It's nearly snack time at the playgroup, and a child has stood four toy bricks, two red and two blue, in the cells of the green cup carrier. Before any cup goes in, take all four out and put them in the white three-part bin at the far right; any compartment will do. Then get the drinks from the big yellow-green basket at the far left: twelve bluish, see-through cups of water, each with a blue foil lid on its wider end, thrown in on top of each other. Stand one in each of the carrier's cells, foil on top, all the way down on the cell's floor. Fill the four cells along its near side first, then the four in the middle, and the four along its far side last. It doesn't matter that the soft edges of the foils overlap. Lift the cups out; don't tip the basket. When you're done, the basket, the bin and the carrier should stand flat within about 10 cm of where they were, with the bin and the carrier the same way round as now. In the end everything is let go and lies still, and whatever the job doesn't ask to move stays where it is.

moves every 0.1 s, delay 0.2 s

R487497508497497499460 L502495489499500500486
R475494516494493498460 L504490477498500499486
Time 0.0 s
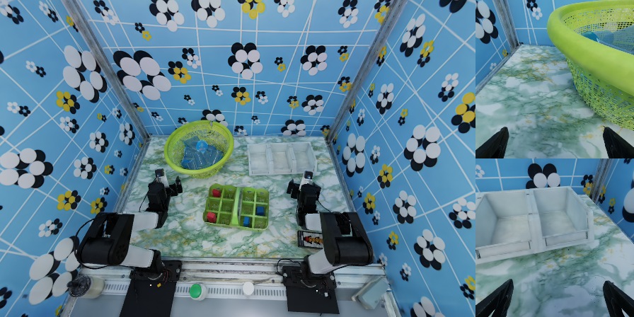C552 R576703366520540589598501478094 L412700376488537592599503512094

R478492516495494499463 L503490479499500499492
R474485518495493498482 L501494473497499499500
R470486514492493497491 L499504467493498500500
R461482516491491496500 L500506458492498500500
R471481513494493496500 L499505468494498500500
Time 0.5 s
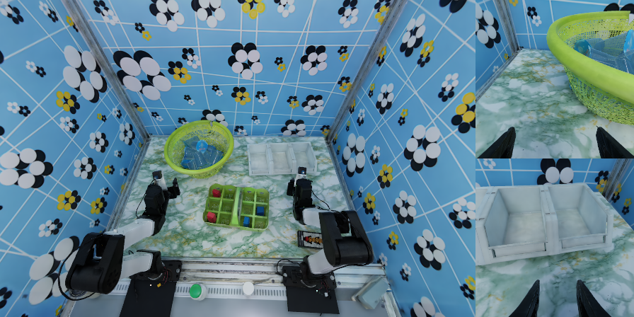C552 R567703371512548587599498487038 L413695368490536593599502510081

R474481508493494496500 L498509470491498500500
R473481503491494495500 L499512469488499500500
R464475503491492494500 L501511465486500501500
R472475503494494495500 L500508472489500501500
R468471495492493493500 L506495494485502502500
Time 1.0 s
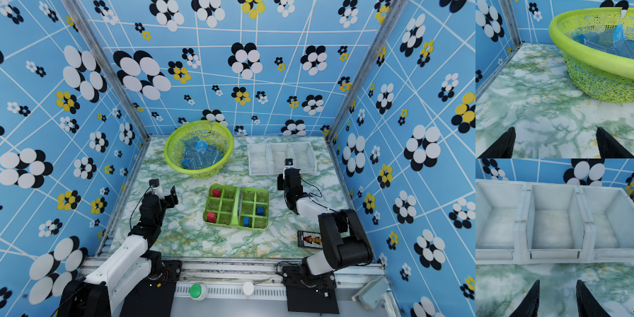C552 R553697376503557582600494501038 L415691356491538592600501509081

R461467489489491491500 L512478514482505502500
R451456480487487490500 L520456531483508501500
R451450473487486489500 L524449536486510501500
R462453461486486487500 L527457535484511501500
R470458452485487485500 L529465533481513502500
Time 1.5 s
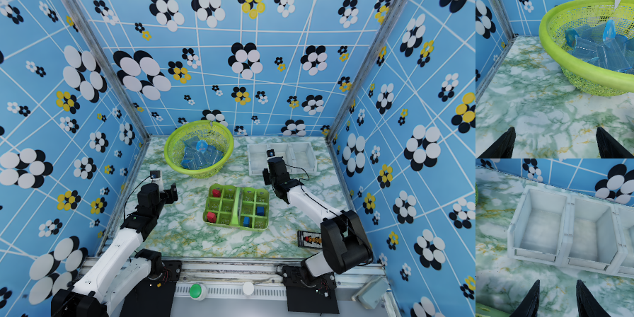C552 R532683375493566575597488520038 L420680362496553585600503503081

R478469453486488485500 L527473530482512501500
R483475458487489486500 L525478526483512501500
R487481464488490487500 L524485521484511501500
R481491474488490488500 L525490522483512501500
R474503482487489488500 L527492524483512501500
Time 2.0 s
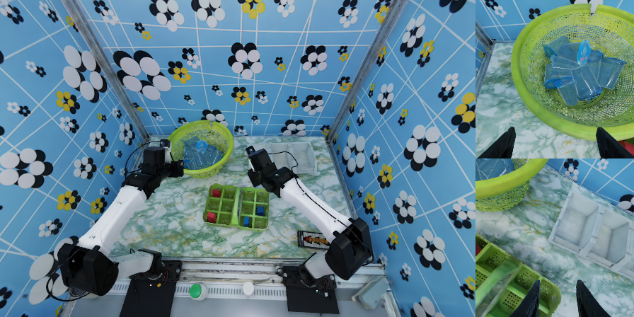C552 R517668362488577563589481541038 L430668379506568573599503490081

R470514487487489488500 L526495524484512501500
R468518486486488489500 L523509521486510501500
R465514484487487491500 L520522519489508501500
R465510484488487493500 L516528517490507501500
R465511481488487493500 L513525516494506501500
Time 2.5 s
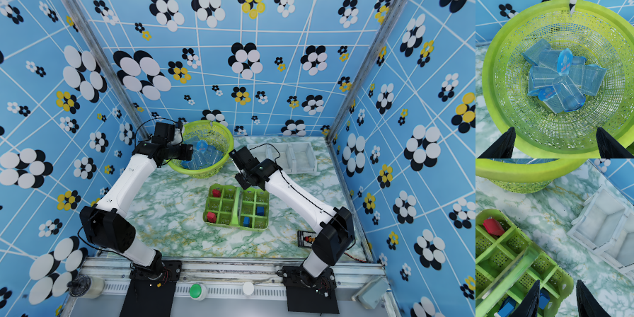C552 R503672358489587549579478557038 L440668391513579560598500478081

R466515479488487492500 L510516514498505500500
R467516478488487491500 L508510512500504500500
R468519475487487491500 L506503511502503500500
R470519473487487491500 L505501508
R471519471487487491500 L504498506
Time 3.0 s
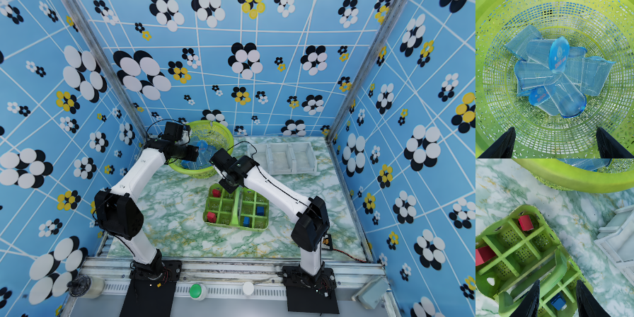C552 R487677354488593535567481572038 L443677395514584553597500475081

R473520468487487490500 L504497505
R475522466487487490500 L504497505
R477524465487487489500 L504498504
R488517473490491491500 L503498504
R490517473490492491500 L502497504
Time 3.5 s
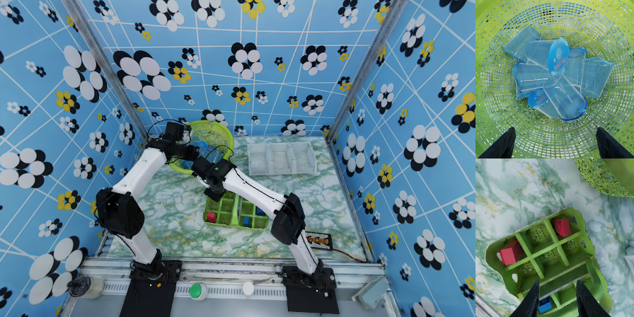C552 R472686345491597521553487584038 L443678395514583553597500474081

R493516473491492491500 L501497503
R491516473491492492500 L501497502
R492517472491492491500
R495515476492493492500
R500513483494495493500
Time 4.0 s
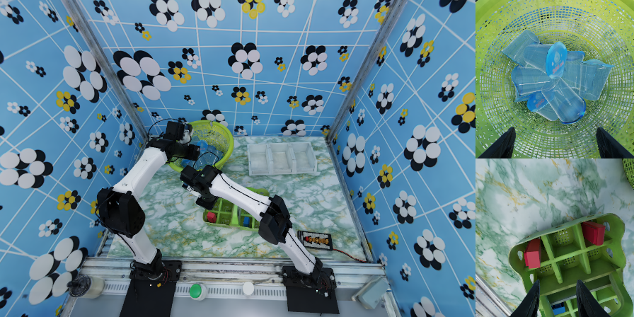C552 R465692338496599512543491590038 L444677397515583554596500473081

R504512487495497494500
R505511490496498495500
R505514491497498495500
R505517491497498495500
R505517491497498495500
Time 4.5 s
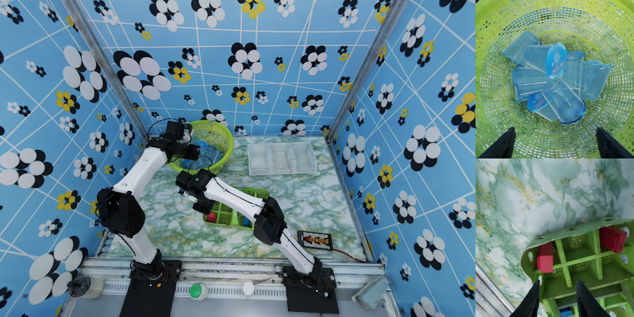C552 R463695335498600508540493591038 L444677397515583554596500473081

R503513491497498496500
R503508492498498497500
R503506492498498497500
R504505492498498497500
R504502492498498497500
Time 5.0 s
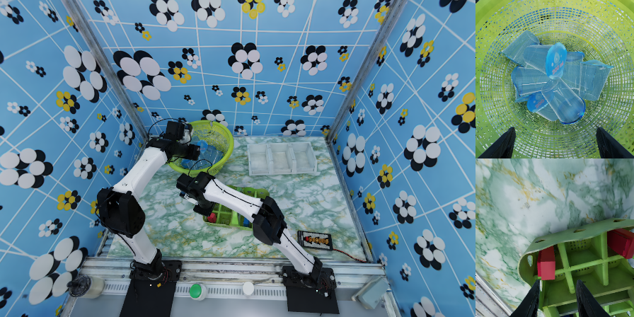C552 R464700335499600507540493592038 L444677397515583554596500473081

R505502492498499497500
R506502492498499496500
R506502493498499496500
R505501494498499497500
R504501497
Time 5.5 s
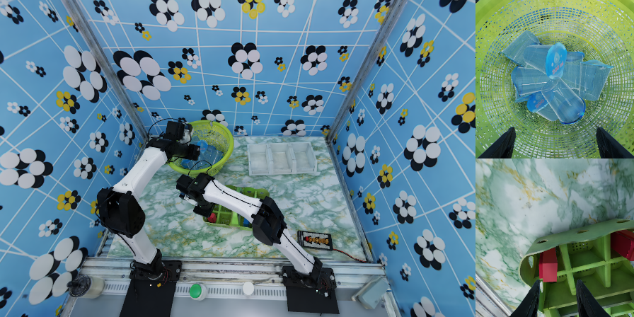C552 R463700333500600507539494592038 L444677397515583554596500473081

R503501499
hold
hold
hold
hold
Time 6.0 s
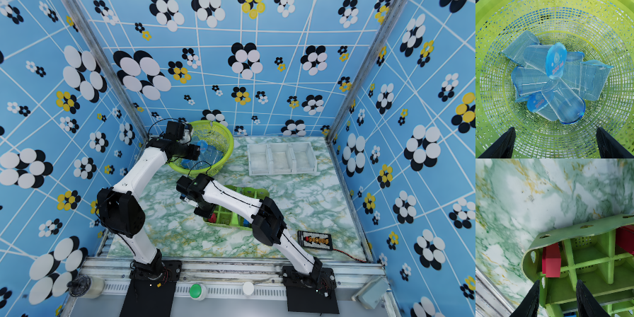C552 R464700332502600506538494592038 L444677397515583554596500473081

R499503500
R498505498499501500500
R497508497
R496510496
R496510497
R496507498
R495505500
R496505500
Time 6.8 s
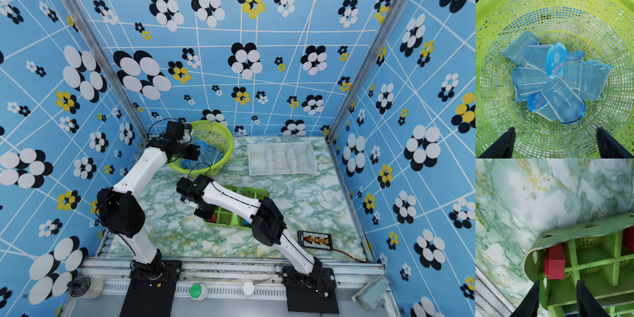C552 R464702331503600504537495593038 L444677397515583554596500473081

R497504500
R497504500
R498504500
R498504500
R499503500
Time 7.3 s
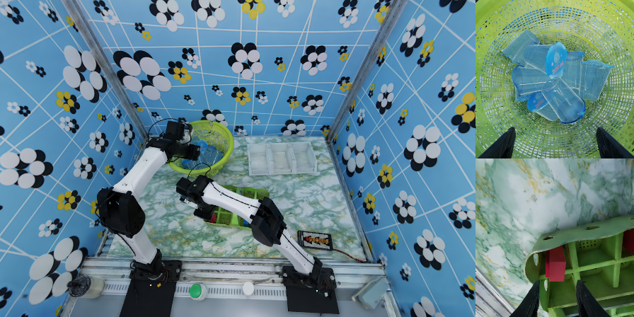C552 R464702331502600505538495592038 L444677396515583554596500473081

R500502500
hold
hold
R500504500
R500508500
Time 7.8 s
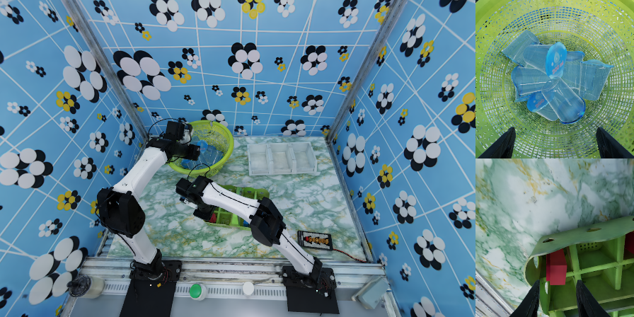C552 R464703331502600505539495592038 L444677396515583554596500473081

R500511500
R499510500
R498505501
R497503501
R496502502
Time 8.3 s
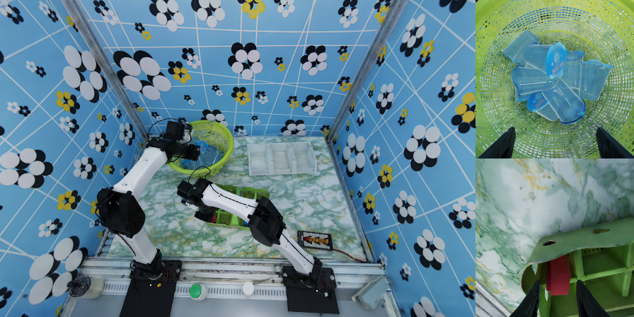C552 R464708331504600504539495592038 L444677396515583554596500473081

R498502501
R498503501
R499505501500501501500
R498503501
R498501501
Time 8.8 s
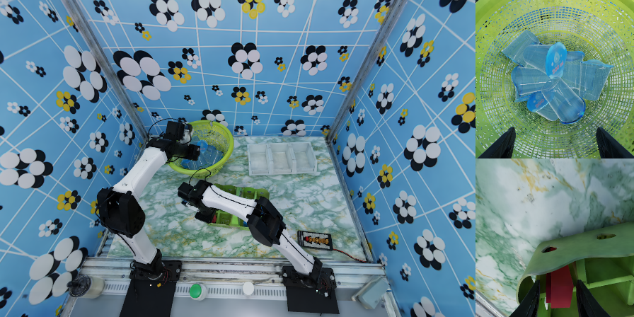C552 R464711331503600504539495592038 L444677396515583554596500473081

hold
hold
hold
hold
R500499500500500500473
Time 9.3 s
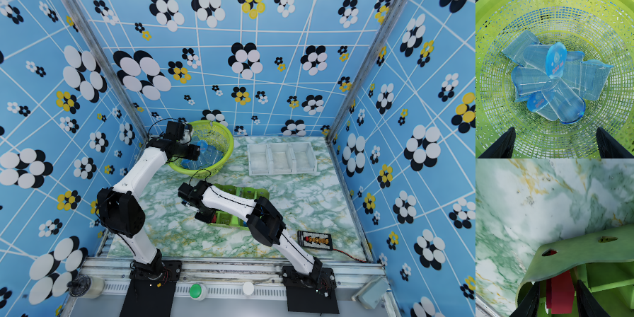C552 R463711331502600504539495592038 L444677396515583554596500473081

R500499500500500500473
R500499500500500500486
R500499500500500500488
R500499500500500500488
R500499501500500500488
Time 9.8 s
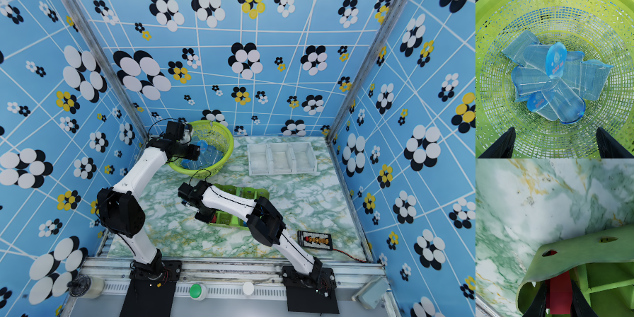C552 R463711331502600504540495592023 L444677396515583554596500473081

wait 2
R501487500
R501476500
R500463501
R500457501
R510457513502499501490
R521461526502498502490
R532462538504495502490
R538454550507494505490
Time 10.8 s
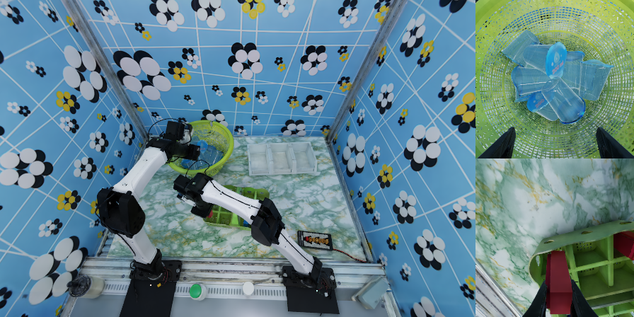C552 R463697333499600506539495592023 L444677396515583554596500473081

R535453550509493507490
R529453544511492507490
R524458539512492506490
R514468527511493505490
R515475529511494504490
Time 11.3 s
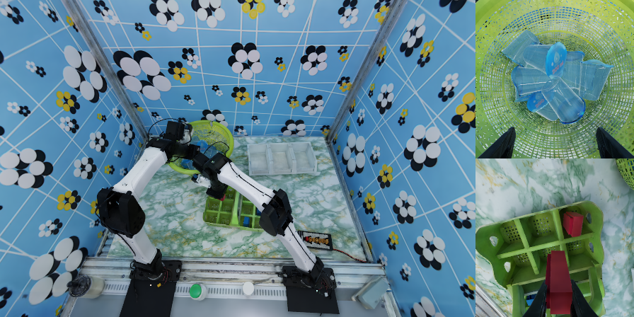C552 R477689351497600509537492593023 L444677396515583554596500473081

R519478534511495503490
R525480540512496501490
R523481535511498501490
R525482534511497500490
R526483533511497500490
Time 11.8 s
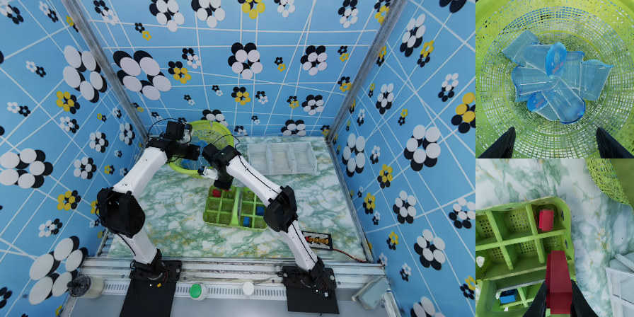C552 R484688362497599516533486593023 L444677396515583554596500473081

R529482536512496499490
R523479530511497500490
R527478532512498500490
R529478532512497499490
R534479535513497498490
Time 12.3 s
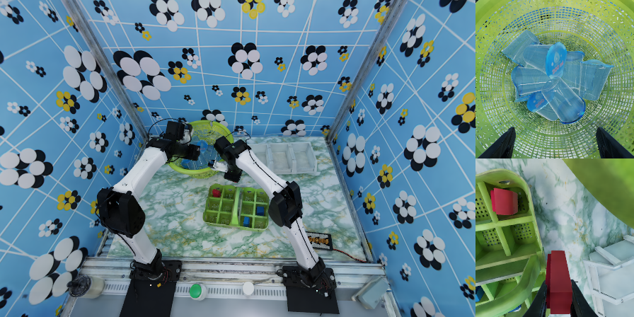C552 R493689372500598520531481593023 L444677396515583554596500473081

R527478529512498499490
R530478529512498498490
R531478530512497498490
R536478532512497497490
R529477526511498498490
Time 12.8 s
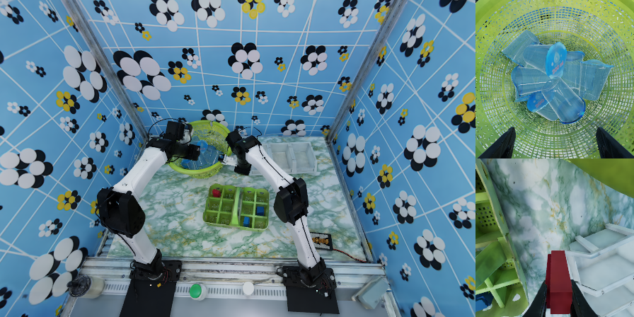C552 R504690381503597526528475593023 L444677396515583554596500473081

R532479527510498498490
R533481527509497497490
R538483530509496497490
R530484524508497498490
R526495525504496501490
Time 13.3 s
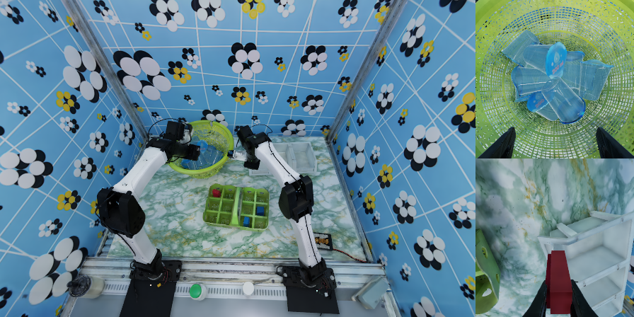C552 R516690389506595529525470592023 L444677396515583554596500473081

R521506526499494503490
R519516529496492505490
R512514523497493504490
R509521516496494502490
R502519511498495501490
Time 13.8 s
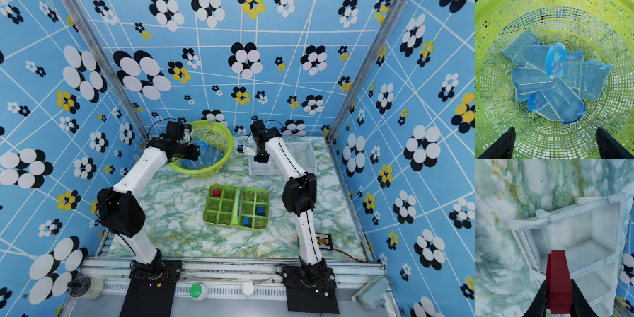C552 R527694399504596528522472593023 L444677396515583554596500473081

R497517514500496502490
R498517514501497502490
R499513516502498502490
R499508516503498501490
R499504515504498501490
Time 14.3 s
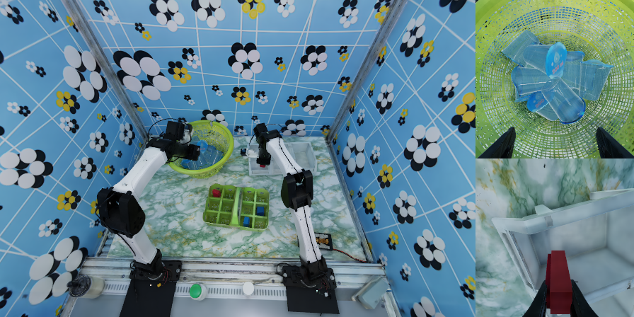C552 R527705401503598521519479596023 L444677396515583554596500473081

R500502514504499501490
R501502512504499501490
R501503512504499501490
R501504512503499501490
R502505511
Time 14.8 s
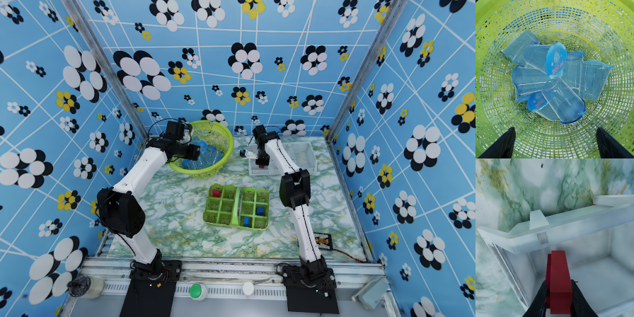C552 R526708403502598522519478596023 L444677396515583554596500473081

R502504509
R503499509
R503496509503500501490
R503496509503500501490
R503496509503500501490
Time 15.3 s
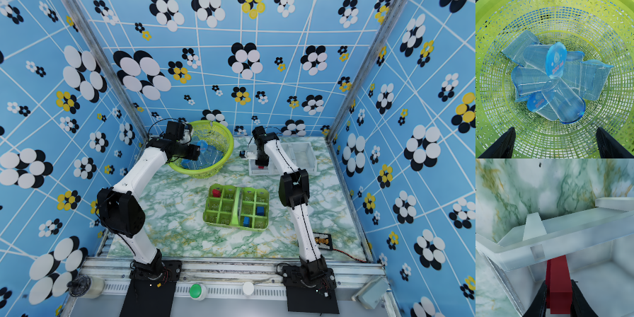C552 R526710403503598521518479596023 L444677396515583554596500473081

R503496508503500501490
R503496507
R501497505
R499497503
R498498502
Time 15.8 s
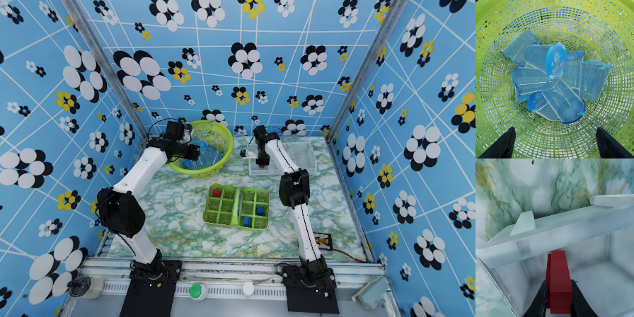C552 R527710405502597522519478596023 L444677396515583554596500473081

R498498501
R499498500
hold
hold
hold
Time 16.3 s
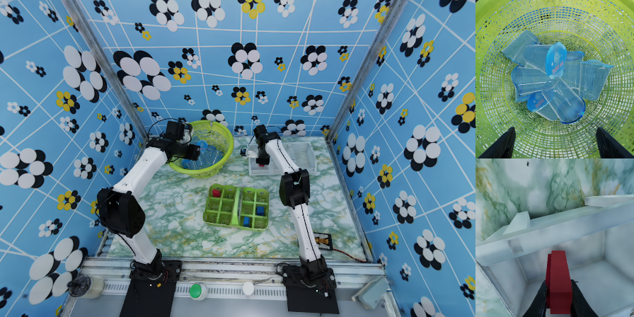C552 R527709406502597524519476595023 L444677396515583554596500473081

R500500499500500500525
R500500499500500500525
R500500499500500500517
hold
R501501498
R501500498
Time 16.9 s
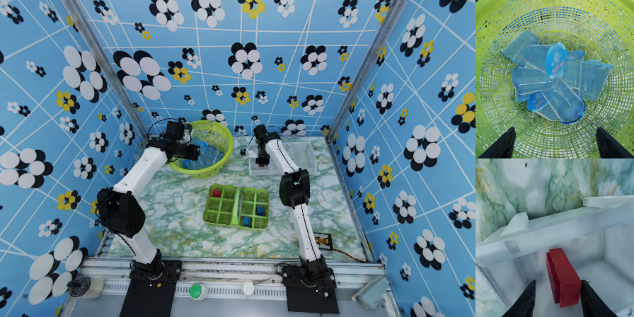C552 R527709406501597524519476595047 L444677396515583554596500473081

R501499498
R500497499
R500484497501500501500
R500468496503500501500
R494454487504504503490
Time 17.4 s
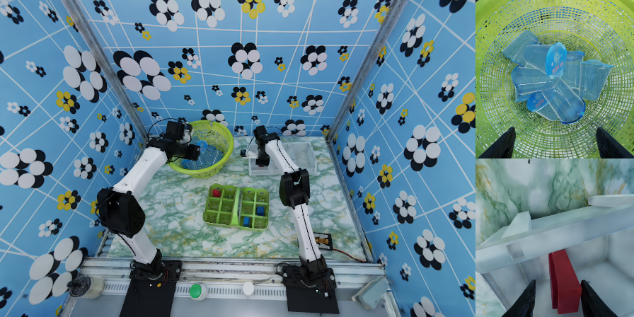C552 R527711405502597523518477596047 L444677396515583554596500473081

R487441479505507506490
R484442470504512508494
R479454462502515508500
R478470459499517508500
R481481459497519508500
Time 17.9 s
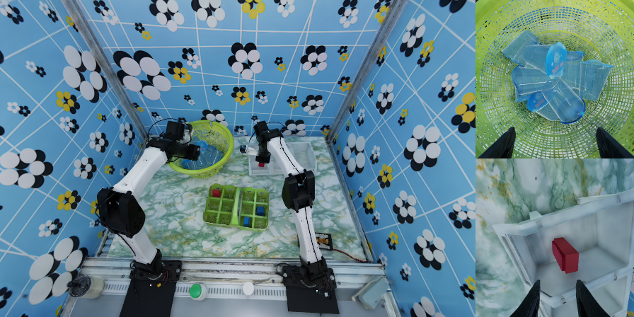C552 R525695398499596527527475593037 L444677396515583554596500473081

R485484460498520509500
R488482461499521509500
R490479461501521510500
R489478462502521510500
R490482460501520510500
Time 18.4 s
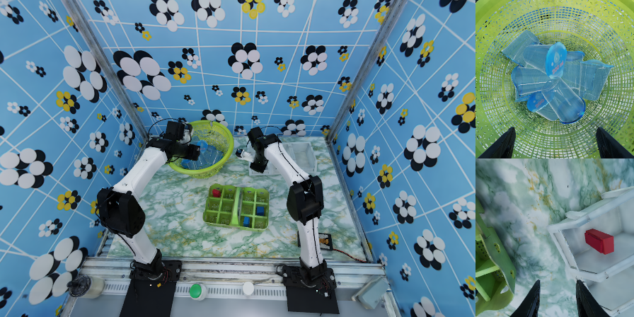C552 R520690380497598522547482586037 L444677396515583554596500473081

R492487475501515508500
R494492474501516507500
R496495471500517507500
R497497460499518507500
R496492472501514507500
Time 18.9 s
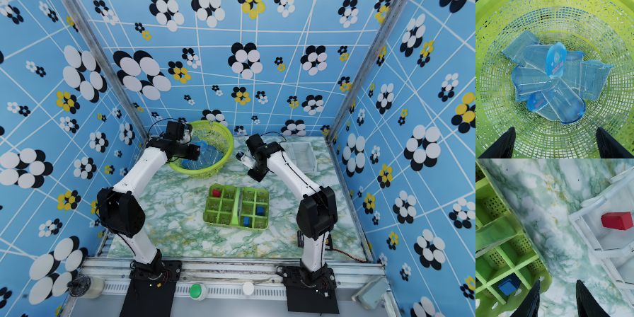C552 R519687366494598521564488576037 L444677396515583554596500473081

R497493474501515507500
R499497472501517508500
R501503463499519507500
R495504464498522509500
R490503471499525511500
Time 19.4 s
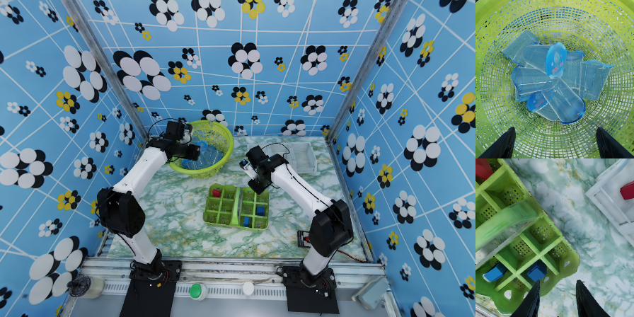C552 R520688350492598520577494564037 L444677396515583554596500473081

R484506480498528512500
R481508483497529513500
R480508486497530513500
R480507486497530513500
R481506485497530514500
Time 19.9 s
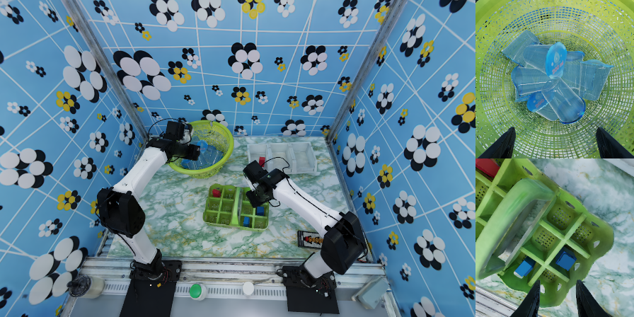C552 R516691338486597519592505539037 L444677396515583554596500473081

R481505485496530514500
R482506484496530513500
R481506485495530513500
R483507484495529513500
R485506486495527512500
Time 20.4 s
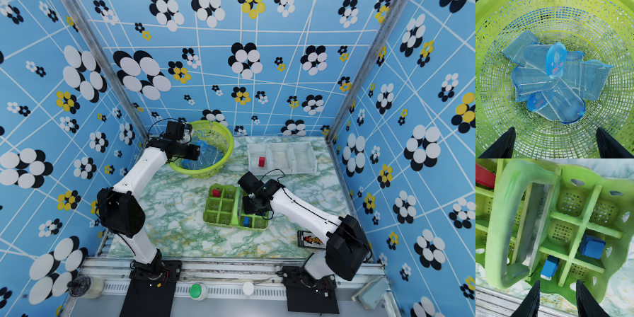C552 R511695330480596518598519507037 L444677396515583554596500473081

R488503490497522510500
R489504497498516507500
R492506501500510505500
R494508502500507504500
R495509501501504502500
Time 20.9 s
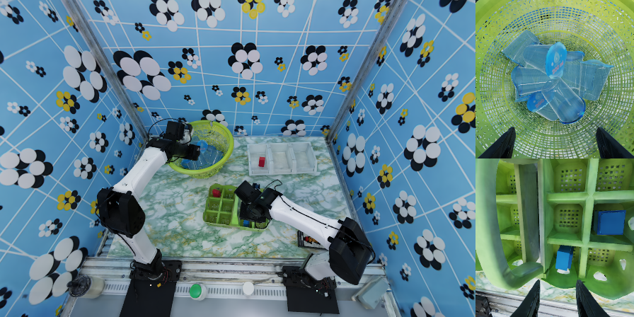C552 R508699325476595519595527483037 L444677396515583554596500473081

R495508501501503502500
R494508502501502502500
R495508502
R495506502
R495504502
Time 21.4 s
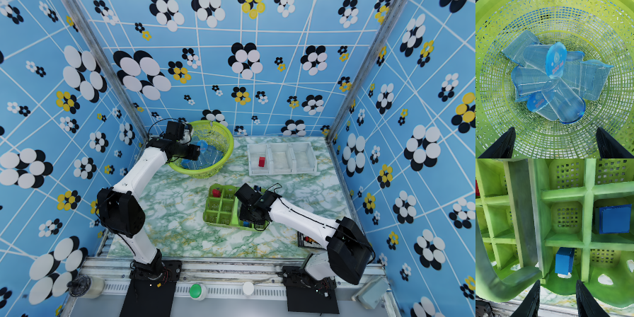C552 R508702325475595519594528479037 L444677396515583554596500473081

R495502502
R496502502
R496502501
R497503501
R498503501
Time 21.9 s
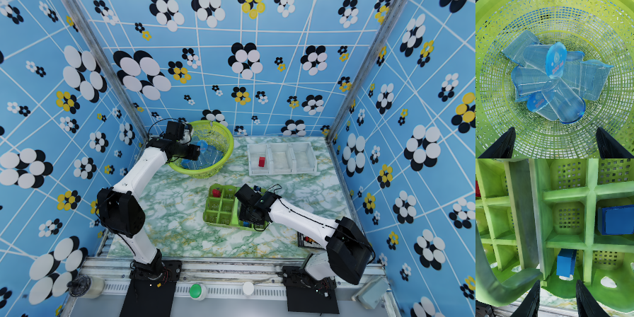C552 R508703325474595520593530479037 L444677396515583554596500473081

R500502502
hold
hold
hold
R501503500500500499500
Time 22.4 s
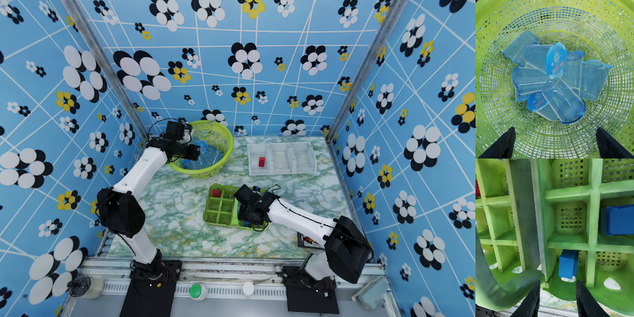C552 R507703325474595519593530479037 L444677396515583554596500473081

R501506500500500498500
R502508500499500497500
R502510499499500496500
R502510499499500496500
R502508499499500497500
R502505499
R503503499
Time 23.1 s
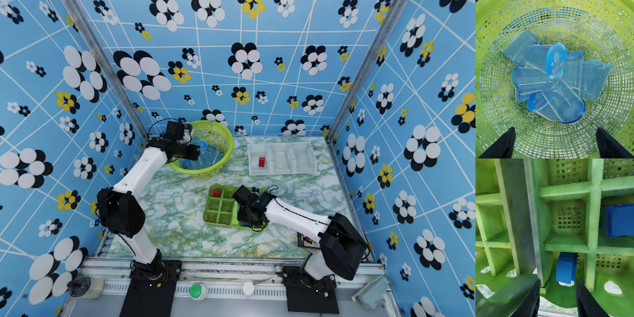C552 R507707325477596517594526479037 L444677396515583554596500473081

R503502500
R503502499
R502501500
R502501500
R502501500
R502501500
hold
R501504499
R501508500
R500507500
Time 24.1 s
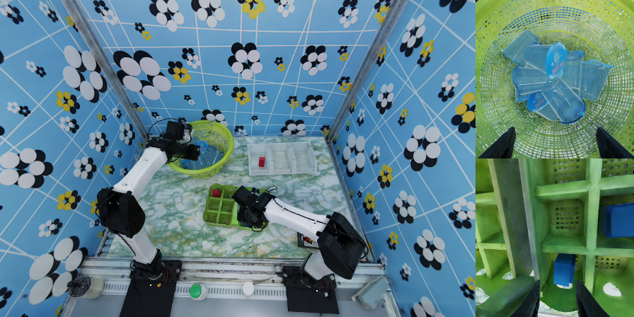C552 R507707325478596517594525479037 L444677396515583554596500473081

R499508501
R498507502
R498507502
R498507502
R498508502
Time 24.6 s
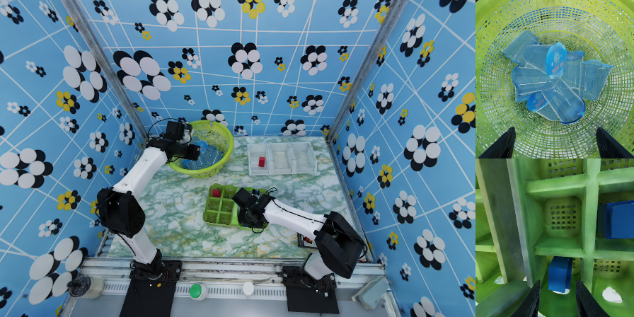C552 R508711324479596517595524478037 L444677396515583554596500473081

R498507502
R498505502
R498501502
R498500502
hold
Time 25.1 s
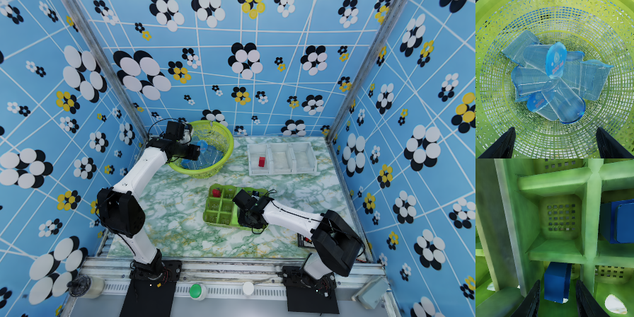C552 R508713324479596517595524478037 L444677396515583554596500473081

hold
hold
hold
hold
R500500500500500500473
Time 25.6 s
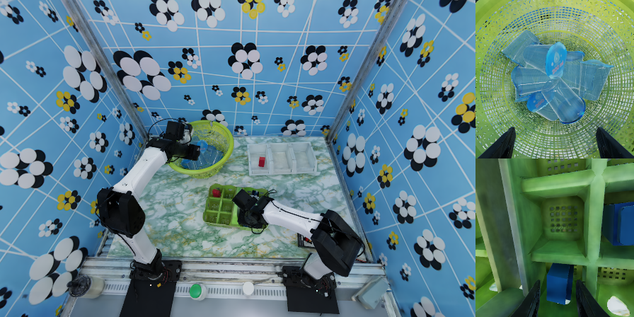C552 R508713325478596518594525479037 L444677396515583554596500473080

R500500500500500499473
R500500500500500499486
R500500500500500499487
R500500500500500500487
R500500500500500500487
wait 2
R500488500
R501477499
R501464499
R499453501
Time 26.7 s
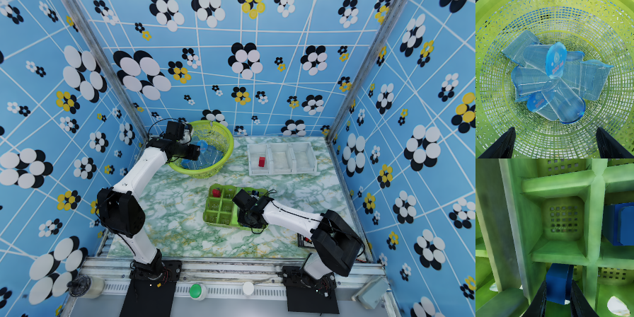C552 R508713324480597517595524478024 L444677396515583554596500473080

R508450514502500502490
R519452527503500501490
R526461534502499500490
R526468535502497499490
R520472532501494499490
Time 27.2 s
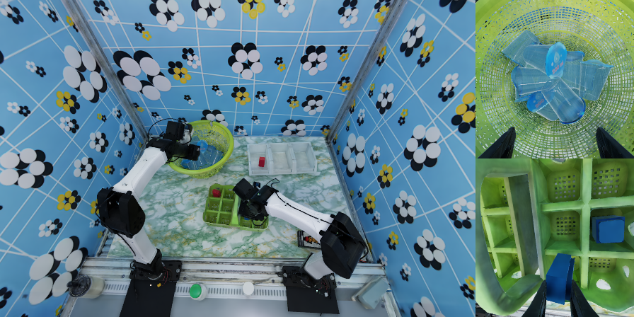C552 R512698332481596520594524476024 L444677396515583554596500473080

R510481520500493500490
R506484523500493500490
R504484527500493500490
R503480537501493501490
R503483529502494502490
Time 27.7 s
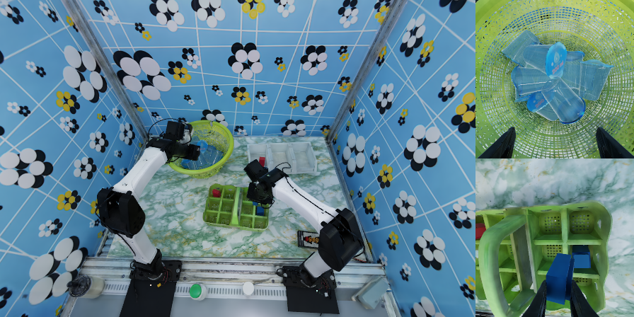C552 R518692344484597520596521479024 L444677396515583554596500473080

R506484527501494501490
R508485528501494501490
R509484538502494501490
R509487529502495501490
R511488527501495501490
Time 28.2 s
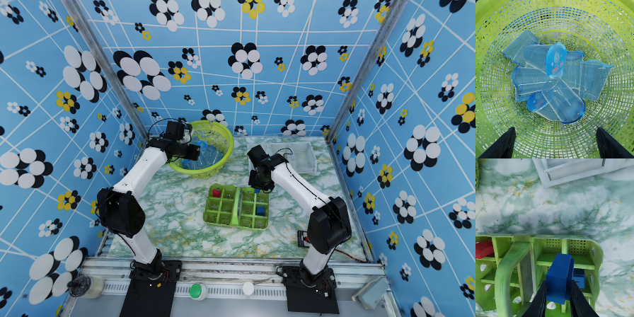C552 R521689359485596522597519483024 L444677396515583554596500473080

R513487528501494501490
R515486535502494501490
R513488527502495501490
R515490524501495501490
R517491525501494501490
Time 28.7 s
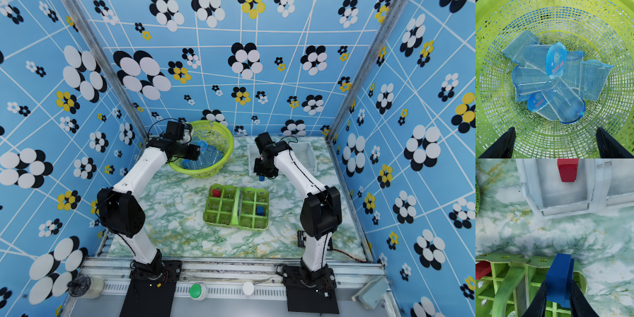C552 R528687372487596523597517485024 L444677396515583554596500473080

R521490532502494501490
R517491524502495501490
R519493522501495501490
R521493522501494500490
R525492529502494500490
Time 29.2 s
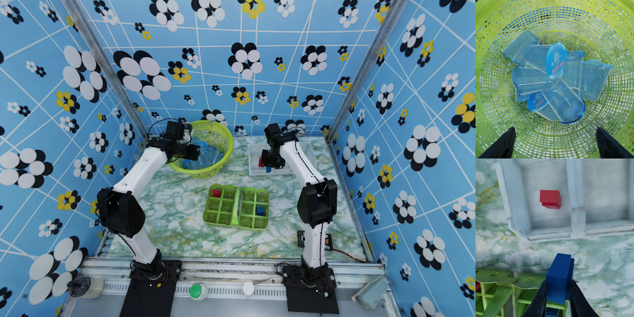C552 R537687383489597523598515488024 L444677396515583554596500473080

R520494521502495501490
R524496518501495501490
R526496518501495501490
R530495525502494501490
R523496518502495501490
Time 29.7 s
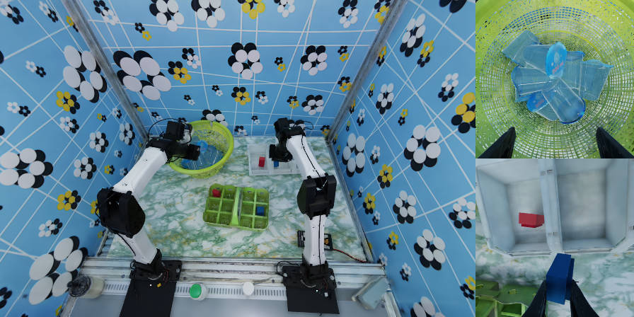C552 R547688392490597524599512492024 L444677396515583554596500473080

R519508512498494500490
R514519508495493500490
R512523511494493500490
R507530511495494501490
R505527509497496502490
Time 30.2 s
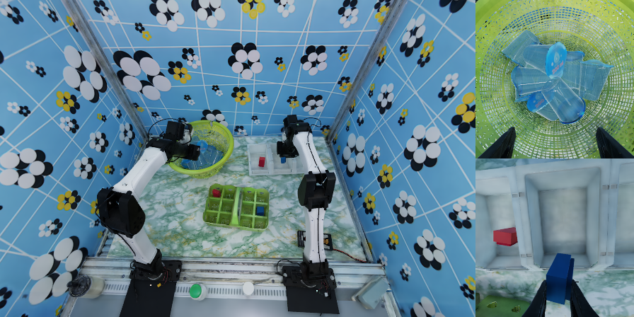C552 R556694400492598520600509496024 L444677396515583554596500473080

R502521508500498502490
R499517510502498503490
R498516511502499503490
R498515511502499503490
R499513509501499503490
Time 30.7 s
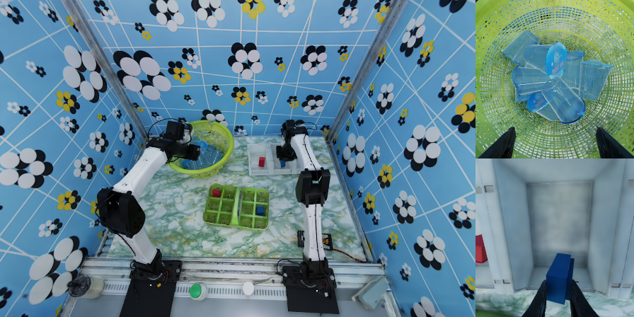C552 R557706403493598516600508498024 L444677396515583554596500473080

R499510507501499503490
R499508506501499503490
R499507506502499503490
R499507506502499503490
R499508505501499503490
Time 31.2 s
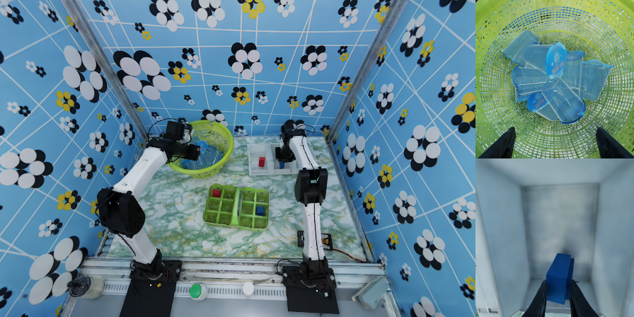C552 R557710404493598517600508498024 L444677396515583554596500473080

R499504504501499503490
R499502503501499503490
R499500502501499503490
R499500502501499503490
R499500501500499503490
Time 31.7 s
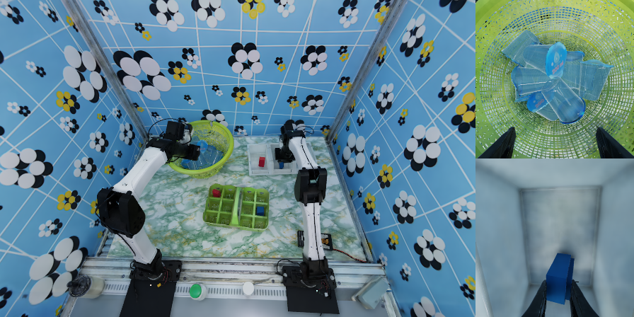C552 R557712405493598517600508498024 L444677396515583554596500473080

R499500501500499503490
hold
hold
hold
hold
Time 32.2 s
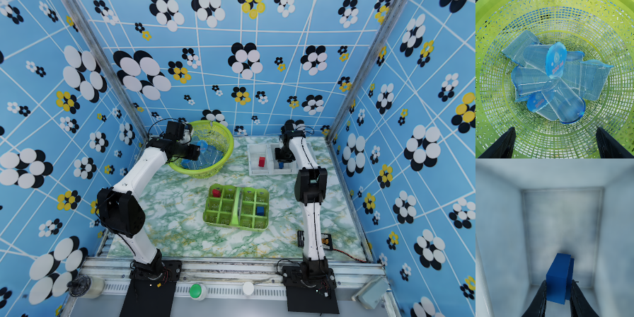C552 R557712405491598517600510498024 L444677396515583554596500473080

hold
hold
R499499501500500500524
R499499501500500500524
R500499500500500500517
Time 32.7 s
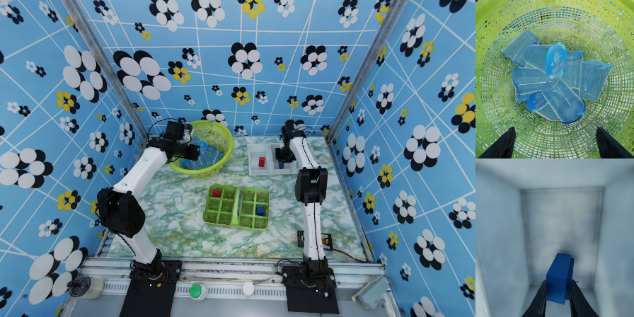C552 R557712406490598517599510498030 L444677396515583554596500473080

R500498499
R500497499
R500497499
R500497499
R500497500
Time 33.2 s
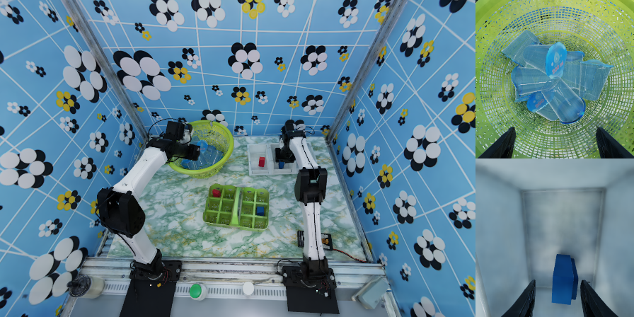C552 R557713406490598517599510498047 L444677396515583554596500473080

R501484499502500500500
R501472498503501500500
R496456493505498500483
R492443490507495500483
R484432479509488499491
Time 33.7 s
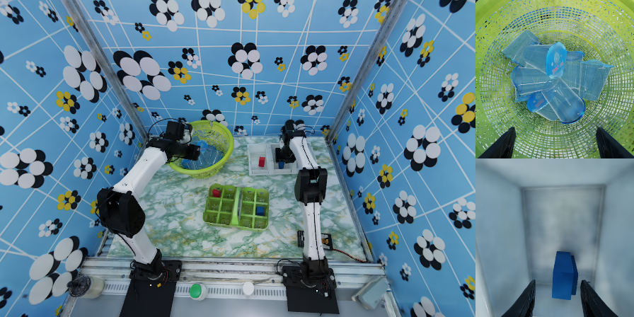C552 R557711405490598516599510498040 L444677396515583554596500473080

R478427471511482499500
R471431462511477498500
R469439458511474498500
R470457460509473497500
R473471463507474497500
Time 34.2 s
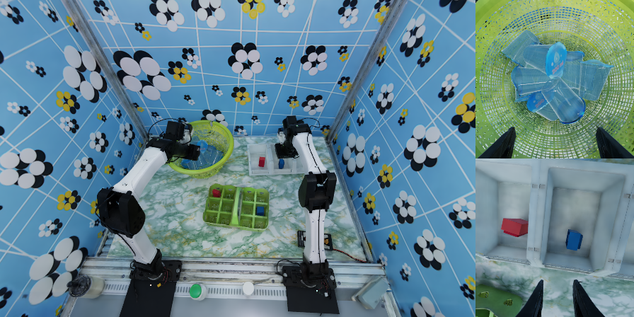C552 R550686394488596524598508519031 L444677396515583554596500473080

R481483477506480498500
R479495478504480499500
R477502476504478499500
R473506468503474499500
R470504466504472499500
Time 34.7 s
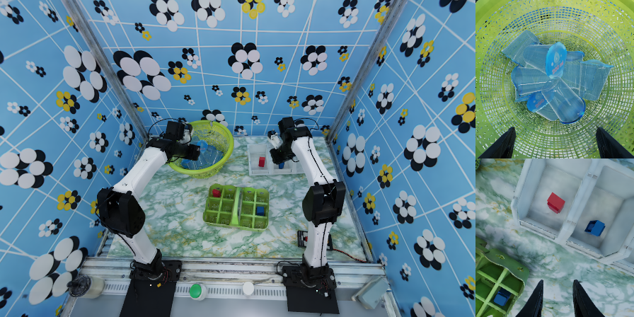C552 R542682382484596522590505544031 L444677396515583554596500473080

R471502466506472500500
R473504466506472501500
R481501477505480501500
R482503477505480501500
R482506473505478501500
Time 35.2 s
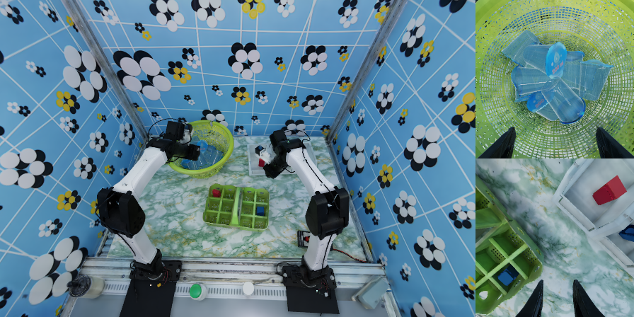C552 R532686368480597515571504571031 L444677396515583554596500473080

R486506474504482501500
R485506471504480502500
R484507470505479502500
R487507473504482502500
R486509470504481502500
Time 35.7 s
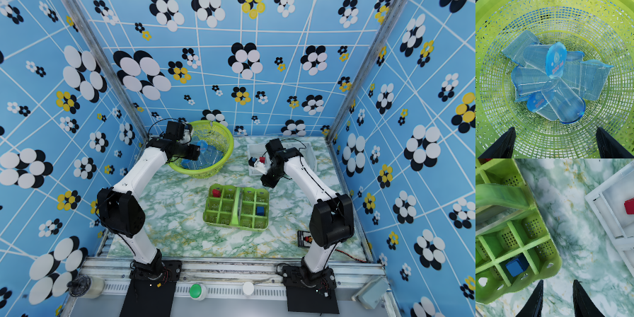C552 R527690358477597512553502585031 L444677396515583554596500473080

R487510469504479503500
R489510471503482502500
R490509473503483503500
R491509476504484503500
R492511475503485503500
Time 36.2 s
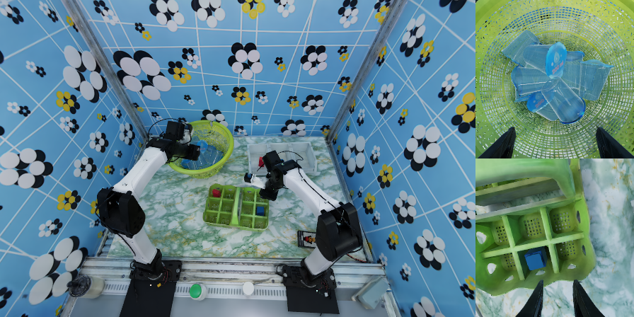C552 R523695347475596508533501594031 L444677396515583554596500473080

R492509477502486502500
R493505484502490502500
R495507490502493502500
R496509492501496502500
R497511493501497502500
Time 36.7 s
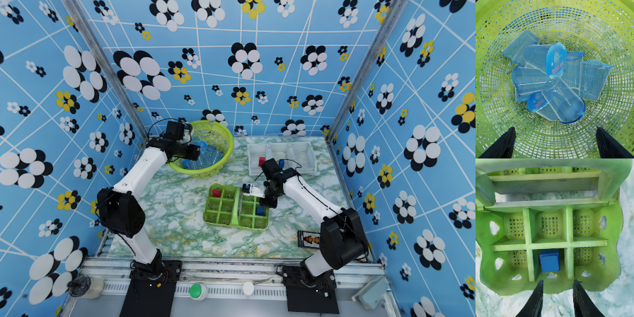C552 R522698341473596506520500598031 L444677396515583554596500473080

R496510493501497502500
R496510493501498502500
R496510493501498502500
R496509493500498502500
R497506494500498502500
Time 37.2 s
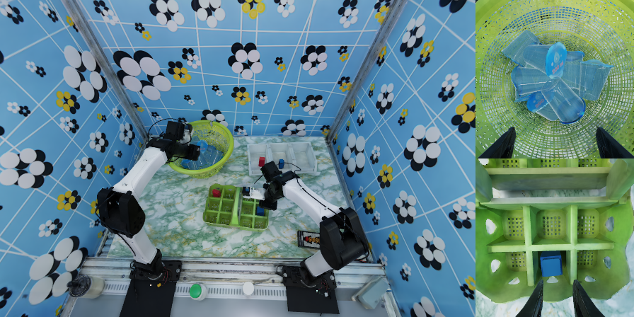C552 R522702340473596506518499598031 L444677396515583554596500473080

R496503495500498502500
R497503494
R497504493
R498504493
R498503494
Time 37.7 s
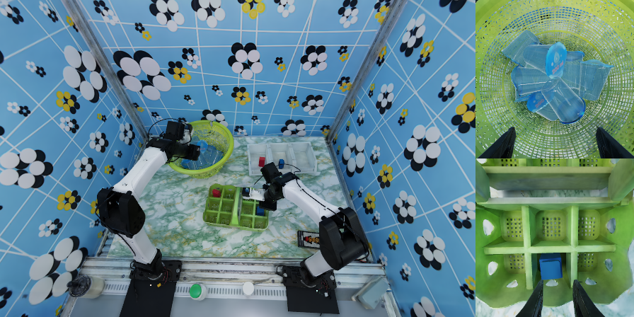C552 R521703340473596506518499598031 L444677396515583554596500473080

R498500496
R498498499
R499498499
hold
hold
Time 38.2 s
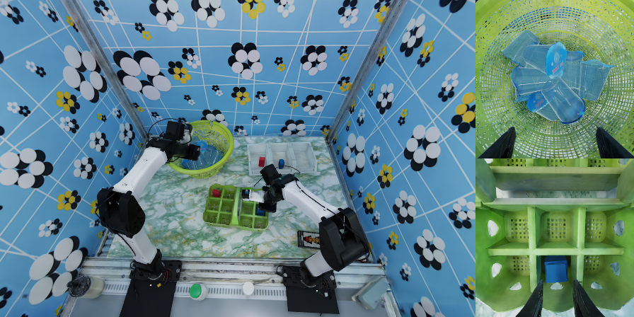C552 R521704339471596505517499599031 L444677396515583554596500473080

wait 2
R502503500500500500509
R504505501500500499509
R505507501500500499505
R505507502
R506509502500500498500
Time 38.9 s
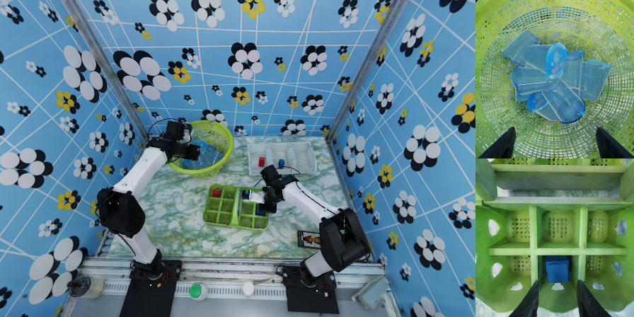C552 R521705338472596505516500599039 L444677396515583554596500473080

R505508503
R504505503
R504505503
R504505503
R504505503
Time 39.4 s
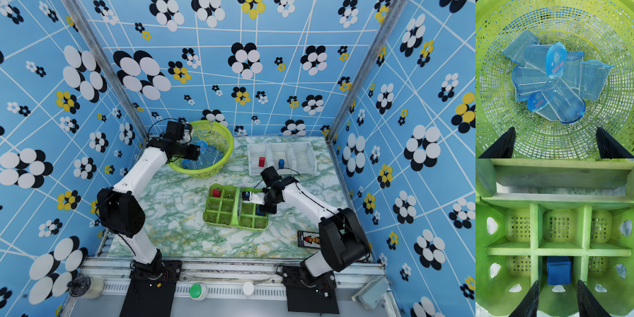C552 R521706338472596505515499599039 L444677396515583554596500473080

R504504503
R504504502
R504504502
R504503502
R502502501
hold
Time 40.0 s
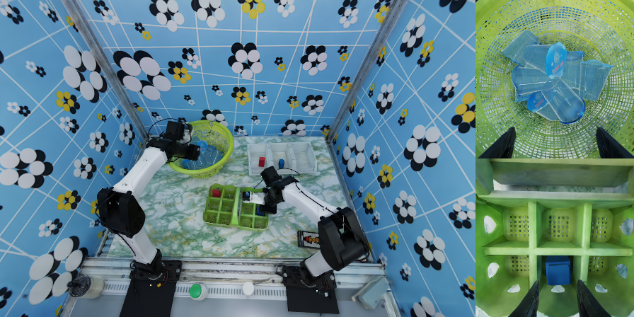C552 R522707338472596505515500599039 L444677396515583554596500473080

hold
R500504500
R500508500
R500511500
R500513500
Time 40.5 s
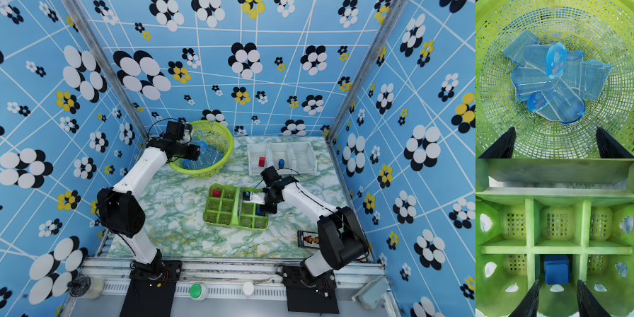C552 R522708339473596505515499599039 L444677396515583554596500473080

R499508501
R499507501
R499507501
R500508500
R500509499
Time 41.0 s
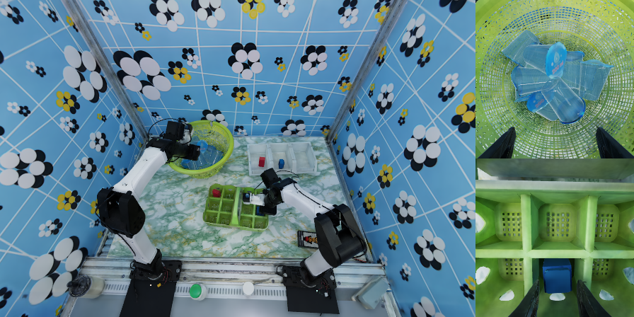C552 R522711339473596505515499599039 L444677396515583554596500473080

R499509500
R499507500
R499505500
R500502500
hold
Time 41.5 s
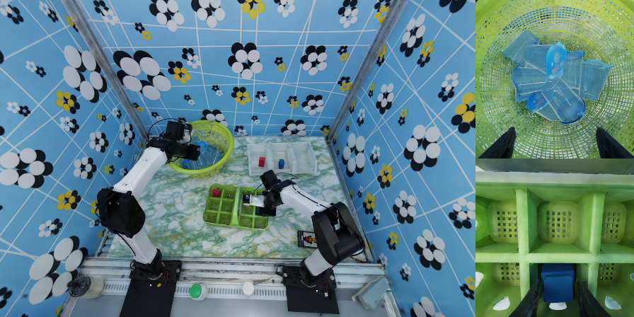C552 R522714339473596505515499599039 L444677396515583554596500473080

hold
hold
hold
hold
hold
hold
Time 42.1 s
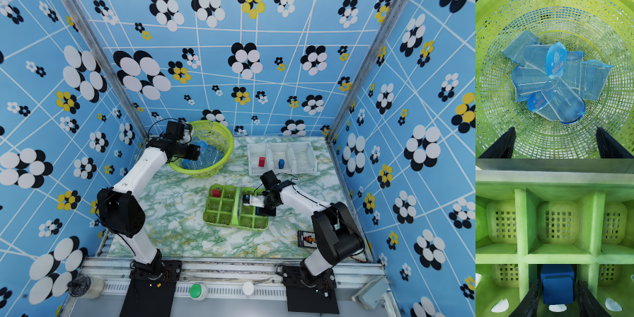C552 R522714339473596505515499599039 L444677396515583554596500473080

R499500500500500500479
R499500500500500500479
R500500499500500500487
R500500499500500500488
R500500499500500500488
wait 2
R500488499
R500476499
R500463499
R499450502
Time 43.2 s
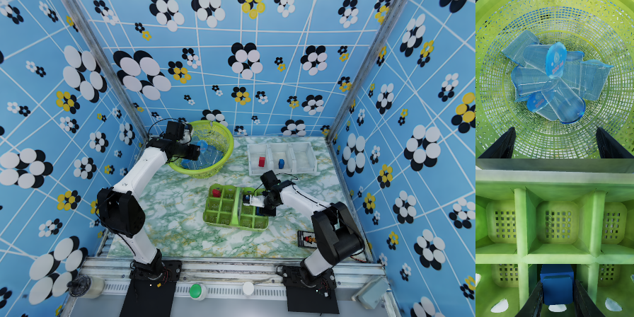C552 R522714338474596503515501599032 L444677396515583554596500473080

R496439510501499501490
R496435512498499500490
R502447521498499499490
R510466525498500498490
R517482526497500497490
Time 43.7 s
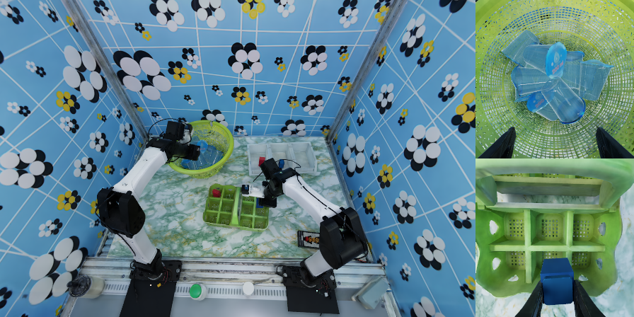C552 R520693345472596508515496599032 L444677396515583554596500473080

R512489517497499497490
R512488522501498498490
R515487527503498499490
R520487537504499499490
R517489531504500499490
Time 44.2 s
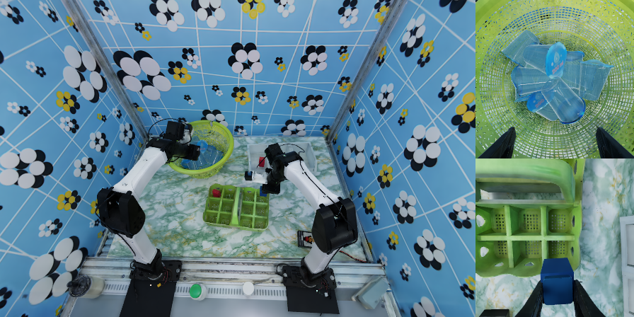C552 R526689354475597506516498599032 L444677396515583554596500473080

R518491529504499499490
R520491528504499498490
R523489536505499498490
R520491529504499498490
R522493527504499498490
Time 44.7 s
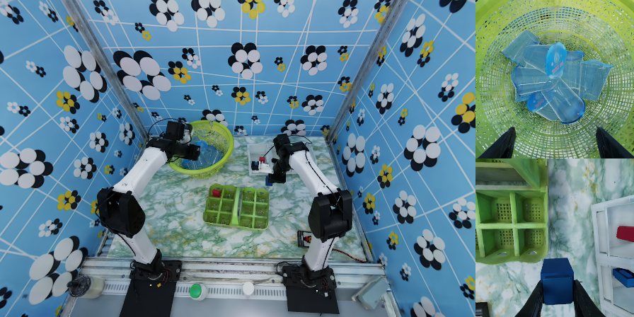C552 R534688368476597511518493598032 L444677396515583554596500473080

R525493525504499497490
R530492531505499497490
R525493526504499497490
R527495524504499497490
R528496523504499497490
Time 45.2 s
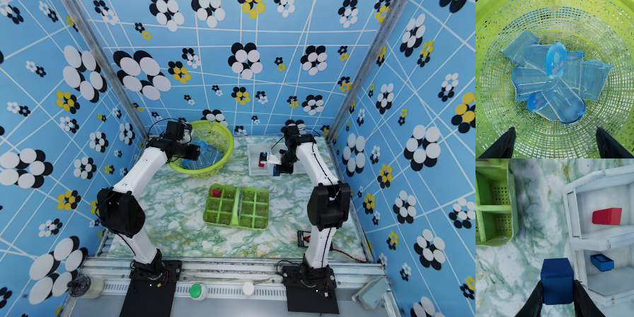C552 R545687379479596516519488597032 L444677396515583554596500473080

R533495527504499497490
R527495522504500497490
R529496520503499497490
R531497518503499496490
R536496523504499496490
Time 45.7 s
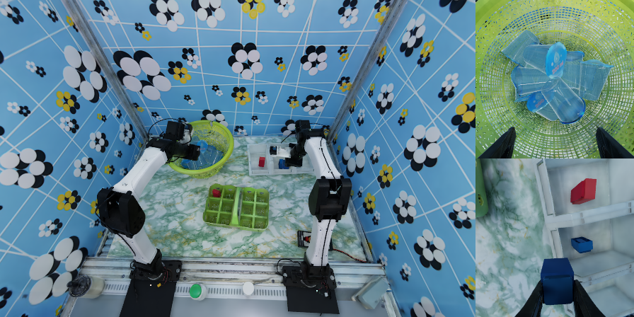C552 R557688387482596519520485597032 L444677396515583554596500473080

R530498517503500497490
R533499515503500496490
R534500514503499496490
R539499518504499496490
R532499514503499496490
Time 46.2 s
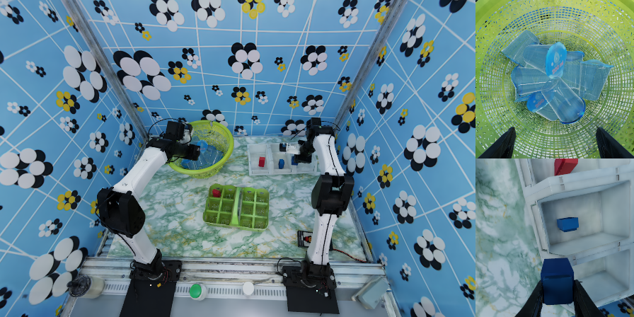C552 R569689394485596523520480596032 L444677396515583554596500473080

R528508514501499497490
R524516515500498498490
R526522519
R516530518
R510530516500499499490
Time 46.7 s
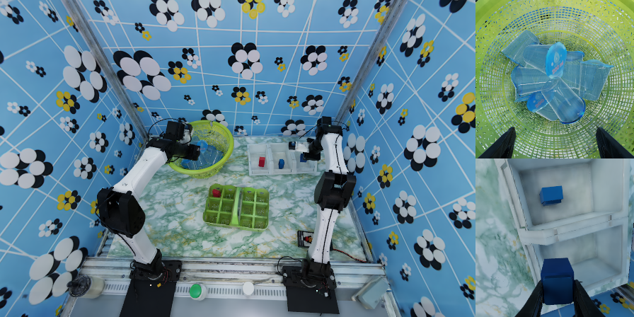C552 R581694400488596524519478596032 L444677396515583554596500473080

R502525515
R499521515
R498520513
R497519511
R496517509
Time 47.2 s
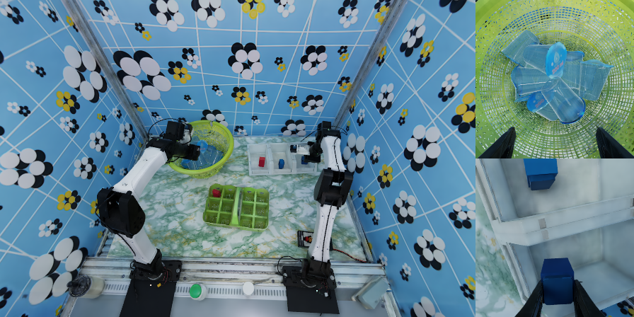C552 R585705405488596524520478596032 L444677396515583554596500473080

R496515507
R495513507
R496512506
R496513506
R496513505
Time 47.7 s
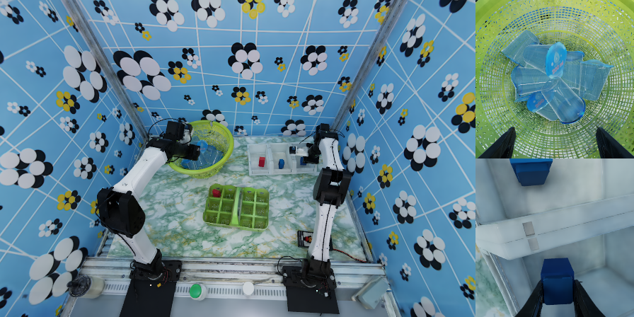C552 R585709406488596525519478596032 L444677396515583554596500473080

R495510504
R495508503
R495505503
R496505502
R496505502
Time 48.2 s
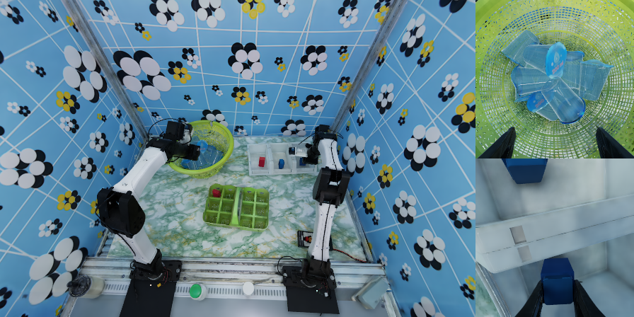C552 R585711407489596525519477596032 L444677396515583554596500473080

R496504502
R496503502
R498501502
R500498502
R500498502
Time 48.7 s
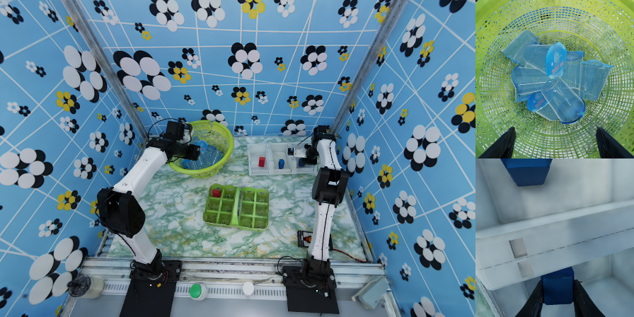C552 R584713407488596524518479596032 L444677396515583554596500473080

R500498502
R500498502500499500517
R500498501500499500517
R500498500500500500513
R500498497
R500498497
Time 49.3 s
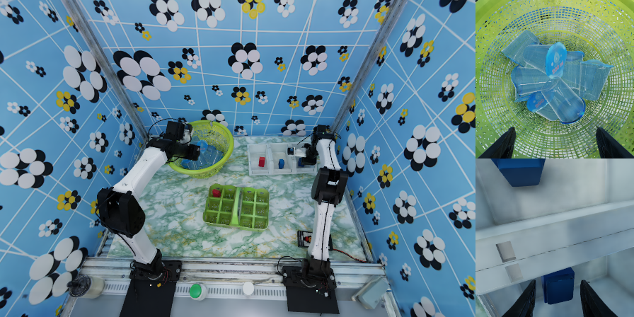C552 R584713408488596524518478596047 L444677396515583554596500473080

R500498497
R500498497
R500498498
R503485496
R506471494
R499454490502498498483
R491442487504495496483
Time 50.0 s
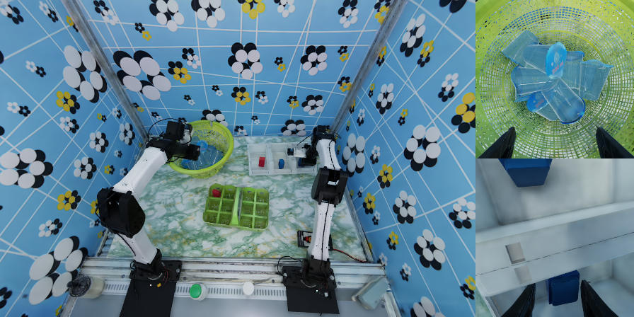C552 R583712407488597522518481596048 L444677396515583554596500473080

R483447477505493494491
R477450472506491493500
R473458470507489492500
R482469486508492493500
R481477492506492492500
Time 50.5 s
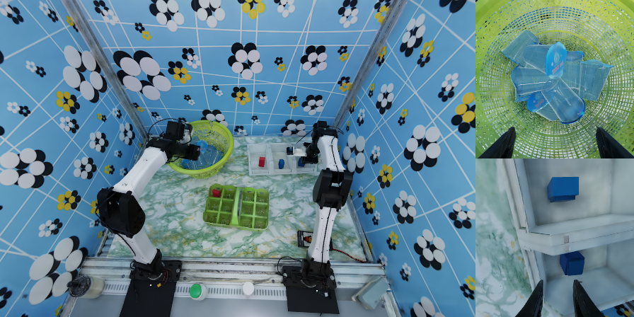C552 R576697396491597521509480597031 L444677396515583554596500473080

R477482494504492491500
R469483488502491491500
R474482489502493493500
R475477487503493492500
R477477484502494491500
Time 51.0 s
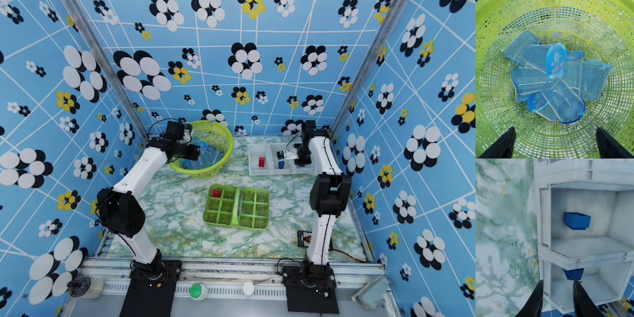C552 R563692391496598522495478597031 L444677396515583554596500473080

R473479480500493490500
R477482483500494492500
R477482481500494491500
R479480478501494490500
R477477475501493489500
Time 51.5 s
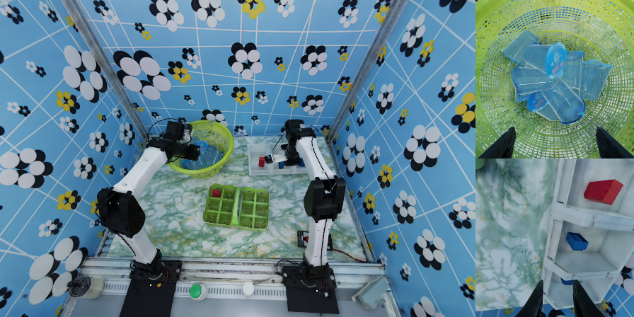C552 R550687385503598521481480596031 L444677396515583554596500473080

R481479479502495492500
R481480479502494491500
R482481478502494490500
R478481475502492489500
R483484480502494491500
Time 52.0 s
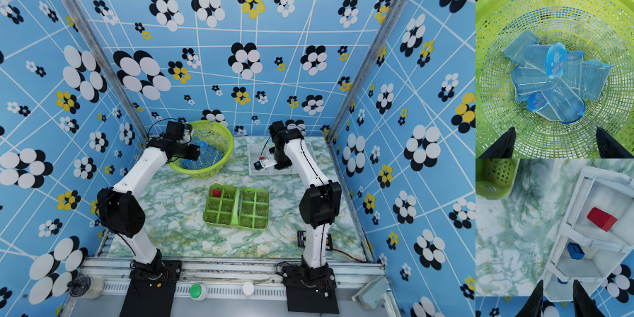C552 R539681377511597522468483593031 L444677396515583554596500473080

R479489488502492493500
R476495497502491493500
R470497502503488494500
R461501505503485494500
R459507506502484494500
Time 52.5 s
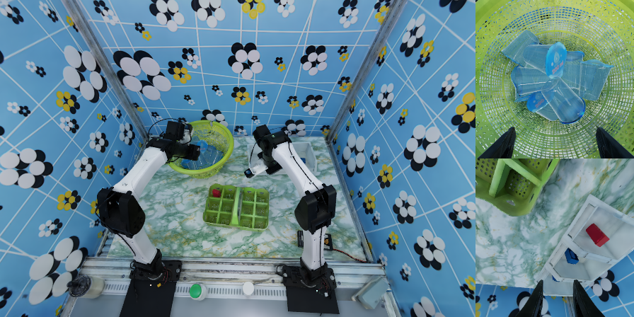C552 R527678371516595525454484587031 L444677396515583554596500473080

R459510508502484494500
R472508508502489495500
R471506506503489495500
R468506505503488496500
R460507504503485496500
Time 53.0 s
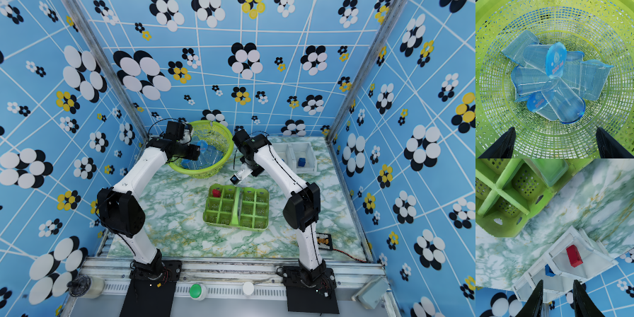C552 R511682370515595528437487577031 L444677396515583554596500473080

R468507503503488496500
R469509501503488496500
R468509500503488495500
R460509501504486496500
R467508502504488496500
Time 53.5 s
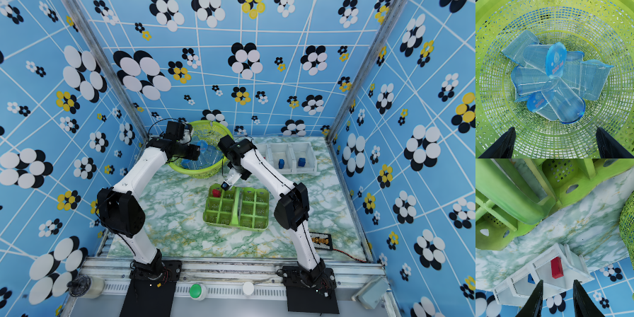C552 R498685368514594532425489565031 L444677396515583554596500473080

R468510497503488496500
R468510497504488496500
R462510496504486496500
R468509497504489497500
R469511495504489497500
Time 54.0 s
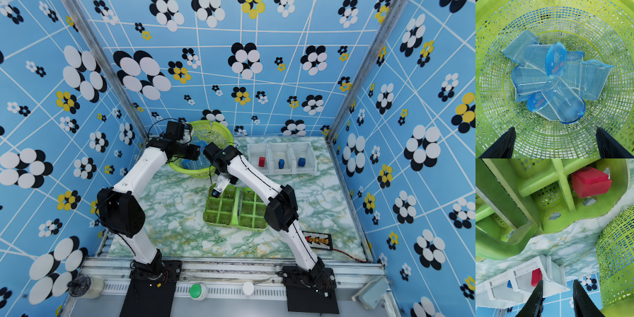C552 R483689364511593535414491551031 L444677396515583554596500473080

R474510495504490496500
R473509496504490497500
R474510497504491497500
R478509498503492497500
R487506502503495498500
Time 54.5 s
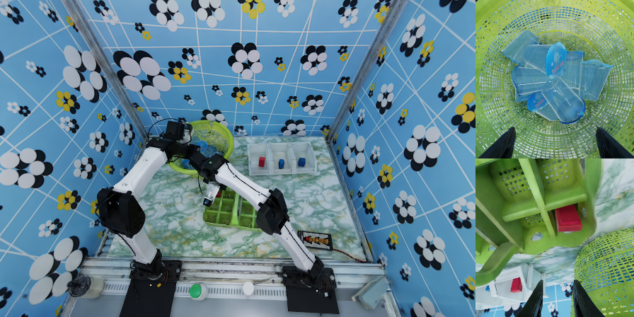C552 R472693358509592538408493538031 L444677396515583554596500473080

R493507504503497498500
R497509505502499497500
R497512505501499497500
R497515504501499496500
R497515503501499497500
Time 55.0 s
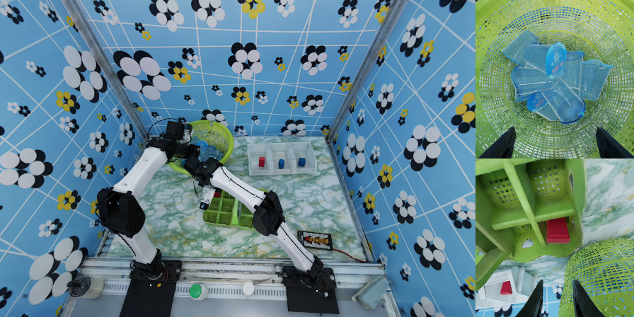C552 R468695358508592539406494534031 L444677396515583554596500473080

R496513503501499497500
R496512503501499497500
R497511503501499497500
R498509504502499498500
R498504504
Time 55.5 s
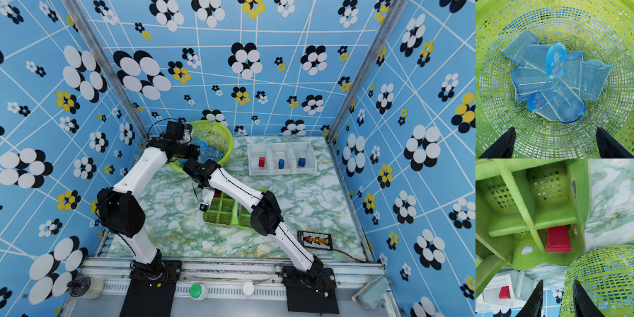C552 R468699357510592537406496534031 L444677396515583554596500473080

R499503504
R499501504
R499501504
R500501503
R500501502
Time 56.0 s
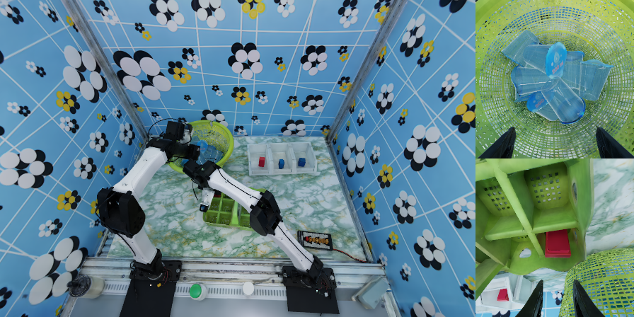C552 R467700358510592538406496534031 L444677396515583554596500473080

hold
hold
hold
hold
R500504500500502500511
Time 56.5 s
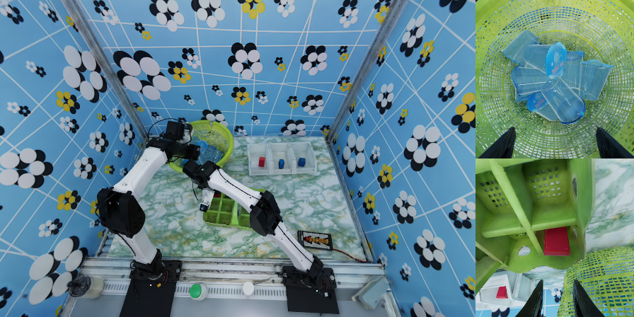C552 R467700358510591540406497533031 L444677396515583554596500473080

R501507501500503500511
R501509501501505500506
R502511501501506500500
R501510502501507501500
R501509502502508501500
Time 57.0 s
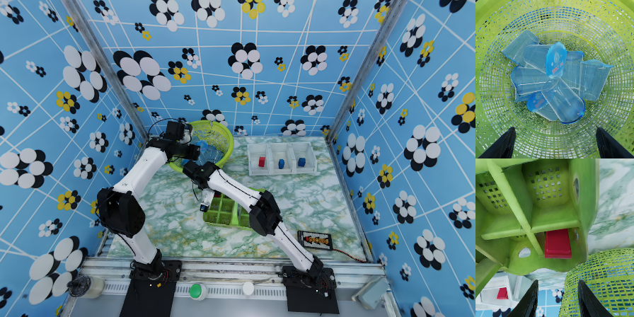C552 R468702358512591540406497535042 L444677396515583554596500473080

R500506502501506502500
R501506501501505501500
R501505501500503501500
R500502501
hold
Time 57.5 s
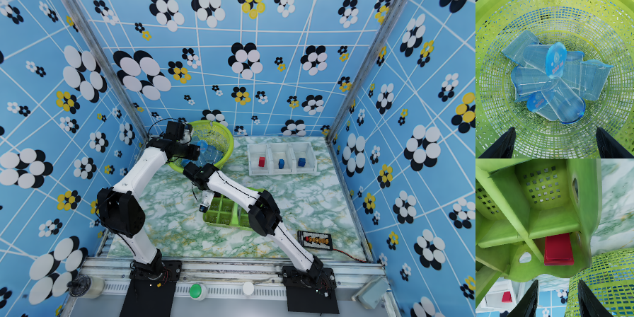C552 R468704359514590540408496539042 L444677396515583554596500473080

hold
R500505501
R500509501
R500509500
R500507501
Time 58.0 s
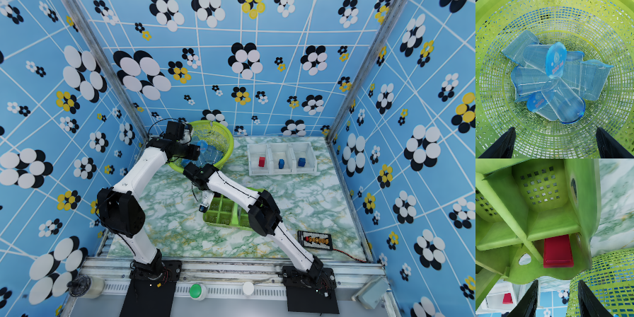C552 R468705359514591540409496540042 L444677396515583554596500473080

R499505501
R499506501
R500506501
R499504501
R499504501
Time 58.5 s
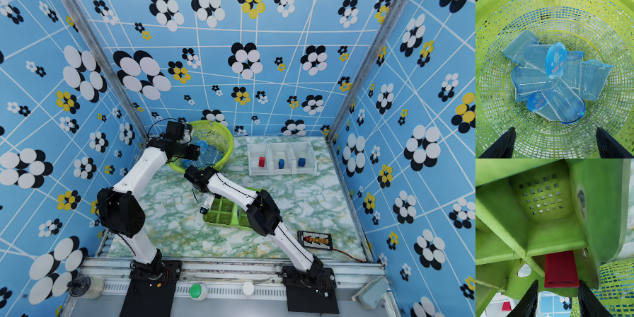C552 R468710359514591540409497541042 L444677396515583554596500473080

hold
R499497501
R500496501
R500496500
R501496500
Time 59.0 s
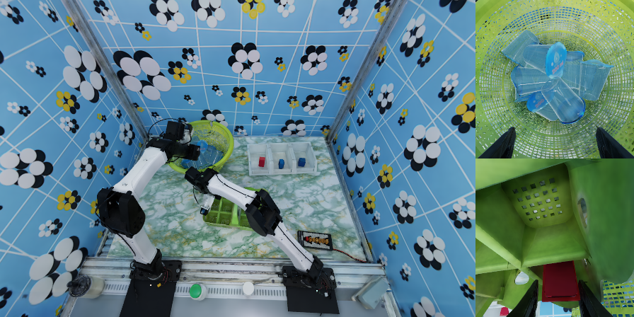C552 R468712359514591540409496541042 L444677396515583554596500473080

R501496500
R501496500
R501496500
R501497500
R501497500
R501497500
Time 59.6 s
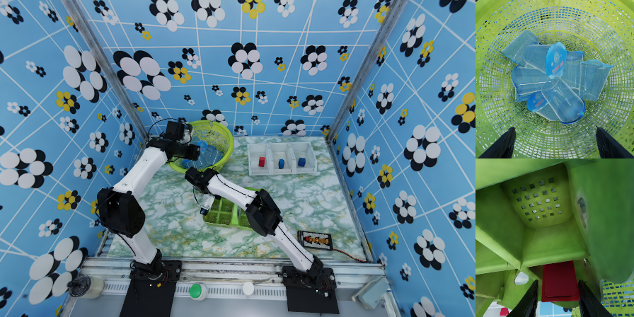C552 R468712359514591540409496541042 L444677396515583554596500473080

R501497500
R500497500
R500497500
R500497500
R500497501
R499497501
R499498501
hold
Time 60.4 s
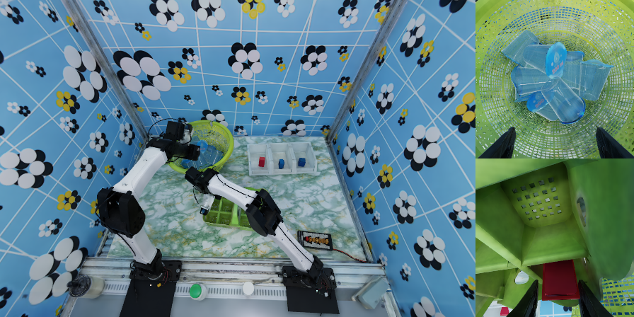C552 R468711359513590540409495541042 L444677396515583554596500473080

hold
hold
R499499500
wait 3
R499499500500500500477 L494499503501503500500
R499499500500500500477 L487497506502507500500
R499499500500500500488 L486496507503510500500
R500500501500500500488 L484494508504511500500
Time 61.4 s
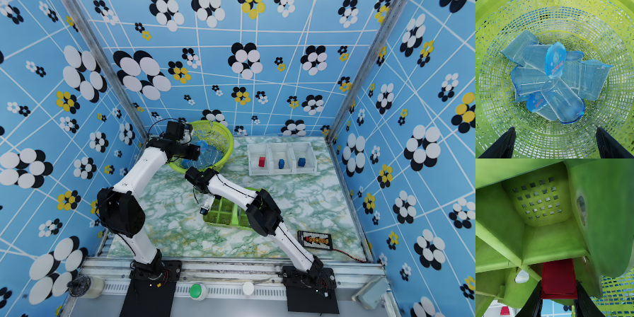C552 R468711359513590540409495541031 L444677397517583554596499471080

R500490500501500501488 L493495506504509500500
R500478500 L500496504504508500500
R500466500502500502490 L503496503503505500500
R500457500503500503490 L502497502502504500500
R510458502502502504490 L501498501
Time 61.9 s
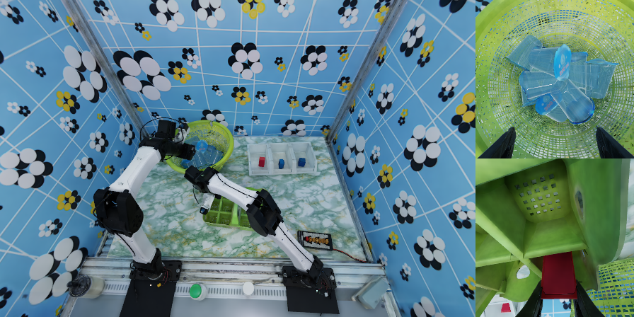C552 R467706359512590541409494541031 L440676398521581554593500464080

R519460503501505504490 L501498501
R521467504501506504490 L500498501
R526470509501510506490 L499498501
R528473512500514509490
R526480510499514508490
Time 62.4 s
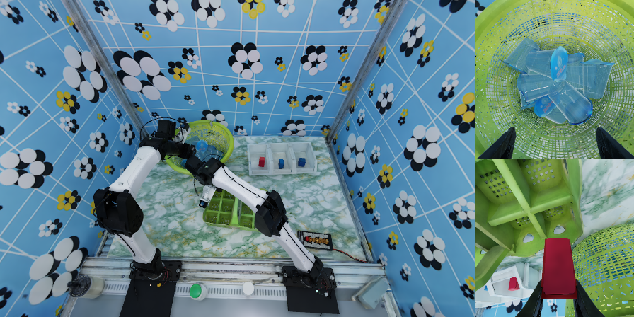C552 R472689361508589544411486544031 L440676398522581554592500461080

R529484510498516508490
R531488510498517509490
R524494507498514507490
R527497513498515508490
R527500519498516509490
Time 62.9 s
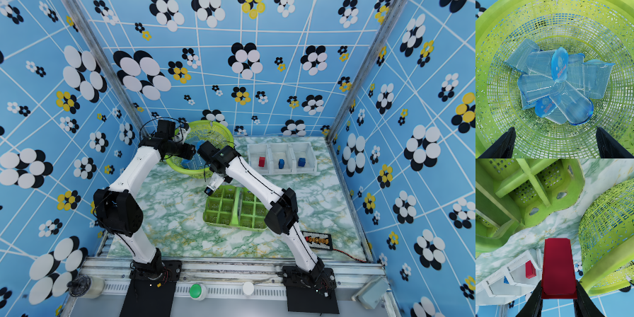C552 R484679366506590544424476560031 L440676399522581554592500461080

R524505518498515509490
R528506523498516509490
R528505524499516510490
R524504522500514511490
R528504523501515511490
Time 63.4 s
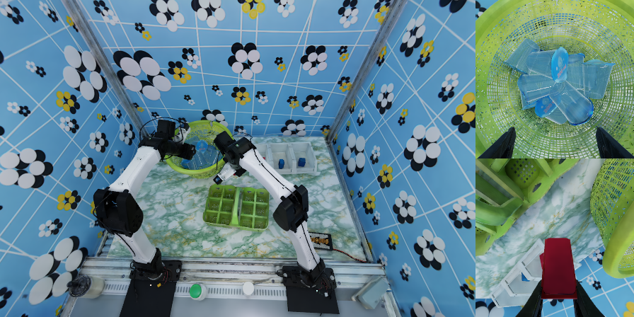C552 R496677374506591541439471574031 L440676399522581554592500461080

R529503523501515512490
R526503522502514511490
R528503523502515512490
R529505524502516512490
R525505522502514511490
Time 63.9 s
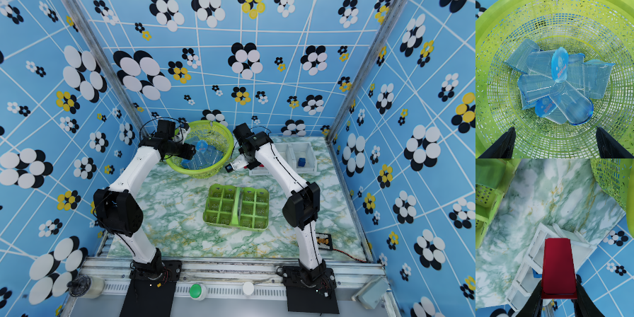C552 R511677382504592540458465584031 L440676399522581554592500461080

R524507527502515512490
R523509531502516512490
R518509530502514511490
R519513534501515511490
R519518538501515512490
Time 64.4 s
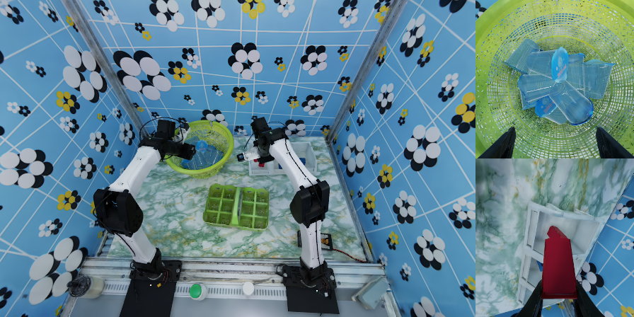C552 R525676390503591541481460590031 L440676399522581554592500461080

R518523538500514511490
R522526537499515511490
R524524537500515511490
R522522535501515511490
R525523534501515512490
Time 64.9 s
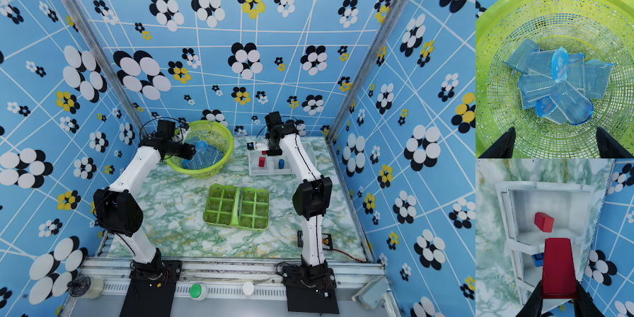C552 R537678401500591542502458591031 L440676399522581554592500461080

R527523534502515512490
R528524534502515512490
R526532532501513511490
R522539530501512510490
R517543526501509509490
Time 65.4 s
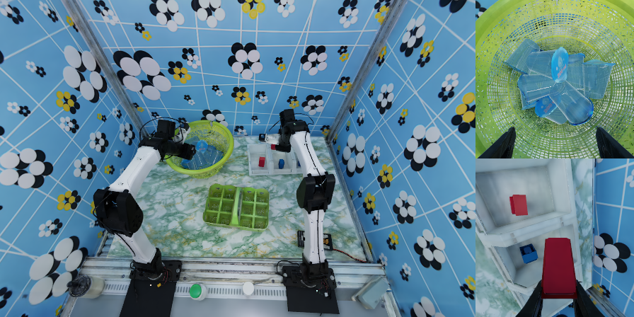C552 R551682410499590544525458587031 L440676399522581554592500461080

R508550521500506507490
R501555515499503505490
R496555513498501503490
R495549512499500503490
R495541513
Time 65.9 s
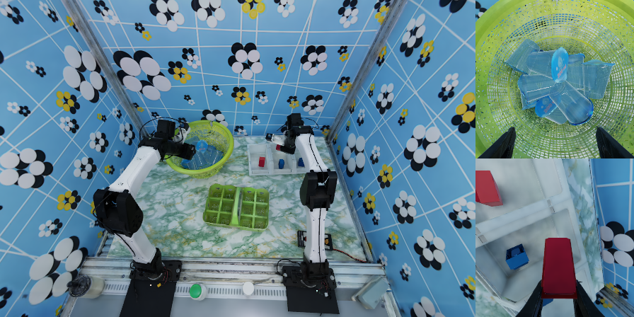C552 R557694414498590543533460586031 L440675399522581555592501461080

R496534510
R496532509
R496532508
R496533507498500502490
R496533506
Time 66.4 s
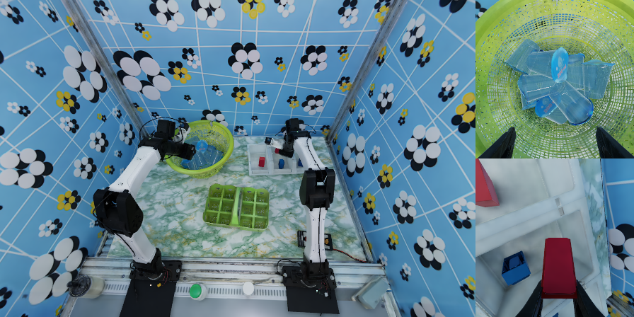C552 R557699415497590544533459585031 L440675399522581555592501461080

R496534506
R497534505
R497534505
R497533504
R496529504
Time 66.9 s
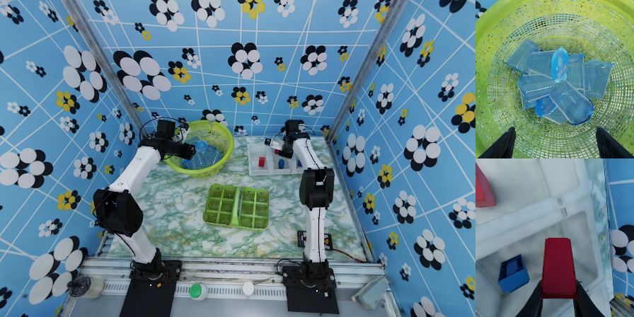C552 R557702415497590544533460585031 L440675399522581555592501461080

R496528504
R496528503498500502490
R497528503497500502490
R497528502497500502490
R497524502497500502490
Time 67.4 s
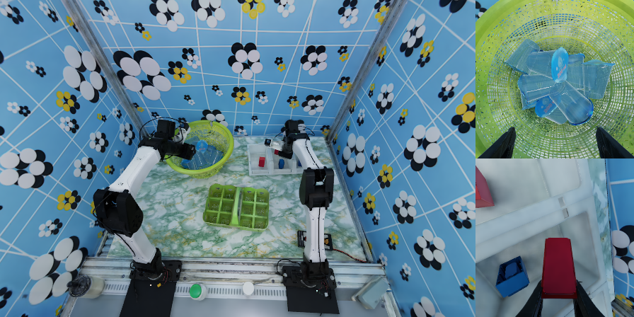C552 R556703416497590544533459585031 L440675399522581555592501461080

R498515501
R499503502
R499497501
R500497500
R500497500
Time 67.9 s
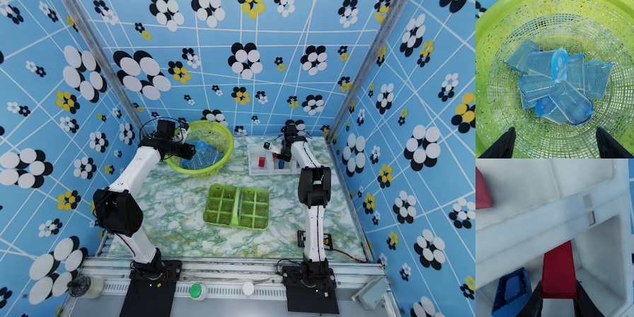C552 R556710416495591541534462586031 L440675399522581555592501461080

R500497499
R500497499
R500497499
R501497499
R501497499
R500497499
R500498499
R500498499
R500498499
R500498499
R500498499
R500498500
R500498500
R501497500
R501497501
R500497501
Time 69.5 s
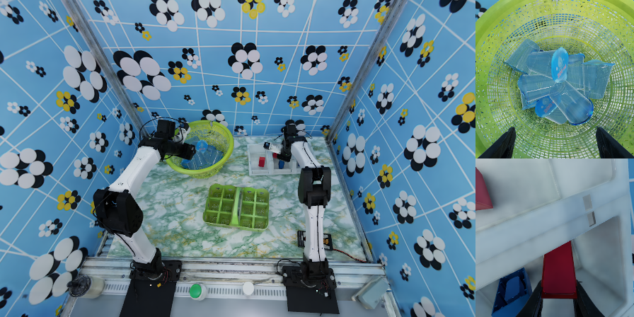C552 R556710416495591541534463586031 L440675399522581555592501462080

R500497501501500499518 L503504500499496499481
R500497501501500499518 L506506500498492497481
R501497501501500499513 L509511501496485496491
L512515501495480495500
R502487497 L513519501495476494500
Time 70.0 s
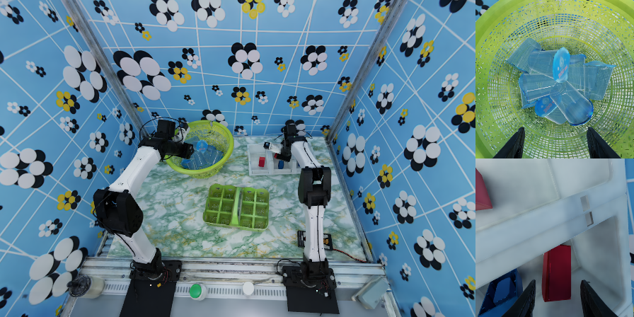C552 R556710416495591541534462586047 L440676399521581555595498467062

R502475494 L511523502494474493500
R501462486500500502530 L507527504495472493500
R500453482501499505530 L506528505495472494500
R499459486501498505516 L504526505496478496500
R497467478500497510500 L505524504497480497500
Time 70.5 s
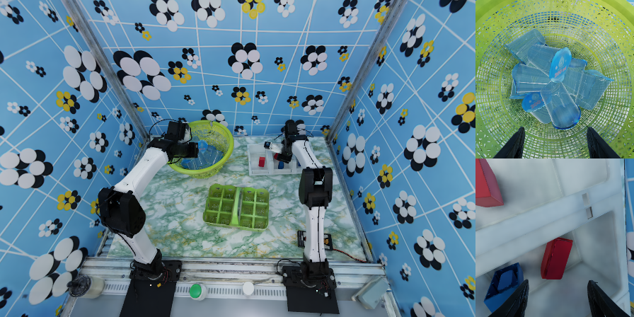C552 R556703413495592540534464587076 L444678398512582556599489495062

R495479469497495514500 L504522504498480497500
R494485463495494516500 L505523503498481497500
R491483462495494517500 L505525503498482497500
R488480462497493518500 L504527504498483498500
R485481460497493519500 L503526505498484499500
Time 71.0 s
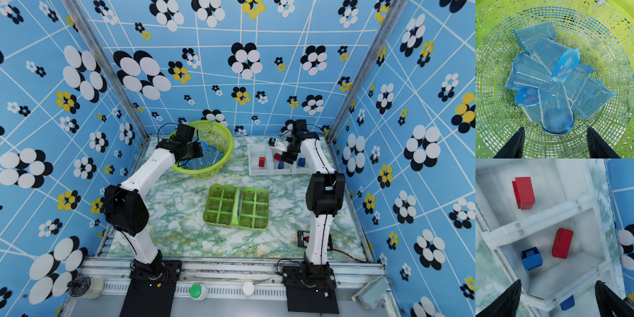C552 R556691402482590539537469588077 L446681398505582558597483516062

R484482458497493519500 L501528508498488500500
R484482459497493519500 L498528511498492501500
R484483459497493520500 L495528514499494501500
R486489472498494515500 L497524511499496502500
R486491470498494516500 L496524512499497502500
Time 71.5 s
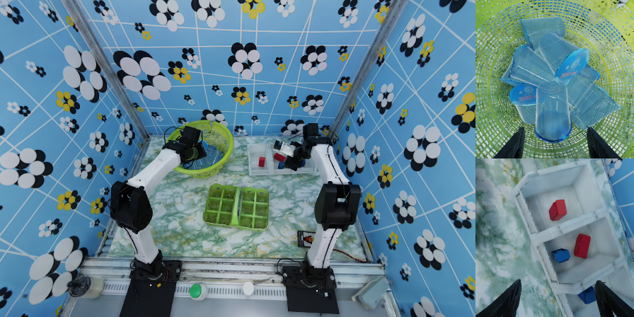C552 R553682386462585536538479590077 L447686400500582558594480528062

R484491467498494517500 L495526512498497502500
R484490459497494519500 L495529514498498502500
R482489458498493521500 L495531515497498503500
R480492456498492523500 L496531516498499502500
R480498462497492521500 L497527515
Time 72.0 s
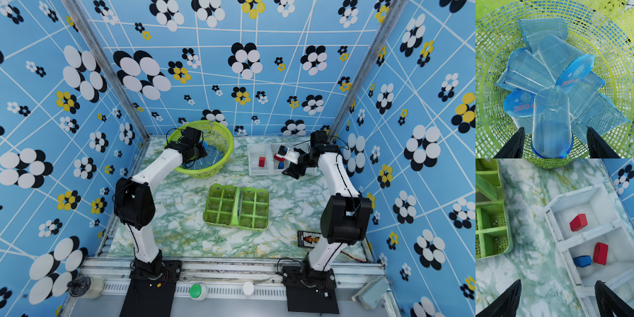C552 R550677373447578533538486592077 L446690404499582558593480530062

R481501467497493520500 L498522515
R482501472497494518500 L499519514
R484501475498494517500 L500519513
R487500480499495515500 L500517512
R489499484500496514500 L501515511
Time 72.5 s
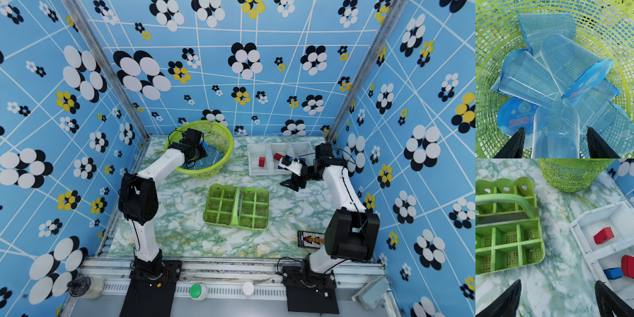C552 R546677359431567527534497594077 L444696407498582557593480532062

R491499490500497511500 L501511510
R492499492500497510500 L502509509
R493499493500497509500 L502509508
R493501491499497509500 L502509507
R493501490499497509500 L501510506
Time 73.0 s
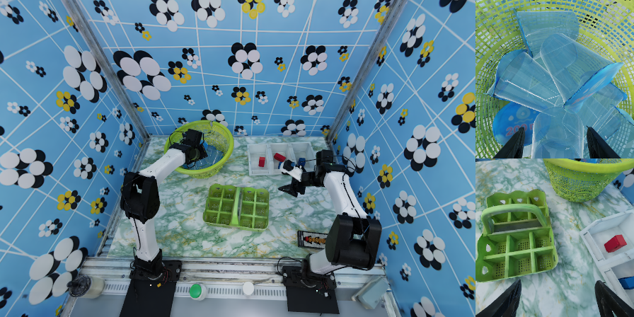C552 R544677354425561526532499595077 L444697409498582557593480532062

R493500490499498510500 L501510506
R494500491499498509500 L501509505
R495500495499498508500 L501505503
R496500498499498507500
R496500498499498506500 L501498501
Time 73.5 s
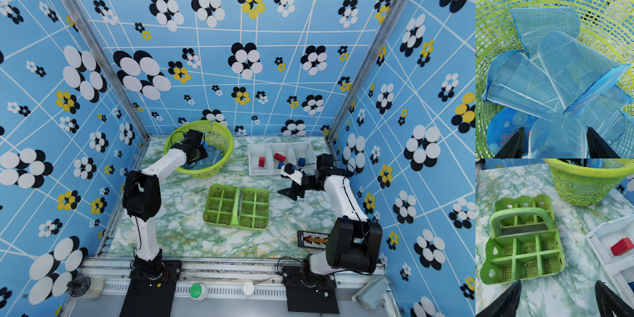C552 R543677351422557525531501595077 L445701410497583556593482531062

R497501498499499505500
R497502498498499505500
R497502499498499504500
R498501500499499503500
R499503500
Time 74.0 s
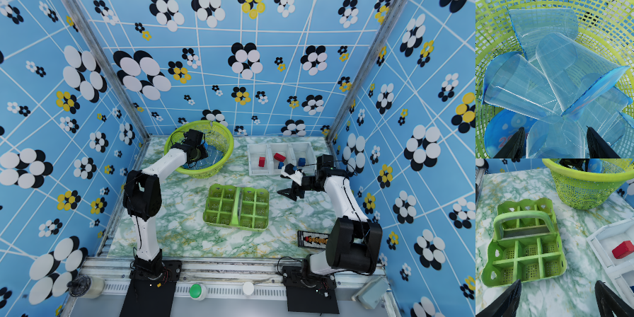C552 R542677351420554525530501595077 L445700410498582557593482531062

R500503500
R500504500
R500503500
hold
hold
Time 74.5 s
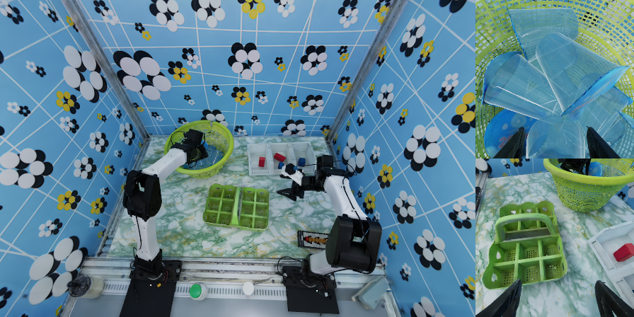C552 R542677351419553524530503595077 L445700410498582557593482531062

hold
hold
L500500499500500500470
L500500499500500500470
L500500499500500500485
L500500499500500500489
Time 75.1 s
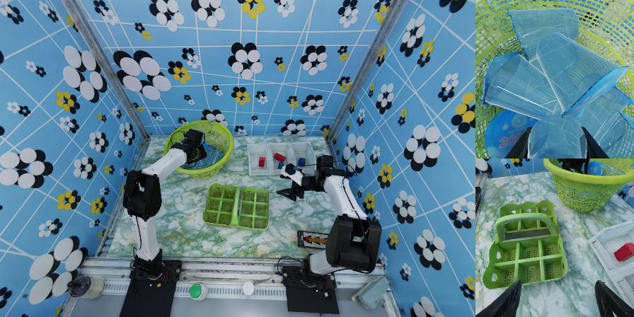C552 R542678351419553524530503595077 L445700410497582557593482531044

L500500499500500500490
L500500499500500500490
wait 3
R494504498501499495508 L500488499
R487508495503497491508 L500476499
R480512493506497485505 L500463499
R476511493510497480500 L500451502
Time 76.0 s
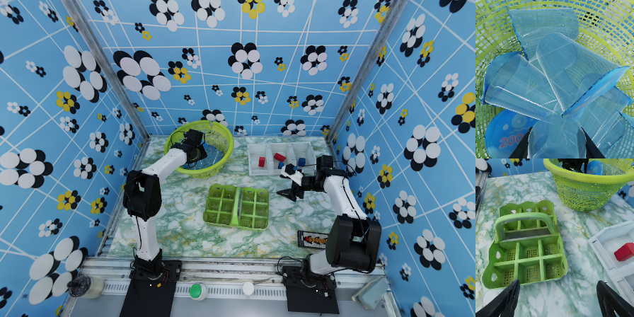C552 R540679351419554523529503596085 L444700410497583556594483531043

R479505497514500478500 L507445501502500497490
R484502503517503479500 L513446496501501496490
R491501507515506483500 L514458493499501496490
R494499510515508486500 L517462488498501494490
R493495511516508488500 L518465484496501493490
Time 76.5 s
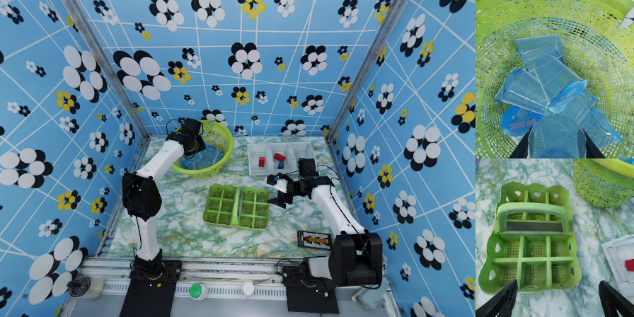C552 R528683345431569523519486597085 L447681411500582557593480530043

R491492510518508489500 L519463483496501492490
R494489511515507492500 L515472487497501493490
R494485513517509494500 L515475483496501493490
R493482513518510495500 L515476478495501492490
R489480509520510496500 L518469475495501491490
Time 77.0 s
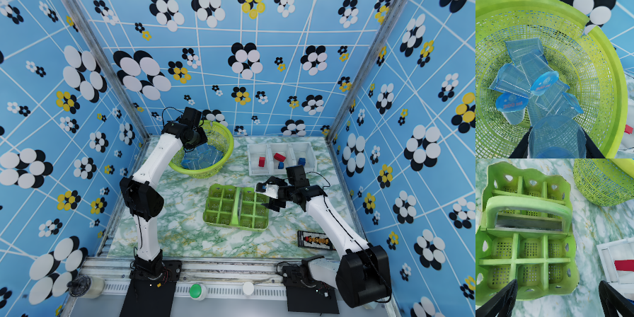C552 R524684344441573534520471594085 L453668406508583555592473528043

R493478511518509498500 L515473480497501492490
R494474513519510501500 L519477477497502491490
R493472513520512502500 L522484472495503490490
R489469509521511503500 L527479467495504487490
R492469510519510504500 L523475473498503488490
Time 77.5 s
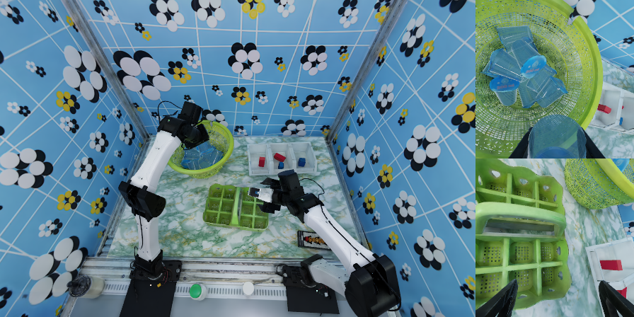C552 R519683342447570547521457588085 L459661398516585550590467527043

R493469515519511503500 L522467471499503487490
R492471517520511502500 L522461468500503485490
R487471516522510501500 L525458462500504483490
R492472516519509502500 L521462467501503486490
R490472519520509500500 L522476466496503487490
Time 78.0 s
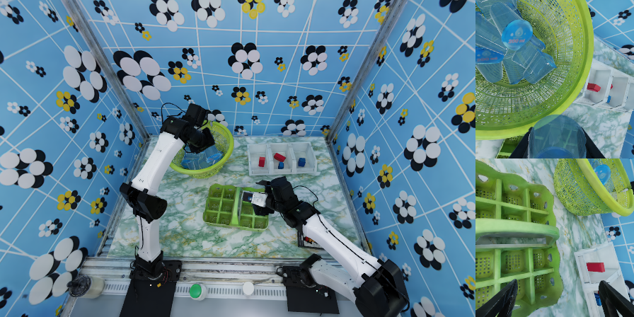C552 R513680340450563559523443579085 L468658389528586542587459525043

R487472520522510497500 L523493465491504488490
R485475518521508496500 L522502467488504489490
R485474517522509495500 L519514471486503492490
R487470517523510496500 L516519476486502494490
R484469515524509496500 L514527478485501495490
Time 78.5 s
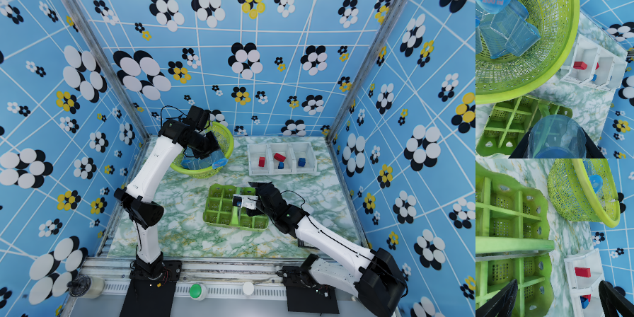C552 R506680342457559569518431570085 L477658378539586532584453526043

R490468514520509499500 L511518483489501495490
R490466512521510500500 L511518483490500495490
R488464509522510500500 L512519483490500495490
R483465505523510500500 L512527479487500496490
R489467507519510502500 L511515482490500496490
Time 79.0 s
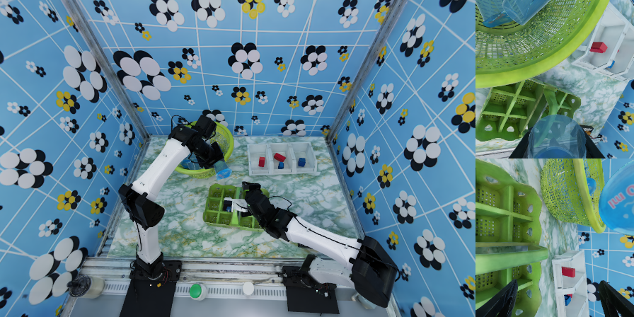C552 R499679341465551578510419557085 L479672371538591515585459534043

R489465503521512502500 L510510484491500495490
R488463499522512502500 L509508485492500495490
R485464494522512502500 L507513484491500497490
R487465498520513503500 L505507486493500497490
R491466504519514504500 L505500490495500497490
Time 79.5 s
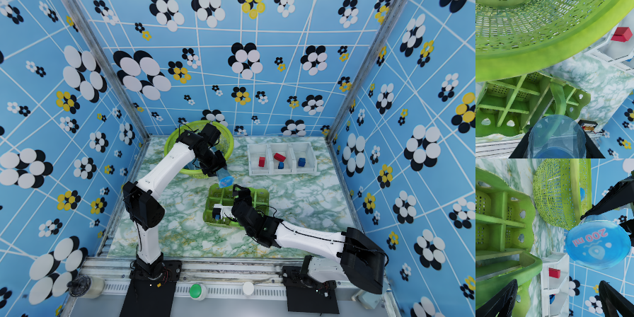C552 R491678337471540587501409542085 L481682366538592505585463538043

R495466507516513506500 L505497493497500496490
R497464511513511509500 L504496493497500497490
R498462513510509511500 L504496493497500497490
R498464515509507511500 L503497492497500497490
R498468516508507511500 L503497493497500498490
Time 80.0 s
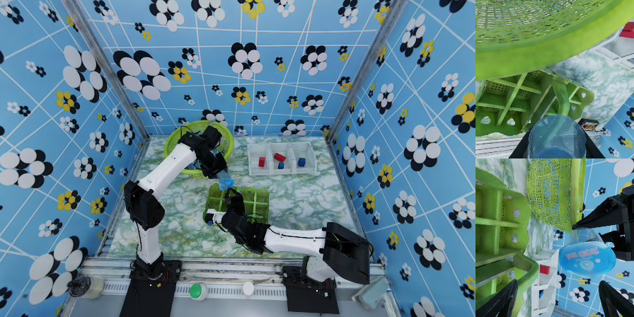C552 R488679336478532592497405532085 L481682366539592503584463538043

R498471516507506510500 L501497494
R498472516506506510500 L500497495
R498470512506505511500 L499497497
R497469509506504511500 L499497498
R497471507506504510500 L499497499
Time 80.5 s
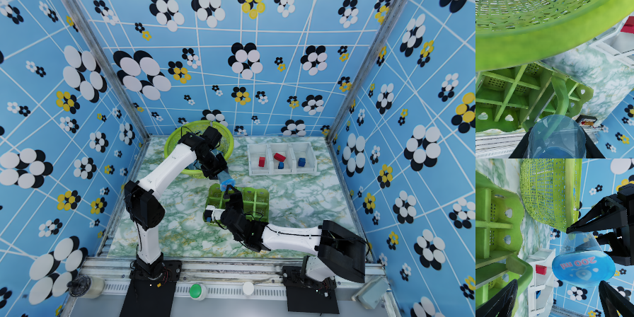C552 R487678339480530593498405530085 L482682364541591501584462540043

R497471507506504510500 L500497499
R497471507506504510500 L500497500
R497471507505504510500 L500497500
R499475506505504509500 L500497501
R502483505504504507500 L500498501
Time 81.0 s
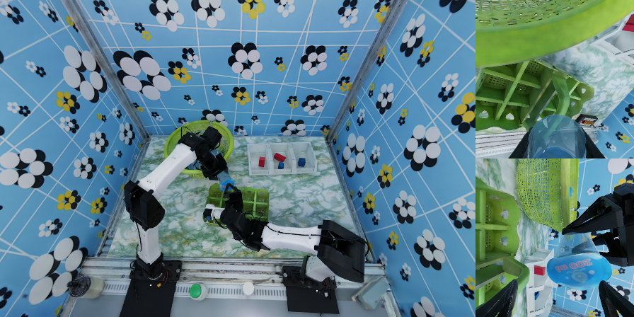C552 R486675340479527594501404528085 L482682364540591500584463540043

R504492503502503504500
R503496501
R502499500
hold
hold
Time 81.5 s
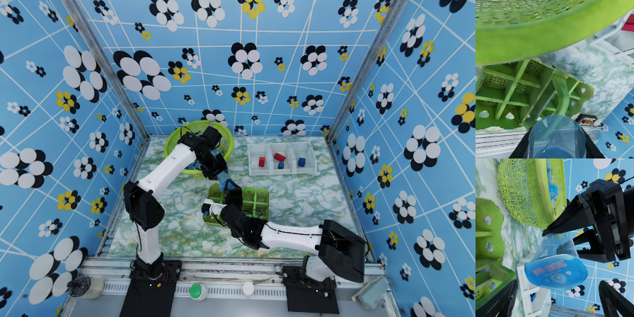C552 R486671341481523595507403525085 L482682363540591501584463540043

hold
R500501502501498500500
R499503505501497499500
R498504509501497499500
R496507509501496498500
R493510508500496497500
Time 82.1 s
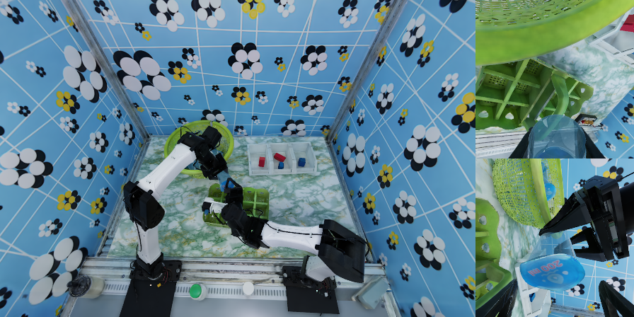C552 R487669343481521596510403523085 L482682364541591501584462540043

R492512505499496496500
R491512504499496496500
R491509505499496497500
R491508507500496497500
R491506507500497498500
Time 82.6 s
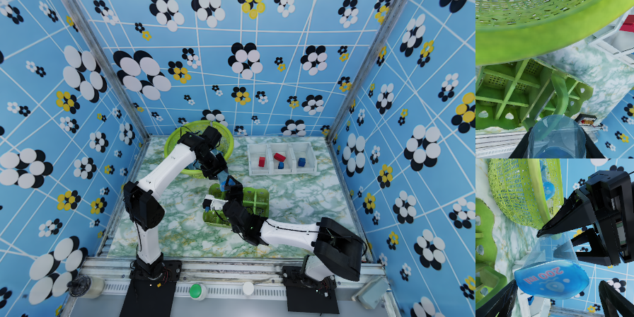C552 R487671346481521596509403523085 L482682364541591501584462540043

R491504505500497498500
R492502502500496498500
R493502501500496498500
R494503500500497498500
R494503500500497499500
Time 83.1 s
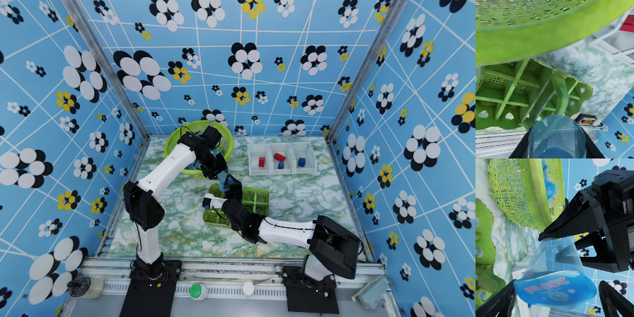C552 R486672348481521596508403523085 L482682364541591501584462540043

R494503500500497499500
R495504500
R496504500
R498502500
hold
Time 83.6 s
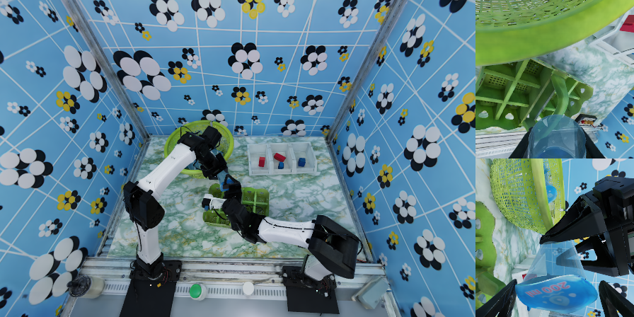C552 R485672347478522595507403523085 L482682364541591501584462540043

hold
hold
R500500500500501500460
R500500500500501500460
R501500500500500500469
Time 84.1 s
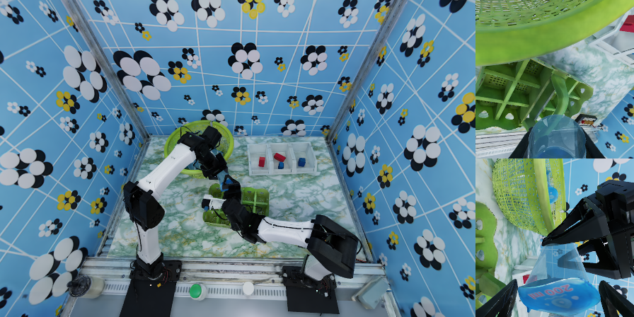C552 R485673347478522595506403524067 L482682364541591501584462540043

R501500500500500500480
R501500500500500500480
R501500500500501500481
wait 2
L500501500500500500530
L500500500500500500530
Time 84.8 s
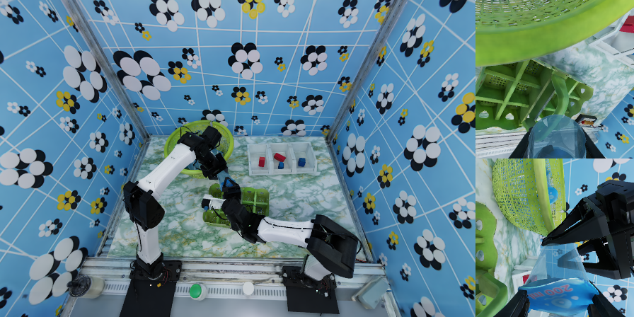C552 R484673348478522595506403524056 L482682364540591501584462540043

L500501500500500500520
R501496500
R501494500 L499502499
R501494500 L499502499
R501494500 L499502499
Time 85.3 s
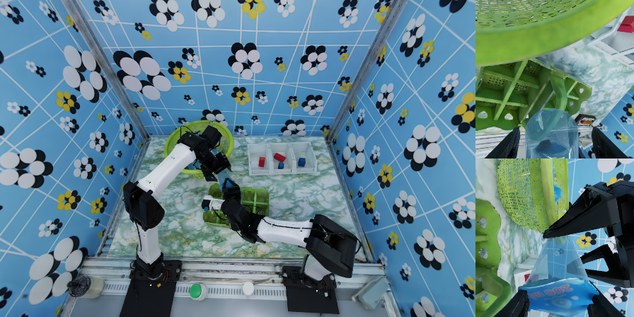C552 R485674348479523595504403525056 L482681364541591502584462539072

R500494501 L499502499
R504493489501499502490 L490491505
R507491478 L482481511499499500500
R498491475496497499490 L473474515503502502508
R487494475491494495490 L464480517505505505508
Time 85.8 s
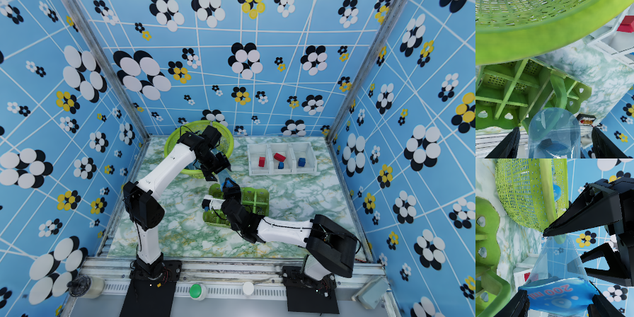C552 R485673346479522595505403524056 L482677365542591503583460539072

R486500485491495494490 L471498509501506507505
R481502487487494490490 L472509506504509510500
R476505486484492488490 L471514506509512513500
R473505481480490485490 L465513508514514515500
R475511476477489483490 L460505510519515515500
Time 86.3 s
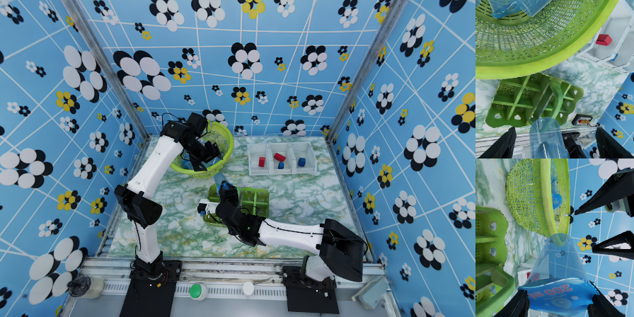C552 R480668341476531592501405533056 L472669370540591510586459531080

R486518470474490480490 L459498513522516515500
R495521467473491478490 L459497514523517516500
R505521464473493476490 L464505525523517517500
R513519462473494476490 L468511535522517517500
R518524470475495475490 L473516546522516516500
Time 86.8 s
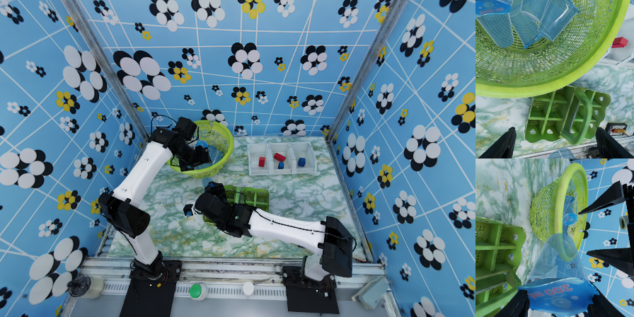C552 R470663335472555579486417554056 L458669371529593524595469507080

R521529477476495475490 L476518552522515515500
R521531484480496478490 L482514544519512512500
R520534487480495478490 L482512545519512512500
R520533491480494478490 L481513547520513513500
R517526493483495482490 L482511540516510512500
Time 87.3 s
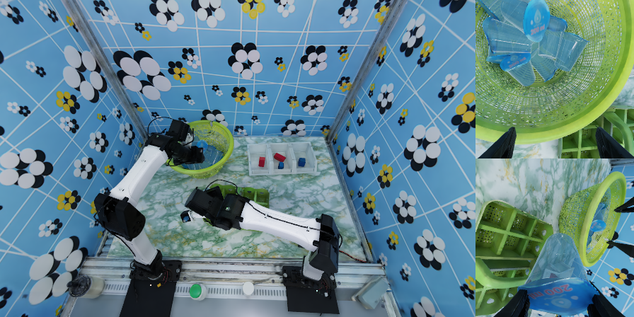C552 R472667329481576562469435570056 L451674384522589540597482486080

R518525490482493482490 L483511535514508511500
R520526487479492481490 L486511532513507511500
R521527487475491480490 L489513525509505509500
R524529486473491479490 L491511519506503507500
R527529481471491479490 L493508515504501505500
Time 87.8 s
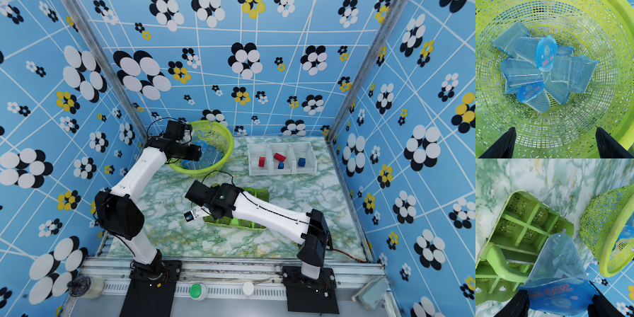C552 R473672331489588547459453578056 L446675393519584552596494474080

R529528477471491479490 L494510512502501504500
R526522476476492483490 L494511510501500504500
R523520477481494485490 L494512510500500503500
R520519478485495487490 L495511508
R517518482487496488490 L496509505
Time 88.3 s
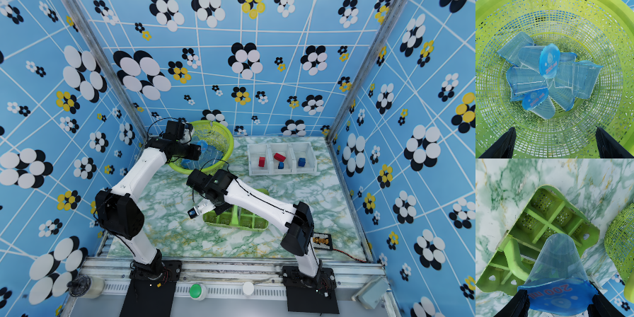C552 R476679331498596526451476584056 L446675396518582554596498472080

R516519484488497489490 L498504502
R516519485488497489490
R516519486489497488490
R516517486489497489490
R517515486490497489490
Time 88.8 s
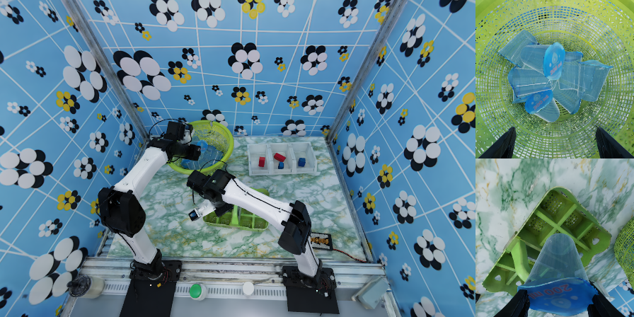C552 R476682330501597522449481584056 L445678397516583554596499472080

R517511485490498490490
R517509486491498491490
R517509486491498491490
R517509486491497491490
R517508487492498491490
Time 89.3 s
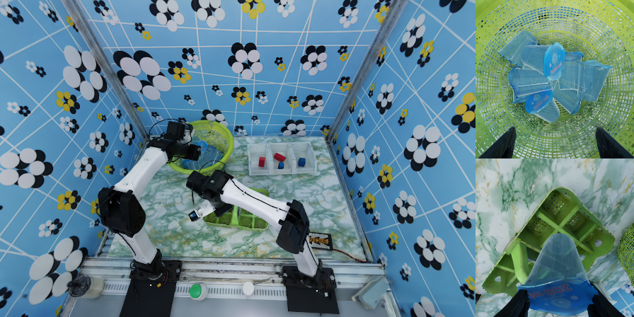C552 R476683330502598521449483584056 L445678397516583554596499472080

R515507488493498492490
R513504491495499494490
R510502493497499495490
R506501496498500497490
R504500498
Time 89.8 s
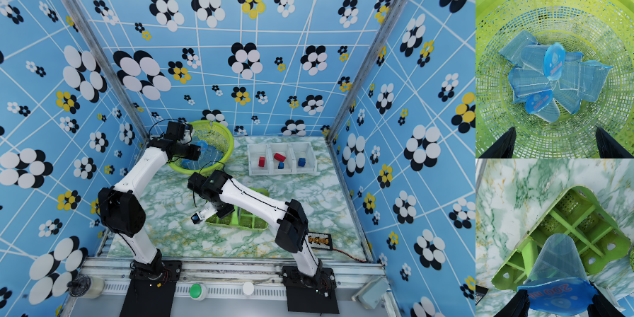C552 R479685327507599515447491584056 L445678397516583554596499472080

hold
hold
hold
hold
hold
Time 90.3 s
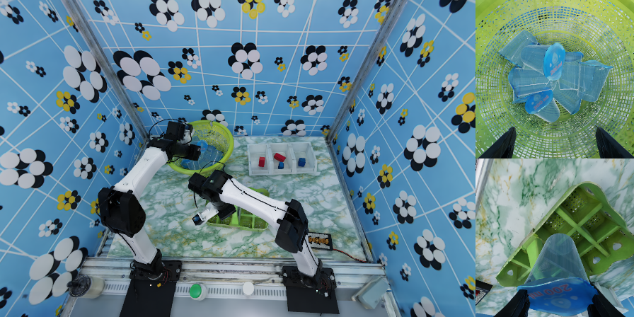C552 R480685326509599513446493584056 L445678397516583554596499472080

hold
R498505502498501499490 L504501510499502497514
R497510502495502497490 L506504521498505493514
R497514502495502496490 L508508534498509489508
R499516500495502496490 L509511539498512486500
R502511497496501497490 L511509531499512487500
R502509497497501497490 L512508531500514485500
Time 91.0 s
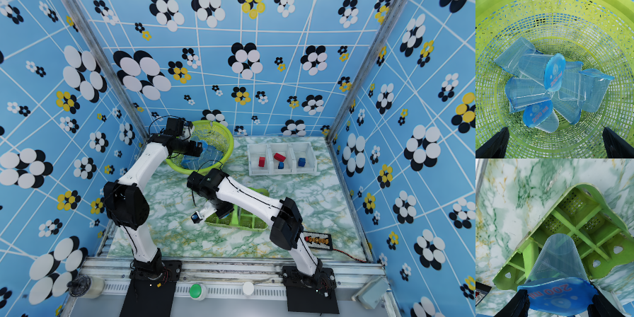C552 R478690328512599510447498585056 L445681406525582551595490470094

R501509497498501497490 L512507532501516483500
R501509498498501497490 L511503528502514485500
R501511498498502497490 L506509527502515484500
R500511498498502497490 L505510526503516482500
R500508498498502498490 L507504521504514485500
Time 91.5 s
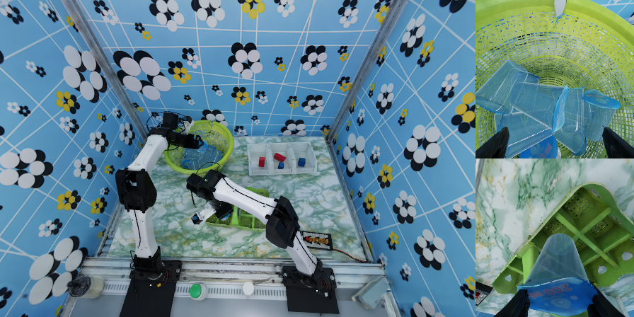C552 R478693328515599508448501585056 L445686419544577546588474460094

R500509499498501498490 L503507518504514485500
R500509499498501498490 L503505515505514485500
R500508499498501498490 L504501516506514485500
R500512499 L502502510504513488500
R501514499 L504501505502512491500
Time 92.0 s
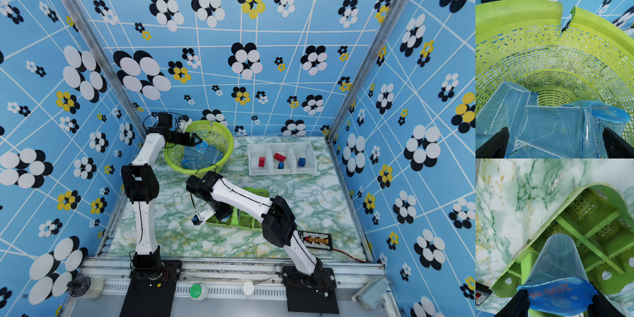C552 R478697328518598506448504585056 L443690429562566542577460449094

R502515498 L507499500500511494500
R504514497 L509498496500509495500
R505512496 L509500493499507496500
R504511497 L507502492498505497500
R505512497 L506502494499505498500
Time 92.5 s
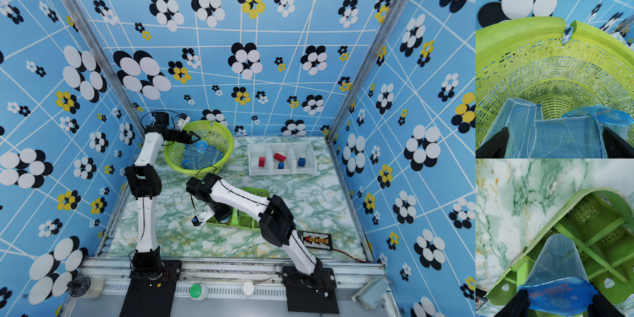C552 R477701329517598505448505586056 L442690431569561538570457443094

R505512497 L505501495499504498500
R505512497 L505501497500504498500
R505508497 L505501497500503498500
R505505497 L503501498
R505502497 L502501499
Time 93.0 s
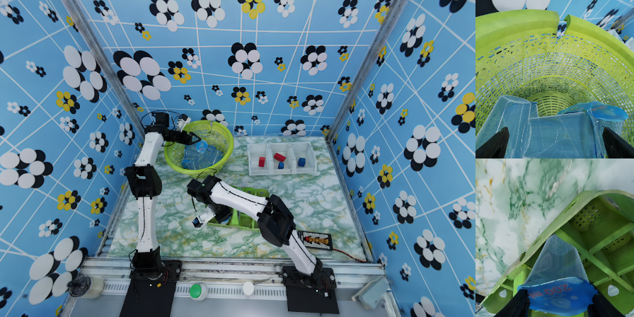C552 R477705328518598504448505586056 L443691430571561536568455441094

R505501497
R505501497
R505501497
R504499498
R503496499 L500502500
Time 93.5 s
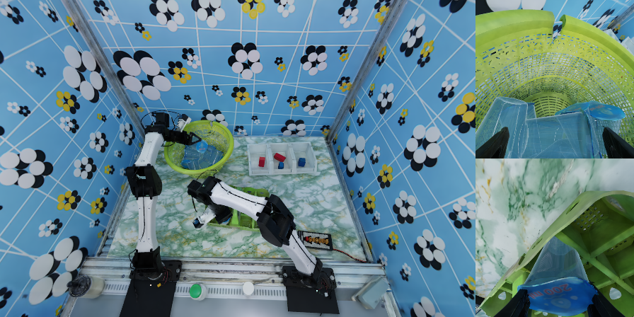C552 R478706328518598504449506585056 L444690430572560535567455440094

R501494499
R501495499
R501495499
R501496499
R500498499
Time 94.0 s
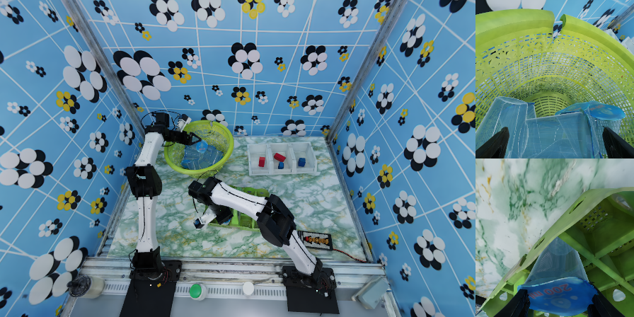C552 R478706328518598504449506586056 L444690430572560535567455441094

hold
hold
hold
R501501499500500499514 L504505499
R501501499500500499510 L508509497
R501501500500500499507 L509509496
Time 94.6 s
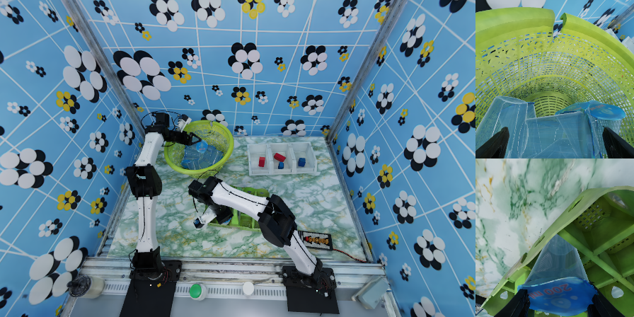C552 R478705328518598504449505586057 L444692430572560535567455441094

L509510496
L510514495
L512518494496499501500
R500494500 L513520493495499501500
R500489500 L513522492494499501500
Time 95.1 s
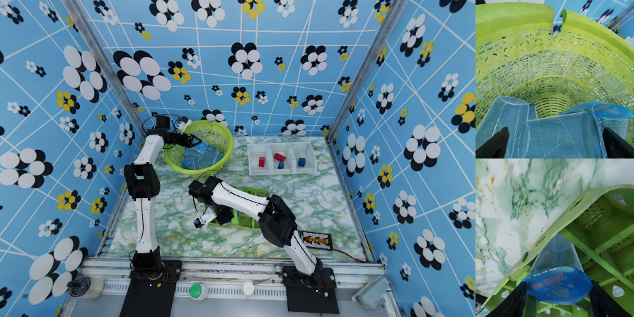C552 R479705328518598504449506586065 L444693430573557538566458438094

R499485501 L514524492493499501500
R498485502 L514524491492499501500
R499488501 L513524491491499501500
R500490500 L512524490490499502500
R500491501 L512524490489499502500
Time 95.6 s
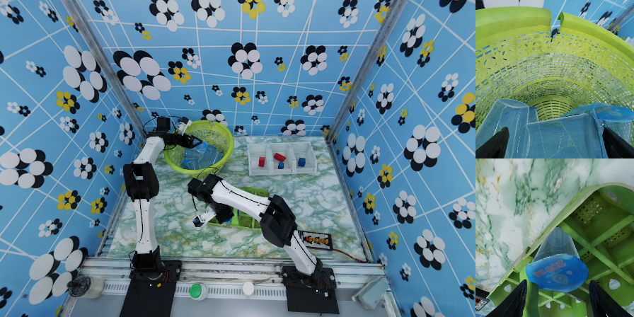C552 R479700328518598504449506586065 L445693430573555540566460436094

R499490501 L510524489489499501500
R499490501 L508523489489499501500
R499493501 L506523490489499501500
R499497501 L506522489489499501500
L506522490489499501500
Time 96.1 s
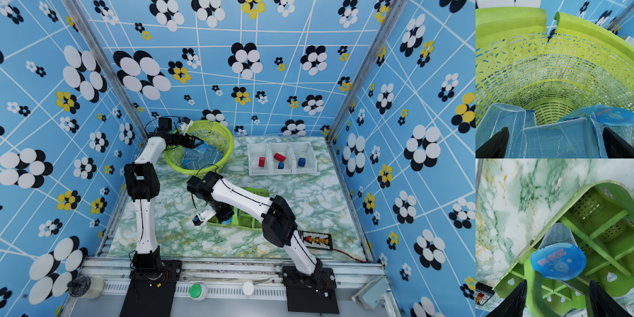C552 R479696328518598504449506586065 L447693430573556540566461435094

R498501502 L506522489489499501500
R497501502 L506522489489499501500
R497501502 L506522490489499501500
R497501502 L505522490489499501500
R499503501 L505522490489499501500
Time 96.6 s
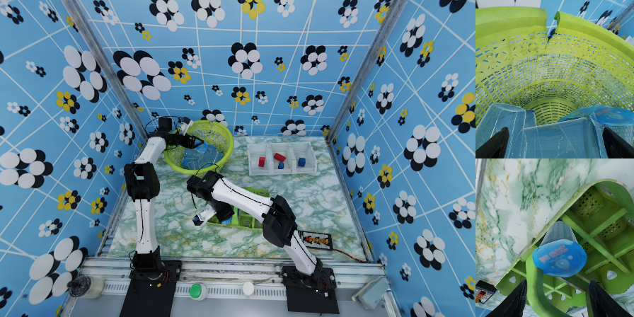C552 R479695328518598504449505586065 L447693430573556540566461435094

R499504501 L505522490489499501500
R500505500 L506522490489499501500
R500505500 L506522490489499501500
R500504500 L505522490489499501500
R500503500 L506522490489499501500
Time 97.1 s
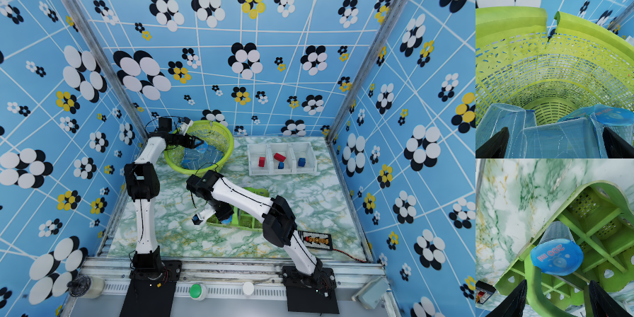C552 R479695328518598505449505586065 L447693430573556540566461435094

L506522490489499501500
L506522490489499501500
L506522490489499501500
R500490498500502504513 L501511492489498500500
R501480496501503509513 L496501495490497500500
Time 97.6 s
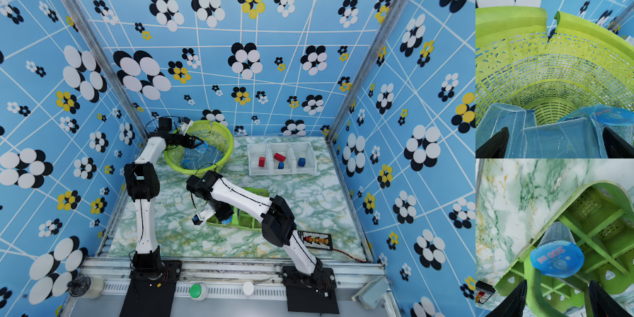C552 R479696328518598504449506586065 L447693430573556540566461435094

R503465492502506516507 L497489493490495502486
R505449488504507523500 L497478491492493505486
R507441490504509528500 L502472483494490511492
R508443493502510530500 L508465476496488516500
R514466507496512526500 L509460464497486519500
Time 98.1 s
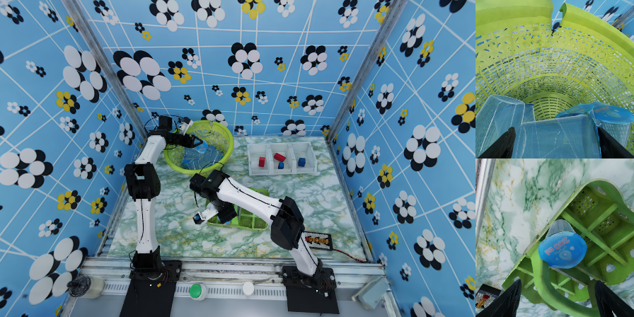C552 R482686325505600507454496589077 L446694429568562538570458442081

R519488518491513522500 L508456459499485520500
R511500517491510516500 L500461472502487515500
R511503517491508517500 L491464476505486516500
R511499516492507520500 L485468475506484517500
R508496511494505518500 L483472479506485515500
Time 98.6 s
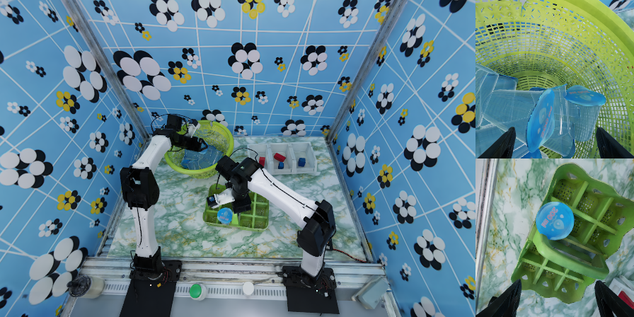C552 R493680332486599501474496596077 L453688414550577539583471452080

R512492515495506520500 L484464478509486515500
R513490516496506521500 L485461475511486515500
R510491510497504520500 L483465477510487513500
R516490514498506521500 L484464483511487511500
R518489515498507524500 L482466488512488510500
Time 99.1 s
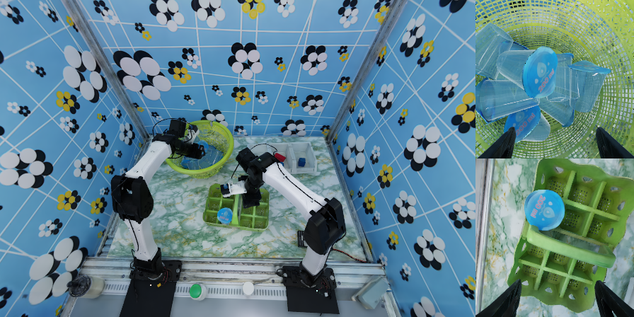C552 R504683340471595493489504599077 L449686400528586543592488464080

R510488509500504521500 L484473492510490508500
R514487511501506522500 L488474499510493505500
R516486511502506524500 L491473506510494502500
R524485511503509527500 L492475507509495501500
R530484515505511528500 L494474507509496500500
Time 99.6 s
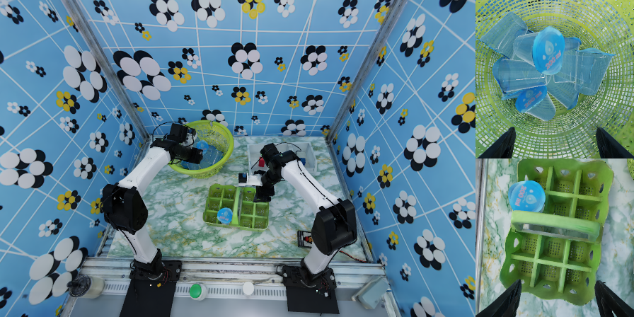C552 R515684345453588493502509600077 L446684395518587547595497470080

R527481512508510528500 L494474507509497500500
R522479510510508527500 L496476506508498500500
R512480506510504522500 L497481505506498500500
R508480504511503520500 L499489504504499500500
R507480503511502518500 L499495504
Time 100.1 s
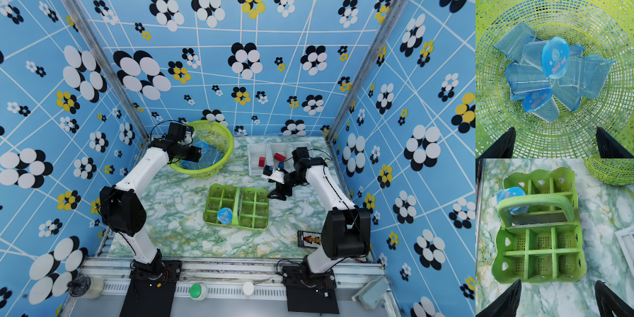C552 R533684350433574507522511597077 L445679396516584553596499472080

R507481501510502516500 L500496503
R508481502510503514500 L501497502
R505483501509501513500 L501497501
R502484499509501512500
R502485499509500511500
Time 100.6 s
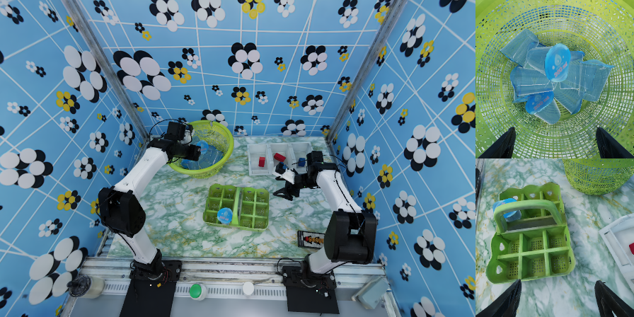C552 R539682351425564516528509596077 L445678397515583554596500473080

R502485498508501510500
R502484499509501509500
R501485498508500509500
R498486498508499508500
R496487498507498507500
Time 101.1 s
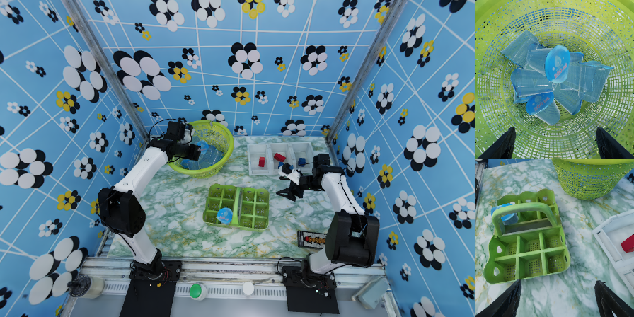C552 R542681352422559521531508595077 L445677397515583554596500473080

R495488497506498506500
R495488497506498505500
R495488497506498505500
R495489497506499505500
R496490498505499505500
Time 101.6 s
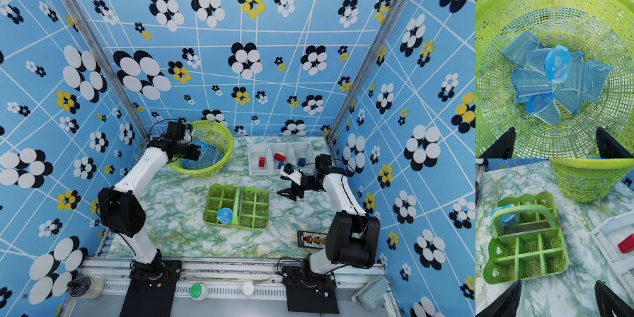C552 R542680352421558522531507595077 L445677397515583554596500473080

R497492499503499503500
R499496501
hold
hold
hold
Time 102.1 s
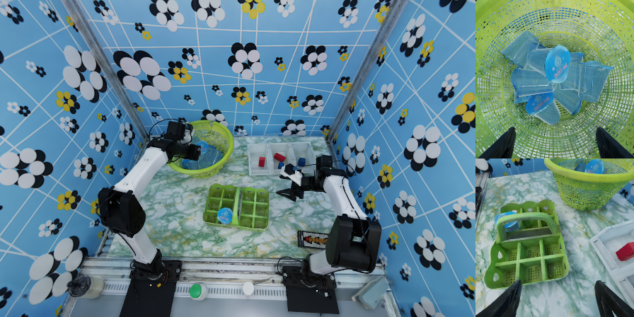C552 R541678351419553523529504595077 L445677397515583554596500473080

hold
L501504504499495500491
L501506509498490501491
L501512516497482502495
L501522519495477503500
L500532518494472504500
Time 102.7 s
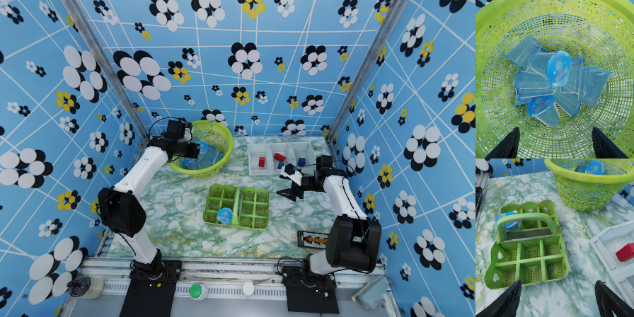C552 R541678351419553523529503596077 L445674400513581557598500479072

L497533516494470505500
L496529515497468505500
L495526515500468506500
L494525513502467507500
L495526511503468508500
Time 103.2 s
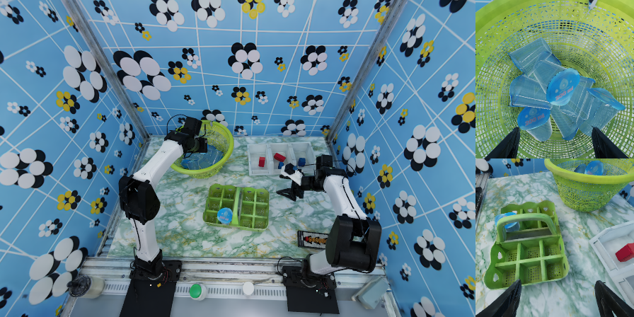C552 R541677351419553523529504596077 L449681409494582557600501509072

L496526509506468508500
L496525507507469509500
L497524506510470509500
L497522505511471509500
L493519500508478509500
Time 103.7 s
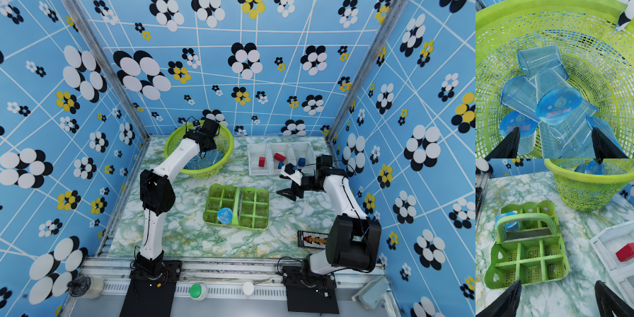C552 R541678351419553523529504596077 L452686415472575560591502541072

L493517499508480509500
L492515498508482509500
L495514499509483509500
L494516496505487509500
L491518497501489509500
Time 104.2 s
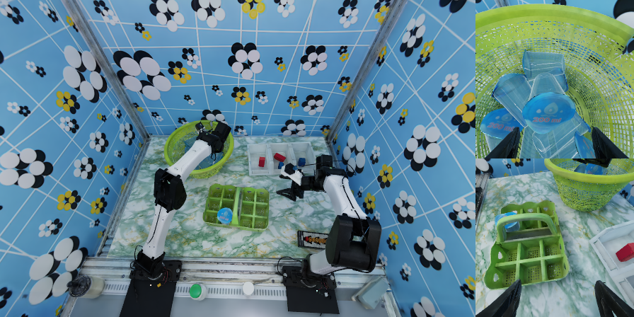C552 R541678351419553523529504596077 L454687417457566562580496560072

L486517499499490509500
L484517500498490508500
L483520498496490509500
L483520496495492509500
L483520494494494510500
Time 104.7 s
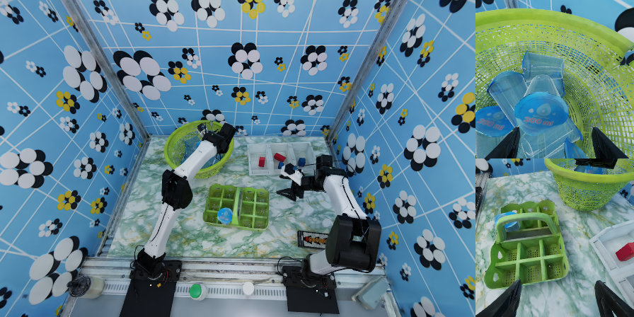C552 R541678351419554523529504595077 L455687419452562562575491566072

L483519491493495510500
L485517493494496509500
L486517495495496509500
L486517495495496508500
L488515496496497507500
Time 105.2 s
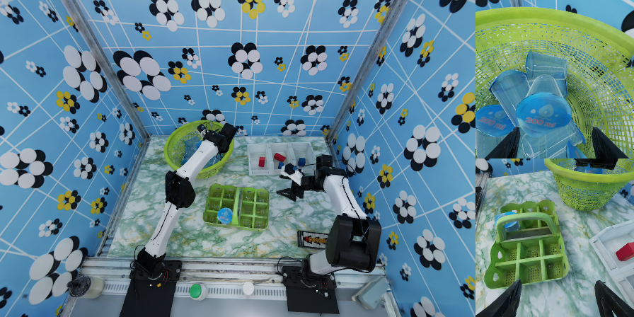C552 R541678351419554523530504595077 L454689418449562560573494568072

L492509497497498505500
L496503498499499503500
L499502499
L501502500
L501502500
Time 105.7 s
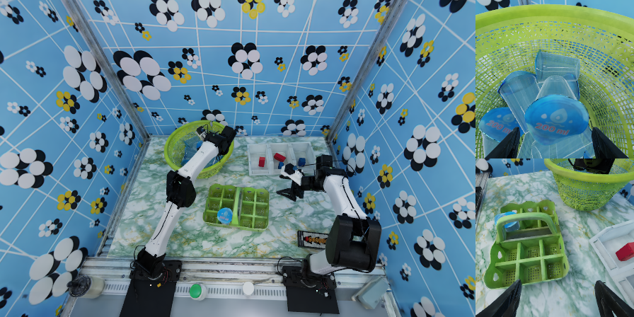C552 R541678351419554523530504595077 L450692417443560556571501570072

L501502500
L501503500
L501502500
L501502500
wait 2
L502497500
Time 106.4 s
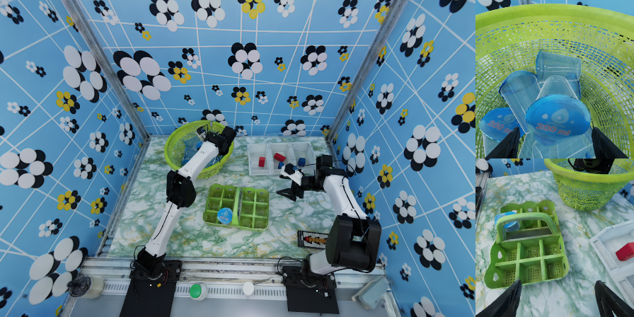C552 R541678351419554523530504595077 L450693417443560556571502571072

L501497500
L501497500
L501497500
L501496500
L501496500
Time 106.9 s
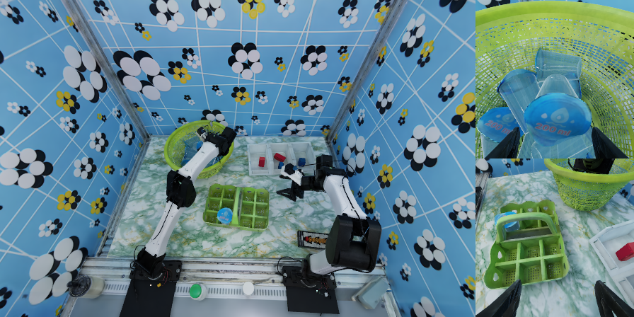C552 R541678351419554523530504595077 L450693417443560556571502571072

L501496500
L498499503
L495501506
L495501506
L493503507
L492505507
L492507507
L492509506
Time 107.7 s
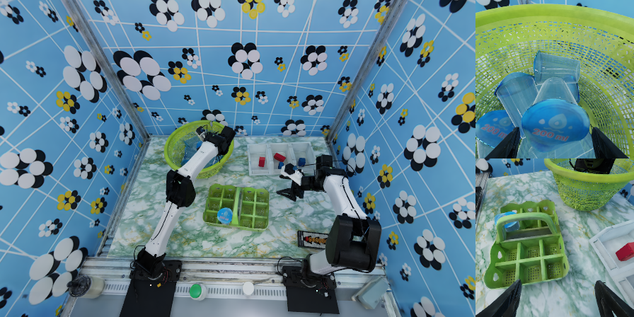C552 R541678351419554523530504595077 L449693419443559557571499571072

L492510506
L492509506
L495504506
L497501504
L499500503
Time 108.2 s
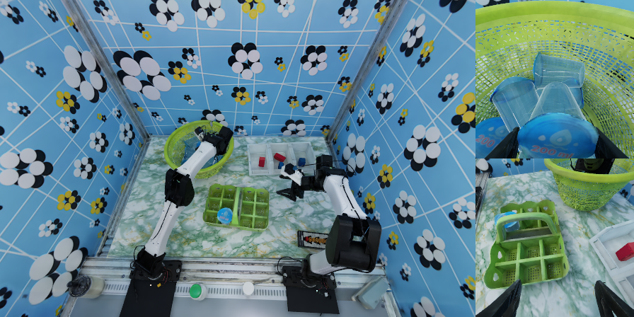C552 R541678351419554523530504595077 L446696421442559556570501571072

hold
hold
hold
hold
hold
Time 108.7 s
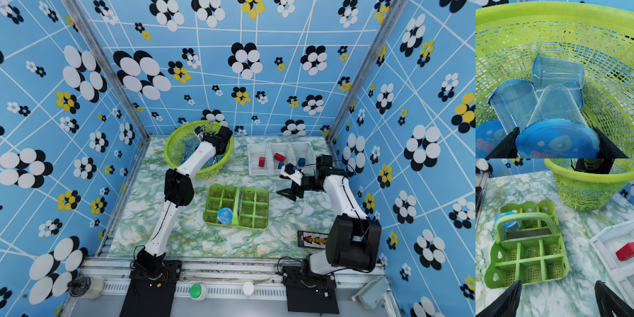C552 R541678351419554523530504595077 L446696421443560556571501571072

hold
hold
hold
hold
L501499500500500500461
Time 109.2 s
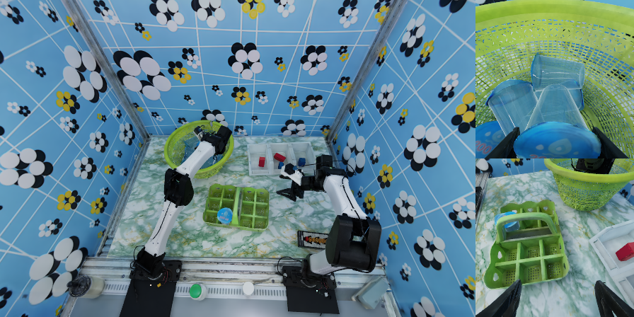C552 R541678351419554523530504595077 L446696421443560556571501570072

L501499500500500500461
L500499499500500500475
L500499499500500500476
L500499499500500501476
hold
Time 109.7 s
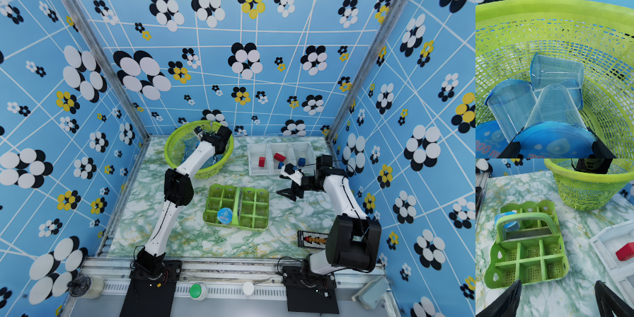C552 R541678351419554523530504595077 L446696422444561556571501570057

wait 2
L500488495
L500478490
L498466486
L495454483
L499443477502501495490
L503436473504502490490
L512432466505503482490
L519434462505503477490
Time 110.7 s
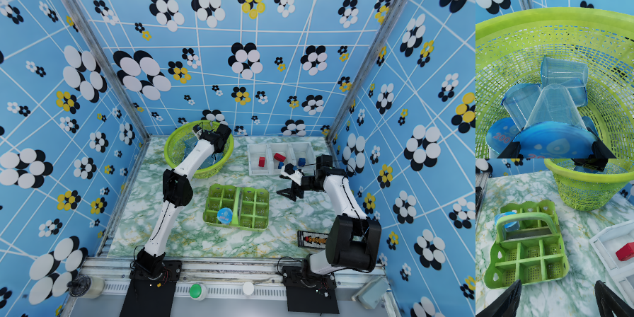C552 R541678351419554523530504595077 L446687416446564554572503569057

L523443457503504474490
L524452453501504473490
L523458449498505472490
L522457447498504471490
L520458444498504471490
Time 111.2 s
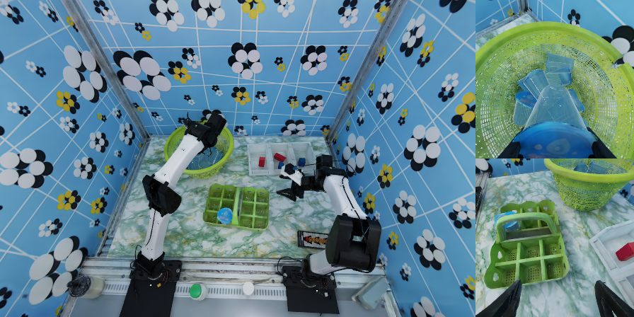C552 R541678351419554523530504595077 L452665400469575558574480564057

L520459440497504471490
L517465445497504474490
L516471452497504477490
L514477457496504479490
L513486471497503484490
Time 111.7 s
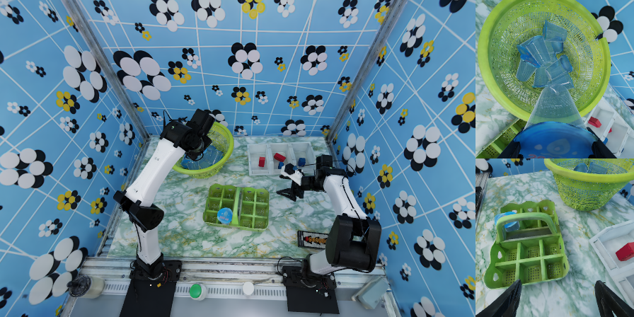C552 R541678351419554523530504595077 L456649378497583556569461561057

L516496470494501485490
L519505467491500485490
L519508466490499486490
L519515468488497488490
L518522473488495490490
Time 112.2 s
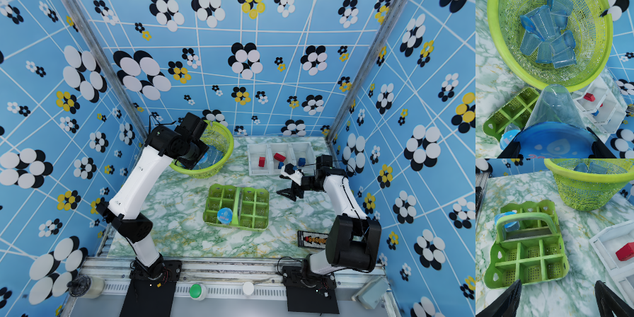C552 R541678351419554523530504595077 L459650364509588547564459564057

L518531475486493492490
L517535474485492493490
L517532474486491493490
L515530473487491493490
L513516482492493493490
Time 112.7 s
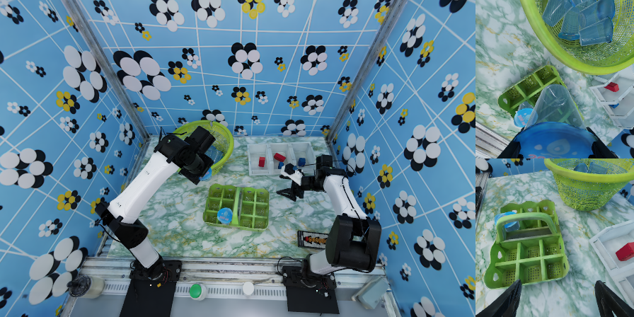C552 R541678351419554523530504595077 L463664353508595529559472576057

L511517481492492494490
L510520477490491496490
L508529469487490498490
L508521476490492497490
L505519476490492498490
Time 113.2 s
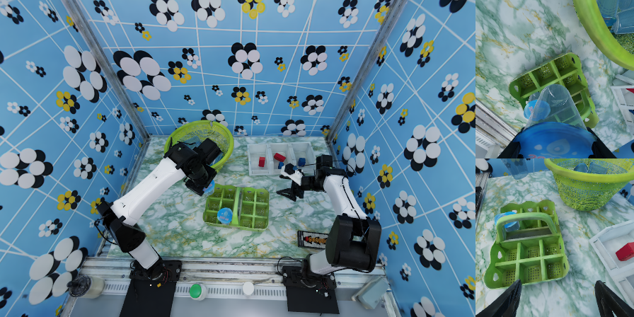C552 R541678351419554523530504595077 L464674343506598516553483583057

L504516478491492498490
L503518475490492499490
L503518475490492499490
L503515479492493499490
L503512484494494498490
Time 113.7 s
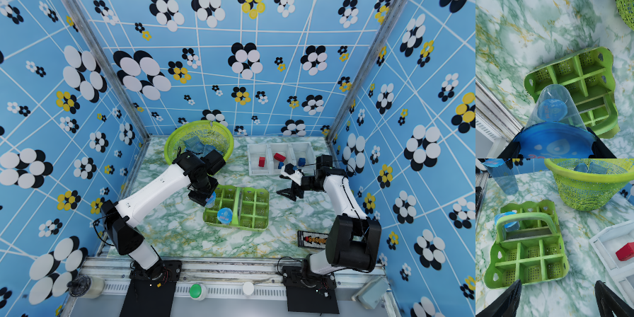C552 R541678351419554523530504595077 L464682336503600506547493588057

L503510489496496498490
L503510491496496497490
L503510492497497498490
L503510492497497498490
L503509492497498498490
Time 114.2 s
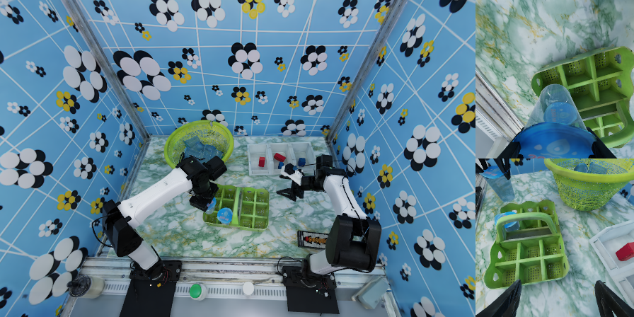C552 R541678351419554523530504595077 L463687333502600503544496590057

L503508492497498498490
L503505493497498498490
L503502493497498498490
L503501493497498498490
L502501492497498498490
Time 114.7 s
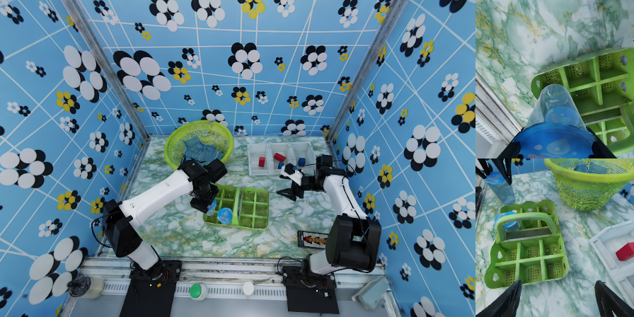C552 R541678351419554523530504595077 L464690333502600504543496590057

L502501492496498498490
L502501491496498498490
L501501493497499499490
L500501494
L499500496
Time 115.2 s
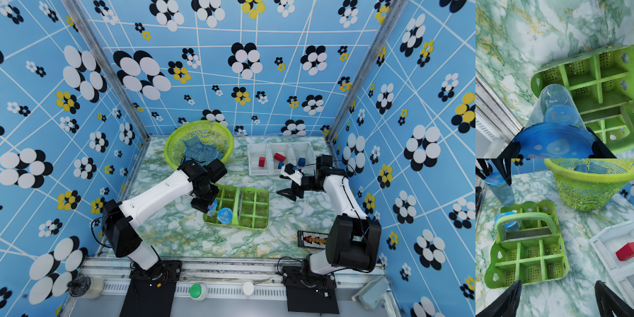C552 R541678351419554523530504595077 L464690332504600502542496591057

L499500497
L498500498
hold
hold
hold
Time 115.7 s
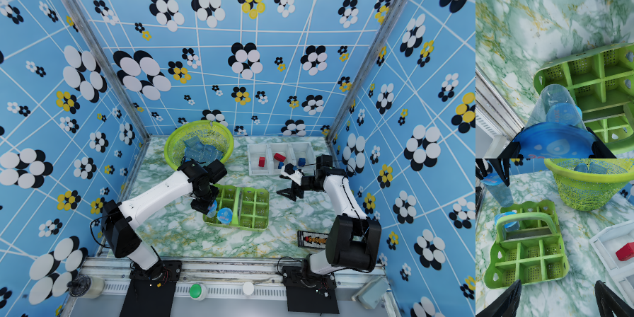C552 R541678351419554523530504595077 L464690331504600501542497591057

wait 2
L498507503499500499490
L496515504498500497490
L498517505499501497490
L501515507500501497490
L505512508502502497490
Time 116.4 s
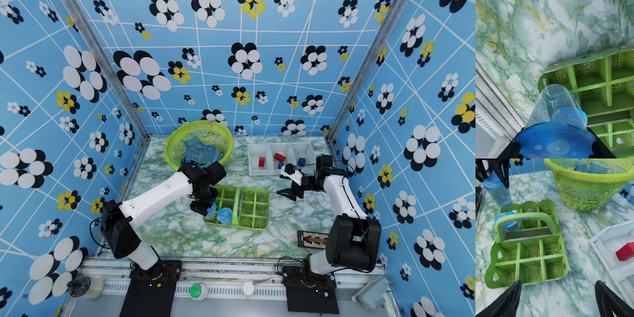C552 R541678351419554523530504595077 L462694329503600497541501591057

L506512507502501497490
L504513506502501497490
L504513506502501497490
L504513507502501497490
L505512507502501497490
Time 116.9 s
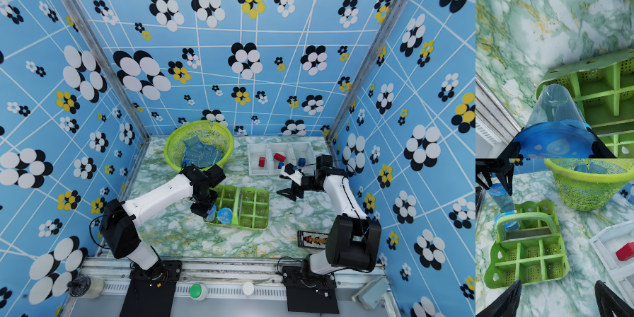C552 R541678351419554523530504595077 L462699330504600497542501591057

L504513507502501497490
L504514506
L503513506
L503509507
L503508506
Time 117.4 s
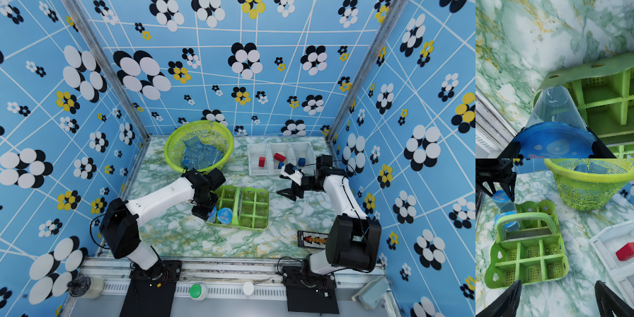C552 R541678351419554523530504595077 L462704330505600498542500591057

L503509506
L502510505
L502511505
L502510505
L502507505
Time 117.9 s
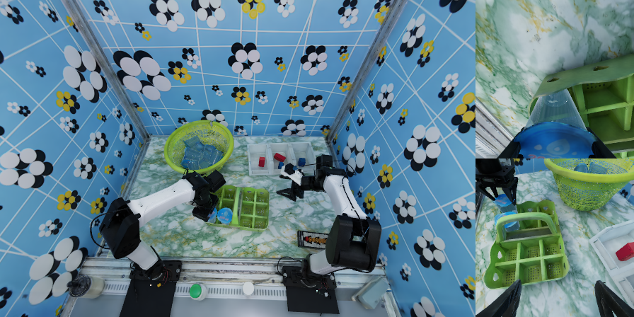C552 R541678351419554523530504595077 L463707330506600499542499591057

L502504505
L502503504
L501503504
L502503504
L501503504
L501503503
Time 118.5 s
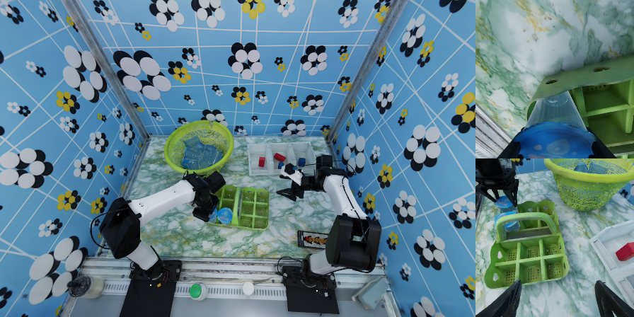C552 R541678351419554523530504595077 L463708330506600499542498591057

L500503502
L500503500
hold
hold
hold
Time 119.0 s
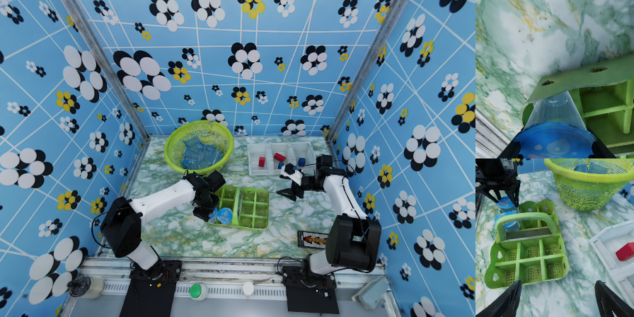C552 R541678351419554523530504595077 L463709331507600499542498590057

L500501500500500501514
L500500500500500501509
L500500500500500501507
hold
hold
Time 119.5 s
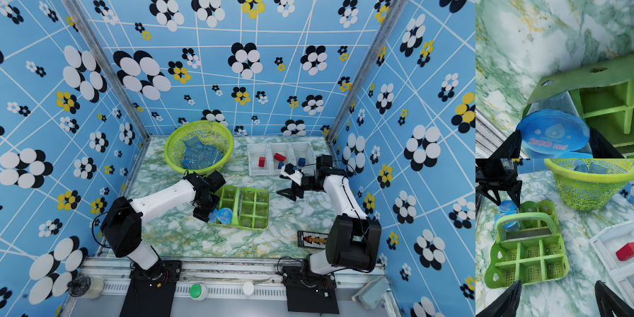C552 R541678351419554523530504595077 L463709331507600499542498591066

hold
hold
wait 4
L500487501
L500475500
L496465504503504500514
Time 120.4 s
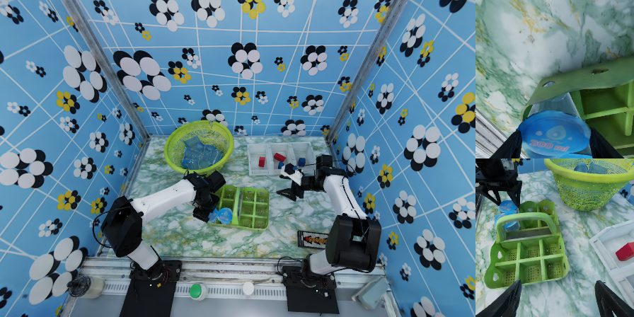C552 R541678351419554523530504595077 L463709331506600499542498591066

L490461506505509500514
L482459508507516502508
L476456510510520503500
L472455511512523504500
L470456510512525505500
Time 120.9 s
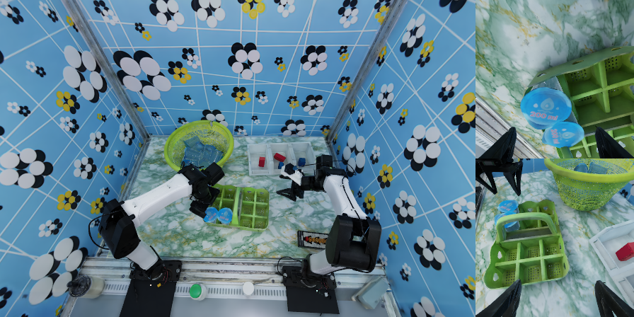C552 R541678351419554523530504595077 L462695335506600505552492585079

L469456508512526507500
L469456508513527508500
L467456505513527510500
L466456504513526511500
L473464512512526510500
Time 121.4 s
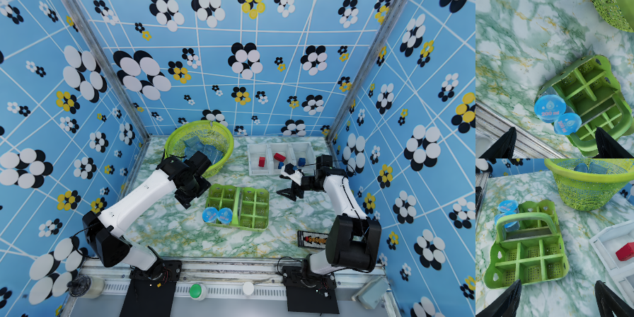C552 R541678351419554523530504595077 L451676340503598519576485563079

L480474522512527509500
L491489534510526506500
L500499543510525504500
L508502547510523502500
L512503551511523500500
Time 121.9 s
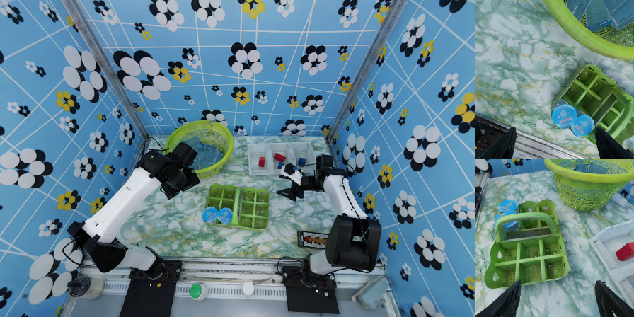C552 R541678351419554523530504595077 L445669347501596527590488541079

L513501553513523499500
L511499551513521498500
L510498552514521498500
L508498554515522499500
L508497551515520499500
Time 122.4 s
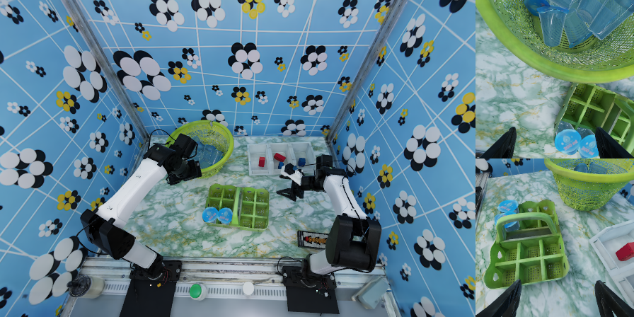C552 R541678351419554523530504595077 L447674362504595531598489519079

L506496553516520500500
L504495555517521500500
L503494552517519500500
L501493549517518501500
L502491544517517501500
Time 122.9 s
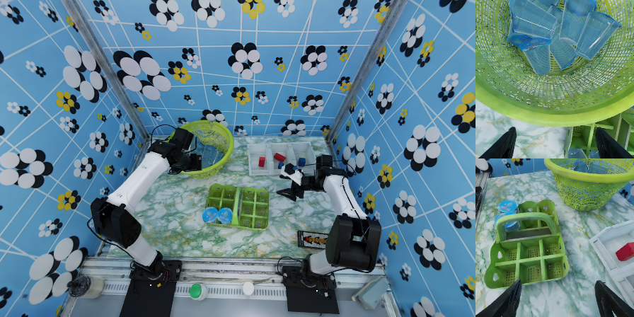C552 R541678351419554523530504595077 L446679378509592538600491498079

L502489541516515501500
L502489537515513500500
L503489533514511500500
L504487527513509499500
L504486524512507499500
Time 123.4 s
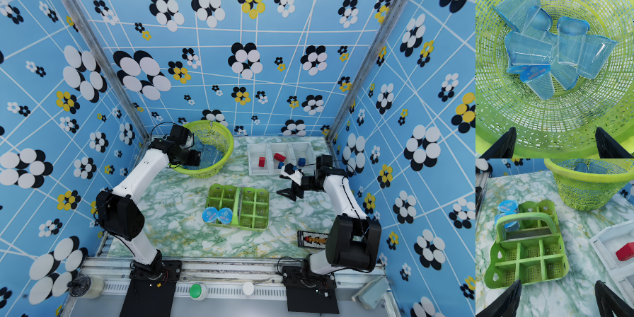C552 R541678351419554523530504595077 L445681387511589543598496483079

L503487523511506499500
L501489523511506499500
L501489524511506499500
L501487524511506499500
L502488523511506499500
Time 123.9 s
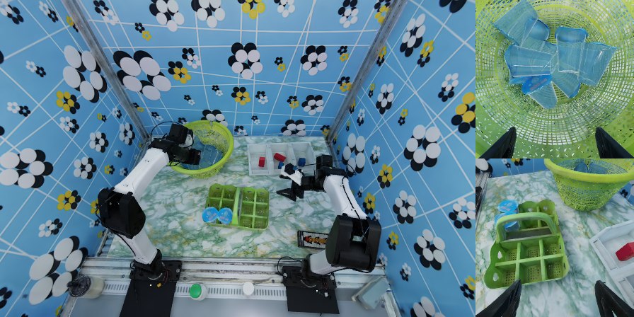C552 R541678351419554523530504595077 L444681391512588546597498477079

L503487520510504498500
L504485518510503498500
L504485516509503497500
L504485516509503497500
L504486515509502497500
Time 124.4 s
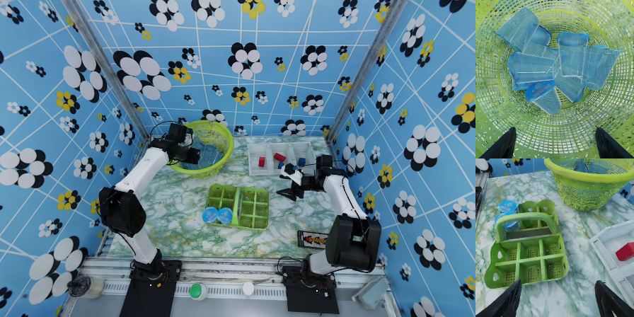C552 R541678351419554523530504595077 L443682393512587547597500475079

L504486515509502497500
L504487514508502498500
L503489510506501498500
L502492507504501499500
L501496503
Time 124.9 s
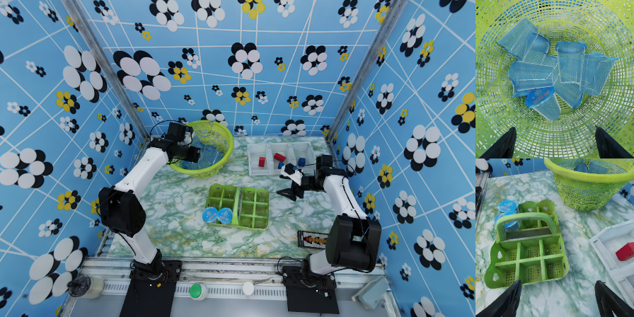C552 R541678351419554523530504595077 L444679396515584552596500473079

hold
hold
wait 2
L498504503495497500500
L497508507491494500500
L494516511484490501500
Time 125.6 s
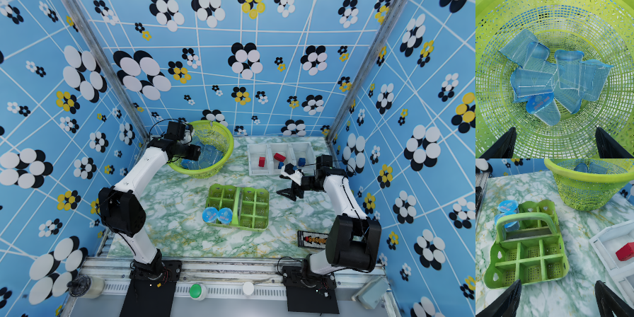C552 R541678351419554523530504595077 L445678397516583553596500472079

L491528507478486502500
L488536499473484503500
L485541491470482505500
L482541483470481506500
L480542478469481507500
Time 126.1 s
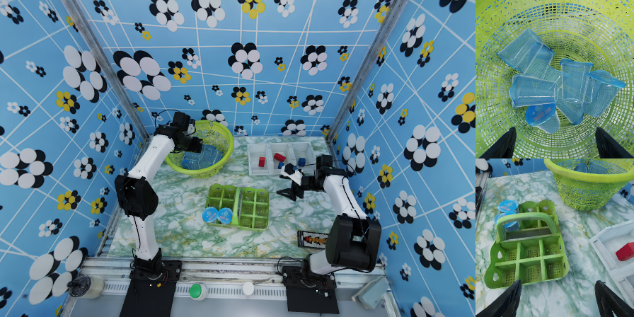C552 R541678351419554523530504595077 L444683407510591540599496484079

L481541474473484507500
L483536475478487506500
L485531474482490506500
L489522481488493505500
L491519487491495504500
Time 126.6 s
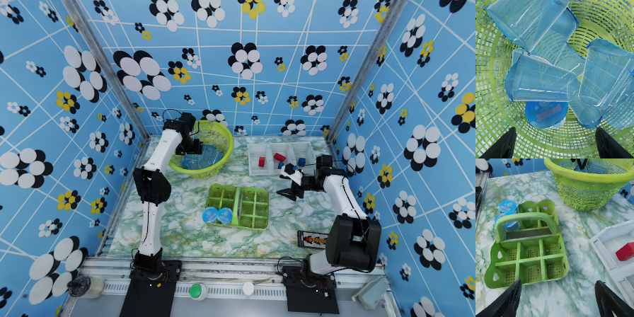C552 R541678351419554523530504595077 L440696405501598518600499500079

L492519489493496504500
L492522489493496504500
L492524490493496504500
L493519491494497503500
L493516493495497503500
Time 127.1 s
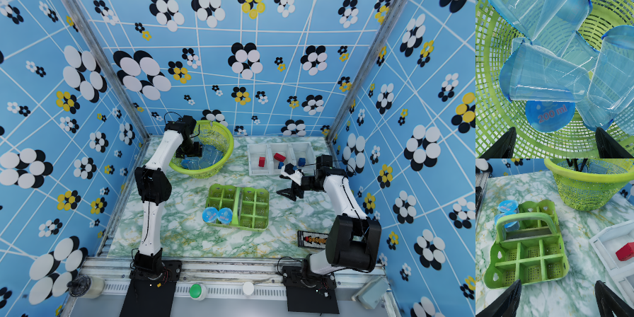C552 R541678351419554523530504595077 L439700404500599515600500502079

L493515492495497503500
L494514490494497503500
L494513489494497503500
L494512488494497503500
L494512488494497503500
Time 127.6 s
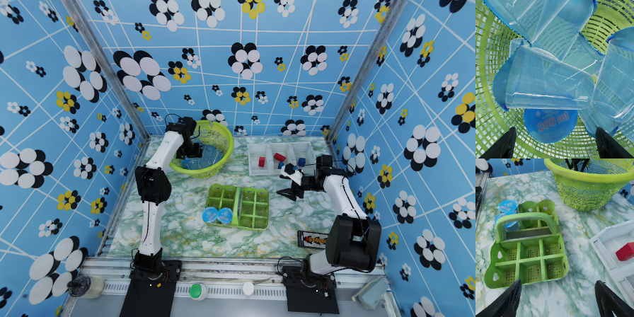C552 R541678351419554523530504595077 L439702405500599516600500502079

L494511488494497503500
L495506490495498503500
L496503492496499502500
L497502494497499501500
L499502496
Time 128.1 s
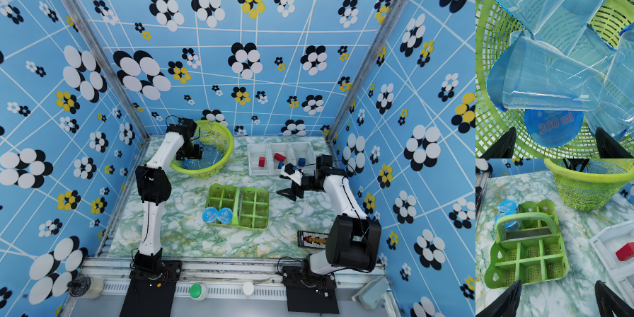C552 R541678351419554523530504595077 L437704403498599513600502504079

L499502498
L500502499
hold
hold
hold
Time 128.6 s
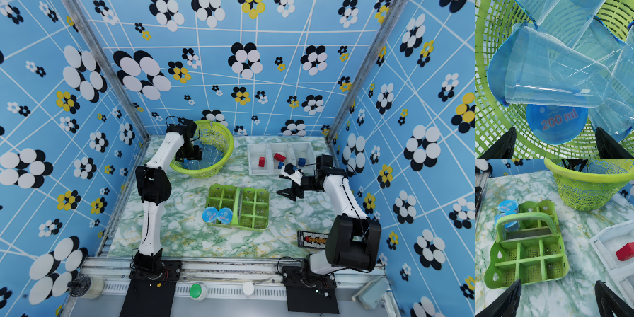C552 R541678351419554523530504595077 L437705402497599511600502505079

L499505501
L499509502
L499513504
L500512506
L501508507
L501508507
L501507508
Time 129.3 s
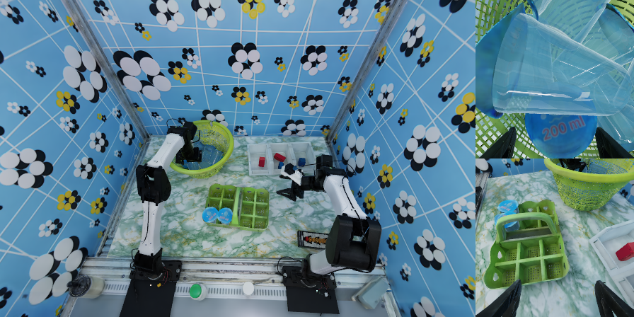C552 R541678351419554523530504595077 L436709401496600509600503505079

L501509507
L501509507
L501510507
L501511506
L501509506
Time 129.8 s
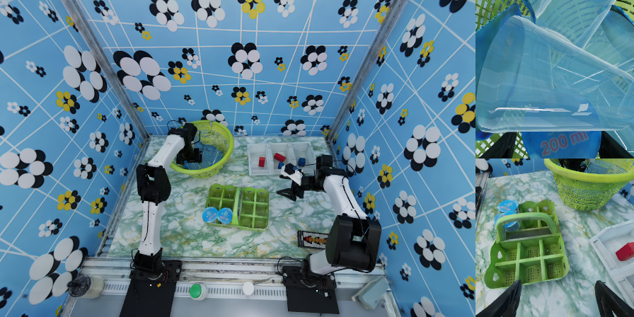C552 R541678351419554523530504595077 L436711403497599510600503505079

L501507505
L501505504
L501504504
L501504503
L501503503
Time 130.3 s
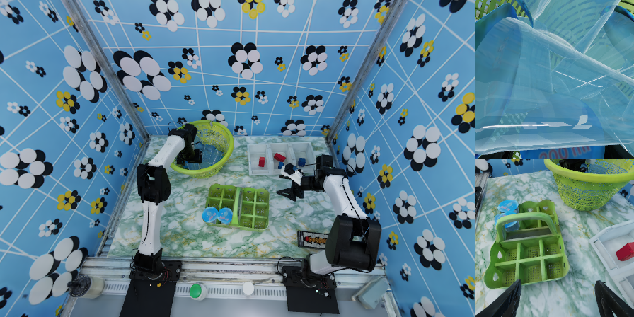C552 R541678351419554523530504595077 L436713403497599511600503505079

L501503503
L501503502
L501502501
hold
hold
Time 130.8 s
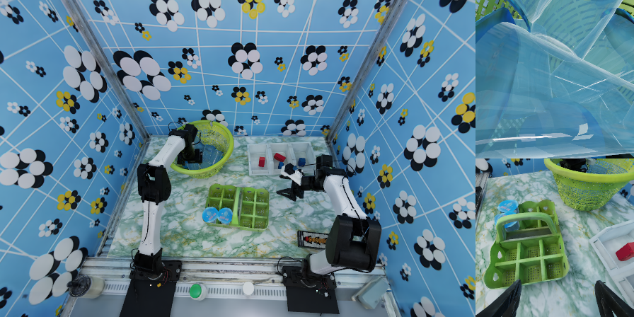C552 R541678351419554523530504595077 L436714404497599511600502505079

hold
L500499500500501500460
L500499500500501500460
L500499500500500500472
L500499500500500501475
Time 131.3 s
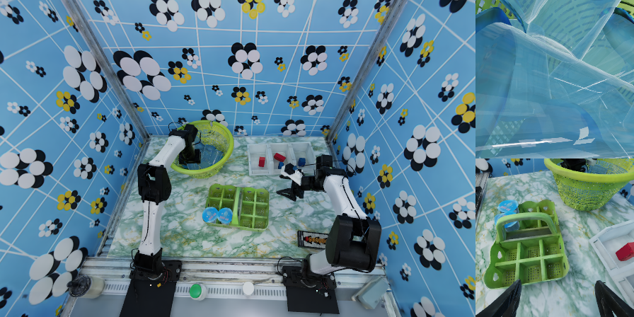C552 R541678351419554523530504595077 L436714404497599511600502504058

L500499500500500500475
L500499500500500500475
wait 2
L502487497
L505475495
L506462493
L506453491
L514447494507502499490
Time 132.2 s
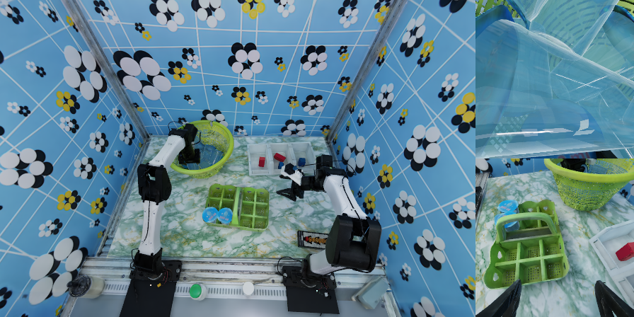C552 R541678351419554523530504595077 L436711403497599510600503504058

L523446496511504497490
L534438497516507495490
L542421501523508492490
L532427503522506492490
L532423504525506491490
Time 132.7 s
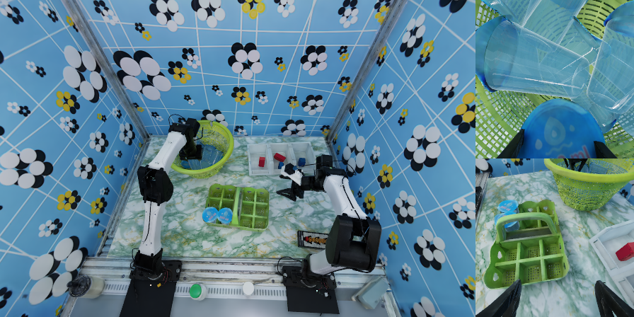C552 R541678351419554523530504595077 L444698402499599516600501498058

L535424503526507489490
L539420499527509488490
L531432501523507490490
L536426499525508488490
L536422496527509487490
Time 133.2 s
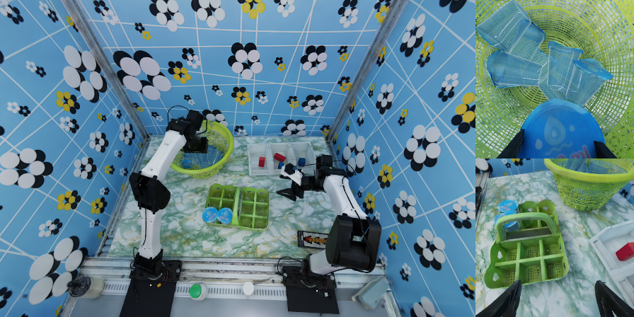C552 R541678351419554523530504595077 L456677400509593537599495488058

L528434497523507489490
L530422495525508487490
L536417491528510486490
L530430493524508487490
L536423486526510486490
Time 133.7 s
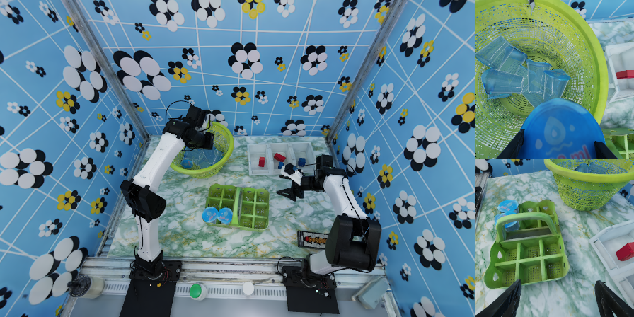C552 R541678351419554523530504595077 L465663397519585550597490479058

L539438487523510488490
L544453485521511490490
L548464484519511492490
L536466491517508492490
L533465493517506492490
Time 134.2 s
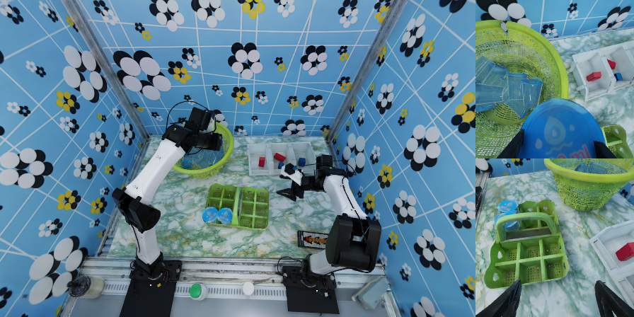C552 R541678351419554523530504595077 L480655388530578555593488465058

L532464491518506491490
L535466486518506491490
L531463488517506491490
L533462486517506490490
L531463486518506489490
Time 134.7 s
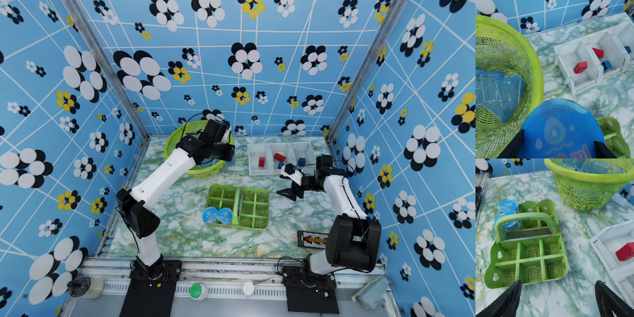C552 R541678351419554523530504595077 L492662380534577554589492456058

L532467481517506489490
L527464487516505489490
L530463485516506488490
L529463484517505487490
L530468478516506488490
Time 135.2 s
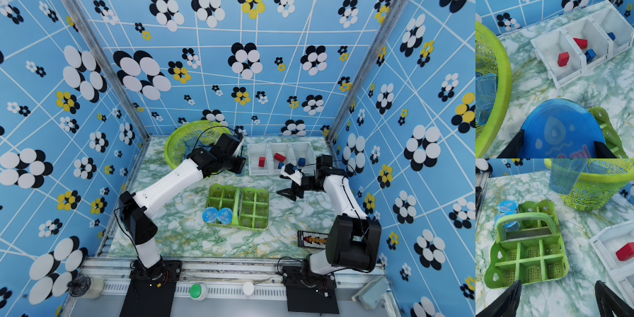C552 R541678351419554523530504595077 L502666371538576553585494447058

L526464483515505488490
L527463482515506487490
L526465481515505486490
L526468476515506486490
L523465482514505486490
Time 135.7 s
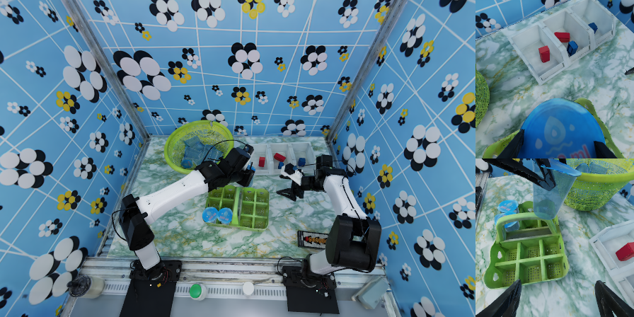C552 R541678351419554523530504595077 L510672361542574553580497440058

L524465480514505485490
L523465478514505485490
L523469473514505485490
L521465480513504485490
L521466478512505484490
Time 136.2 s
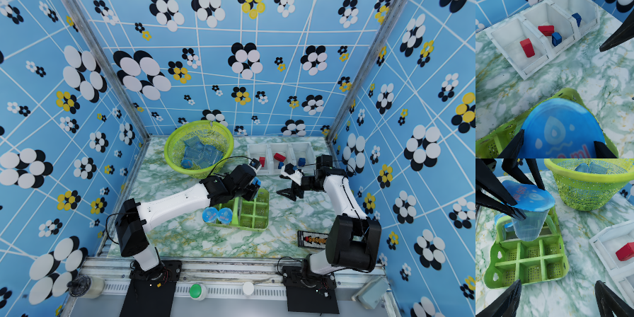C552 R541678351419554523530504595077 L516678348546572551574501433058

L519467477512505483490
L518470472513505483490
L517467478511504484490
L518466478511505483490
L516466481511504482490
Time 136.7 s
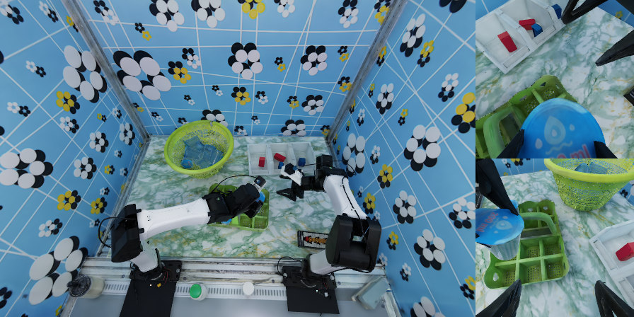C552 R541678351419554523530504595077 L519684334551571549567503426058

L513468481510503483490
L513467482509503483490
L515464486509503483490
L513461494508501483490
L512462500508499483490
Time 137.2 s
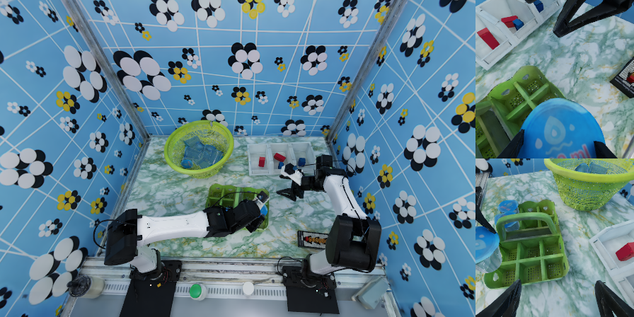C552 R541678351419554523530504595077 L521688324555568548561505421058

L511465502507499483490
L510468501506499484490
L511469500506500484490
L512468500506500484490
L512468501506500484490
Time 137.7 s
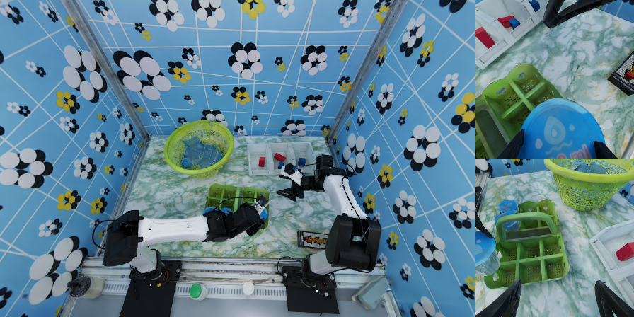C552 R541678351419554523530504595077 L521690323556567548561505421058

L512468501506500485490
L512466502506499485490
L513465502506499485490
L512465502506499485490
L512465502505499485490
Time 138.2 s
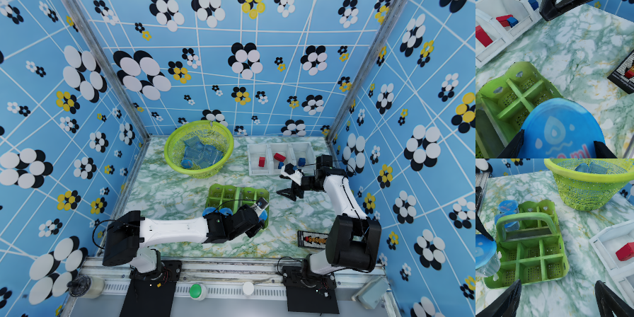C552 R541678351419554523530504595077 L521691322557566549561505421058

L511466502505499486490
L511466502505500486490
L510467502504500487490
L509471503504500488490
L508480503503500491490
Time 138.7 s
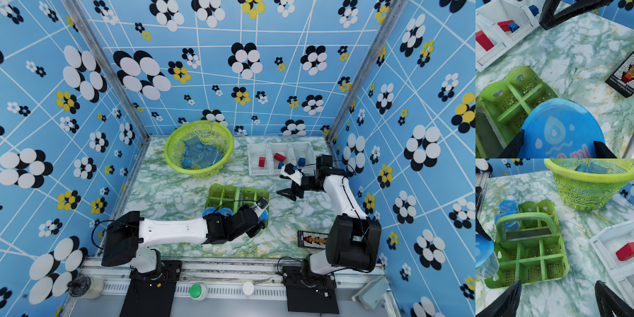C552 R541678351419554523530504595077 L522688322560562550561504421058

L506490501502500495490
L503498500
hold
L501502500
L500503500
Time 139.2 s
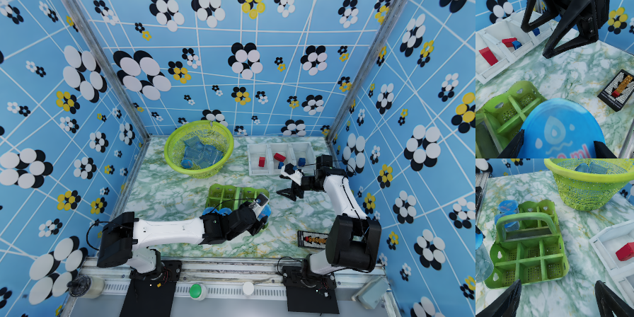C552 R541678351419554523530504595077 L524682323565555552562501422058

L500503500
L500503500
L500503500
L500502500
L500502500
L500502500
L500502500
L500502500
L500502500
L500502500
L500502500
L501505500501500503490
L501508500503500504490
L502511501506500506490
L502510501507499506490
L502509502508499506490
L502507503509499506490
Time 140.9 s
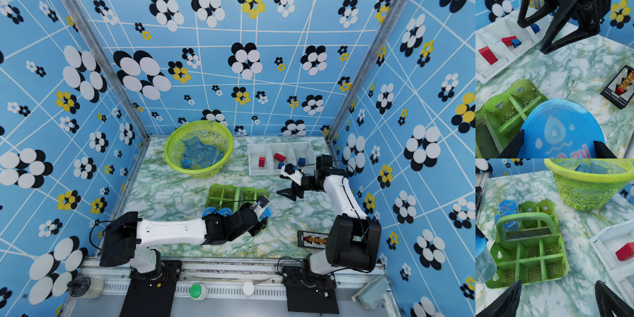C552 R541678351419554523530504595077 L524686323562557553561507421057

L502506504509499505490
L502505504509498504490
L502502504507498502490
L501500503505498501490
L500502503503498500490
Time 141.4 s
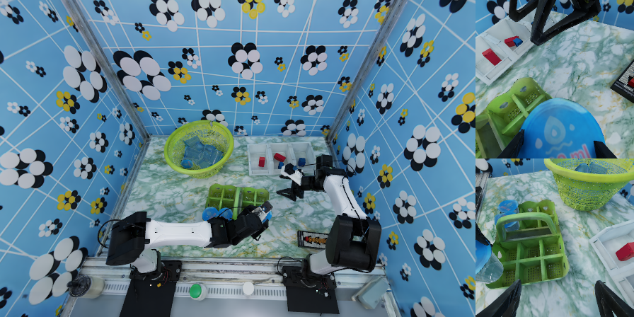C552 R541678351419554523530504595077 L525689323558557557560518422057

L499506502
L500511502
L499515501
L499515501
L500513501
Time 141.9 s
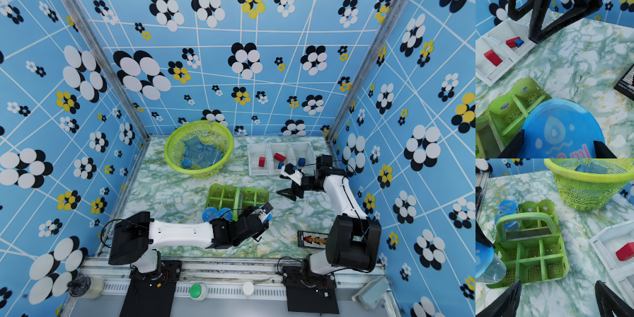C552 R541678351419554523530504595077 L525692323558557558560519422057

L501511502
L501510502
L500511502
L500512502
L499513502
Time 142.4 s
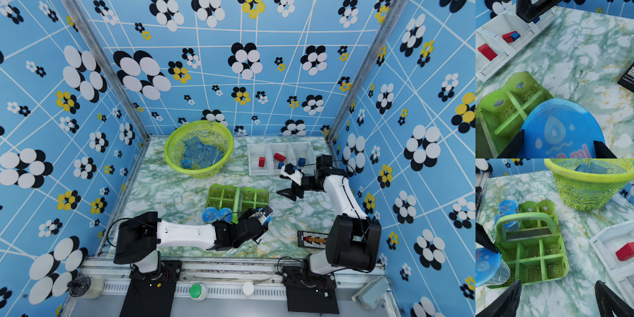C552 R541678351419554523530504595077 L525697323558557558560519422057

L499513502
L498510502
L499507502
L498506503
L498507503
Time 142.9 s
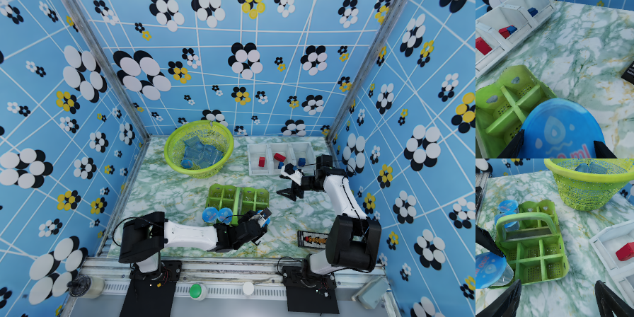C552 R541678351419554523530504595077 L525702323558557558560519422057

L496509504
L497509504
L497506503
L499503503
L499501503
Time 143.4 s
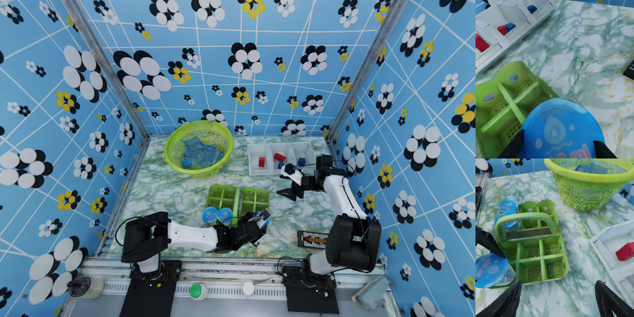C552 R541678351419554523530504595077 L524705323558557558559519422057

L499501503
L498502502
L498502502
L498502502
L498501502
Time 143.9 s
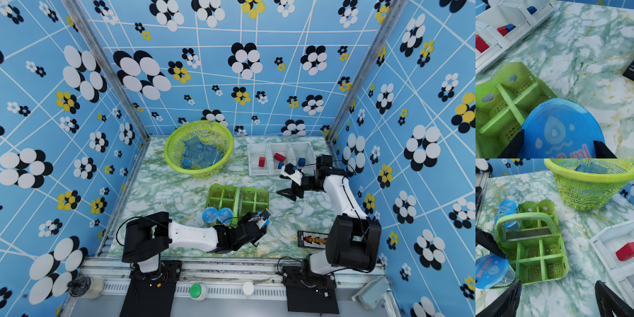C552 R541678351419554523530504595077 L524705323559556559560519422057

L498500502
hold
hold
hold
hold
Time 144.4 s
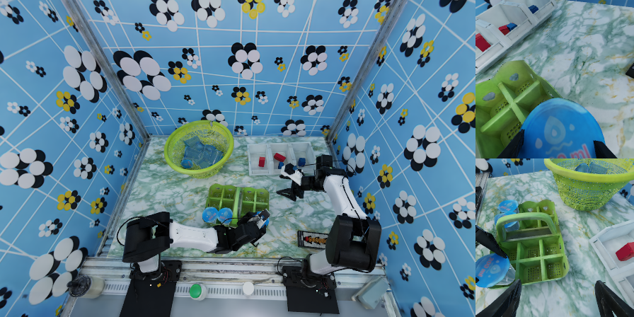C552 R541678351419554523530504595077 L524705323558556560560520423057

L500499501500500500514
L500499501500500500509
L500500500500500500506
L499503499
L498504498
L498504498
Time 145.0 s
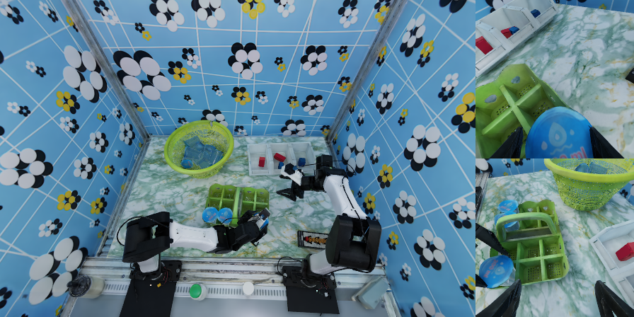C552 R541678351419554523530504595077 L524704324559554560561519423066

L498504498
L498504498
L498504499
L498504499
L498504499
L498492498
L498479499
L499461500500500501515
L501446502500500499515
L496448514500497498508
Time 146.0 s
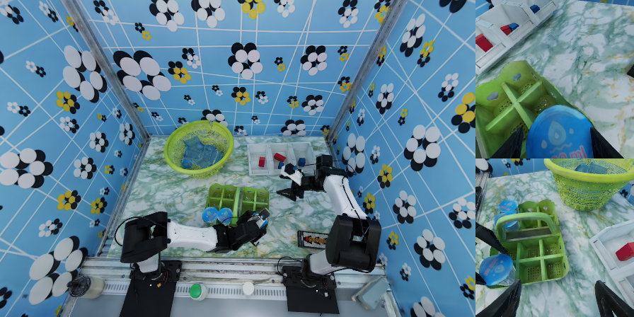C552 R541678351419554523530504595077 L523703323556558559560521423072

L488461526498495500500
L480478534496493503500
L486490524496496504500
L487489520496497502500
L486484521496498500500
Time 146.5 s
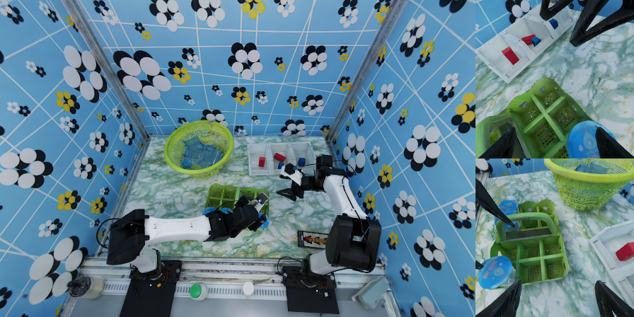C552 R541678351419554523530504595077 L518688335549559564567521429080

L483478526496497499500
L487478522497497498500
L487477520497497498500
L484479519496497498500
L478478523496496499500
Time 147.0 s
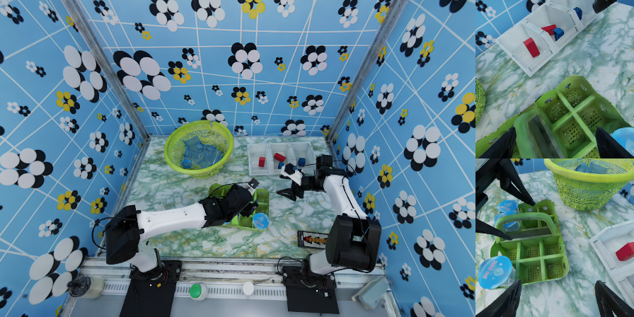C552 R541678351419554523530504595077 L510686345542564564571521433080

L483480519497497498500
L483479517497498498500
L481479516497498498500
L475477519496496498500
L481478516498497497500
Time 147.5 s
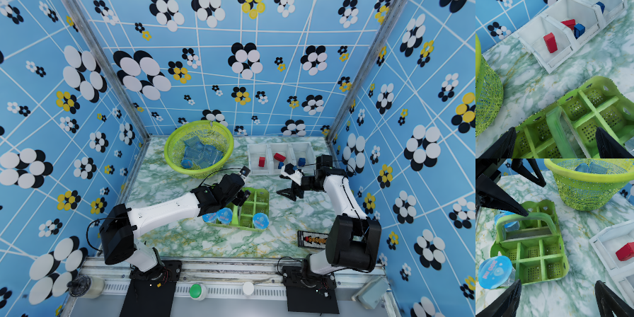C552 R541678351419554523530504595077 L500682354535569563576519437080

L481479515497497497500
L479482515496497497500
L474481519496495497500
L480483515497496496500
L482485516498496496500
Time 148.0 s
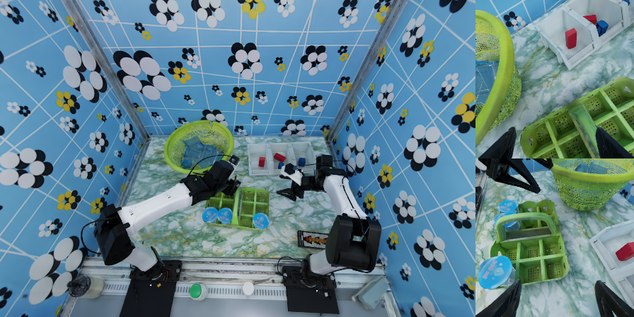C552 R541678351419554523530504595077 L488678363528573563582516444080

L482488519497496495500
L478488526497494495500
L484489522498495495500
L485495521497496496500
L483500521495496496500
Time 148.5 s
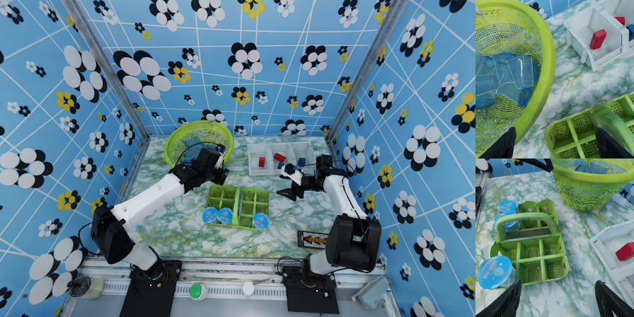C552 R541678351419554523530504595077 L475673373523574563588512454080

L478501525495494495500
L483499521496495496500
L484500520496496496500
L483500521496497496500
L477502525496496495500
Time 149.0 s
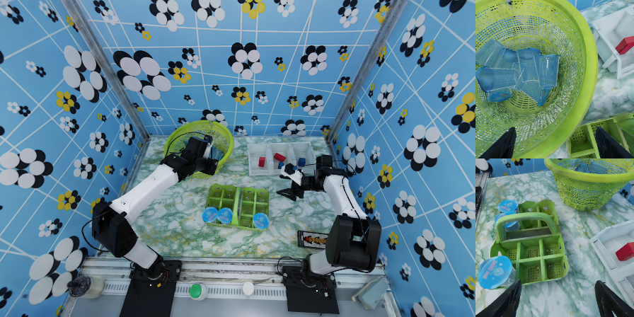C552 R541678351419554523530504595077 L465674381518577561592508462080

L481502520497497496500
L484503519497498497500
L487503518497500497500
L487503520497500497500
L485504518497499497500
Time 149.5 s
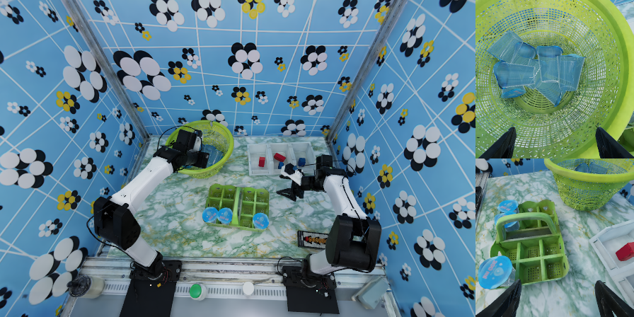C552 R541678351419554523530504595077 L454675388515580558595504469080

L490503515497500497500
L498501510499502497500
L500500509499502497500
L500501508500502497500
L498501510
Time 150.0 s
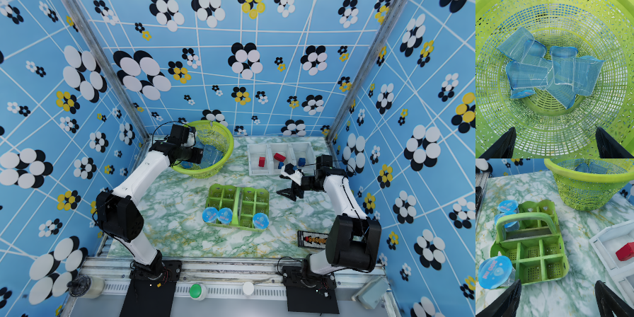C552 R541678351419554523530504595077 L447677393514583555596502472080

L497501510500501498500
L498501510
L499501511500501498500
L499501510
L501500509
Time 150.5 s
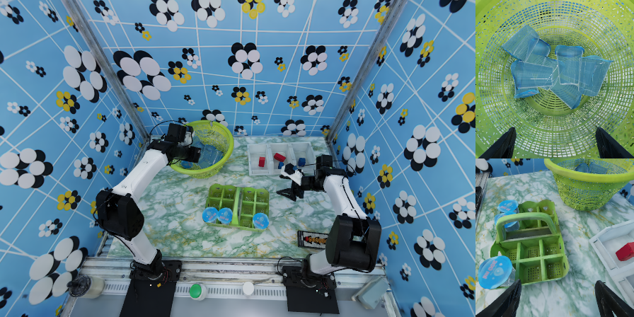C552 R541678351419554523530504595077 L444678394513583554596502474080

L503499507
L505498506501502497500
L506498506501502497500
L505498507
L505498507
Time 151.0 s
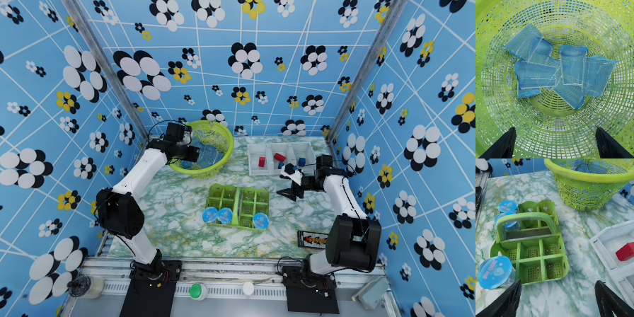C552 R541678351419554523530504595077 L443678395513584553597501474080

L504499506
L503500504
L502499503
L501498503
L501497503
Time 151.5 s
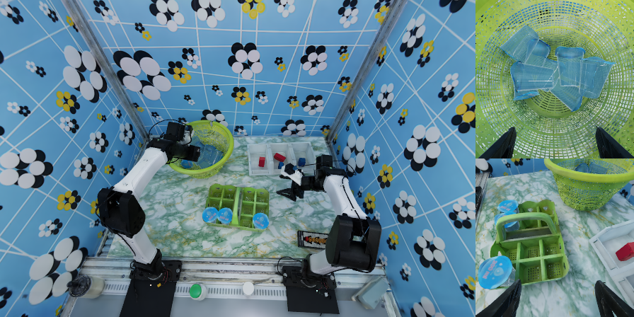C552 R541678351419554523530504595077 L444678396515584553596500473080

L500498502
hold
hold
hold
hold
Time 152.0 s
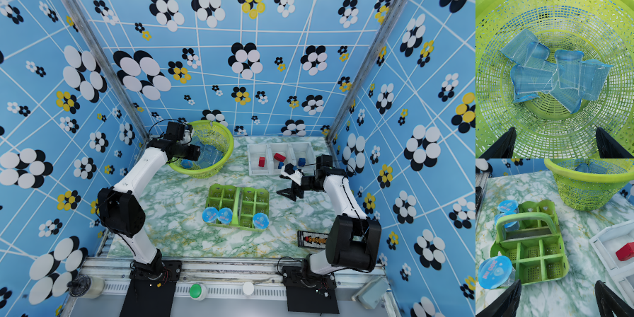C552 R541678351419554523530504595077 L444678397516583554596499472080

L501502502498496499484
L503503504497492498484
L503506507494485495491
L501509506492479494500
L500511505491475493500
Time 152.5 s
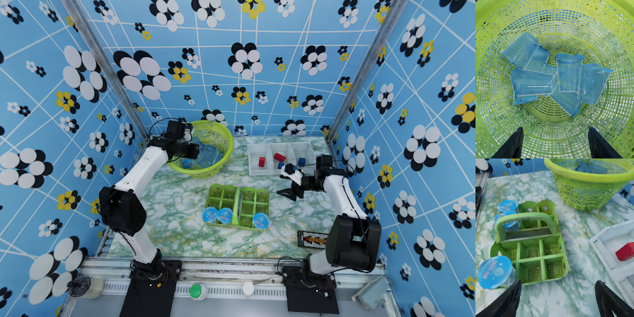C552 R541678351419554523530504595077 L445677399515583554597497477064

L500512503490473493500
L500513502490472493500
L499513502491471493500
L497514500491471494500
L497515500491471494500
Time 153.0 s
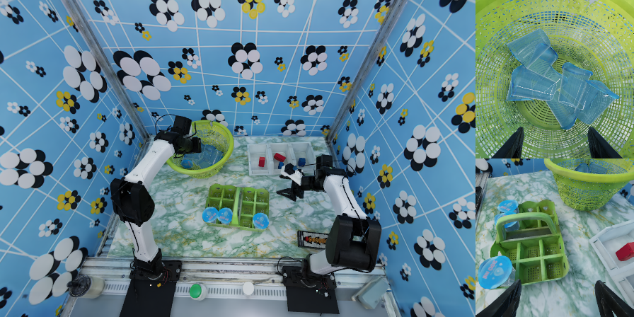C552 R541678351419554523530504595077 L445680406509585551599486506064

L497515499492470495500
L497516498492470495500
L497517497493470496500
L496517496493470497500
L496517495494469497500
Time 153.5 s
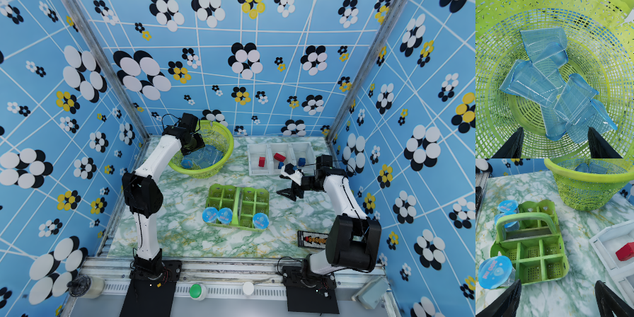C552 R541678351419554523530504595077 L444684410501588548590479538064

L495518495494469498500
L495518493495469498500
L494519493496469499500
L494519491496469500500
L494518492497469500500
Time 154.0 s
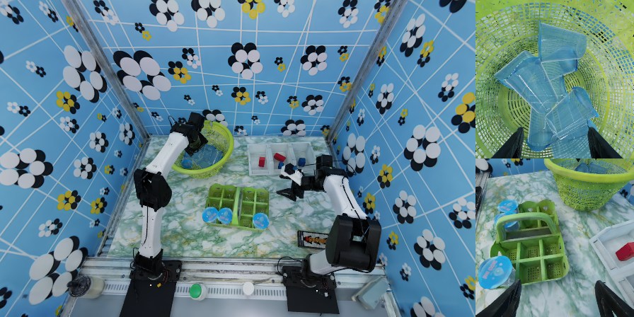C552 R541678351419554523530504595077 L444689412491589545570474566064

L494518491498469500500
L493519488498469501500
L489522489497474502500
L486524492497478503500
L484527494496485504500
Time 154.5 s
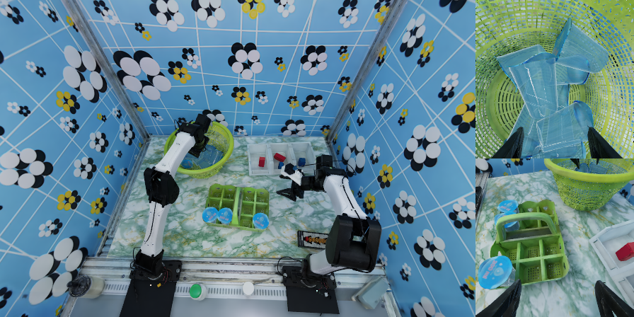C552 R541678351419554523530504595077 L443695414481589542542469585064

L486527496497490504500
L487520495497494504500
L486521496497495505500
L487517497497496505500
L488517497497497505500
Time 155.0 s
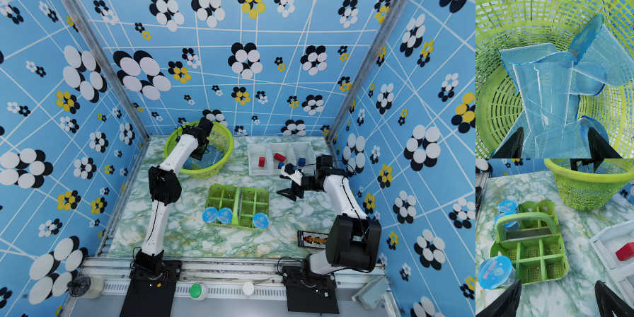C552 R541678351419554523530504595077 L441702415478589539535469589064

L488519495496497505500
L488522493495497505500
L488522492494497505500
L488522495495497505500
L488522497496498504500
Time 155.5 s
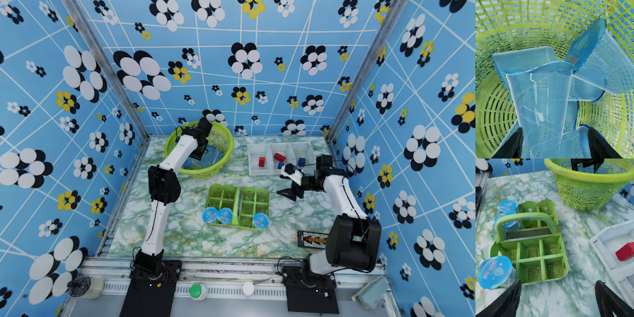C552 R541678351419554523530504595077 L440704416478589540534468589064

L487525498496498504500
L487524498496498505500
L489520500497498504500
L491516501498498504500
L493515500498498504500
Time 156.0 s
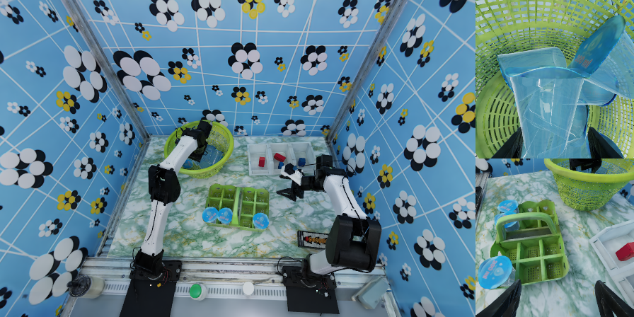C552 R541678351419554523530504595077 L439706415477589538534470589064

L493514499498498504500
L493513499498498504500
L494512499498499503500
L496509499
L498503497
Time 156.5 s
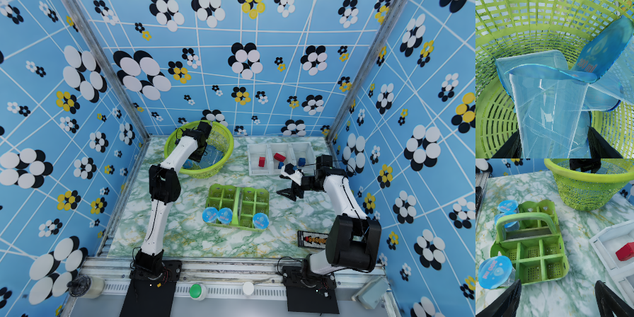C552 R541678351419554523530504595077 L437709416474589537533472590064

L499498495
L499498495
L499497495
L499497495
L500497495
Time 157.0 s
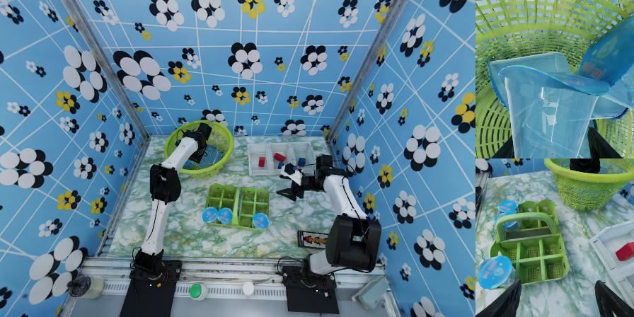C552 R541678351419554523530504595077 L437711416474589537533472590064

L500496495
L500496496
L500496498
L501495499
L501494500
L501494501
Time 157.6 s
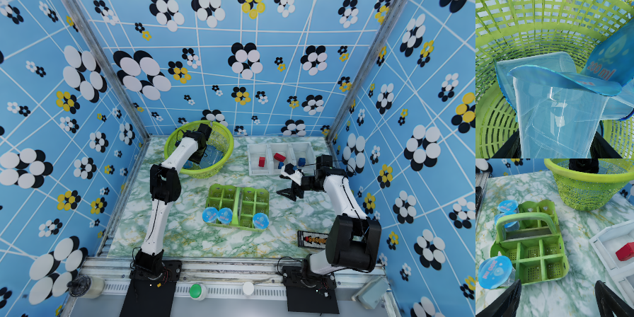C552 R541678351419554523530504595077 L436711415473590535533474591064

L501494501
L501494501
L501494501
L501495501
L501496501
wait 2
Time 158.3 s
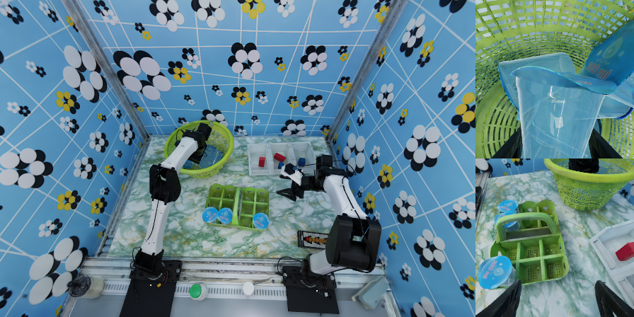C552 R541678351419554523530504595077 L436710415473589536533474590064

hold
hold
L500501501501500500468
L500501501501500500468
L500501502501500500484
L501500502501500500489
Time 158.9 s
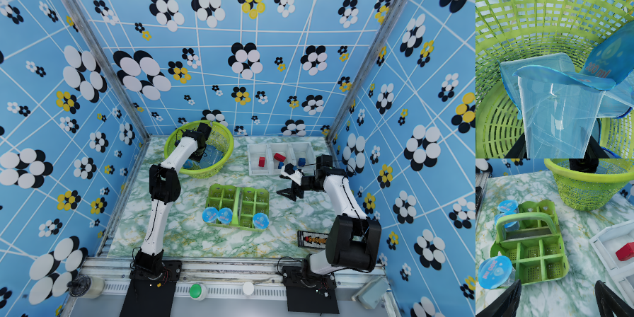C552 R541678351419554523530504595077 L436710415473589536533474591044

L501500502501500500490
L500500502501500500490
L500500502501499500490
L500500502
hold
L505490497
L510479493501500500490
L513467488
L515456484
L516448485503504500490
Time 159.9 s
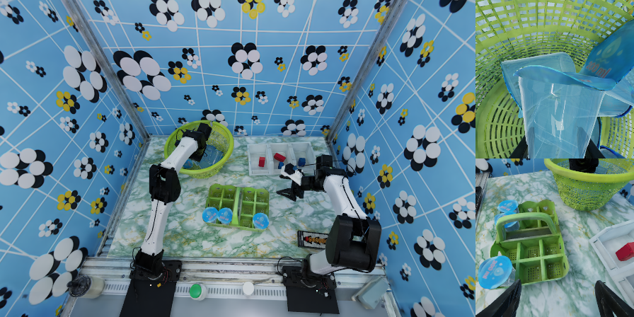C552 R541678351419554523530504595077 L438708414473590536534474590043

L515445484504508500490
L509454486504508501490
L511452487505511501490
L513455487505515502490
L515461488505516503490
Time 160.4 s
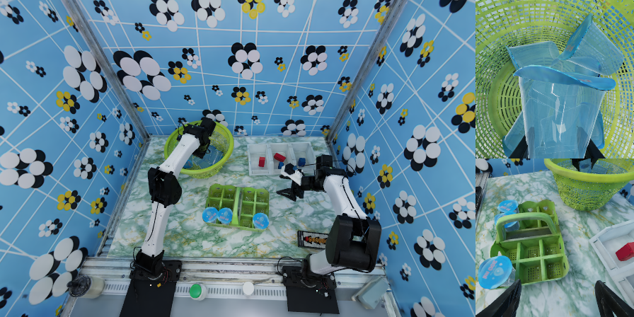C552 R541678351419554523530504595077 L445692410477588542540469586043

L518459487506518503490
L519455488508519503490
L517457490509517502490
L516455486509518502490
L515455484510518502490
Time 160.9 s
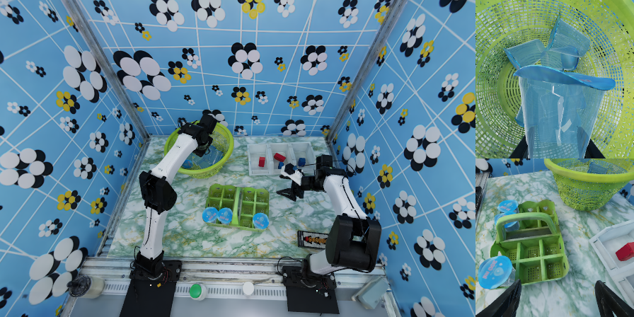C552 R541678351419554523530504595077 L451679405484585551558467574043

L515458483509518503490
L514459479509518503490
L513461475509519503490
L510463471508519504490
L509463469508519504490
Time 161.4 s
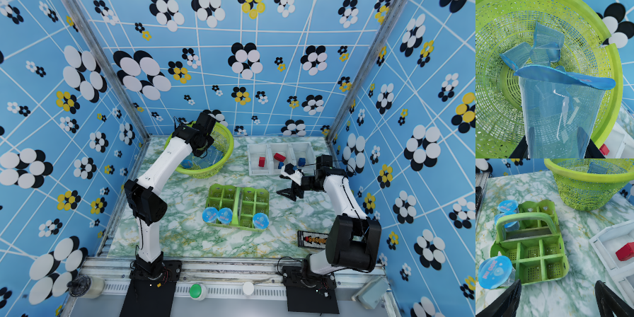C552 R541678351419554523530504595077 L456666396492580559574465558043

L509464469509519503490
L508468470508519503490
L510475468509521504490
L513479467511523505490
R492492508496499502508 L523495474512526505490
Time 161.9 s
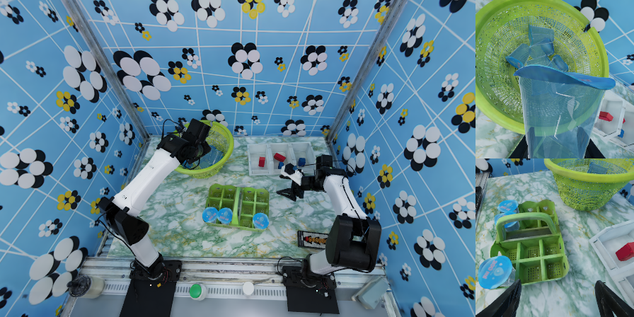C552 R541678351419554523530504595077 L456655380500576565586467538043

R485485516492499504508 L533504485514527505490
R478477525488499506505 L537510496514525503490
R472475526484498507500 L538511501515522502490
R472475522482499508500 L535506502515520499490
R469477519480499509500 L533501499516519498490
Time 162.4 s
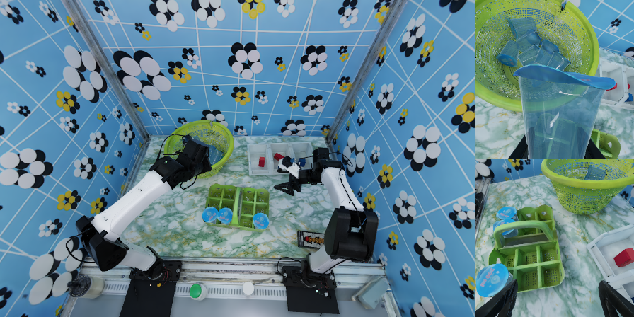C552 R537673359417553518528510596085 L464663368511572568597477509043

R466478517478499509500 L532498496517520497490
R467480514479499508500 L531496496517518496490
R465482513478499507500 L531500494517519497490
R463483510477499507500 L531502493518519497490
R466485508479499506500 L529499494517518496490
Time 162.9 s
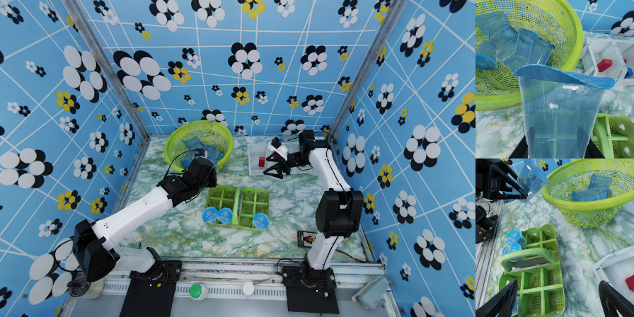C552 R526666369413549506524531592085 L471673362523567571597482485043

R462487505477499505500 L535497500517518496490
R460488503476499505500 L542494508518519495490
R464490502479499504500 L542491511517517494490
R463493498478498504500 L540493512515516495490
R466495497478498503500 L536493511513514495490
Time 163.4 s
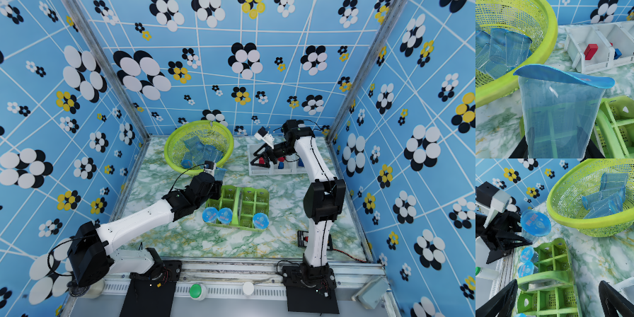C552 R511662375411545493520551583085 L479681358535559573593490464043

R468495497480499503500 L532490510512512495490
R472500492483498502500 L527487508510509494490
R478503489486498501500 L522485507508507493490
R481503490491498501500 L518484506506505493490
R485502493493498501500 L516486505505504493490
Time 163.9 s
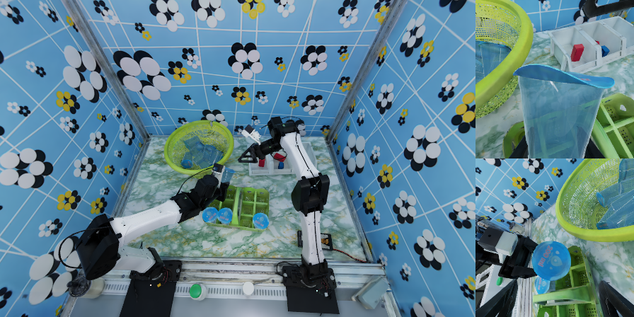C552 R500663375411542483518567572085 L485683360541555573589494455043

R487503494496498501500 L514488505505504494490
R489505495497498502500 L514488505505504494490
R489506495498498502500 L513488504504503494490
R489507494498498501500 L510489504504502495490
R489504494 L507490503503501496490
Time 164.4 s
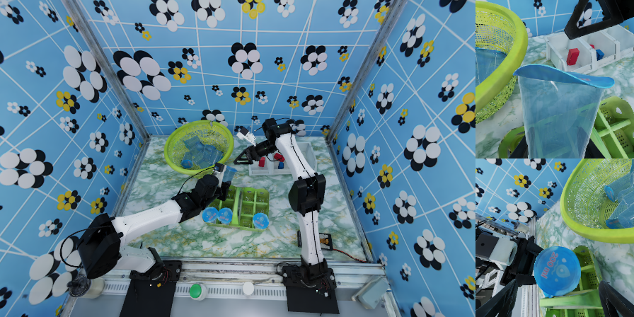C552 R497665373412542479517570569085 L487682360544552573588493452043

R491499495 L504492502502501497490
R493496496 L502495501
R496492496 L501497501
R496492496 L500498501
R496492495
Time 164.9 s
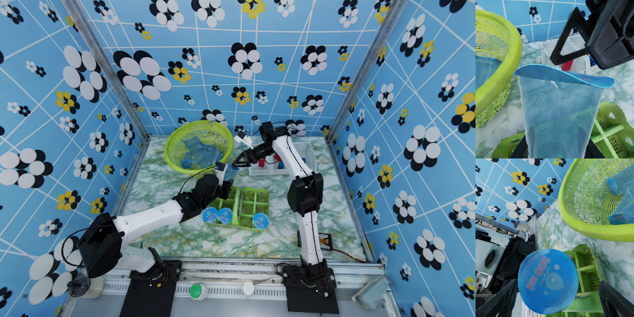C552 R495669372412542477517572567085 L489680361547549573586491451043

R496490495
R497490495
R498489496
R499492498
R500497499
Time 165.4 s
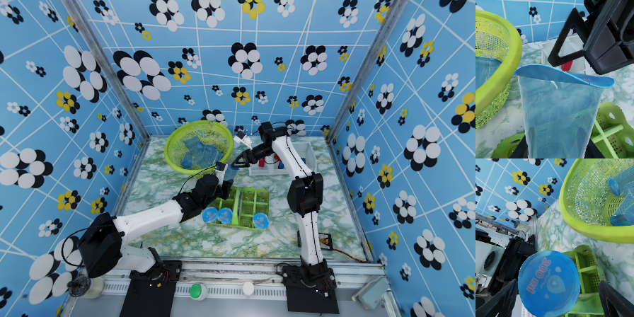C552 R494667371412542478516571568085 L489680361547549573586491451043

hold
hold
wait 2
R500502501
R500502501
R500502501
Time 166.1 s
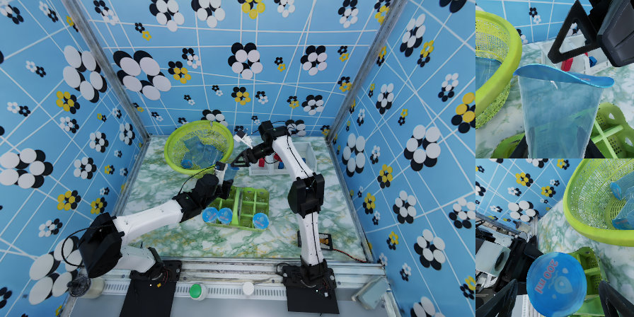C552 R494666371412541478515571569085 L489680361547549573586491451043

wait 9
R502501501500500502500
R503501501501501504500
R504502501501501505500
R504500500502502506500
R500491497505501507500
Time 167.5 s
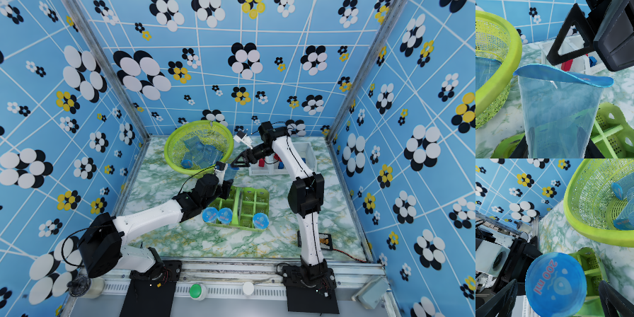C552 R494669371411539476514573567085 L489680361547549573586491451043

R497487495507501507500
R495487495507501506500
R493490496506501504500
R493493497505500503500
R493494497504500502500
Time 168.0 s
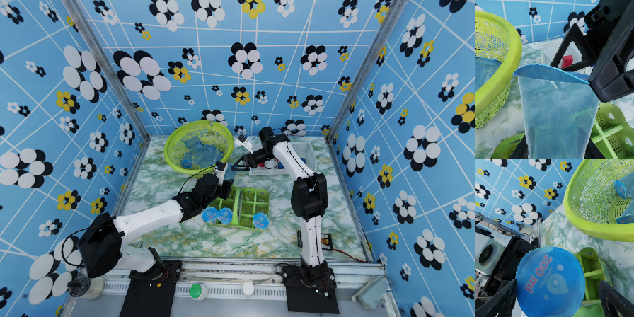C552 R493671369409535478512573568085 L489680361547549573586491451043

R494495495503500502500
R494495494503500502500
R493493494504500502500
R493492495504500502500
R496490496504500501500
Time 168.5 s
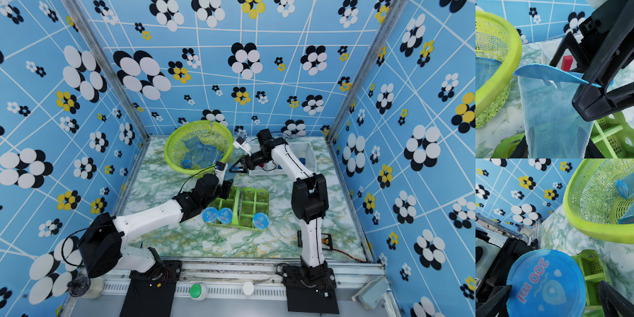C552 R491673368409534478511573567085 L489680361547549573586491451043

R498490497504500501500
R500490498504501501500
R500490498504501501500
R500490497504500501500
R500490498504500501500
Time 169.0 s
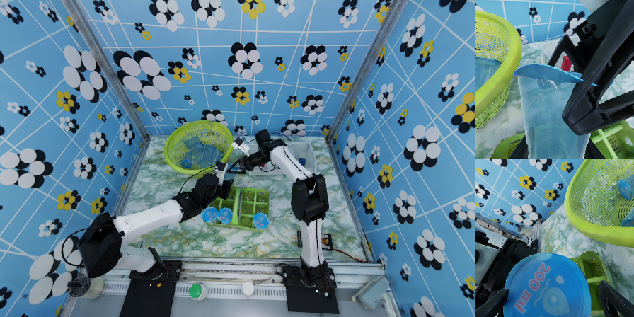C552 R490673368408534478511573568085 L489680361547549573586491451043

R500492498503500500500
R500495498
hold
R500502500
R500504501
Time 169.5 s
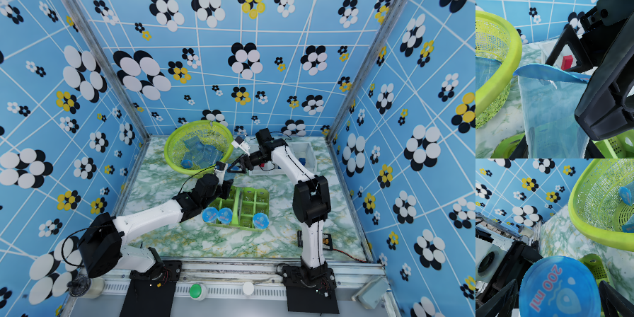C552 R489670367408533479510570570085 L489680361547549573586491451043

R500503501
R500503501
R500503501
R500503501
R500503501
R500503501
R500502501
R500502500
hold
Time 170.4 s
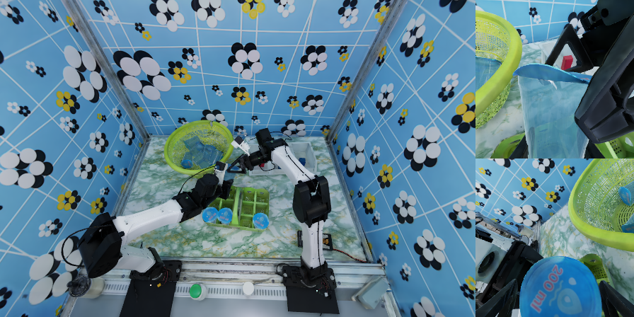C552 R489670367408534480510570570085 L489680361547549573586491451043

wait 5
R500502500500500500460
R500501500500500500460
R500501500500500500469
R500500499499500501480
R500500499499500501480
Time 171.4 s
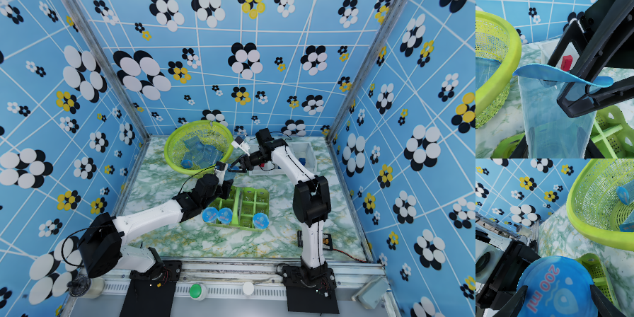C552 R490671368408535480511570571057 L489680361547549573586491450043

R500499499499500501480
hold
R500498499
L500499500501500500530
L500499500501500500530
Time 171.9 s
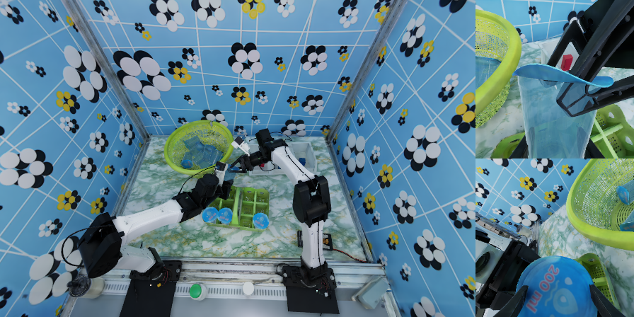C552 R490671368408534480511570571056 L489680360547550573586491450043

R500497499 L500500500500500500520
R499494500 L497507498
R499494501 L496511497497500503500
R499494501 L496511496497500503500
R499494501 L496511496497500503500
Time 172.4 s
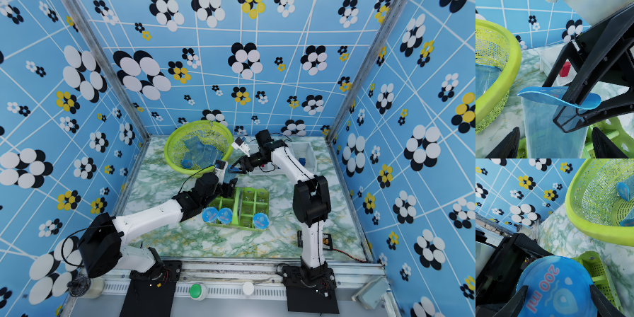C552 R490672367408535480512571569056 L490677361549546574586490450072

R499494501 L496510496497500503500
R499494501 L497510497498500503500
R504486509 L491507487
R510477517 L486504477
R518472507507500499490 L474497480498499501508
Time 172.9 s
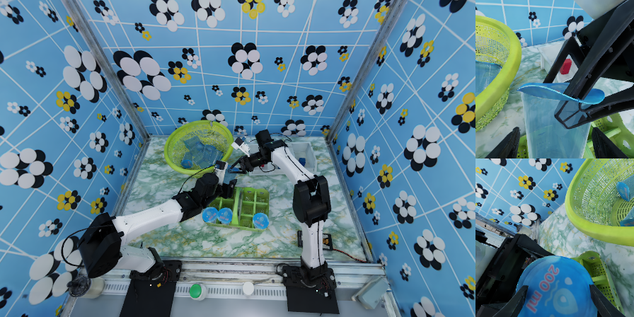C552 R490671367408535480512571569056 L489679361548548574586491450072

R525480491509500495490 L468490489498498501508
R523495485504500494490 L475494497
R524493475508500492490 L476501507496499503500
R526490469512499491490 L477504513494501505500
R528491467513500490490 L476501517494501505500
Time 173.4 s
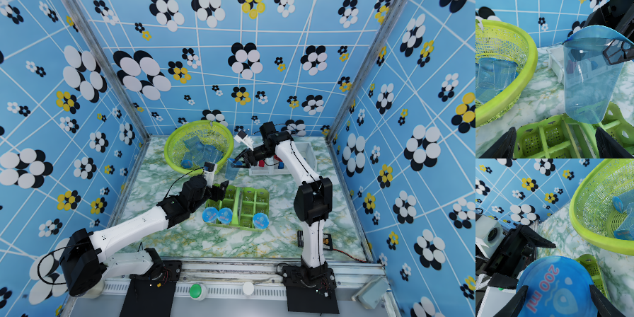C552 R494661367409538482512563577056 L479673357546547576588491453079

R528492466515499490490 L480493523494501505500
R528499466516499489490 L485488528494501504500
R527506468514499489490 L486491530493501505500
R519516469514499488490 L485500531490500507500
R512523470514499488490 L484505531488499508500
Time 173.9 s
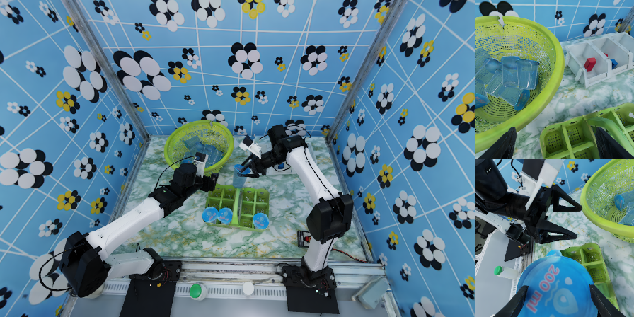C552 R502655351414549488515546587056 L468671368538554575591493459079

R506527472515499488490 L485506531488499508500
R501530474517499489490 L481508531487498508500
R500531477519500490490 L478511530486497507500
R500532482519502491490 L477512528486497507500
R501531488519504492490 L477513523486498506500
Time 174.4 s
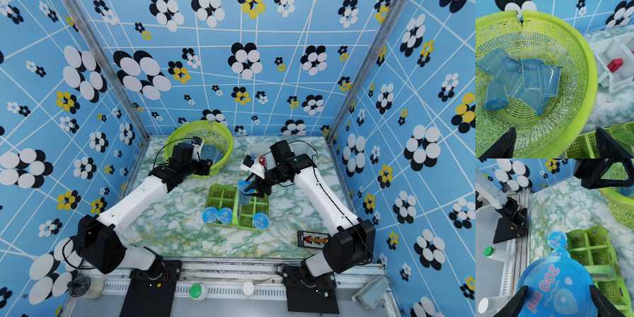C552 R504663335421561493515530594056 L459671383527567569594498465079

R502528495518505494490 L480513518487499505500
R503526500517506496490 L483512514489499503500
R502521504515506497490 L486512511490500503500
R501517506514506497490 L490511509491500502500
R500513510511505498490 L491510508492500501500
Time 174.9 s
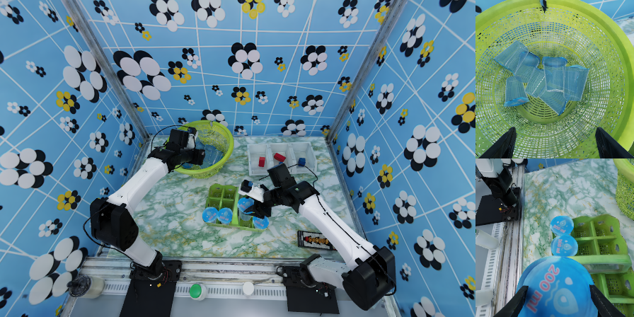C552 R504673324425566503516514598056 L450674392518576562596500471079

R500512513509505499490 L493509507494500501500
R500512515507505499490 L493508506494500500500
R500512514506504499490 L494507506495500500500
R500511512506503499490 L494507507495500500500
R500511511506503499490 L494507506495500500500
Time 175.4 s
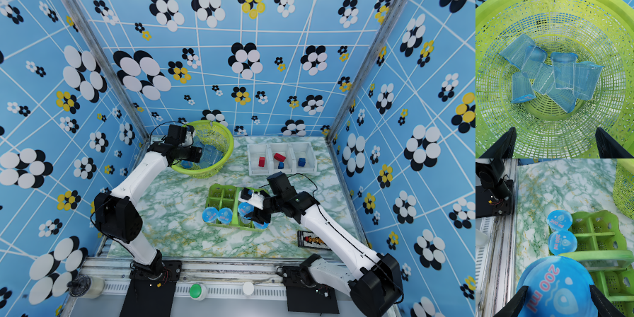C552 R504677323426567508518508598056 L446676395516580557596501472079

R500510511505503499490 L496507506496500500500
R500506511505503499490 L498507504496501499500
R499503511505503500490 L500506503497501499500
R500503511505503499490 L501505503
R500503510505503499490 L501505503
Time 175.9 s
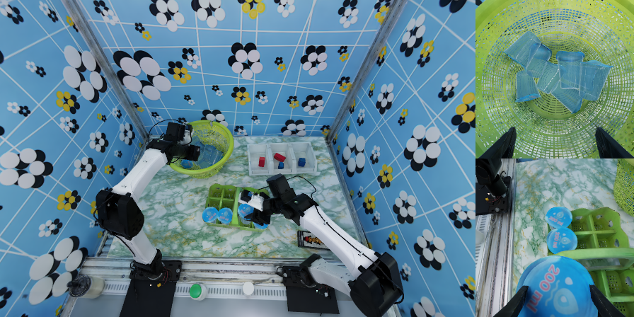C552 R504680323426567509518508598056 L444677396514582555596501473079

R500504509504503499490 L502505503
R500503508504503499490 L502505503
R500502506503502500490 L501504503
R500500504 L500502502
R500499502
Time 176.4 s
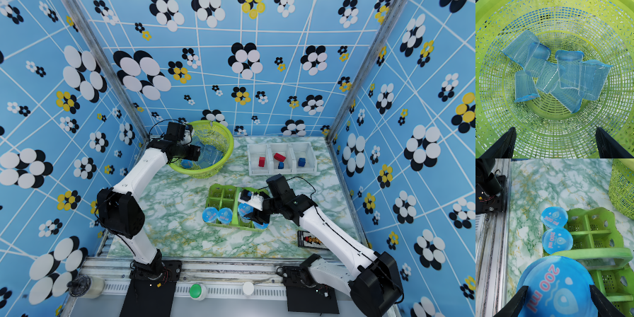C552 R504681325427567513520504598056 L445678396515583554596500473079

hold
hold
hold
hold
R500509501 L502501501498497497515
R499519501499501500490 L504501502496494494515
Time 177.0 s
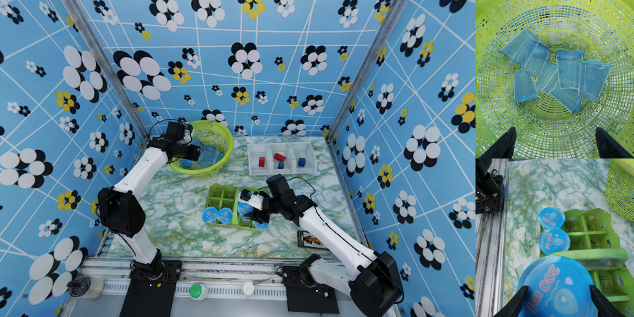C552 R504680325427567514521503598056 L444678397515583554596500473079

R498527502 L507503504493489488508
R497529503 L508505503490485484500
R496523505 L509507502488482482500
R496518505 L508507501487481482500
R496515505 L509507500486480482500
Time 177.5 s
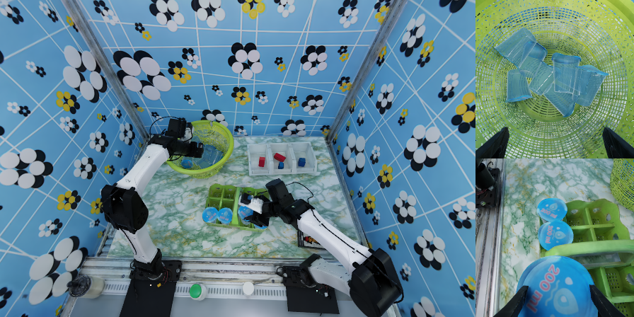C552 R505690325427567513522505597056 L447678399520584550598487483094

R496515504 L509508499485480481500
R497516503 L509508498484479482500
R498517502 L508509497484479482500
R499518502500501500490 L508509497483479483500
R500520503 L508509496483479483500
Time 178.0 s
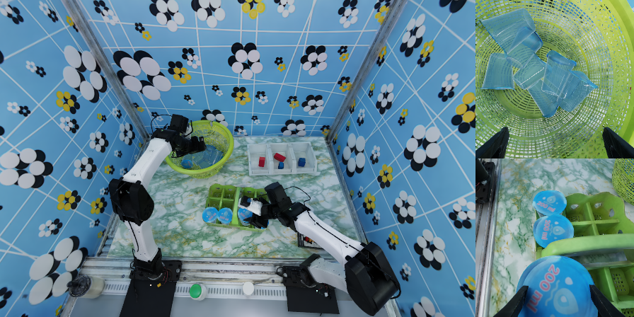C552 R504695325427567514522504597056 L450679402527586543594467508094

R501523503 L508510496483479483500
R501524503 L508512495483479483500
R500517503 L509514496483479482500
R499509503 L510514498483479482500
R499504503 L510514499483479482500
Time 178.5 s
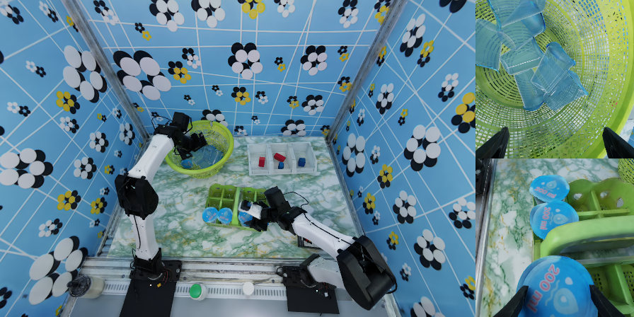C552 R505703325427567514523504597056 L452682402535587536581453536094

R500503503 L510514500484479482500
R500504502 L510513499484479482500
R500504500 L511513500484479482500
R501502500 L511514501483479482500
L511516501482480482500
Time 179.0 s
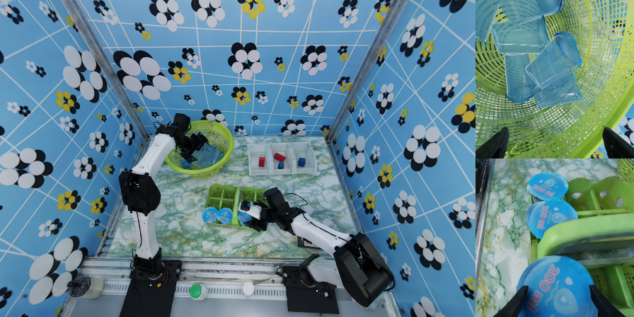C552 R504704326427566515523503597056 L455686403544584531559447561094

L513518502484483484500
L514517502487487487500
L515515502490490490500
L513515500493493493500
L512514499495496496500
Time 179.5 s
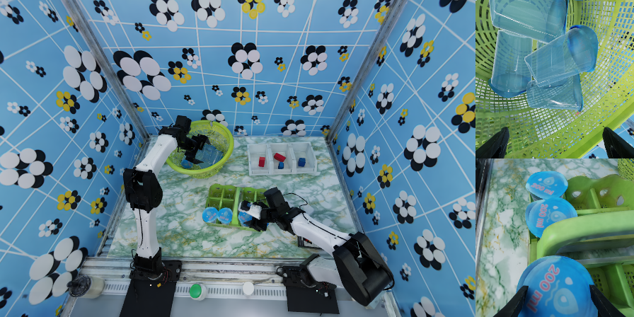C552 R505704326427567515523503597056 L458692404551581527538450578094

L510515498495497497500
L511518496495499498500
L511521496494499498500
L511522495494500499500
L509519494495500499500
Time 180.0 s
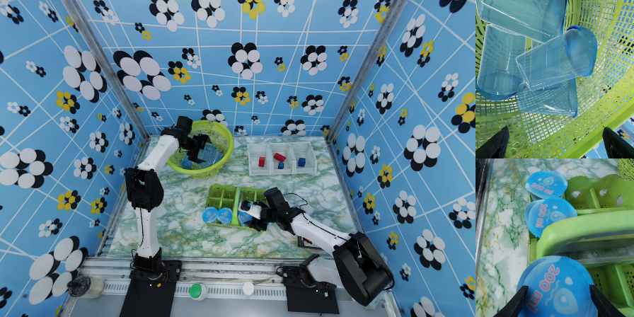C552 R505704326427567515523503597056 L459693407553580529534449579094

L507516493495500499500
L506513493495499499500
L505512493495499499500
L505512492495499499500
L505512492495500499500
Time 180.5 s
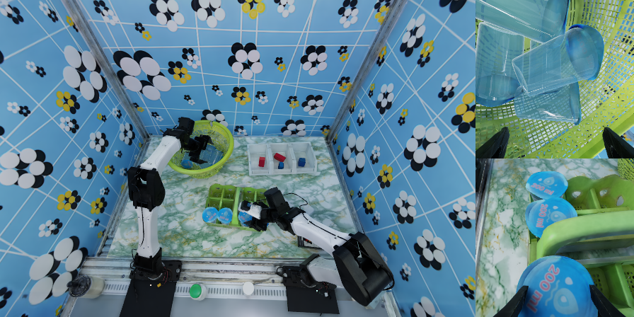C552 R505704326427566515523503597056 L460695407553580529534449579094

L504510493496500499500
L503505496
L502503497
hold
hold
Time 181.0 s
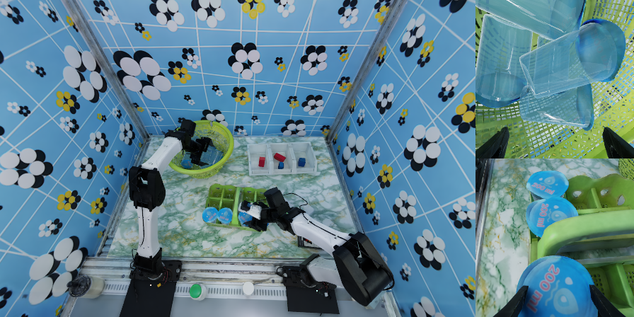C552 R505704326427567514522504597056 L461698405553581526533452581094

hold
hold
hold
R499500500500500500514 L502503502
R499500500500500500509 L505506504
R499500500500500500507 L507510505
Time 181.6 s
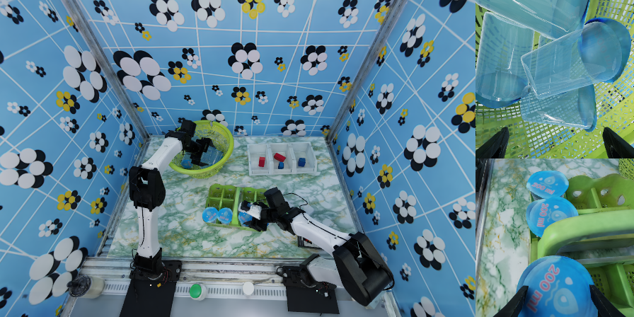C552 R505704326427567514522504597057 L462698405554580526533452581094

L508514506
L508516506
R501501501 L507516507
R501494501 L506514507
R501489501 L504513506
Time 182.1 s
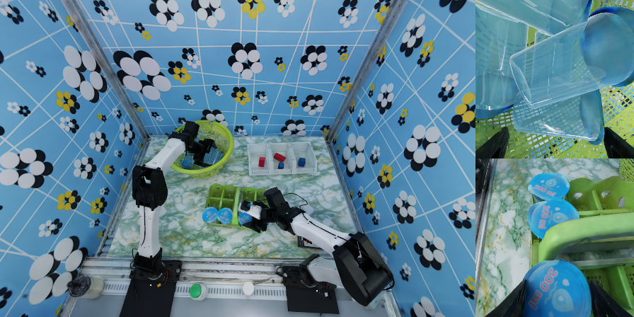C552 R504704325426566514522504598065 L465702406554580525533452581094

R501485501 L502511505
R502486501 L501508505
R503489499 L499506504
R504493497499501497500 L498506503
R504493497499501497500 L498504503
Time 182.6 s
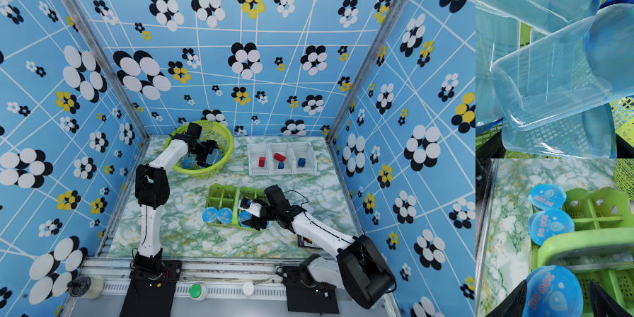C552 R504699326425565515522503598065 L467705407555580525533452581094

R504492498 L498504503
R504492499 L498504502
R504495499499502498500 L498504502
R504498499499502498500 L498501502
R504500499499502498500 L499500502
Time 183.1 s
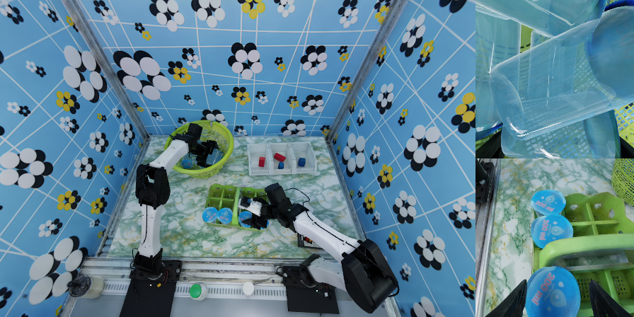C552 R504695326425565515522503598065 L467706407554580525533452581094

R504500499499501498500
R504500500
R503500500 L500498501
R502500500 L500497501
L500497501
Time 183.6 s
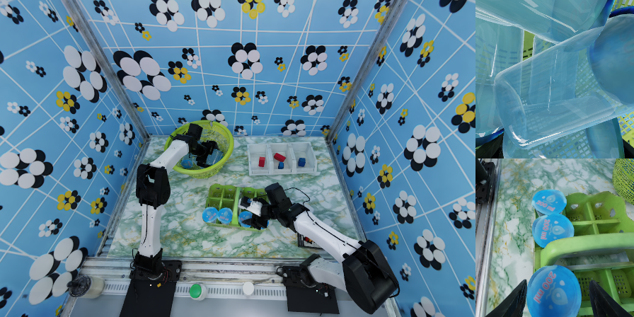C552 R504695326426566514522504598065 L467707408553581525533453582094

L500497501
L500497501
L500497501
L500497501
L500498500
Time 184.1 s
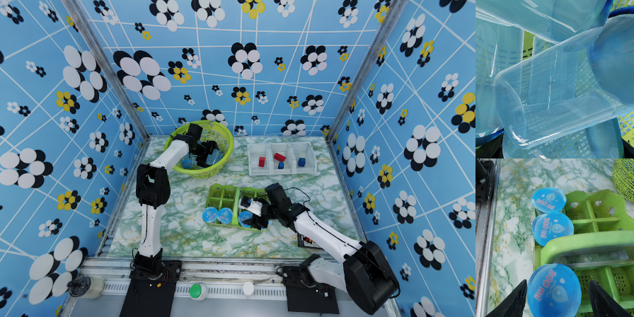C552 R505695326427566514523504597065 L467707408553581525533452582094

hold
hold
hold
L500499500499500500460
L500500499499500500460
L500499500500500500460
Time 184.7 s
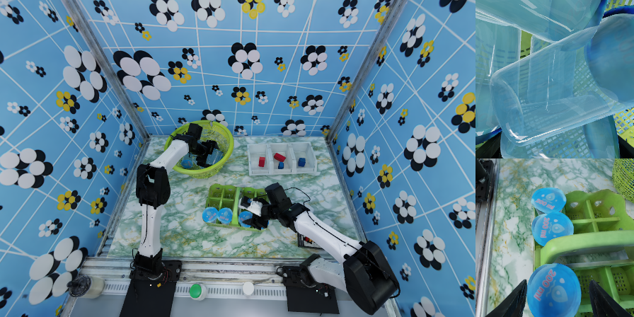C552 R505695326427567514522504597065 L467706408553581525533453582077

L500499500500500500460
L500499500500500500460
L501499501
hold
L501488501
L501476501
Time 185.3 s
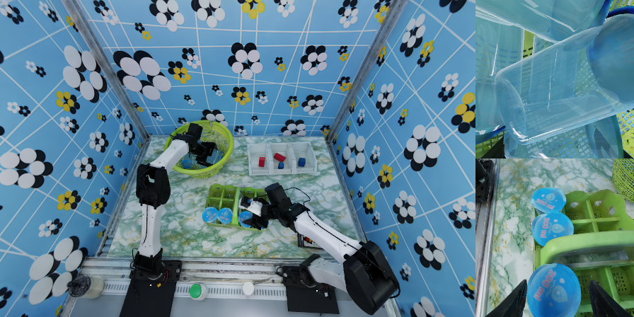C552 R505695326427567514522504597065 L467706407553581525533453582077

L501463501
L501455500
L503452495503502499490
L504455490503503499490
L504469488502503499490
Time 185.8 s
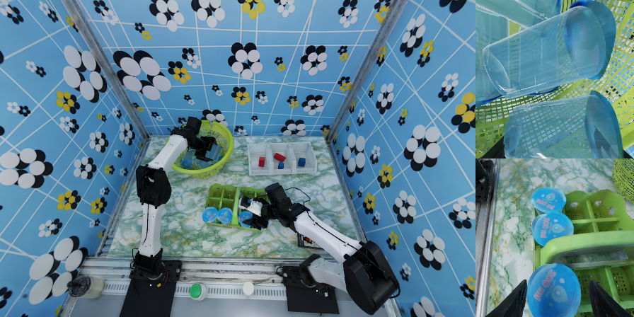C552 R505695326427566514522504597065 L467693409553580527533451581077

L507464486504505499490
L509454485507507499490
L510439485512508498490
L509445488512507497490
L507446483511507497490
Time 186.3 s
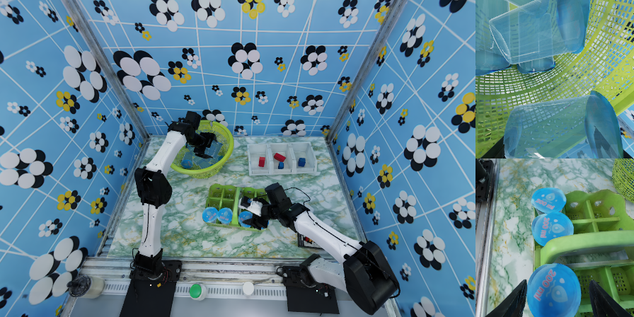C552 R505695326427566514522504597065 L469685406554580526536451579077

L506441480512508497490
L507433477514509497490
L506438480514508496490
L505442472513510497490
L502448464511512498490
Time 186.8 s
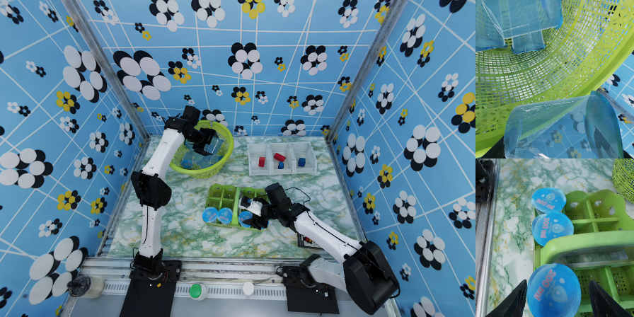C552 R505695326427566514522504597065 L471673401555579528540446574077

L501452457510514499490
L502463465507512499490
R500492504500497500521 L502469462507513499490
R500485508499494501521 L500475459506514499490
R501479510498492502511 L498476451506515500490
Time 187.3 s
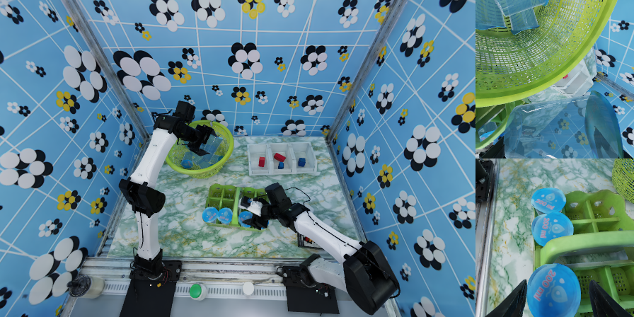C552 R504695326427566515522503598074 L470661391557577527548442566077

R502489502496492501500 L500473462507512498490
R501488500494488502500 L503478463509514498490
R499483503493485503500 L505488463509516498490
R497475510493483505500 L505497460508518500490
R493474512493481507500 L512505470512519499490
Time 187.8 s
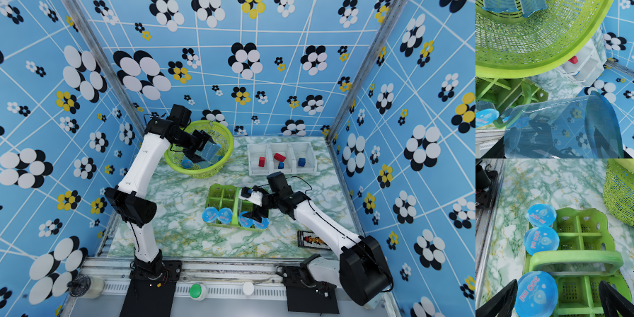C552 R504685335423563510514500599085 L469659376558579520557443559077

R490479509492480508500 L518513481515519499490
R488484507490480508500 L521519488516519498490
R489486508490482509500 L520523492517518498490
R491485510490483511500 L518523493519518498490
R492485512490484513500 L516521492520517498490
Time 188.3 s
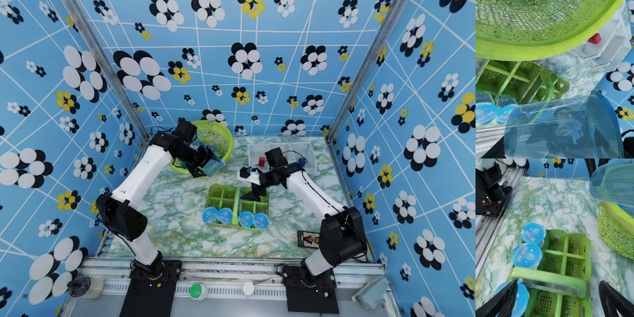C552 R499673348418557494493500600085 L473672365557581511571444544077

R494486516490486515500 L514512494519515497490
R495489515490488516500 L512505497518512497490
R497490512489490516500 L509500500516509496490
R498493503489492513500 L506495501514507496490
R495495498489494511500 L505491502512505496490
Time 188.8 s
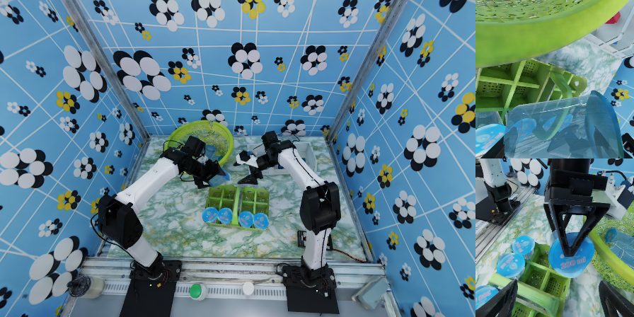C552 R496668362412543482478496597085 L477684360558581509577442527077

R492498496489495510500 L504487503511504496490
R490500498489496510500 L503487502509504497490
R493502497490497507500 L503487501508503497490
R493505494489498505500 L502488500507503497490
R492504492490499503500 L502489500506502497490
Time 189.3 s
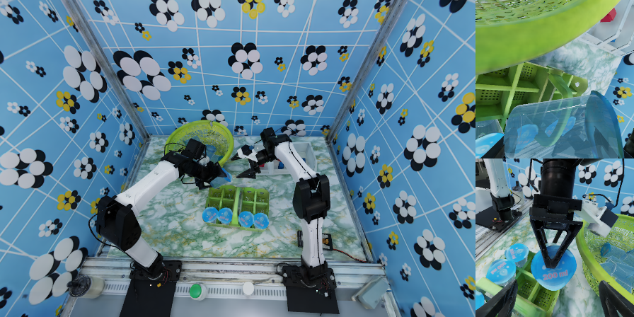C552 R494667366409534477473494596085 L478684360559580511577440522077

R491505490490499503500 L502493500504502498490
R489507488490499502500 L502498501
R490507487489499501500
R492503487490499502500 L501502500
R495498488491499502500 L501502499
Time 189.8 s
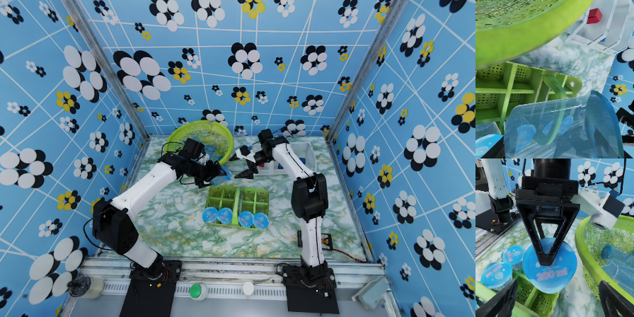C552 R491670366408532476473495596085 L479680360561578515576437517077

R498498487491499501500 L501502499
R499496487492499501500 L500502499
R499496486492499501500
R499496486492499501500
R499496485491498501500
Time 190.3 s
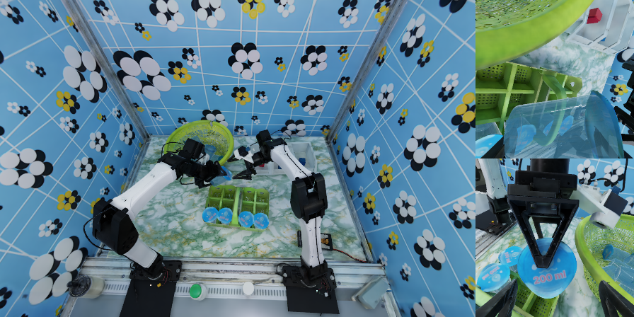C552 R490670367408532476473494596085 L479681360561578515576437517077

R499495487493499501500
R500495491495499501500
R501497494497500501500
R501498498
hold
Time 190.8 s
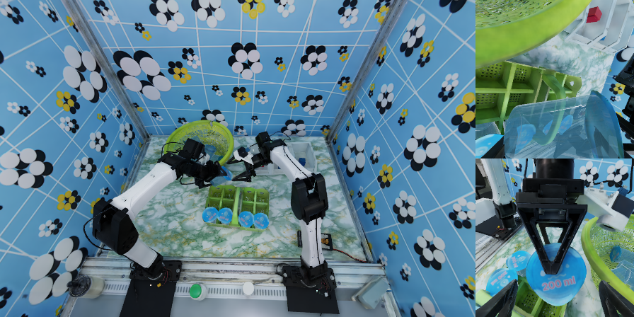C552 R489669364408529473472500596085 L479681360562577515576437517077

R500502501
R500502502
R500502502
R500501502
hold
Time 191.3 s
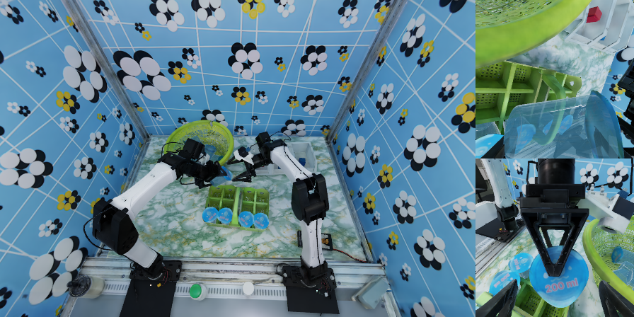C552 R490669363408528473472501596085 L479681360562577515576437517077

hold
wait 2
R495503499499500499500
R490504498499499498500
R487506496
R486508495
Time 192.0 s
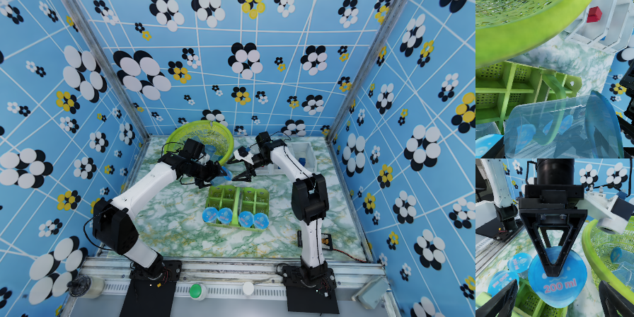C552 R489669363408528473473501596085 L479681360562577514576437517077

R489509497
R493506500
R494503501502502498500
R493503500502502498500
R492504499502501498500
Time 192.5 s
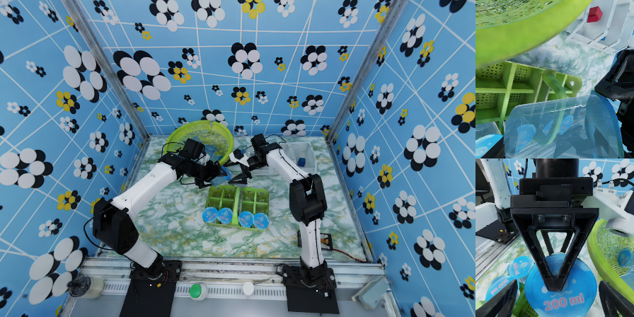C552 R485672362408528471471504596085 L479681360562577514576437517077

R491503500503501498500
R494502501503501498500
R497502502503501497500
R499501502503502497500
R499501502503502497500
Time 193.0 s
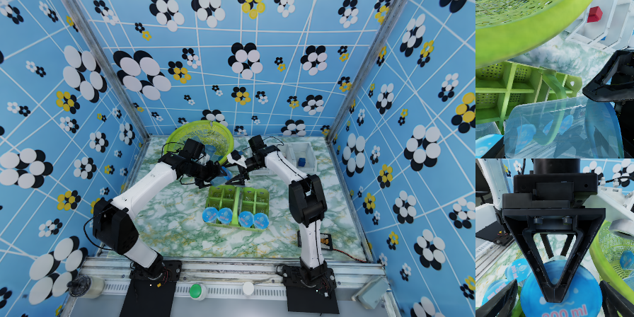C552 R482673361408527471471504596085 L479681360562578514576437517077

R499501502503501498500
R500501501503501498500
R500500501502501498500
hold
hold
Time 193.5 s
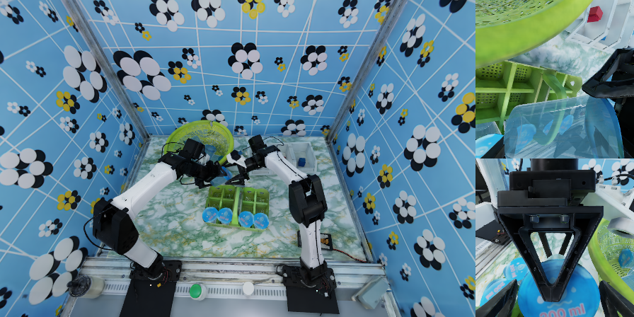C552 R482673362408529472472504596085 L479681360561578514576437517077

hold
hold
hold
R500500500500500500460
R500500500500500500460
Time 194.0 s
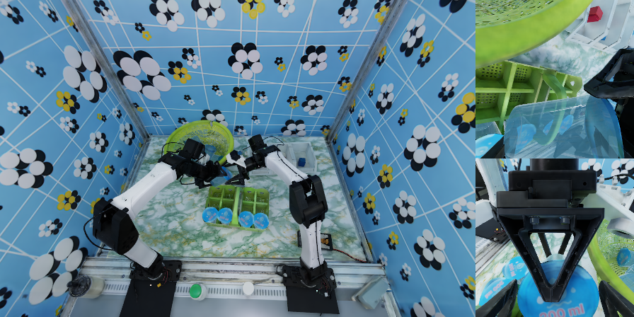C552 R482673362409530473472503596085 L479681360561578514576437517077

R500500500500500500469
R500500500500500500479
R500500500500500500480
R500500500500500500480
hold
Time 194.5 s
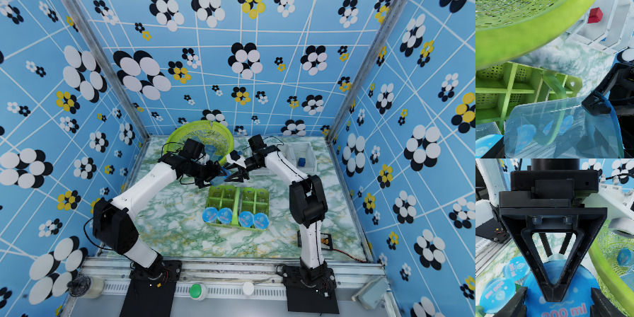C552 R482673361409530473472503596057 L478681360561578515576437517077

hold
L501500500500500500519
L501500500500500500519
L501500500500500500516
R500498499
R499496498
R499496498
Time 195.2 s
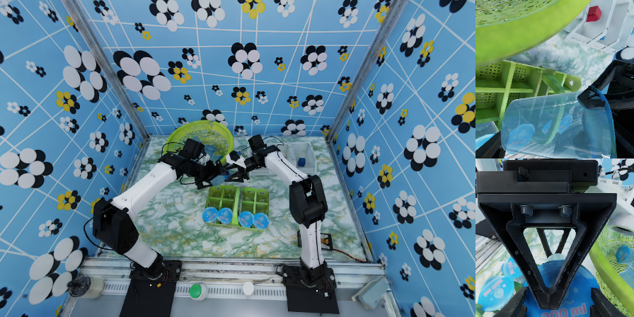C552 R482674362409532474473503596057 L479681360562577514575436517094

R499496498 L499501501
R499496498 L499501501
R500497499 L490491500
R499497498 L481481498
R507496501 L473469495
R515497505 L469459493502499501500
R517493504502500498490 L469462500507502504500
R515489504505501494490 L471471507510505508500
R512487497508500487490 L471486519513507514500
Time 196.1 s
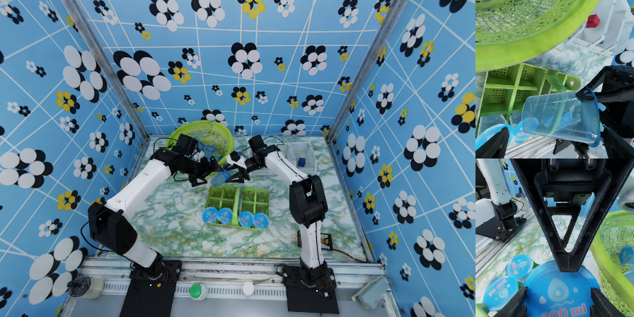C552 R484672361409532472472503596057 L472672361560578517576437517094

R510485489510500480490 L470497528515508519500
R515481483513500475490 L469506534515508522500
R519479475514499472490 L467509537516508523500
R528484470514498471490 L467511538517508523500
R537491470514499470490 L468512539519508522500
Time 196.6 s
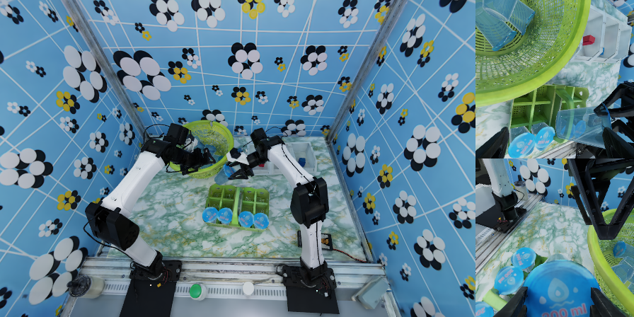C552 R487665358417549475471499596057 L463669372548583527587450499094

R533500479510500476490 L476508531515506517500
R537513483509501477490 L478507531514506515500
R539523485508502477490 L478510530513505515500
R542529485507503476490 L477511531513505515500
R541532485508500475490 L474513533514505517500
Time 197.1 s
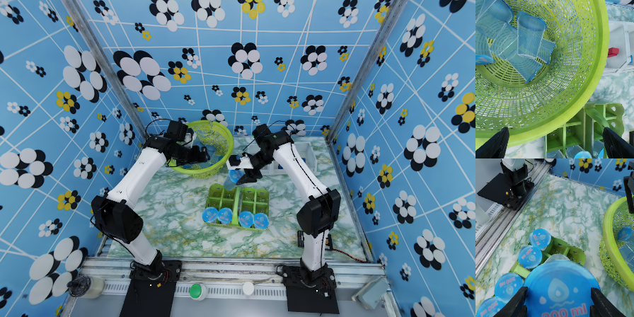C552 R496661347431570481469496595056 L456672382535586538594469484094

R539534486508498475490 L472515534514505519500
R532532490507497477490 L475514530512504517500
R520534495505493479490 L478511525510503515500
R510532500504491481490 L481508520508502512500
R505533502502490482490 L483506517507501510500
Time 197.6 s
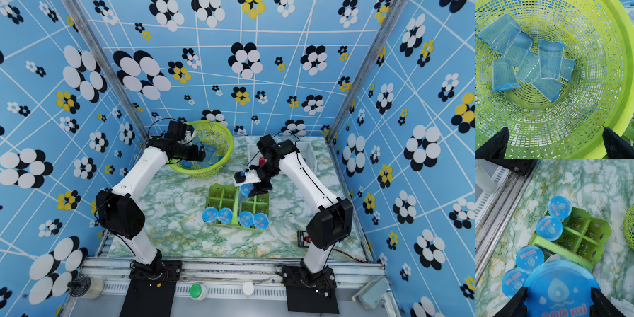C552 R505670339449584483467499594056 L449676392523584548596489474094

R505533504500492483490 L485506514505500508500
R508531506500494485490 L488506510503500506500
R510524507501496488490 L490505507502499505500
R510520506502497491490 L491505505501499503500
R509520506502498491490 L492505504501498503500
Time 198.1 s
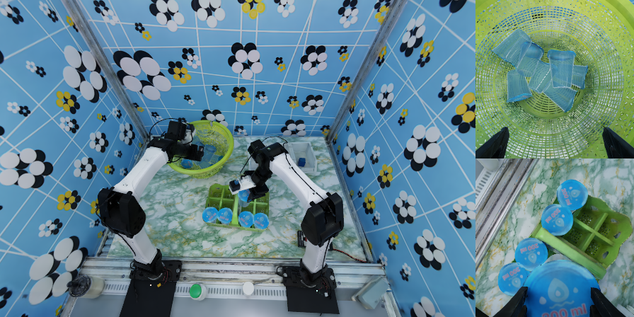C552 R503678339459589479458502591056 L447677396519583553596497471094

R509523505501498491490 L492505504
R509524504500498491490 L493504503
R509524503500498491490 L495502502
R509522503500498491490 L498501501
R509519503500498492490
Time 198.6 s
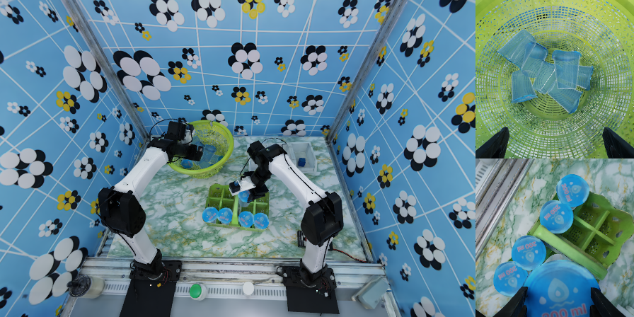C552 R503680339460589479457502590056 L445678397516583554596500472094

R509517504500498492490
R510516504500499492490
R510516503500499492490
R510516503500499491490
R509514503500499492490
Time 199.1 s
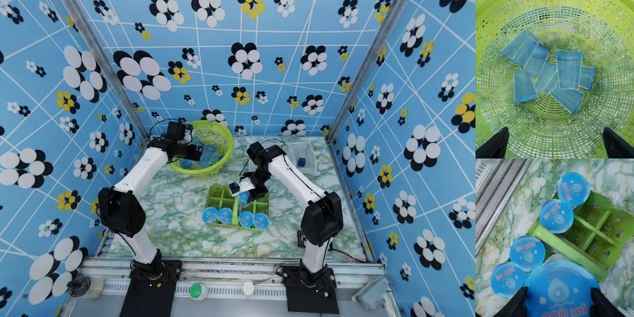C552 R503681339460590480457501590056 L445678397515583554596500473094

R507510502500499494490
R505504500500499497490
R503501498
R502499498
R501499498
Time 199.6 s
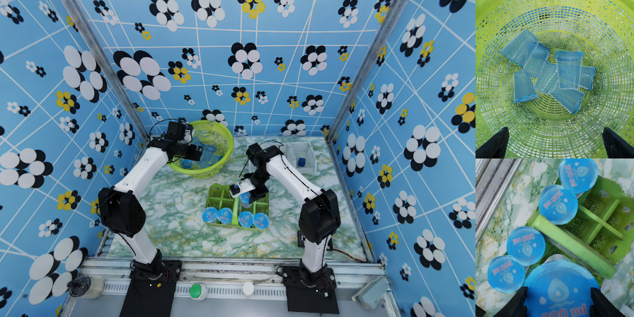C552 R504685340466592480456504590056 L445678397515583554596500473094

R500498498
hold
hold
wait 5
R499506501 L504510506500500497469
R498514502 L508519512501500495469
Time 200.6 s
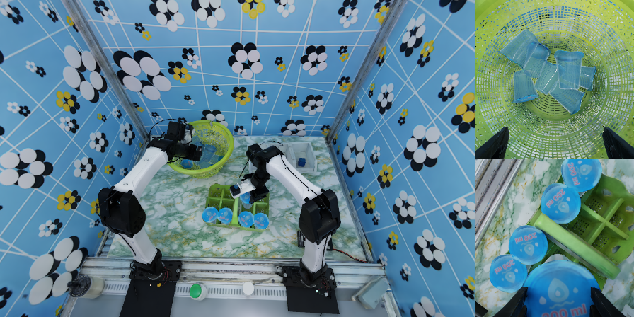C552 R505685340467592479456505589056 L445678397515583554596500473094

R498516502 L514530517502501492484
R497514504 L518536520503501490500
R496510505 L521532521504501489500
R496510505 L521529523506501488500
R496510505 L521527523508501487500
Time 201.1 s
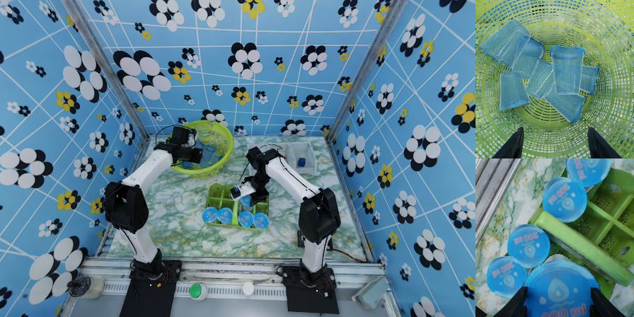C552 R505690339468592477456506589056 L448691401520583552596495472064

R497509505 L519523520507500488500
R497510504 L518519519506500489500
R497513504 L516514520506500491500
R497516503 L515511520506501493500
R497517504 L514511519504501495500
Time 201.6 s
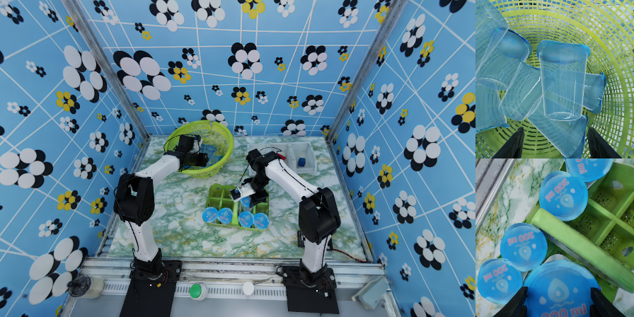C552 R505694339468592478456506589056 L453704407528579555595485473064

R497512505 L512506513503501496500
R497513505 L511501513503501497500
R498514506 L511493515505501497500
R499517504501501501490 L511492517505501497500
R499514505 L509492515505500497500
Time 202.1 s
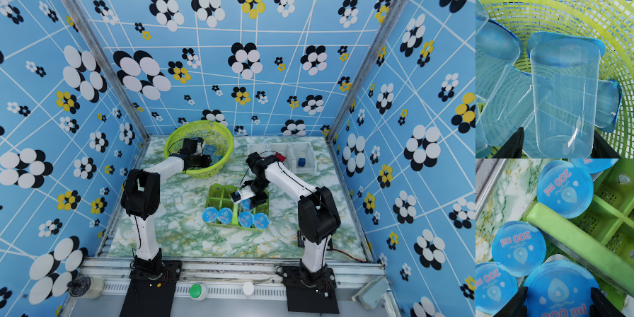C552 R505699339467592478456505589056 L455711410529578555595484472064

R499513505 L508491511504500497500
R499512506 L507490508504500497500
R499513505 L506490508503501497500
R499513504 L506490507503501498500
R499513504 L506490507503501498500
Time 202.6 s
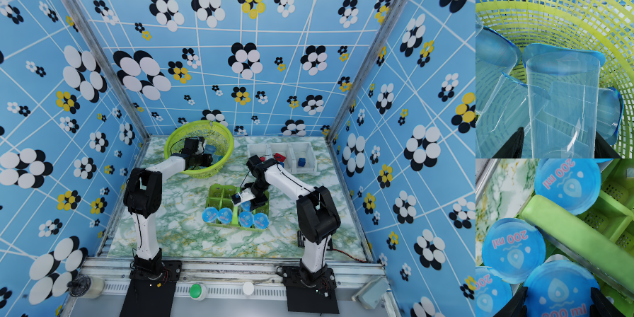C552 R505702339467592479456505589056 L456711412530577556595483472064

R499511504 L505491506503500498500
R499509505 L504493504
R499507505 L502496502
R499507504 L501498501
R499507503 L500498501
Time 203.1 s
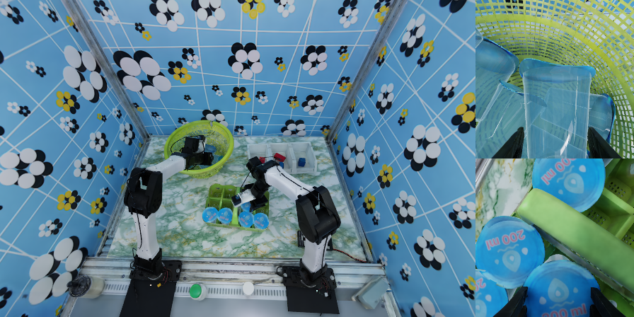C552 R505704339467592480456504590056 L458710413531576557594482472064

R499507503
R500506503
R500503501
hold
hold
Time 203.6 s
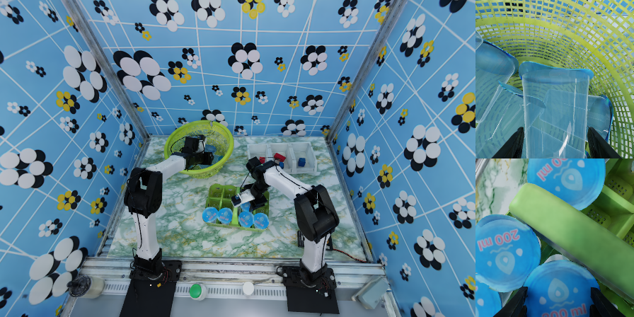C552 R505706340467592479456504589056 L458709413532575558594482472064

hold
R500499500499500500514 L500499500500500500469
R500499500499500500509 L500500500500500500469
R500499500499500500506 L500499500500500500484
L500499500500500500489
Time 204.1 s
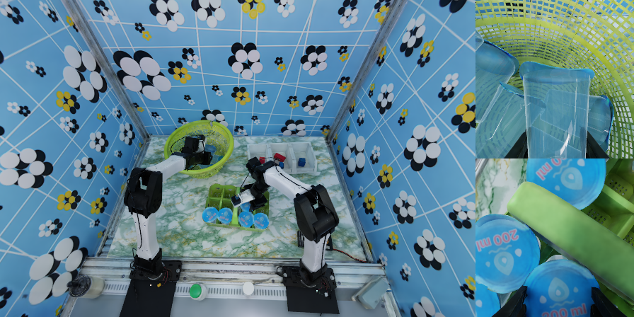C552 R505706339467592479456505589066 L458709413531575558594482472044

L500500500500501500490
L500500500500501500490
hold
hold
hold
L500488499
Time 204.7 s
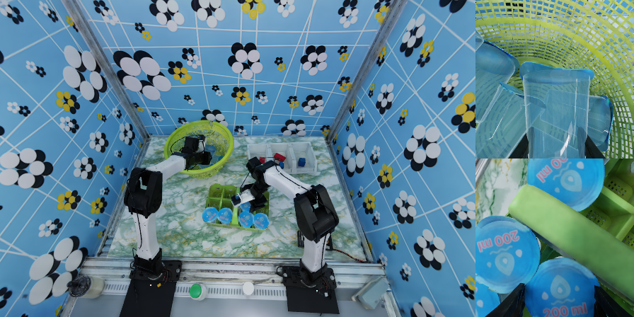C552 R505706340466592479456505590065 L458709413532575558594482472043

L501476499
R501491500 L501463499
R501481500 L500451500
R501470499500501500521 L497439494504503500490
R501465498499502501521 L495429486506507499490
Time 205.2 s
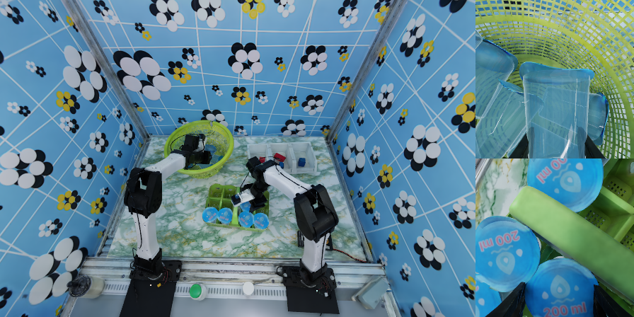C552 R505704340466592478456505590065 L458706413532578554594481472043

R503458495495504503511 L494419472508513499490
R502466495496504503500 L495431479509511499490
R502461493494506505500 L494430474509513499490
R499459492491508507500 L495433466509515499490
R494451494488510510500 L495432454508519499490
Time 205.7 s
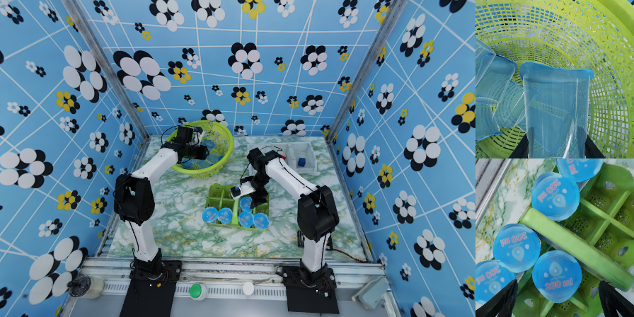C552 R505692341464590476458507591085 L457687406538576552590481462043

R488459496489511510500 L496432453510518498490
R484472494487510509500 L497439455510517498490
R481485494486509508500 L499451458508516498490
R484492496489507506500 L499470468505512499490
R481492500491507507500 L499478466505512499490
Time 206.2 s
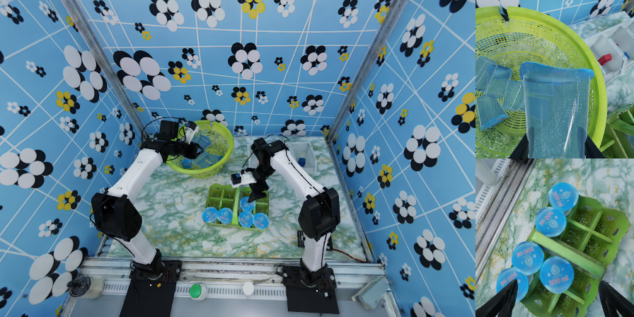C552 R502678342450582473468512594085 L456666390549571550581483444043

R477491502491508508500 L499478461507513498490
R472490505491509509500 L498476452508515497490
R477493504493506507500 L499478463508512497490
R475492504494505508500 L501489464509513497490
R474490504493506509500 L503504463509514497490
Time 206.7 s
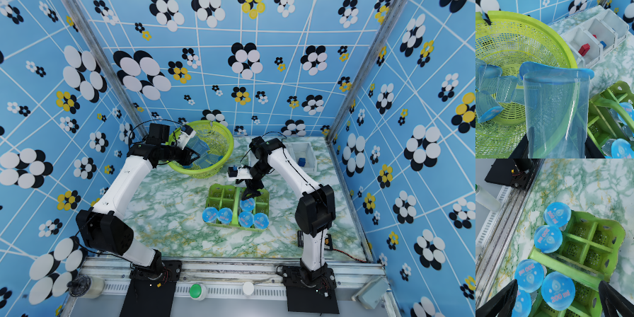C552 R496676344442575469476521595085 L455659377557569545573484433043

R471489505492506510500 L502515457509516497490
R475491503494505508500 L502505469510513497490
R474490503493504509500 L504500472514513495490
R474489503492504509500 L505502472516514494490
R471487505491505510500 L505511464515515494490
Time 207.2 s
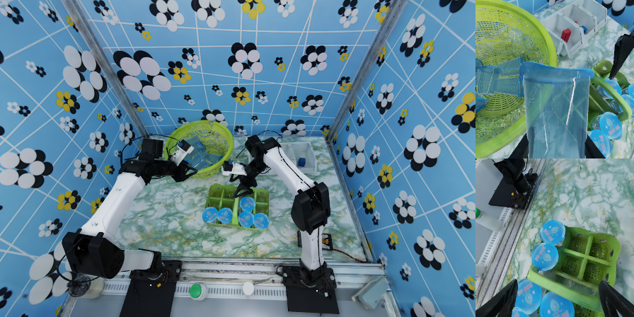C552 R490674346435568467481527594085 L455665363563567539563485424043

R476490503493504509500 L505506473513513495490
R476489501492503509500 L506506475514513495490
R475487501491503510500 L507508474515514494490
R473487502490503510500 L506515468514514494490
R477489501493502508500 L506510475512512495490
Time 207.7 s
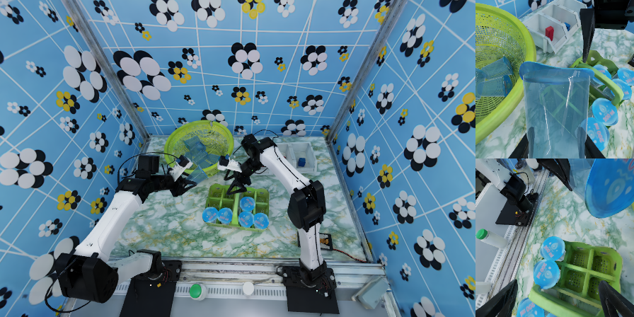C552 R484672348427559465485536592085 L455673350570561537552491415043

R475488500492502509500 L506506479512511495490
R474487500492501509500 L506505482512511495490
R474487500492501509500 L505506483511510495490
R475491498494500508500 L505502488508508495490
R477493496495500507500 L504497494507506496490
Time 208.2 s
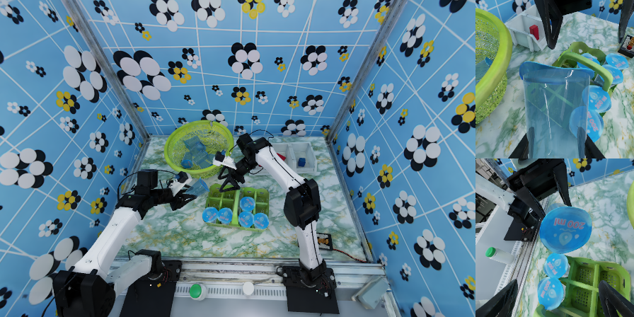C552 R477670349422550461485545588085 L455679340576556534543496410043

R479494496496500507500 L504495497506504496490
R483496496497500506500 L504496496505504496490
R485500496498499504500 L503496496504503496490
R487502495499499503500 L503497495503503497490
R486502493500499503500 L503497496502503497490
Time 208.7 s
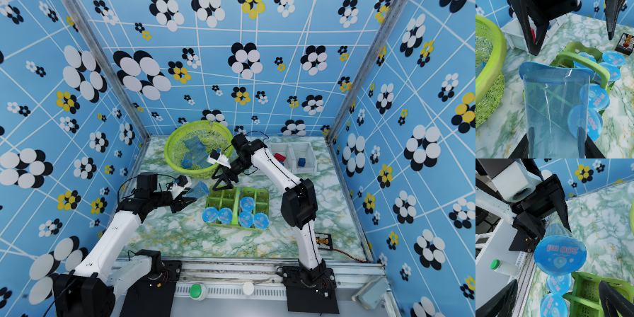C552 R472669349420544460485549586085 L456679339578553534541499409043

R485504493500499503500 L502498498502502498490
R487503493500499503500
R490498495501499503500
R493496496502499503500
R495495497502499503500
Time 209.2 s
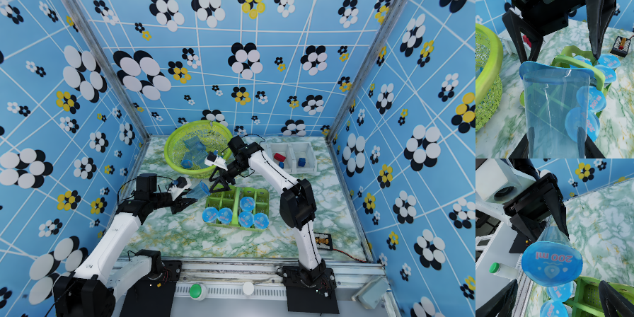C552 R469671348420544459485551585085 L457678338580551533539500408043

R495496496502499503500
R495496496502499503500
R496496496502499503500
R497493496502499503500
R499491498502499503500
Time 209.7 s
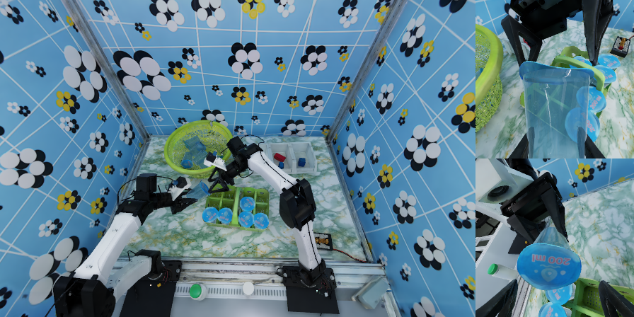C552 R467673348420543459484551585085 L457678338580550533539500408043

R501491498
R501492499
R501495499
R501498500
hold
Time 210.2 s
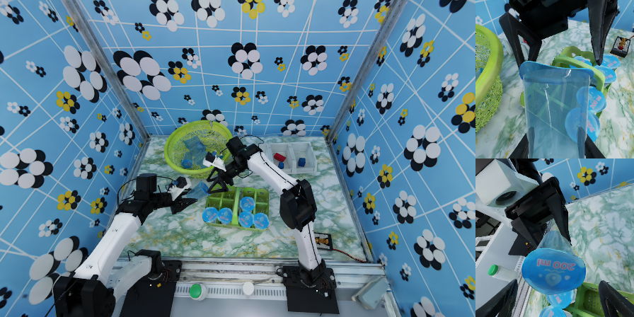C552 R467670347419542459483549585085 L457678338580550533539500408043

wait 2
R497500498500501499500
R494500496
R491501494
R490503495
R490506497
R491508499500502498500
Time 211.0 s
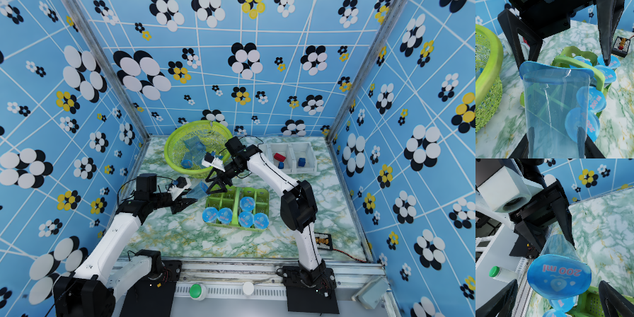C552 R465669345419541459482549585085 L457678338580550533539500408043

R492509499500502498500
R492508499501502498500
R494505501502502498500
R496504502502503498500
R498504504502503498500
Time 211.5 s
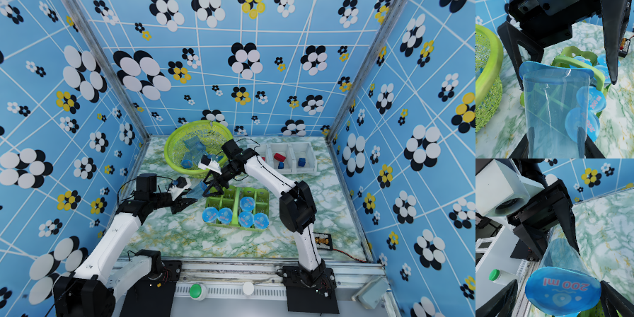C552 R462671343419540458481550584085 L457678338580550533539500408043

R499504504502503497500
R499505504502502497500
R499505503502502497500
R499504503502502498500
R499503502
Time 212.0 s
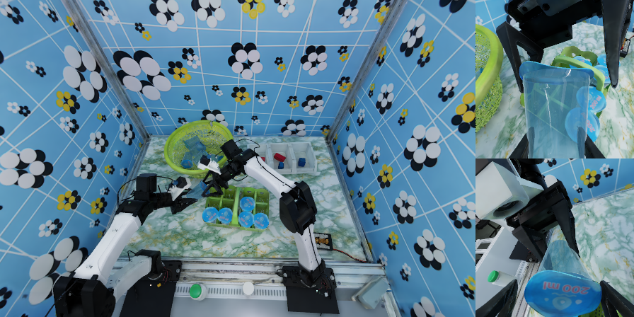C552 R462671344418541459483550585085 L457678338580550533539500408043

R500502501
hold
hold
hold
hold
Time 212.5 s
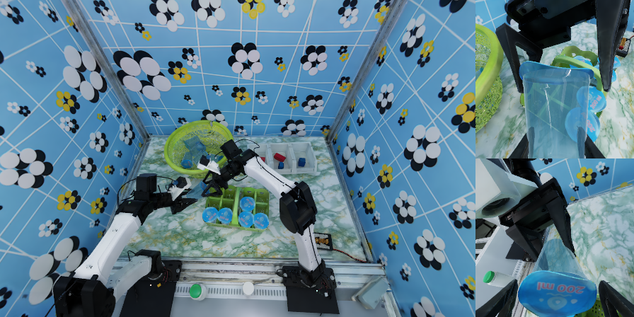C552 R462672344418543461485549586085 L457678338580551534539500408043

R500500499499499500460
R500500499499499500460
R500500500499499500470
R500499499499499500478
R500499499499499500479
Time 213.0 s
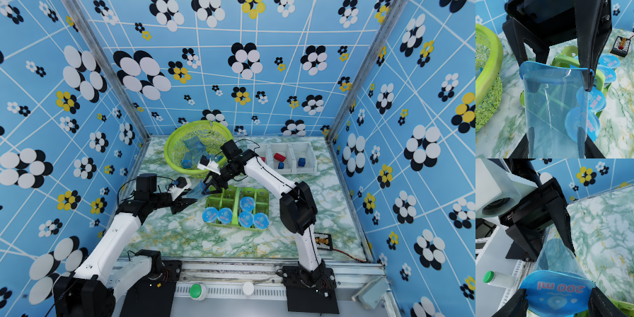C552 R462672344419543461485549586058 L457678338580551533539500408043

R500499499499499500479
hold
hold
L500501501500500501530
L500501501500500501530
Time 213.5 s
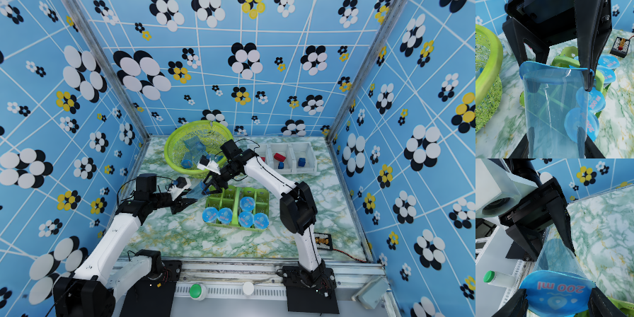C552 R462671344419544461485549586058 L457678338580550533539500408043

L499502501500500501519
R497499503 L499502501
R497497503501500503490
R497496503502500503490
R497495503502500503490
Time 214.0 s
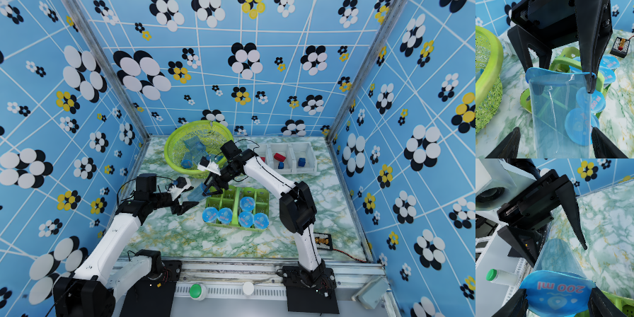C552 R462673343420544460486551585058 L457678338580550533538501408071

R498496502
R510492507 L487497494
R521487512500501501490 L474494488
R522492508502501495490 L467491492496498502509
R521501503505502488490 L471489494492498504509
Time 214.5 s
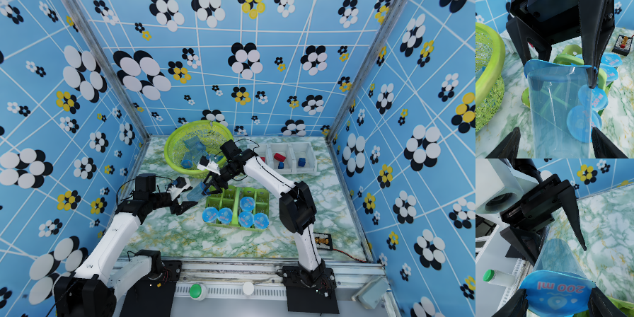C552 R463671345419544461484548586058 L452678339577552537542501409071

R516512495507501481490 L485492508488495505505
R515520492509502476490 L495496519485491506500
R512519493507501479490 L499503516487492505500
R515520494508502478490 L499501523488487505500
R518518496510502477490 L497496530490482506500
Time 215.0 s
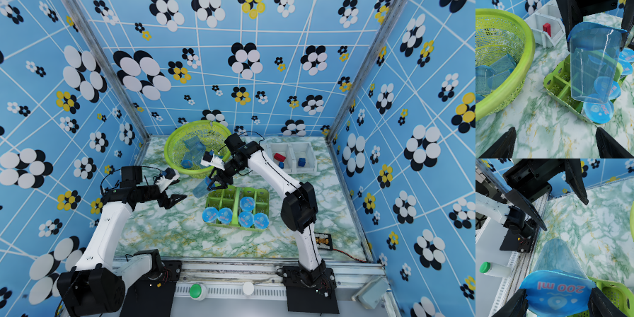C552 R468669347424556467491542590058 L444674346570561538549498413080

R517517498509502479490 L498494530491483505500
R519515497510501479490 L499492535493480503500
R522514497511501478490 L498491538495477502500
R521513497510501479490 L499490536496479502500
R521514496511501478490 L499490540497478502500
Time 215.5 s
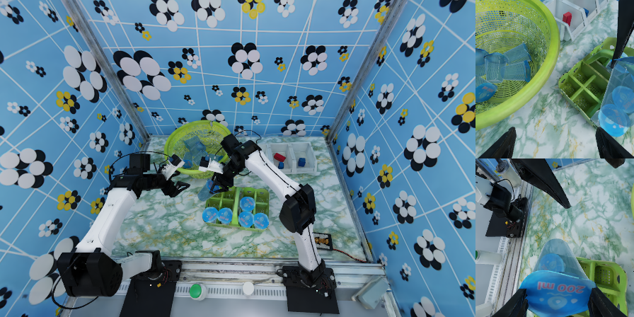C552 R471672346436573474499534594058 L444673358557569543564495424080

R521514496511501476490 L498492544496477502500
R520514497510502478490 L498494539496479501500
R521513498511502478490 L498499540495479503500
R523516499511503476490 L498503541494478504500
R523514500510503477490 L499504537494481504500
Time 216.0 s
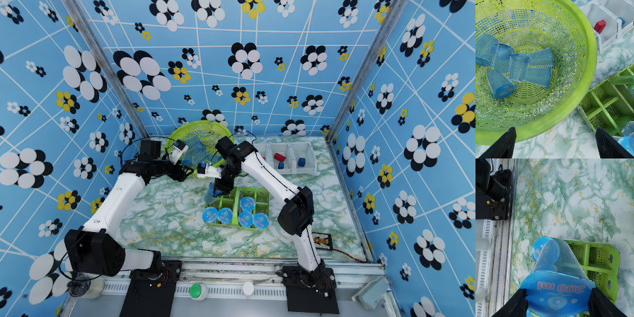C552 R473675344452586482504523597058 L444671374543574551580494440080

R524512500512503477490 L499509536494480505500
R524511502512504477490 L498511533494480505500
R524512502512504478490 L499511531495480505500
R522509503509504482490 L498508520496485503500
R523507504510504481490 L497507515497486503500
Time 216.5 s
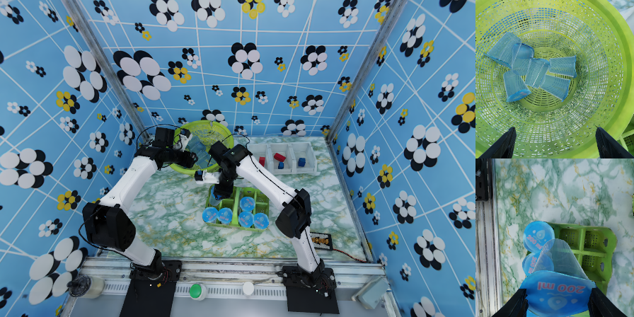C552 R476678342469595491507512599058 L445675390527580553591497458080

R525506505512504480490 L498505513497488503500
R525505504513503479490 L501505515498489503500
R522504503510502482490 L502505509498492502500
R520506505507503485490 L500504503498494501500
R518509507505503487490 L499501500499495501500
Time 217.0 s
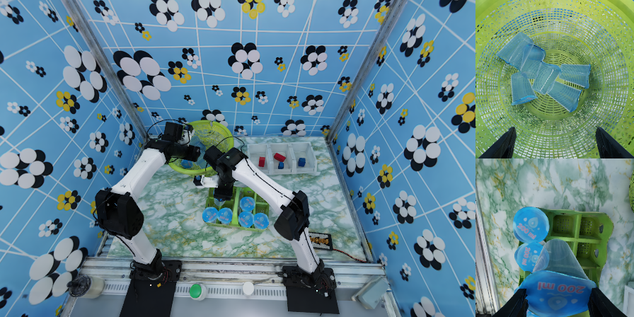C552 R478680341482598500509502600058 L445678396519582554595500468080

R517513507504503487490 L500499500500496500500
R516515506503503487490 L501500500500497500500
R515515505503503487490
R515514504503502488490
R515511503504502489490
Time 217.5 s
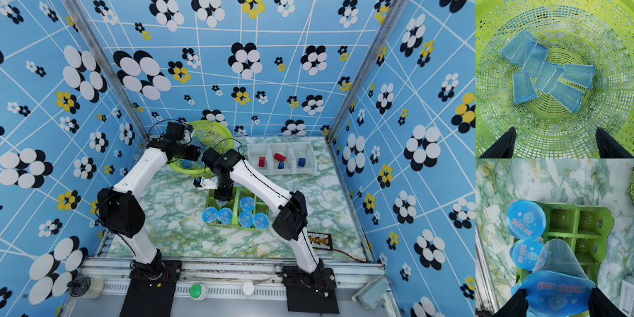C552 R479682343487599501510501600058 L445678396516583554596500471080

R515508503504502489490
R515508503504502490490
R515507502503502490490
R515507502503502490490
R515507502503502490490
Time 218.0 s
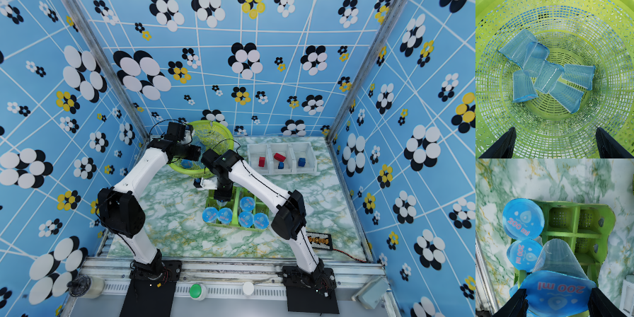C552 R479683343488599501510500599058 L445678396516583554596500472080

R514507502503501491490
R512507501502501492490
R509506501501501494490
R506503501501500496490
R503502500
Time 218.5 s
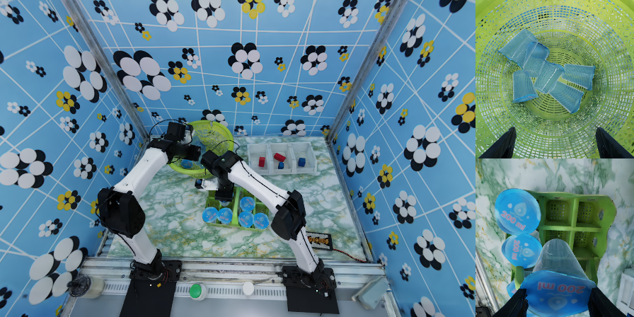C552 R482684343495600504512497599058 L445678396516583554596500472080

hold
hold
hold
hold
R498507504498499500490 L502498500497496498485
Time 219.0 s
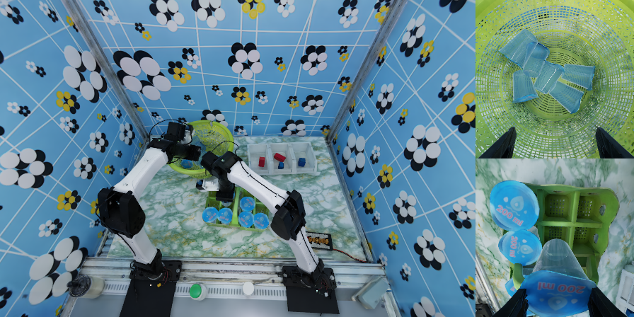C552 R483685343497600504512497599058 L445678396516583554596500472080

R497515507497499500490 L504495501496493497485
R496519508497499499490 L507492501493487495492
R497517508 L507492498491482494500
R496513506499500500490 L506497496489478493500
R497511505 L503504493487475493500
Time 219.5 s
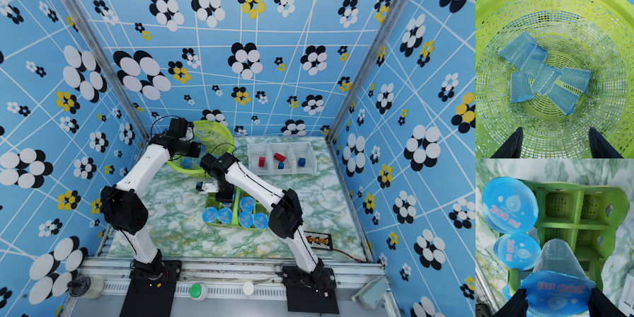C552 R482691344500600501511499599058 L448674399515584553598495480066

R497513505499500500490 L500521495486474492500
R498515506498501500490 L499534499485474492500
R499518505 L498544501485475491500
R500520504 L499546504486475491500
R501521502 L500544504488475491500
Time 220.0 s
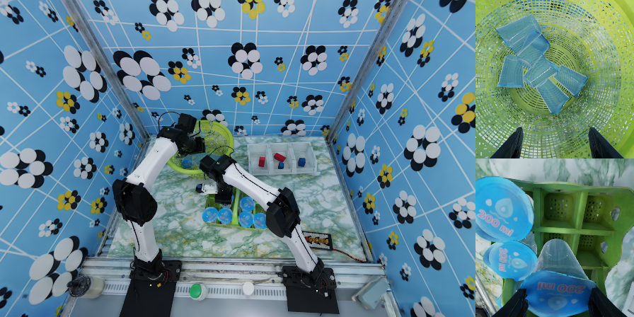C552 R481696344501600500510500599058 L450681400510590543598484509066

R500520503 L501542505489475491500
R498511504501500503490 L500542505490475491500
R496500506502500504490 L500539505491476491500
R498498505501501503490 L499528503494481493500
R499498505501501503490 L500524502495483494500
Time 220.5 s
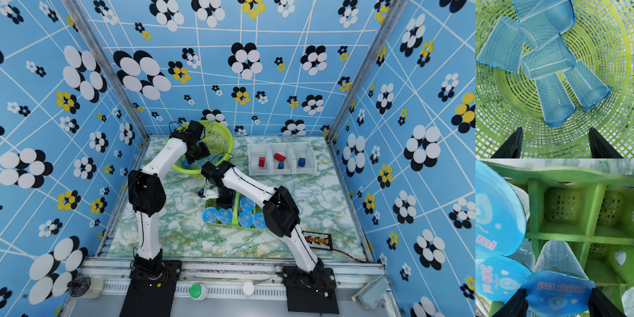C552 R482704344504600498511502599058 L450699402507595532590480539066

R499497505501501503490 L500520501496485495500
R498498505501500503490 L500522500495487496500
R498498504 L499522498494489496500
R498497503 L499519498495491497500
R498497503 L499512498496493497500
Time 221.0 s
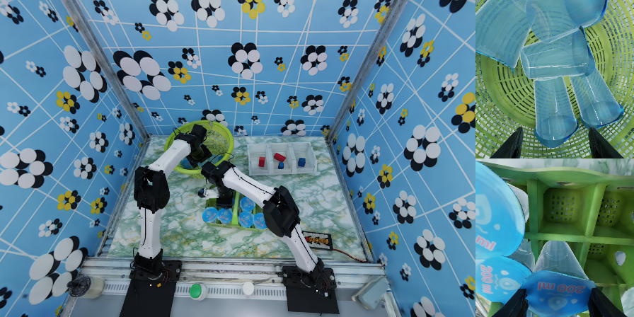C552 R482704344503600498511502599058 L450707403507596528581478554066

R498497502 L498510498497494498500
R498497502 L498511498497494498500
R498497502 L498513498496494498500
R498497502 L498515497496494498500
R498497502 L497514496496495499500
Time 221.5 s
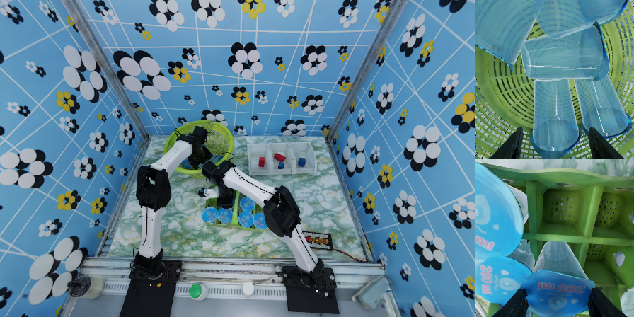C552 R482704344502600498511502599058 L451710403507596527577477560066

R499498501 L497510496497496499500
R499498501 L497509496497497499500
R499498501 L497509495496498500500
L496509494496498500500
R501498499 L496509494496498500500
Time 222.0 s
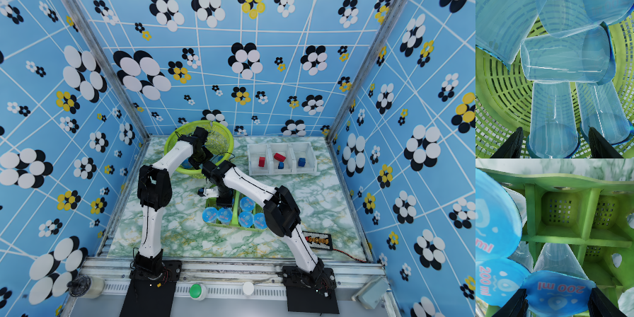C552 R481704345501600499510501599058 L451711403508596527574476563066

R502498499 L496507494496499500500
R502498499 L496507494497499500500
R501499499 L496506494497499500500
R501499499 L496505495
R501498499 L497504496
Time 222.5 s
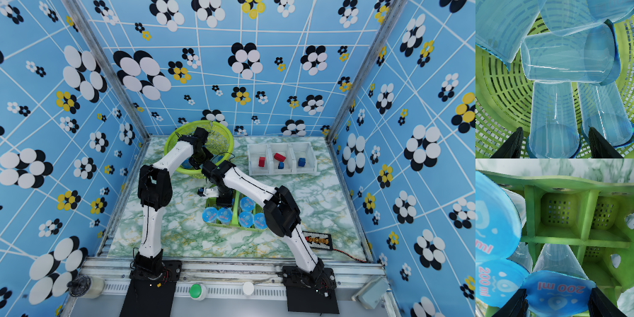C552 R481704345501600499510501599058 L451712403508596526574477564066

R501499499 L498503497
R501499499 L499502498
R501499499 L500502498
R501499499
hold
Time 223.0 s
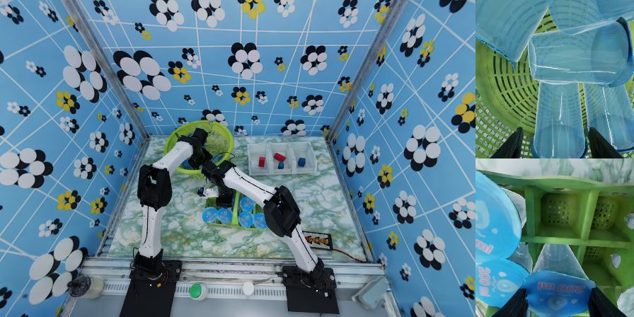C552 R481704345501600499510501599058 L450713402508597524573478565066

L501498501
L501498501
L501498502
L501498501
L501498501
L501498501
L501498501
L501498501
L501498501
L501498501
R500499501500500500514 L499502504
R500499501500500500508 L498507507
R500499500500500500505 L497511509
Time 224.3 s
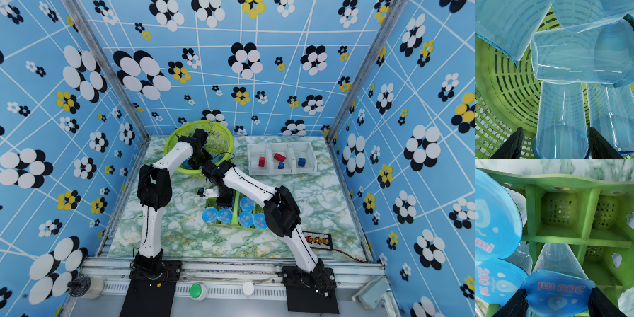C552 R481704345501600498510501599059 L450714402507597524573479565066

L496515511
R501502499 L495516512
R502503499 L495514513
R502498499 L496511512
R502494499 L496509511
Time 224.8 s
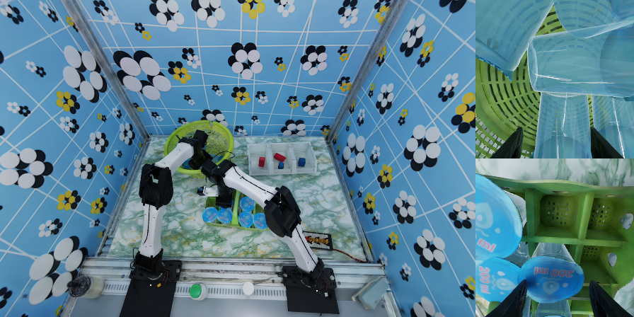C552 R481702345500600500510500599065 L449719404507597523572479566066

R502491499 L497507510
R502493498 L497506509
R503495497 L498503508
R503496497 L498501506
R503495498 L499500506
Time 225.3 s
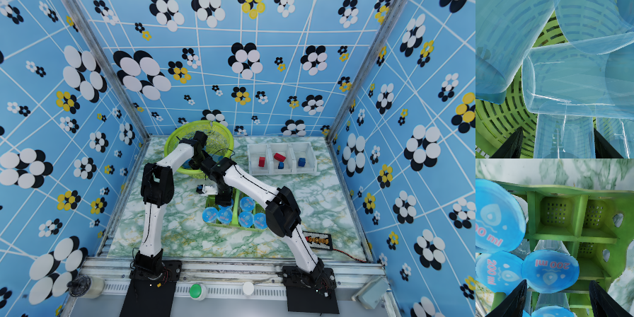C552 R481698345499600500510500599065 L448722405507597523572479566066

R503496498 L499500506
R503500498 L498500505
R503504498498501498500 L498500504
R503506498498501498500 L499500502
R502507499
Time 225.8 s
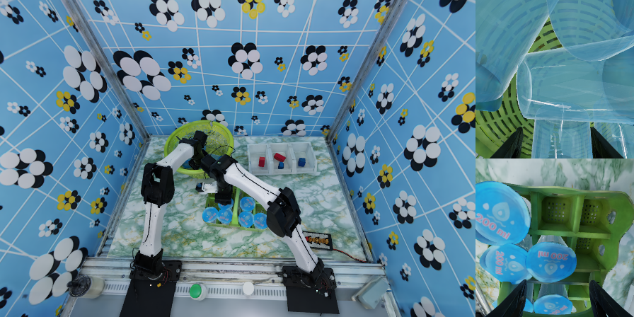C552 R481694345499600500510500599065 L448722406507597524573478565066

R502507499
R502507499
R502507499
R501507499
R501507499
R501506499
R501506499
R501506499
R501506499
R500506499
R501505499
R501504499
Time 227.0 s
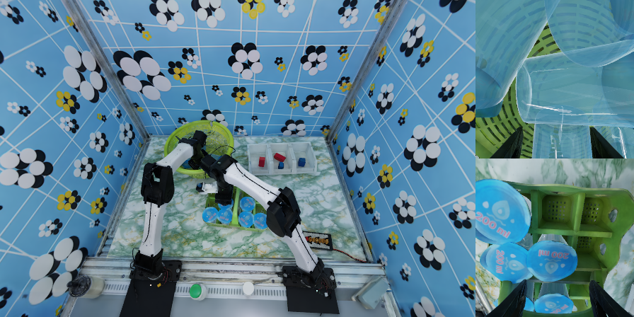C552 R481695345499600500511500599065 L448722407508597524573478565066

hold
hold
hold
hold
L500500500500500500467
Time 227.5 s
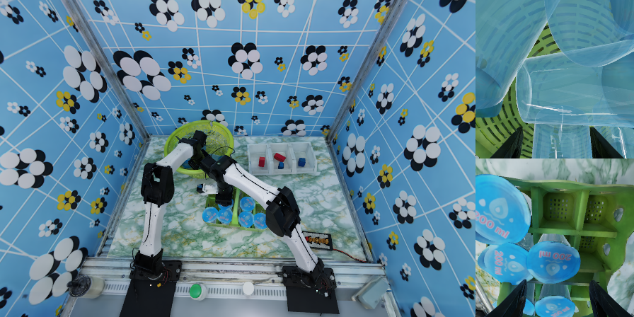C552 R481696345501600499511501599065 L448722407508597524573478565066

L500500500500500500467
L499501499499500501483
L499501499499500501487
L499501499499500501488
L499501499500500501488
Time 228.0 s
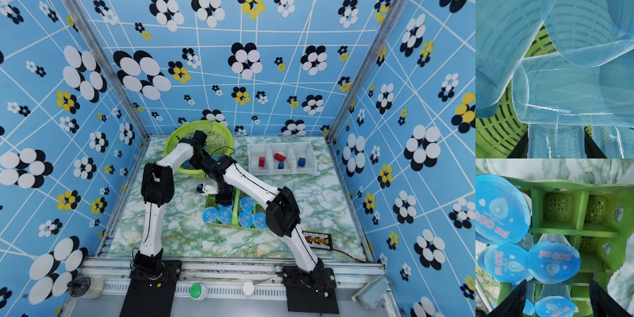C552 R481696345501600499511501599065 L448722407508597524573478564045

L498501499
L498501499
L498501499
L499489499
L498478499
L498465499
L500454501
L504448502505500498490
L507446499507499497490
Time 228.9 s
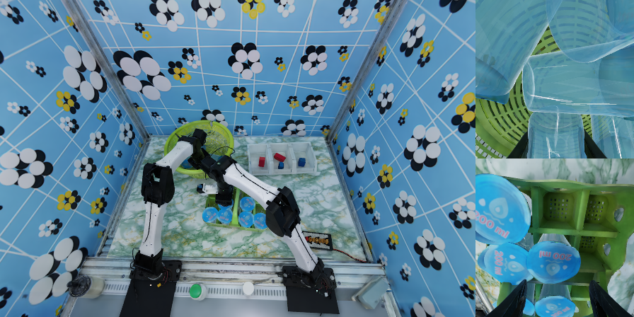C552 R481696345501600499511501599065 L448716407507597523573479565045

L506455497506499497490
R500492494503500500521 L509443498511499495490
R500484489506500500521 L512429501516498493490
R500476485509500500511 L514418502520497491490
R498472489510500502500 L511431502517498492490
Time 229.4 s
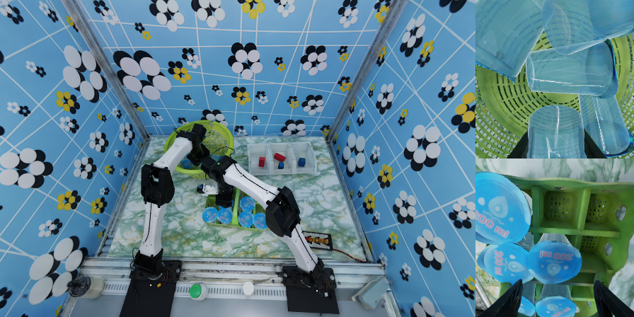C552 R483698343502600497512503599085 L449707406507597525573478565045

R500457480516501504500 L513431498516499491490
R507448473521502504500 L516429495515501490490
R514440465526504505500 L522420487512505489490
R509450478521504506500 L520428488511506490490
R512453481522506508500 L522420484510509489490
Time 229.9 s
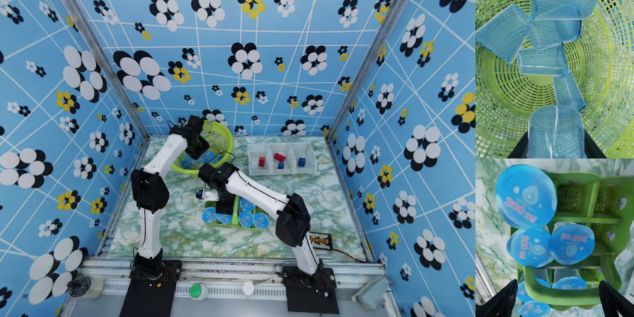C552 R485685332502599512511488599085 L453689405513592536571466561045

R517459483523508509500 L522425469506511488490
R526460478525509509500 L526426457503514487490
R522457478524508513500 L527443448499513487490
R519458487523508516500 L526455444497512487490
R517466494520509515500 L524462445497510486490
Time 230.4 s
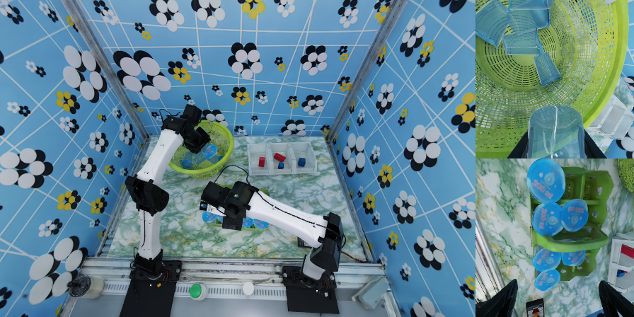C552 R493670318494593535515466593085 L461669396526589537573457553045

R509478500515508511500 L517470460499507488490
R498484505514508511500 L517477463498506488490
R490487508515509513500 L518483462497506488490
R487488507516509515500 L521486455495507487490
R488485507514508514500 L519481466499505487490
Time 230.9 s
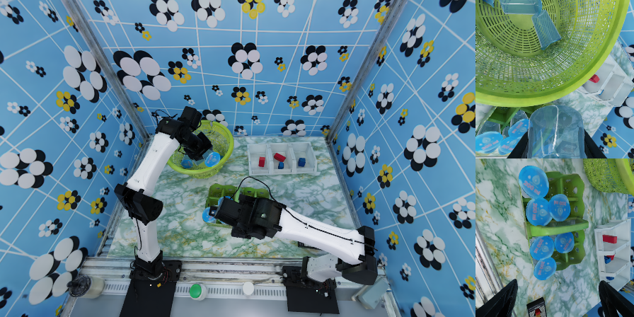C552 R499664314488586549526455585085 L466666380535590525575457551045

R484484510514509516500 L520483469500505486490
R480485512514510517500 L519489469499506486490
R477489512514510518500 L521497463496507486490
R480487510512508516500 L520492472498506487490
R480486510512509517500 L519493472499506487490
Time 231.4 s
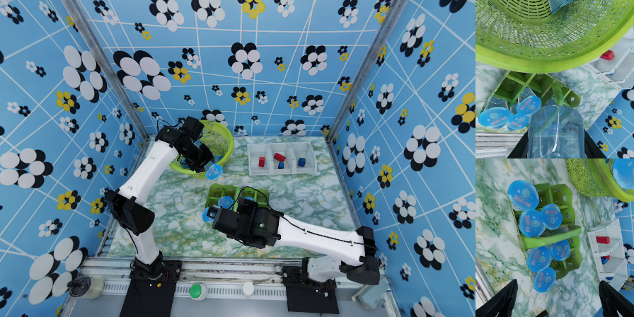C552 R496665314484579559537449578085 L469670365541590512576459551045

R479486509513509518500 L517495470499506486490
R478489509514510519500 L516500461496507486490
R482488508512508516500 L516493470498506487490
R482485508511509518500 L518496473498506487490
R481484507512510520500 L519503474497507487490
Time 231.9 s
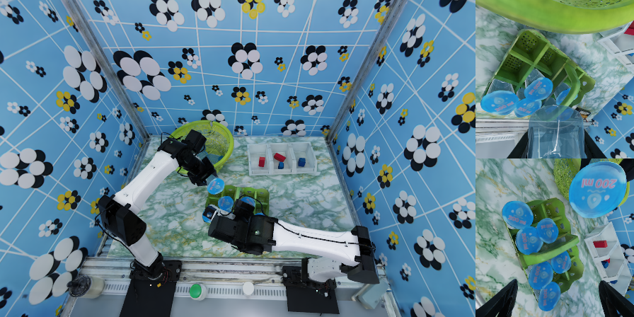C552 R491667316479571567548447570085 L472677352546589501577460549045

R480487505512510521500 L519510468494508488490
R484487505510508517500 L517503475496506489490
R483486505511510520500 L517499480498506489490
R483485504512511522500 L516496482499505488490
R484488502511510521500 L514496483498505489490
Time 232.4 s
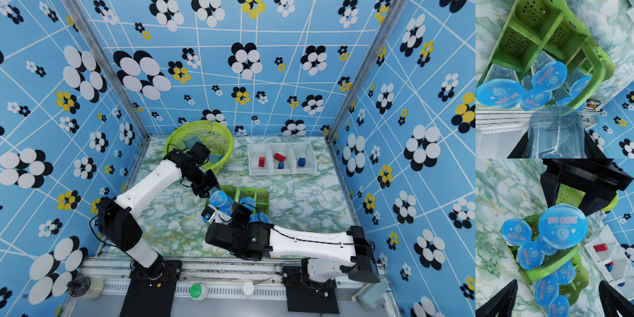C552 R487667316475562574560450563085 L476686343548587491579461548045

R485489508510510519500 L512492486499504490490
R487489513509510518500 L511487491500503490490
R488489514508509516500 L510485493501503491490
R490490513507507513500 L509485493501503491490
R492489513506506511500 L508485493501502491490
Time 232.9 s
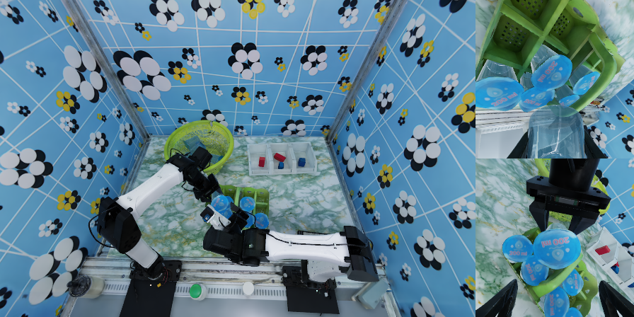C552 R484669316472553580570455555085 L477689341550586488579461547045

R494489514506505509500 L508485493501502491490
R494490514505504508500 L507486493500502493490
R494492513505503506500 L506490495500502495490
R493492511505503506500 L504496497499501497490
R493491507504502505500 L502498500
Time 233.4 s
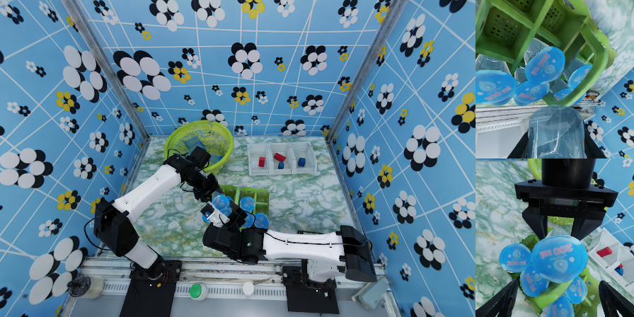C552 R483670320472550582574457552085 L479685339555583488577455545045

R494491505504502505500
R495490504504502505500
R495490504504502505500
R495490504503502505500
R497491504503502504500
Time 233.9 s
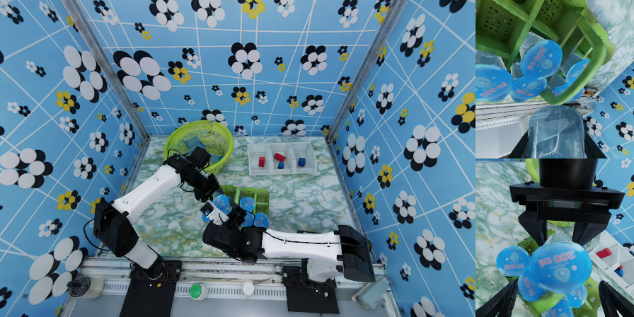C552 R482670321471549582574458552085 L479685339556582487577455545045

R498493503503502503500
R499494502502502502500
R500496502
R500498501
R500497500
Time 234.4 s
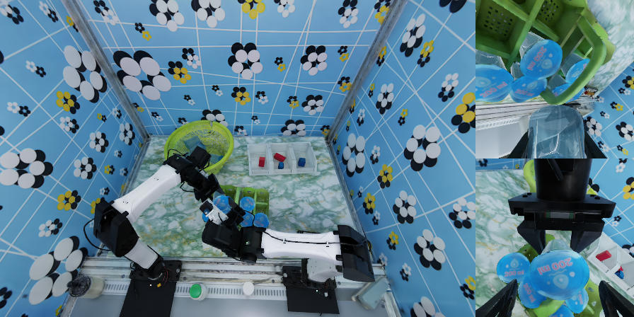C552 R482668322471546584576458550085 L479685339556582487577455545045

R500497500
R500498500
R499498500
R500498500
R499498500
R499498500
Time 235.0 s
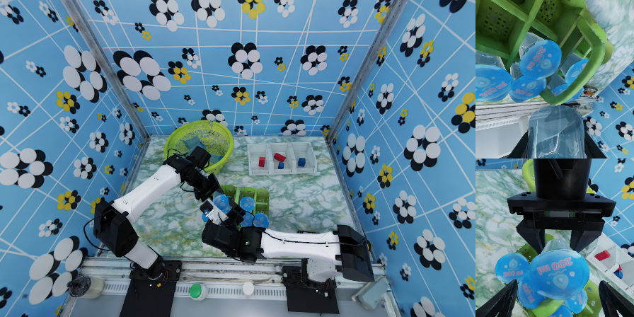C552 R482668322471546584576458549085 L480684339556582487577454545045

R500498500
R500499500
hold
hold
R499502504500499501500
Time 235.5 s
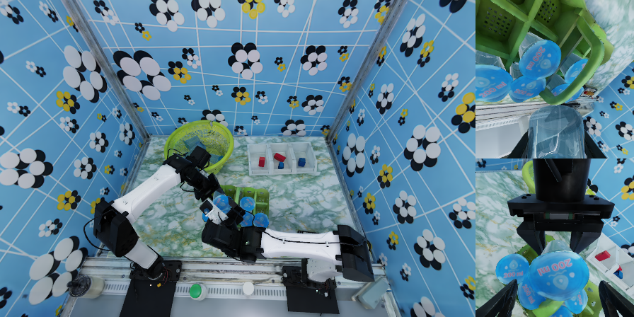C552 R482668322471546584577459549085 L480684339556582487577454545045

R498503508501498501500
R497505511
R495509509500497500500
R494513506500496499500
R494514502499496498500
R494516502499496498500
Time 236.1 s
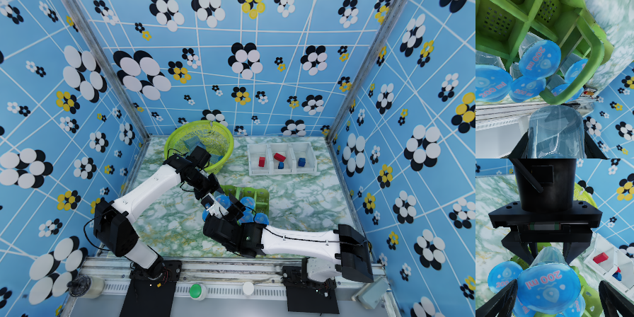C552 R482666326472544585579460547085 L480684339556582487577454545045

R494516502499496498500
R495516504499496498500
R496516503499496498500
R496514500499496498500
R496513498499496498500
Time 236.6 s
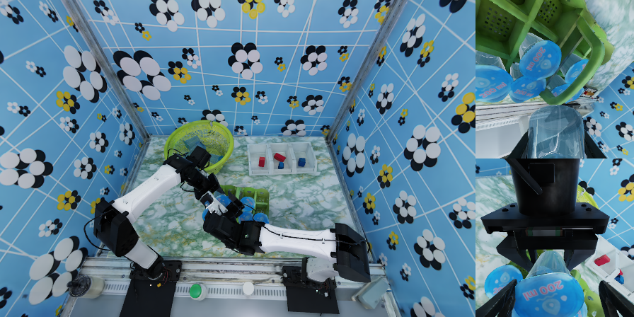C552 R481668329471544585579460547085 L480685339556582487577454545045

R496512497499496498500
R497512497499497498500
R497513497499497497500
R498511497499497498500
R498506498
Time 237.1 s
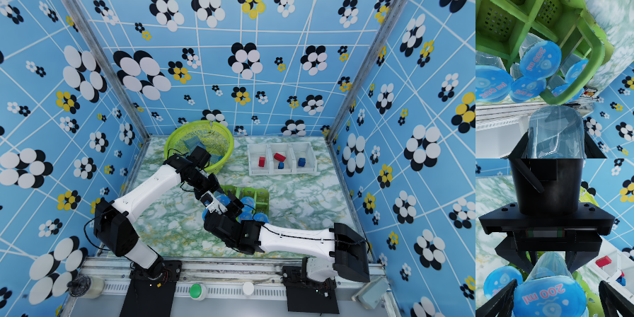C552 R480669329470544585578460548085 L480685339556582487577455545045

R499501498
R499498499
hold
hold
hold
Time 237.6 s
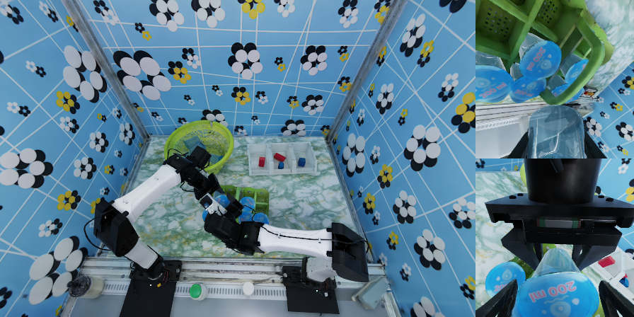C552 R480671328469545584576459550085 L480685339556582487577455545045

R501499500500501500460
R501499500500501500460
R501499500500501500470
R502499501500501500479
R502499501500501500479
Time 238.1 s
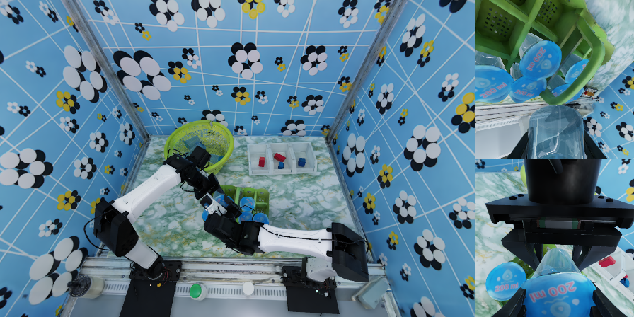C552 R480671328469545584576459550057 L479685339556582487577455545045

R501499501500501500479
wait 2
L500500500500500500528
L500500500500500500528
R500498500 L500500499500500500519
R498495501 L499502499
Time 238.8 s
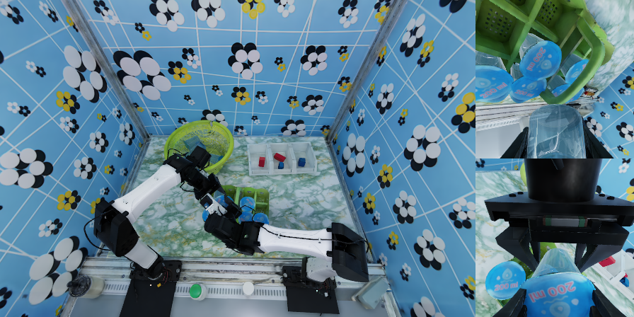C552 R480672328470546583575458551057 L480684339556582488577454544071

R497494502 L499503498
R497494502 L499503498
R497494501 L499503498
R497494501 L499503498
R498494501 L498503498
R500488490 L489496505
R503482478500499501490 L480488513
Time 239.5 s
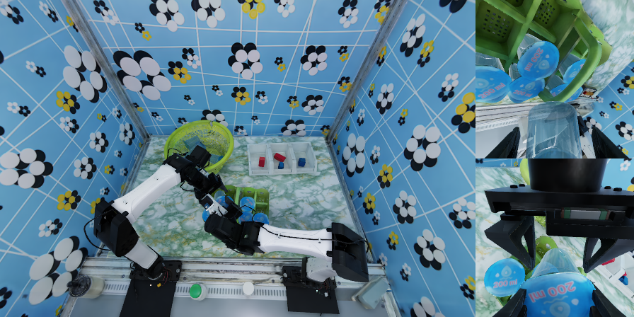C552 R480672328470546583576459550057 L480684339556582488577454544072

R513478480495499498490 L473480520502501501508
R524475487490499496490 L471474524505503502508
R529477496489500495490 L476479516505505503505
R537484495484500493490 L477481514509508506500
R543492491478498490490 L475483514512510509500
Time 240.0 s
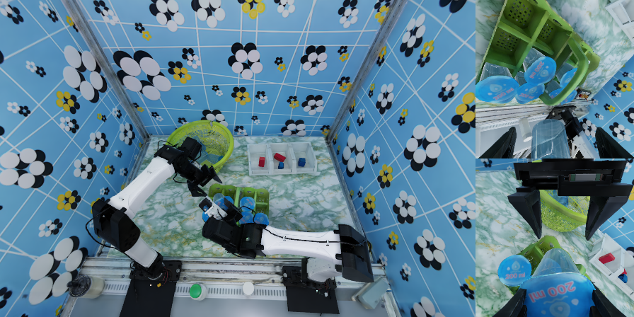C552 R482664324469550581576462553057 L472676348557582493576451544079

R538499489480497490490 L479487512512508508500
R542499484479498490490 L476488514513508510500
R544500478478498490490 L474488514513508511500
R543500478479498491490 L475485515514508511500
R544508486477499489490 L471482517516509513500
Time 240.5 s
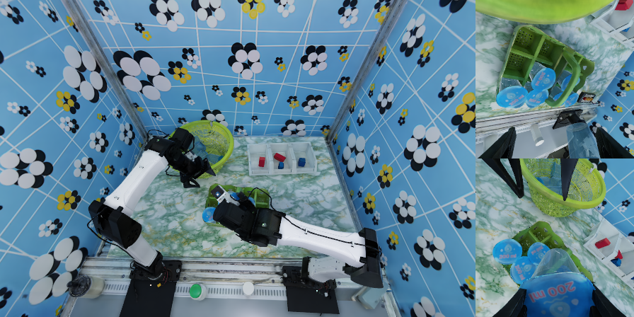C552 R494659323473567569574469559057 L465669353551586500582451530080

R544517493475499486490 L467482517517510515500
R538529503474498484490 L467487523518510516500
R531537508473496484490 L470494527517510516500
R520537504476493486490 L477501524514509514500
R518536503475492489490 L482510531514509513500
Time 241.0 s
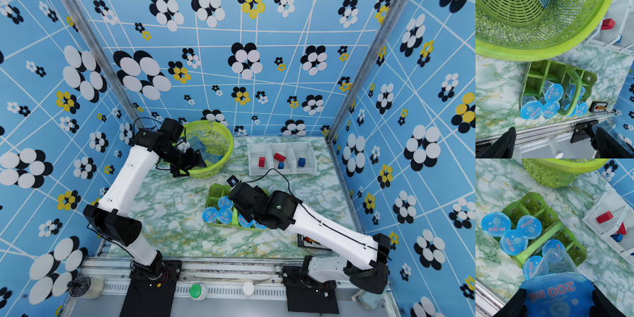C552 R508662328484584553576476560057 L456661361542590515589456512080

R519531504475492493490 L485514538517509513500
R517525502477492496490 L488515539516508511500
R521526504476493498490 L488520542517508512500
R521528502474492500490 L487520546518509513500
R518525498476492502490 L488516542517508512500
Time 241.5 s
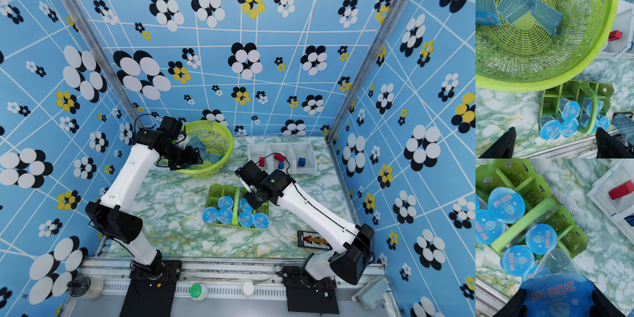C552 R517675339492595530575487564057 L452666371533591525594467496080

R512528492480493502490 L487515546519508513500
R504527484484492502490 L486515546519508514500
R500525480487492502490 L486513541517506513500
R500522480488494501490 L486512539516505512500
R501517480489495500490 L486509535515505511500
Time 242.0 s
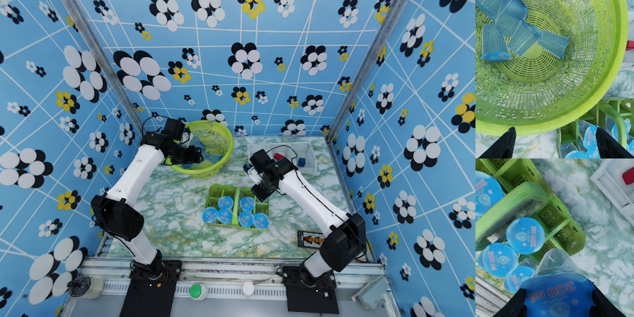C552 R522682344490598518574495567057 L450673383526589537596479482080

R502513482490496500490 L487507533514504511500
R502512481490496500490 L488506530513504510500
R503512480489496500490 L489505526512503509500
R504513480489497499490 L490504521509502507500
R504511482490497499490 L491502519508501507500
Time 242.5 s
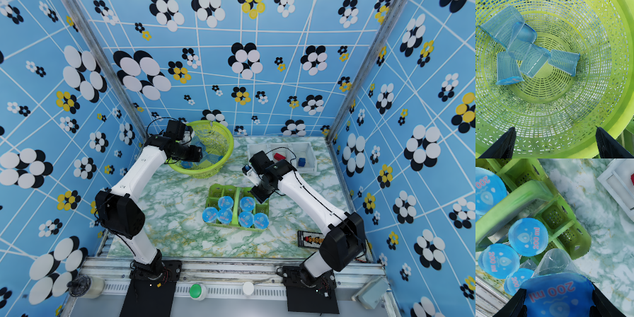C552 R521683344488598518573497568057 L448676390522587545596488475080

R504508485492498499490 L491501519508501507500
R503504490495499499490 L490503519508501507500
R502502495 L490505518507501507500
R501500498 L490505517507500507500
L491503515506500506500
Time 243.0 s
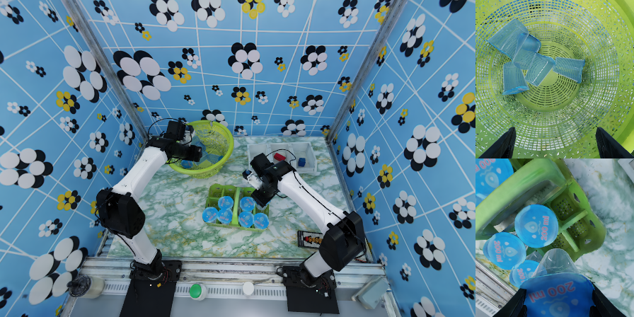C552 R522686339488599509572502570057 L447677393520585549596494472080

L492501513505499505500
L493500511505499504500
L493500511504499504500
L493501510504499504500
L494500510504499503500
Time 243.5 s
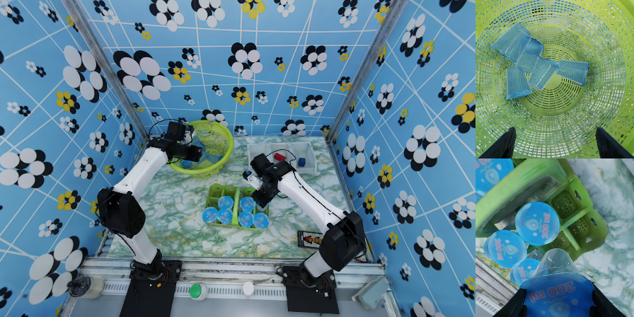C552 R522686339489599509572502570057 L447678394519584551596496471080

L494500508503499503500
L496500505
L498501503
hold
hold
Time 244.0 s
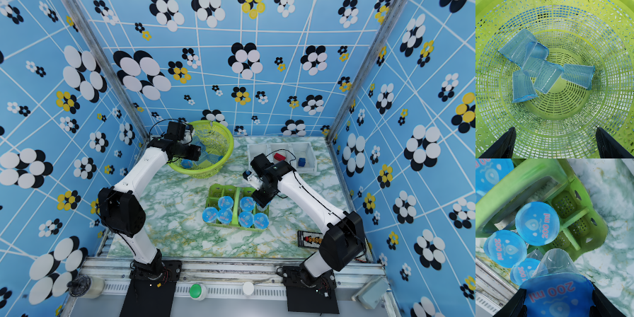C552 R522686339489599509572502570057 L445678397516583554596500472080

hold
hold
R498507503501501501490 L504502503498496497495
R497514505502502502490 L507505506497492495495
R497518505502502502490 L510509512495485492500
R498518504 L512508516494480489500
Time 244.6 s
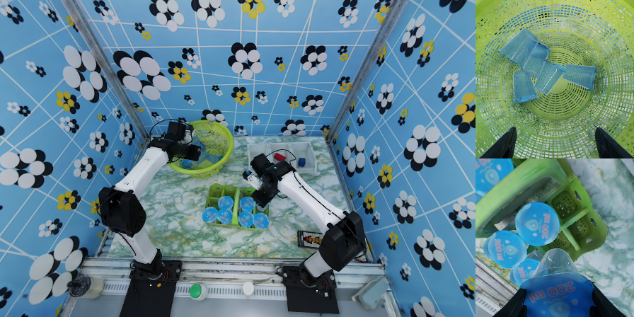C552 R522687339488599509572502570057 L445680398515584553597499474076

R497515505502501502490 L514507517494477488500
R497514505502501502490 L515508515493475487500
R497514504 L514511513492473488500
R498515504 L513513512492472488500
R498517503 L513515510492472489500
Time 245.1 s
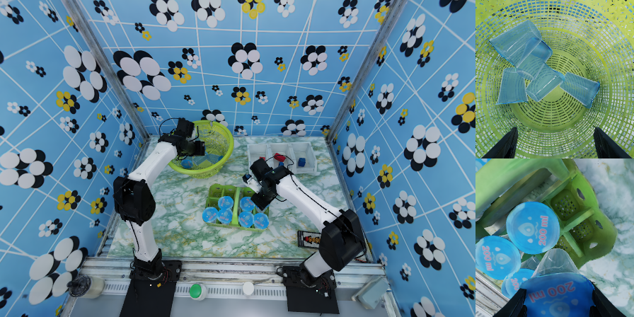C552 R522694340488599509572502570057 L448686406512586549599487499076

R498518503 L512517508492471489500
R498522502 L512518507492471489500
R496525501 L512519506493471490500
R496526501 L511520505493471491500
R496525502 L511521505493470491500
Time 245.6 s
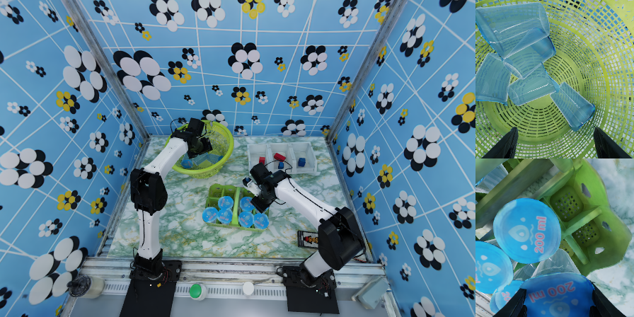C552 R522701339488599509572502569057 L453695412508589545592476532076

R497516504503501502490 L511522504494470492500
R496508505503501502490 L511523502494470492500
R497503503 L511525499494470493500
R498501502 L510525499495469493500
R499502500 L508525498495473495500
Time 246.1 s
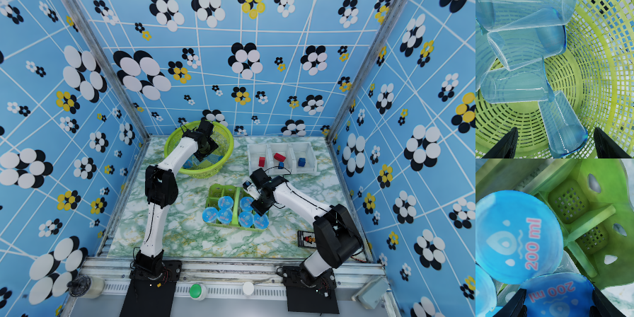C552 R522707340488599510572502569057 L457707417502591542571469564076

R499502500 L505525497495476496500
R499502499 L502516496496483498500
L498513496496488500500
L497510497496492501500
L497510498496495501500
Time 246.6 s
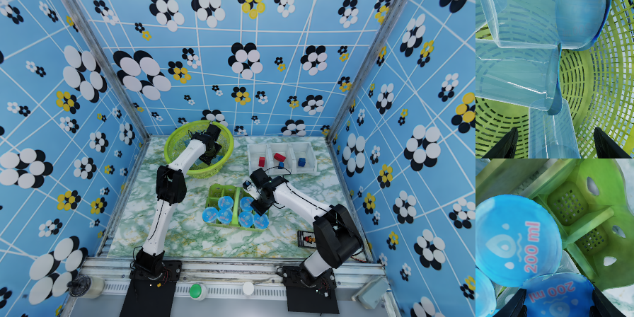C552 R522707340487599511573502569057 L459716418498592539554468578076

L496511496496496502500
L497511493495497502500
L497509494496497502500
L497508496496497502500
L497509496496497502500
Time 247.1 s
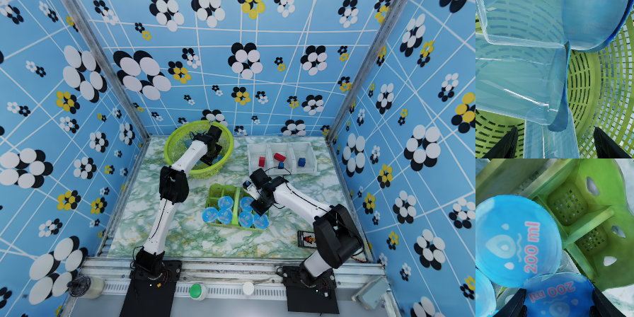C552 R522707340487599511573502568057 L459719419497593538552469579076

L496509496496497502500
L495508493496498502500
L495504493496498502500
L495502493497498502500
L495502493497498502500
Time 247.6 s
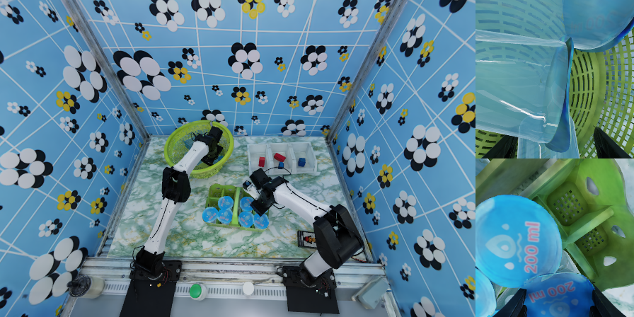C552 R522707340487599511573502568057 L459722420497593537552470580076

L495502493497498502500
L495502493497498502500
L495502493497498502500
L496502494497498502500
L497501496
L499500498
hold
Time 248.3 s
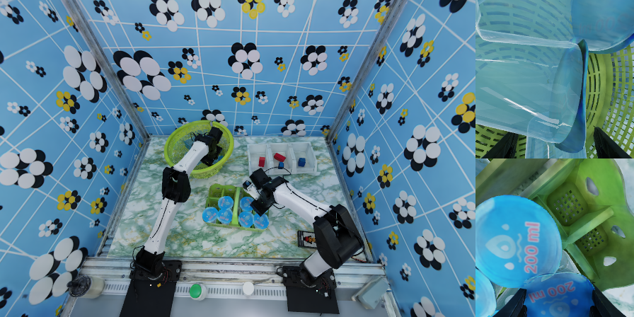C552 R521707340487599511573501568057 L458722418494594534551473582076

hold
L502500502
L501500502
hold
hold
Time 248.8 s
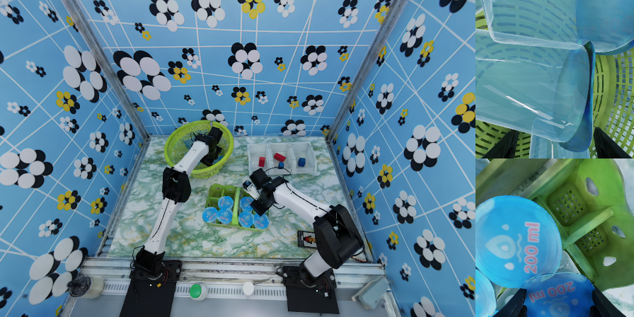C552 R521707340487599511573501568057 L458722418494594534551473582076

hold
hold
R500501499499499500514 L501500500500500499460
R500501499499499500509 L501500500500500500460
R500501499499499500506 L501500500500500500476
L500500499500500500487
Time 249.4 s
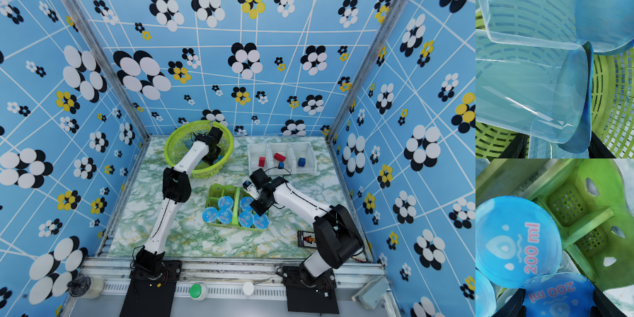C552 R521708340487598512573501568067 L458722419494594535551473582046

L500500499500500500488
L500500499500500500488
L500500499500500500489
hold
hold
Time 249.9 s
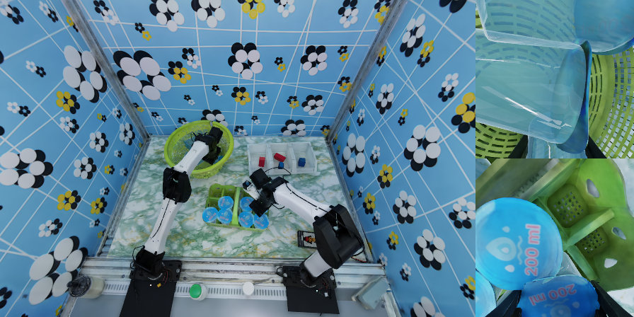C552 R521708340487598511573502568065 L458722419494594534551473582044

L502489495501501500490
L504478491501502499490
R501488500 L504465487502502499490
R501478500 L503452485503501499490
R500467500501500500521 L504435489507502497490
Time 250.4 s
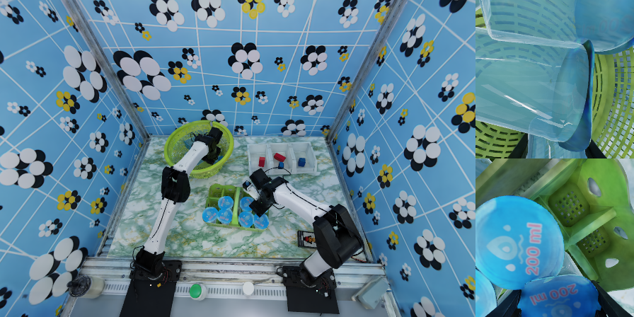C552 R521707339487599510573502569065 L457722417494594534551474582044

R498461501504500501521 L507418497512503495490
R499470500504500501511 L506426503512503495490
R495465498508500503500 L507419502514503494490
R491461497512500504500 L509413500516505494490
R491465499512500504500 L509425499514505494490
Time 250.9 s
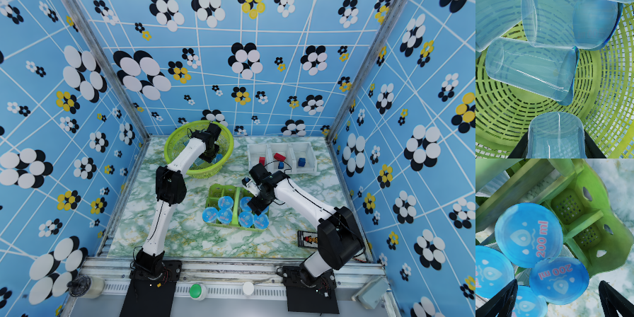C552 R521699339487599510572502570085 L457708413495593536552471581044

R488459501516501506500 L513412496517506492490
R493470504513502504500 L512429497514505493490
R489464502516502506500 L514424493515506493490
R486455501520503509500 L515418487516506492490
R488460502518503508500 L513429489515506492490
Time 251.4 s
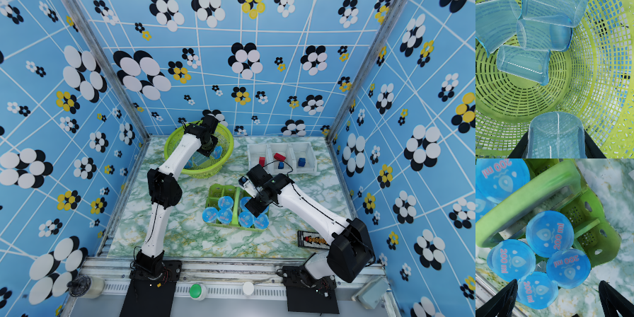C552 R517689336483597520569497573085 L459690412500589546552461576044

R486454502520503511500 L513417485517506491490
R486452502521504512500 L515419474514510489490
R483446500523504515500 L519421463511514487490
R488454503519505514500 L517438468508513489490
R488462509517505513500 L518448466504514489490
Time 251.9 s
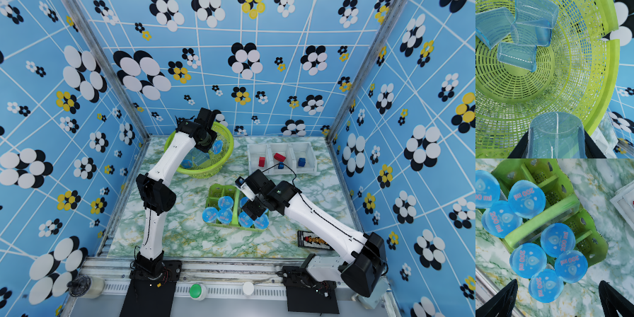C552 R511676331475590536567489574085 L462671404509584553554451569044

R487470513516505512500 L518460465501514490490
R482471512517504513500 L518467458497516490490
R485473511515504512500 L516468465499514491490
R481479516517503513500 L516472463498515491490
R475484521519503513500 L516479460497516491490
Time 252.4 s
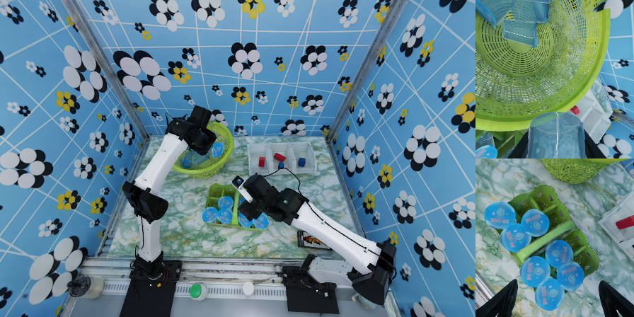C552 R507668330467581548567485572085 L467663391522586546558451565044

R473487522519502512500 L515485460496516492490
R471484523520502513500 L516494463495516493490
R471483524521502514500 L515502468495515493490
R470485523521502514500 L514511470493515494490
R477483520518503512500 L513503480497512494490
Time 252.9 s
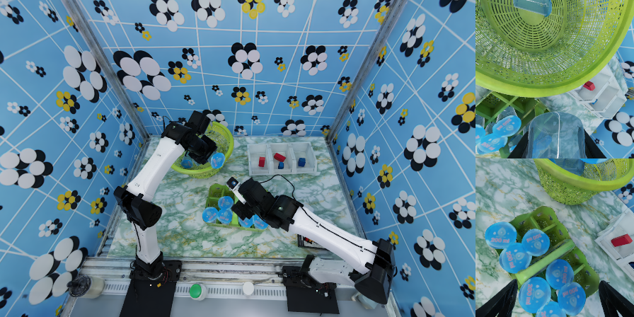C552 R499669334460571558567479571085 L469667377529591530566459563044

R477480518518503513500 L515502485499511493490
R478478517519503514500 L515504484499511492490
R477480516519503515500 L514511481497512493490
R482481514516503513500 L514504486499510493490
R481479514517504515500 L515500489501509492490
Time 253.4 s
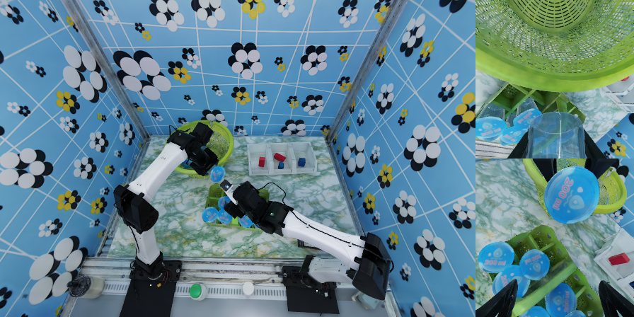C552 R492671337455560567567473569085 L469681368528595513573470562044

R481477514518504516500 L515497491502508492490
R482479512517504515500 L513496491502508492490
R484480514516504515500 L512489495503507492490
R486478515515504515500 L512483498504505492490
R488477514513504514500 L512478500505504492490
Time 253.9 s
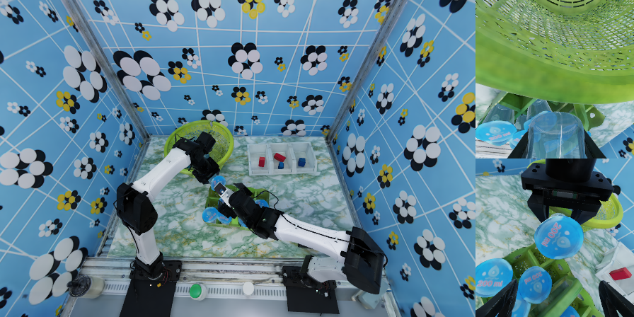C552 R486673339452548573568469566085 L469690364528596506576474559044

R491477513511504513500 L511478500504504492490
R494478513509504511500 L511478499504504492490
R496480513507504510500 L511478499504504492490
R498482514506504509500 L509480500504503493490
R498482514506504509500 L507483501504502495490
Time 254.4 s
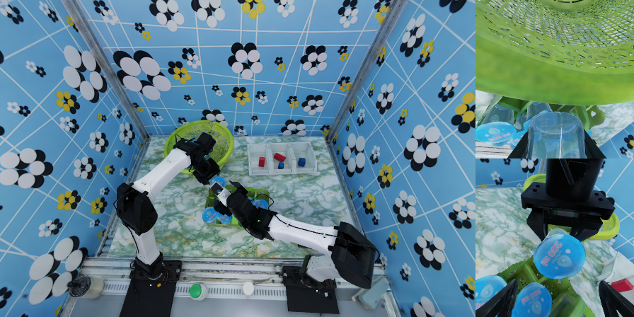C552 R482673342450541576570467564085 L471689363531595506577472558044

R498479513506504510500 L506489502503501497490
R499477511506503510500 L503496502
R499475509506503510500 L501500502
R499474509506503510500 L500502501
R499475508506503510500 L499502502
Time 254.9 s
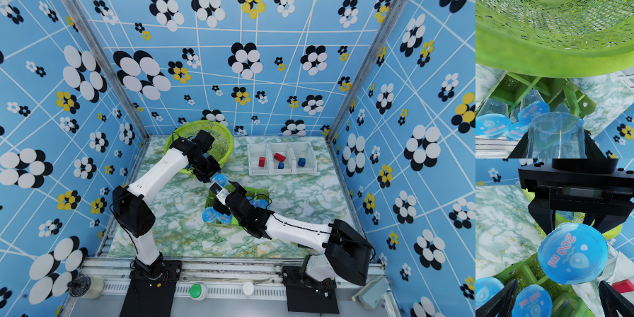C552 R482675343451542576570467563085 L473684363535593509576466555044

R499475508506503510500 L500502501
R499477507505503510500 L499502501
R499480505504502508500 L499502501
R500484504503502506500 L499502501
R500489502502502504500 L499502501
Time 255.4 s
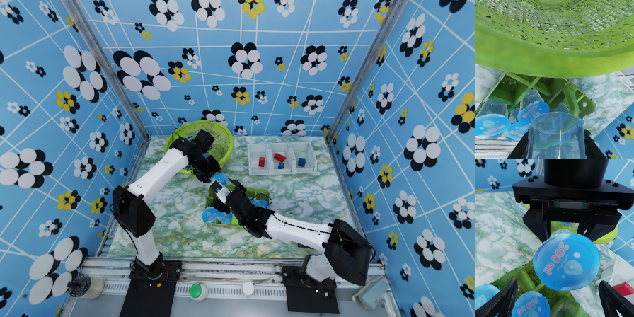C552 R481672345450537578572468562085 L473684363536593509576466555044

R501491501501501503500 L499502501
R501493501 L499502501
R500495500 L499502501
R500496500
R499498499
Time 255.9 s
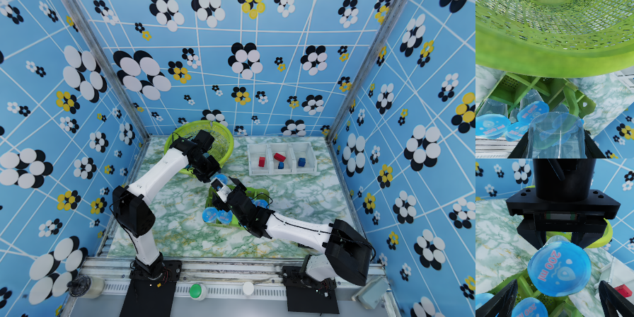C552 R482670345450534580574469560085 L473684364536593509576466555044

hold
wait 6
R499500501499500501500
R498500503497500502500
R496500505496499502500
R495503507495499502500
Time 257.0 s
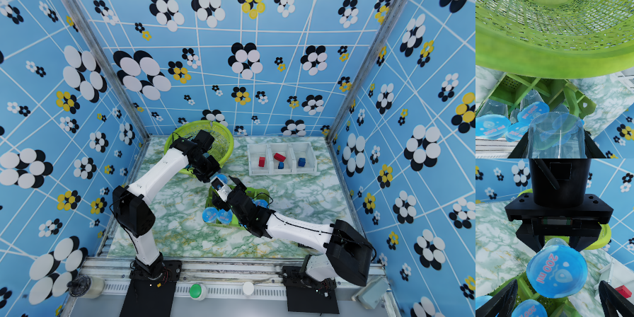C552 R481668346449533580575471560085 L473684364535593509576466555044

R494509508496499500500
R493516507496499498500
R492521507496498497500
R494519505497498497500
R494516506498499497500
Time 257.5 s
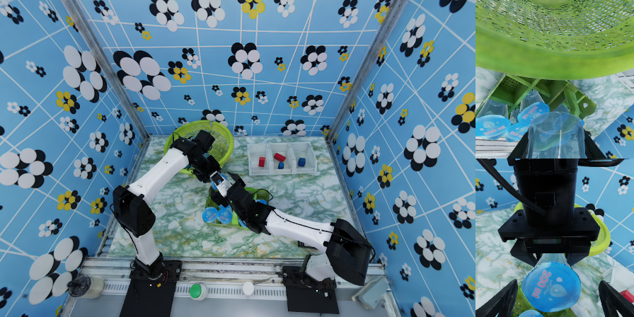C552 R480666348448532579576475560085 L473684364535593509576466555044

R493513507
R492513509
R494513508
R495511505
R496509503
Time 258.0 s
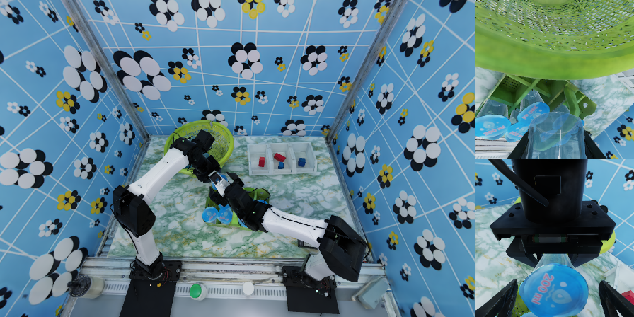C552 R479669350449534579576475560085 L473684364535593509576466555044

R496508502
R496508502
R496509502
R497508502
R498505501
hold
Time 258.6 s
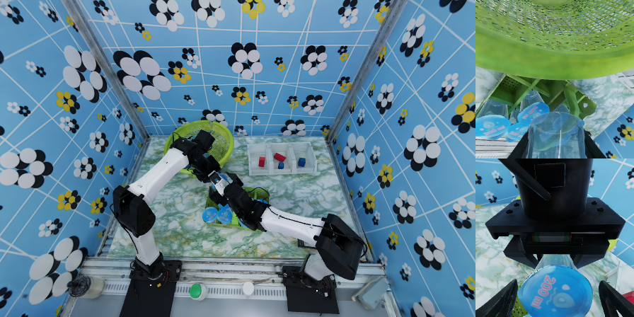C552 R478671351448535578575475561085 L473684364535593509576466555044

hold
hold
hold
hold
R501501500499500500460
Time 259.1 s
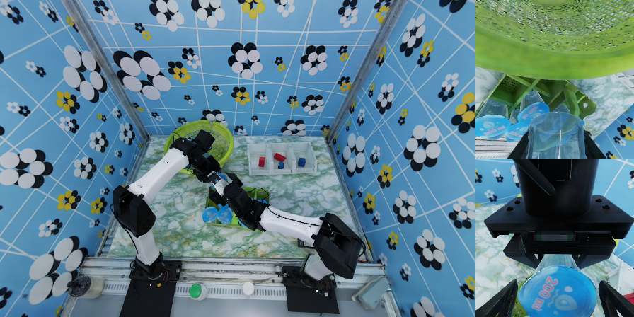C552 R478671351448535578575474561085 L473684364535593509576466555044

R501501500499500500460
R501501500499500500469
R500501500499500500479
R500501499500500500480
R500501499500500500480
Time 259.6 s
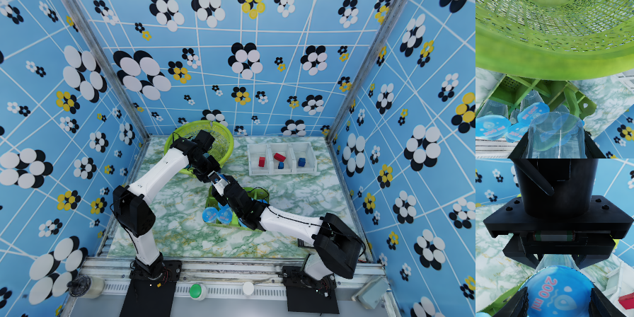C552 R478671351448535578575474561057 L473684364535593509576466555044

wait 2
L501500499500500500529
L500500499500500500529
L500500499500500500519
R500496500
R500493501
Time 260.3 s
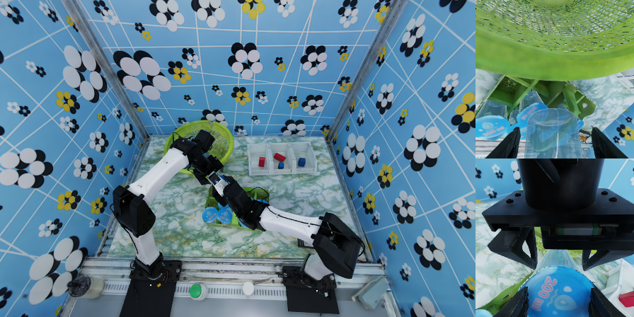C552 R478673351449537577574474562057 L473684364535593509576466555072

R500493501
R500493501
R500493500
R504488489 L489490503
R509483479500499502490 L480479508
R508481479496499499490 L472471513502500500508
R502480483492499496490 L465474516503500500508
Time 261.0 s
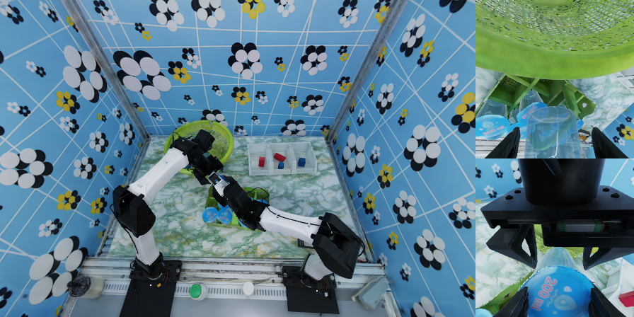C552 R479672350448537577574474562057 L472681365536593510576465555072

R498486490489500493490 L465484511502502501505
R498490493486500491490 L465489511505505502500
R500494493484500489490 L465488514509507502500
R501501491482500488490 L465486517513508501500
R505505486478500485490 L468487520516513504500
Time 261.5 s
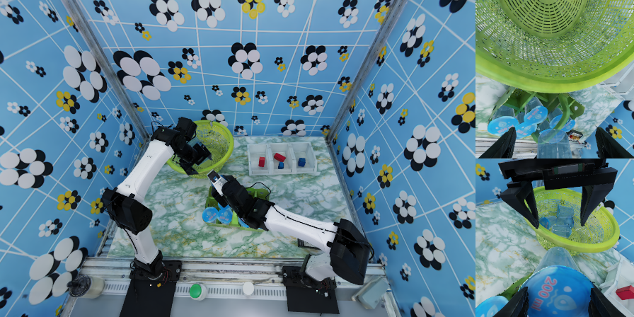C552 R478663346448545573573478565057 L458672373536591518574460554080

R510506481475500482490 L474490523518518506500
R507510483473499481490 L478497525518522510500
R504515485472499480490 L479500528518524512500
R498529491471498479490 L477503530518524514500
R495540493469497478490 L476505533518524515500
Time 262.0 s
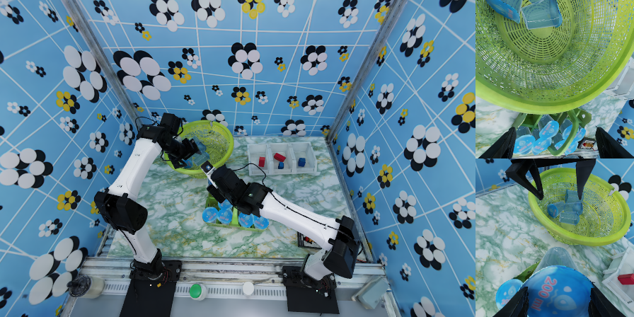C552 R475657345454565560570485570057 L448668380536589527583456534080

R498547494469498478490 L480508532518524516500
R501546491469499479490 L484509531519523516500
R505544486469500480490 L490510527519523516500
R509540483471500482490 L493514523517521515500
R515533482476500484490 L494509519515517513500
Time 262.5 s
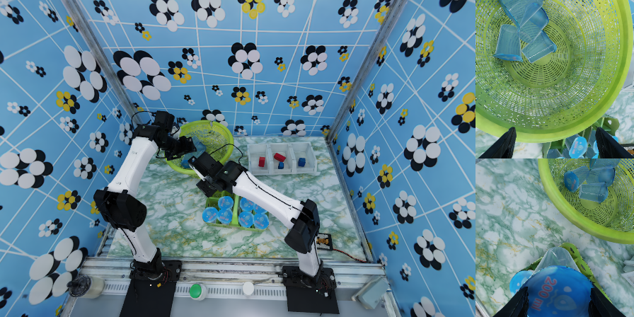C552 R465670349466587535566495575057 L443670389531588536594466503080

R519530482480501484490 L495504518515515512500
R519525483483501485490 L495500517516513511500
R517522485486501487490 L495499514515512510500
R517520486487501488490 L496497512513511509500
R519517486489501489490 L496495513514511509500
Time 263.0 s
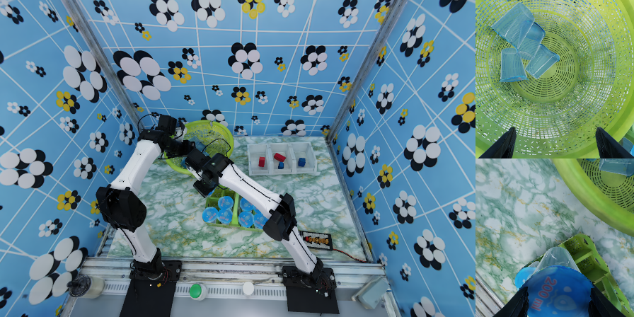C552 R463678349474594520566502575057 L442676393527587540596478483080

R518511487491501490490 L496496513515512510500
R519509487492501491490 L495499512515512511500
R518508488492501491490 L496496511513510509500
R517509488492501491490 L496494511513509509500
R517509488493501492490 L496494511514509509500
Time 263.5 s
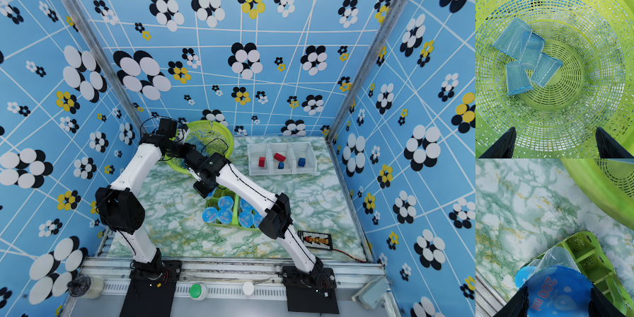C552 R464680349477596517567503575057 L442678395525585546594489469080

R517510488493500492490 L496494509512507507500
R516509489494500492490 L497493508509505505500
R514507490495500493490 L498491508508503503500
R510505492496500495490 L498491506507502503500
R506504495497500497490 L498492505506501502500
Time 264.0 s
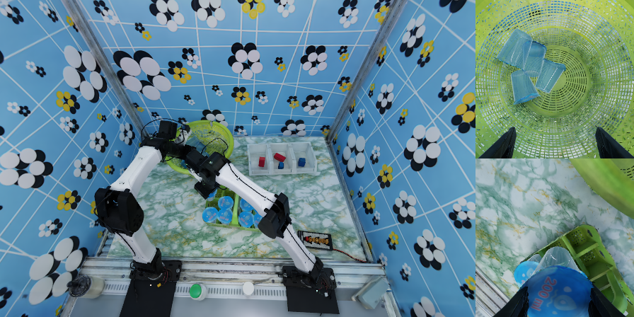C552 R466681347481597513567503574057 L442678396524583550592496462080

R503503498 L498493504505501502500
R501502499 L498494504504501502500
L499496503503500501500
L499498501
hold
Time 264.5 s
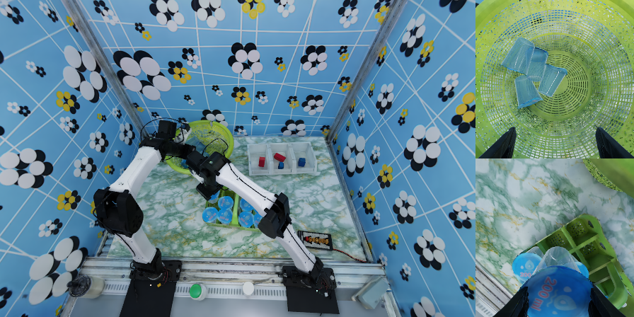C552 R468682346484598511567503574057 L441676398524581553592499461080

hold
hold
hold
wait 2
R498509502499499500490 L498504503498504503485
R496518504498497499490 L496507505497507506485
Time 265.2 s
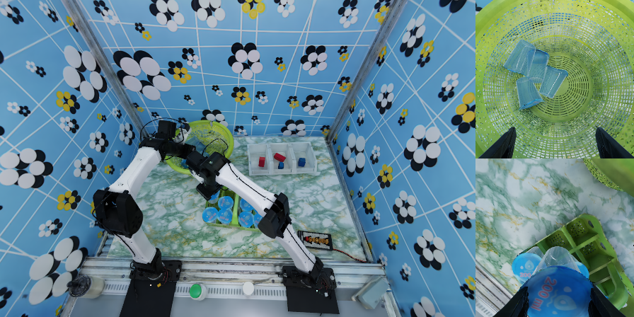C552 R468682346484598511567503574057 L441676398523581554592500461080

R495523505498497499490 L496513509494513510492
R494524505498497499490 L495520513492517513500
R495520504499497500490 L494532513489520516500
R495515503500497501490 L494541509488522517500
R496513502 L494548506487523517500
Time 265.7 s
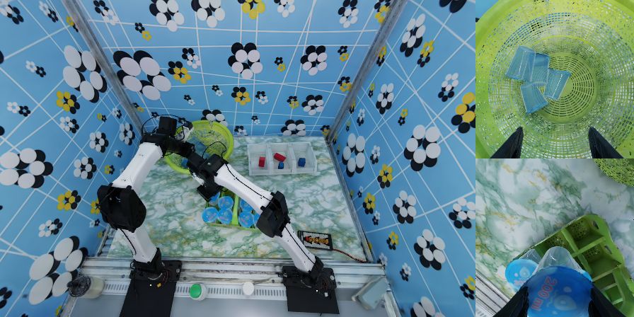C552 R467690347487599507567503574057 L441678402521584549585509448065

R496510502501498501490 L493551506488523516500
R496503502 L493539504491517512500
R496500503502498502490 L492540503491517512500
R497504502 L493538504491517511500
R499505501 L494533505492514509500
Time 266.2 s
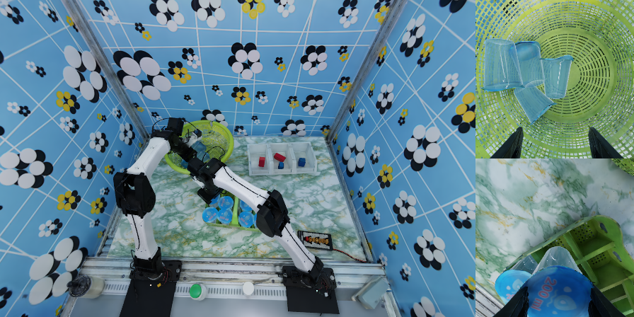C552 R467696348487599507567504574057 L440694404516592535567516428065

R500507500 L495536502492512508500
R499506500 L496533500492509506500
R499505500 L498530501493508505500
R499500501502498503490 L499528501494506504500
R498495502503498504490 L500525501494504503500
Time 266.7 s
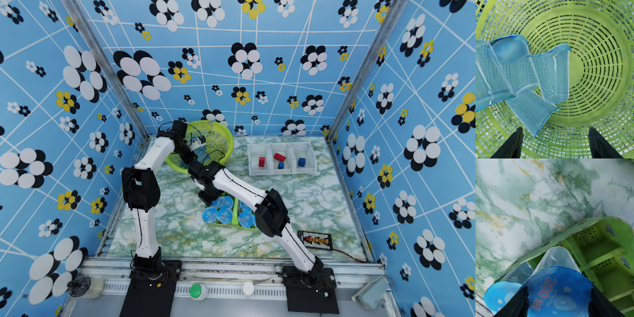C552 R467703347490599505567503574057 L440703406513595529554518418065

R498492501503498504490 L501522501496503502500
R499490501503498504490 L501521502496502501500
R499489501503498504490 L501521502496501501500
R499491501503498503490 L502523502496501501500
R499494501502499503490 L502525501495500501500
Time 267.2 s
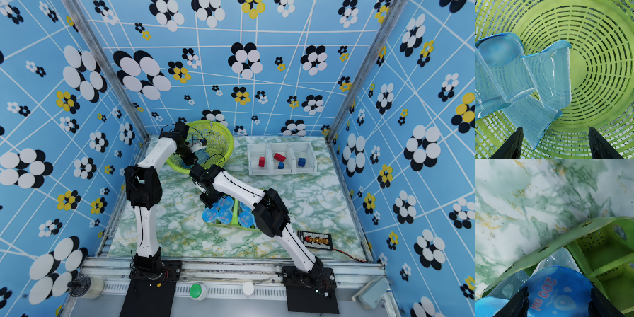C552 R467707347489599505566504575057 L440707407512595528551518416065

R500494501502499503490 L501521501496500500500
R499493501502499503490 L501519499496500500500
R499493501502499502490 L501516498496500500500
R499493501502498502490 L501517497495500500500
R499493501502498502490 L501517496494500500500
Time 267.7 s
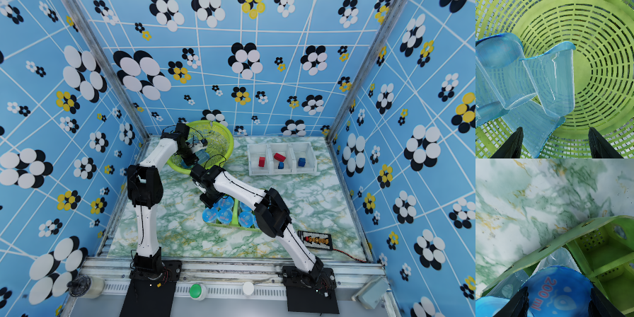C552 R468707347488599505566504575057 L440709408511595529551519416065

R499493501502499502490 L500517495494500500500
R499494501502499502490 L501514496495500500500
R499494501 L501507497497500500500
R499494501 L501500498
R499494501 L501497500
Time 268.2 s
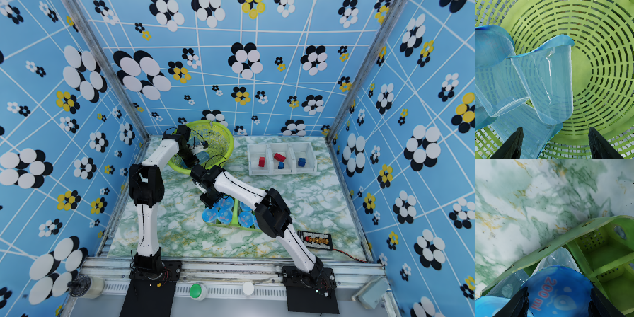C552 R468707347488599506566504575057 L440714407511596524551516415065

R499494501 L501497500
R499494501 L501498501
R499495500
R501495499
R502496499
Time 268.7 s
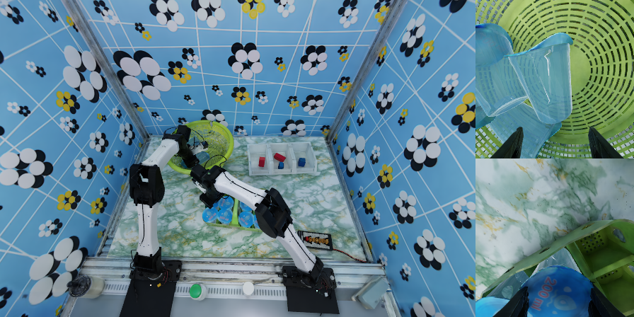C552 R467706348486599507565504575057 L440713407511597524551515415065

R502497498
R502499498
R502501498
R502502498
R502502499
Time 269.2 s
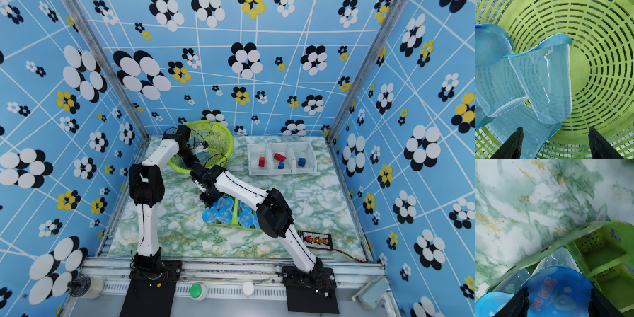C552 R467704348485599507565504576057 L440713407511596524551515415065

R501502499
R501502499
hold
hold
hold
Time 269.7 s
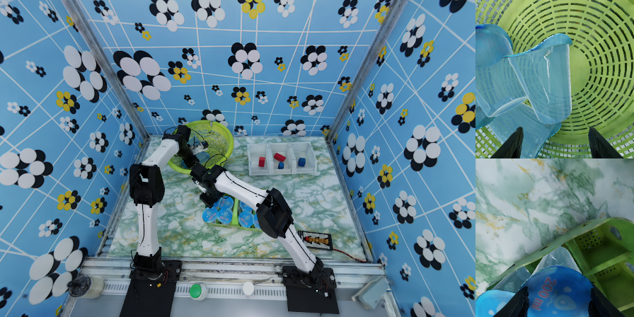C552 R467705347486599507565504575057 L440713407511596524551515415065

hold
R500502500500500500514 L502504502
R500502500500500500509 L504509503
R499501500500500500507 L505513505
L504518506
R500502500 L503519506
R500502500 L502519507
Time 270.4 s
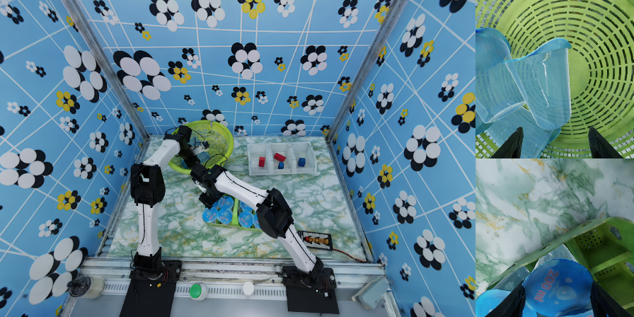C552 R467704347486599507565504575066 L441716408511596524550515415065

R500495500 L502516507
R500489500 L502515506
R500485500 L502512505
R499484500 L501509504
R500487500 L500506503
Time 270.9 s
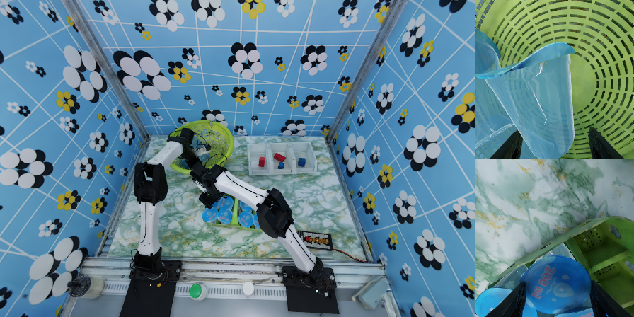C552 R467703347486599507565504576066 L442721409511597524550515414065

R502491498 L499505502
R502491498 L499505501
R501491499 L499505501
R501491499 L499505501
R500494500 L499505501
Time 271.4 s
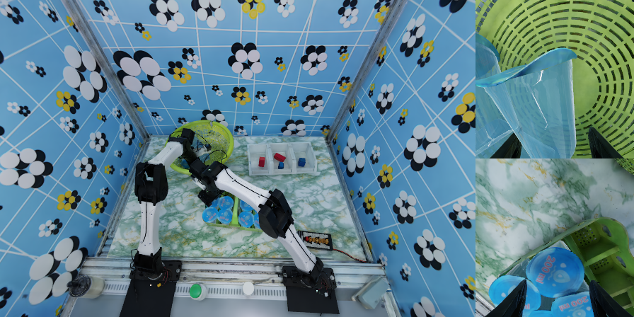C552 R467698347485599507565504576066 L443721410512596524550516415065

L499504501
R501503499 L499504500
R501505499 L499503500
R500506500 L499503500
R500505500 L498503500
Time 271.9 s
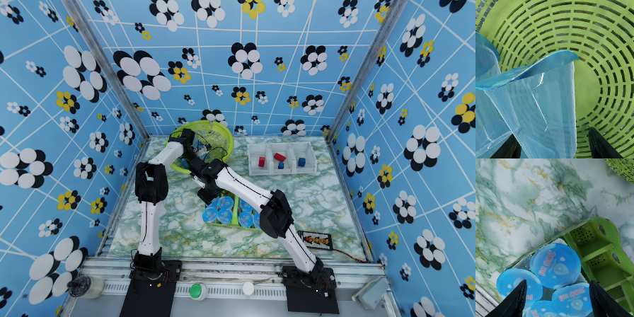C552 R467695347485599508565504576066 L443722410512596524551515415065

R499506501 L498502499
R500509500 L498502499
R500509500 L498501499
R500505500 L499501499
L499501498
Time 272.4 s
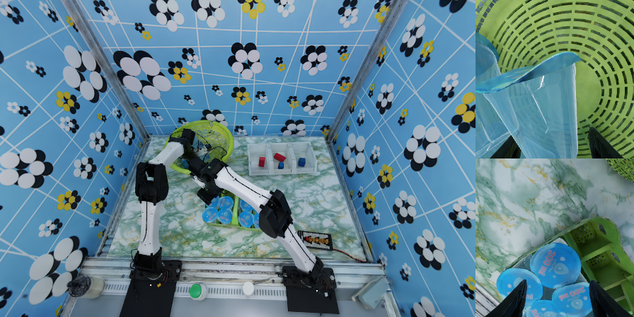C552 R467696347486599507565504575066 L443722410511596525551516415065

hold
hold
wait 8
L500501499499500500467
L500501499499500500467
L501501497498501499483
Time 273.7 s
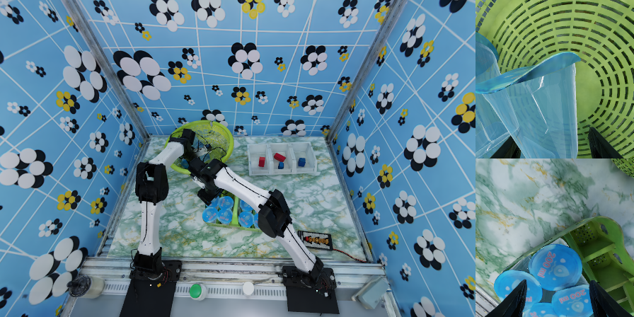C552 R467696347486599507565504575066 L443722411511596526551517415050

L501500497499500500486
L501501497499501500487
L501501497499501500487
L500501498
L500501497
R501490505499501504520 L500489497
R503481510499502509520 L500478497
R506466518499503516511 L501465499
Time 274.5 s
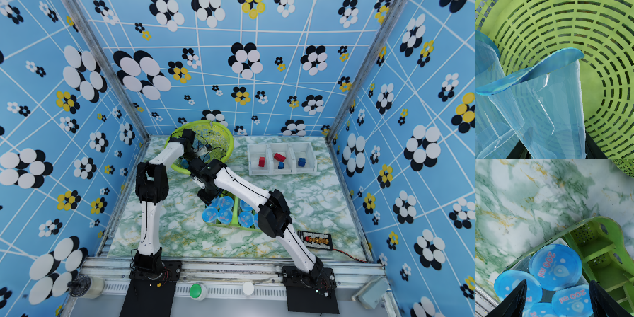C552 R467696348486599507566504575074 L443722411511596525551517415045

R509452522500504521500 L501454501
R510436523502503526500 L505445508506500494490
R509428520503502528500 L509441512510500489490
R510428516504500528500 L516439511513500482490
R511431514505499528500 L521431511516501477490
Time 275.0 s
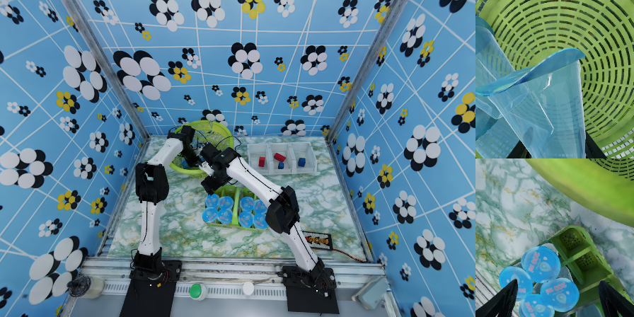C552 R473681358465593508569519569085 L443716406512598516550508414045

R505451507504498521500 L518432514517500480490
R502454510505498521500 L521426515520500478490
R500455514505498522500 L524426515521501475490
R493464525505499524500 L525431513521501474490
R488469534505500525500 L525432515522501473490
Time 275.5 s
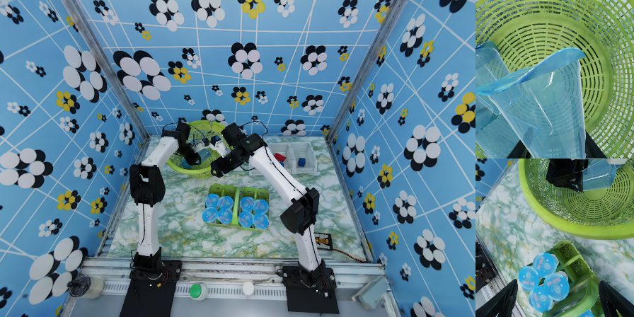C552 R479664364443581513565534568085 L448707403530594518551500414045

R485474534505500523500 L522436518523501476490
R481481536504500522500 L522435517523501476490
R479488541503500522500 L521434515524502476490
R480491541503500521500 L520433514524502477490
R486489545503499522500 L519429511524504476490
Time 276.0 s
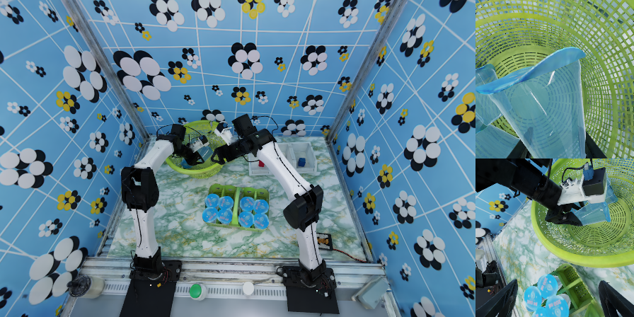C552 R478658377426565518558546568085 L454701401549584523552492415045

R489484546505499524500 L520427510525505475490
R490481541506498523500 L518428508525505476490
R495483540507497523500 L516431507524505479490
R497483537507496522500 L515433508523505482490
R498484534508495520500 L513435509523505484490
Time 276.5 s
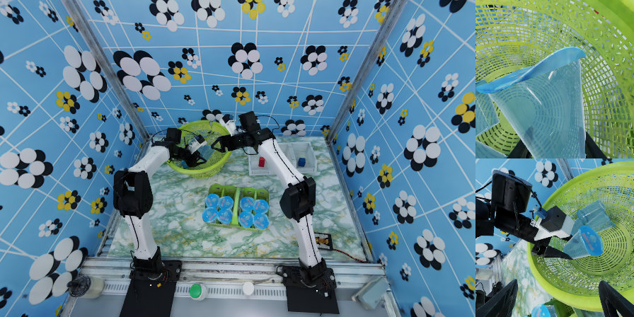C552 R477660394415548521549558566085 L458695398565571528551487415045

R498484524507495516500 L510439510522505487490
R492487517507495513500 L508443510520504489490
R488489512507495512500 L506445511520503491490
R488492511507496510500 L505447511519503492490
R487495506505496508500 L505447510519503493490
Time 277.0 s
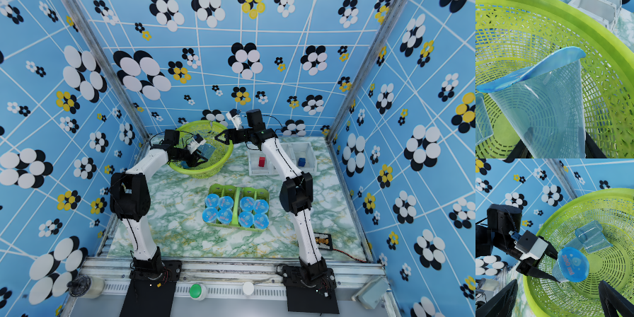C552 R479660405408533522538562568085 L460691397571564529548486414045

R487496502505497506500 L505447511519503493490
R487496500504497504500 L504451510518503494490
R485496498504497504500 L504462509514502496490
R484500496503497503500 L503477509510501498490
R482500496503497503500 L501490508505500499490
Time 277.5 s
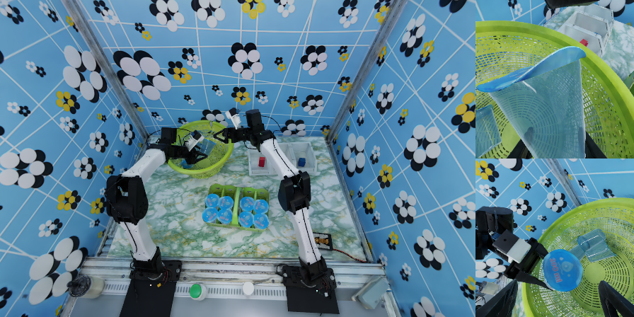C552 R477661407407529521535563570085 L461680398575556535546493411045

R485501497503497502500 L500496507
R489502499503498502500 L500498505
R492501500503499502500 L500501504
R493498500503499502500 L499504502
R493498500503499502500 L500505501
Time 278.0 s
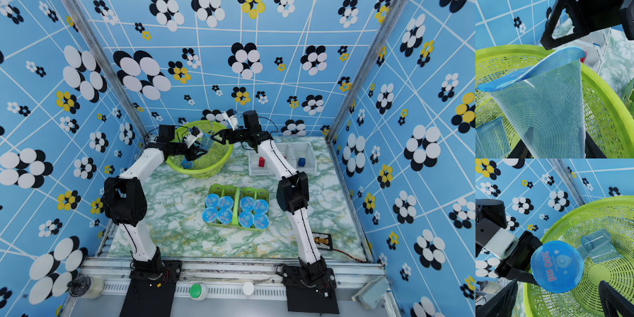C552 R474661406406528520534563570085 L461676399576553537546498411045

R494499499503499502500 L500506501
R494500499502499502500 L500505501
R495502499 L500506501
R498501499 L499505501
L500506500
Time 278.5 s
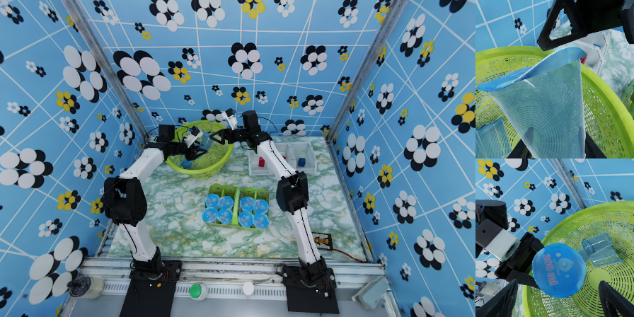C552 R473661406405526520532561572085 L461676400576553538546497411045

R501502500 L500505500
R501503500 L500503500
R501502500 L499502500
L499502500
hold
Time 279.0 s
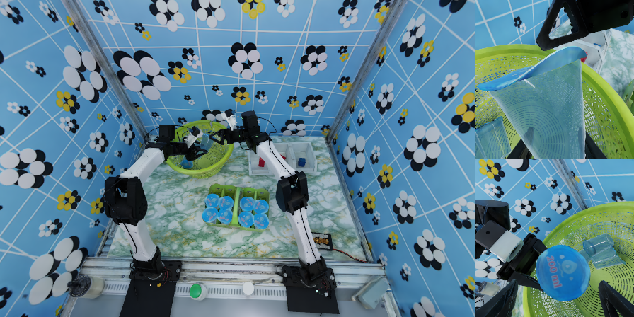C552 R472661406405525520532561572085 L461677400576553537546497411045

hold
L507492492501500502490
L514482484502500504490
L518472475503499505490
L522461466504500505490
L519454462506499504490
L510468471504498503490
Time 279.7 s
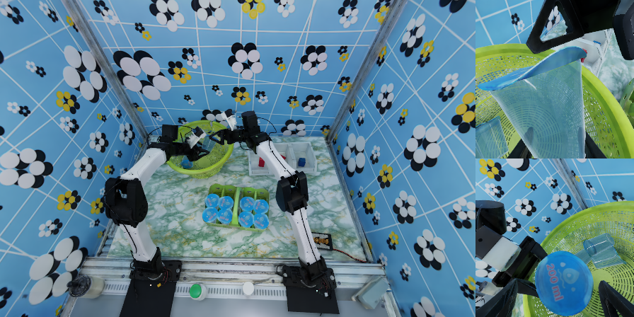C552 R472661406405525520531561572085 L466673396574556538546500411045

R501503503 L509472470503499502490
R503504506500504497500 L516465464505501501490
R502505506500504497500 L521457454507502501490
R503504508501505497500 L522457457508505499490
R514505509501506497500 L531466451507510497490
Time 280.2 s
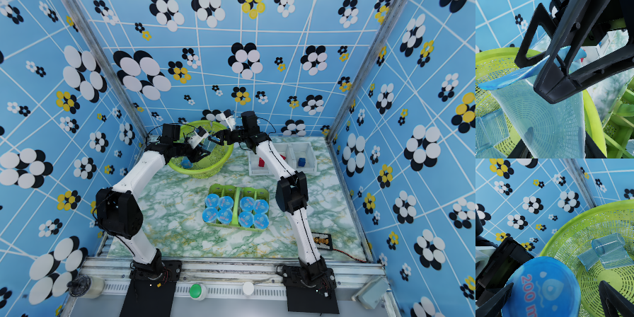C552 R470659402403523512524563574086 L465669390563563545556504417045

R526507511501508495500 L539477445506515496490
R534509512500509495500 L545484438505517495490
R539510507502507495500 L546493436504519495490
R542511504504505495500 L546501435502520494490
R544512502505503494500 L544510434500521495490
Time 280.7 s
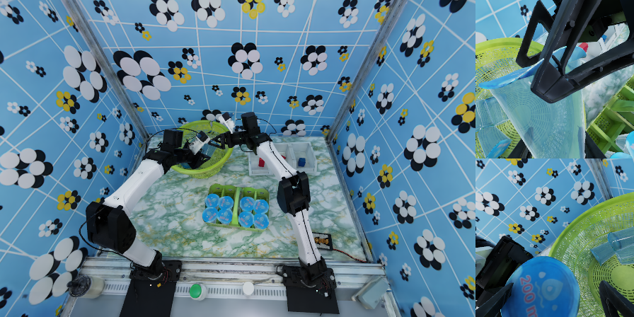C552 R472659394402522500515565574086 L467669381557565550561508421045

R538508512506506495500 L538506444499520495490
R539507509507504495500 L533513446499518497490
R542507504508502496500 L530522445499517498490
R545508496508498496500 L529530442499516498490
R548505491508496496500 L524531448499513499490
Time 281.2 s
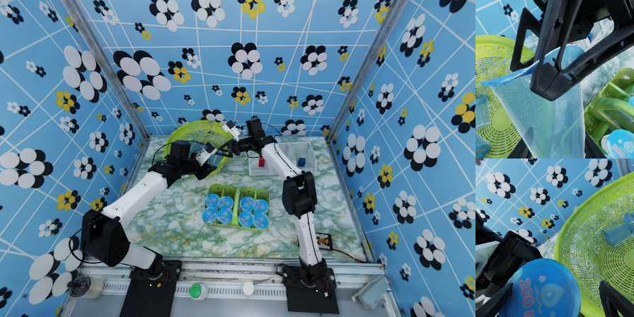C552 R477666385404523487506567574086 L474675372560563549558508419045

R549501488509494497500 L519530457499511500490
R547497488509493499500 L513529464499508501490
R536496491508494501500 L507520475500506501490
R516502475501490502500 L502504491504502499490
R500502465497488504500 L501490501507500498490
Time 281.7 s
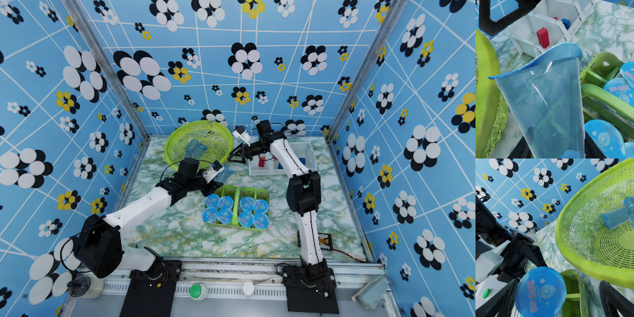C552 R494668383406530484505559581086 L481688357563567540550505413044

R494497466497488506500 L501489502507500497490
R494491470497490507500 L500491501506500498490
R493489477497493508500 L499491501506500498490
R491489482497495508500 L499493501505500499490
R489490485496496508500 L499496501503500500490
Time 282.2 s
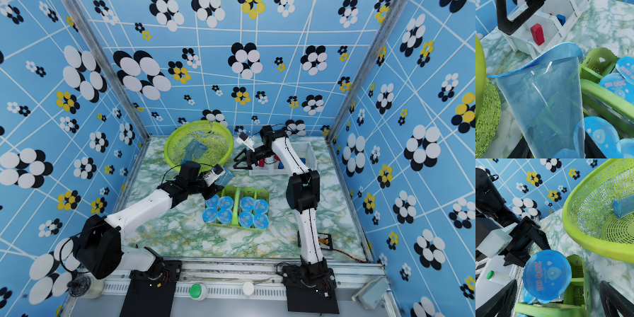C552 R494672375409532474497558581086 L481687357564564542550506413044

R488490486496496508500
R488487487497497508500 L499502501
R490487488497497508500 L499502500
R493486489497498508500
R494480491497498508500 L500502500
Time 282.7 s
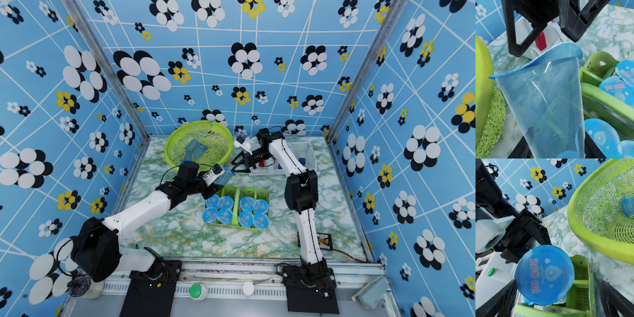C552 R491676372410531471495560580086 L481685357565562544550509414044

R496480491497499508500
R496479491497499507500
R496479491497499507500
R496478491497499507500
R496479491497499507500
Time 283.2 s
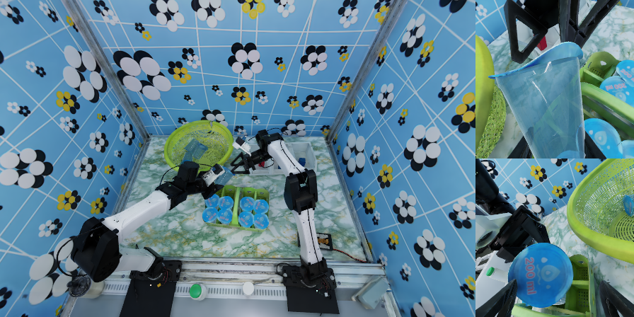C552 R491676372409530471494559580086 L481685357565562544550509414044

R497481493498499506500
R499486495499499504500
R500493497
R501498500
hold
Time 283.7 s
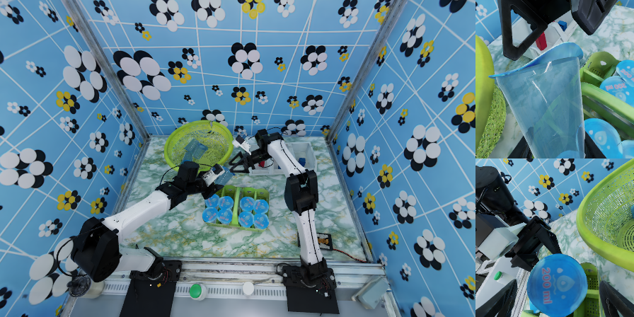C552 R490671370408524469489562578086 L481685357565562544550509414044

hold
R500501502
R500503502
R500504502
R500504502
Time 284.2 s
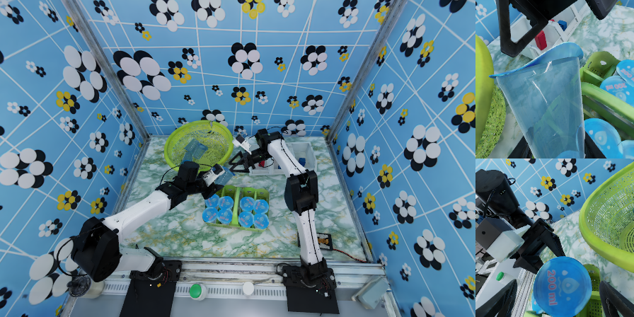C552 R490670370408523469489561579086 L481686357565563544550509414044

R500504502
R500504501
R500505501
R500505501
R500505501
R500504501
R500504501
R500504501
R500507500498500499500
R500510499496500498500
R500513498495499498500
R499516498493499498500
R499516497493499498500
R499511497494499499500
R499504496497499500500
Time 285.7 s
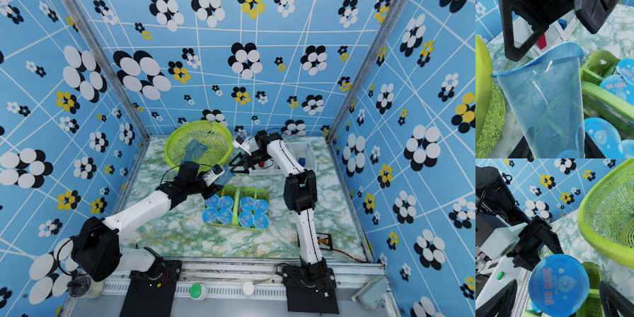C552 R489674370408523467489564576086 L481686357564563543550509414044

R499502497
R499501497
R499501498
R495503496
R492504494
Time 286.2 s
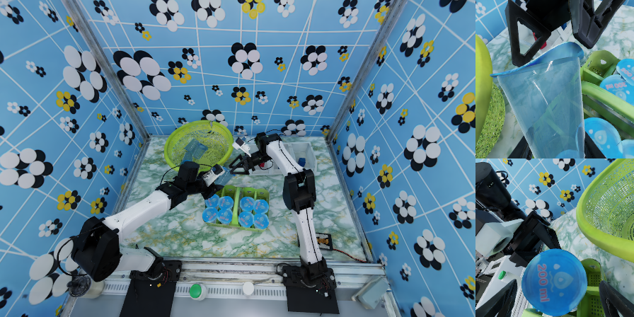C552 R490675370409523467489565575086 L481686357564563543550509414044

R492504494
R492499493
R492492495
R493489494
R492487494503500502500 L501498500
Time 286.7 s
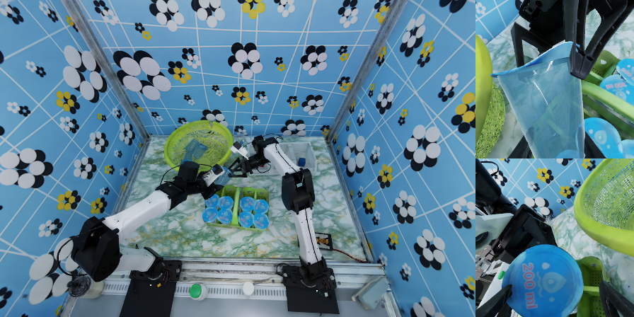C552 R487681368409523465490569572086 L481687357564564543550508414044

R491487493504500502500 L501497500
R493487494503500502500 L501497501
R496486495503500502500 L501497501
R498484497504500502500 L501497501
R499484497504500502500 L501497500
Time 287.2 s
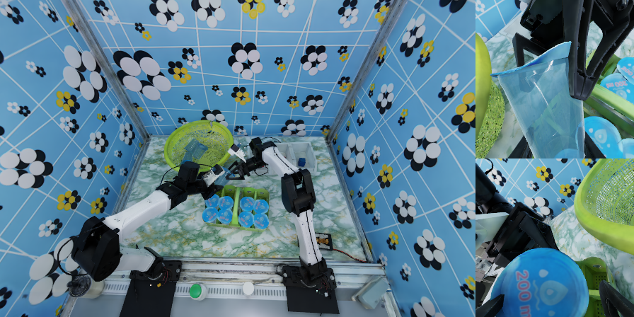C552 R484682367409523465490569571086 L481687357564564543550508414044

R500484496503500501500 L501497501
R500484496503500501500 L501497501
R500484496503500501500 L501497501
R500486496503500501500 L501498500
R500491497 L501498500
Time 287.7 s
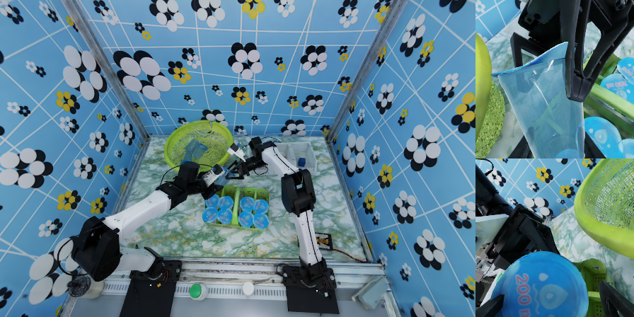C552 R484681367409523465490568572086 L481686357564564543550508414044

R500498499
R500503500
R500505501
R500504501
R500504501
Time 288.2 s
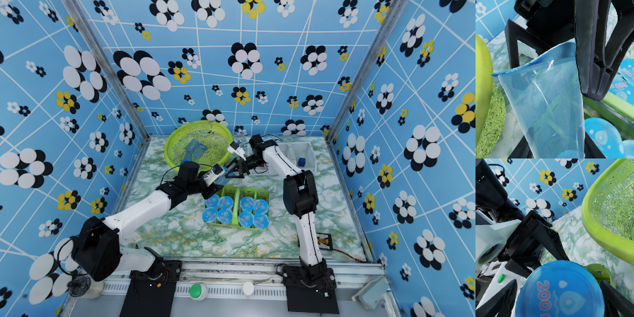C552 R484677366409523466489566574086 L481686357564563543550509414044

R500504501
R500504501
R500504501
R500504501
R500503501
R500503501
R500503501
R500503500
R500503500
R500503500
R500503500
R500503500
R500502500
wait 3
R500501500500500500460
R500501500500500500460
R500500501500500500469
R500500500500500501480
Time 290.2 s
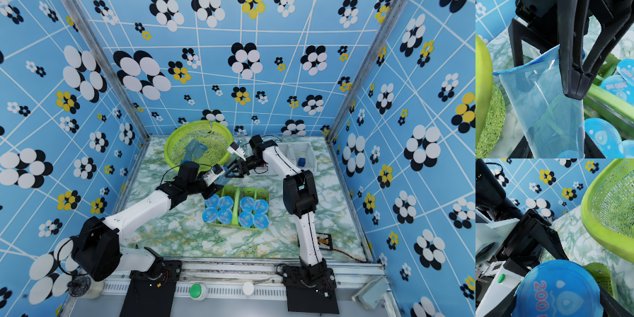C552 R484678366409523466489567574057 L481686357564563543550509414043

R500499500500500501480
R500500500500500500481
hold
hold
L500500500501500500530
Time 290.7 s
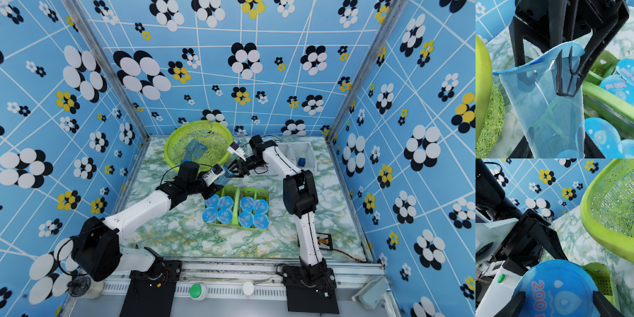C552 R484678366409523466489567573056 L481686357564563543550508414043

L499500500501500500530
L499501500500500500519
R499494499 L498509497497500502500
R499491499500500503490 L497516495495500503500
R499490499500500503490 L497517495495500503500
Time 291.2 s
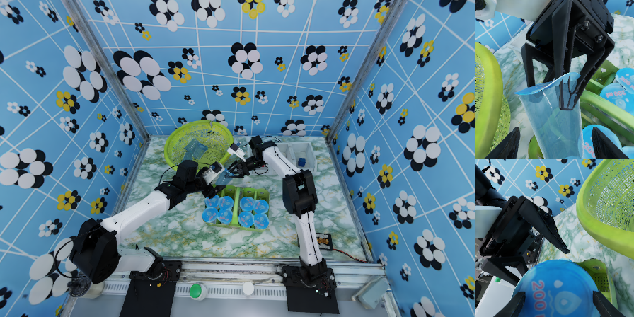C552 R484680366409525466491568573056 L482681358567558546550511414072

R499491499501500503490 L496517496495500503500
R499489499501499503490 L497516495495500503500
R508483506501500503490 L486512487495500503500
R517475514501500503490 L475505480496499503500
R522467509504501498490 L466493481497496502508
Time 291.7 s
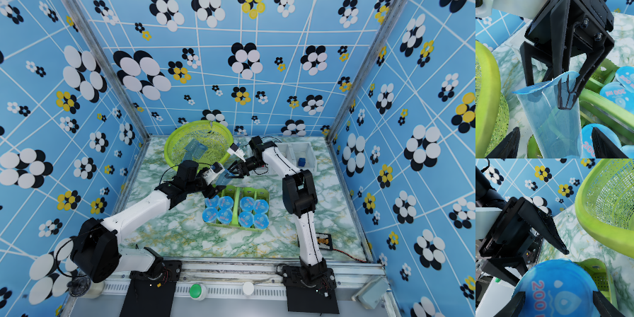C552 R484678367409525466491567573056 L480685357565562544550509414072

R527468497504503493490 L463480487498493502508
R526475486500503490490 L469481492497494502505
R528466475506505484490 L469480502493489504500
R532456467511506480490 L469472512492485504500
R535456464512508479490 L469467517492482504500
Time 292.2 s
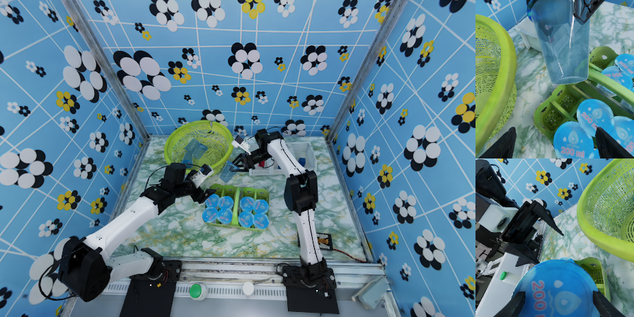C552 R491670368410530469496565576056 L469680354560565546556506418080

R535460467512510480490 L468473517491480504500
R532476473509510481490 L469485513489481505500
R533489478506512480490 L472495520489480504500
R535494481506514480490 L475499530489479504500
R534496483506514481490 L479501533491480503500
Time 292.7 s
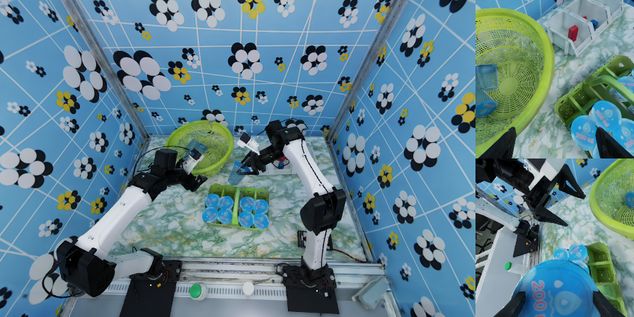C552 R502650351417553483515551584056 L458669363547572552573502431080

R528503491508512482490 L480503536493480503500
R521513499509511482490 L480504538494480503500
R516524506508511481490 L480503541495480503500
R510534517509511480490 L479506543496480503500
R504536523512510480490 L478508542496479503500
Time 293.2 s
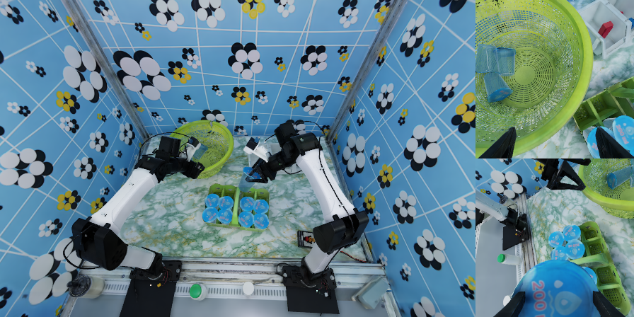C552 R509651344426567494533544584056 L454672377534578552584499446080

R502537528514510481490 L477509541496479503500
R503538533516512481490 L478508537497481502500
R504537536519513481490 L479507531498483502500
R505527534519512484490 L482504521499487502500
R504521534520513486490 L487499513500490502500
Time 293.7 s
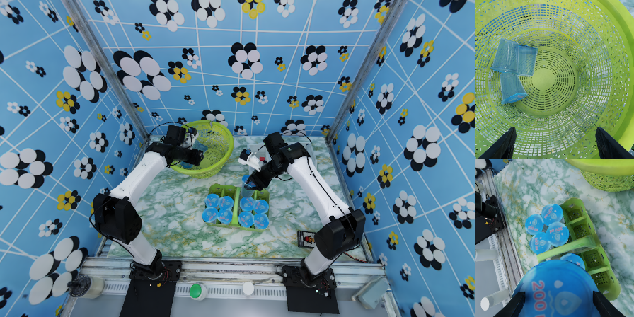C552 R508668347443582501547531583056 L449678393522582552593498464080

R505515534521513488490 L490496507500493501500
R505513532521513489490 L492495504501495501500
R505508531519512491490 L492495504501496501500
R505503529517510493490 L492497503501496502500
R504499527516508496490 L492497503501496502500
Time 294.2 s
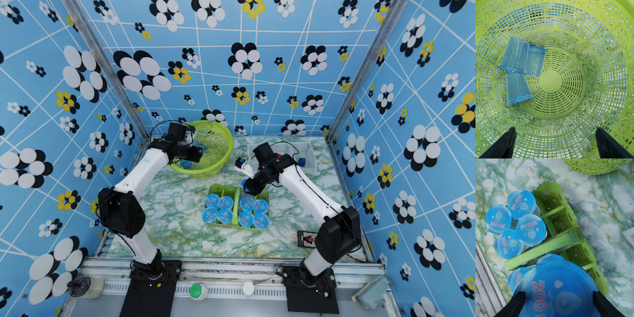C552 R508680350457589514557515581056 L447679395519583553595498469080

R504498524514506497490 L493497503500497501500
R504498521513505498490 L496497503
R504497520512505498490 L498499502
R503497519512505498490
R503496518512505498490 L501502499
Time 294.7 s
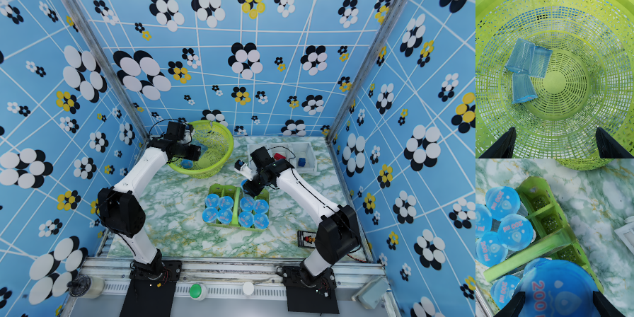C552 R508685352460590519560510580056 L445677397516583554596500472080

R503493518512504499490 L501502499
R503490518511504499490
R503487518511504499490
R503487518511504499490
R503487518511504499490
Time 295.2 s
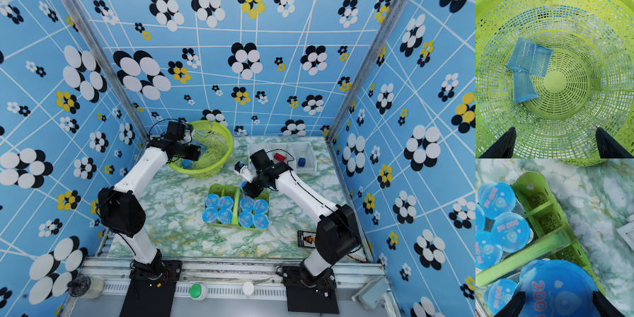C552 R508687352461590520560509579056 L445678397516583553596500472080

R503487518511504499490
R503488516510504499490
R503491512507503499490
R502495508504502499490
R501498504
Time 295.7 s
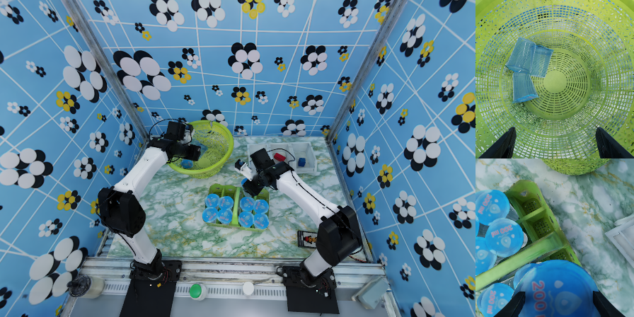C552 R509684356462588528562502578056 L445678397516583553596500472080

R500499502
hold
hold
hold
hold
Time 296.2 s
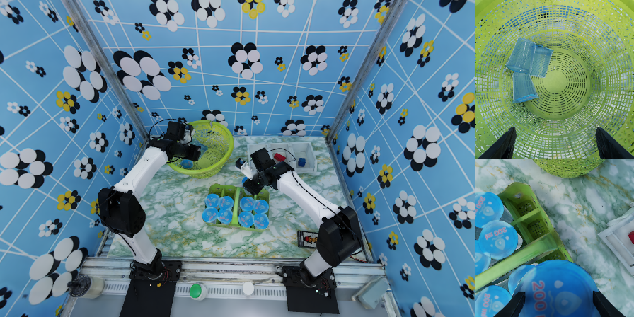C552 R509684356463588530563500578056 L445678397516583553596500472080

hold
hold
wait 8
R499510501 L500502503501503504511
R499518503500501500490 L500503506501506509511
R499525504 L498505510501510515506
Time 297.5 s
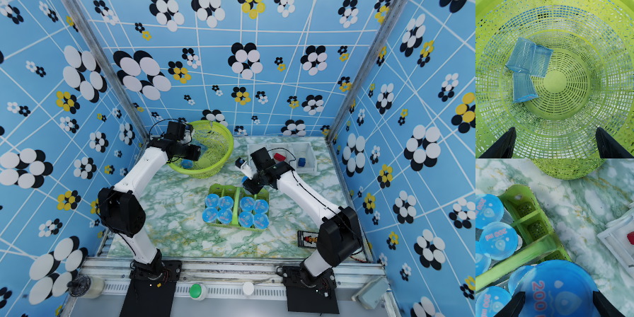C552 R509683357463588530563500578056 L445678397516583553596500472085

R500533503 L495504515501513520500
R501534500497501499490 L494500516501516523500
R501530500 L492498515501517524500
R501525500 L491500513500517525500
R502524499 L491502511499518526500
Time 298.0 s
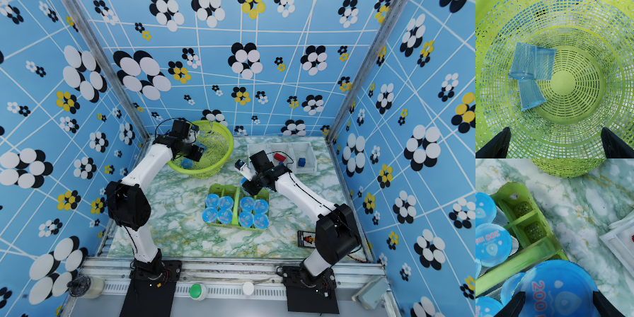C552 R508690358463588531564500577056 L445682402507585551589518458090

R502525498 L491503511498518526500
R503527497 L491503510497518526500
R503529497 L491502510497518526500
R504531496 L491502509496518526500
R504533495 L491502508495518526500
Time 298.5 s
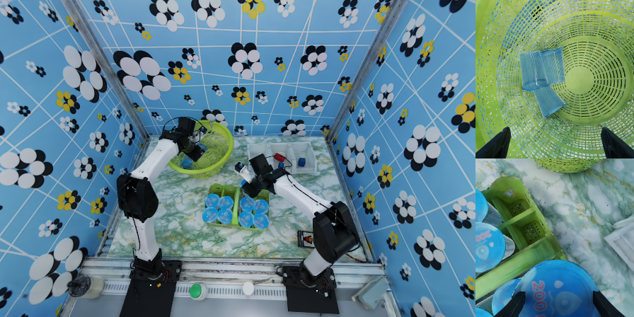C552 R508695358462587531564500577056 L443686407494587549570539440090

R505534494 L491503508495518526500
R504526496 L490504507494518526500
R503519497 L490504507494518526500
R502512498 L492503509495519525500
R503512497 L494503510497520525500
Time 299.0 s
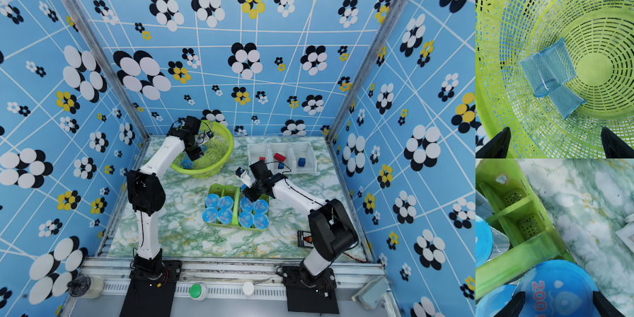C552 R508702358462587531564500577056 L441690411481586548542551425090

R504513495 L496503511498520525500
R504513494 L498503514499520525500
R504512495 L499505516499519525500
R503507497 L498507516499519525500
R502504499 L498505516499518525500
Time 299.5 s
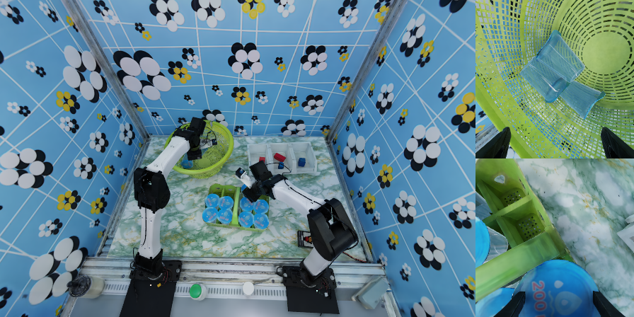C552 R509703357462587531564500577056 L441694414471581551508555417090

R502504498 L498503515499518525500
R502504497 L498505514498517526500
R501503497 L498508513496517527500
R502503497 L498510511495516527500
R502503497 L498510510495516527500
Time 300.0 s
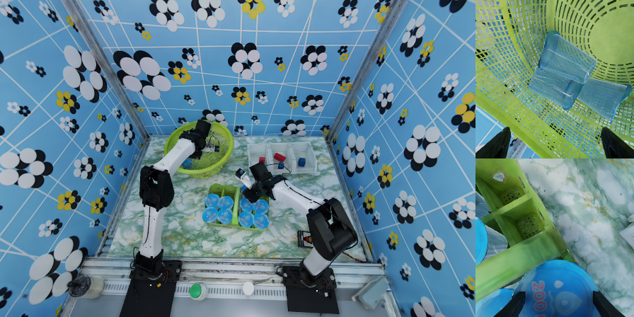C552 R508704357462587531564500577056 L441698419462573557474551418090

R502503498 L497509511496515526500
R501503497 L496508512496513524500
R502503497 L495506509497509518500
R502502498 L493506508498505513500
R502502498 L492503507499502508500
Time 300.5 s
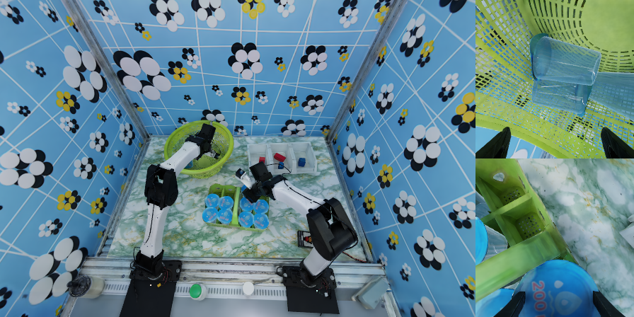C552 R508704357462587531564500577056 L441703423455565561447536423090

R501502498 L491503506500500506500
R501502498 L491504506500499505500
R501502498 L490503507501499504500
R502502498 L489501508501499503500
R501502498 L488499508501498503500
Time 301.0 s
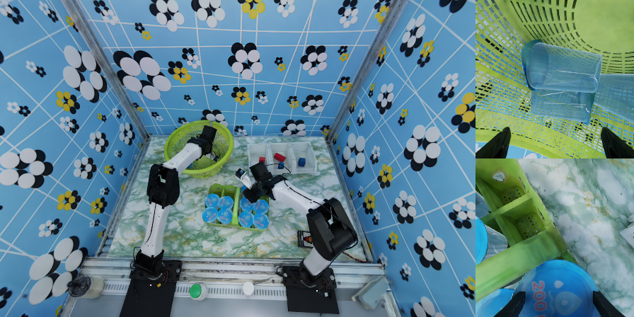C552 R509704357462587531564500577056 L441706424455564562443532425090

R501502498 L490498506501498503500
R501502498 L493496504501498502500
R502502498 L494494503502499502500
R502502498 L495493503502499502500
R501502498 L495493503
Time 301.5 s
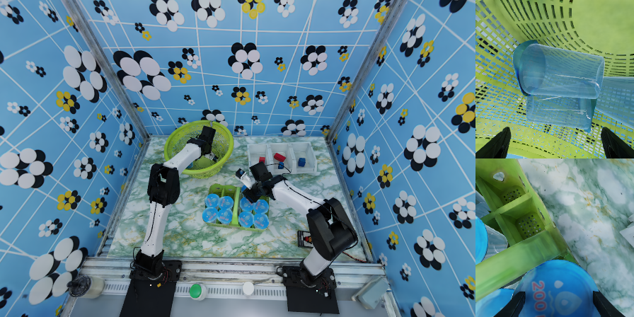C552 R509704357462587531564500577056 L439707425454564562443531424090

R501502498 L494494502
R501501499 L495494502
R501502499 L496495501
R501501499 L499497501
R501501499
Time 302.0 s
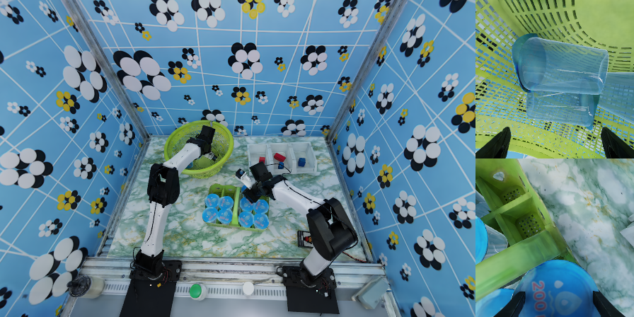C552 R509704357462587531564501577056 L438706426452562562443531424090

R501501499
hold
hold
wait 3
R501501499500500499514 L498504503
R501501499500500499510 L495508507
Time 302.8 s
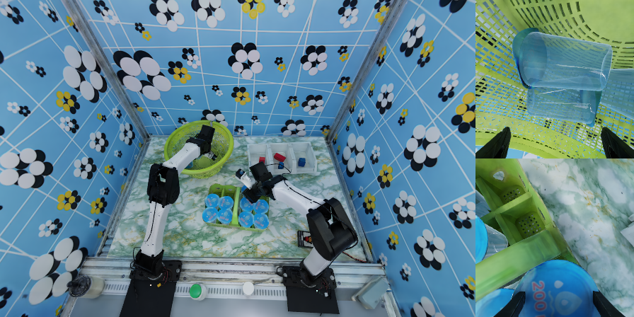C552 R509704357462587531564501577056 L437705426452562562443532424090

R501501499500500499507 L492511510
R500502498 L490515512
R500502498 L489517513
R500502498 L491516514
R500494497 L494514513
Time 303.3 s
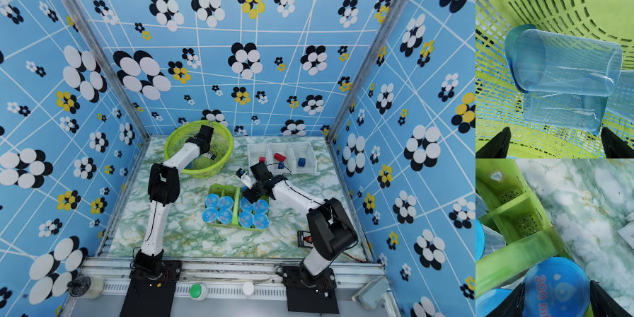C552 R509704358462587531564500577065 L435708429451561562443531424090

R500488498 L497511511
R500483499 L499510509
R499483499 L500508508
R498480502 L500507505
R497478503504500502500 L501506504
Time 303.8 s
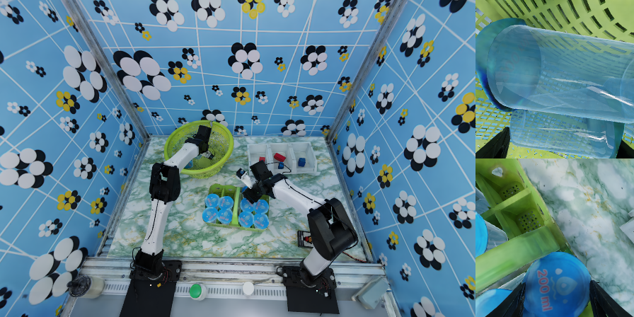C552 R510703356464589528564502576065 L432711432450561562443531424090

R496476505505500503500 L501505503
R495473507506500503500 L501505503
R494471508507500504500 L501506503
R493470509507500504500 L501505502
R492471510508500505500 L501503501
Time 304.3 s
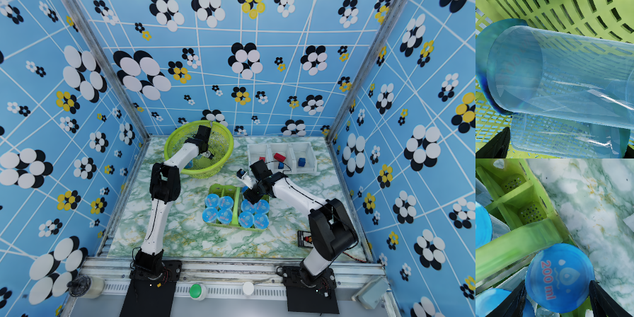C552 R511702355467591525565503576065 L432712433451561562443531424090

R492472511508500505500 L501501501
R491473512509500506500
R491473512509500506500
R490473512509500506500
R490473512509500506500
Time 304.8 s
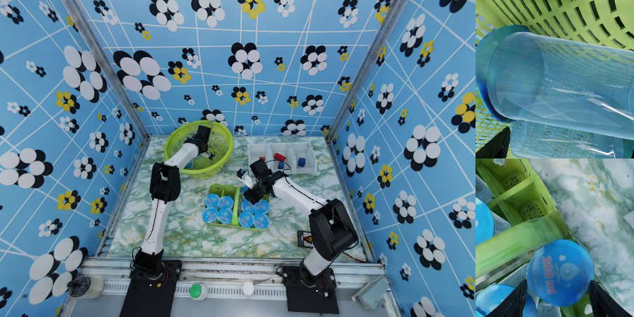C552 R511702354468592523565503576065 L433713433452562562443532424090

R491474512509500506500
R492479513508500505500
R494487511506500504500
R495494509504500503500
R497498506
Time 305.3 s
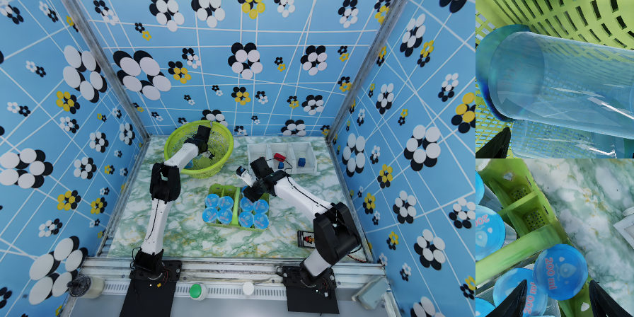C552 R510696355464589528564501577065 L433713434452562562443532424090

R498499504
R500501502
hold
hold
R501502499
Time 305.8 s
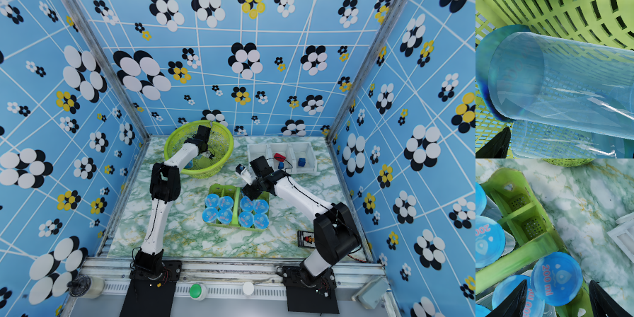C552 R509695357463588531564500577065 L433713434452562562443532424090

R501502499
R501502499
R501502499
R500502499
R501502499
R501502499
R501502499
R500502499
R501502499
R501502499 L500501499500500500460
R501502499 L499500499500499500460
R500502499 L501500500501500500460
R500502499 L501499500501500500460
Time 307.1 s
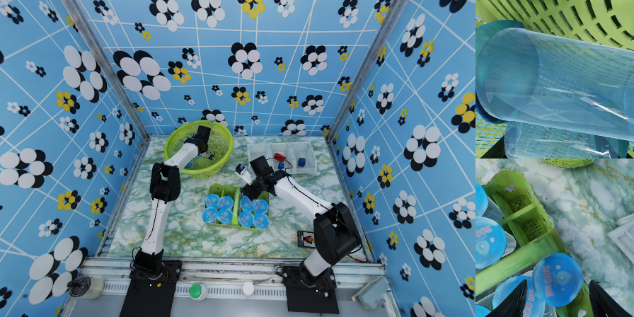C552 R509695357462587531564500577065 L432713433452562562443531424077

R501502499 L501499500501500500460
R501502499
R501502499
L508491493
L514483485
L518474477
L524465470
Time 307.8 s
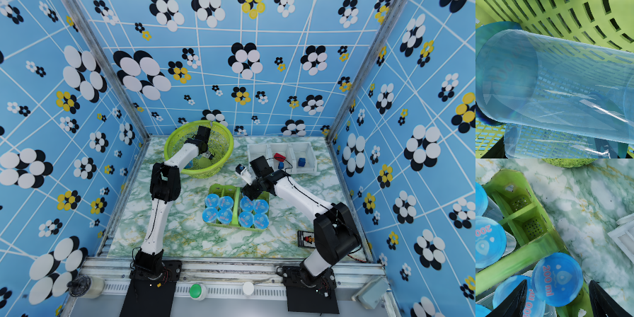C552 R509695357462588531564500577065 L432714433451561562443531424077

L526452474502501492490
L522441480506499487490
L512448489507498487490
L507441494509497484490
L504436497510496481490
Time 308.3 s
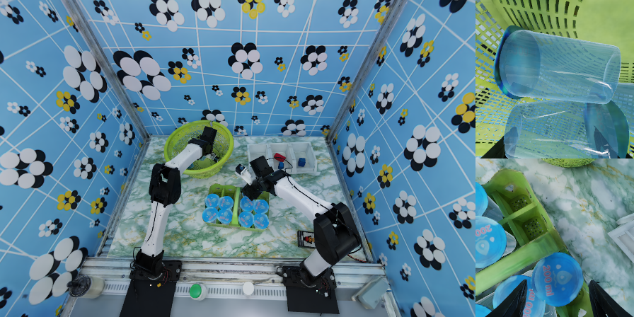C552 R509695357462588531564501577065 L442706425456565562443534425077

L504438499510497481490
L505428499513497479490
L507421497514497477490
L507425496513497479490
L509422495514497478490
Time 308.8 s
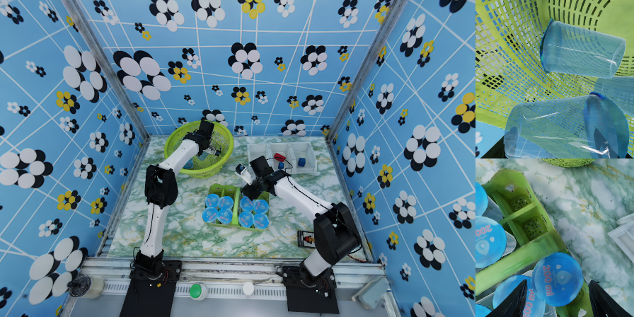C552 R509695357462588531564501577065 L445696424467570564453546425077

L509422492513498476490
L508428490512498478490
L507424488512498477490
L508421486512498476490
L508423486512499476490
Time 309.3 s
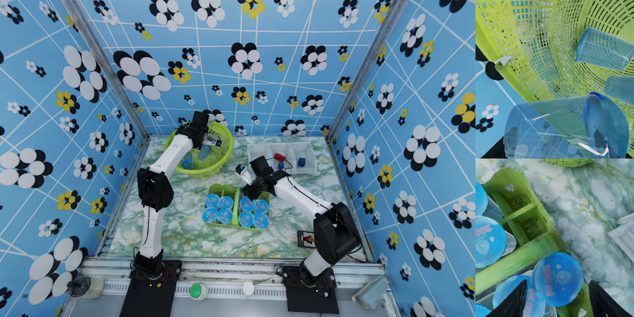C552 R509695357463588530564501577065 L449681423480571568467560428077

L511425479510499475490
L515428473508500474490
L515436474506500476490
L521448468502500477490
L526460462497500477490
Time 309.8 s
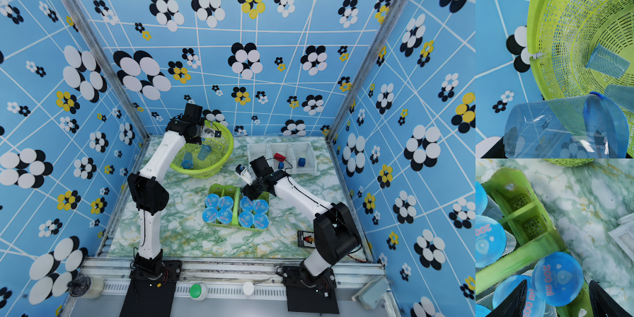C552 R509695357463588530564501577065 L453666417496572570483568429077

L524468463496500480490
L527471459494499480490
L527471455493499479490
L522470459494498481490
L521470455492497481490
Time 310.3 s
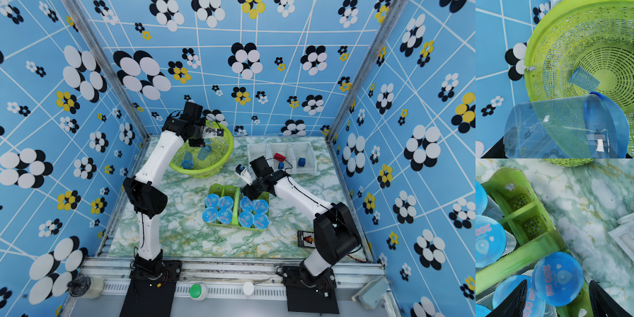C552 R509695357463588530564501577065 L461664406507579560497561421077

L520475452489497481490
L518479456489497483490
L519478453488497483490
L518477449487496482490
L516475453489496484490
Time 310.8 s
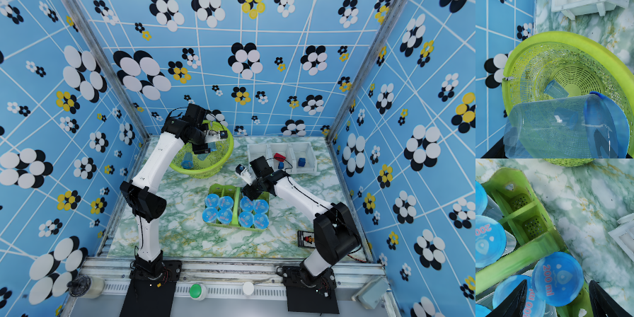C552 R509695357463588530564501577065 L468663393517586548509547412077

L516475449488496484490
L515478446485495484490
L513482451485496486490
R510499489500501499521 L515492450482495486490
R519499478500501498521 L517501450479495485490
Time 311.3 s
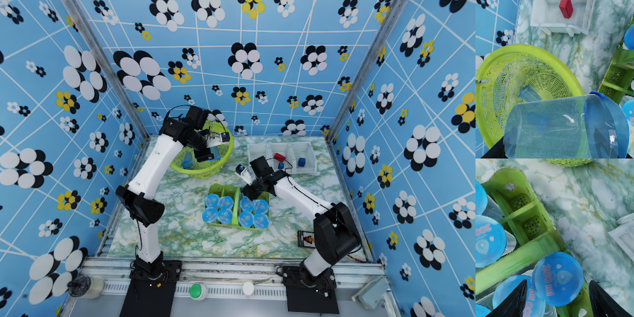C552 R509695357463588530564501577065 L473660378526590534520530407077

R518496480501501499511 L513498460484496487490
R508477480509499500500 L514499463484496487490
R498466480516497501500 L515499466485496486490
R495466478517496500500 L515500466485497486490
R487461479520496502500 L517501465484497486490
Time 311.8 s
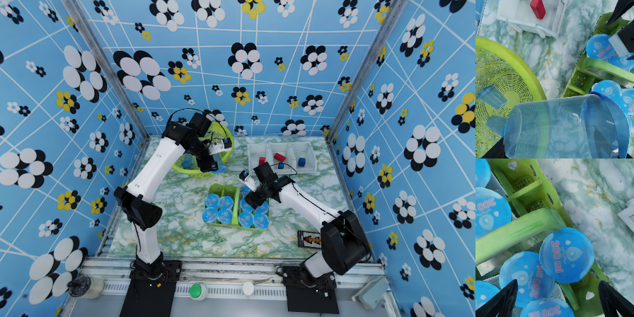C552 R514696347465589530563499577085 L476667367531594516528507404077

R485458485521497503500 L518500465484496485490
R487462489520499504500 L517498466485496486490
R486460489521499506500 L516499463483496486490
R486458488523500507500 L517499461482495485490
R487462490521501507500 L515496464484496486490
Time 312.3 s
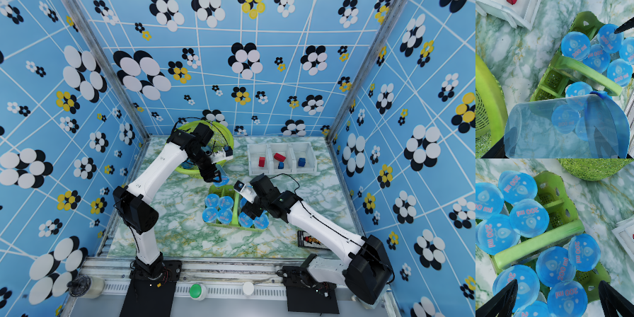C552 R507684336460580544555483582085 L480675357537593499535485407077

R482463493523501508500 L514498460481495486490
R478465497526501509500 L515498457479494486490
R475466493527501510500 L513497457480494487490
R476463493527501511500 L513493463483496488490
R481460497525503513500 L512487472487497489490
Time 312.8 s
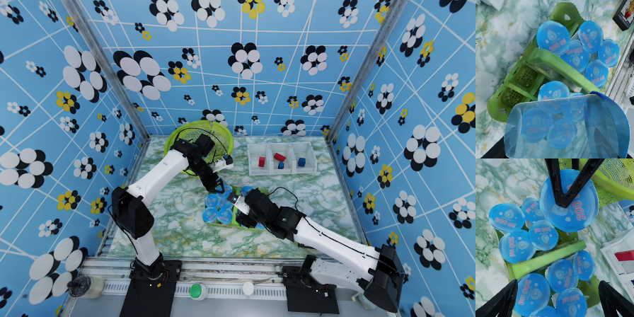C552 R499678327453567557548465580085 L481683346544588482541463417077

R483461502522504514500 L510483479491498490490
R485465504519505514500 L508482482493500491490
R487468505516505513500 L506482483495501492490
R490473508512505511500 L505482483495501492490
R493478512509505509500 L505482483495501493490
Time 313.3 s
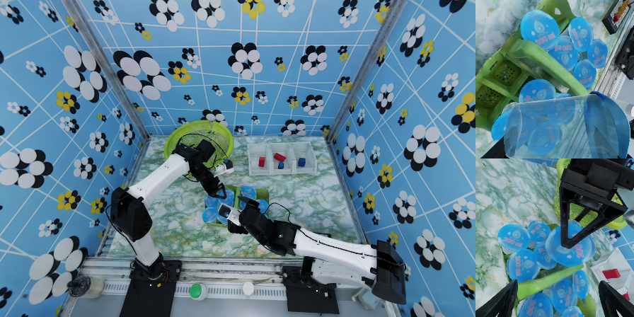C552 R492673323447551568549452573085 L483684343548585478543456421077

R494483513507504508500 L505482483495501493490
R495485513505504507500 L504484485495501494490
R495486513505503507500 L503489488496501495490
R496486514504503507500 L502495492496501497490
R497484511504503507500 L502499496
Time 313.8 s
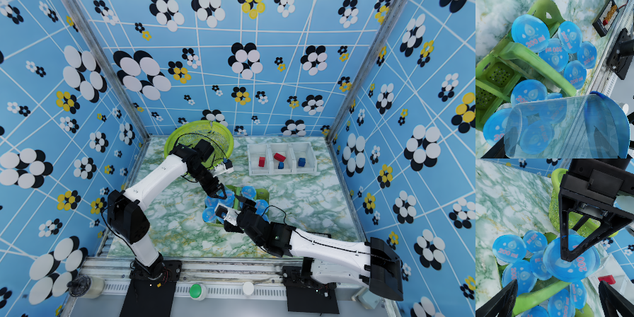C552 R490673325448547571551450570085 L484680340552582476540452422077

R497484507504502507500
R497483504503501507500
R497484504503501506500 L500502501
R497484504503501506500 L500502502
R497484504503501506500 L500502502
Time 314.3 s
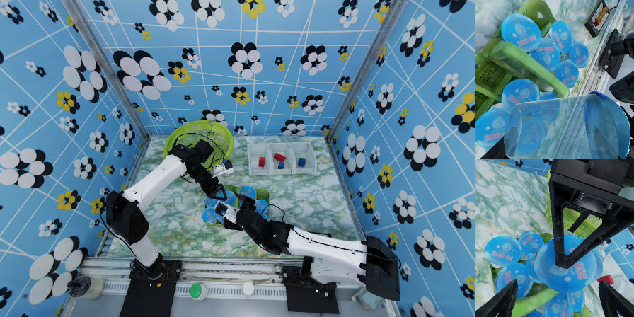C552 R490672327448546572552450569085 L484679338553581474539449423076

R498485504503501506500 L500502502
R499488503502501505500 L500502502
R499490502502501503500 L500502502
R500493501 L500502502
R500494500 L500502502
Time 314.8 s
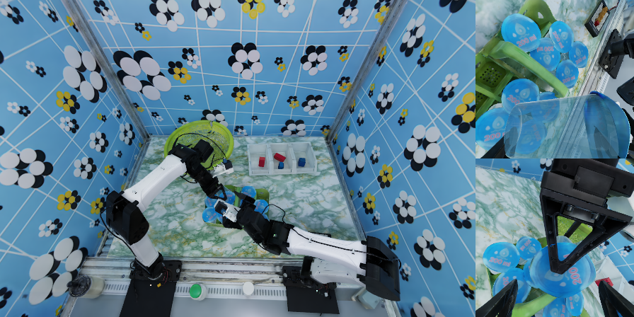C552 R489670327447542573554450568085 L484679338553581474539449423076

R501495500 L500502502
R501495500 L500501502
R501496500
R500498500
hold
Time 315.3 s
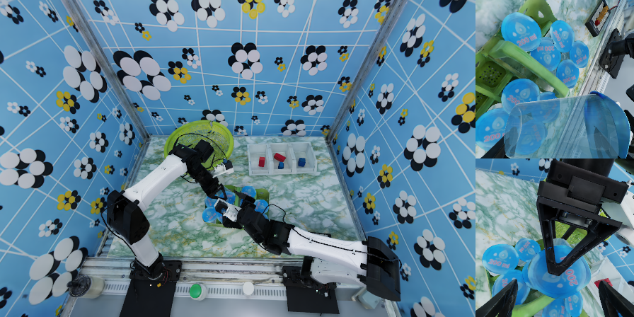C552 R489669328447541574555450567085 L484680338553581473539449423076

hold
hold
R496500501500501501500
R493502501500502503500
R492505506500503503500
R491508508499503502500
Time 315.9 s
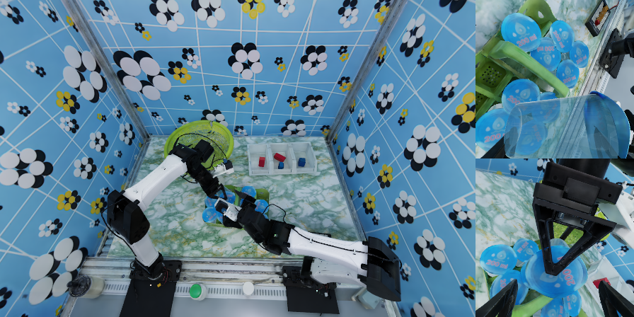C552 R489669328447540575556450566085 L484679339553581474539449423076

R492508508
R495505507
R495502507
R494503508
R493505508
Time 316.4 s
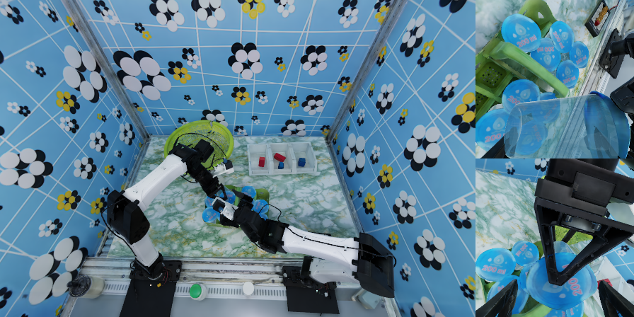C552 R487670330449540576558450565085 L484679339553581474539449423076

R492507507
R494506504
R494504502
R495503501
R495503500
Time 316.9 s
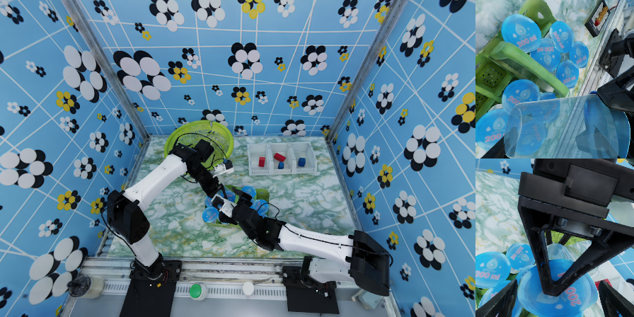C552 R486671333450539577559450564085 L484679339553581474539449423076

R496504500
R496504500
R496504500
R498503500
hold
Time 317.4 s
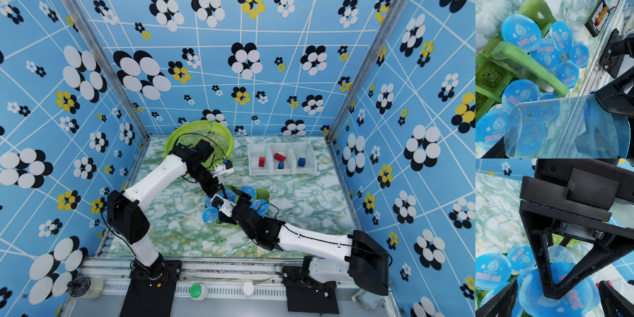C552 R486672333449540576558451565085 L484679339553581474539449423076

hold
hold
hold
R500500500500500500460
R500500500500500500460
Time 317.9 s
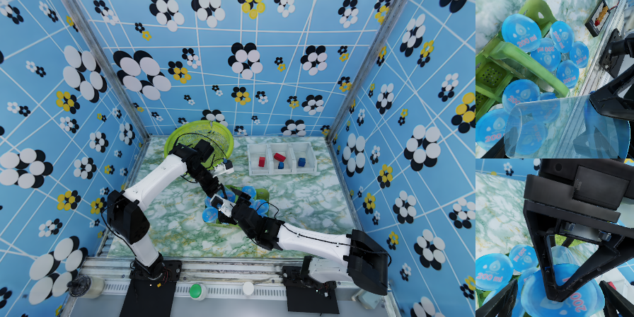C552 R485672333448540576558451565085 L484679339553581474539450423076

R500500500500500500470
R500500500500500500479
R500500500500500500479
R500500500500500500479
hold
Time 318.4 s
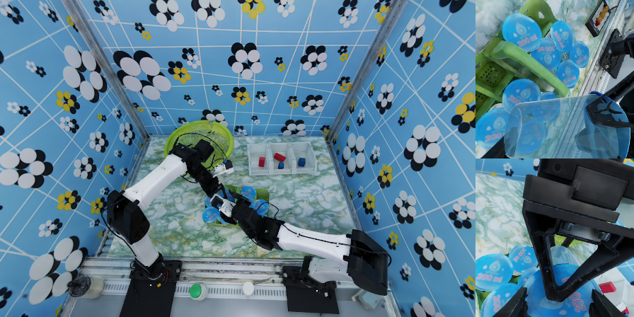C552 R485672333448540576558452565057 L484679339553581474539450423076

hold
L500501500501500500519
L500501500501500500519
L500501500500500500516
R500498500
R500495500 L499501498
R500495501 L499501498
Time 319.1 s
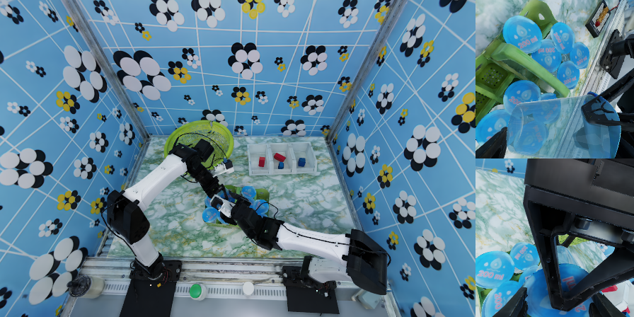C552 R485673333448541575557451566057 L485679339553581474539450422094

R500495501 L499501498
R500495501 L499501498
R500495501 L492491502500499500500
R500496501 L484481505501498500500
R507495498 L478469508502497499500
R513496496 L473462510503497499500
R509496500499500498490 L470467514504495501500
R503499505497499493490 L468475517505493503500
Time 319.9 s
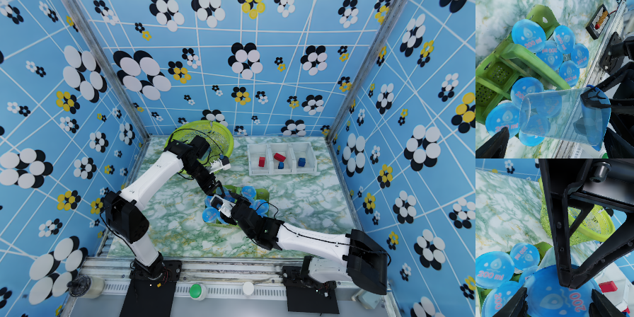C552 R486672332448540575558452566057 L480672343555581478541452422094

R497504507496498490490 L472486515503494504500
R490504510494496487490 L470492520505492506500
R486506512492494485490 L468494524507490507500
R484507515490494482490 L464495530508488508500
R489509508492494485490 L472497523507491507500
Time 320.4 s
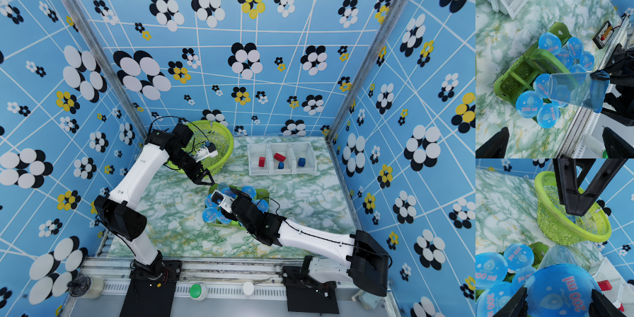C552 R485669337451545574555451567057 L469664351555583490549458424094

R492513506491494485490 L472495523507490507500
R495516506489493483490 L469495524507489507500
R492514512488493482490 L463492530509487508500
R495512507490494486490 L469493525508489507500
R497514505488493485490 L472499527508488508500
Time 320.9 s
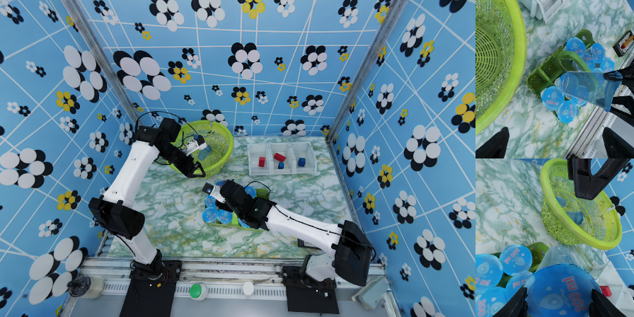C552 R479669344455559567546451574057 L458662360551586504561467428094

R499518506485492483490 L472504532508486509500
R498517508485493483490 L473504533508485508500
R502519507484493483490 L478512539509483509500
R506522502481492482490 L486520543509481509500
R507522500481492483490 L491525541508482508500
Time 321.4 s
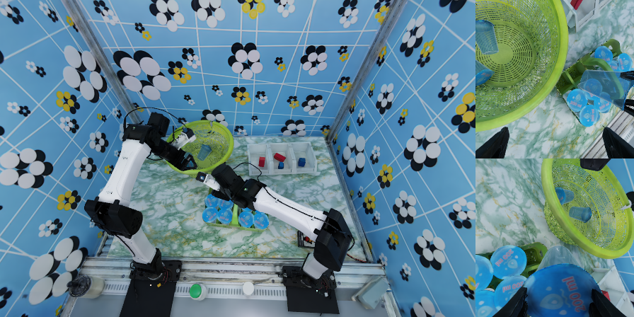C552 R476669352460571558537455581057 L449661370543588519573479435094

R510523500479492483490 L493526545510480508500
R514526498477492482490 L494525549512478507500
R514525493479493484490 L495520543511480506500
R519526490476493485490 L494519544513479504500
R522527486474493485490 L494517543513479504500
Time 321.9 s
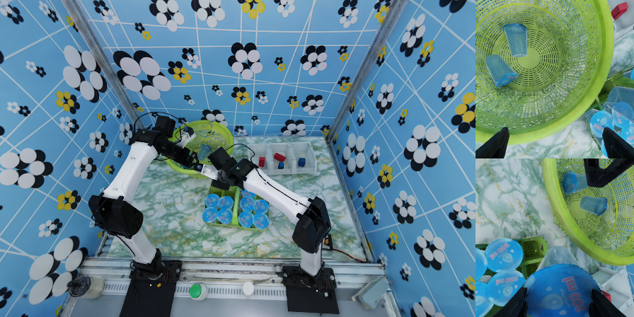C552 R476672360467584543529466589057 L447671382530589533585490449094

R520523486476493487490 L494516538512480503500
R524526483474493487490 L495510535512482502500
R526527478472493487490 L495508530511484501500
R524525476473493489490 L495507526510486501500
R520526475477494490490 L495505520507490501500
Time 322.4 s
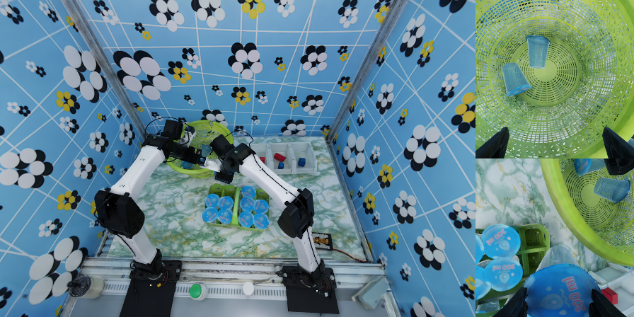C552 R480675364473593525524481595057 L446676392521586547593497464094

R516526472480494490490 L496503515506492501500
R511523473483495491490 L496502513504494501500
R509522476485495492490 L497503510503495501500
R509522477486496493490 L497503509503496502500
R509522478486496493490 L497503509503496502500
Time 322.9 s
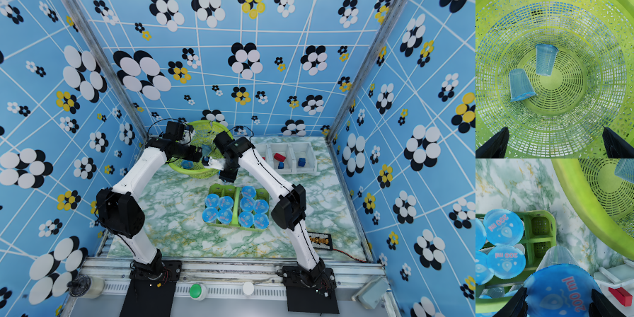C552 R483680365478596514522491597057 L446677394519584551595498469094

R509521478487496493490 L498504507502497501500
R509520478487496493490 L498504505
R509518478487496493490 L499502502
R509517478488496494490 L499500501
R509516478488496494490
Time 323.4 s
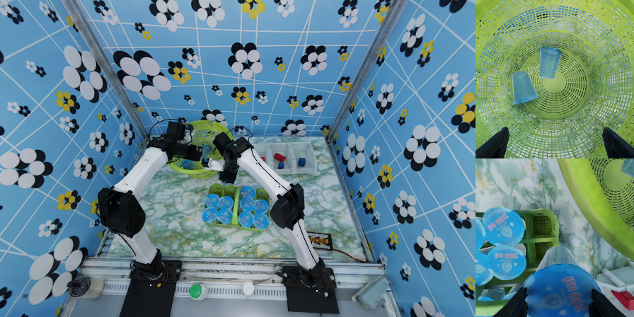C552 R483682365478597513521492597057 L445678397516583554596499472094

R508514478488496494490
R509514479489497494490
R509512483490498494490
R508506487493499496490
R506502491496500497490
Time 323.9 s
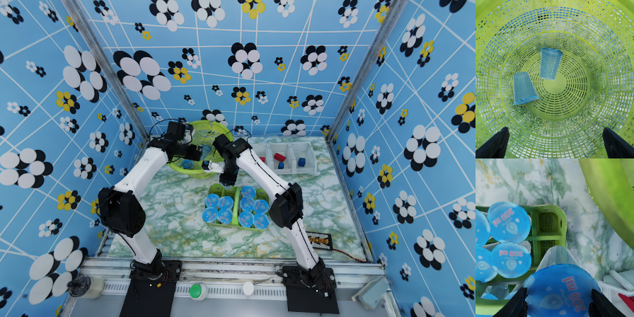C552 R483685362481598505519498598057 L445678397516583554596500472094

R504498495
R502498498
R501498499
R500497500
R500497500
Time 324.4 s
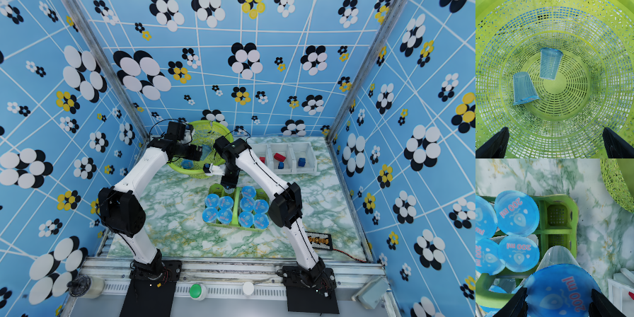C552 R485686359484599501518502598057 L445678397516583554596500472094

R500497500
R500497501
R500498500
R500498500
R500498501
R500498500
R500498500
R500498500
R500498500
R500498500
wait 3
R496505500499499500490 L500509510501501501479
R492513502499498499490 L500519520501503502479
R492516502 L501530529501505503489
R493519503 L502538535501506504500
R495522503 L501535538503506503500
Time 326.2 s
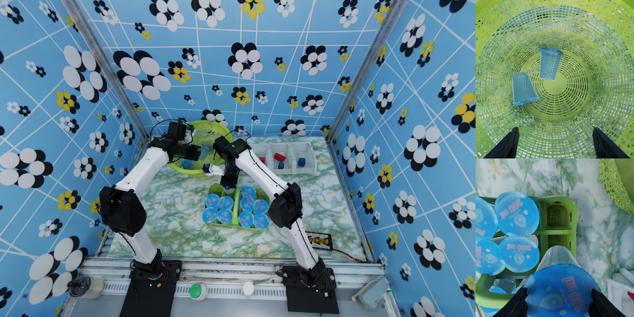C552 R484686359483599502518501598057 L446683399516584552595501470073

R498521503498499498490 L501517532506505502500
R499519503 L502512533508506501500
R498517503 L502513535509506501500
R499519503 L502522539508507502500
R499515502 L501518532506505502500
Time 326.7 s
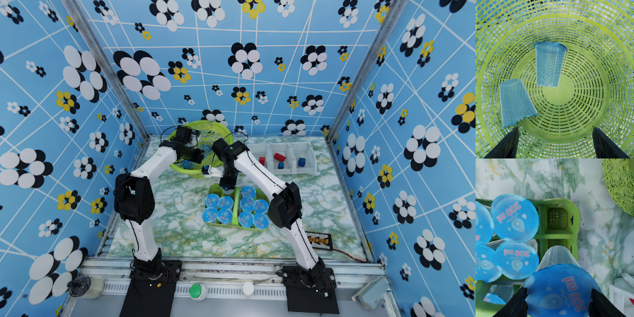C552 R483690360484599501517501598057 L446697407516585550593504464073

R498514503 L501518532506506502500
R498515503 L502516533508506501500
R499514502 L501510532508505500500
R500515501 L503511528507503500500
R499514501 L505509527506503500500
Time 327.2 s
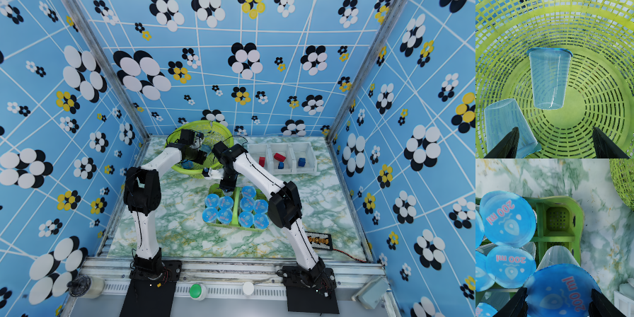C552 R483696360485599500517503598057 L447710415516585549591507459073

R500517500 L507507529507502499500
R500518500 L508510529506502499500
R499512501 L506506523505501499500
R498506502 L506505521505501499500
R497501502 L506503521505501499500
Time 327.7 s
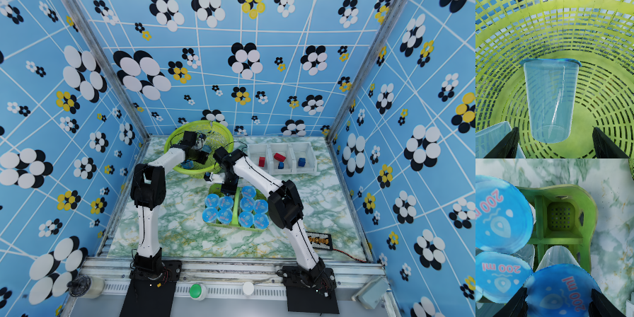C552 R484702359486599500517503598057 L448717420517585550590507458073

R498500501 L507503522505501499500
L506503519504501499500
L504503516504501500500
L504502515504501500500
L504501517504501499500
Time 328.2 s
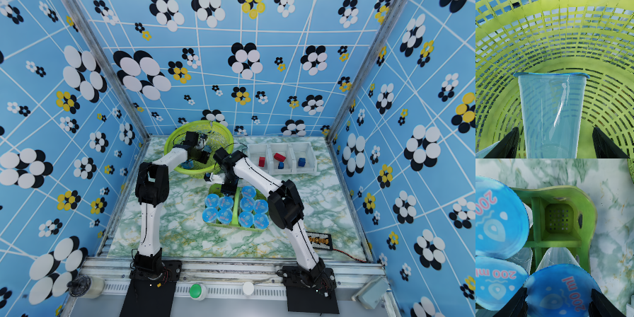C552 R483703359485599501517502598057 L449721424517585551590508458073

L504502517504501499500
L504502517504501500500
L505501514504501500500
L504498513504501500500
L502496511504501500500
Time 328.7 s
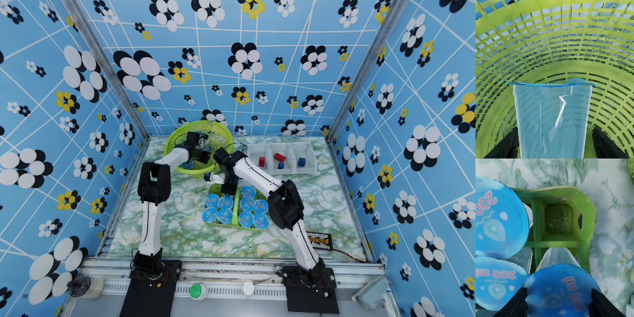C552 R483703359485599501517502599057 L449723426517584551590508458073

L502496511504501500500
L503496511504501500500
L503496511504501500500
L502497509503501500500
L501498506
L501499503
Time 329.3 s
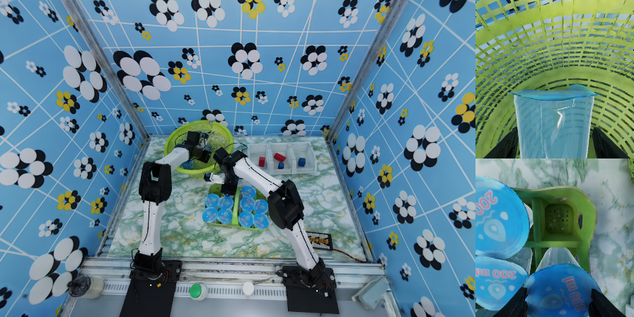C552 R483703359485599501517502599057 L450722428517583553590509457073

hold
hold
hold
R500500500500500500514 L500500500500500499460
R500500500500500500509 L500501499500500499460
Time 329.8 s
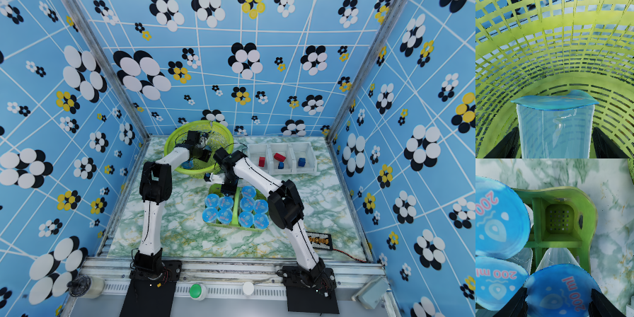C552 R483703359485599500517502599057 L450722429517583553590509457073

R500500500500500500506 L500501499500500500479
R501502500 L501501499500500499484
R501506500 L500501499500500499485
R501507500 L500501499500500499486
R501507500
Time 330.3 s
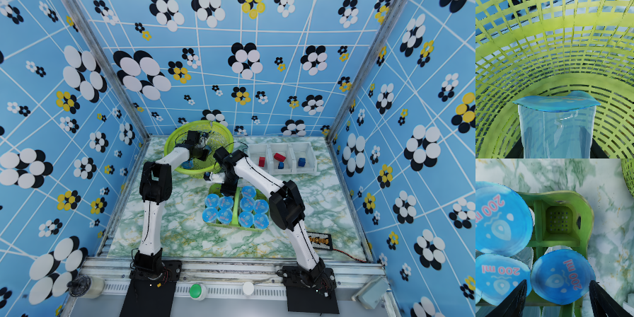C552 R483701359483599501517501599065 L450722429517583554590509457047

R501507500 L501501499
R501507500
R501506500 L497492492
R501506500 L494483485499499500490
R502495501 L492473477
R504483503499501499500 L491463471
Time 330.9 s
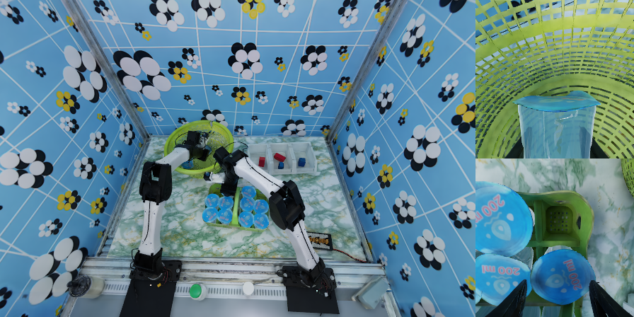C552 R483701359483599501517501599065 L450721429518582555590509457047

R504469510499504505521 L501448476501501499490
R505458518500507510521 L512434484504502497490
R508452522499509515511 L526418493509504494490
R509465517498508512500 L523429498509503495490
R509463517498509514500 L530422499510504493490
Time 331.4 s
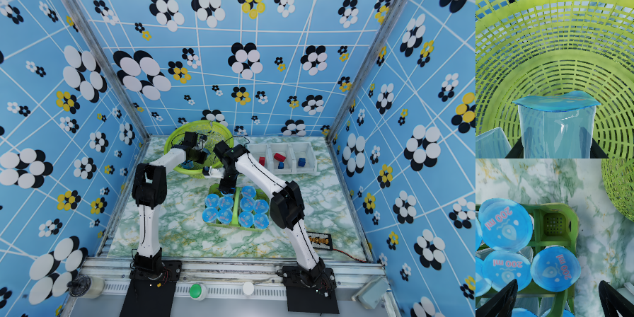C552 R483690363476597504519501598085 L450714419519585550589506455047

R510457514498509517500 L532415498510504492490
R505461510499507515500 L522425499509502493490
R508451513501508518500 L525416496511502492490
R507459508501506514500 L516430497509501494490
R515450503499508516500 L521424492510503493490
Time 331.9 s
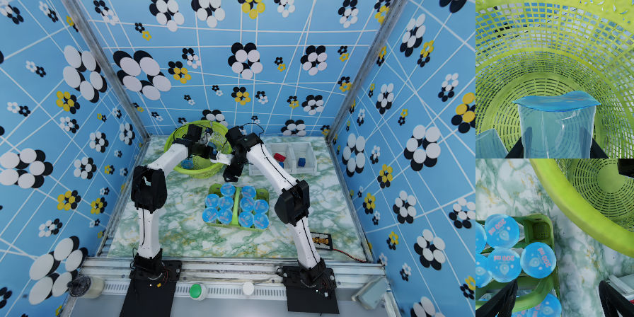C552 R487681370462592505528506596085 L462699417528581551586502449047

R524443498498510518500 L529416487511505492490
R521449496498508516500 L524424488511504492490
R523455490497509515500 L526422488513505492490
R522467484493508513500 L526426488513506492490
R523475480490508512500 L528427488513507492490
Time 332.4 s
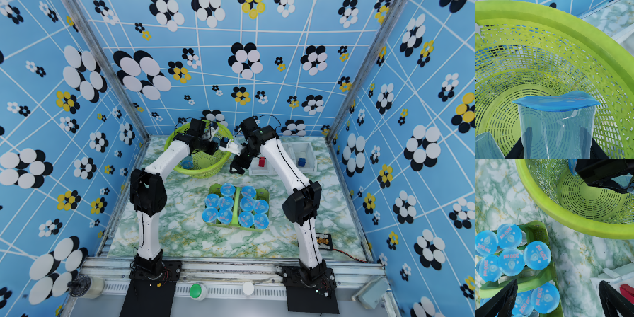C552 R496667373449585509537512592085 L472686412536578552582500443047

R516477486494506511500 L520434492513505493490
R520478485493507511500 L523432488513506492490
R521477481493508512500 L525429485514507492490
R524476478492509513500 L529424483516508491490
R517476484495507511500 L523430487515506492490
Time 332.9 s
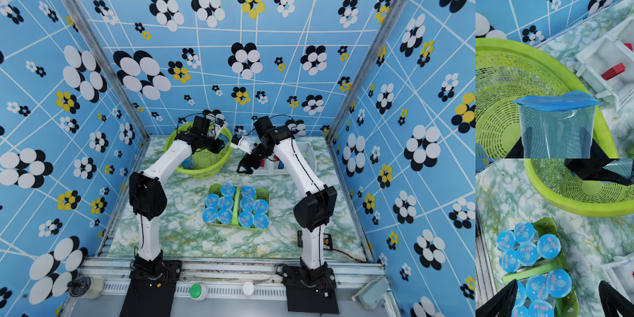C552 R504665367442581504543527586085 L481678408543574552578498437047

R507478491499504509500 L514436492514504492490
R507482491497504509500 L518439492513504491490
R514486488493506511500 L526440489513506489490
R519484484492508512500 L536437485514507486490
R517481488495507511500 L532437486514507487490
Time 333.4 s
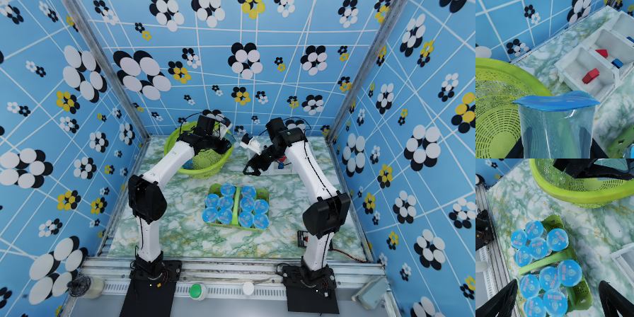C552 R510662362436576502546537581085 L489672403550571550573497431047

R514481494495507512500 L534444485514507485490
R514484500493507513500 L533454485514507485490
R517490503491507514500 L536462483513507484490
R519494512490508514500 L534474485512507485490
R517498518488507515500 L534479485513507485490
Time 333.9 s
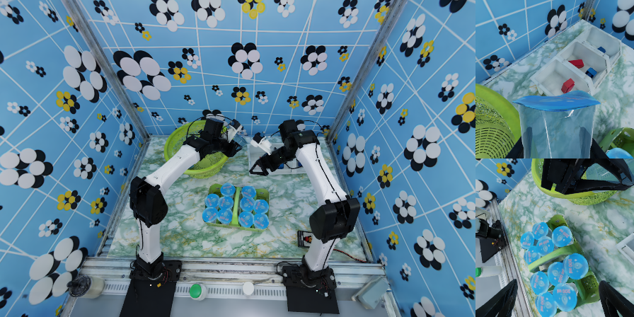C552 R518659362428569505550547573085 L503670396561564547565494424047

R514501523487507515500 L531481486514507485490
R509499518491505512500 L521469494514504486490
R508496518493505513500 L519465493515504485490
R507492521494506514500 L520465491516504484490
R509494528493507516500 L521476484515505484490
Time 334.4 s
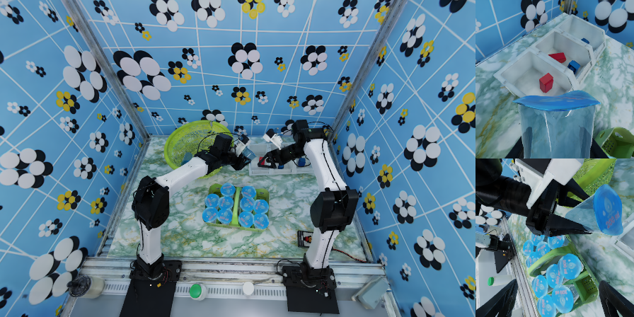C552 R526663369421561504550561561085 L512682388569560541557490419047

R509496522493506513500 L519470488513505486490
R508499524493506514500 L518464491513504486490
R506497525494506515500 L515457496514503485490
R506497527495507515500 L512461495513503486490
R505496521497506512500 L508461497511502488490
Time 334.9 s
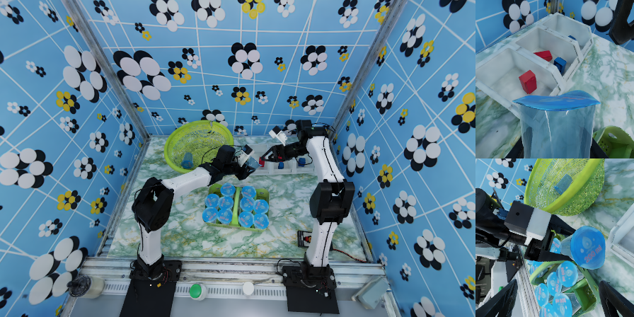C552 R529666378414550505546572552085 L517690381575554539552489415047

R500497516497504511500 L508455500511501489490
R496497513498503510500 L508450503511501489490
R495502512497503510500 L507451503511500490490
R496504509496502508500 L505453503510500491490
R496504506497502507500 L505454503510500491490
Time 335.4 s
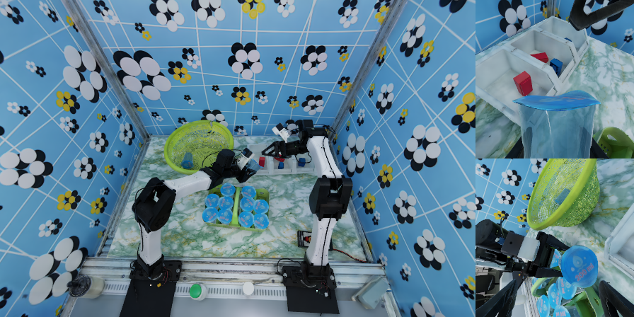C552 R530667384410543510542578547085 L518691379577551539550489414047

R494502503498501506500 L504458503509500492490
R492502501499500505500 L503470502506500494490
R490497499500500504500 L502486502503500497490
R489495498501499504500 L502498501
R492493497501500504500 L501503501
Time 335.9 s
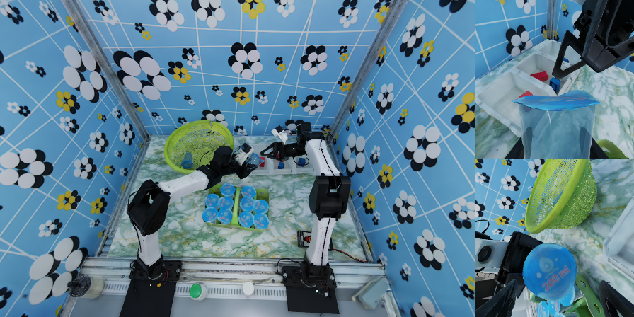C552 R529672386409541510541580543085 L519679380581541543550493414047

R495488498502500504500 L501503501
R497485498503500504500 L501503501
R498482498504500504500 L501503502
R498482497503499503500 L501503501
R498482496503499503500 L501503501
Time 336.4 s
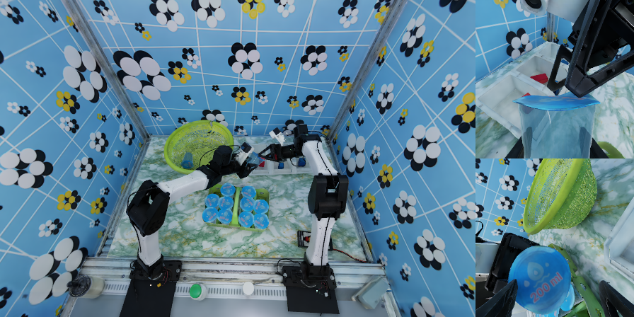C552 R527675386409541510541581542085 L519679379581541543550492413047

R498483496503499503500 L501504501
R498485497503499503500 L500504501
R499491498 L500505501
R500498500 L500506501
R500502501 L500507500
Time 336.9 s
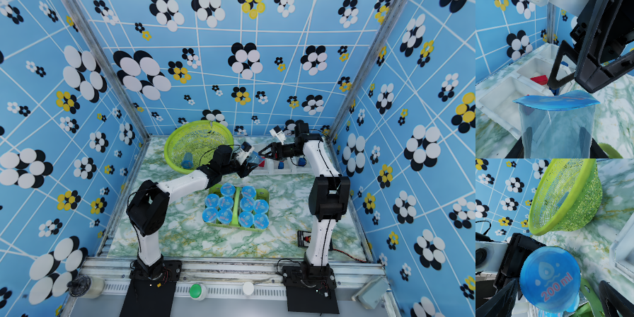C552 R527670385408537510538581545085 L519678380581540543549493413047

R501503501 L500506500
R501503501 L499504500
R501503501
R501503501
R501503501
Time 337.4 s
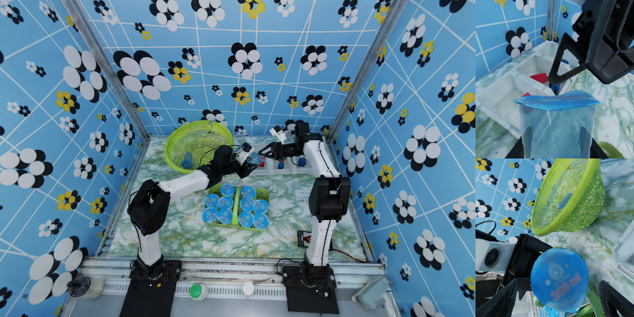C552 R526670385408537510537581545085 L519679380581541542550492413047

R501503501
R500503501
R501503501
R500503501
R500503501
R501503501
R500503501
R500503501
R500503501
R500502501
R499503501501501499500
R498504501503501498500
R494507500503501498500
R491506498503502498500
R488503497503502498500
R489497497504501498500
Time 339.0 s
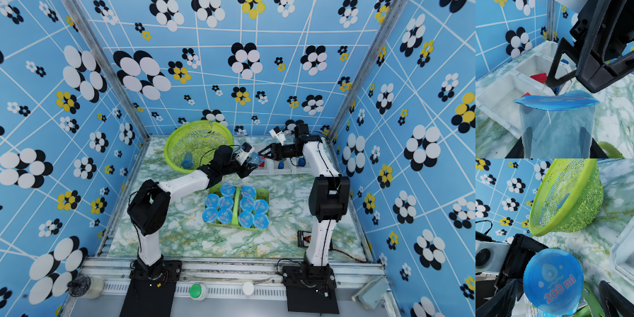C552 R526674385408537510537581545085 L519679380581541542550492413047

R490491499506501498500
R494490499505502498500
R495492497504502498500
R494492497503502498500
R492493496504501498500
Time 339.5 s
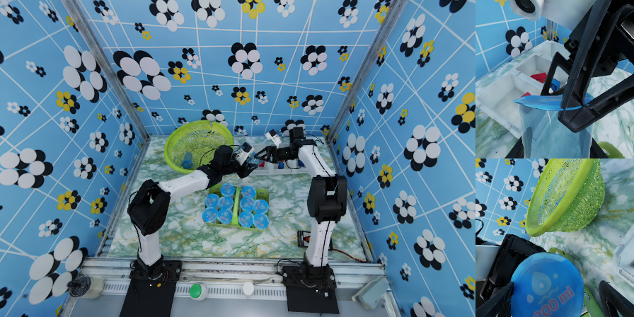C552 R522677385408537510538581545085 L519679380580542542550492414047

R493492496504501498500
R496491497504501498500
R499489498504502498500
R500488498504502498500
R500489497503502498500
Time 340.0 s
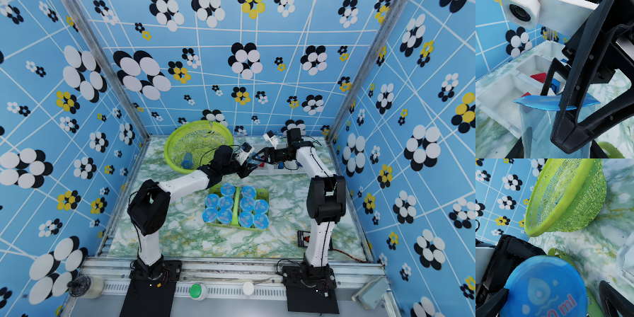C552 R520678385408537510538581545085 L519679380580542542550492414047

R500489497503501499500
R499490497503501499500
R499494498
hold
R500503500
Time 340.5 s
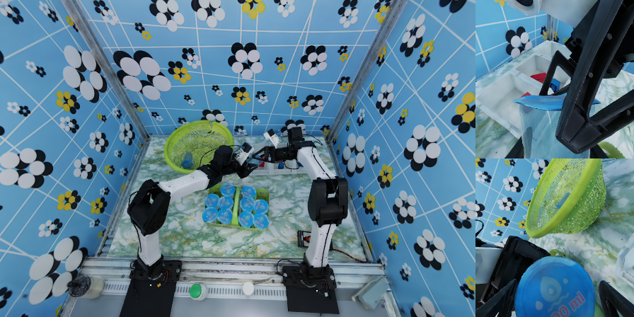C552 R520674384408538513539579547085 L519679380580542542550492414047

R501503501
R500502501
hold
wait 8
R500501500500500500460
R500501500500500500460
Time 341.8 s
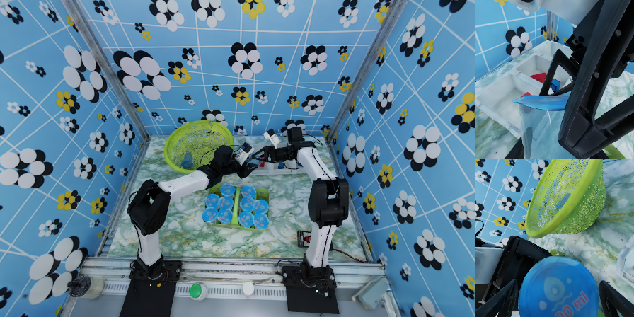C552 R520674384409538513540579547085 L519679380580542542550492414047

R500501500500500500469
R500501500500500500479
R501501501500500500480
R501501501500500500480
hold
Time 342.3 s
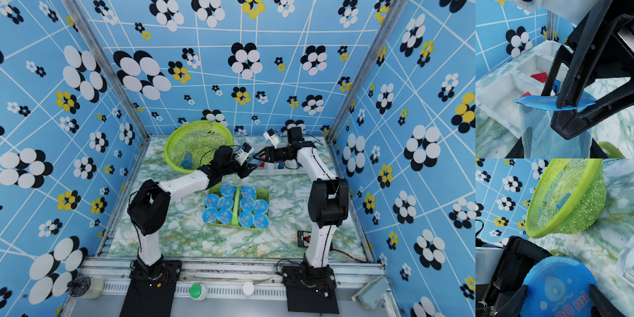C552 R520674384409539513540579547056 L519680380580542543550492414047

hold
L501499500500500500526
L501499500500500500526
L500500500500500500518
R500496499 L498504499
R499492498 L498506499498500503500
R499492498 L498506499498500503500
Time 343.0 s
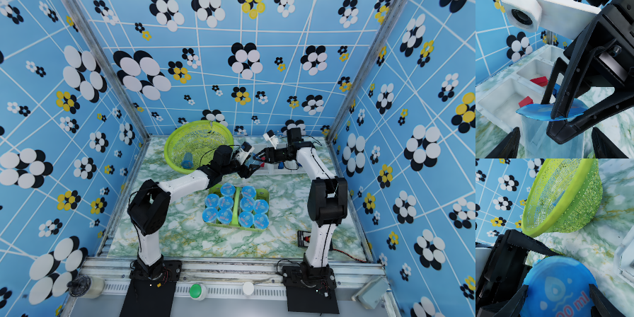C552 R520677384409540513541579545056 L520678380581539543549493413072

R499492498 L498506499498500503500
R499492498 L498505499
R499492498 L486502493
R499492498 L474499488500499501500
R505487503 L465492480498498500508
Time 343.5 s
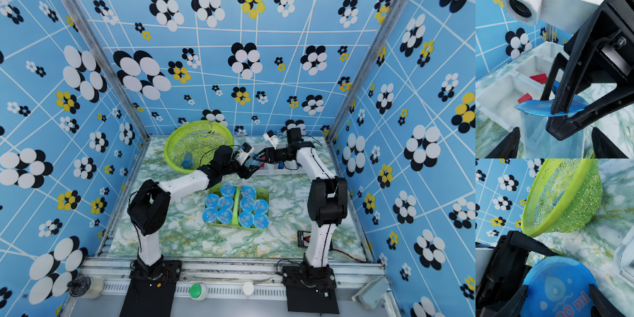C552 R520677384409540513541579546056 L519679380581541542549492413072

R512482507 L460485480496496499508
R514479509 L465483484496496498505
R503487503502499498490 L465484488492492499500
R488502492499498493490 L464489491487489501500
R480511487497497490490 L465494494485488502500
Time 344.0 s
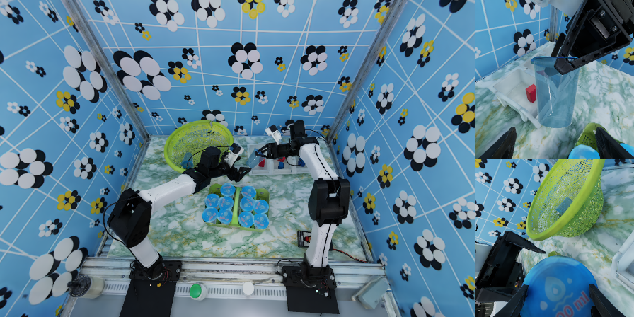C552 R524668387409539516541575551056 L506671373580540545553490416080

R473510482500497487490 L461501504486486505500
R472506481504499485490 L458504513487485507500
R474502480507501483490 L455504520489484508500
R476499480510502483490 L453501520490484509500
R478498483512503484490 L452500516490484510500
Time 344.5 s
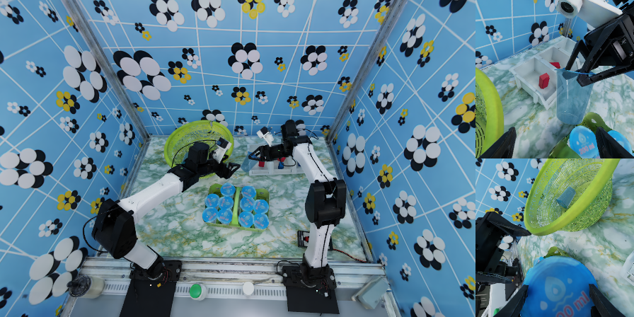C552 R512671380414550510546570554056 L492667376570550550565482426080

R480501485512504484490 L452500514491485510500
R481502486513506484490 L452505514491484511500
R481501487514507484490 L452511516490484512500
R483499490514507486490 L458514515491486511500
R480501497515507485490 L458520517490486512500
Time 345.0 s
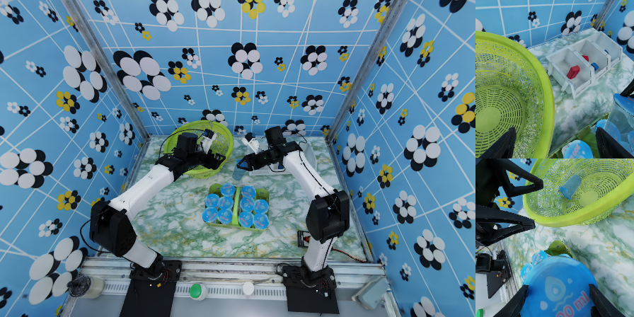C552 R500669368423563514555554564056 L475666384554561557580484442080

R476505504516508485490 L457528518488485514500
R477509508514508485490 L460530517488486514500
R473512510514508485490 L458529515489487514500
R470514514515509485490 L456527512489487514500
R468514518516509486490 L457525511490487513500
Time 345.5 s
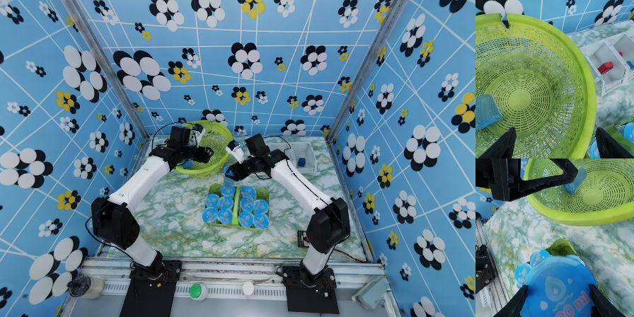C552 R489669360434572521561536571056 L461670392537572559590489457080

R467513519516509487490 L464522509491489512500
R471508519516509489490 L472521505492492510500
R476503520516509492490 L478518503493494508500
R479499520516509494490 L481517502494495507500
R482498520515509495490 L484515502494496506500
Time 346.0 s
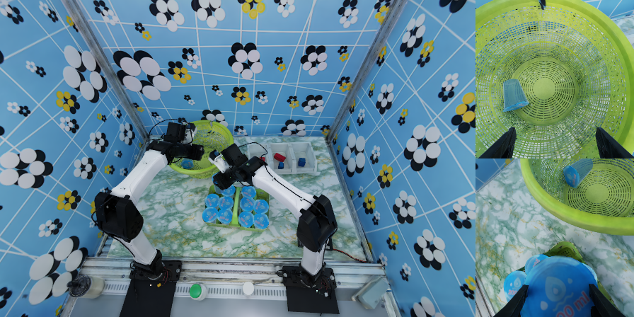C552 R476676357447580527565518574056 L449674395522579557595496469080

R487496522513509497490 L488514502495497505500
R491498522511508499490 L491513502496498505500
R494500522509508500490 L492513501496498504500
R494502521509508501490 L492512502496498504500
R494506519508507500490 L493512502497498504500
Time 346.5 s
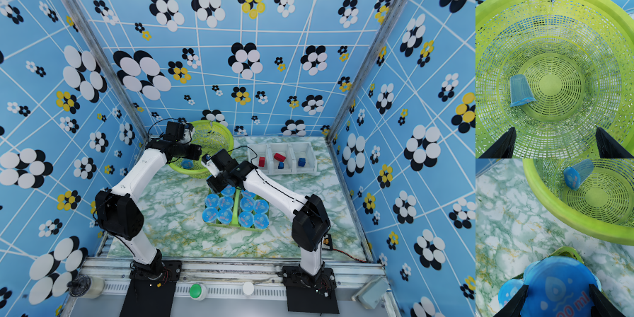C552 R472677357451581533566510575056 L447675396519581556596497471080

R494509517507507500490 L494511501497499503500
R494514515507506499490 L496507500
R495514514506506499490 L497504499
R496511514506506499490 L499502499
R496507515506506499490
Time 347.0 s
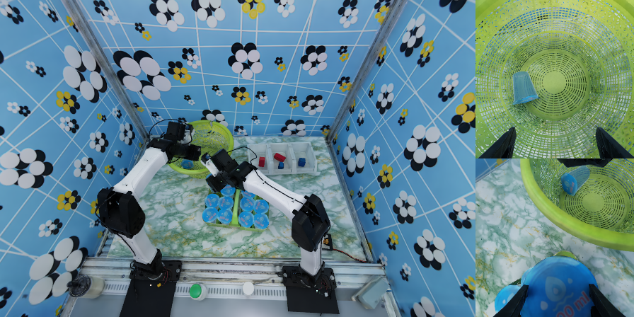C552 R471678358450579535566509574056 L445677396516583554596500472080

R497505515506506499490
R497506515506506499490
R497506515506506499490
R498505513505506499490
R499503510504505499490
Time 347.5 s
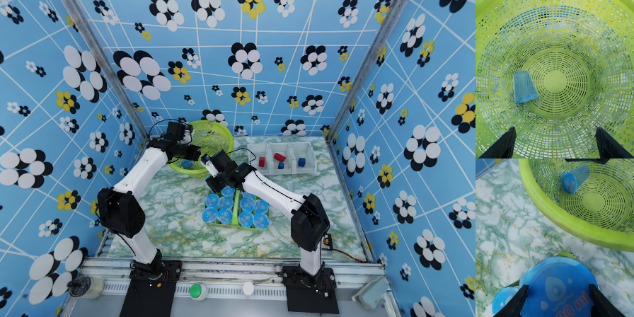C552 R470679359451579537567508574056 L445677396516583554596500472080

R501500507503503499490
R501498504
R501499502
hold
hold
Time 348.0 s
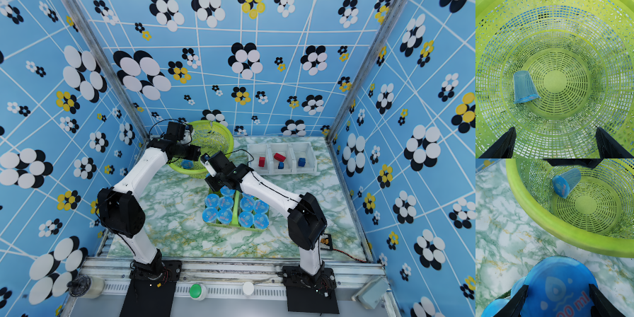C552 R470680361453578542570504571056 L445677396516583554596500472080

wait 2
R499509500499500500490
R498518501499501500490
R497526502
R496531503500502500490
R496525503
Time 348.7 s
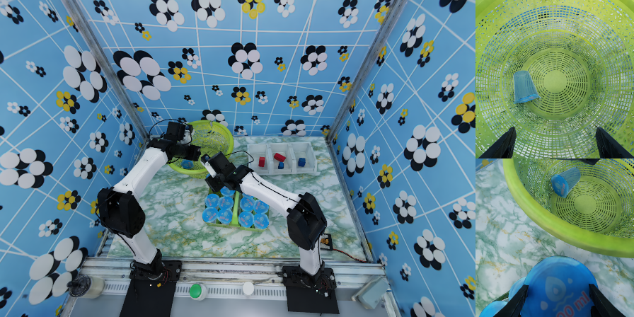C552 R470684361454578542571504571056 L445677396516583554596500472080

R496518503
R495510503502501503490
R495508503502500503490
R496510502
R497513502
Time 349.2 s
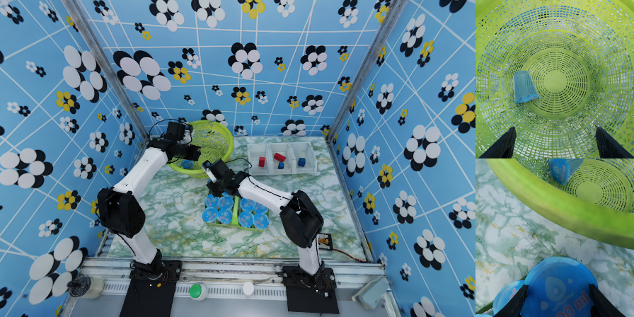C552 R470693362455579542571504570056 L445677396516583554596500472080

R498516501
R499516500
R499513499
R499510500
R498508500
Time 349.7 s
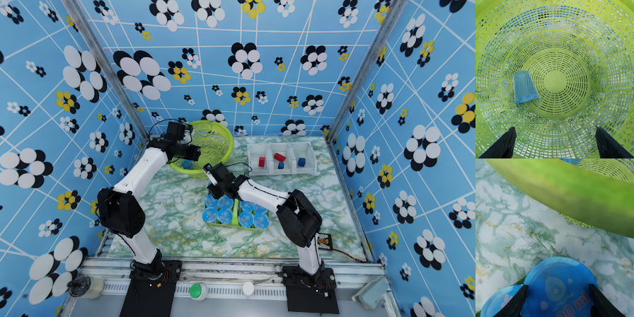C552 R470699362454578542571504570056 L445677396516583554596500472080

R499509499
R499510499
R500511499
R499509498
R500507498
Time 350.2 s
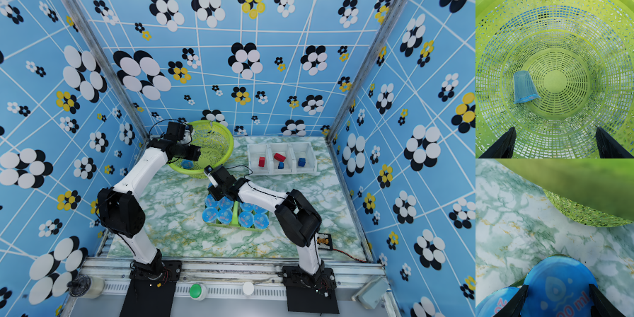C552 R470702362454577543571504570056 L445678396516583554596500472080

R500505498
R500504498
R500504498
R500504498
R500504498
R500503498
R500503498
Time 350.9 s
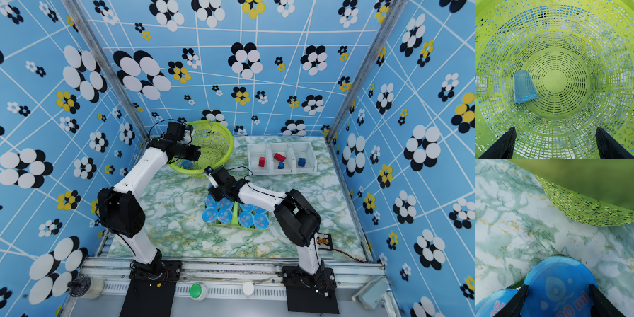C552 R470703362453577543571504570056 L445678396516583554596500472080

R500503498
R500502498
R500502498
R500502498
R500501499
R501501499
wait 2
R501501499499500499514 L498507507498497504482
R501501499499500499509 L497515514496495507482
R501501499499500499507 L492525523494491512490
R502501501 L488530527493488516500
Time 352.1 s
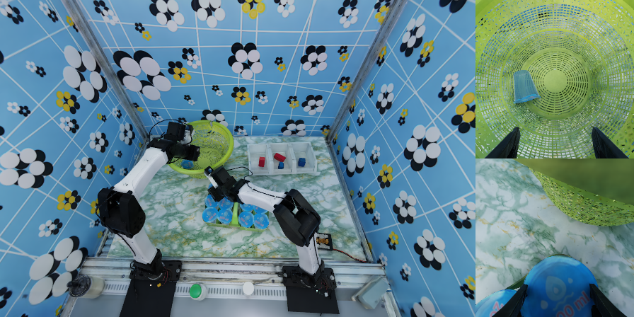C552 R470703361453577542571505570066 L444680397513584552596501473063

R502501501 L488521520495489514500
R502501500 L485521518495488516500
L482521518495488518500
L485516516496490516500
R502489500 L483524513495489518500
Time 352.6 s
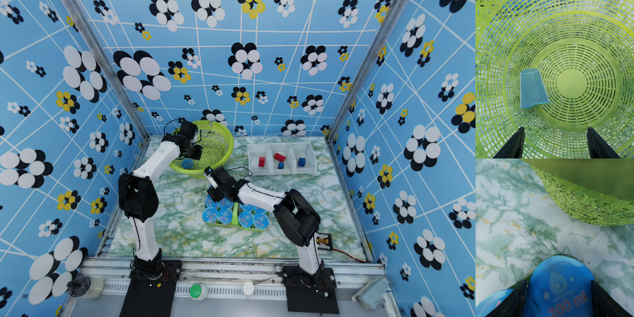C552 R470703361453577542571505570065 L442692407493589546597516483062

R502476500 L481528511494488521500
R501477501 L484519510496490517500
R512471504502498499513 L484521508496491518500
R525468506502495497513 L483520504496491519500
R530464506503493496507 L484517507497492519500
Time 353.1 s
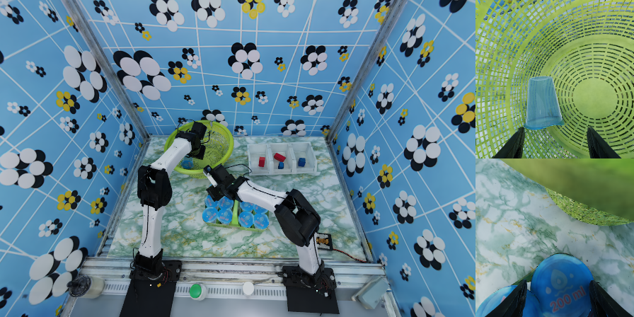C552 R470701361455580540571504570071 L438704413473588538594533490062

R535456507504490497500 L485520504497492520500
R536454504505487497500 L484520501496493520500
R537457499504485496500 L483519501497493521500
R528466497503487497500 L485511500498494517500
R528469494502486498500 L487505497497494514500
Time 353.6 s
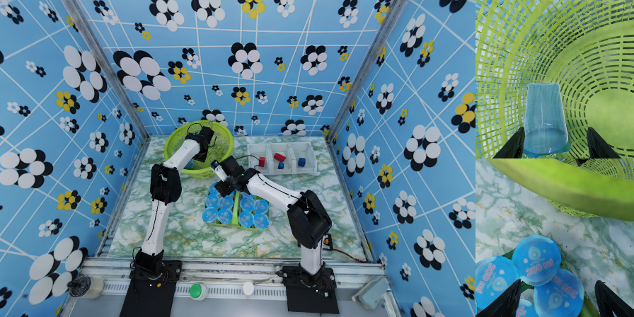C552 R484691363458583537565499576077 L435714417454582533586550494062

R532471491502485498500 L488500495497495512500
R538469489502484498500 L490498496496495511500
R530471491503487499500 L490500493496496510500
R531480491501487502500 L491501492496496508500
R533490491499486504500 L491501488495497508500
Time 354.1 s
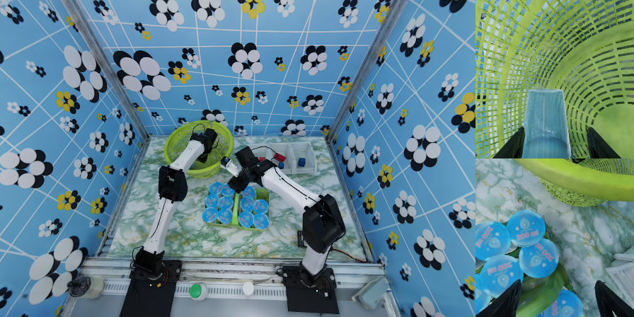C552 R497684363458585531555496584077 L433716419446578531582557498062

R539495490497485505500 L492499491497498507500
R533498490497488504500 L493500493497498506500
R530499485498487507500 L494500493498498506500
R531499481498486511500 L495499495499499505500
R536500479498486513500 L496500496499499503500
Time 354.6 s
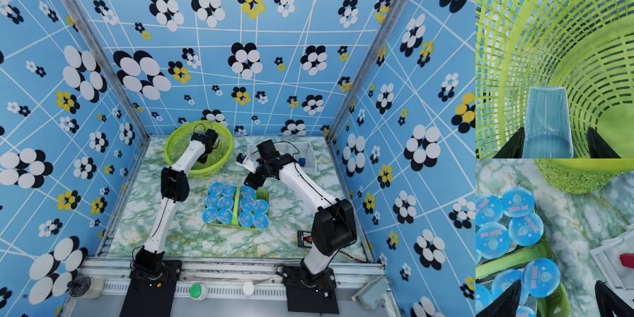C552 R511682363453585525546500589077 L432716417443577528580560497062

R529496484500489512500 L498501497
R525493482502488514500 L499496500
R525491478504488517500 L500497501
R527490475504488519500 L500497502
R519490481504491515500 L500497502
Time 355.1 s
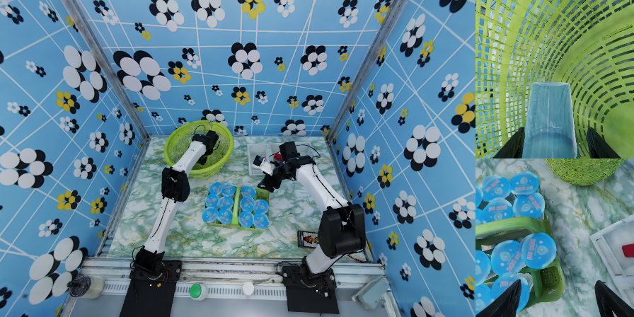C552 R525684360440578518538507592077 L431717416440576526578563497062

R511488481506492515500 L500497502
R507488480506492515500 L500498502
R511488480506494515500 L500498501
R512487485506496513500
R507489484505496512500
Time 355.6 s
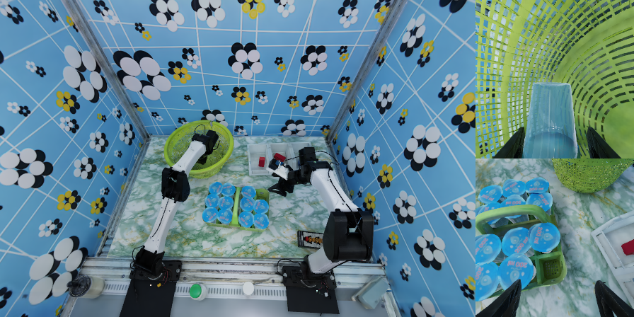C552 R536682356429568520533507594077 L431716416440576527578562497062

R501491484503495510500
R501492485503496510500
R502492486502497509500
R503492486502498509500
R504491486503498509500
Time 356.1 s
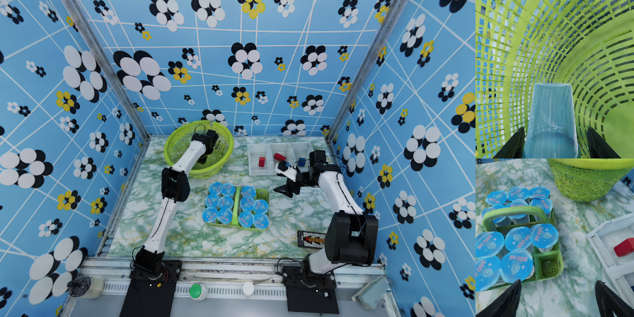C552 R540680355424561523531503595077 L431716416440576527578562497062

R503492486503498509500
R500493487501498508500
R497494487500498507500
R495495488500498506500
R496495489499499506500
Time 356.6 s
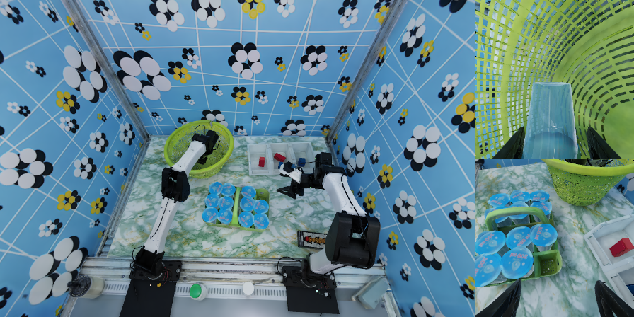C552 R542679354422557524531501595077 L431717416440576526578563497062

R496495489499499506500
R496495490499499505500
R497496491499499504500
R498497495500500503500
R499499497
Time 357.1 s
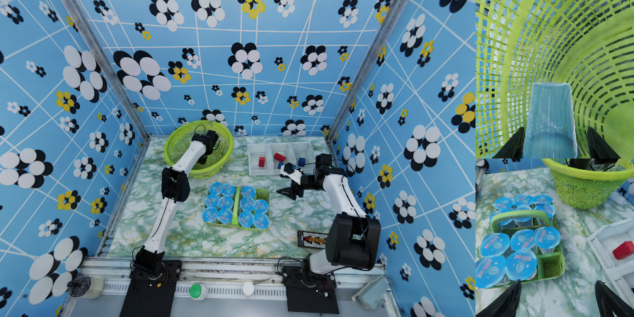C552 R541678352419554524530502595077 L431717416440576526578563497062

hold
hold
hold
hold
hold
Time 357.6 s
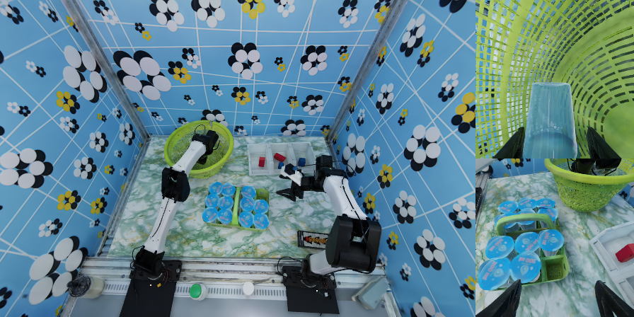C552 R541678351418553523529503596077 L431717416440576526578562497062

hold
hold
hold
hold
hold
L496501503
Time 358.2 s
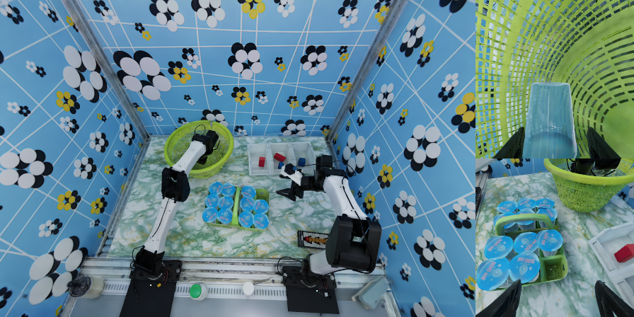C552 R541677351418553524530503595077 L431717416441576526578562497062

L491504505
L489507507
L487509508
L489505508
L491507507
L493509506
L494510505
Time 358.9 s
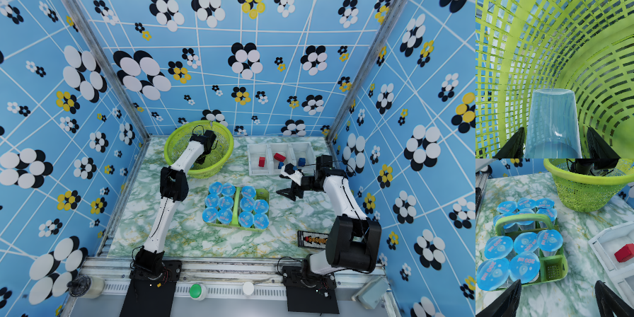C552 R541677351418553524530503595077 L428719418441576527578562497062

L494508505
L493510505
L492513504
L491515505
L493515504
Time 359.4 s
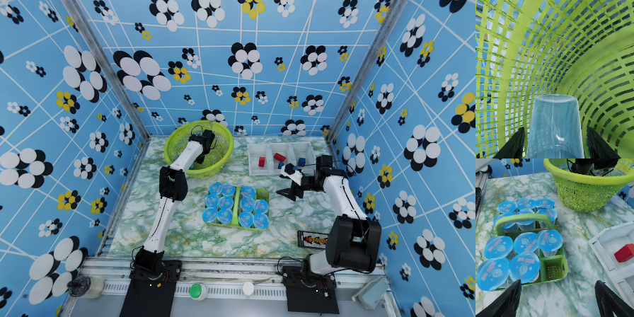C552 R541677351418553524530503595077 L427719419441576528578562497062

L494513502
L496513501
L497513501
L497513500
L497512500
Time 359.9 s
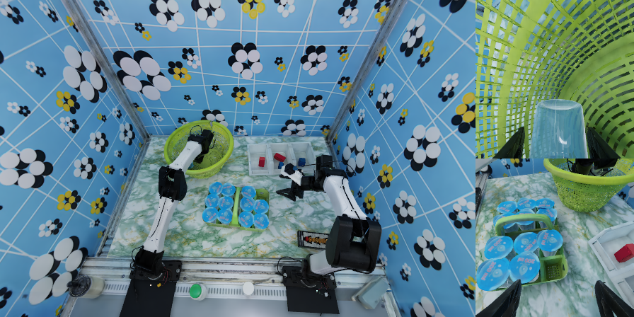C552 R541677351418553524530503595077 L426720420441576528579562497062

L497512500
L497512500
L498512499
L500508499
L500508499
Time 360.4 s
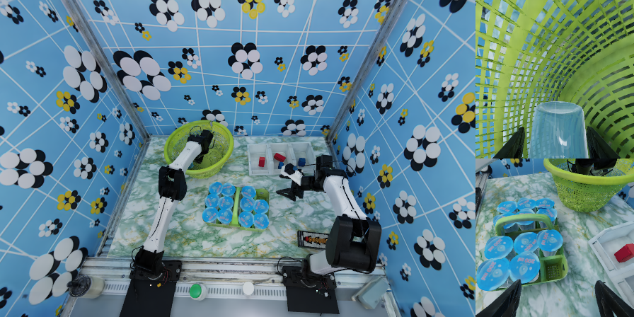C552 R541677351418553524530503595077 L425721421441576528579562498062

L500508499
L500504500
L500500500500500500500
L500500500500500500470
L500500499501500500470
L500498499500500500484
L500498499500500500487
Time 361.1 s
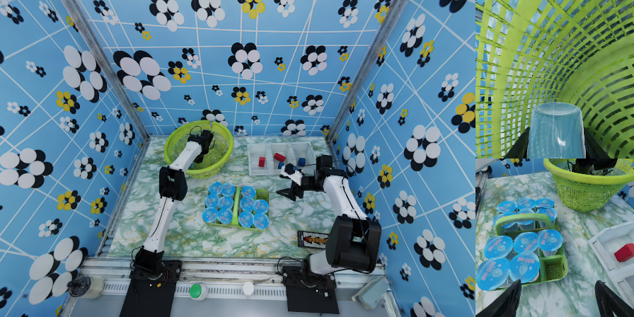C552 R541678351419553524530503595077 L425721421441576528578562497046

L500498499500499499488
L500498499500499499488
L500498499
L500498499
L508490494501500499490
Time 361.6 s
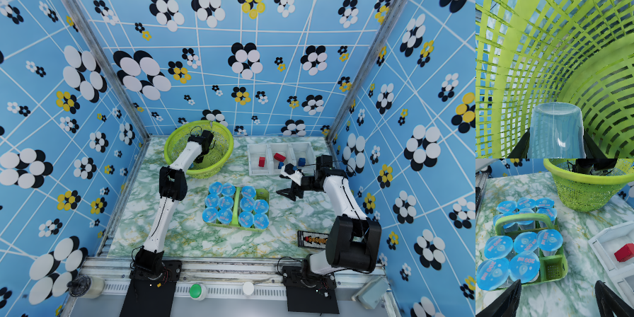C552 R541678351419553524530503595077 L425721421441575528578563497045

L516482490502501499490
L523473484503502499490
L528464481504502498490
L529450484506504498490
L525436491509506498490
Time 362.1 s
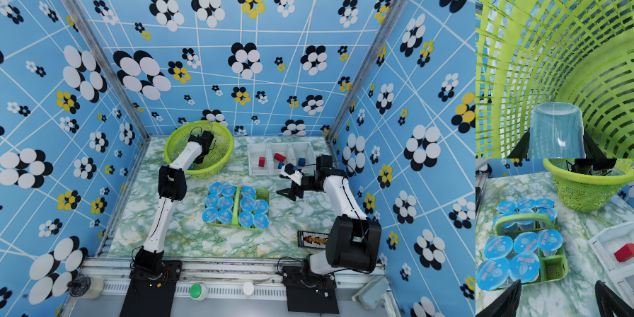C552 R541678351419553524530503595077 L427721417441576527578562497045

L515433497511505499490
L508423499514504499490
L504420498515504499490
L504419496515505498490
L505431498513505499490
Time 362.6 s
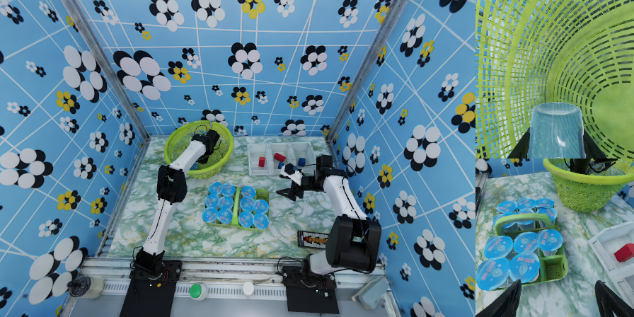C552 R541678351419553524530503595077 L435710413445578532580559494045

R491504497500501497508 L508432495513504496490
R482508494500502495508 L511434490512503494490
R475509493501503493505 L514431484512503491490
R480505498502503494500 L512437486511502493490
R478502502504508496500 L511435482512501492490
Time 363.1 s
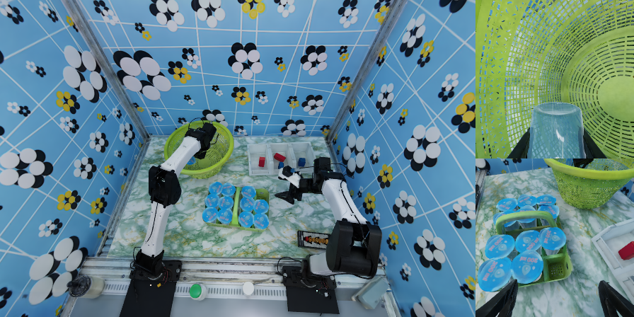C552 R537680348421556523530503595085 L436695411451579538584554495045

R474501502506513498500 L510436479512500491490
R465500499507515499500 L511433475512500489490
R474493506508514500500 L508440479511500491490
R481485514509515505500 L508440477511500491490
R483483513509516508500 L507442474511500490490
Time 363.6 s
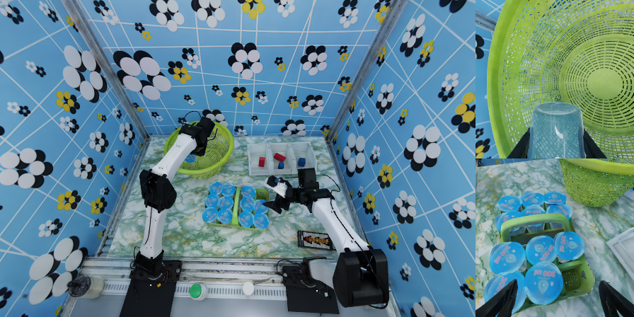C552 R525683341426559531537498593085 L440681404461582542589545497045

R480482507509516511500 L508439470511501489490
R482480507509512510500 L507444475511501491490
R481475511510513512500 L507446471511500490490
R478474512510514513500 L507452466509499488490
R473474507510514515500 L508453459507499487490
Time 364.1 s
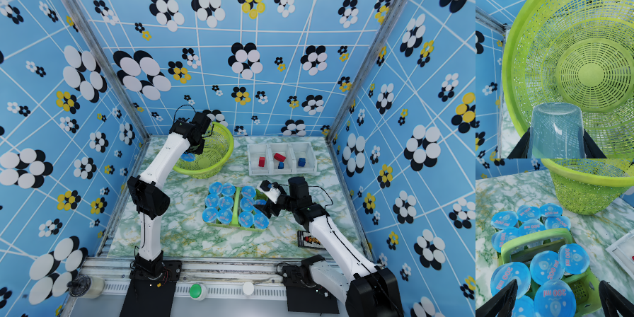C552 R519681339427552545551497586085 L443669396469584545594535498045

R481474509510512512500 L506458468508500489490
R477474514511515511500 L506468466506498489490
R468476516512517509500 L506481462503497489490
R457479514513518508500 L508488456500496488490
R470481517511517507500 L507485465502497489490
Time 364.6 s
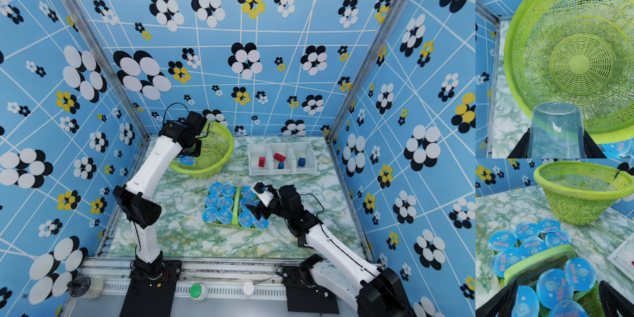C552 R509680337428544554559497581085 L444663383479588543597524500045

R475476513512520511500 L506485464502496489490
R474469506513521515500 L504489462502495489490
R465467496514521517500 L504494455500495489490
R476472500511518515500 L505491466501496490490
R479469506510520517500 L505499473500495491490
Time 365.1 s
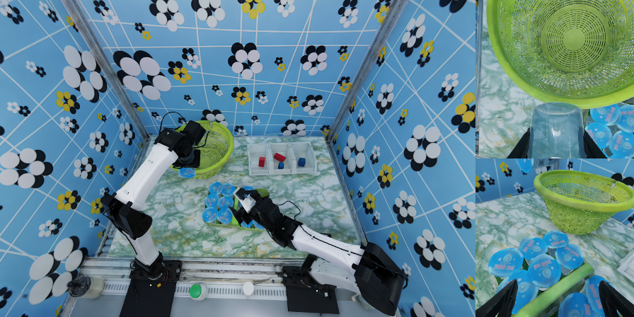C552 R493680332434538565568492573085 L446668368485593533599514503045

R476463507510522519500 L506510478498494492490
R466461502511522520500 L506522474494493493490
R458457502511521521500 L508524478494493493490
R458456508511523523500 L509523482495493492490
R458458510510524523500 L508523484496493493490
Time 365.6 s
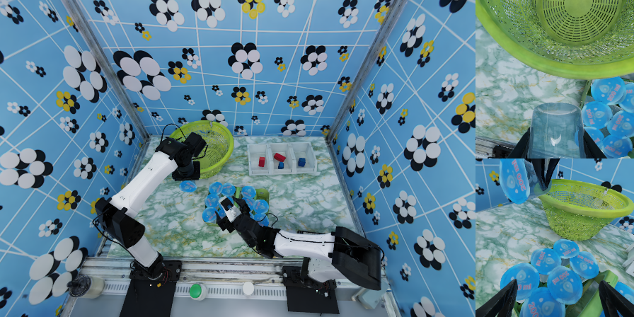C552 R481681329444530578579490561085 L446678357488598518599511510045

R470464509508520520500 L507513489498495494490
R473473501507519519500 L506507491500496495490
R473481495506519519500 L506504492501497496490
R467488490506518519500 L504508490499497497490
R473491491505516516500 L503505491499498497490
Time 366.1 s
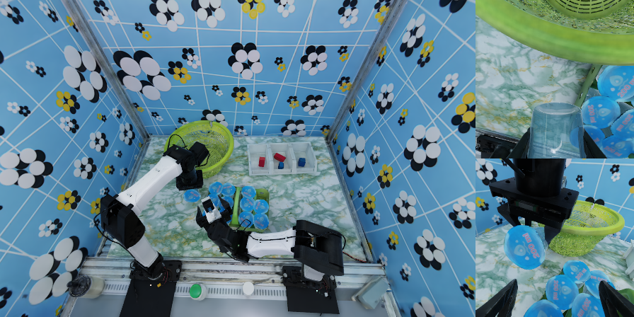C552 R466677329458517589590495543085 L448688353491599509598507517045

R481492495504515516500 L503499494
R485491499503514516500 L503496496503500498490
R485493498503512515500 L502495497503500499490
R487495497502509513500 L501494497
R492494500502507511500 L501493497503501499490
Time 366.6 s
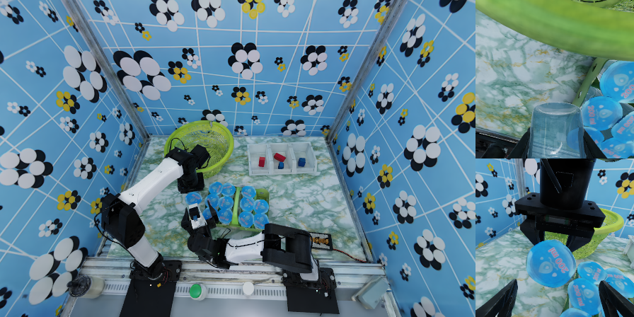C552 R457680327470510595595500530085 L448692351492600505598507520045

R495491504501505511500 L501493497503501499490
R495490507501504510500 L501493497503501499490
R495491509501504509500 L500493497
R494493509501504508500 L499494499
R495494511501503508500 L499497500
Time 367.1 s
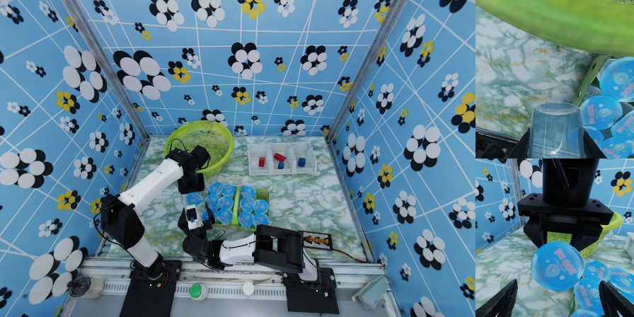C552 R455681327472508596596503528085 L449691350493600507598505519045

R495494509501503508500
R495494505501502508500
R493493502501501508500
R493493501501501507500
R493493501501501507500
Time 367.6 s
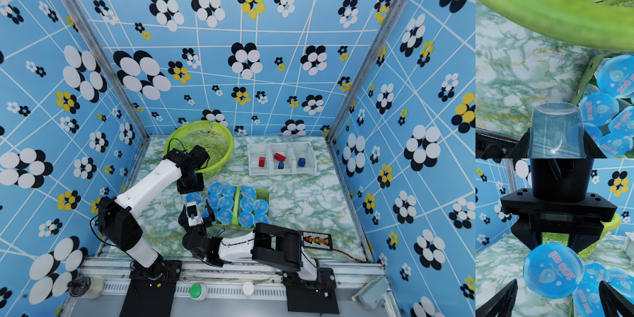C552 R455681330474508596597503525085 L449690350494600508598505519045

R493493501501501507500
R495494500501501506500
R498496500501501505500
R500497500501501503500
hold
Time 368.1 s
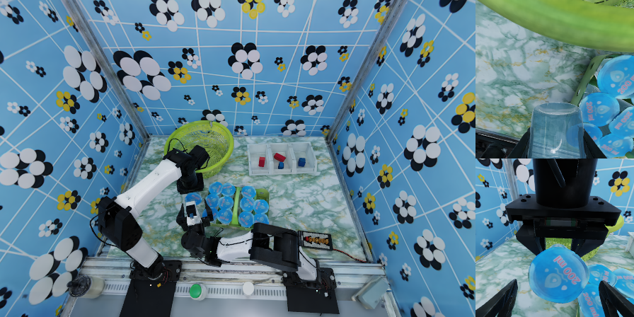C552 R454680330474506596596508525085 L448690350493599508598505519045

hold
hold
hold
hold
hold
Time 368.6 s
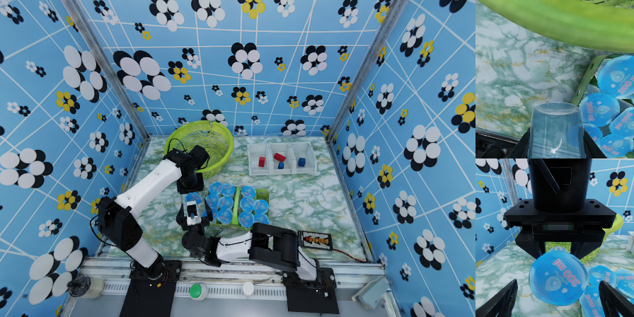C552 R454679330475505597596510524086 L448690350493599508598505519045

R499502502498500499500
R498503505496499500500
R497504508496499500500
R498505511496499500500
R498504511497499500500
R497504507
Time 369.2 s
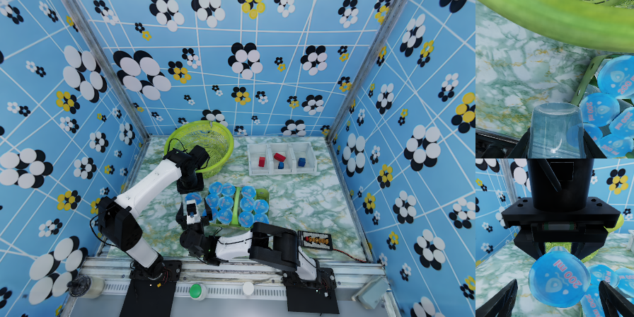C552 R454680332476507597597511523086 L448690350493599508598505519045

R496505506
R495506506
R495506508
R496506509
R497505506
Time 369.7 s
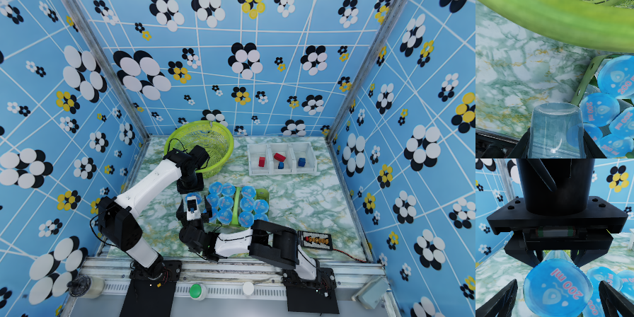C552 R453680335476508597597512523086 L448690350493599508598505519045

R497504502
R497503500
R497503500
R497503500
R497503500
R498503500
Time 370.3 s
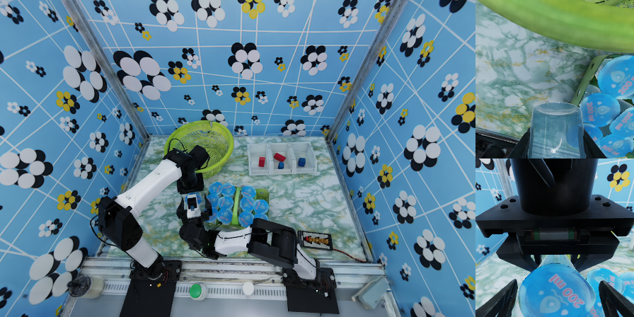C552 R453681336476508597597512523086 L448690350493599508598505519045

R498502500
hold
hold
hold
hold
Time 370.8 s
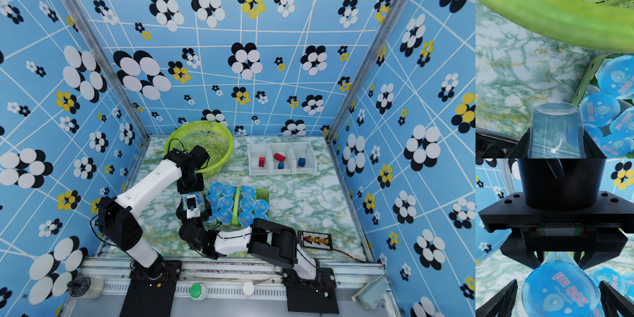C552 R452681336474509596596511525086 L448690350493599508598505519045

hold
R501500501500500500460
R501500500500500500460
R501499500500500500469
R501499500500500500479
R501499500500500500479
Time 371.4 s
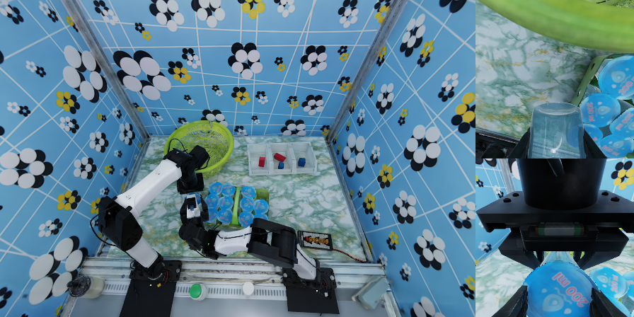C552 R452682336474509596596511525057 L448690350493599508598505519045

R501499500500500500480
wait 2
L500500500500501500528
L500500500500500500528
L500500500500500500519
R501496500
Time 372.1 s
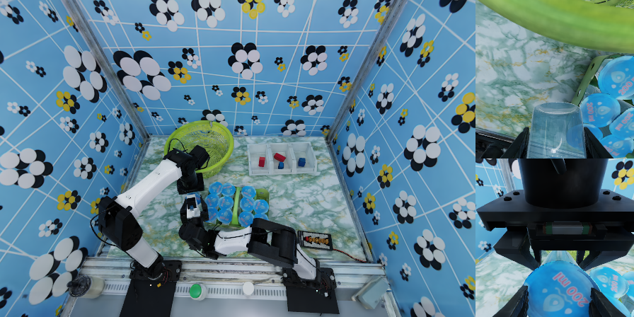C552 R452682336474510596596509525057 L448690350493599508598505519071

R500496500
R500496500
R500496500
R500496500
R500496500 L499487505
R501497500 L498475511
R501498500 L496463515500504498508
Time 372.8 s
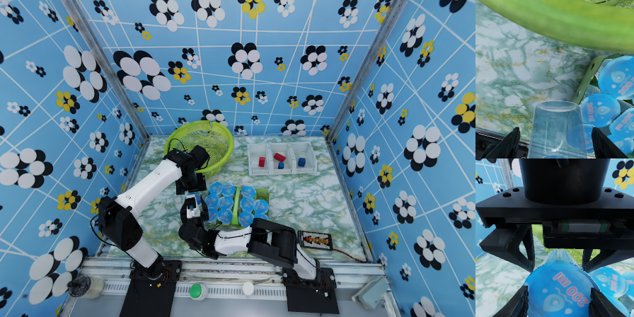C552 R452682336474510596596510525057 L448690350493599508598505519072

R501499499 L492461514499508496508
R501499500 L487472504497515493505
L488483496497521491500
L490489492498525490500
L493485492502527488500
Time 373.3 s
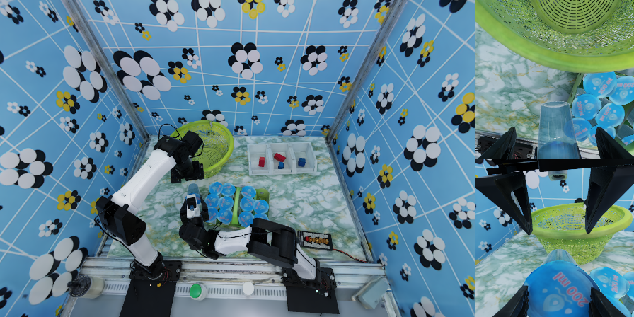C552 R452682336474509596596511525057 L446677357499599510599500511080

R503495487 L495482494506527487500
R505491476 L497482496508527487500
R512481489498498495490 L499484498510527487500
R515467503495496492490 L500484500511526488500
R514465513495497493490 L502487500510521490500
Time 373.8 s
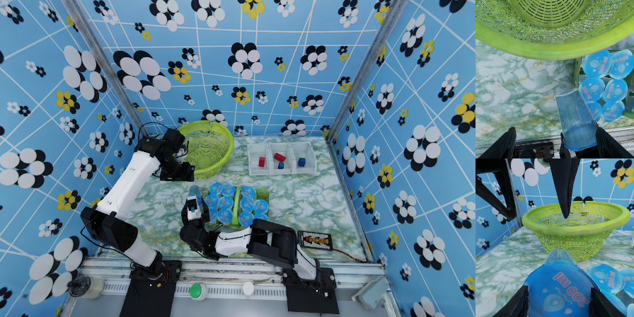C552 R453683333474511596596508525057 L442672354514598512598488482080

R519469520493496491490 L503486501511520491500
R521479523490495486490 L503486501512520491500
R517485519489493485490 L502486502512518492500
R523482515487493487490 L501484502513518492500
R527479511486492488490 L501483502515519492500
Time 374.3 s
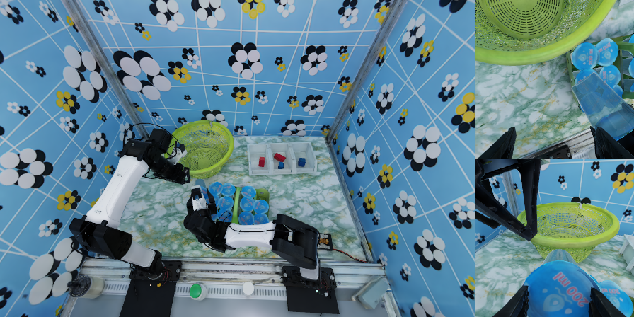C552 R462673341473523594596499528057 L441668353525595516590483460080

R526480507487493490490 L502485502514517493500
R531480505486494491490 L502484501515517493500
R535483501484495491490 L503483502516518494500
R535486498484495492490 L502483502515517494500
R536484504483495490490 L502487504515519494500
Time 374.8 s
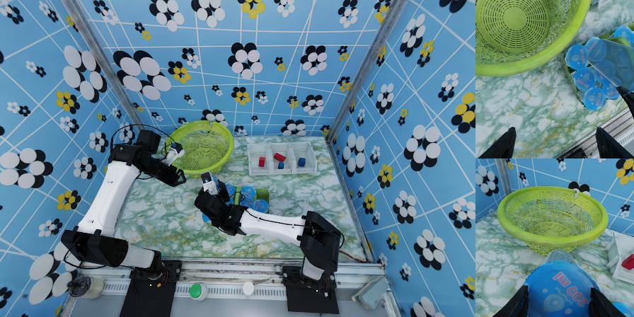C552 R474669347472542586594492534057 L439664352534591523581485443080

R536483509483495488490 L502493504515522493500
R526486507486495490490 L503496504513519494500
R528487507486494488490 L504502506512521493500
R531488507484492486490 L505506507512524493500
R524487505487493489490 L504506507510520493500
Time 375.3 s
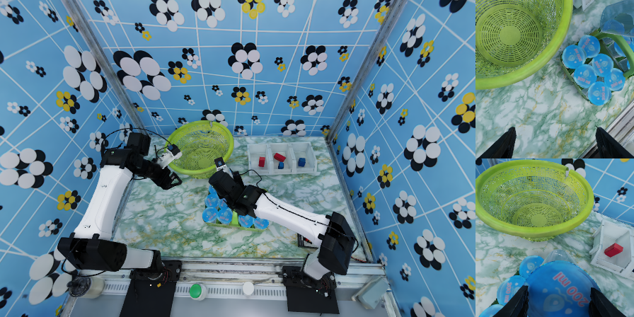C552 R488665353477561576592489537057 L438664352541588524568488427080

R529487505485493490490 L504508507510521492500
R533495501482492488490 L504510508511522491500
R528499498482492489490 L504510507510520491500
R532506496481492490490 L503510507512520490500
R535514491478491490490 L503509507514521488500
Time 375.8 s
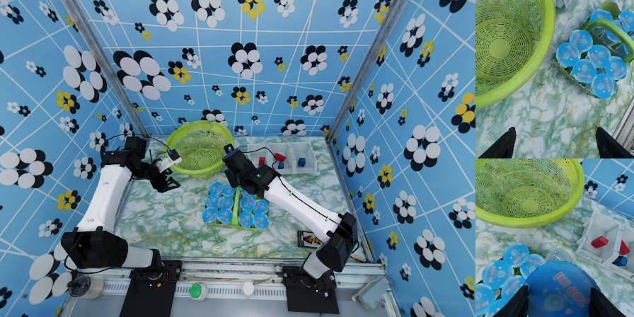C552 R500658359480575564590488543057 L436670352550584520550491414080

R528516489480492491490 L503506506513518489500
R527522489480493493490 L504504506511515490500
R524528487480492495490 L506500505511513490500
R524532486480492496490 L506499504510511490500
R525536485480493497490 L505498503507508491500
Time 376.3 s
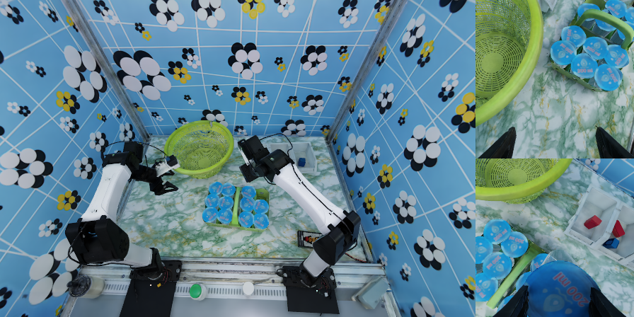C552 R513662359483587546587491548057 L435675353559579517533496406080

R523538482480494497490 L506496503505505492500
R518534481481494498490 L506495503504503493500
R513526482483494499490 L506495502503502493500
R509521484486495500490 L506495502503502494500
R506522485488495499490 L505496501502501495500
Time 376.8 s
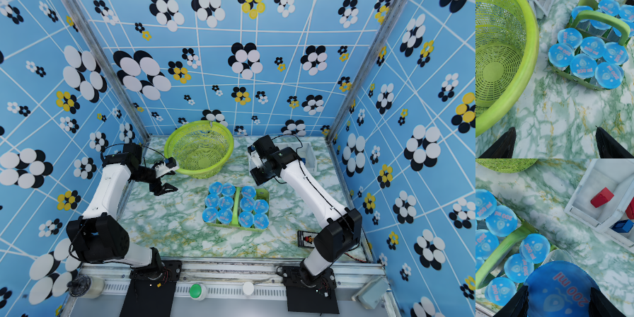C552 R523672358484594531587498550057 L435675353562577517527500404080

R503522485489496499490 L504497501501501496500
R501520486491496499490 L502498501
R500518489492497499490
R500516491493497499490
R500515492494497500490
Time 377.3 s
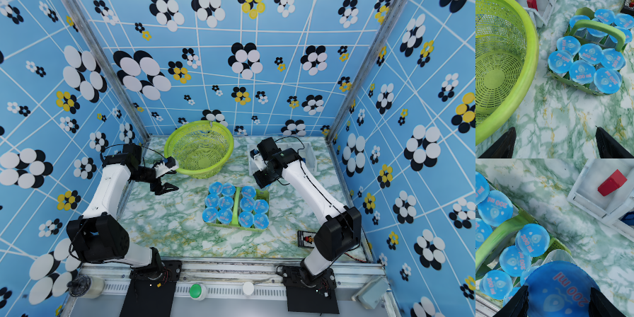C552 R524677356483595525586502552057 L436674353566573518526500403080

R500515492494497500490
R501513491494498500490
R500508492495498500490
R499506492495498500490
R500505492495498500490
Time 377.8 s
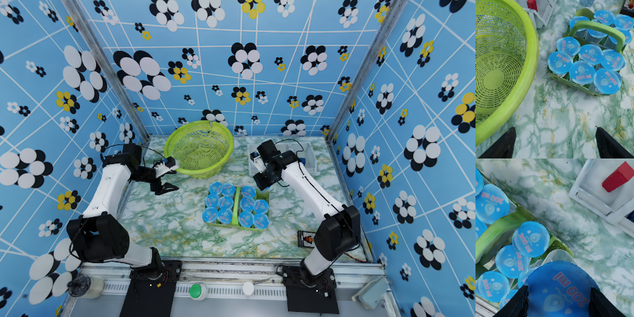C552 R525680356483596524586502552057 L436674353566573518526500403080

R500505491495498500490
R500505490494498499490
R501505491495498499490
R501505492495498499490
R501504494496498499490
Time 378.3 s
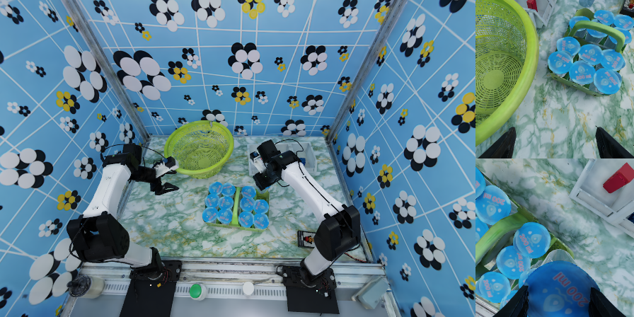C552 R524681356482596523585503552057 L436674353566573518526500403080

R501503496
R501502498
hold
hold
hold
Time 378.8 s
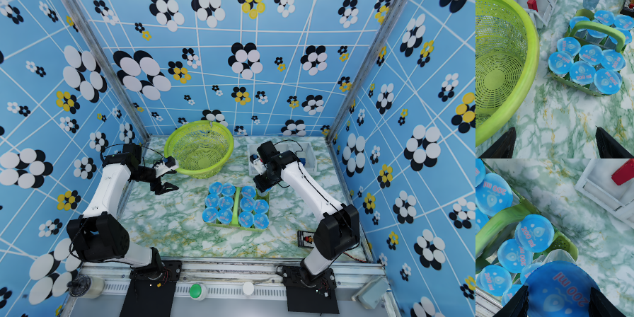C552 R525682354483597519584504554057 L436674354566573518526500403080

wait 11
R499508503
R500516505499499500490
R500522506
R500527504
R499525502
R498521502
R498518502
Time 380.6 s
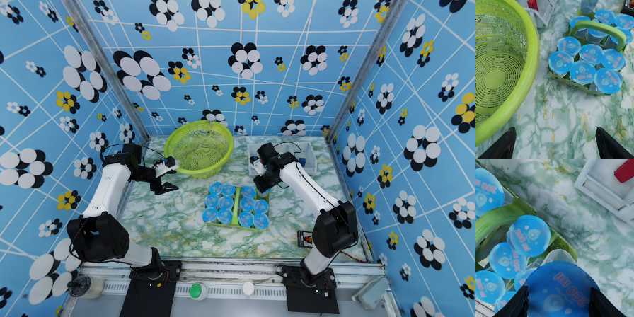C552 R525688355484597517584505554057 L436674354566573518526500403080

R498518502
R498519501
R499519501
R498520499
R497520498
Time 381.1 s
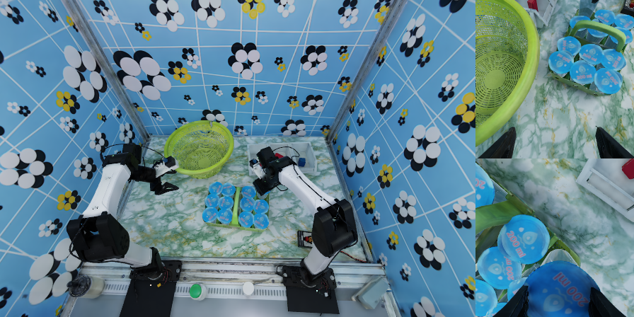C552 R525693356483597518584505554057 L436674354566573518526500403080

R497519497500498501490
R497514498
R497513498
R497512498
R497514497
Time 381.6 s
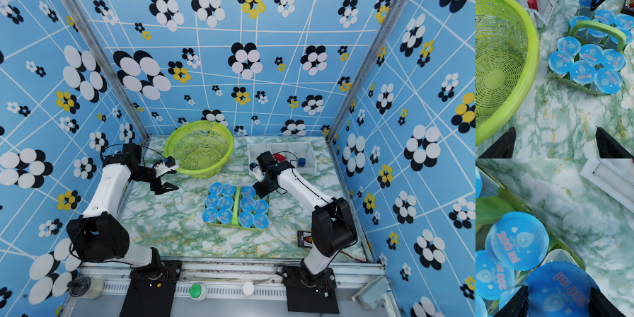C552 R525698355483597518584505555057 L436674354566573518526500403080

R498514497
R498514497
R498512497
R498509497
R498507497
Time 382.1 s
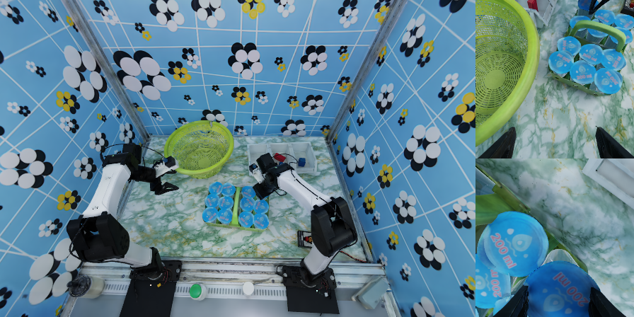C552 R525701355482597518583505555057 L436674354566573518526500403080

R499506497
R499507497
R499507496
R499505497
R499503498
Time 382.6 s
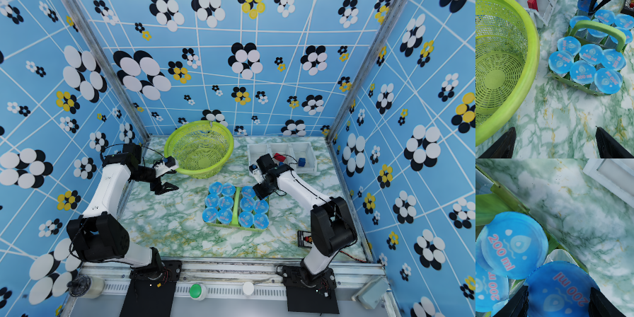C552 R525702355482597518583505555057 L436674354566573518526500403080

hold
hold
hold
hold
R500500499500500499514
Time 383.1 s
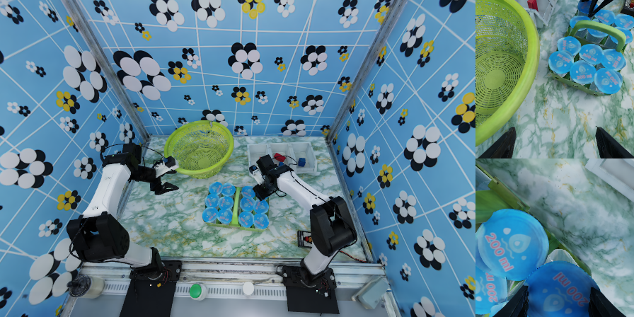C552 R525703355482597518583505555057 L436674354566573518526500403080

R500500499500500500509
R500500499500500500506
hold
R501501498
R501501497
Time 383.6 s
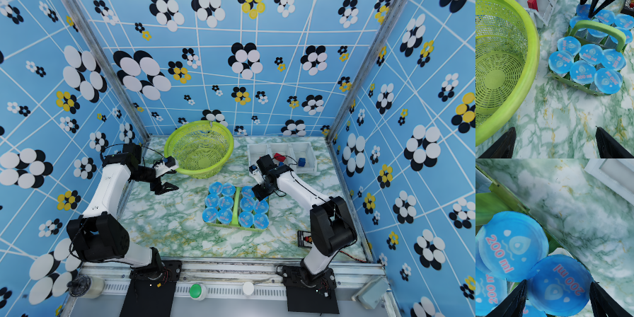C552 R525703355482597519583505555065 L436674354566573518526500403080

R501501498
R501501498
R501501498
R501501498
R501501498
R501488498
R501475498
R506464500502497504513
R511455504506493509513
R517453502510489514507
R521454502513486516500
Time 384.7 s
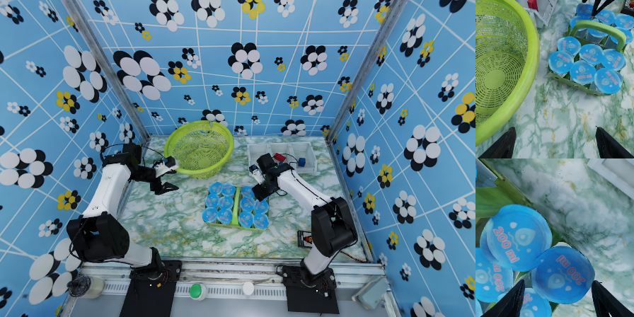C552 R525698353480597516581508558077 L436674354566573518526500403080

R516462499514482517500
R511473494512479516500
R506485494510476516500
R503490496509475517500
R502490497511475518500
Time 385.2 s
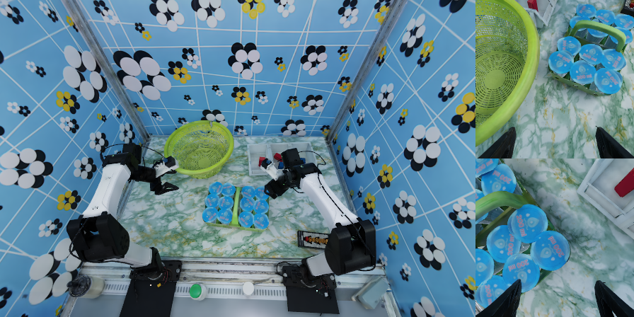C552 R535686353459588524569513571077 L436674354566573518526500403080

R501489497512476520500
R501487496514477520500
R502486496515479521500
R503485497517481521500
R504484497517483521500
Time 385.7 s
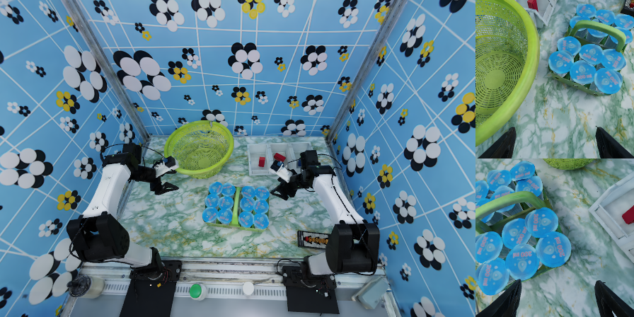C552 R539683352437574522547513587077 L436674354566573518526500403080

R503484497516486519500
R501485498514489516500
R498489497509493512500
R497493497504495509500
R498495498501497507500
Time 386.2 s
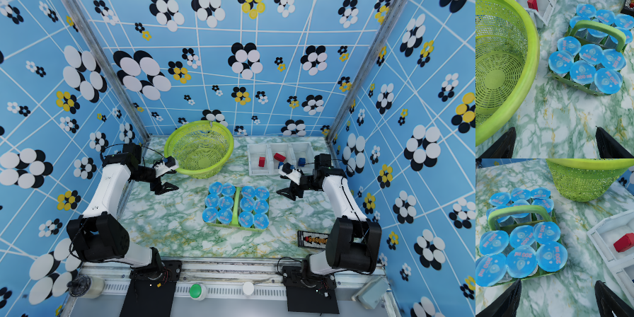C552 R542679352422558525532502595077 L436674354566573518526500403080

R499496499500499505500
R500497500499500505500
R500497500498500504500
R500498500498500504500
hold
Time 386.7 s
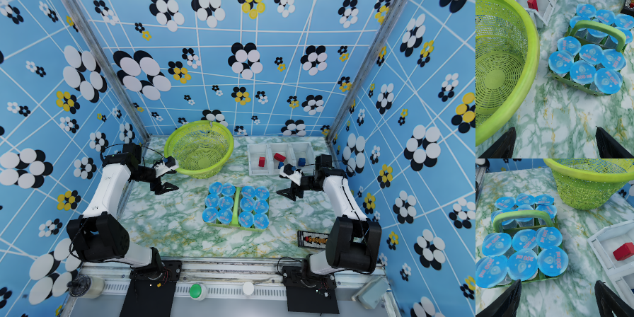C552 R541678351420554524529501596077 L436674354566573518526500403080

R500498500
R500497500
R500498501
R500498501
R501498501
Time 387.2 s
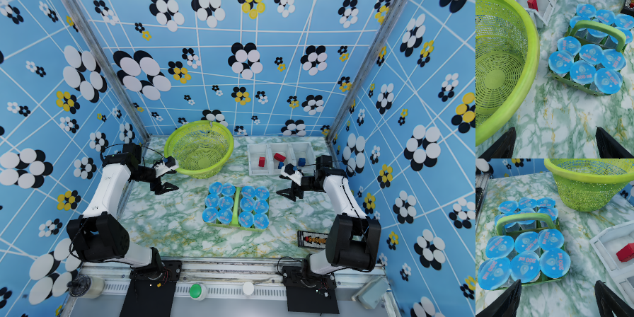C552 R541678351418553523529504596077 L436674354566573518526500403080

R501498501
R501498502
R500498502
hold
hold
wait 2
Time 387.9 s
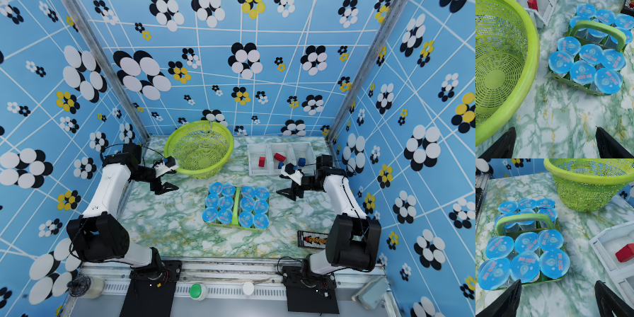C552 R541677351418553523529504596077 L436674354566573518526500403080

hold
hold
hold
hold
hold
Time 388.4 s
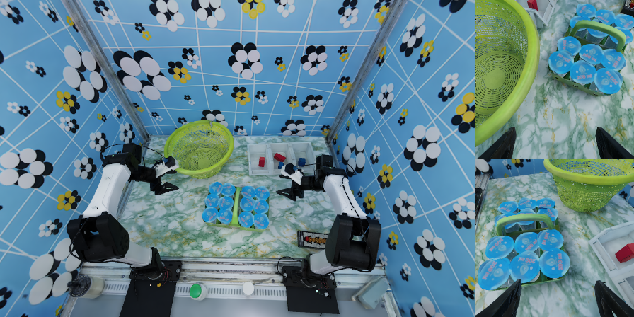C552 R541677351418553523529504596077 L436674354566573518526500403080

hold
hold
hold
hold
hold
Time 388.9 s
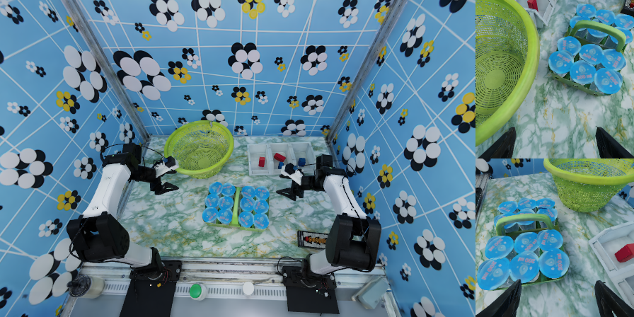C552 R541677351418553523529503596077 L436674354566573518526500403080

done
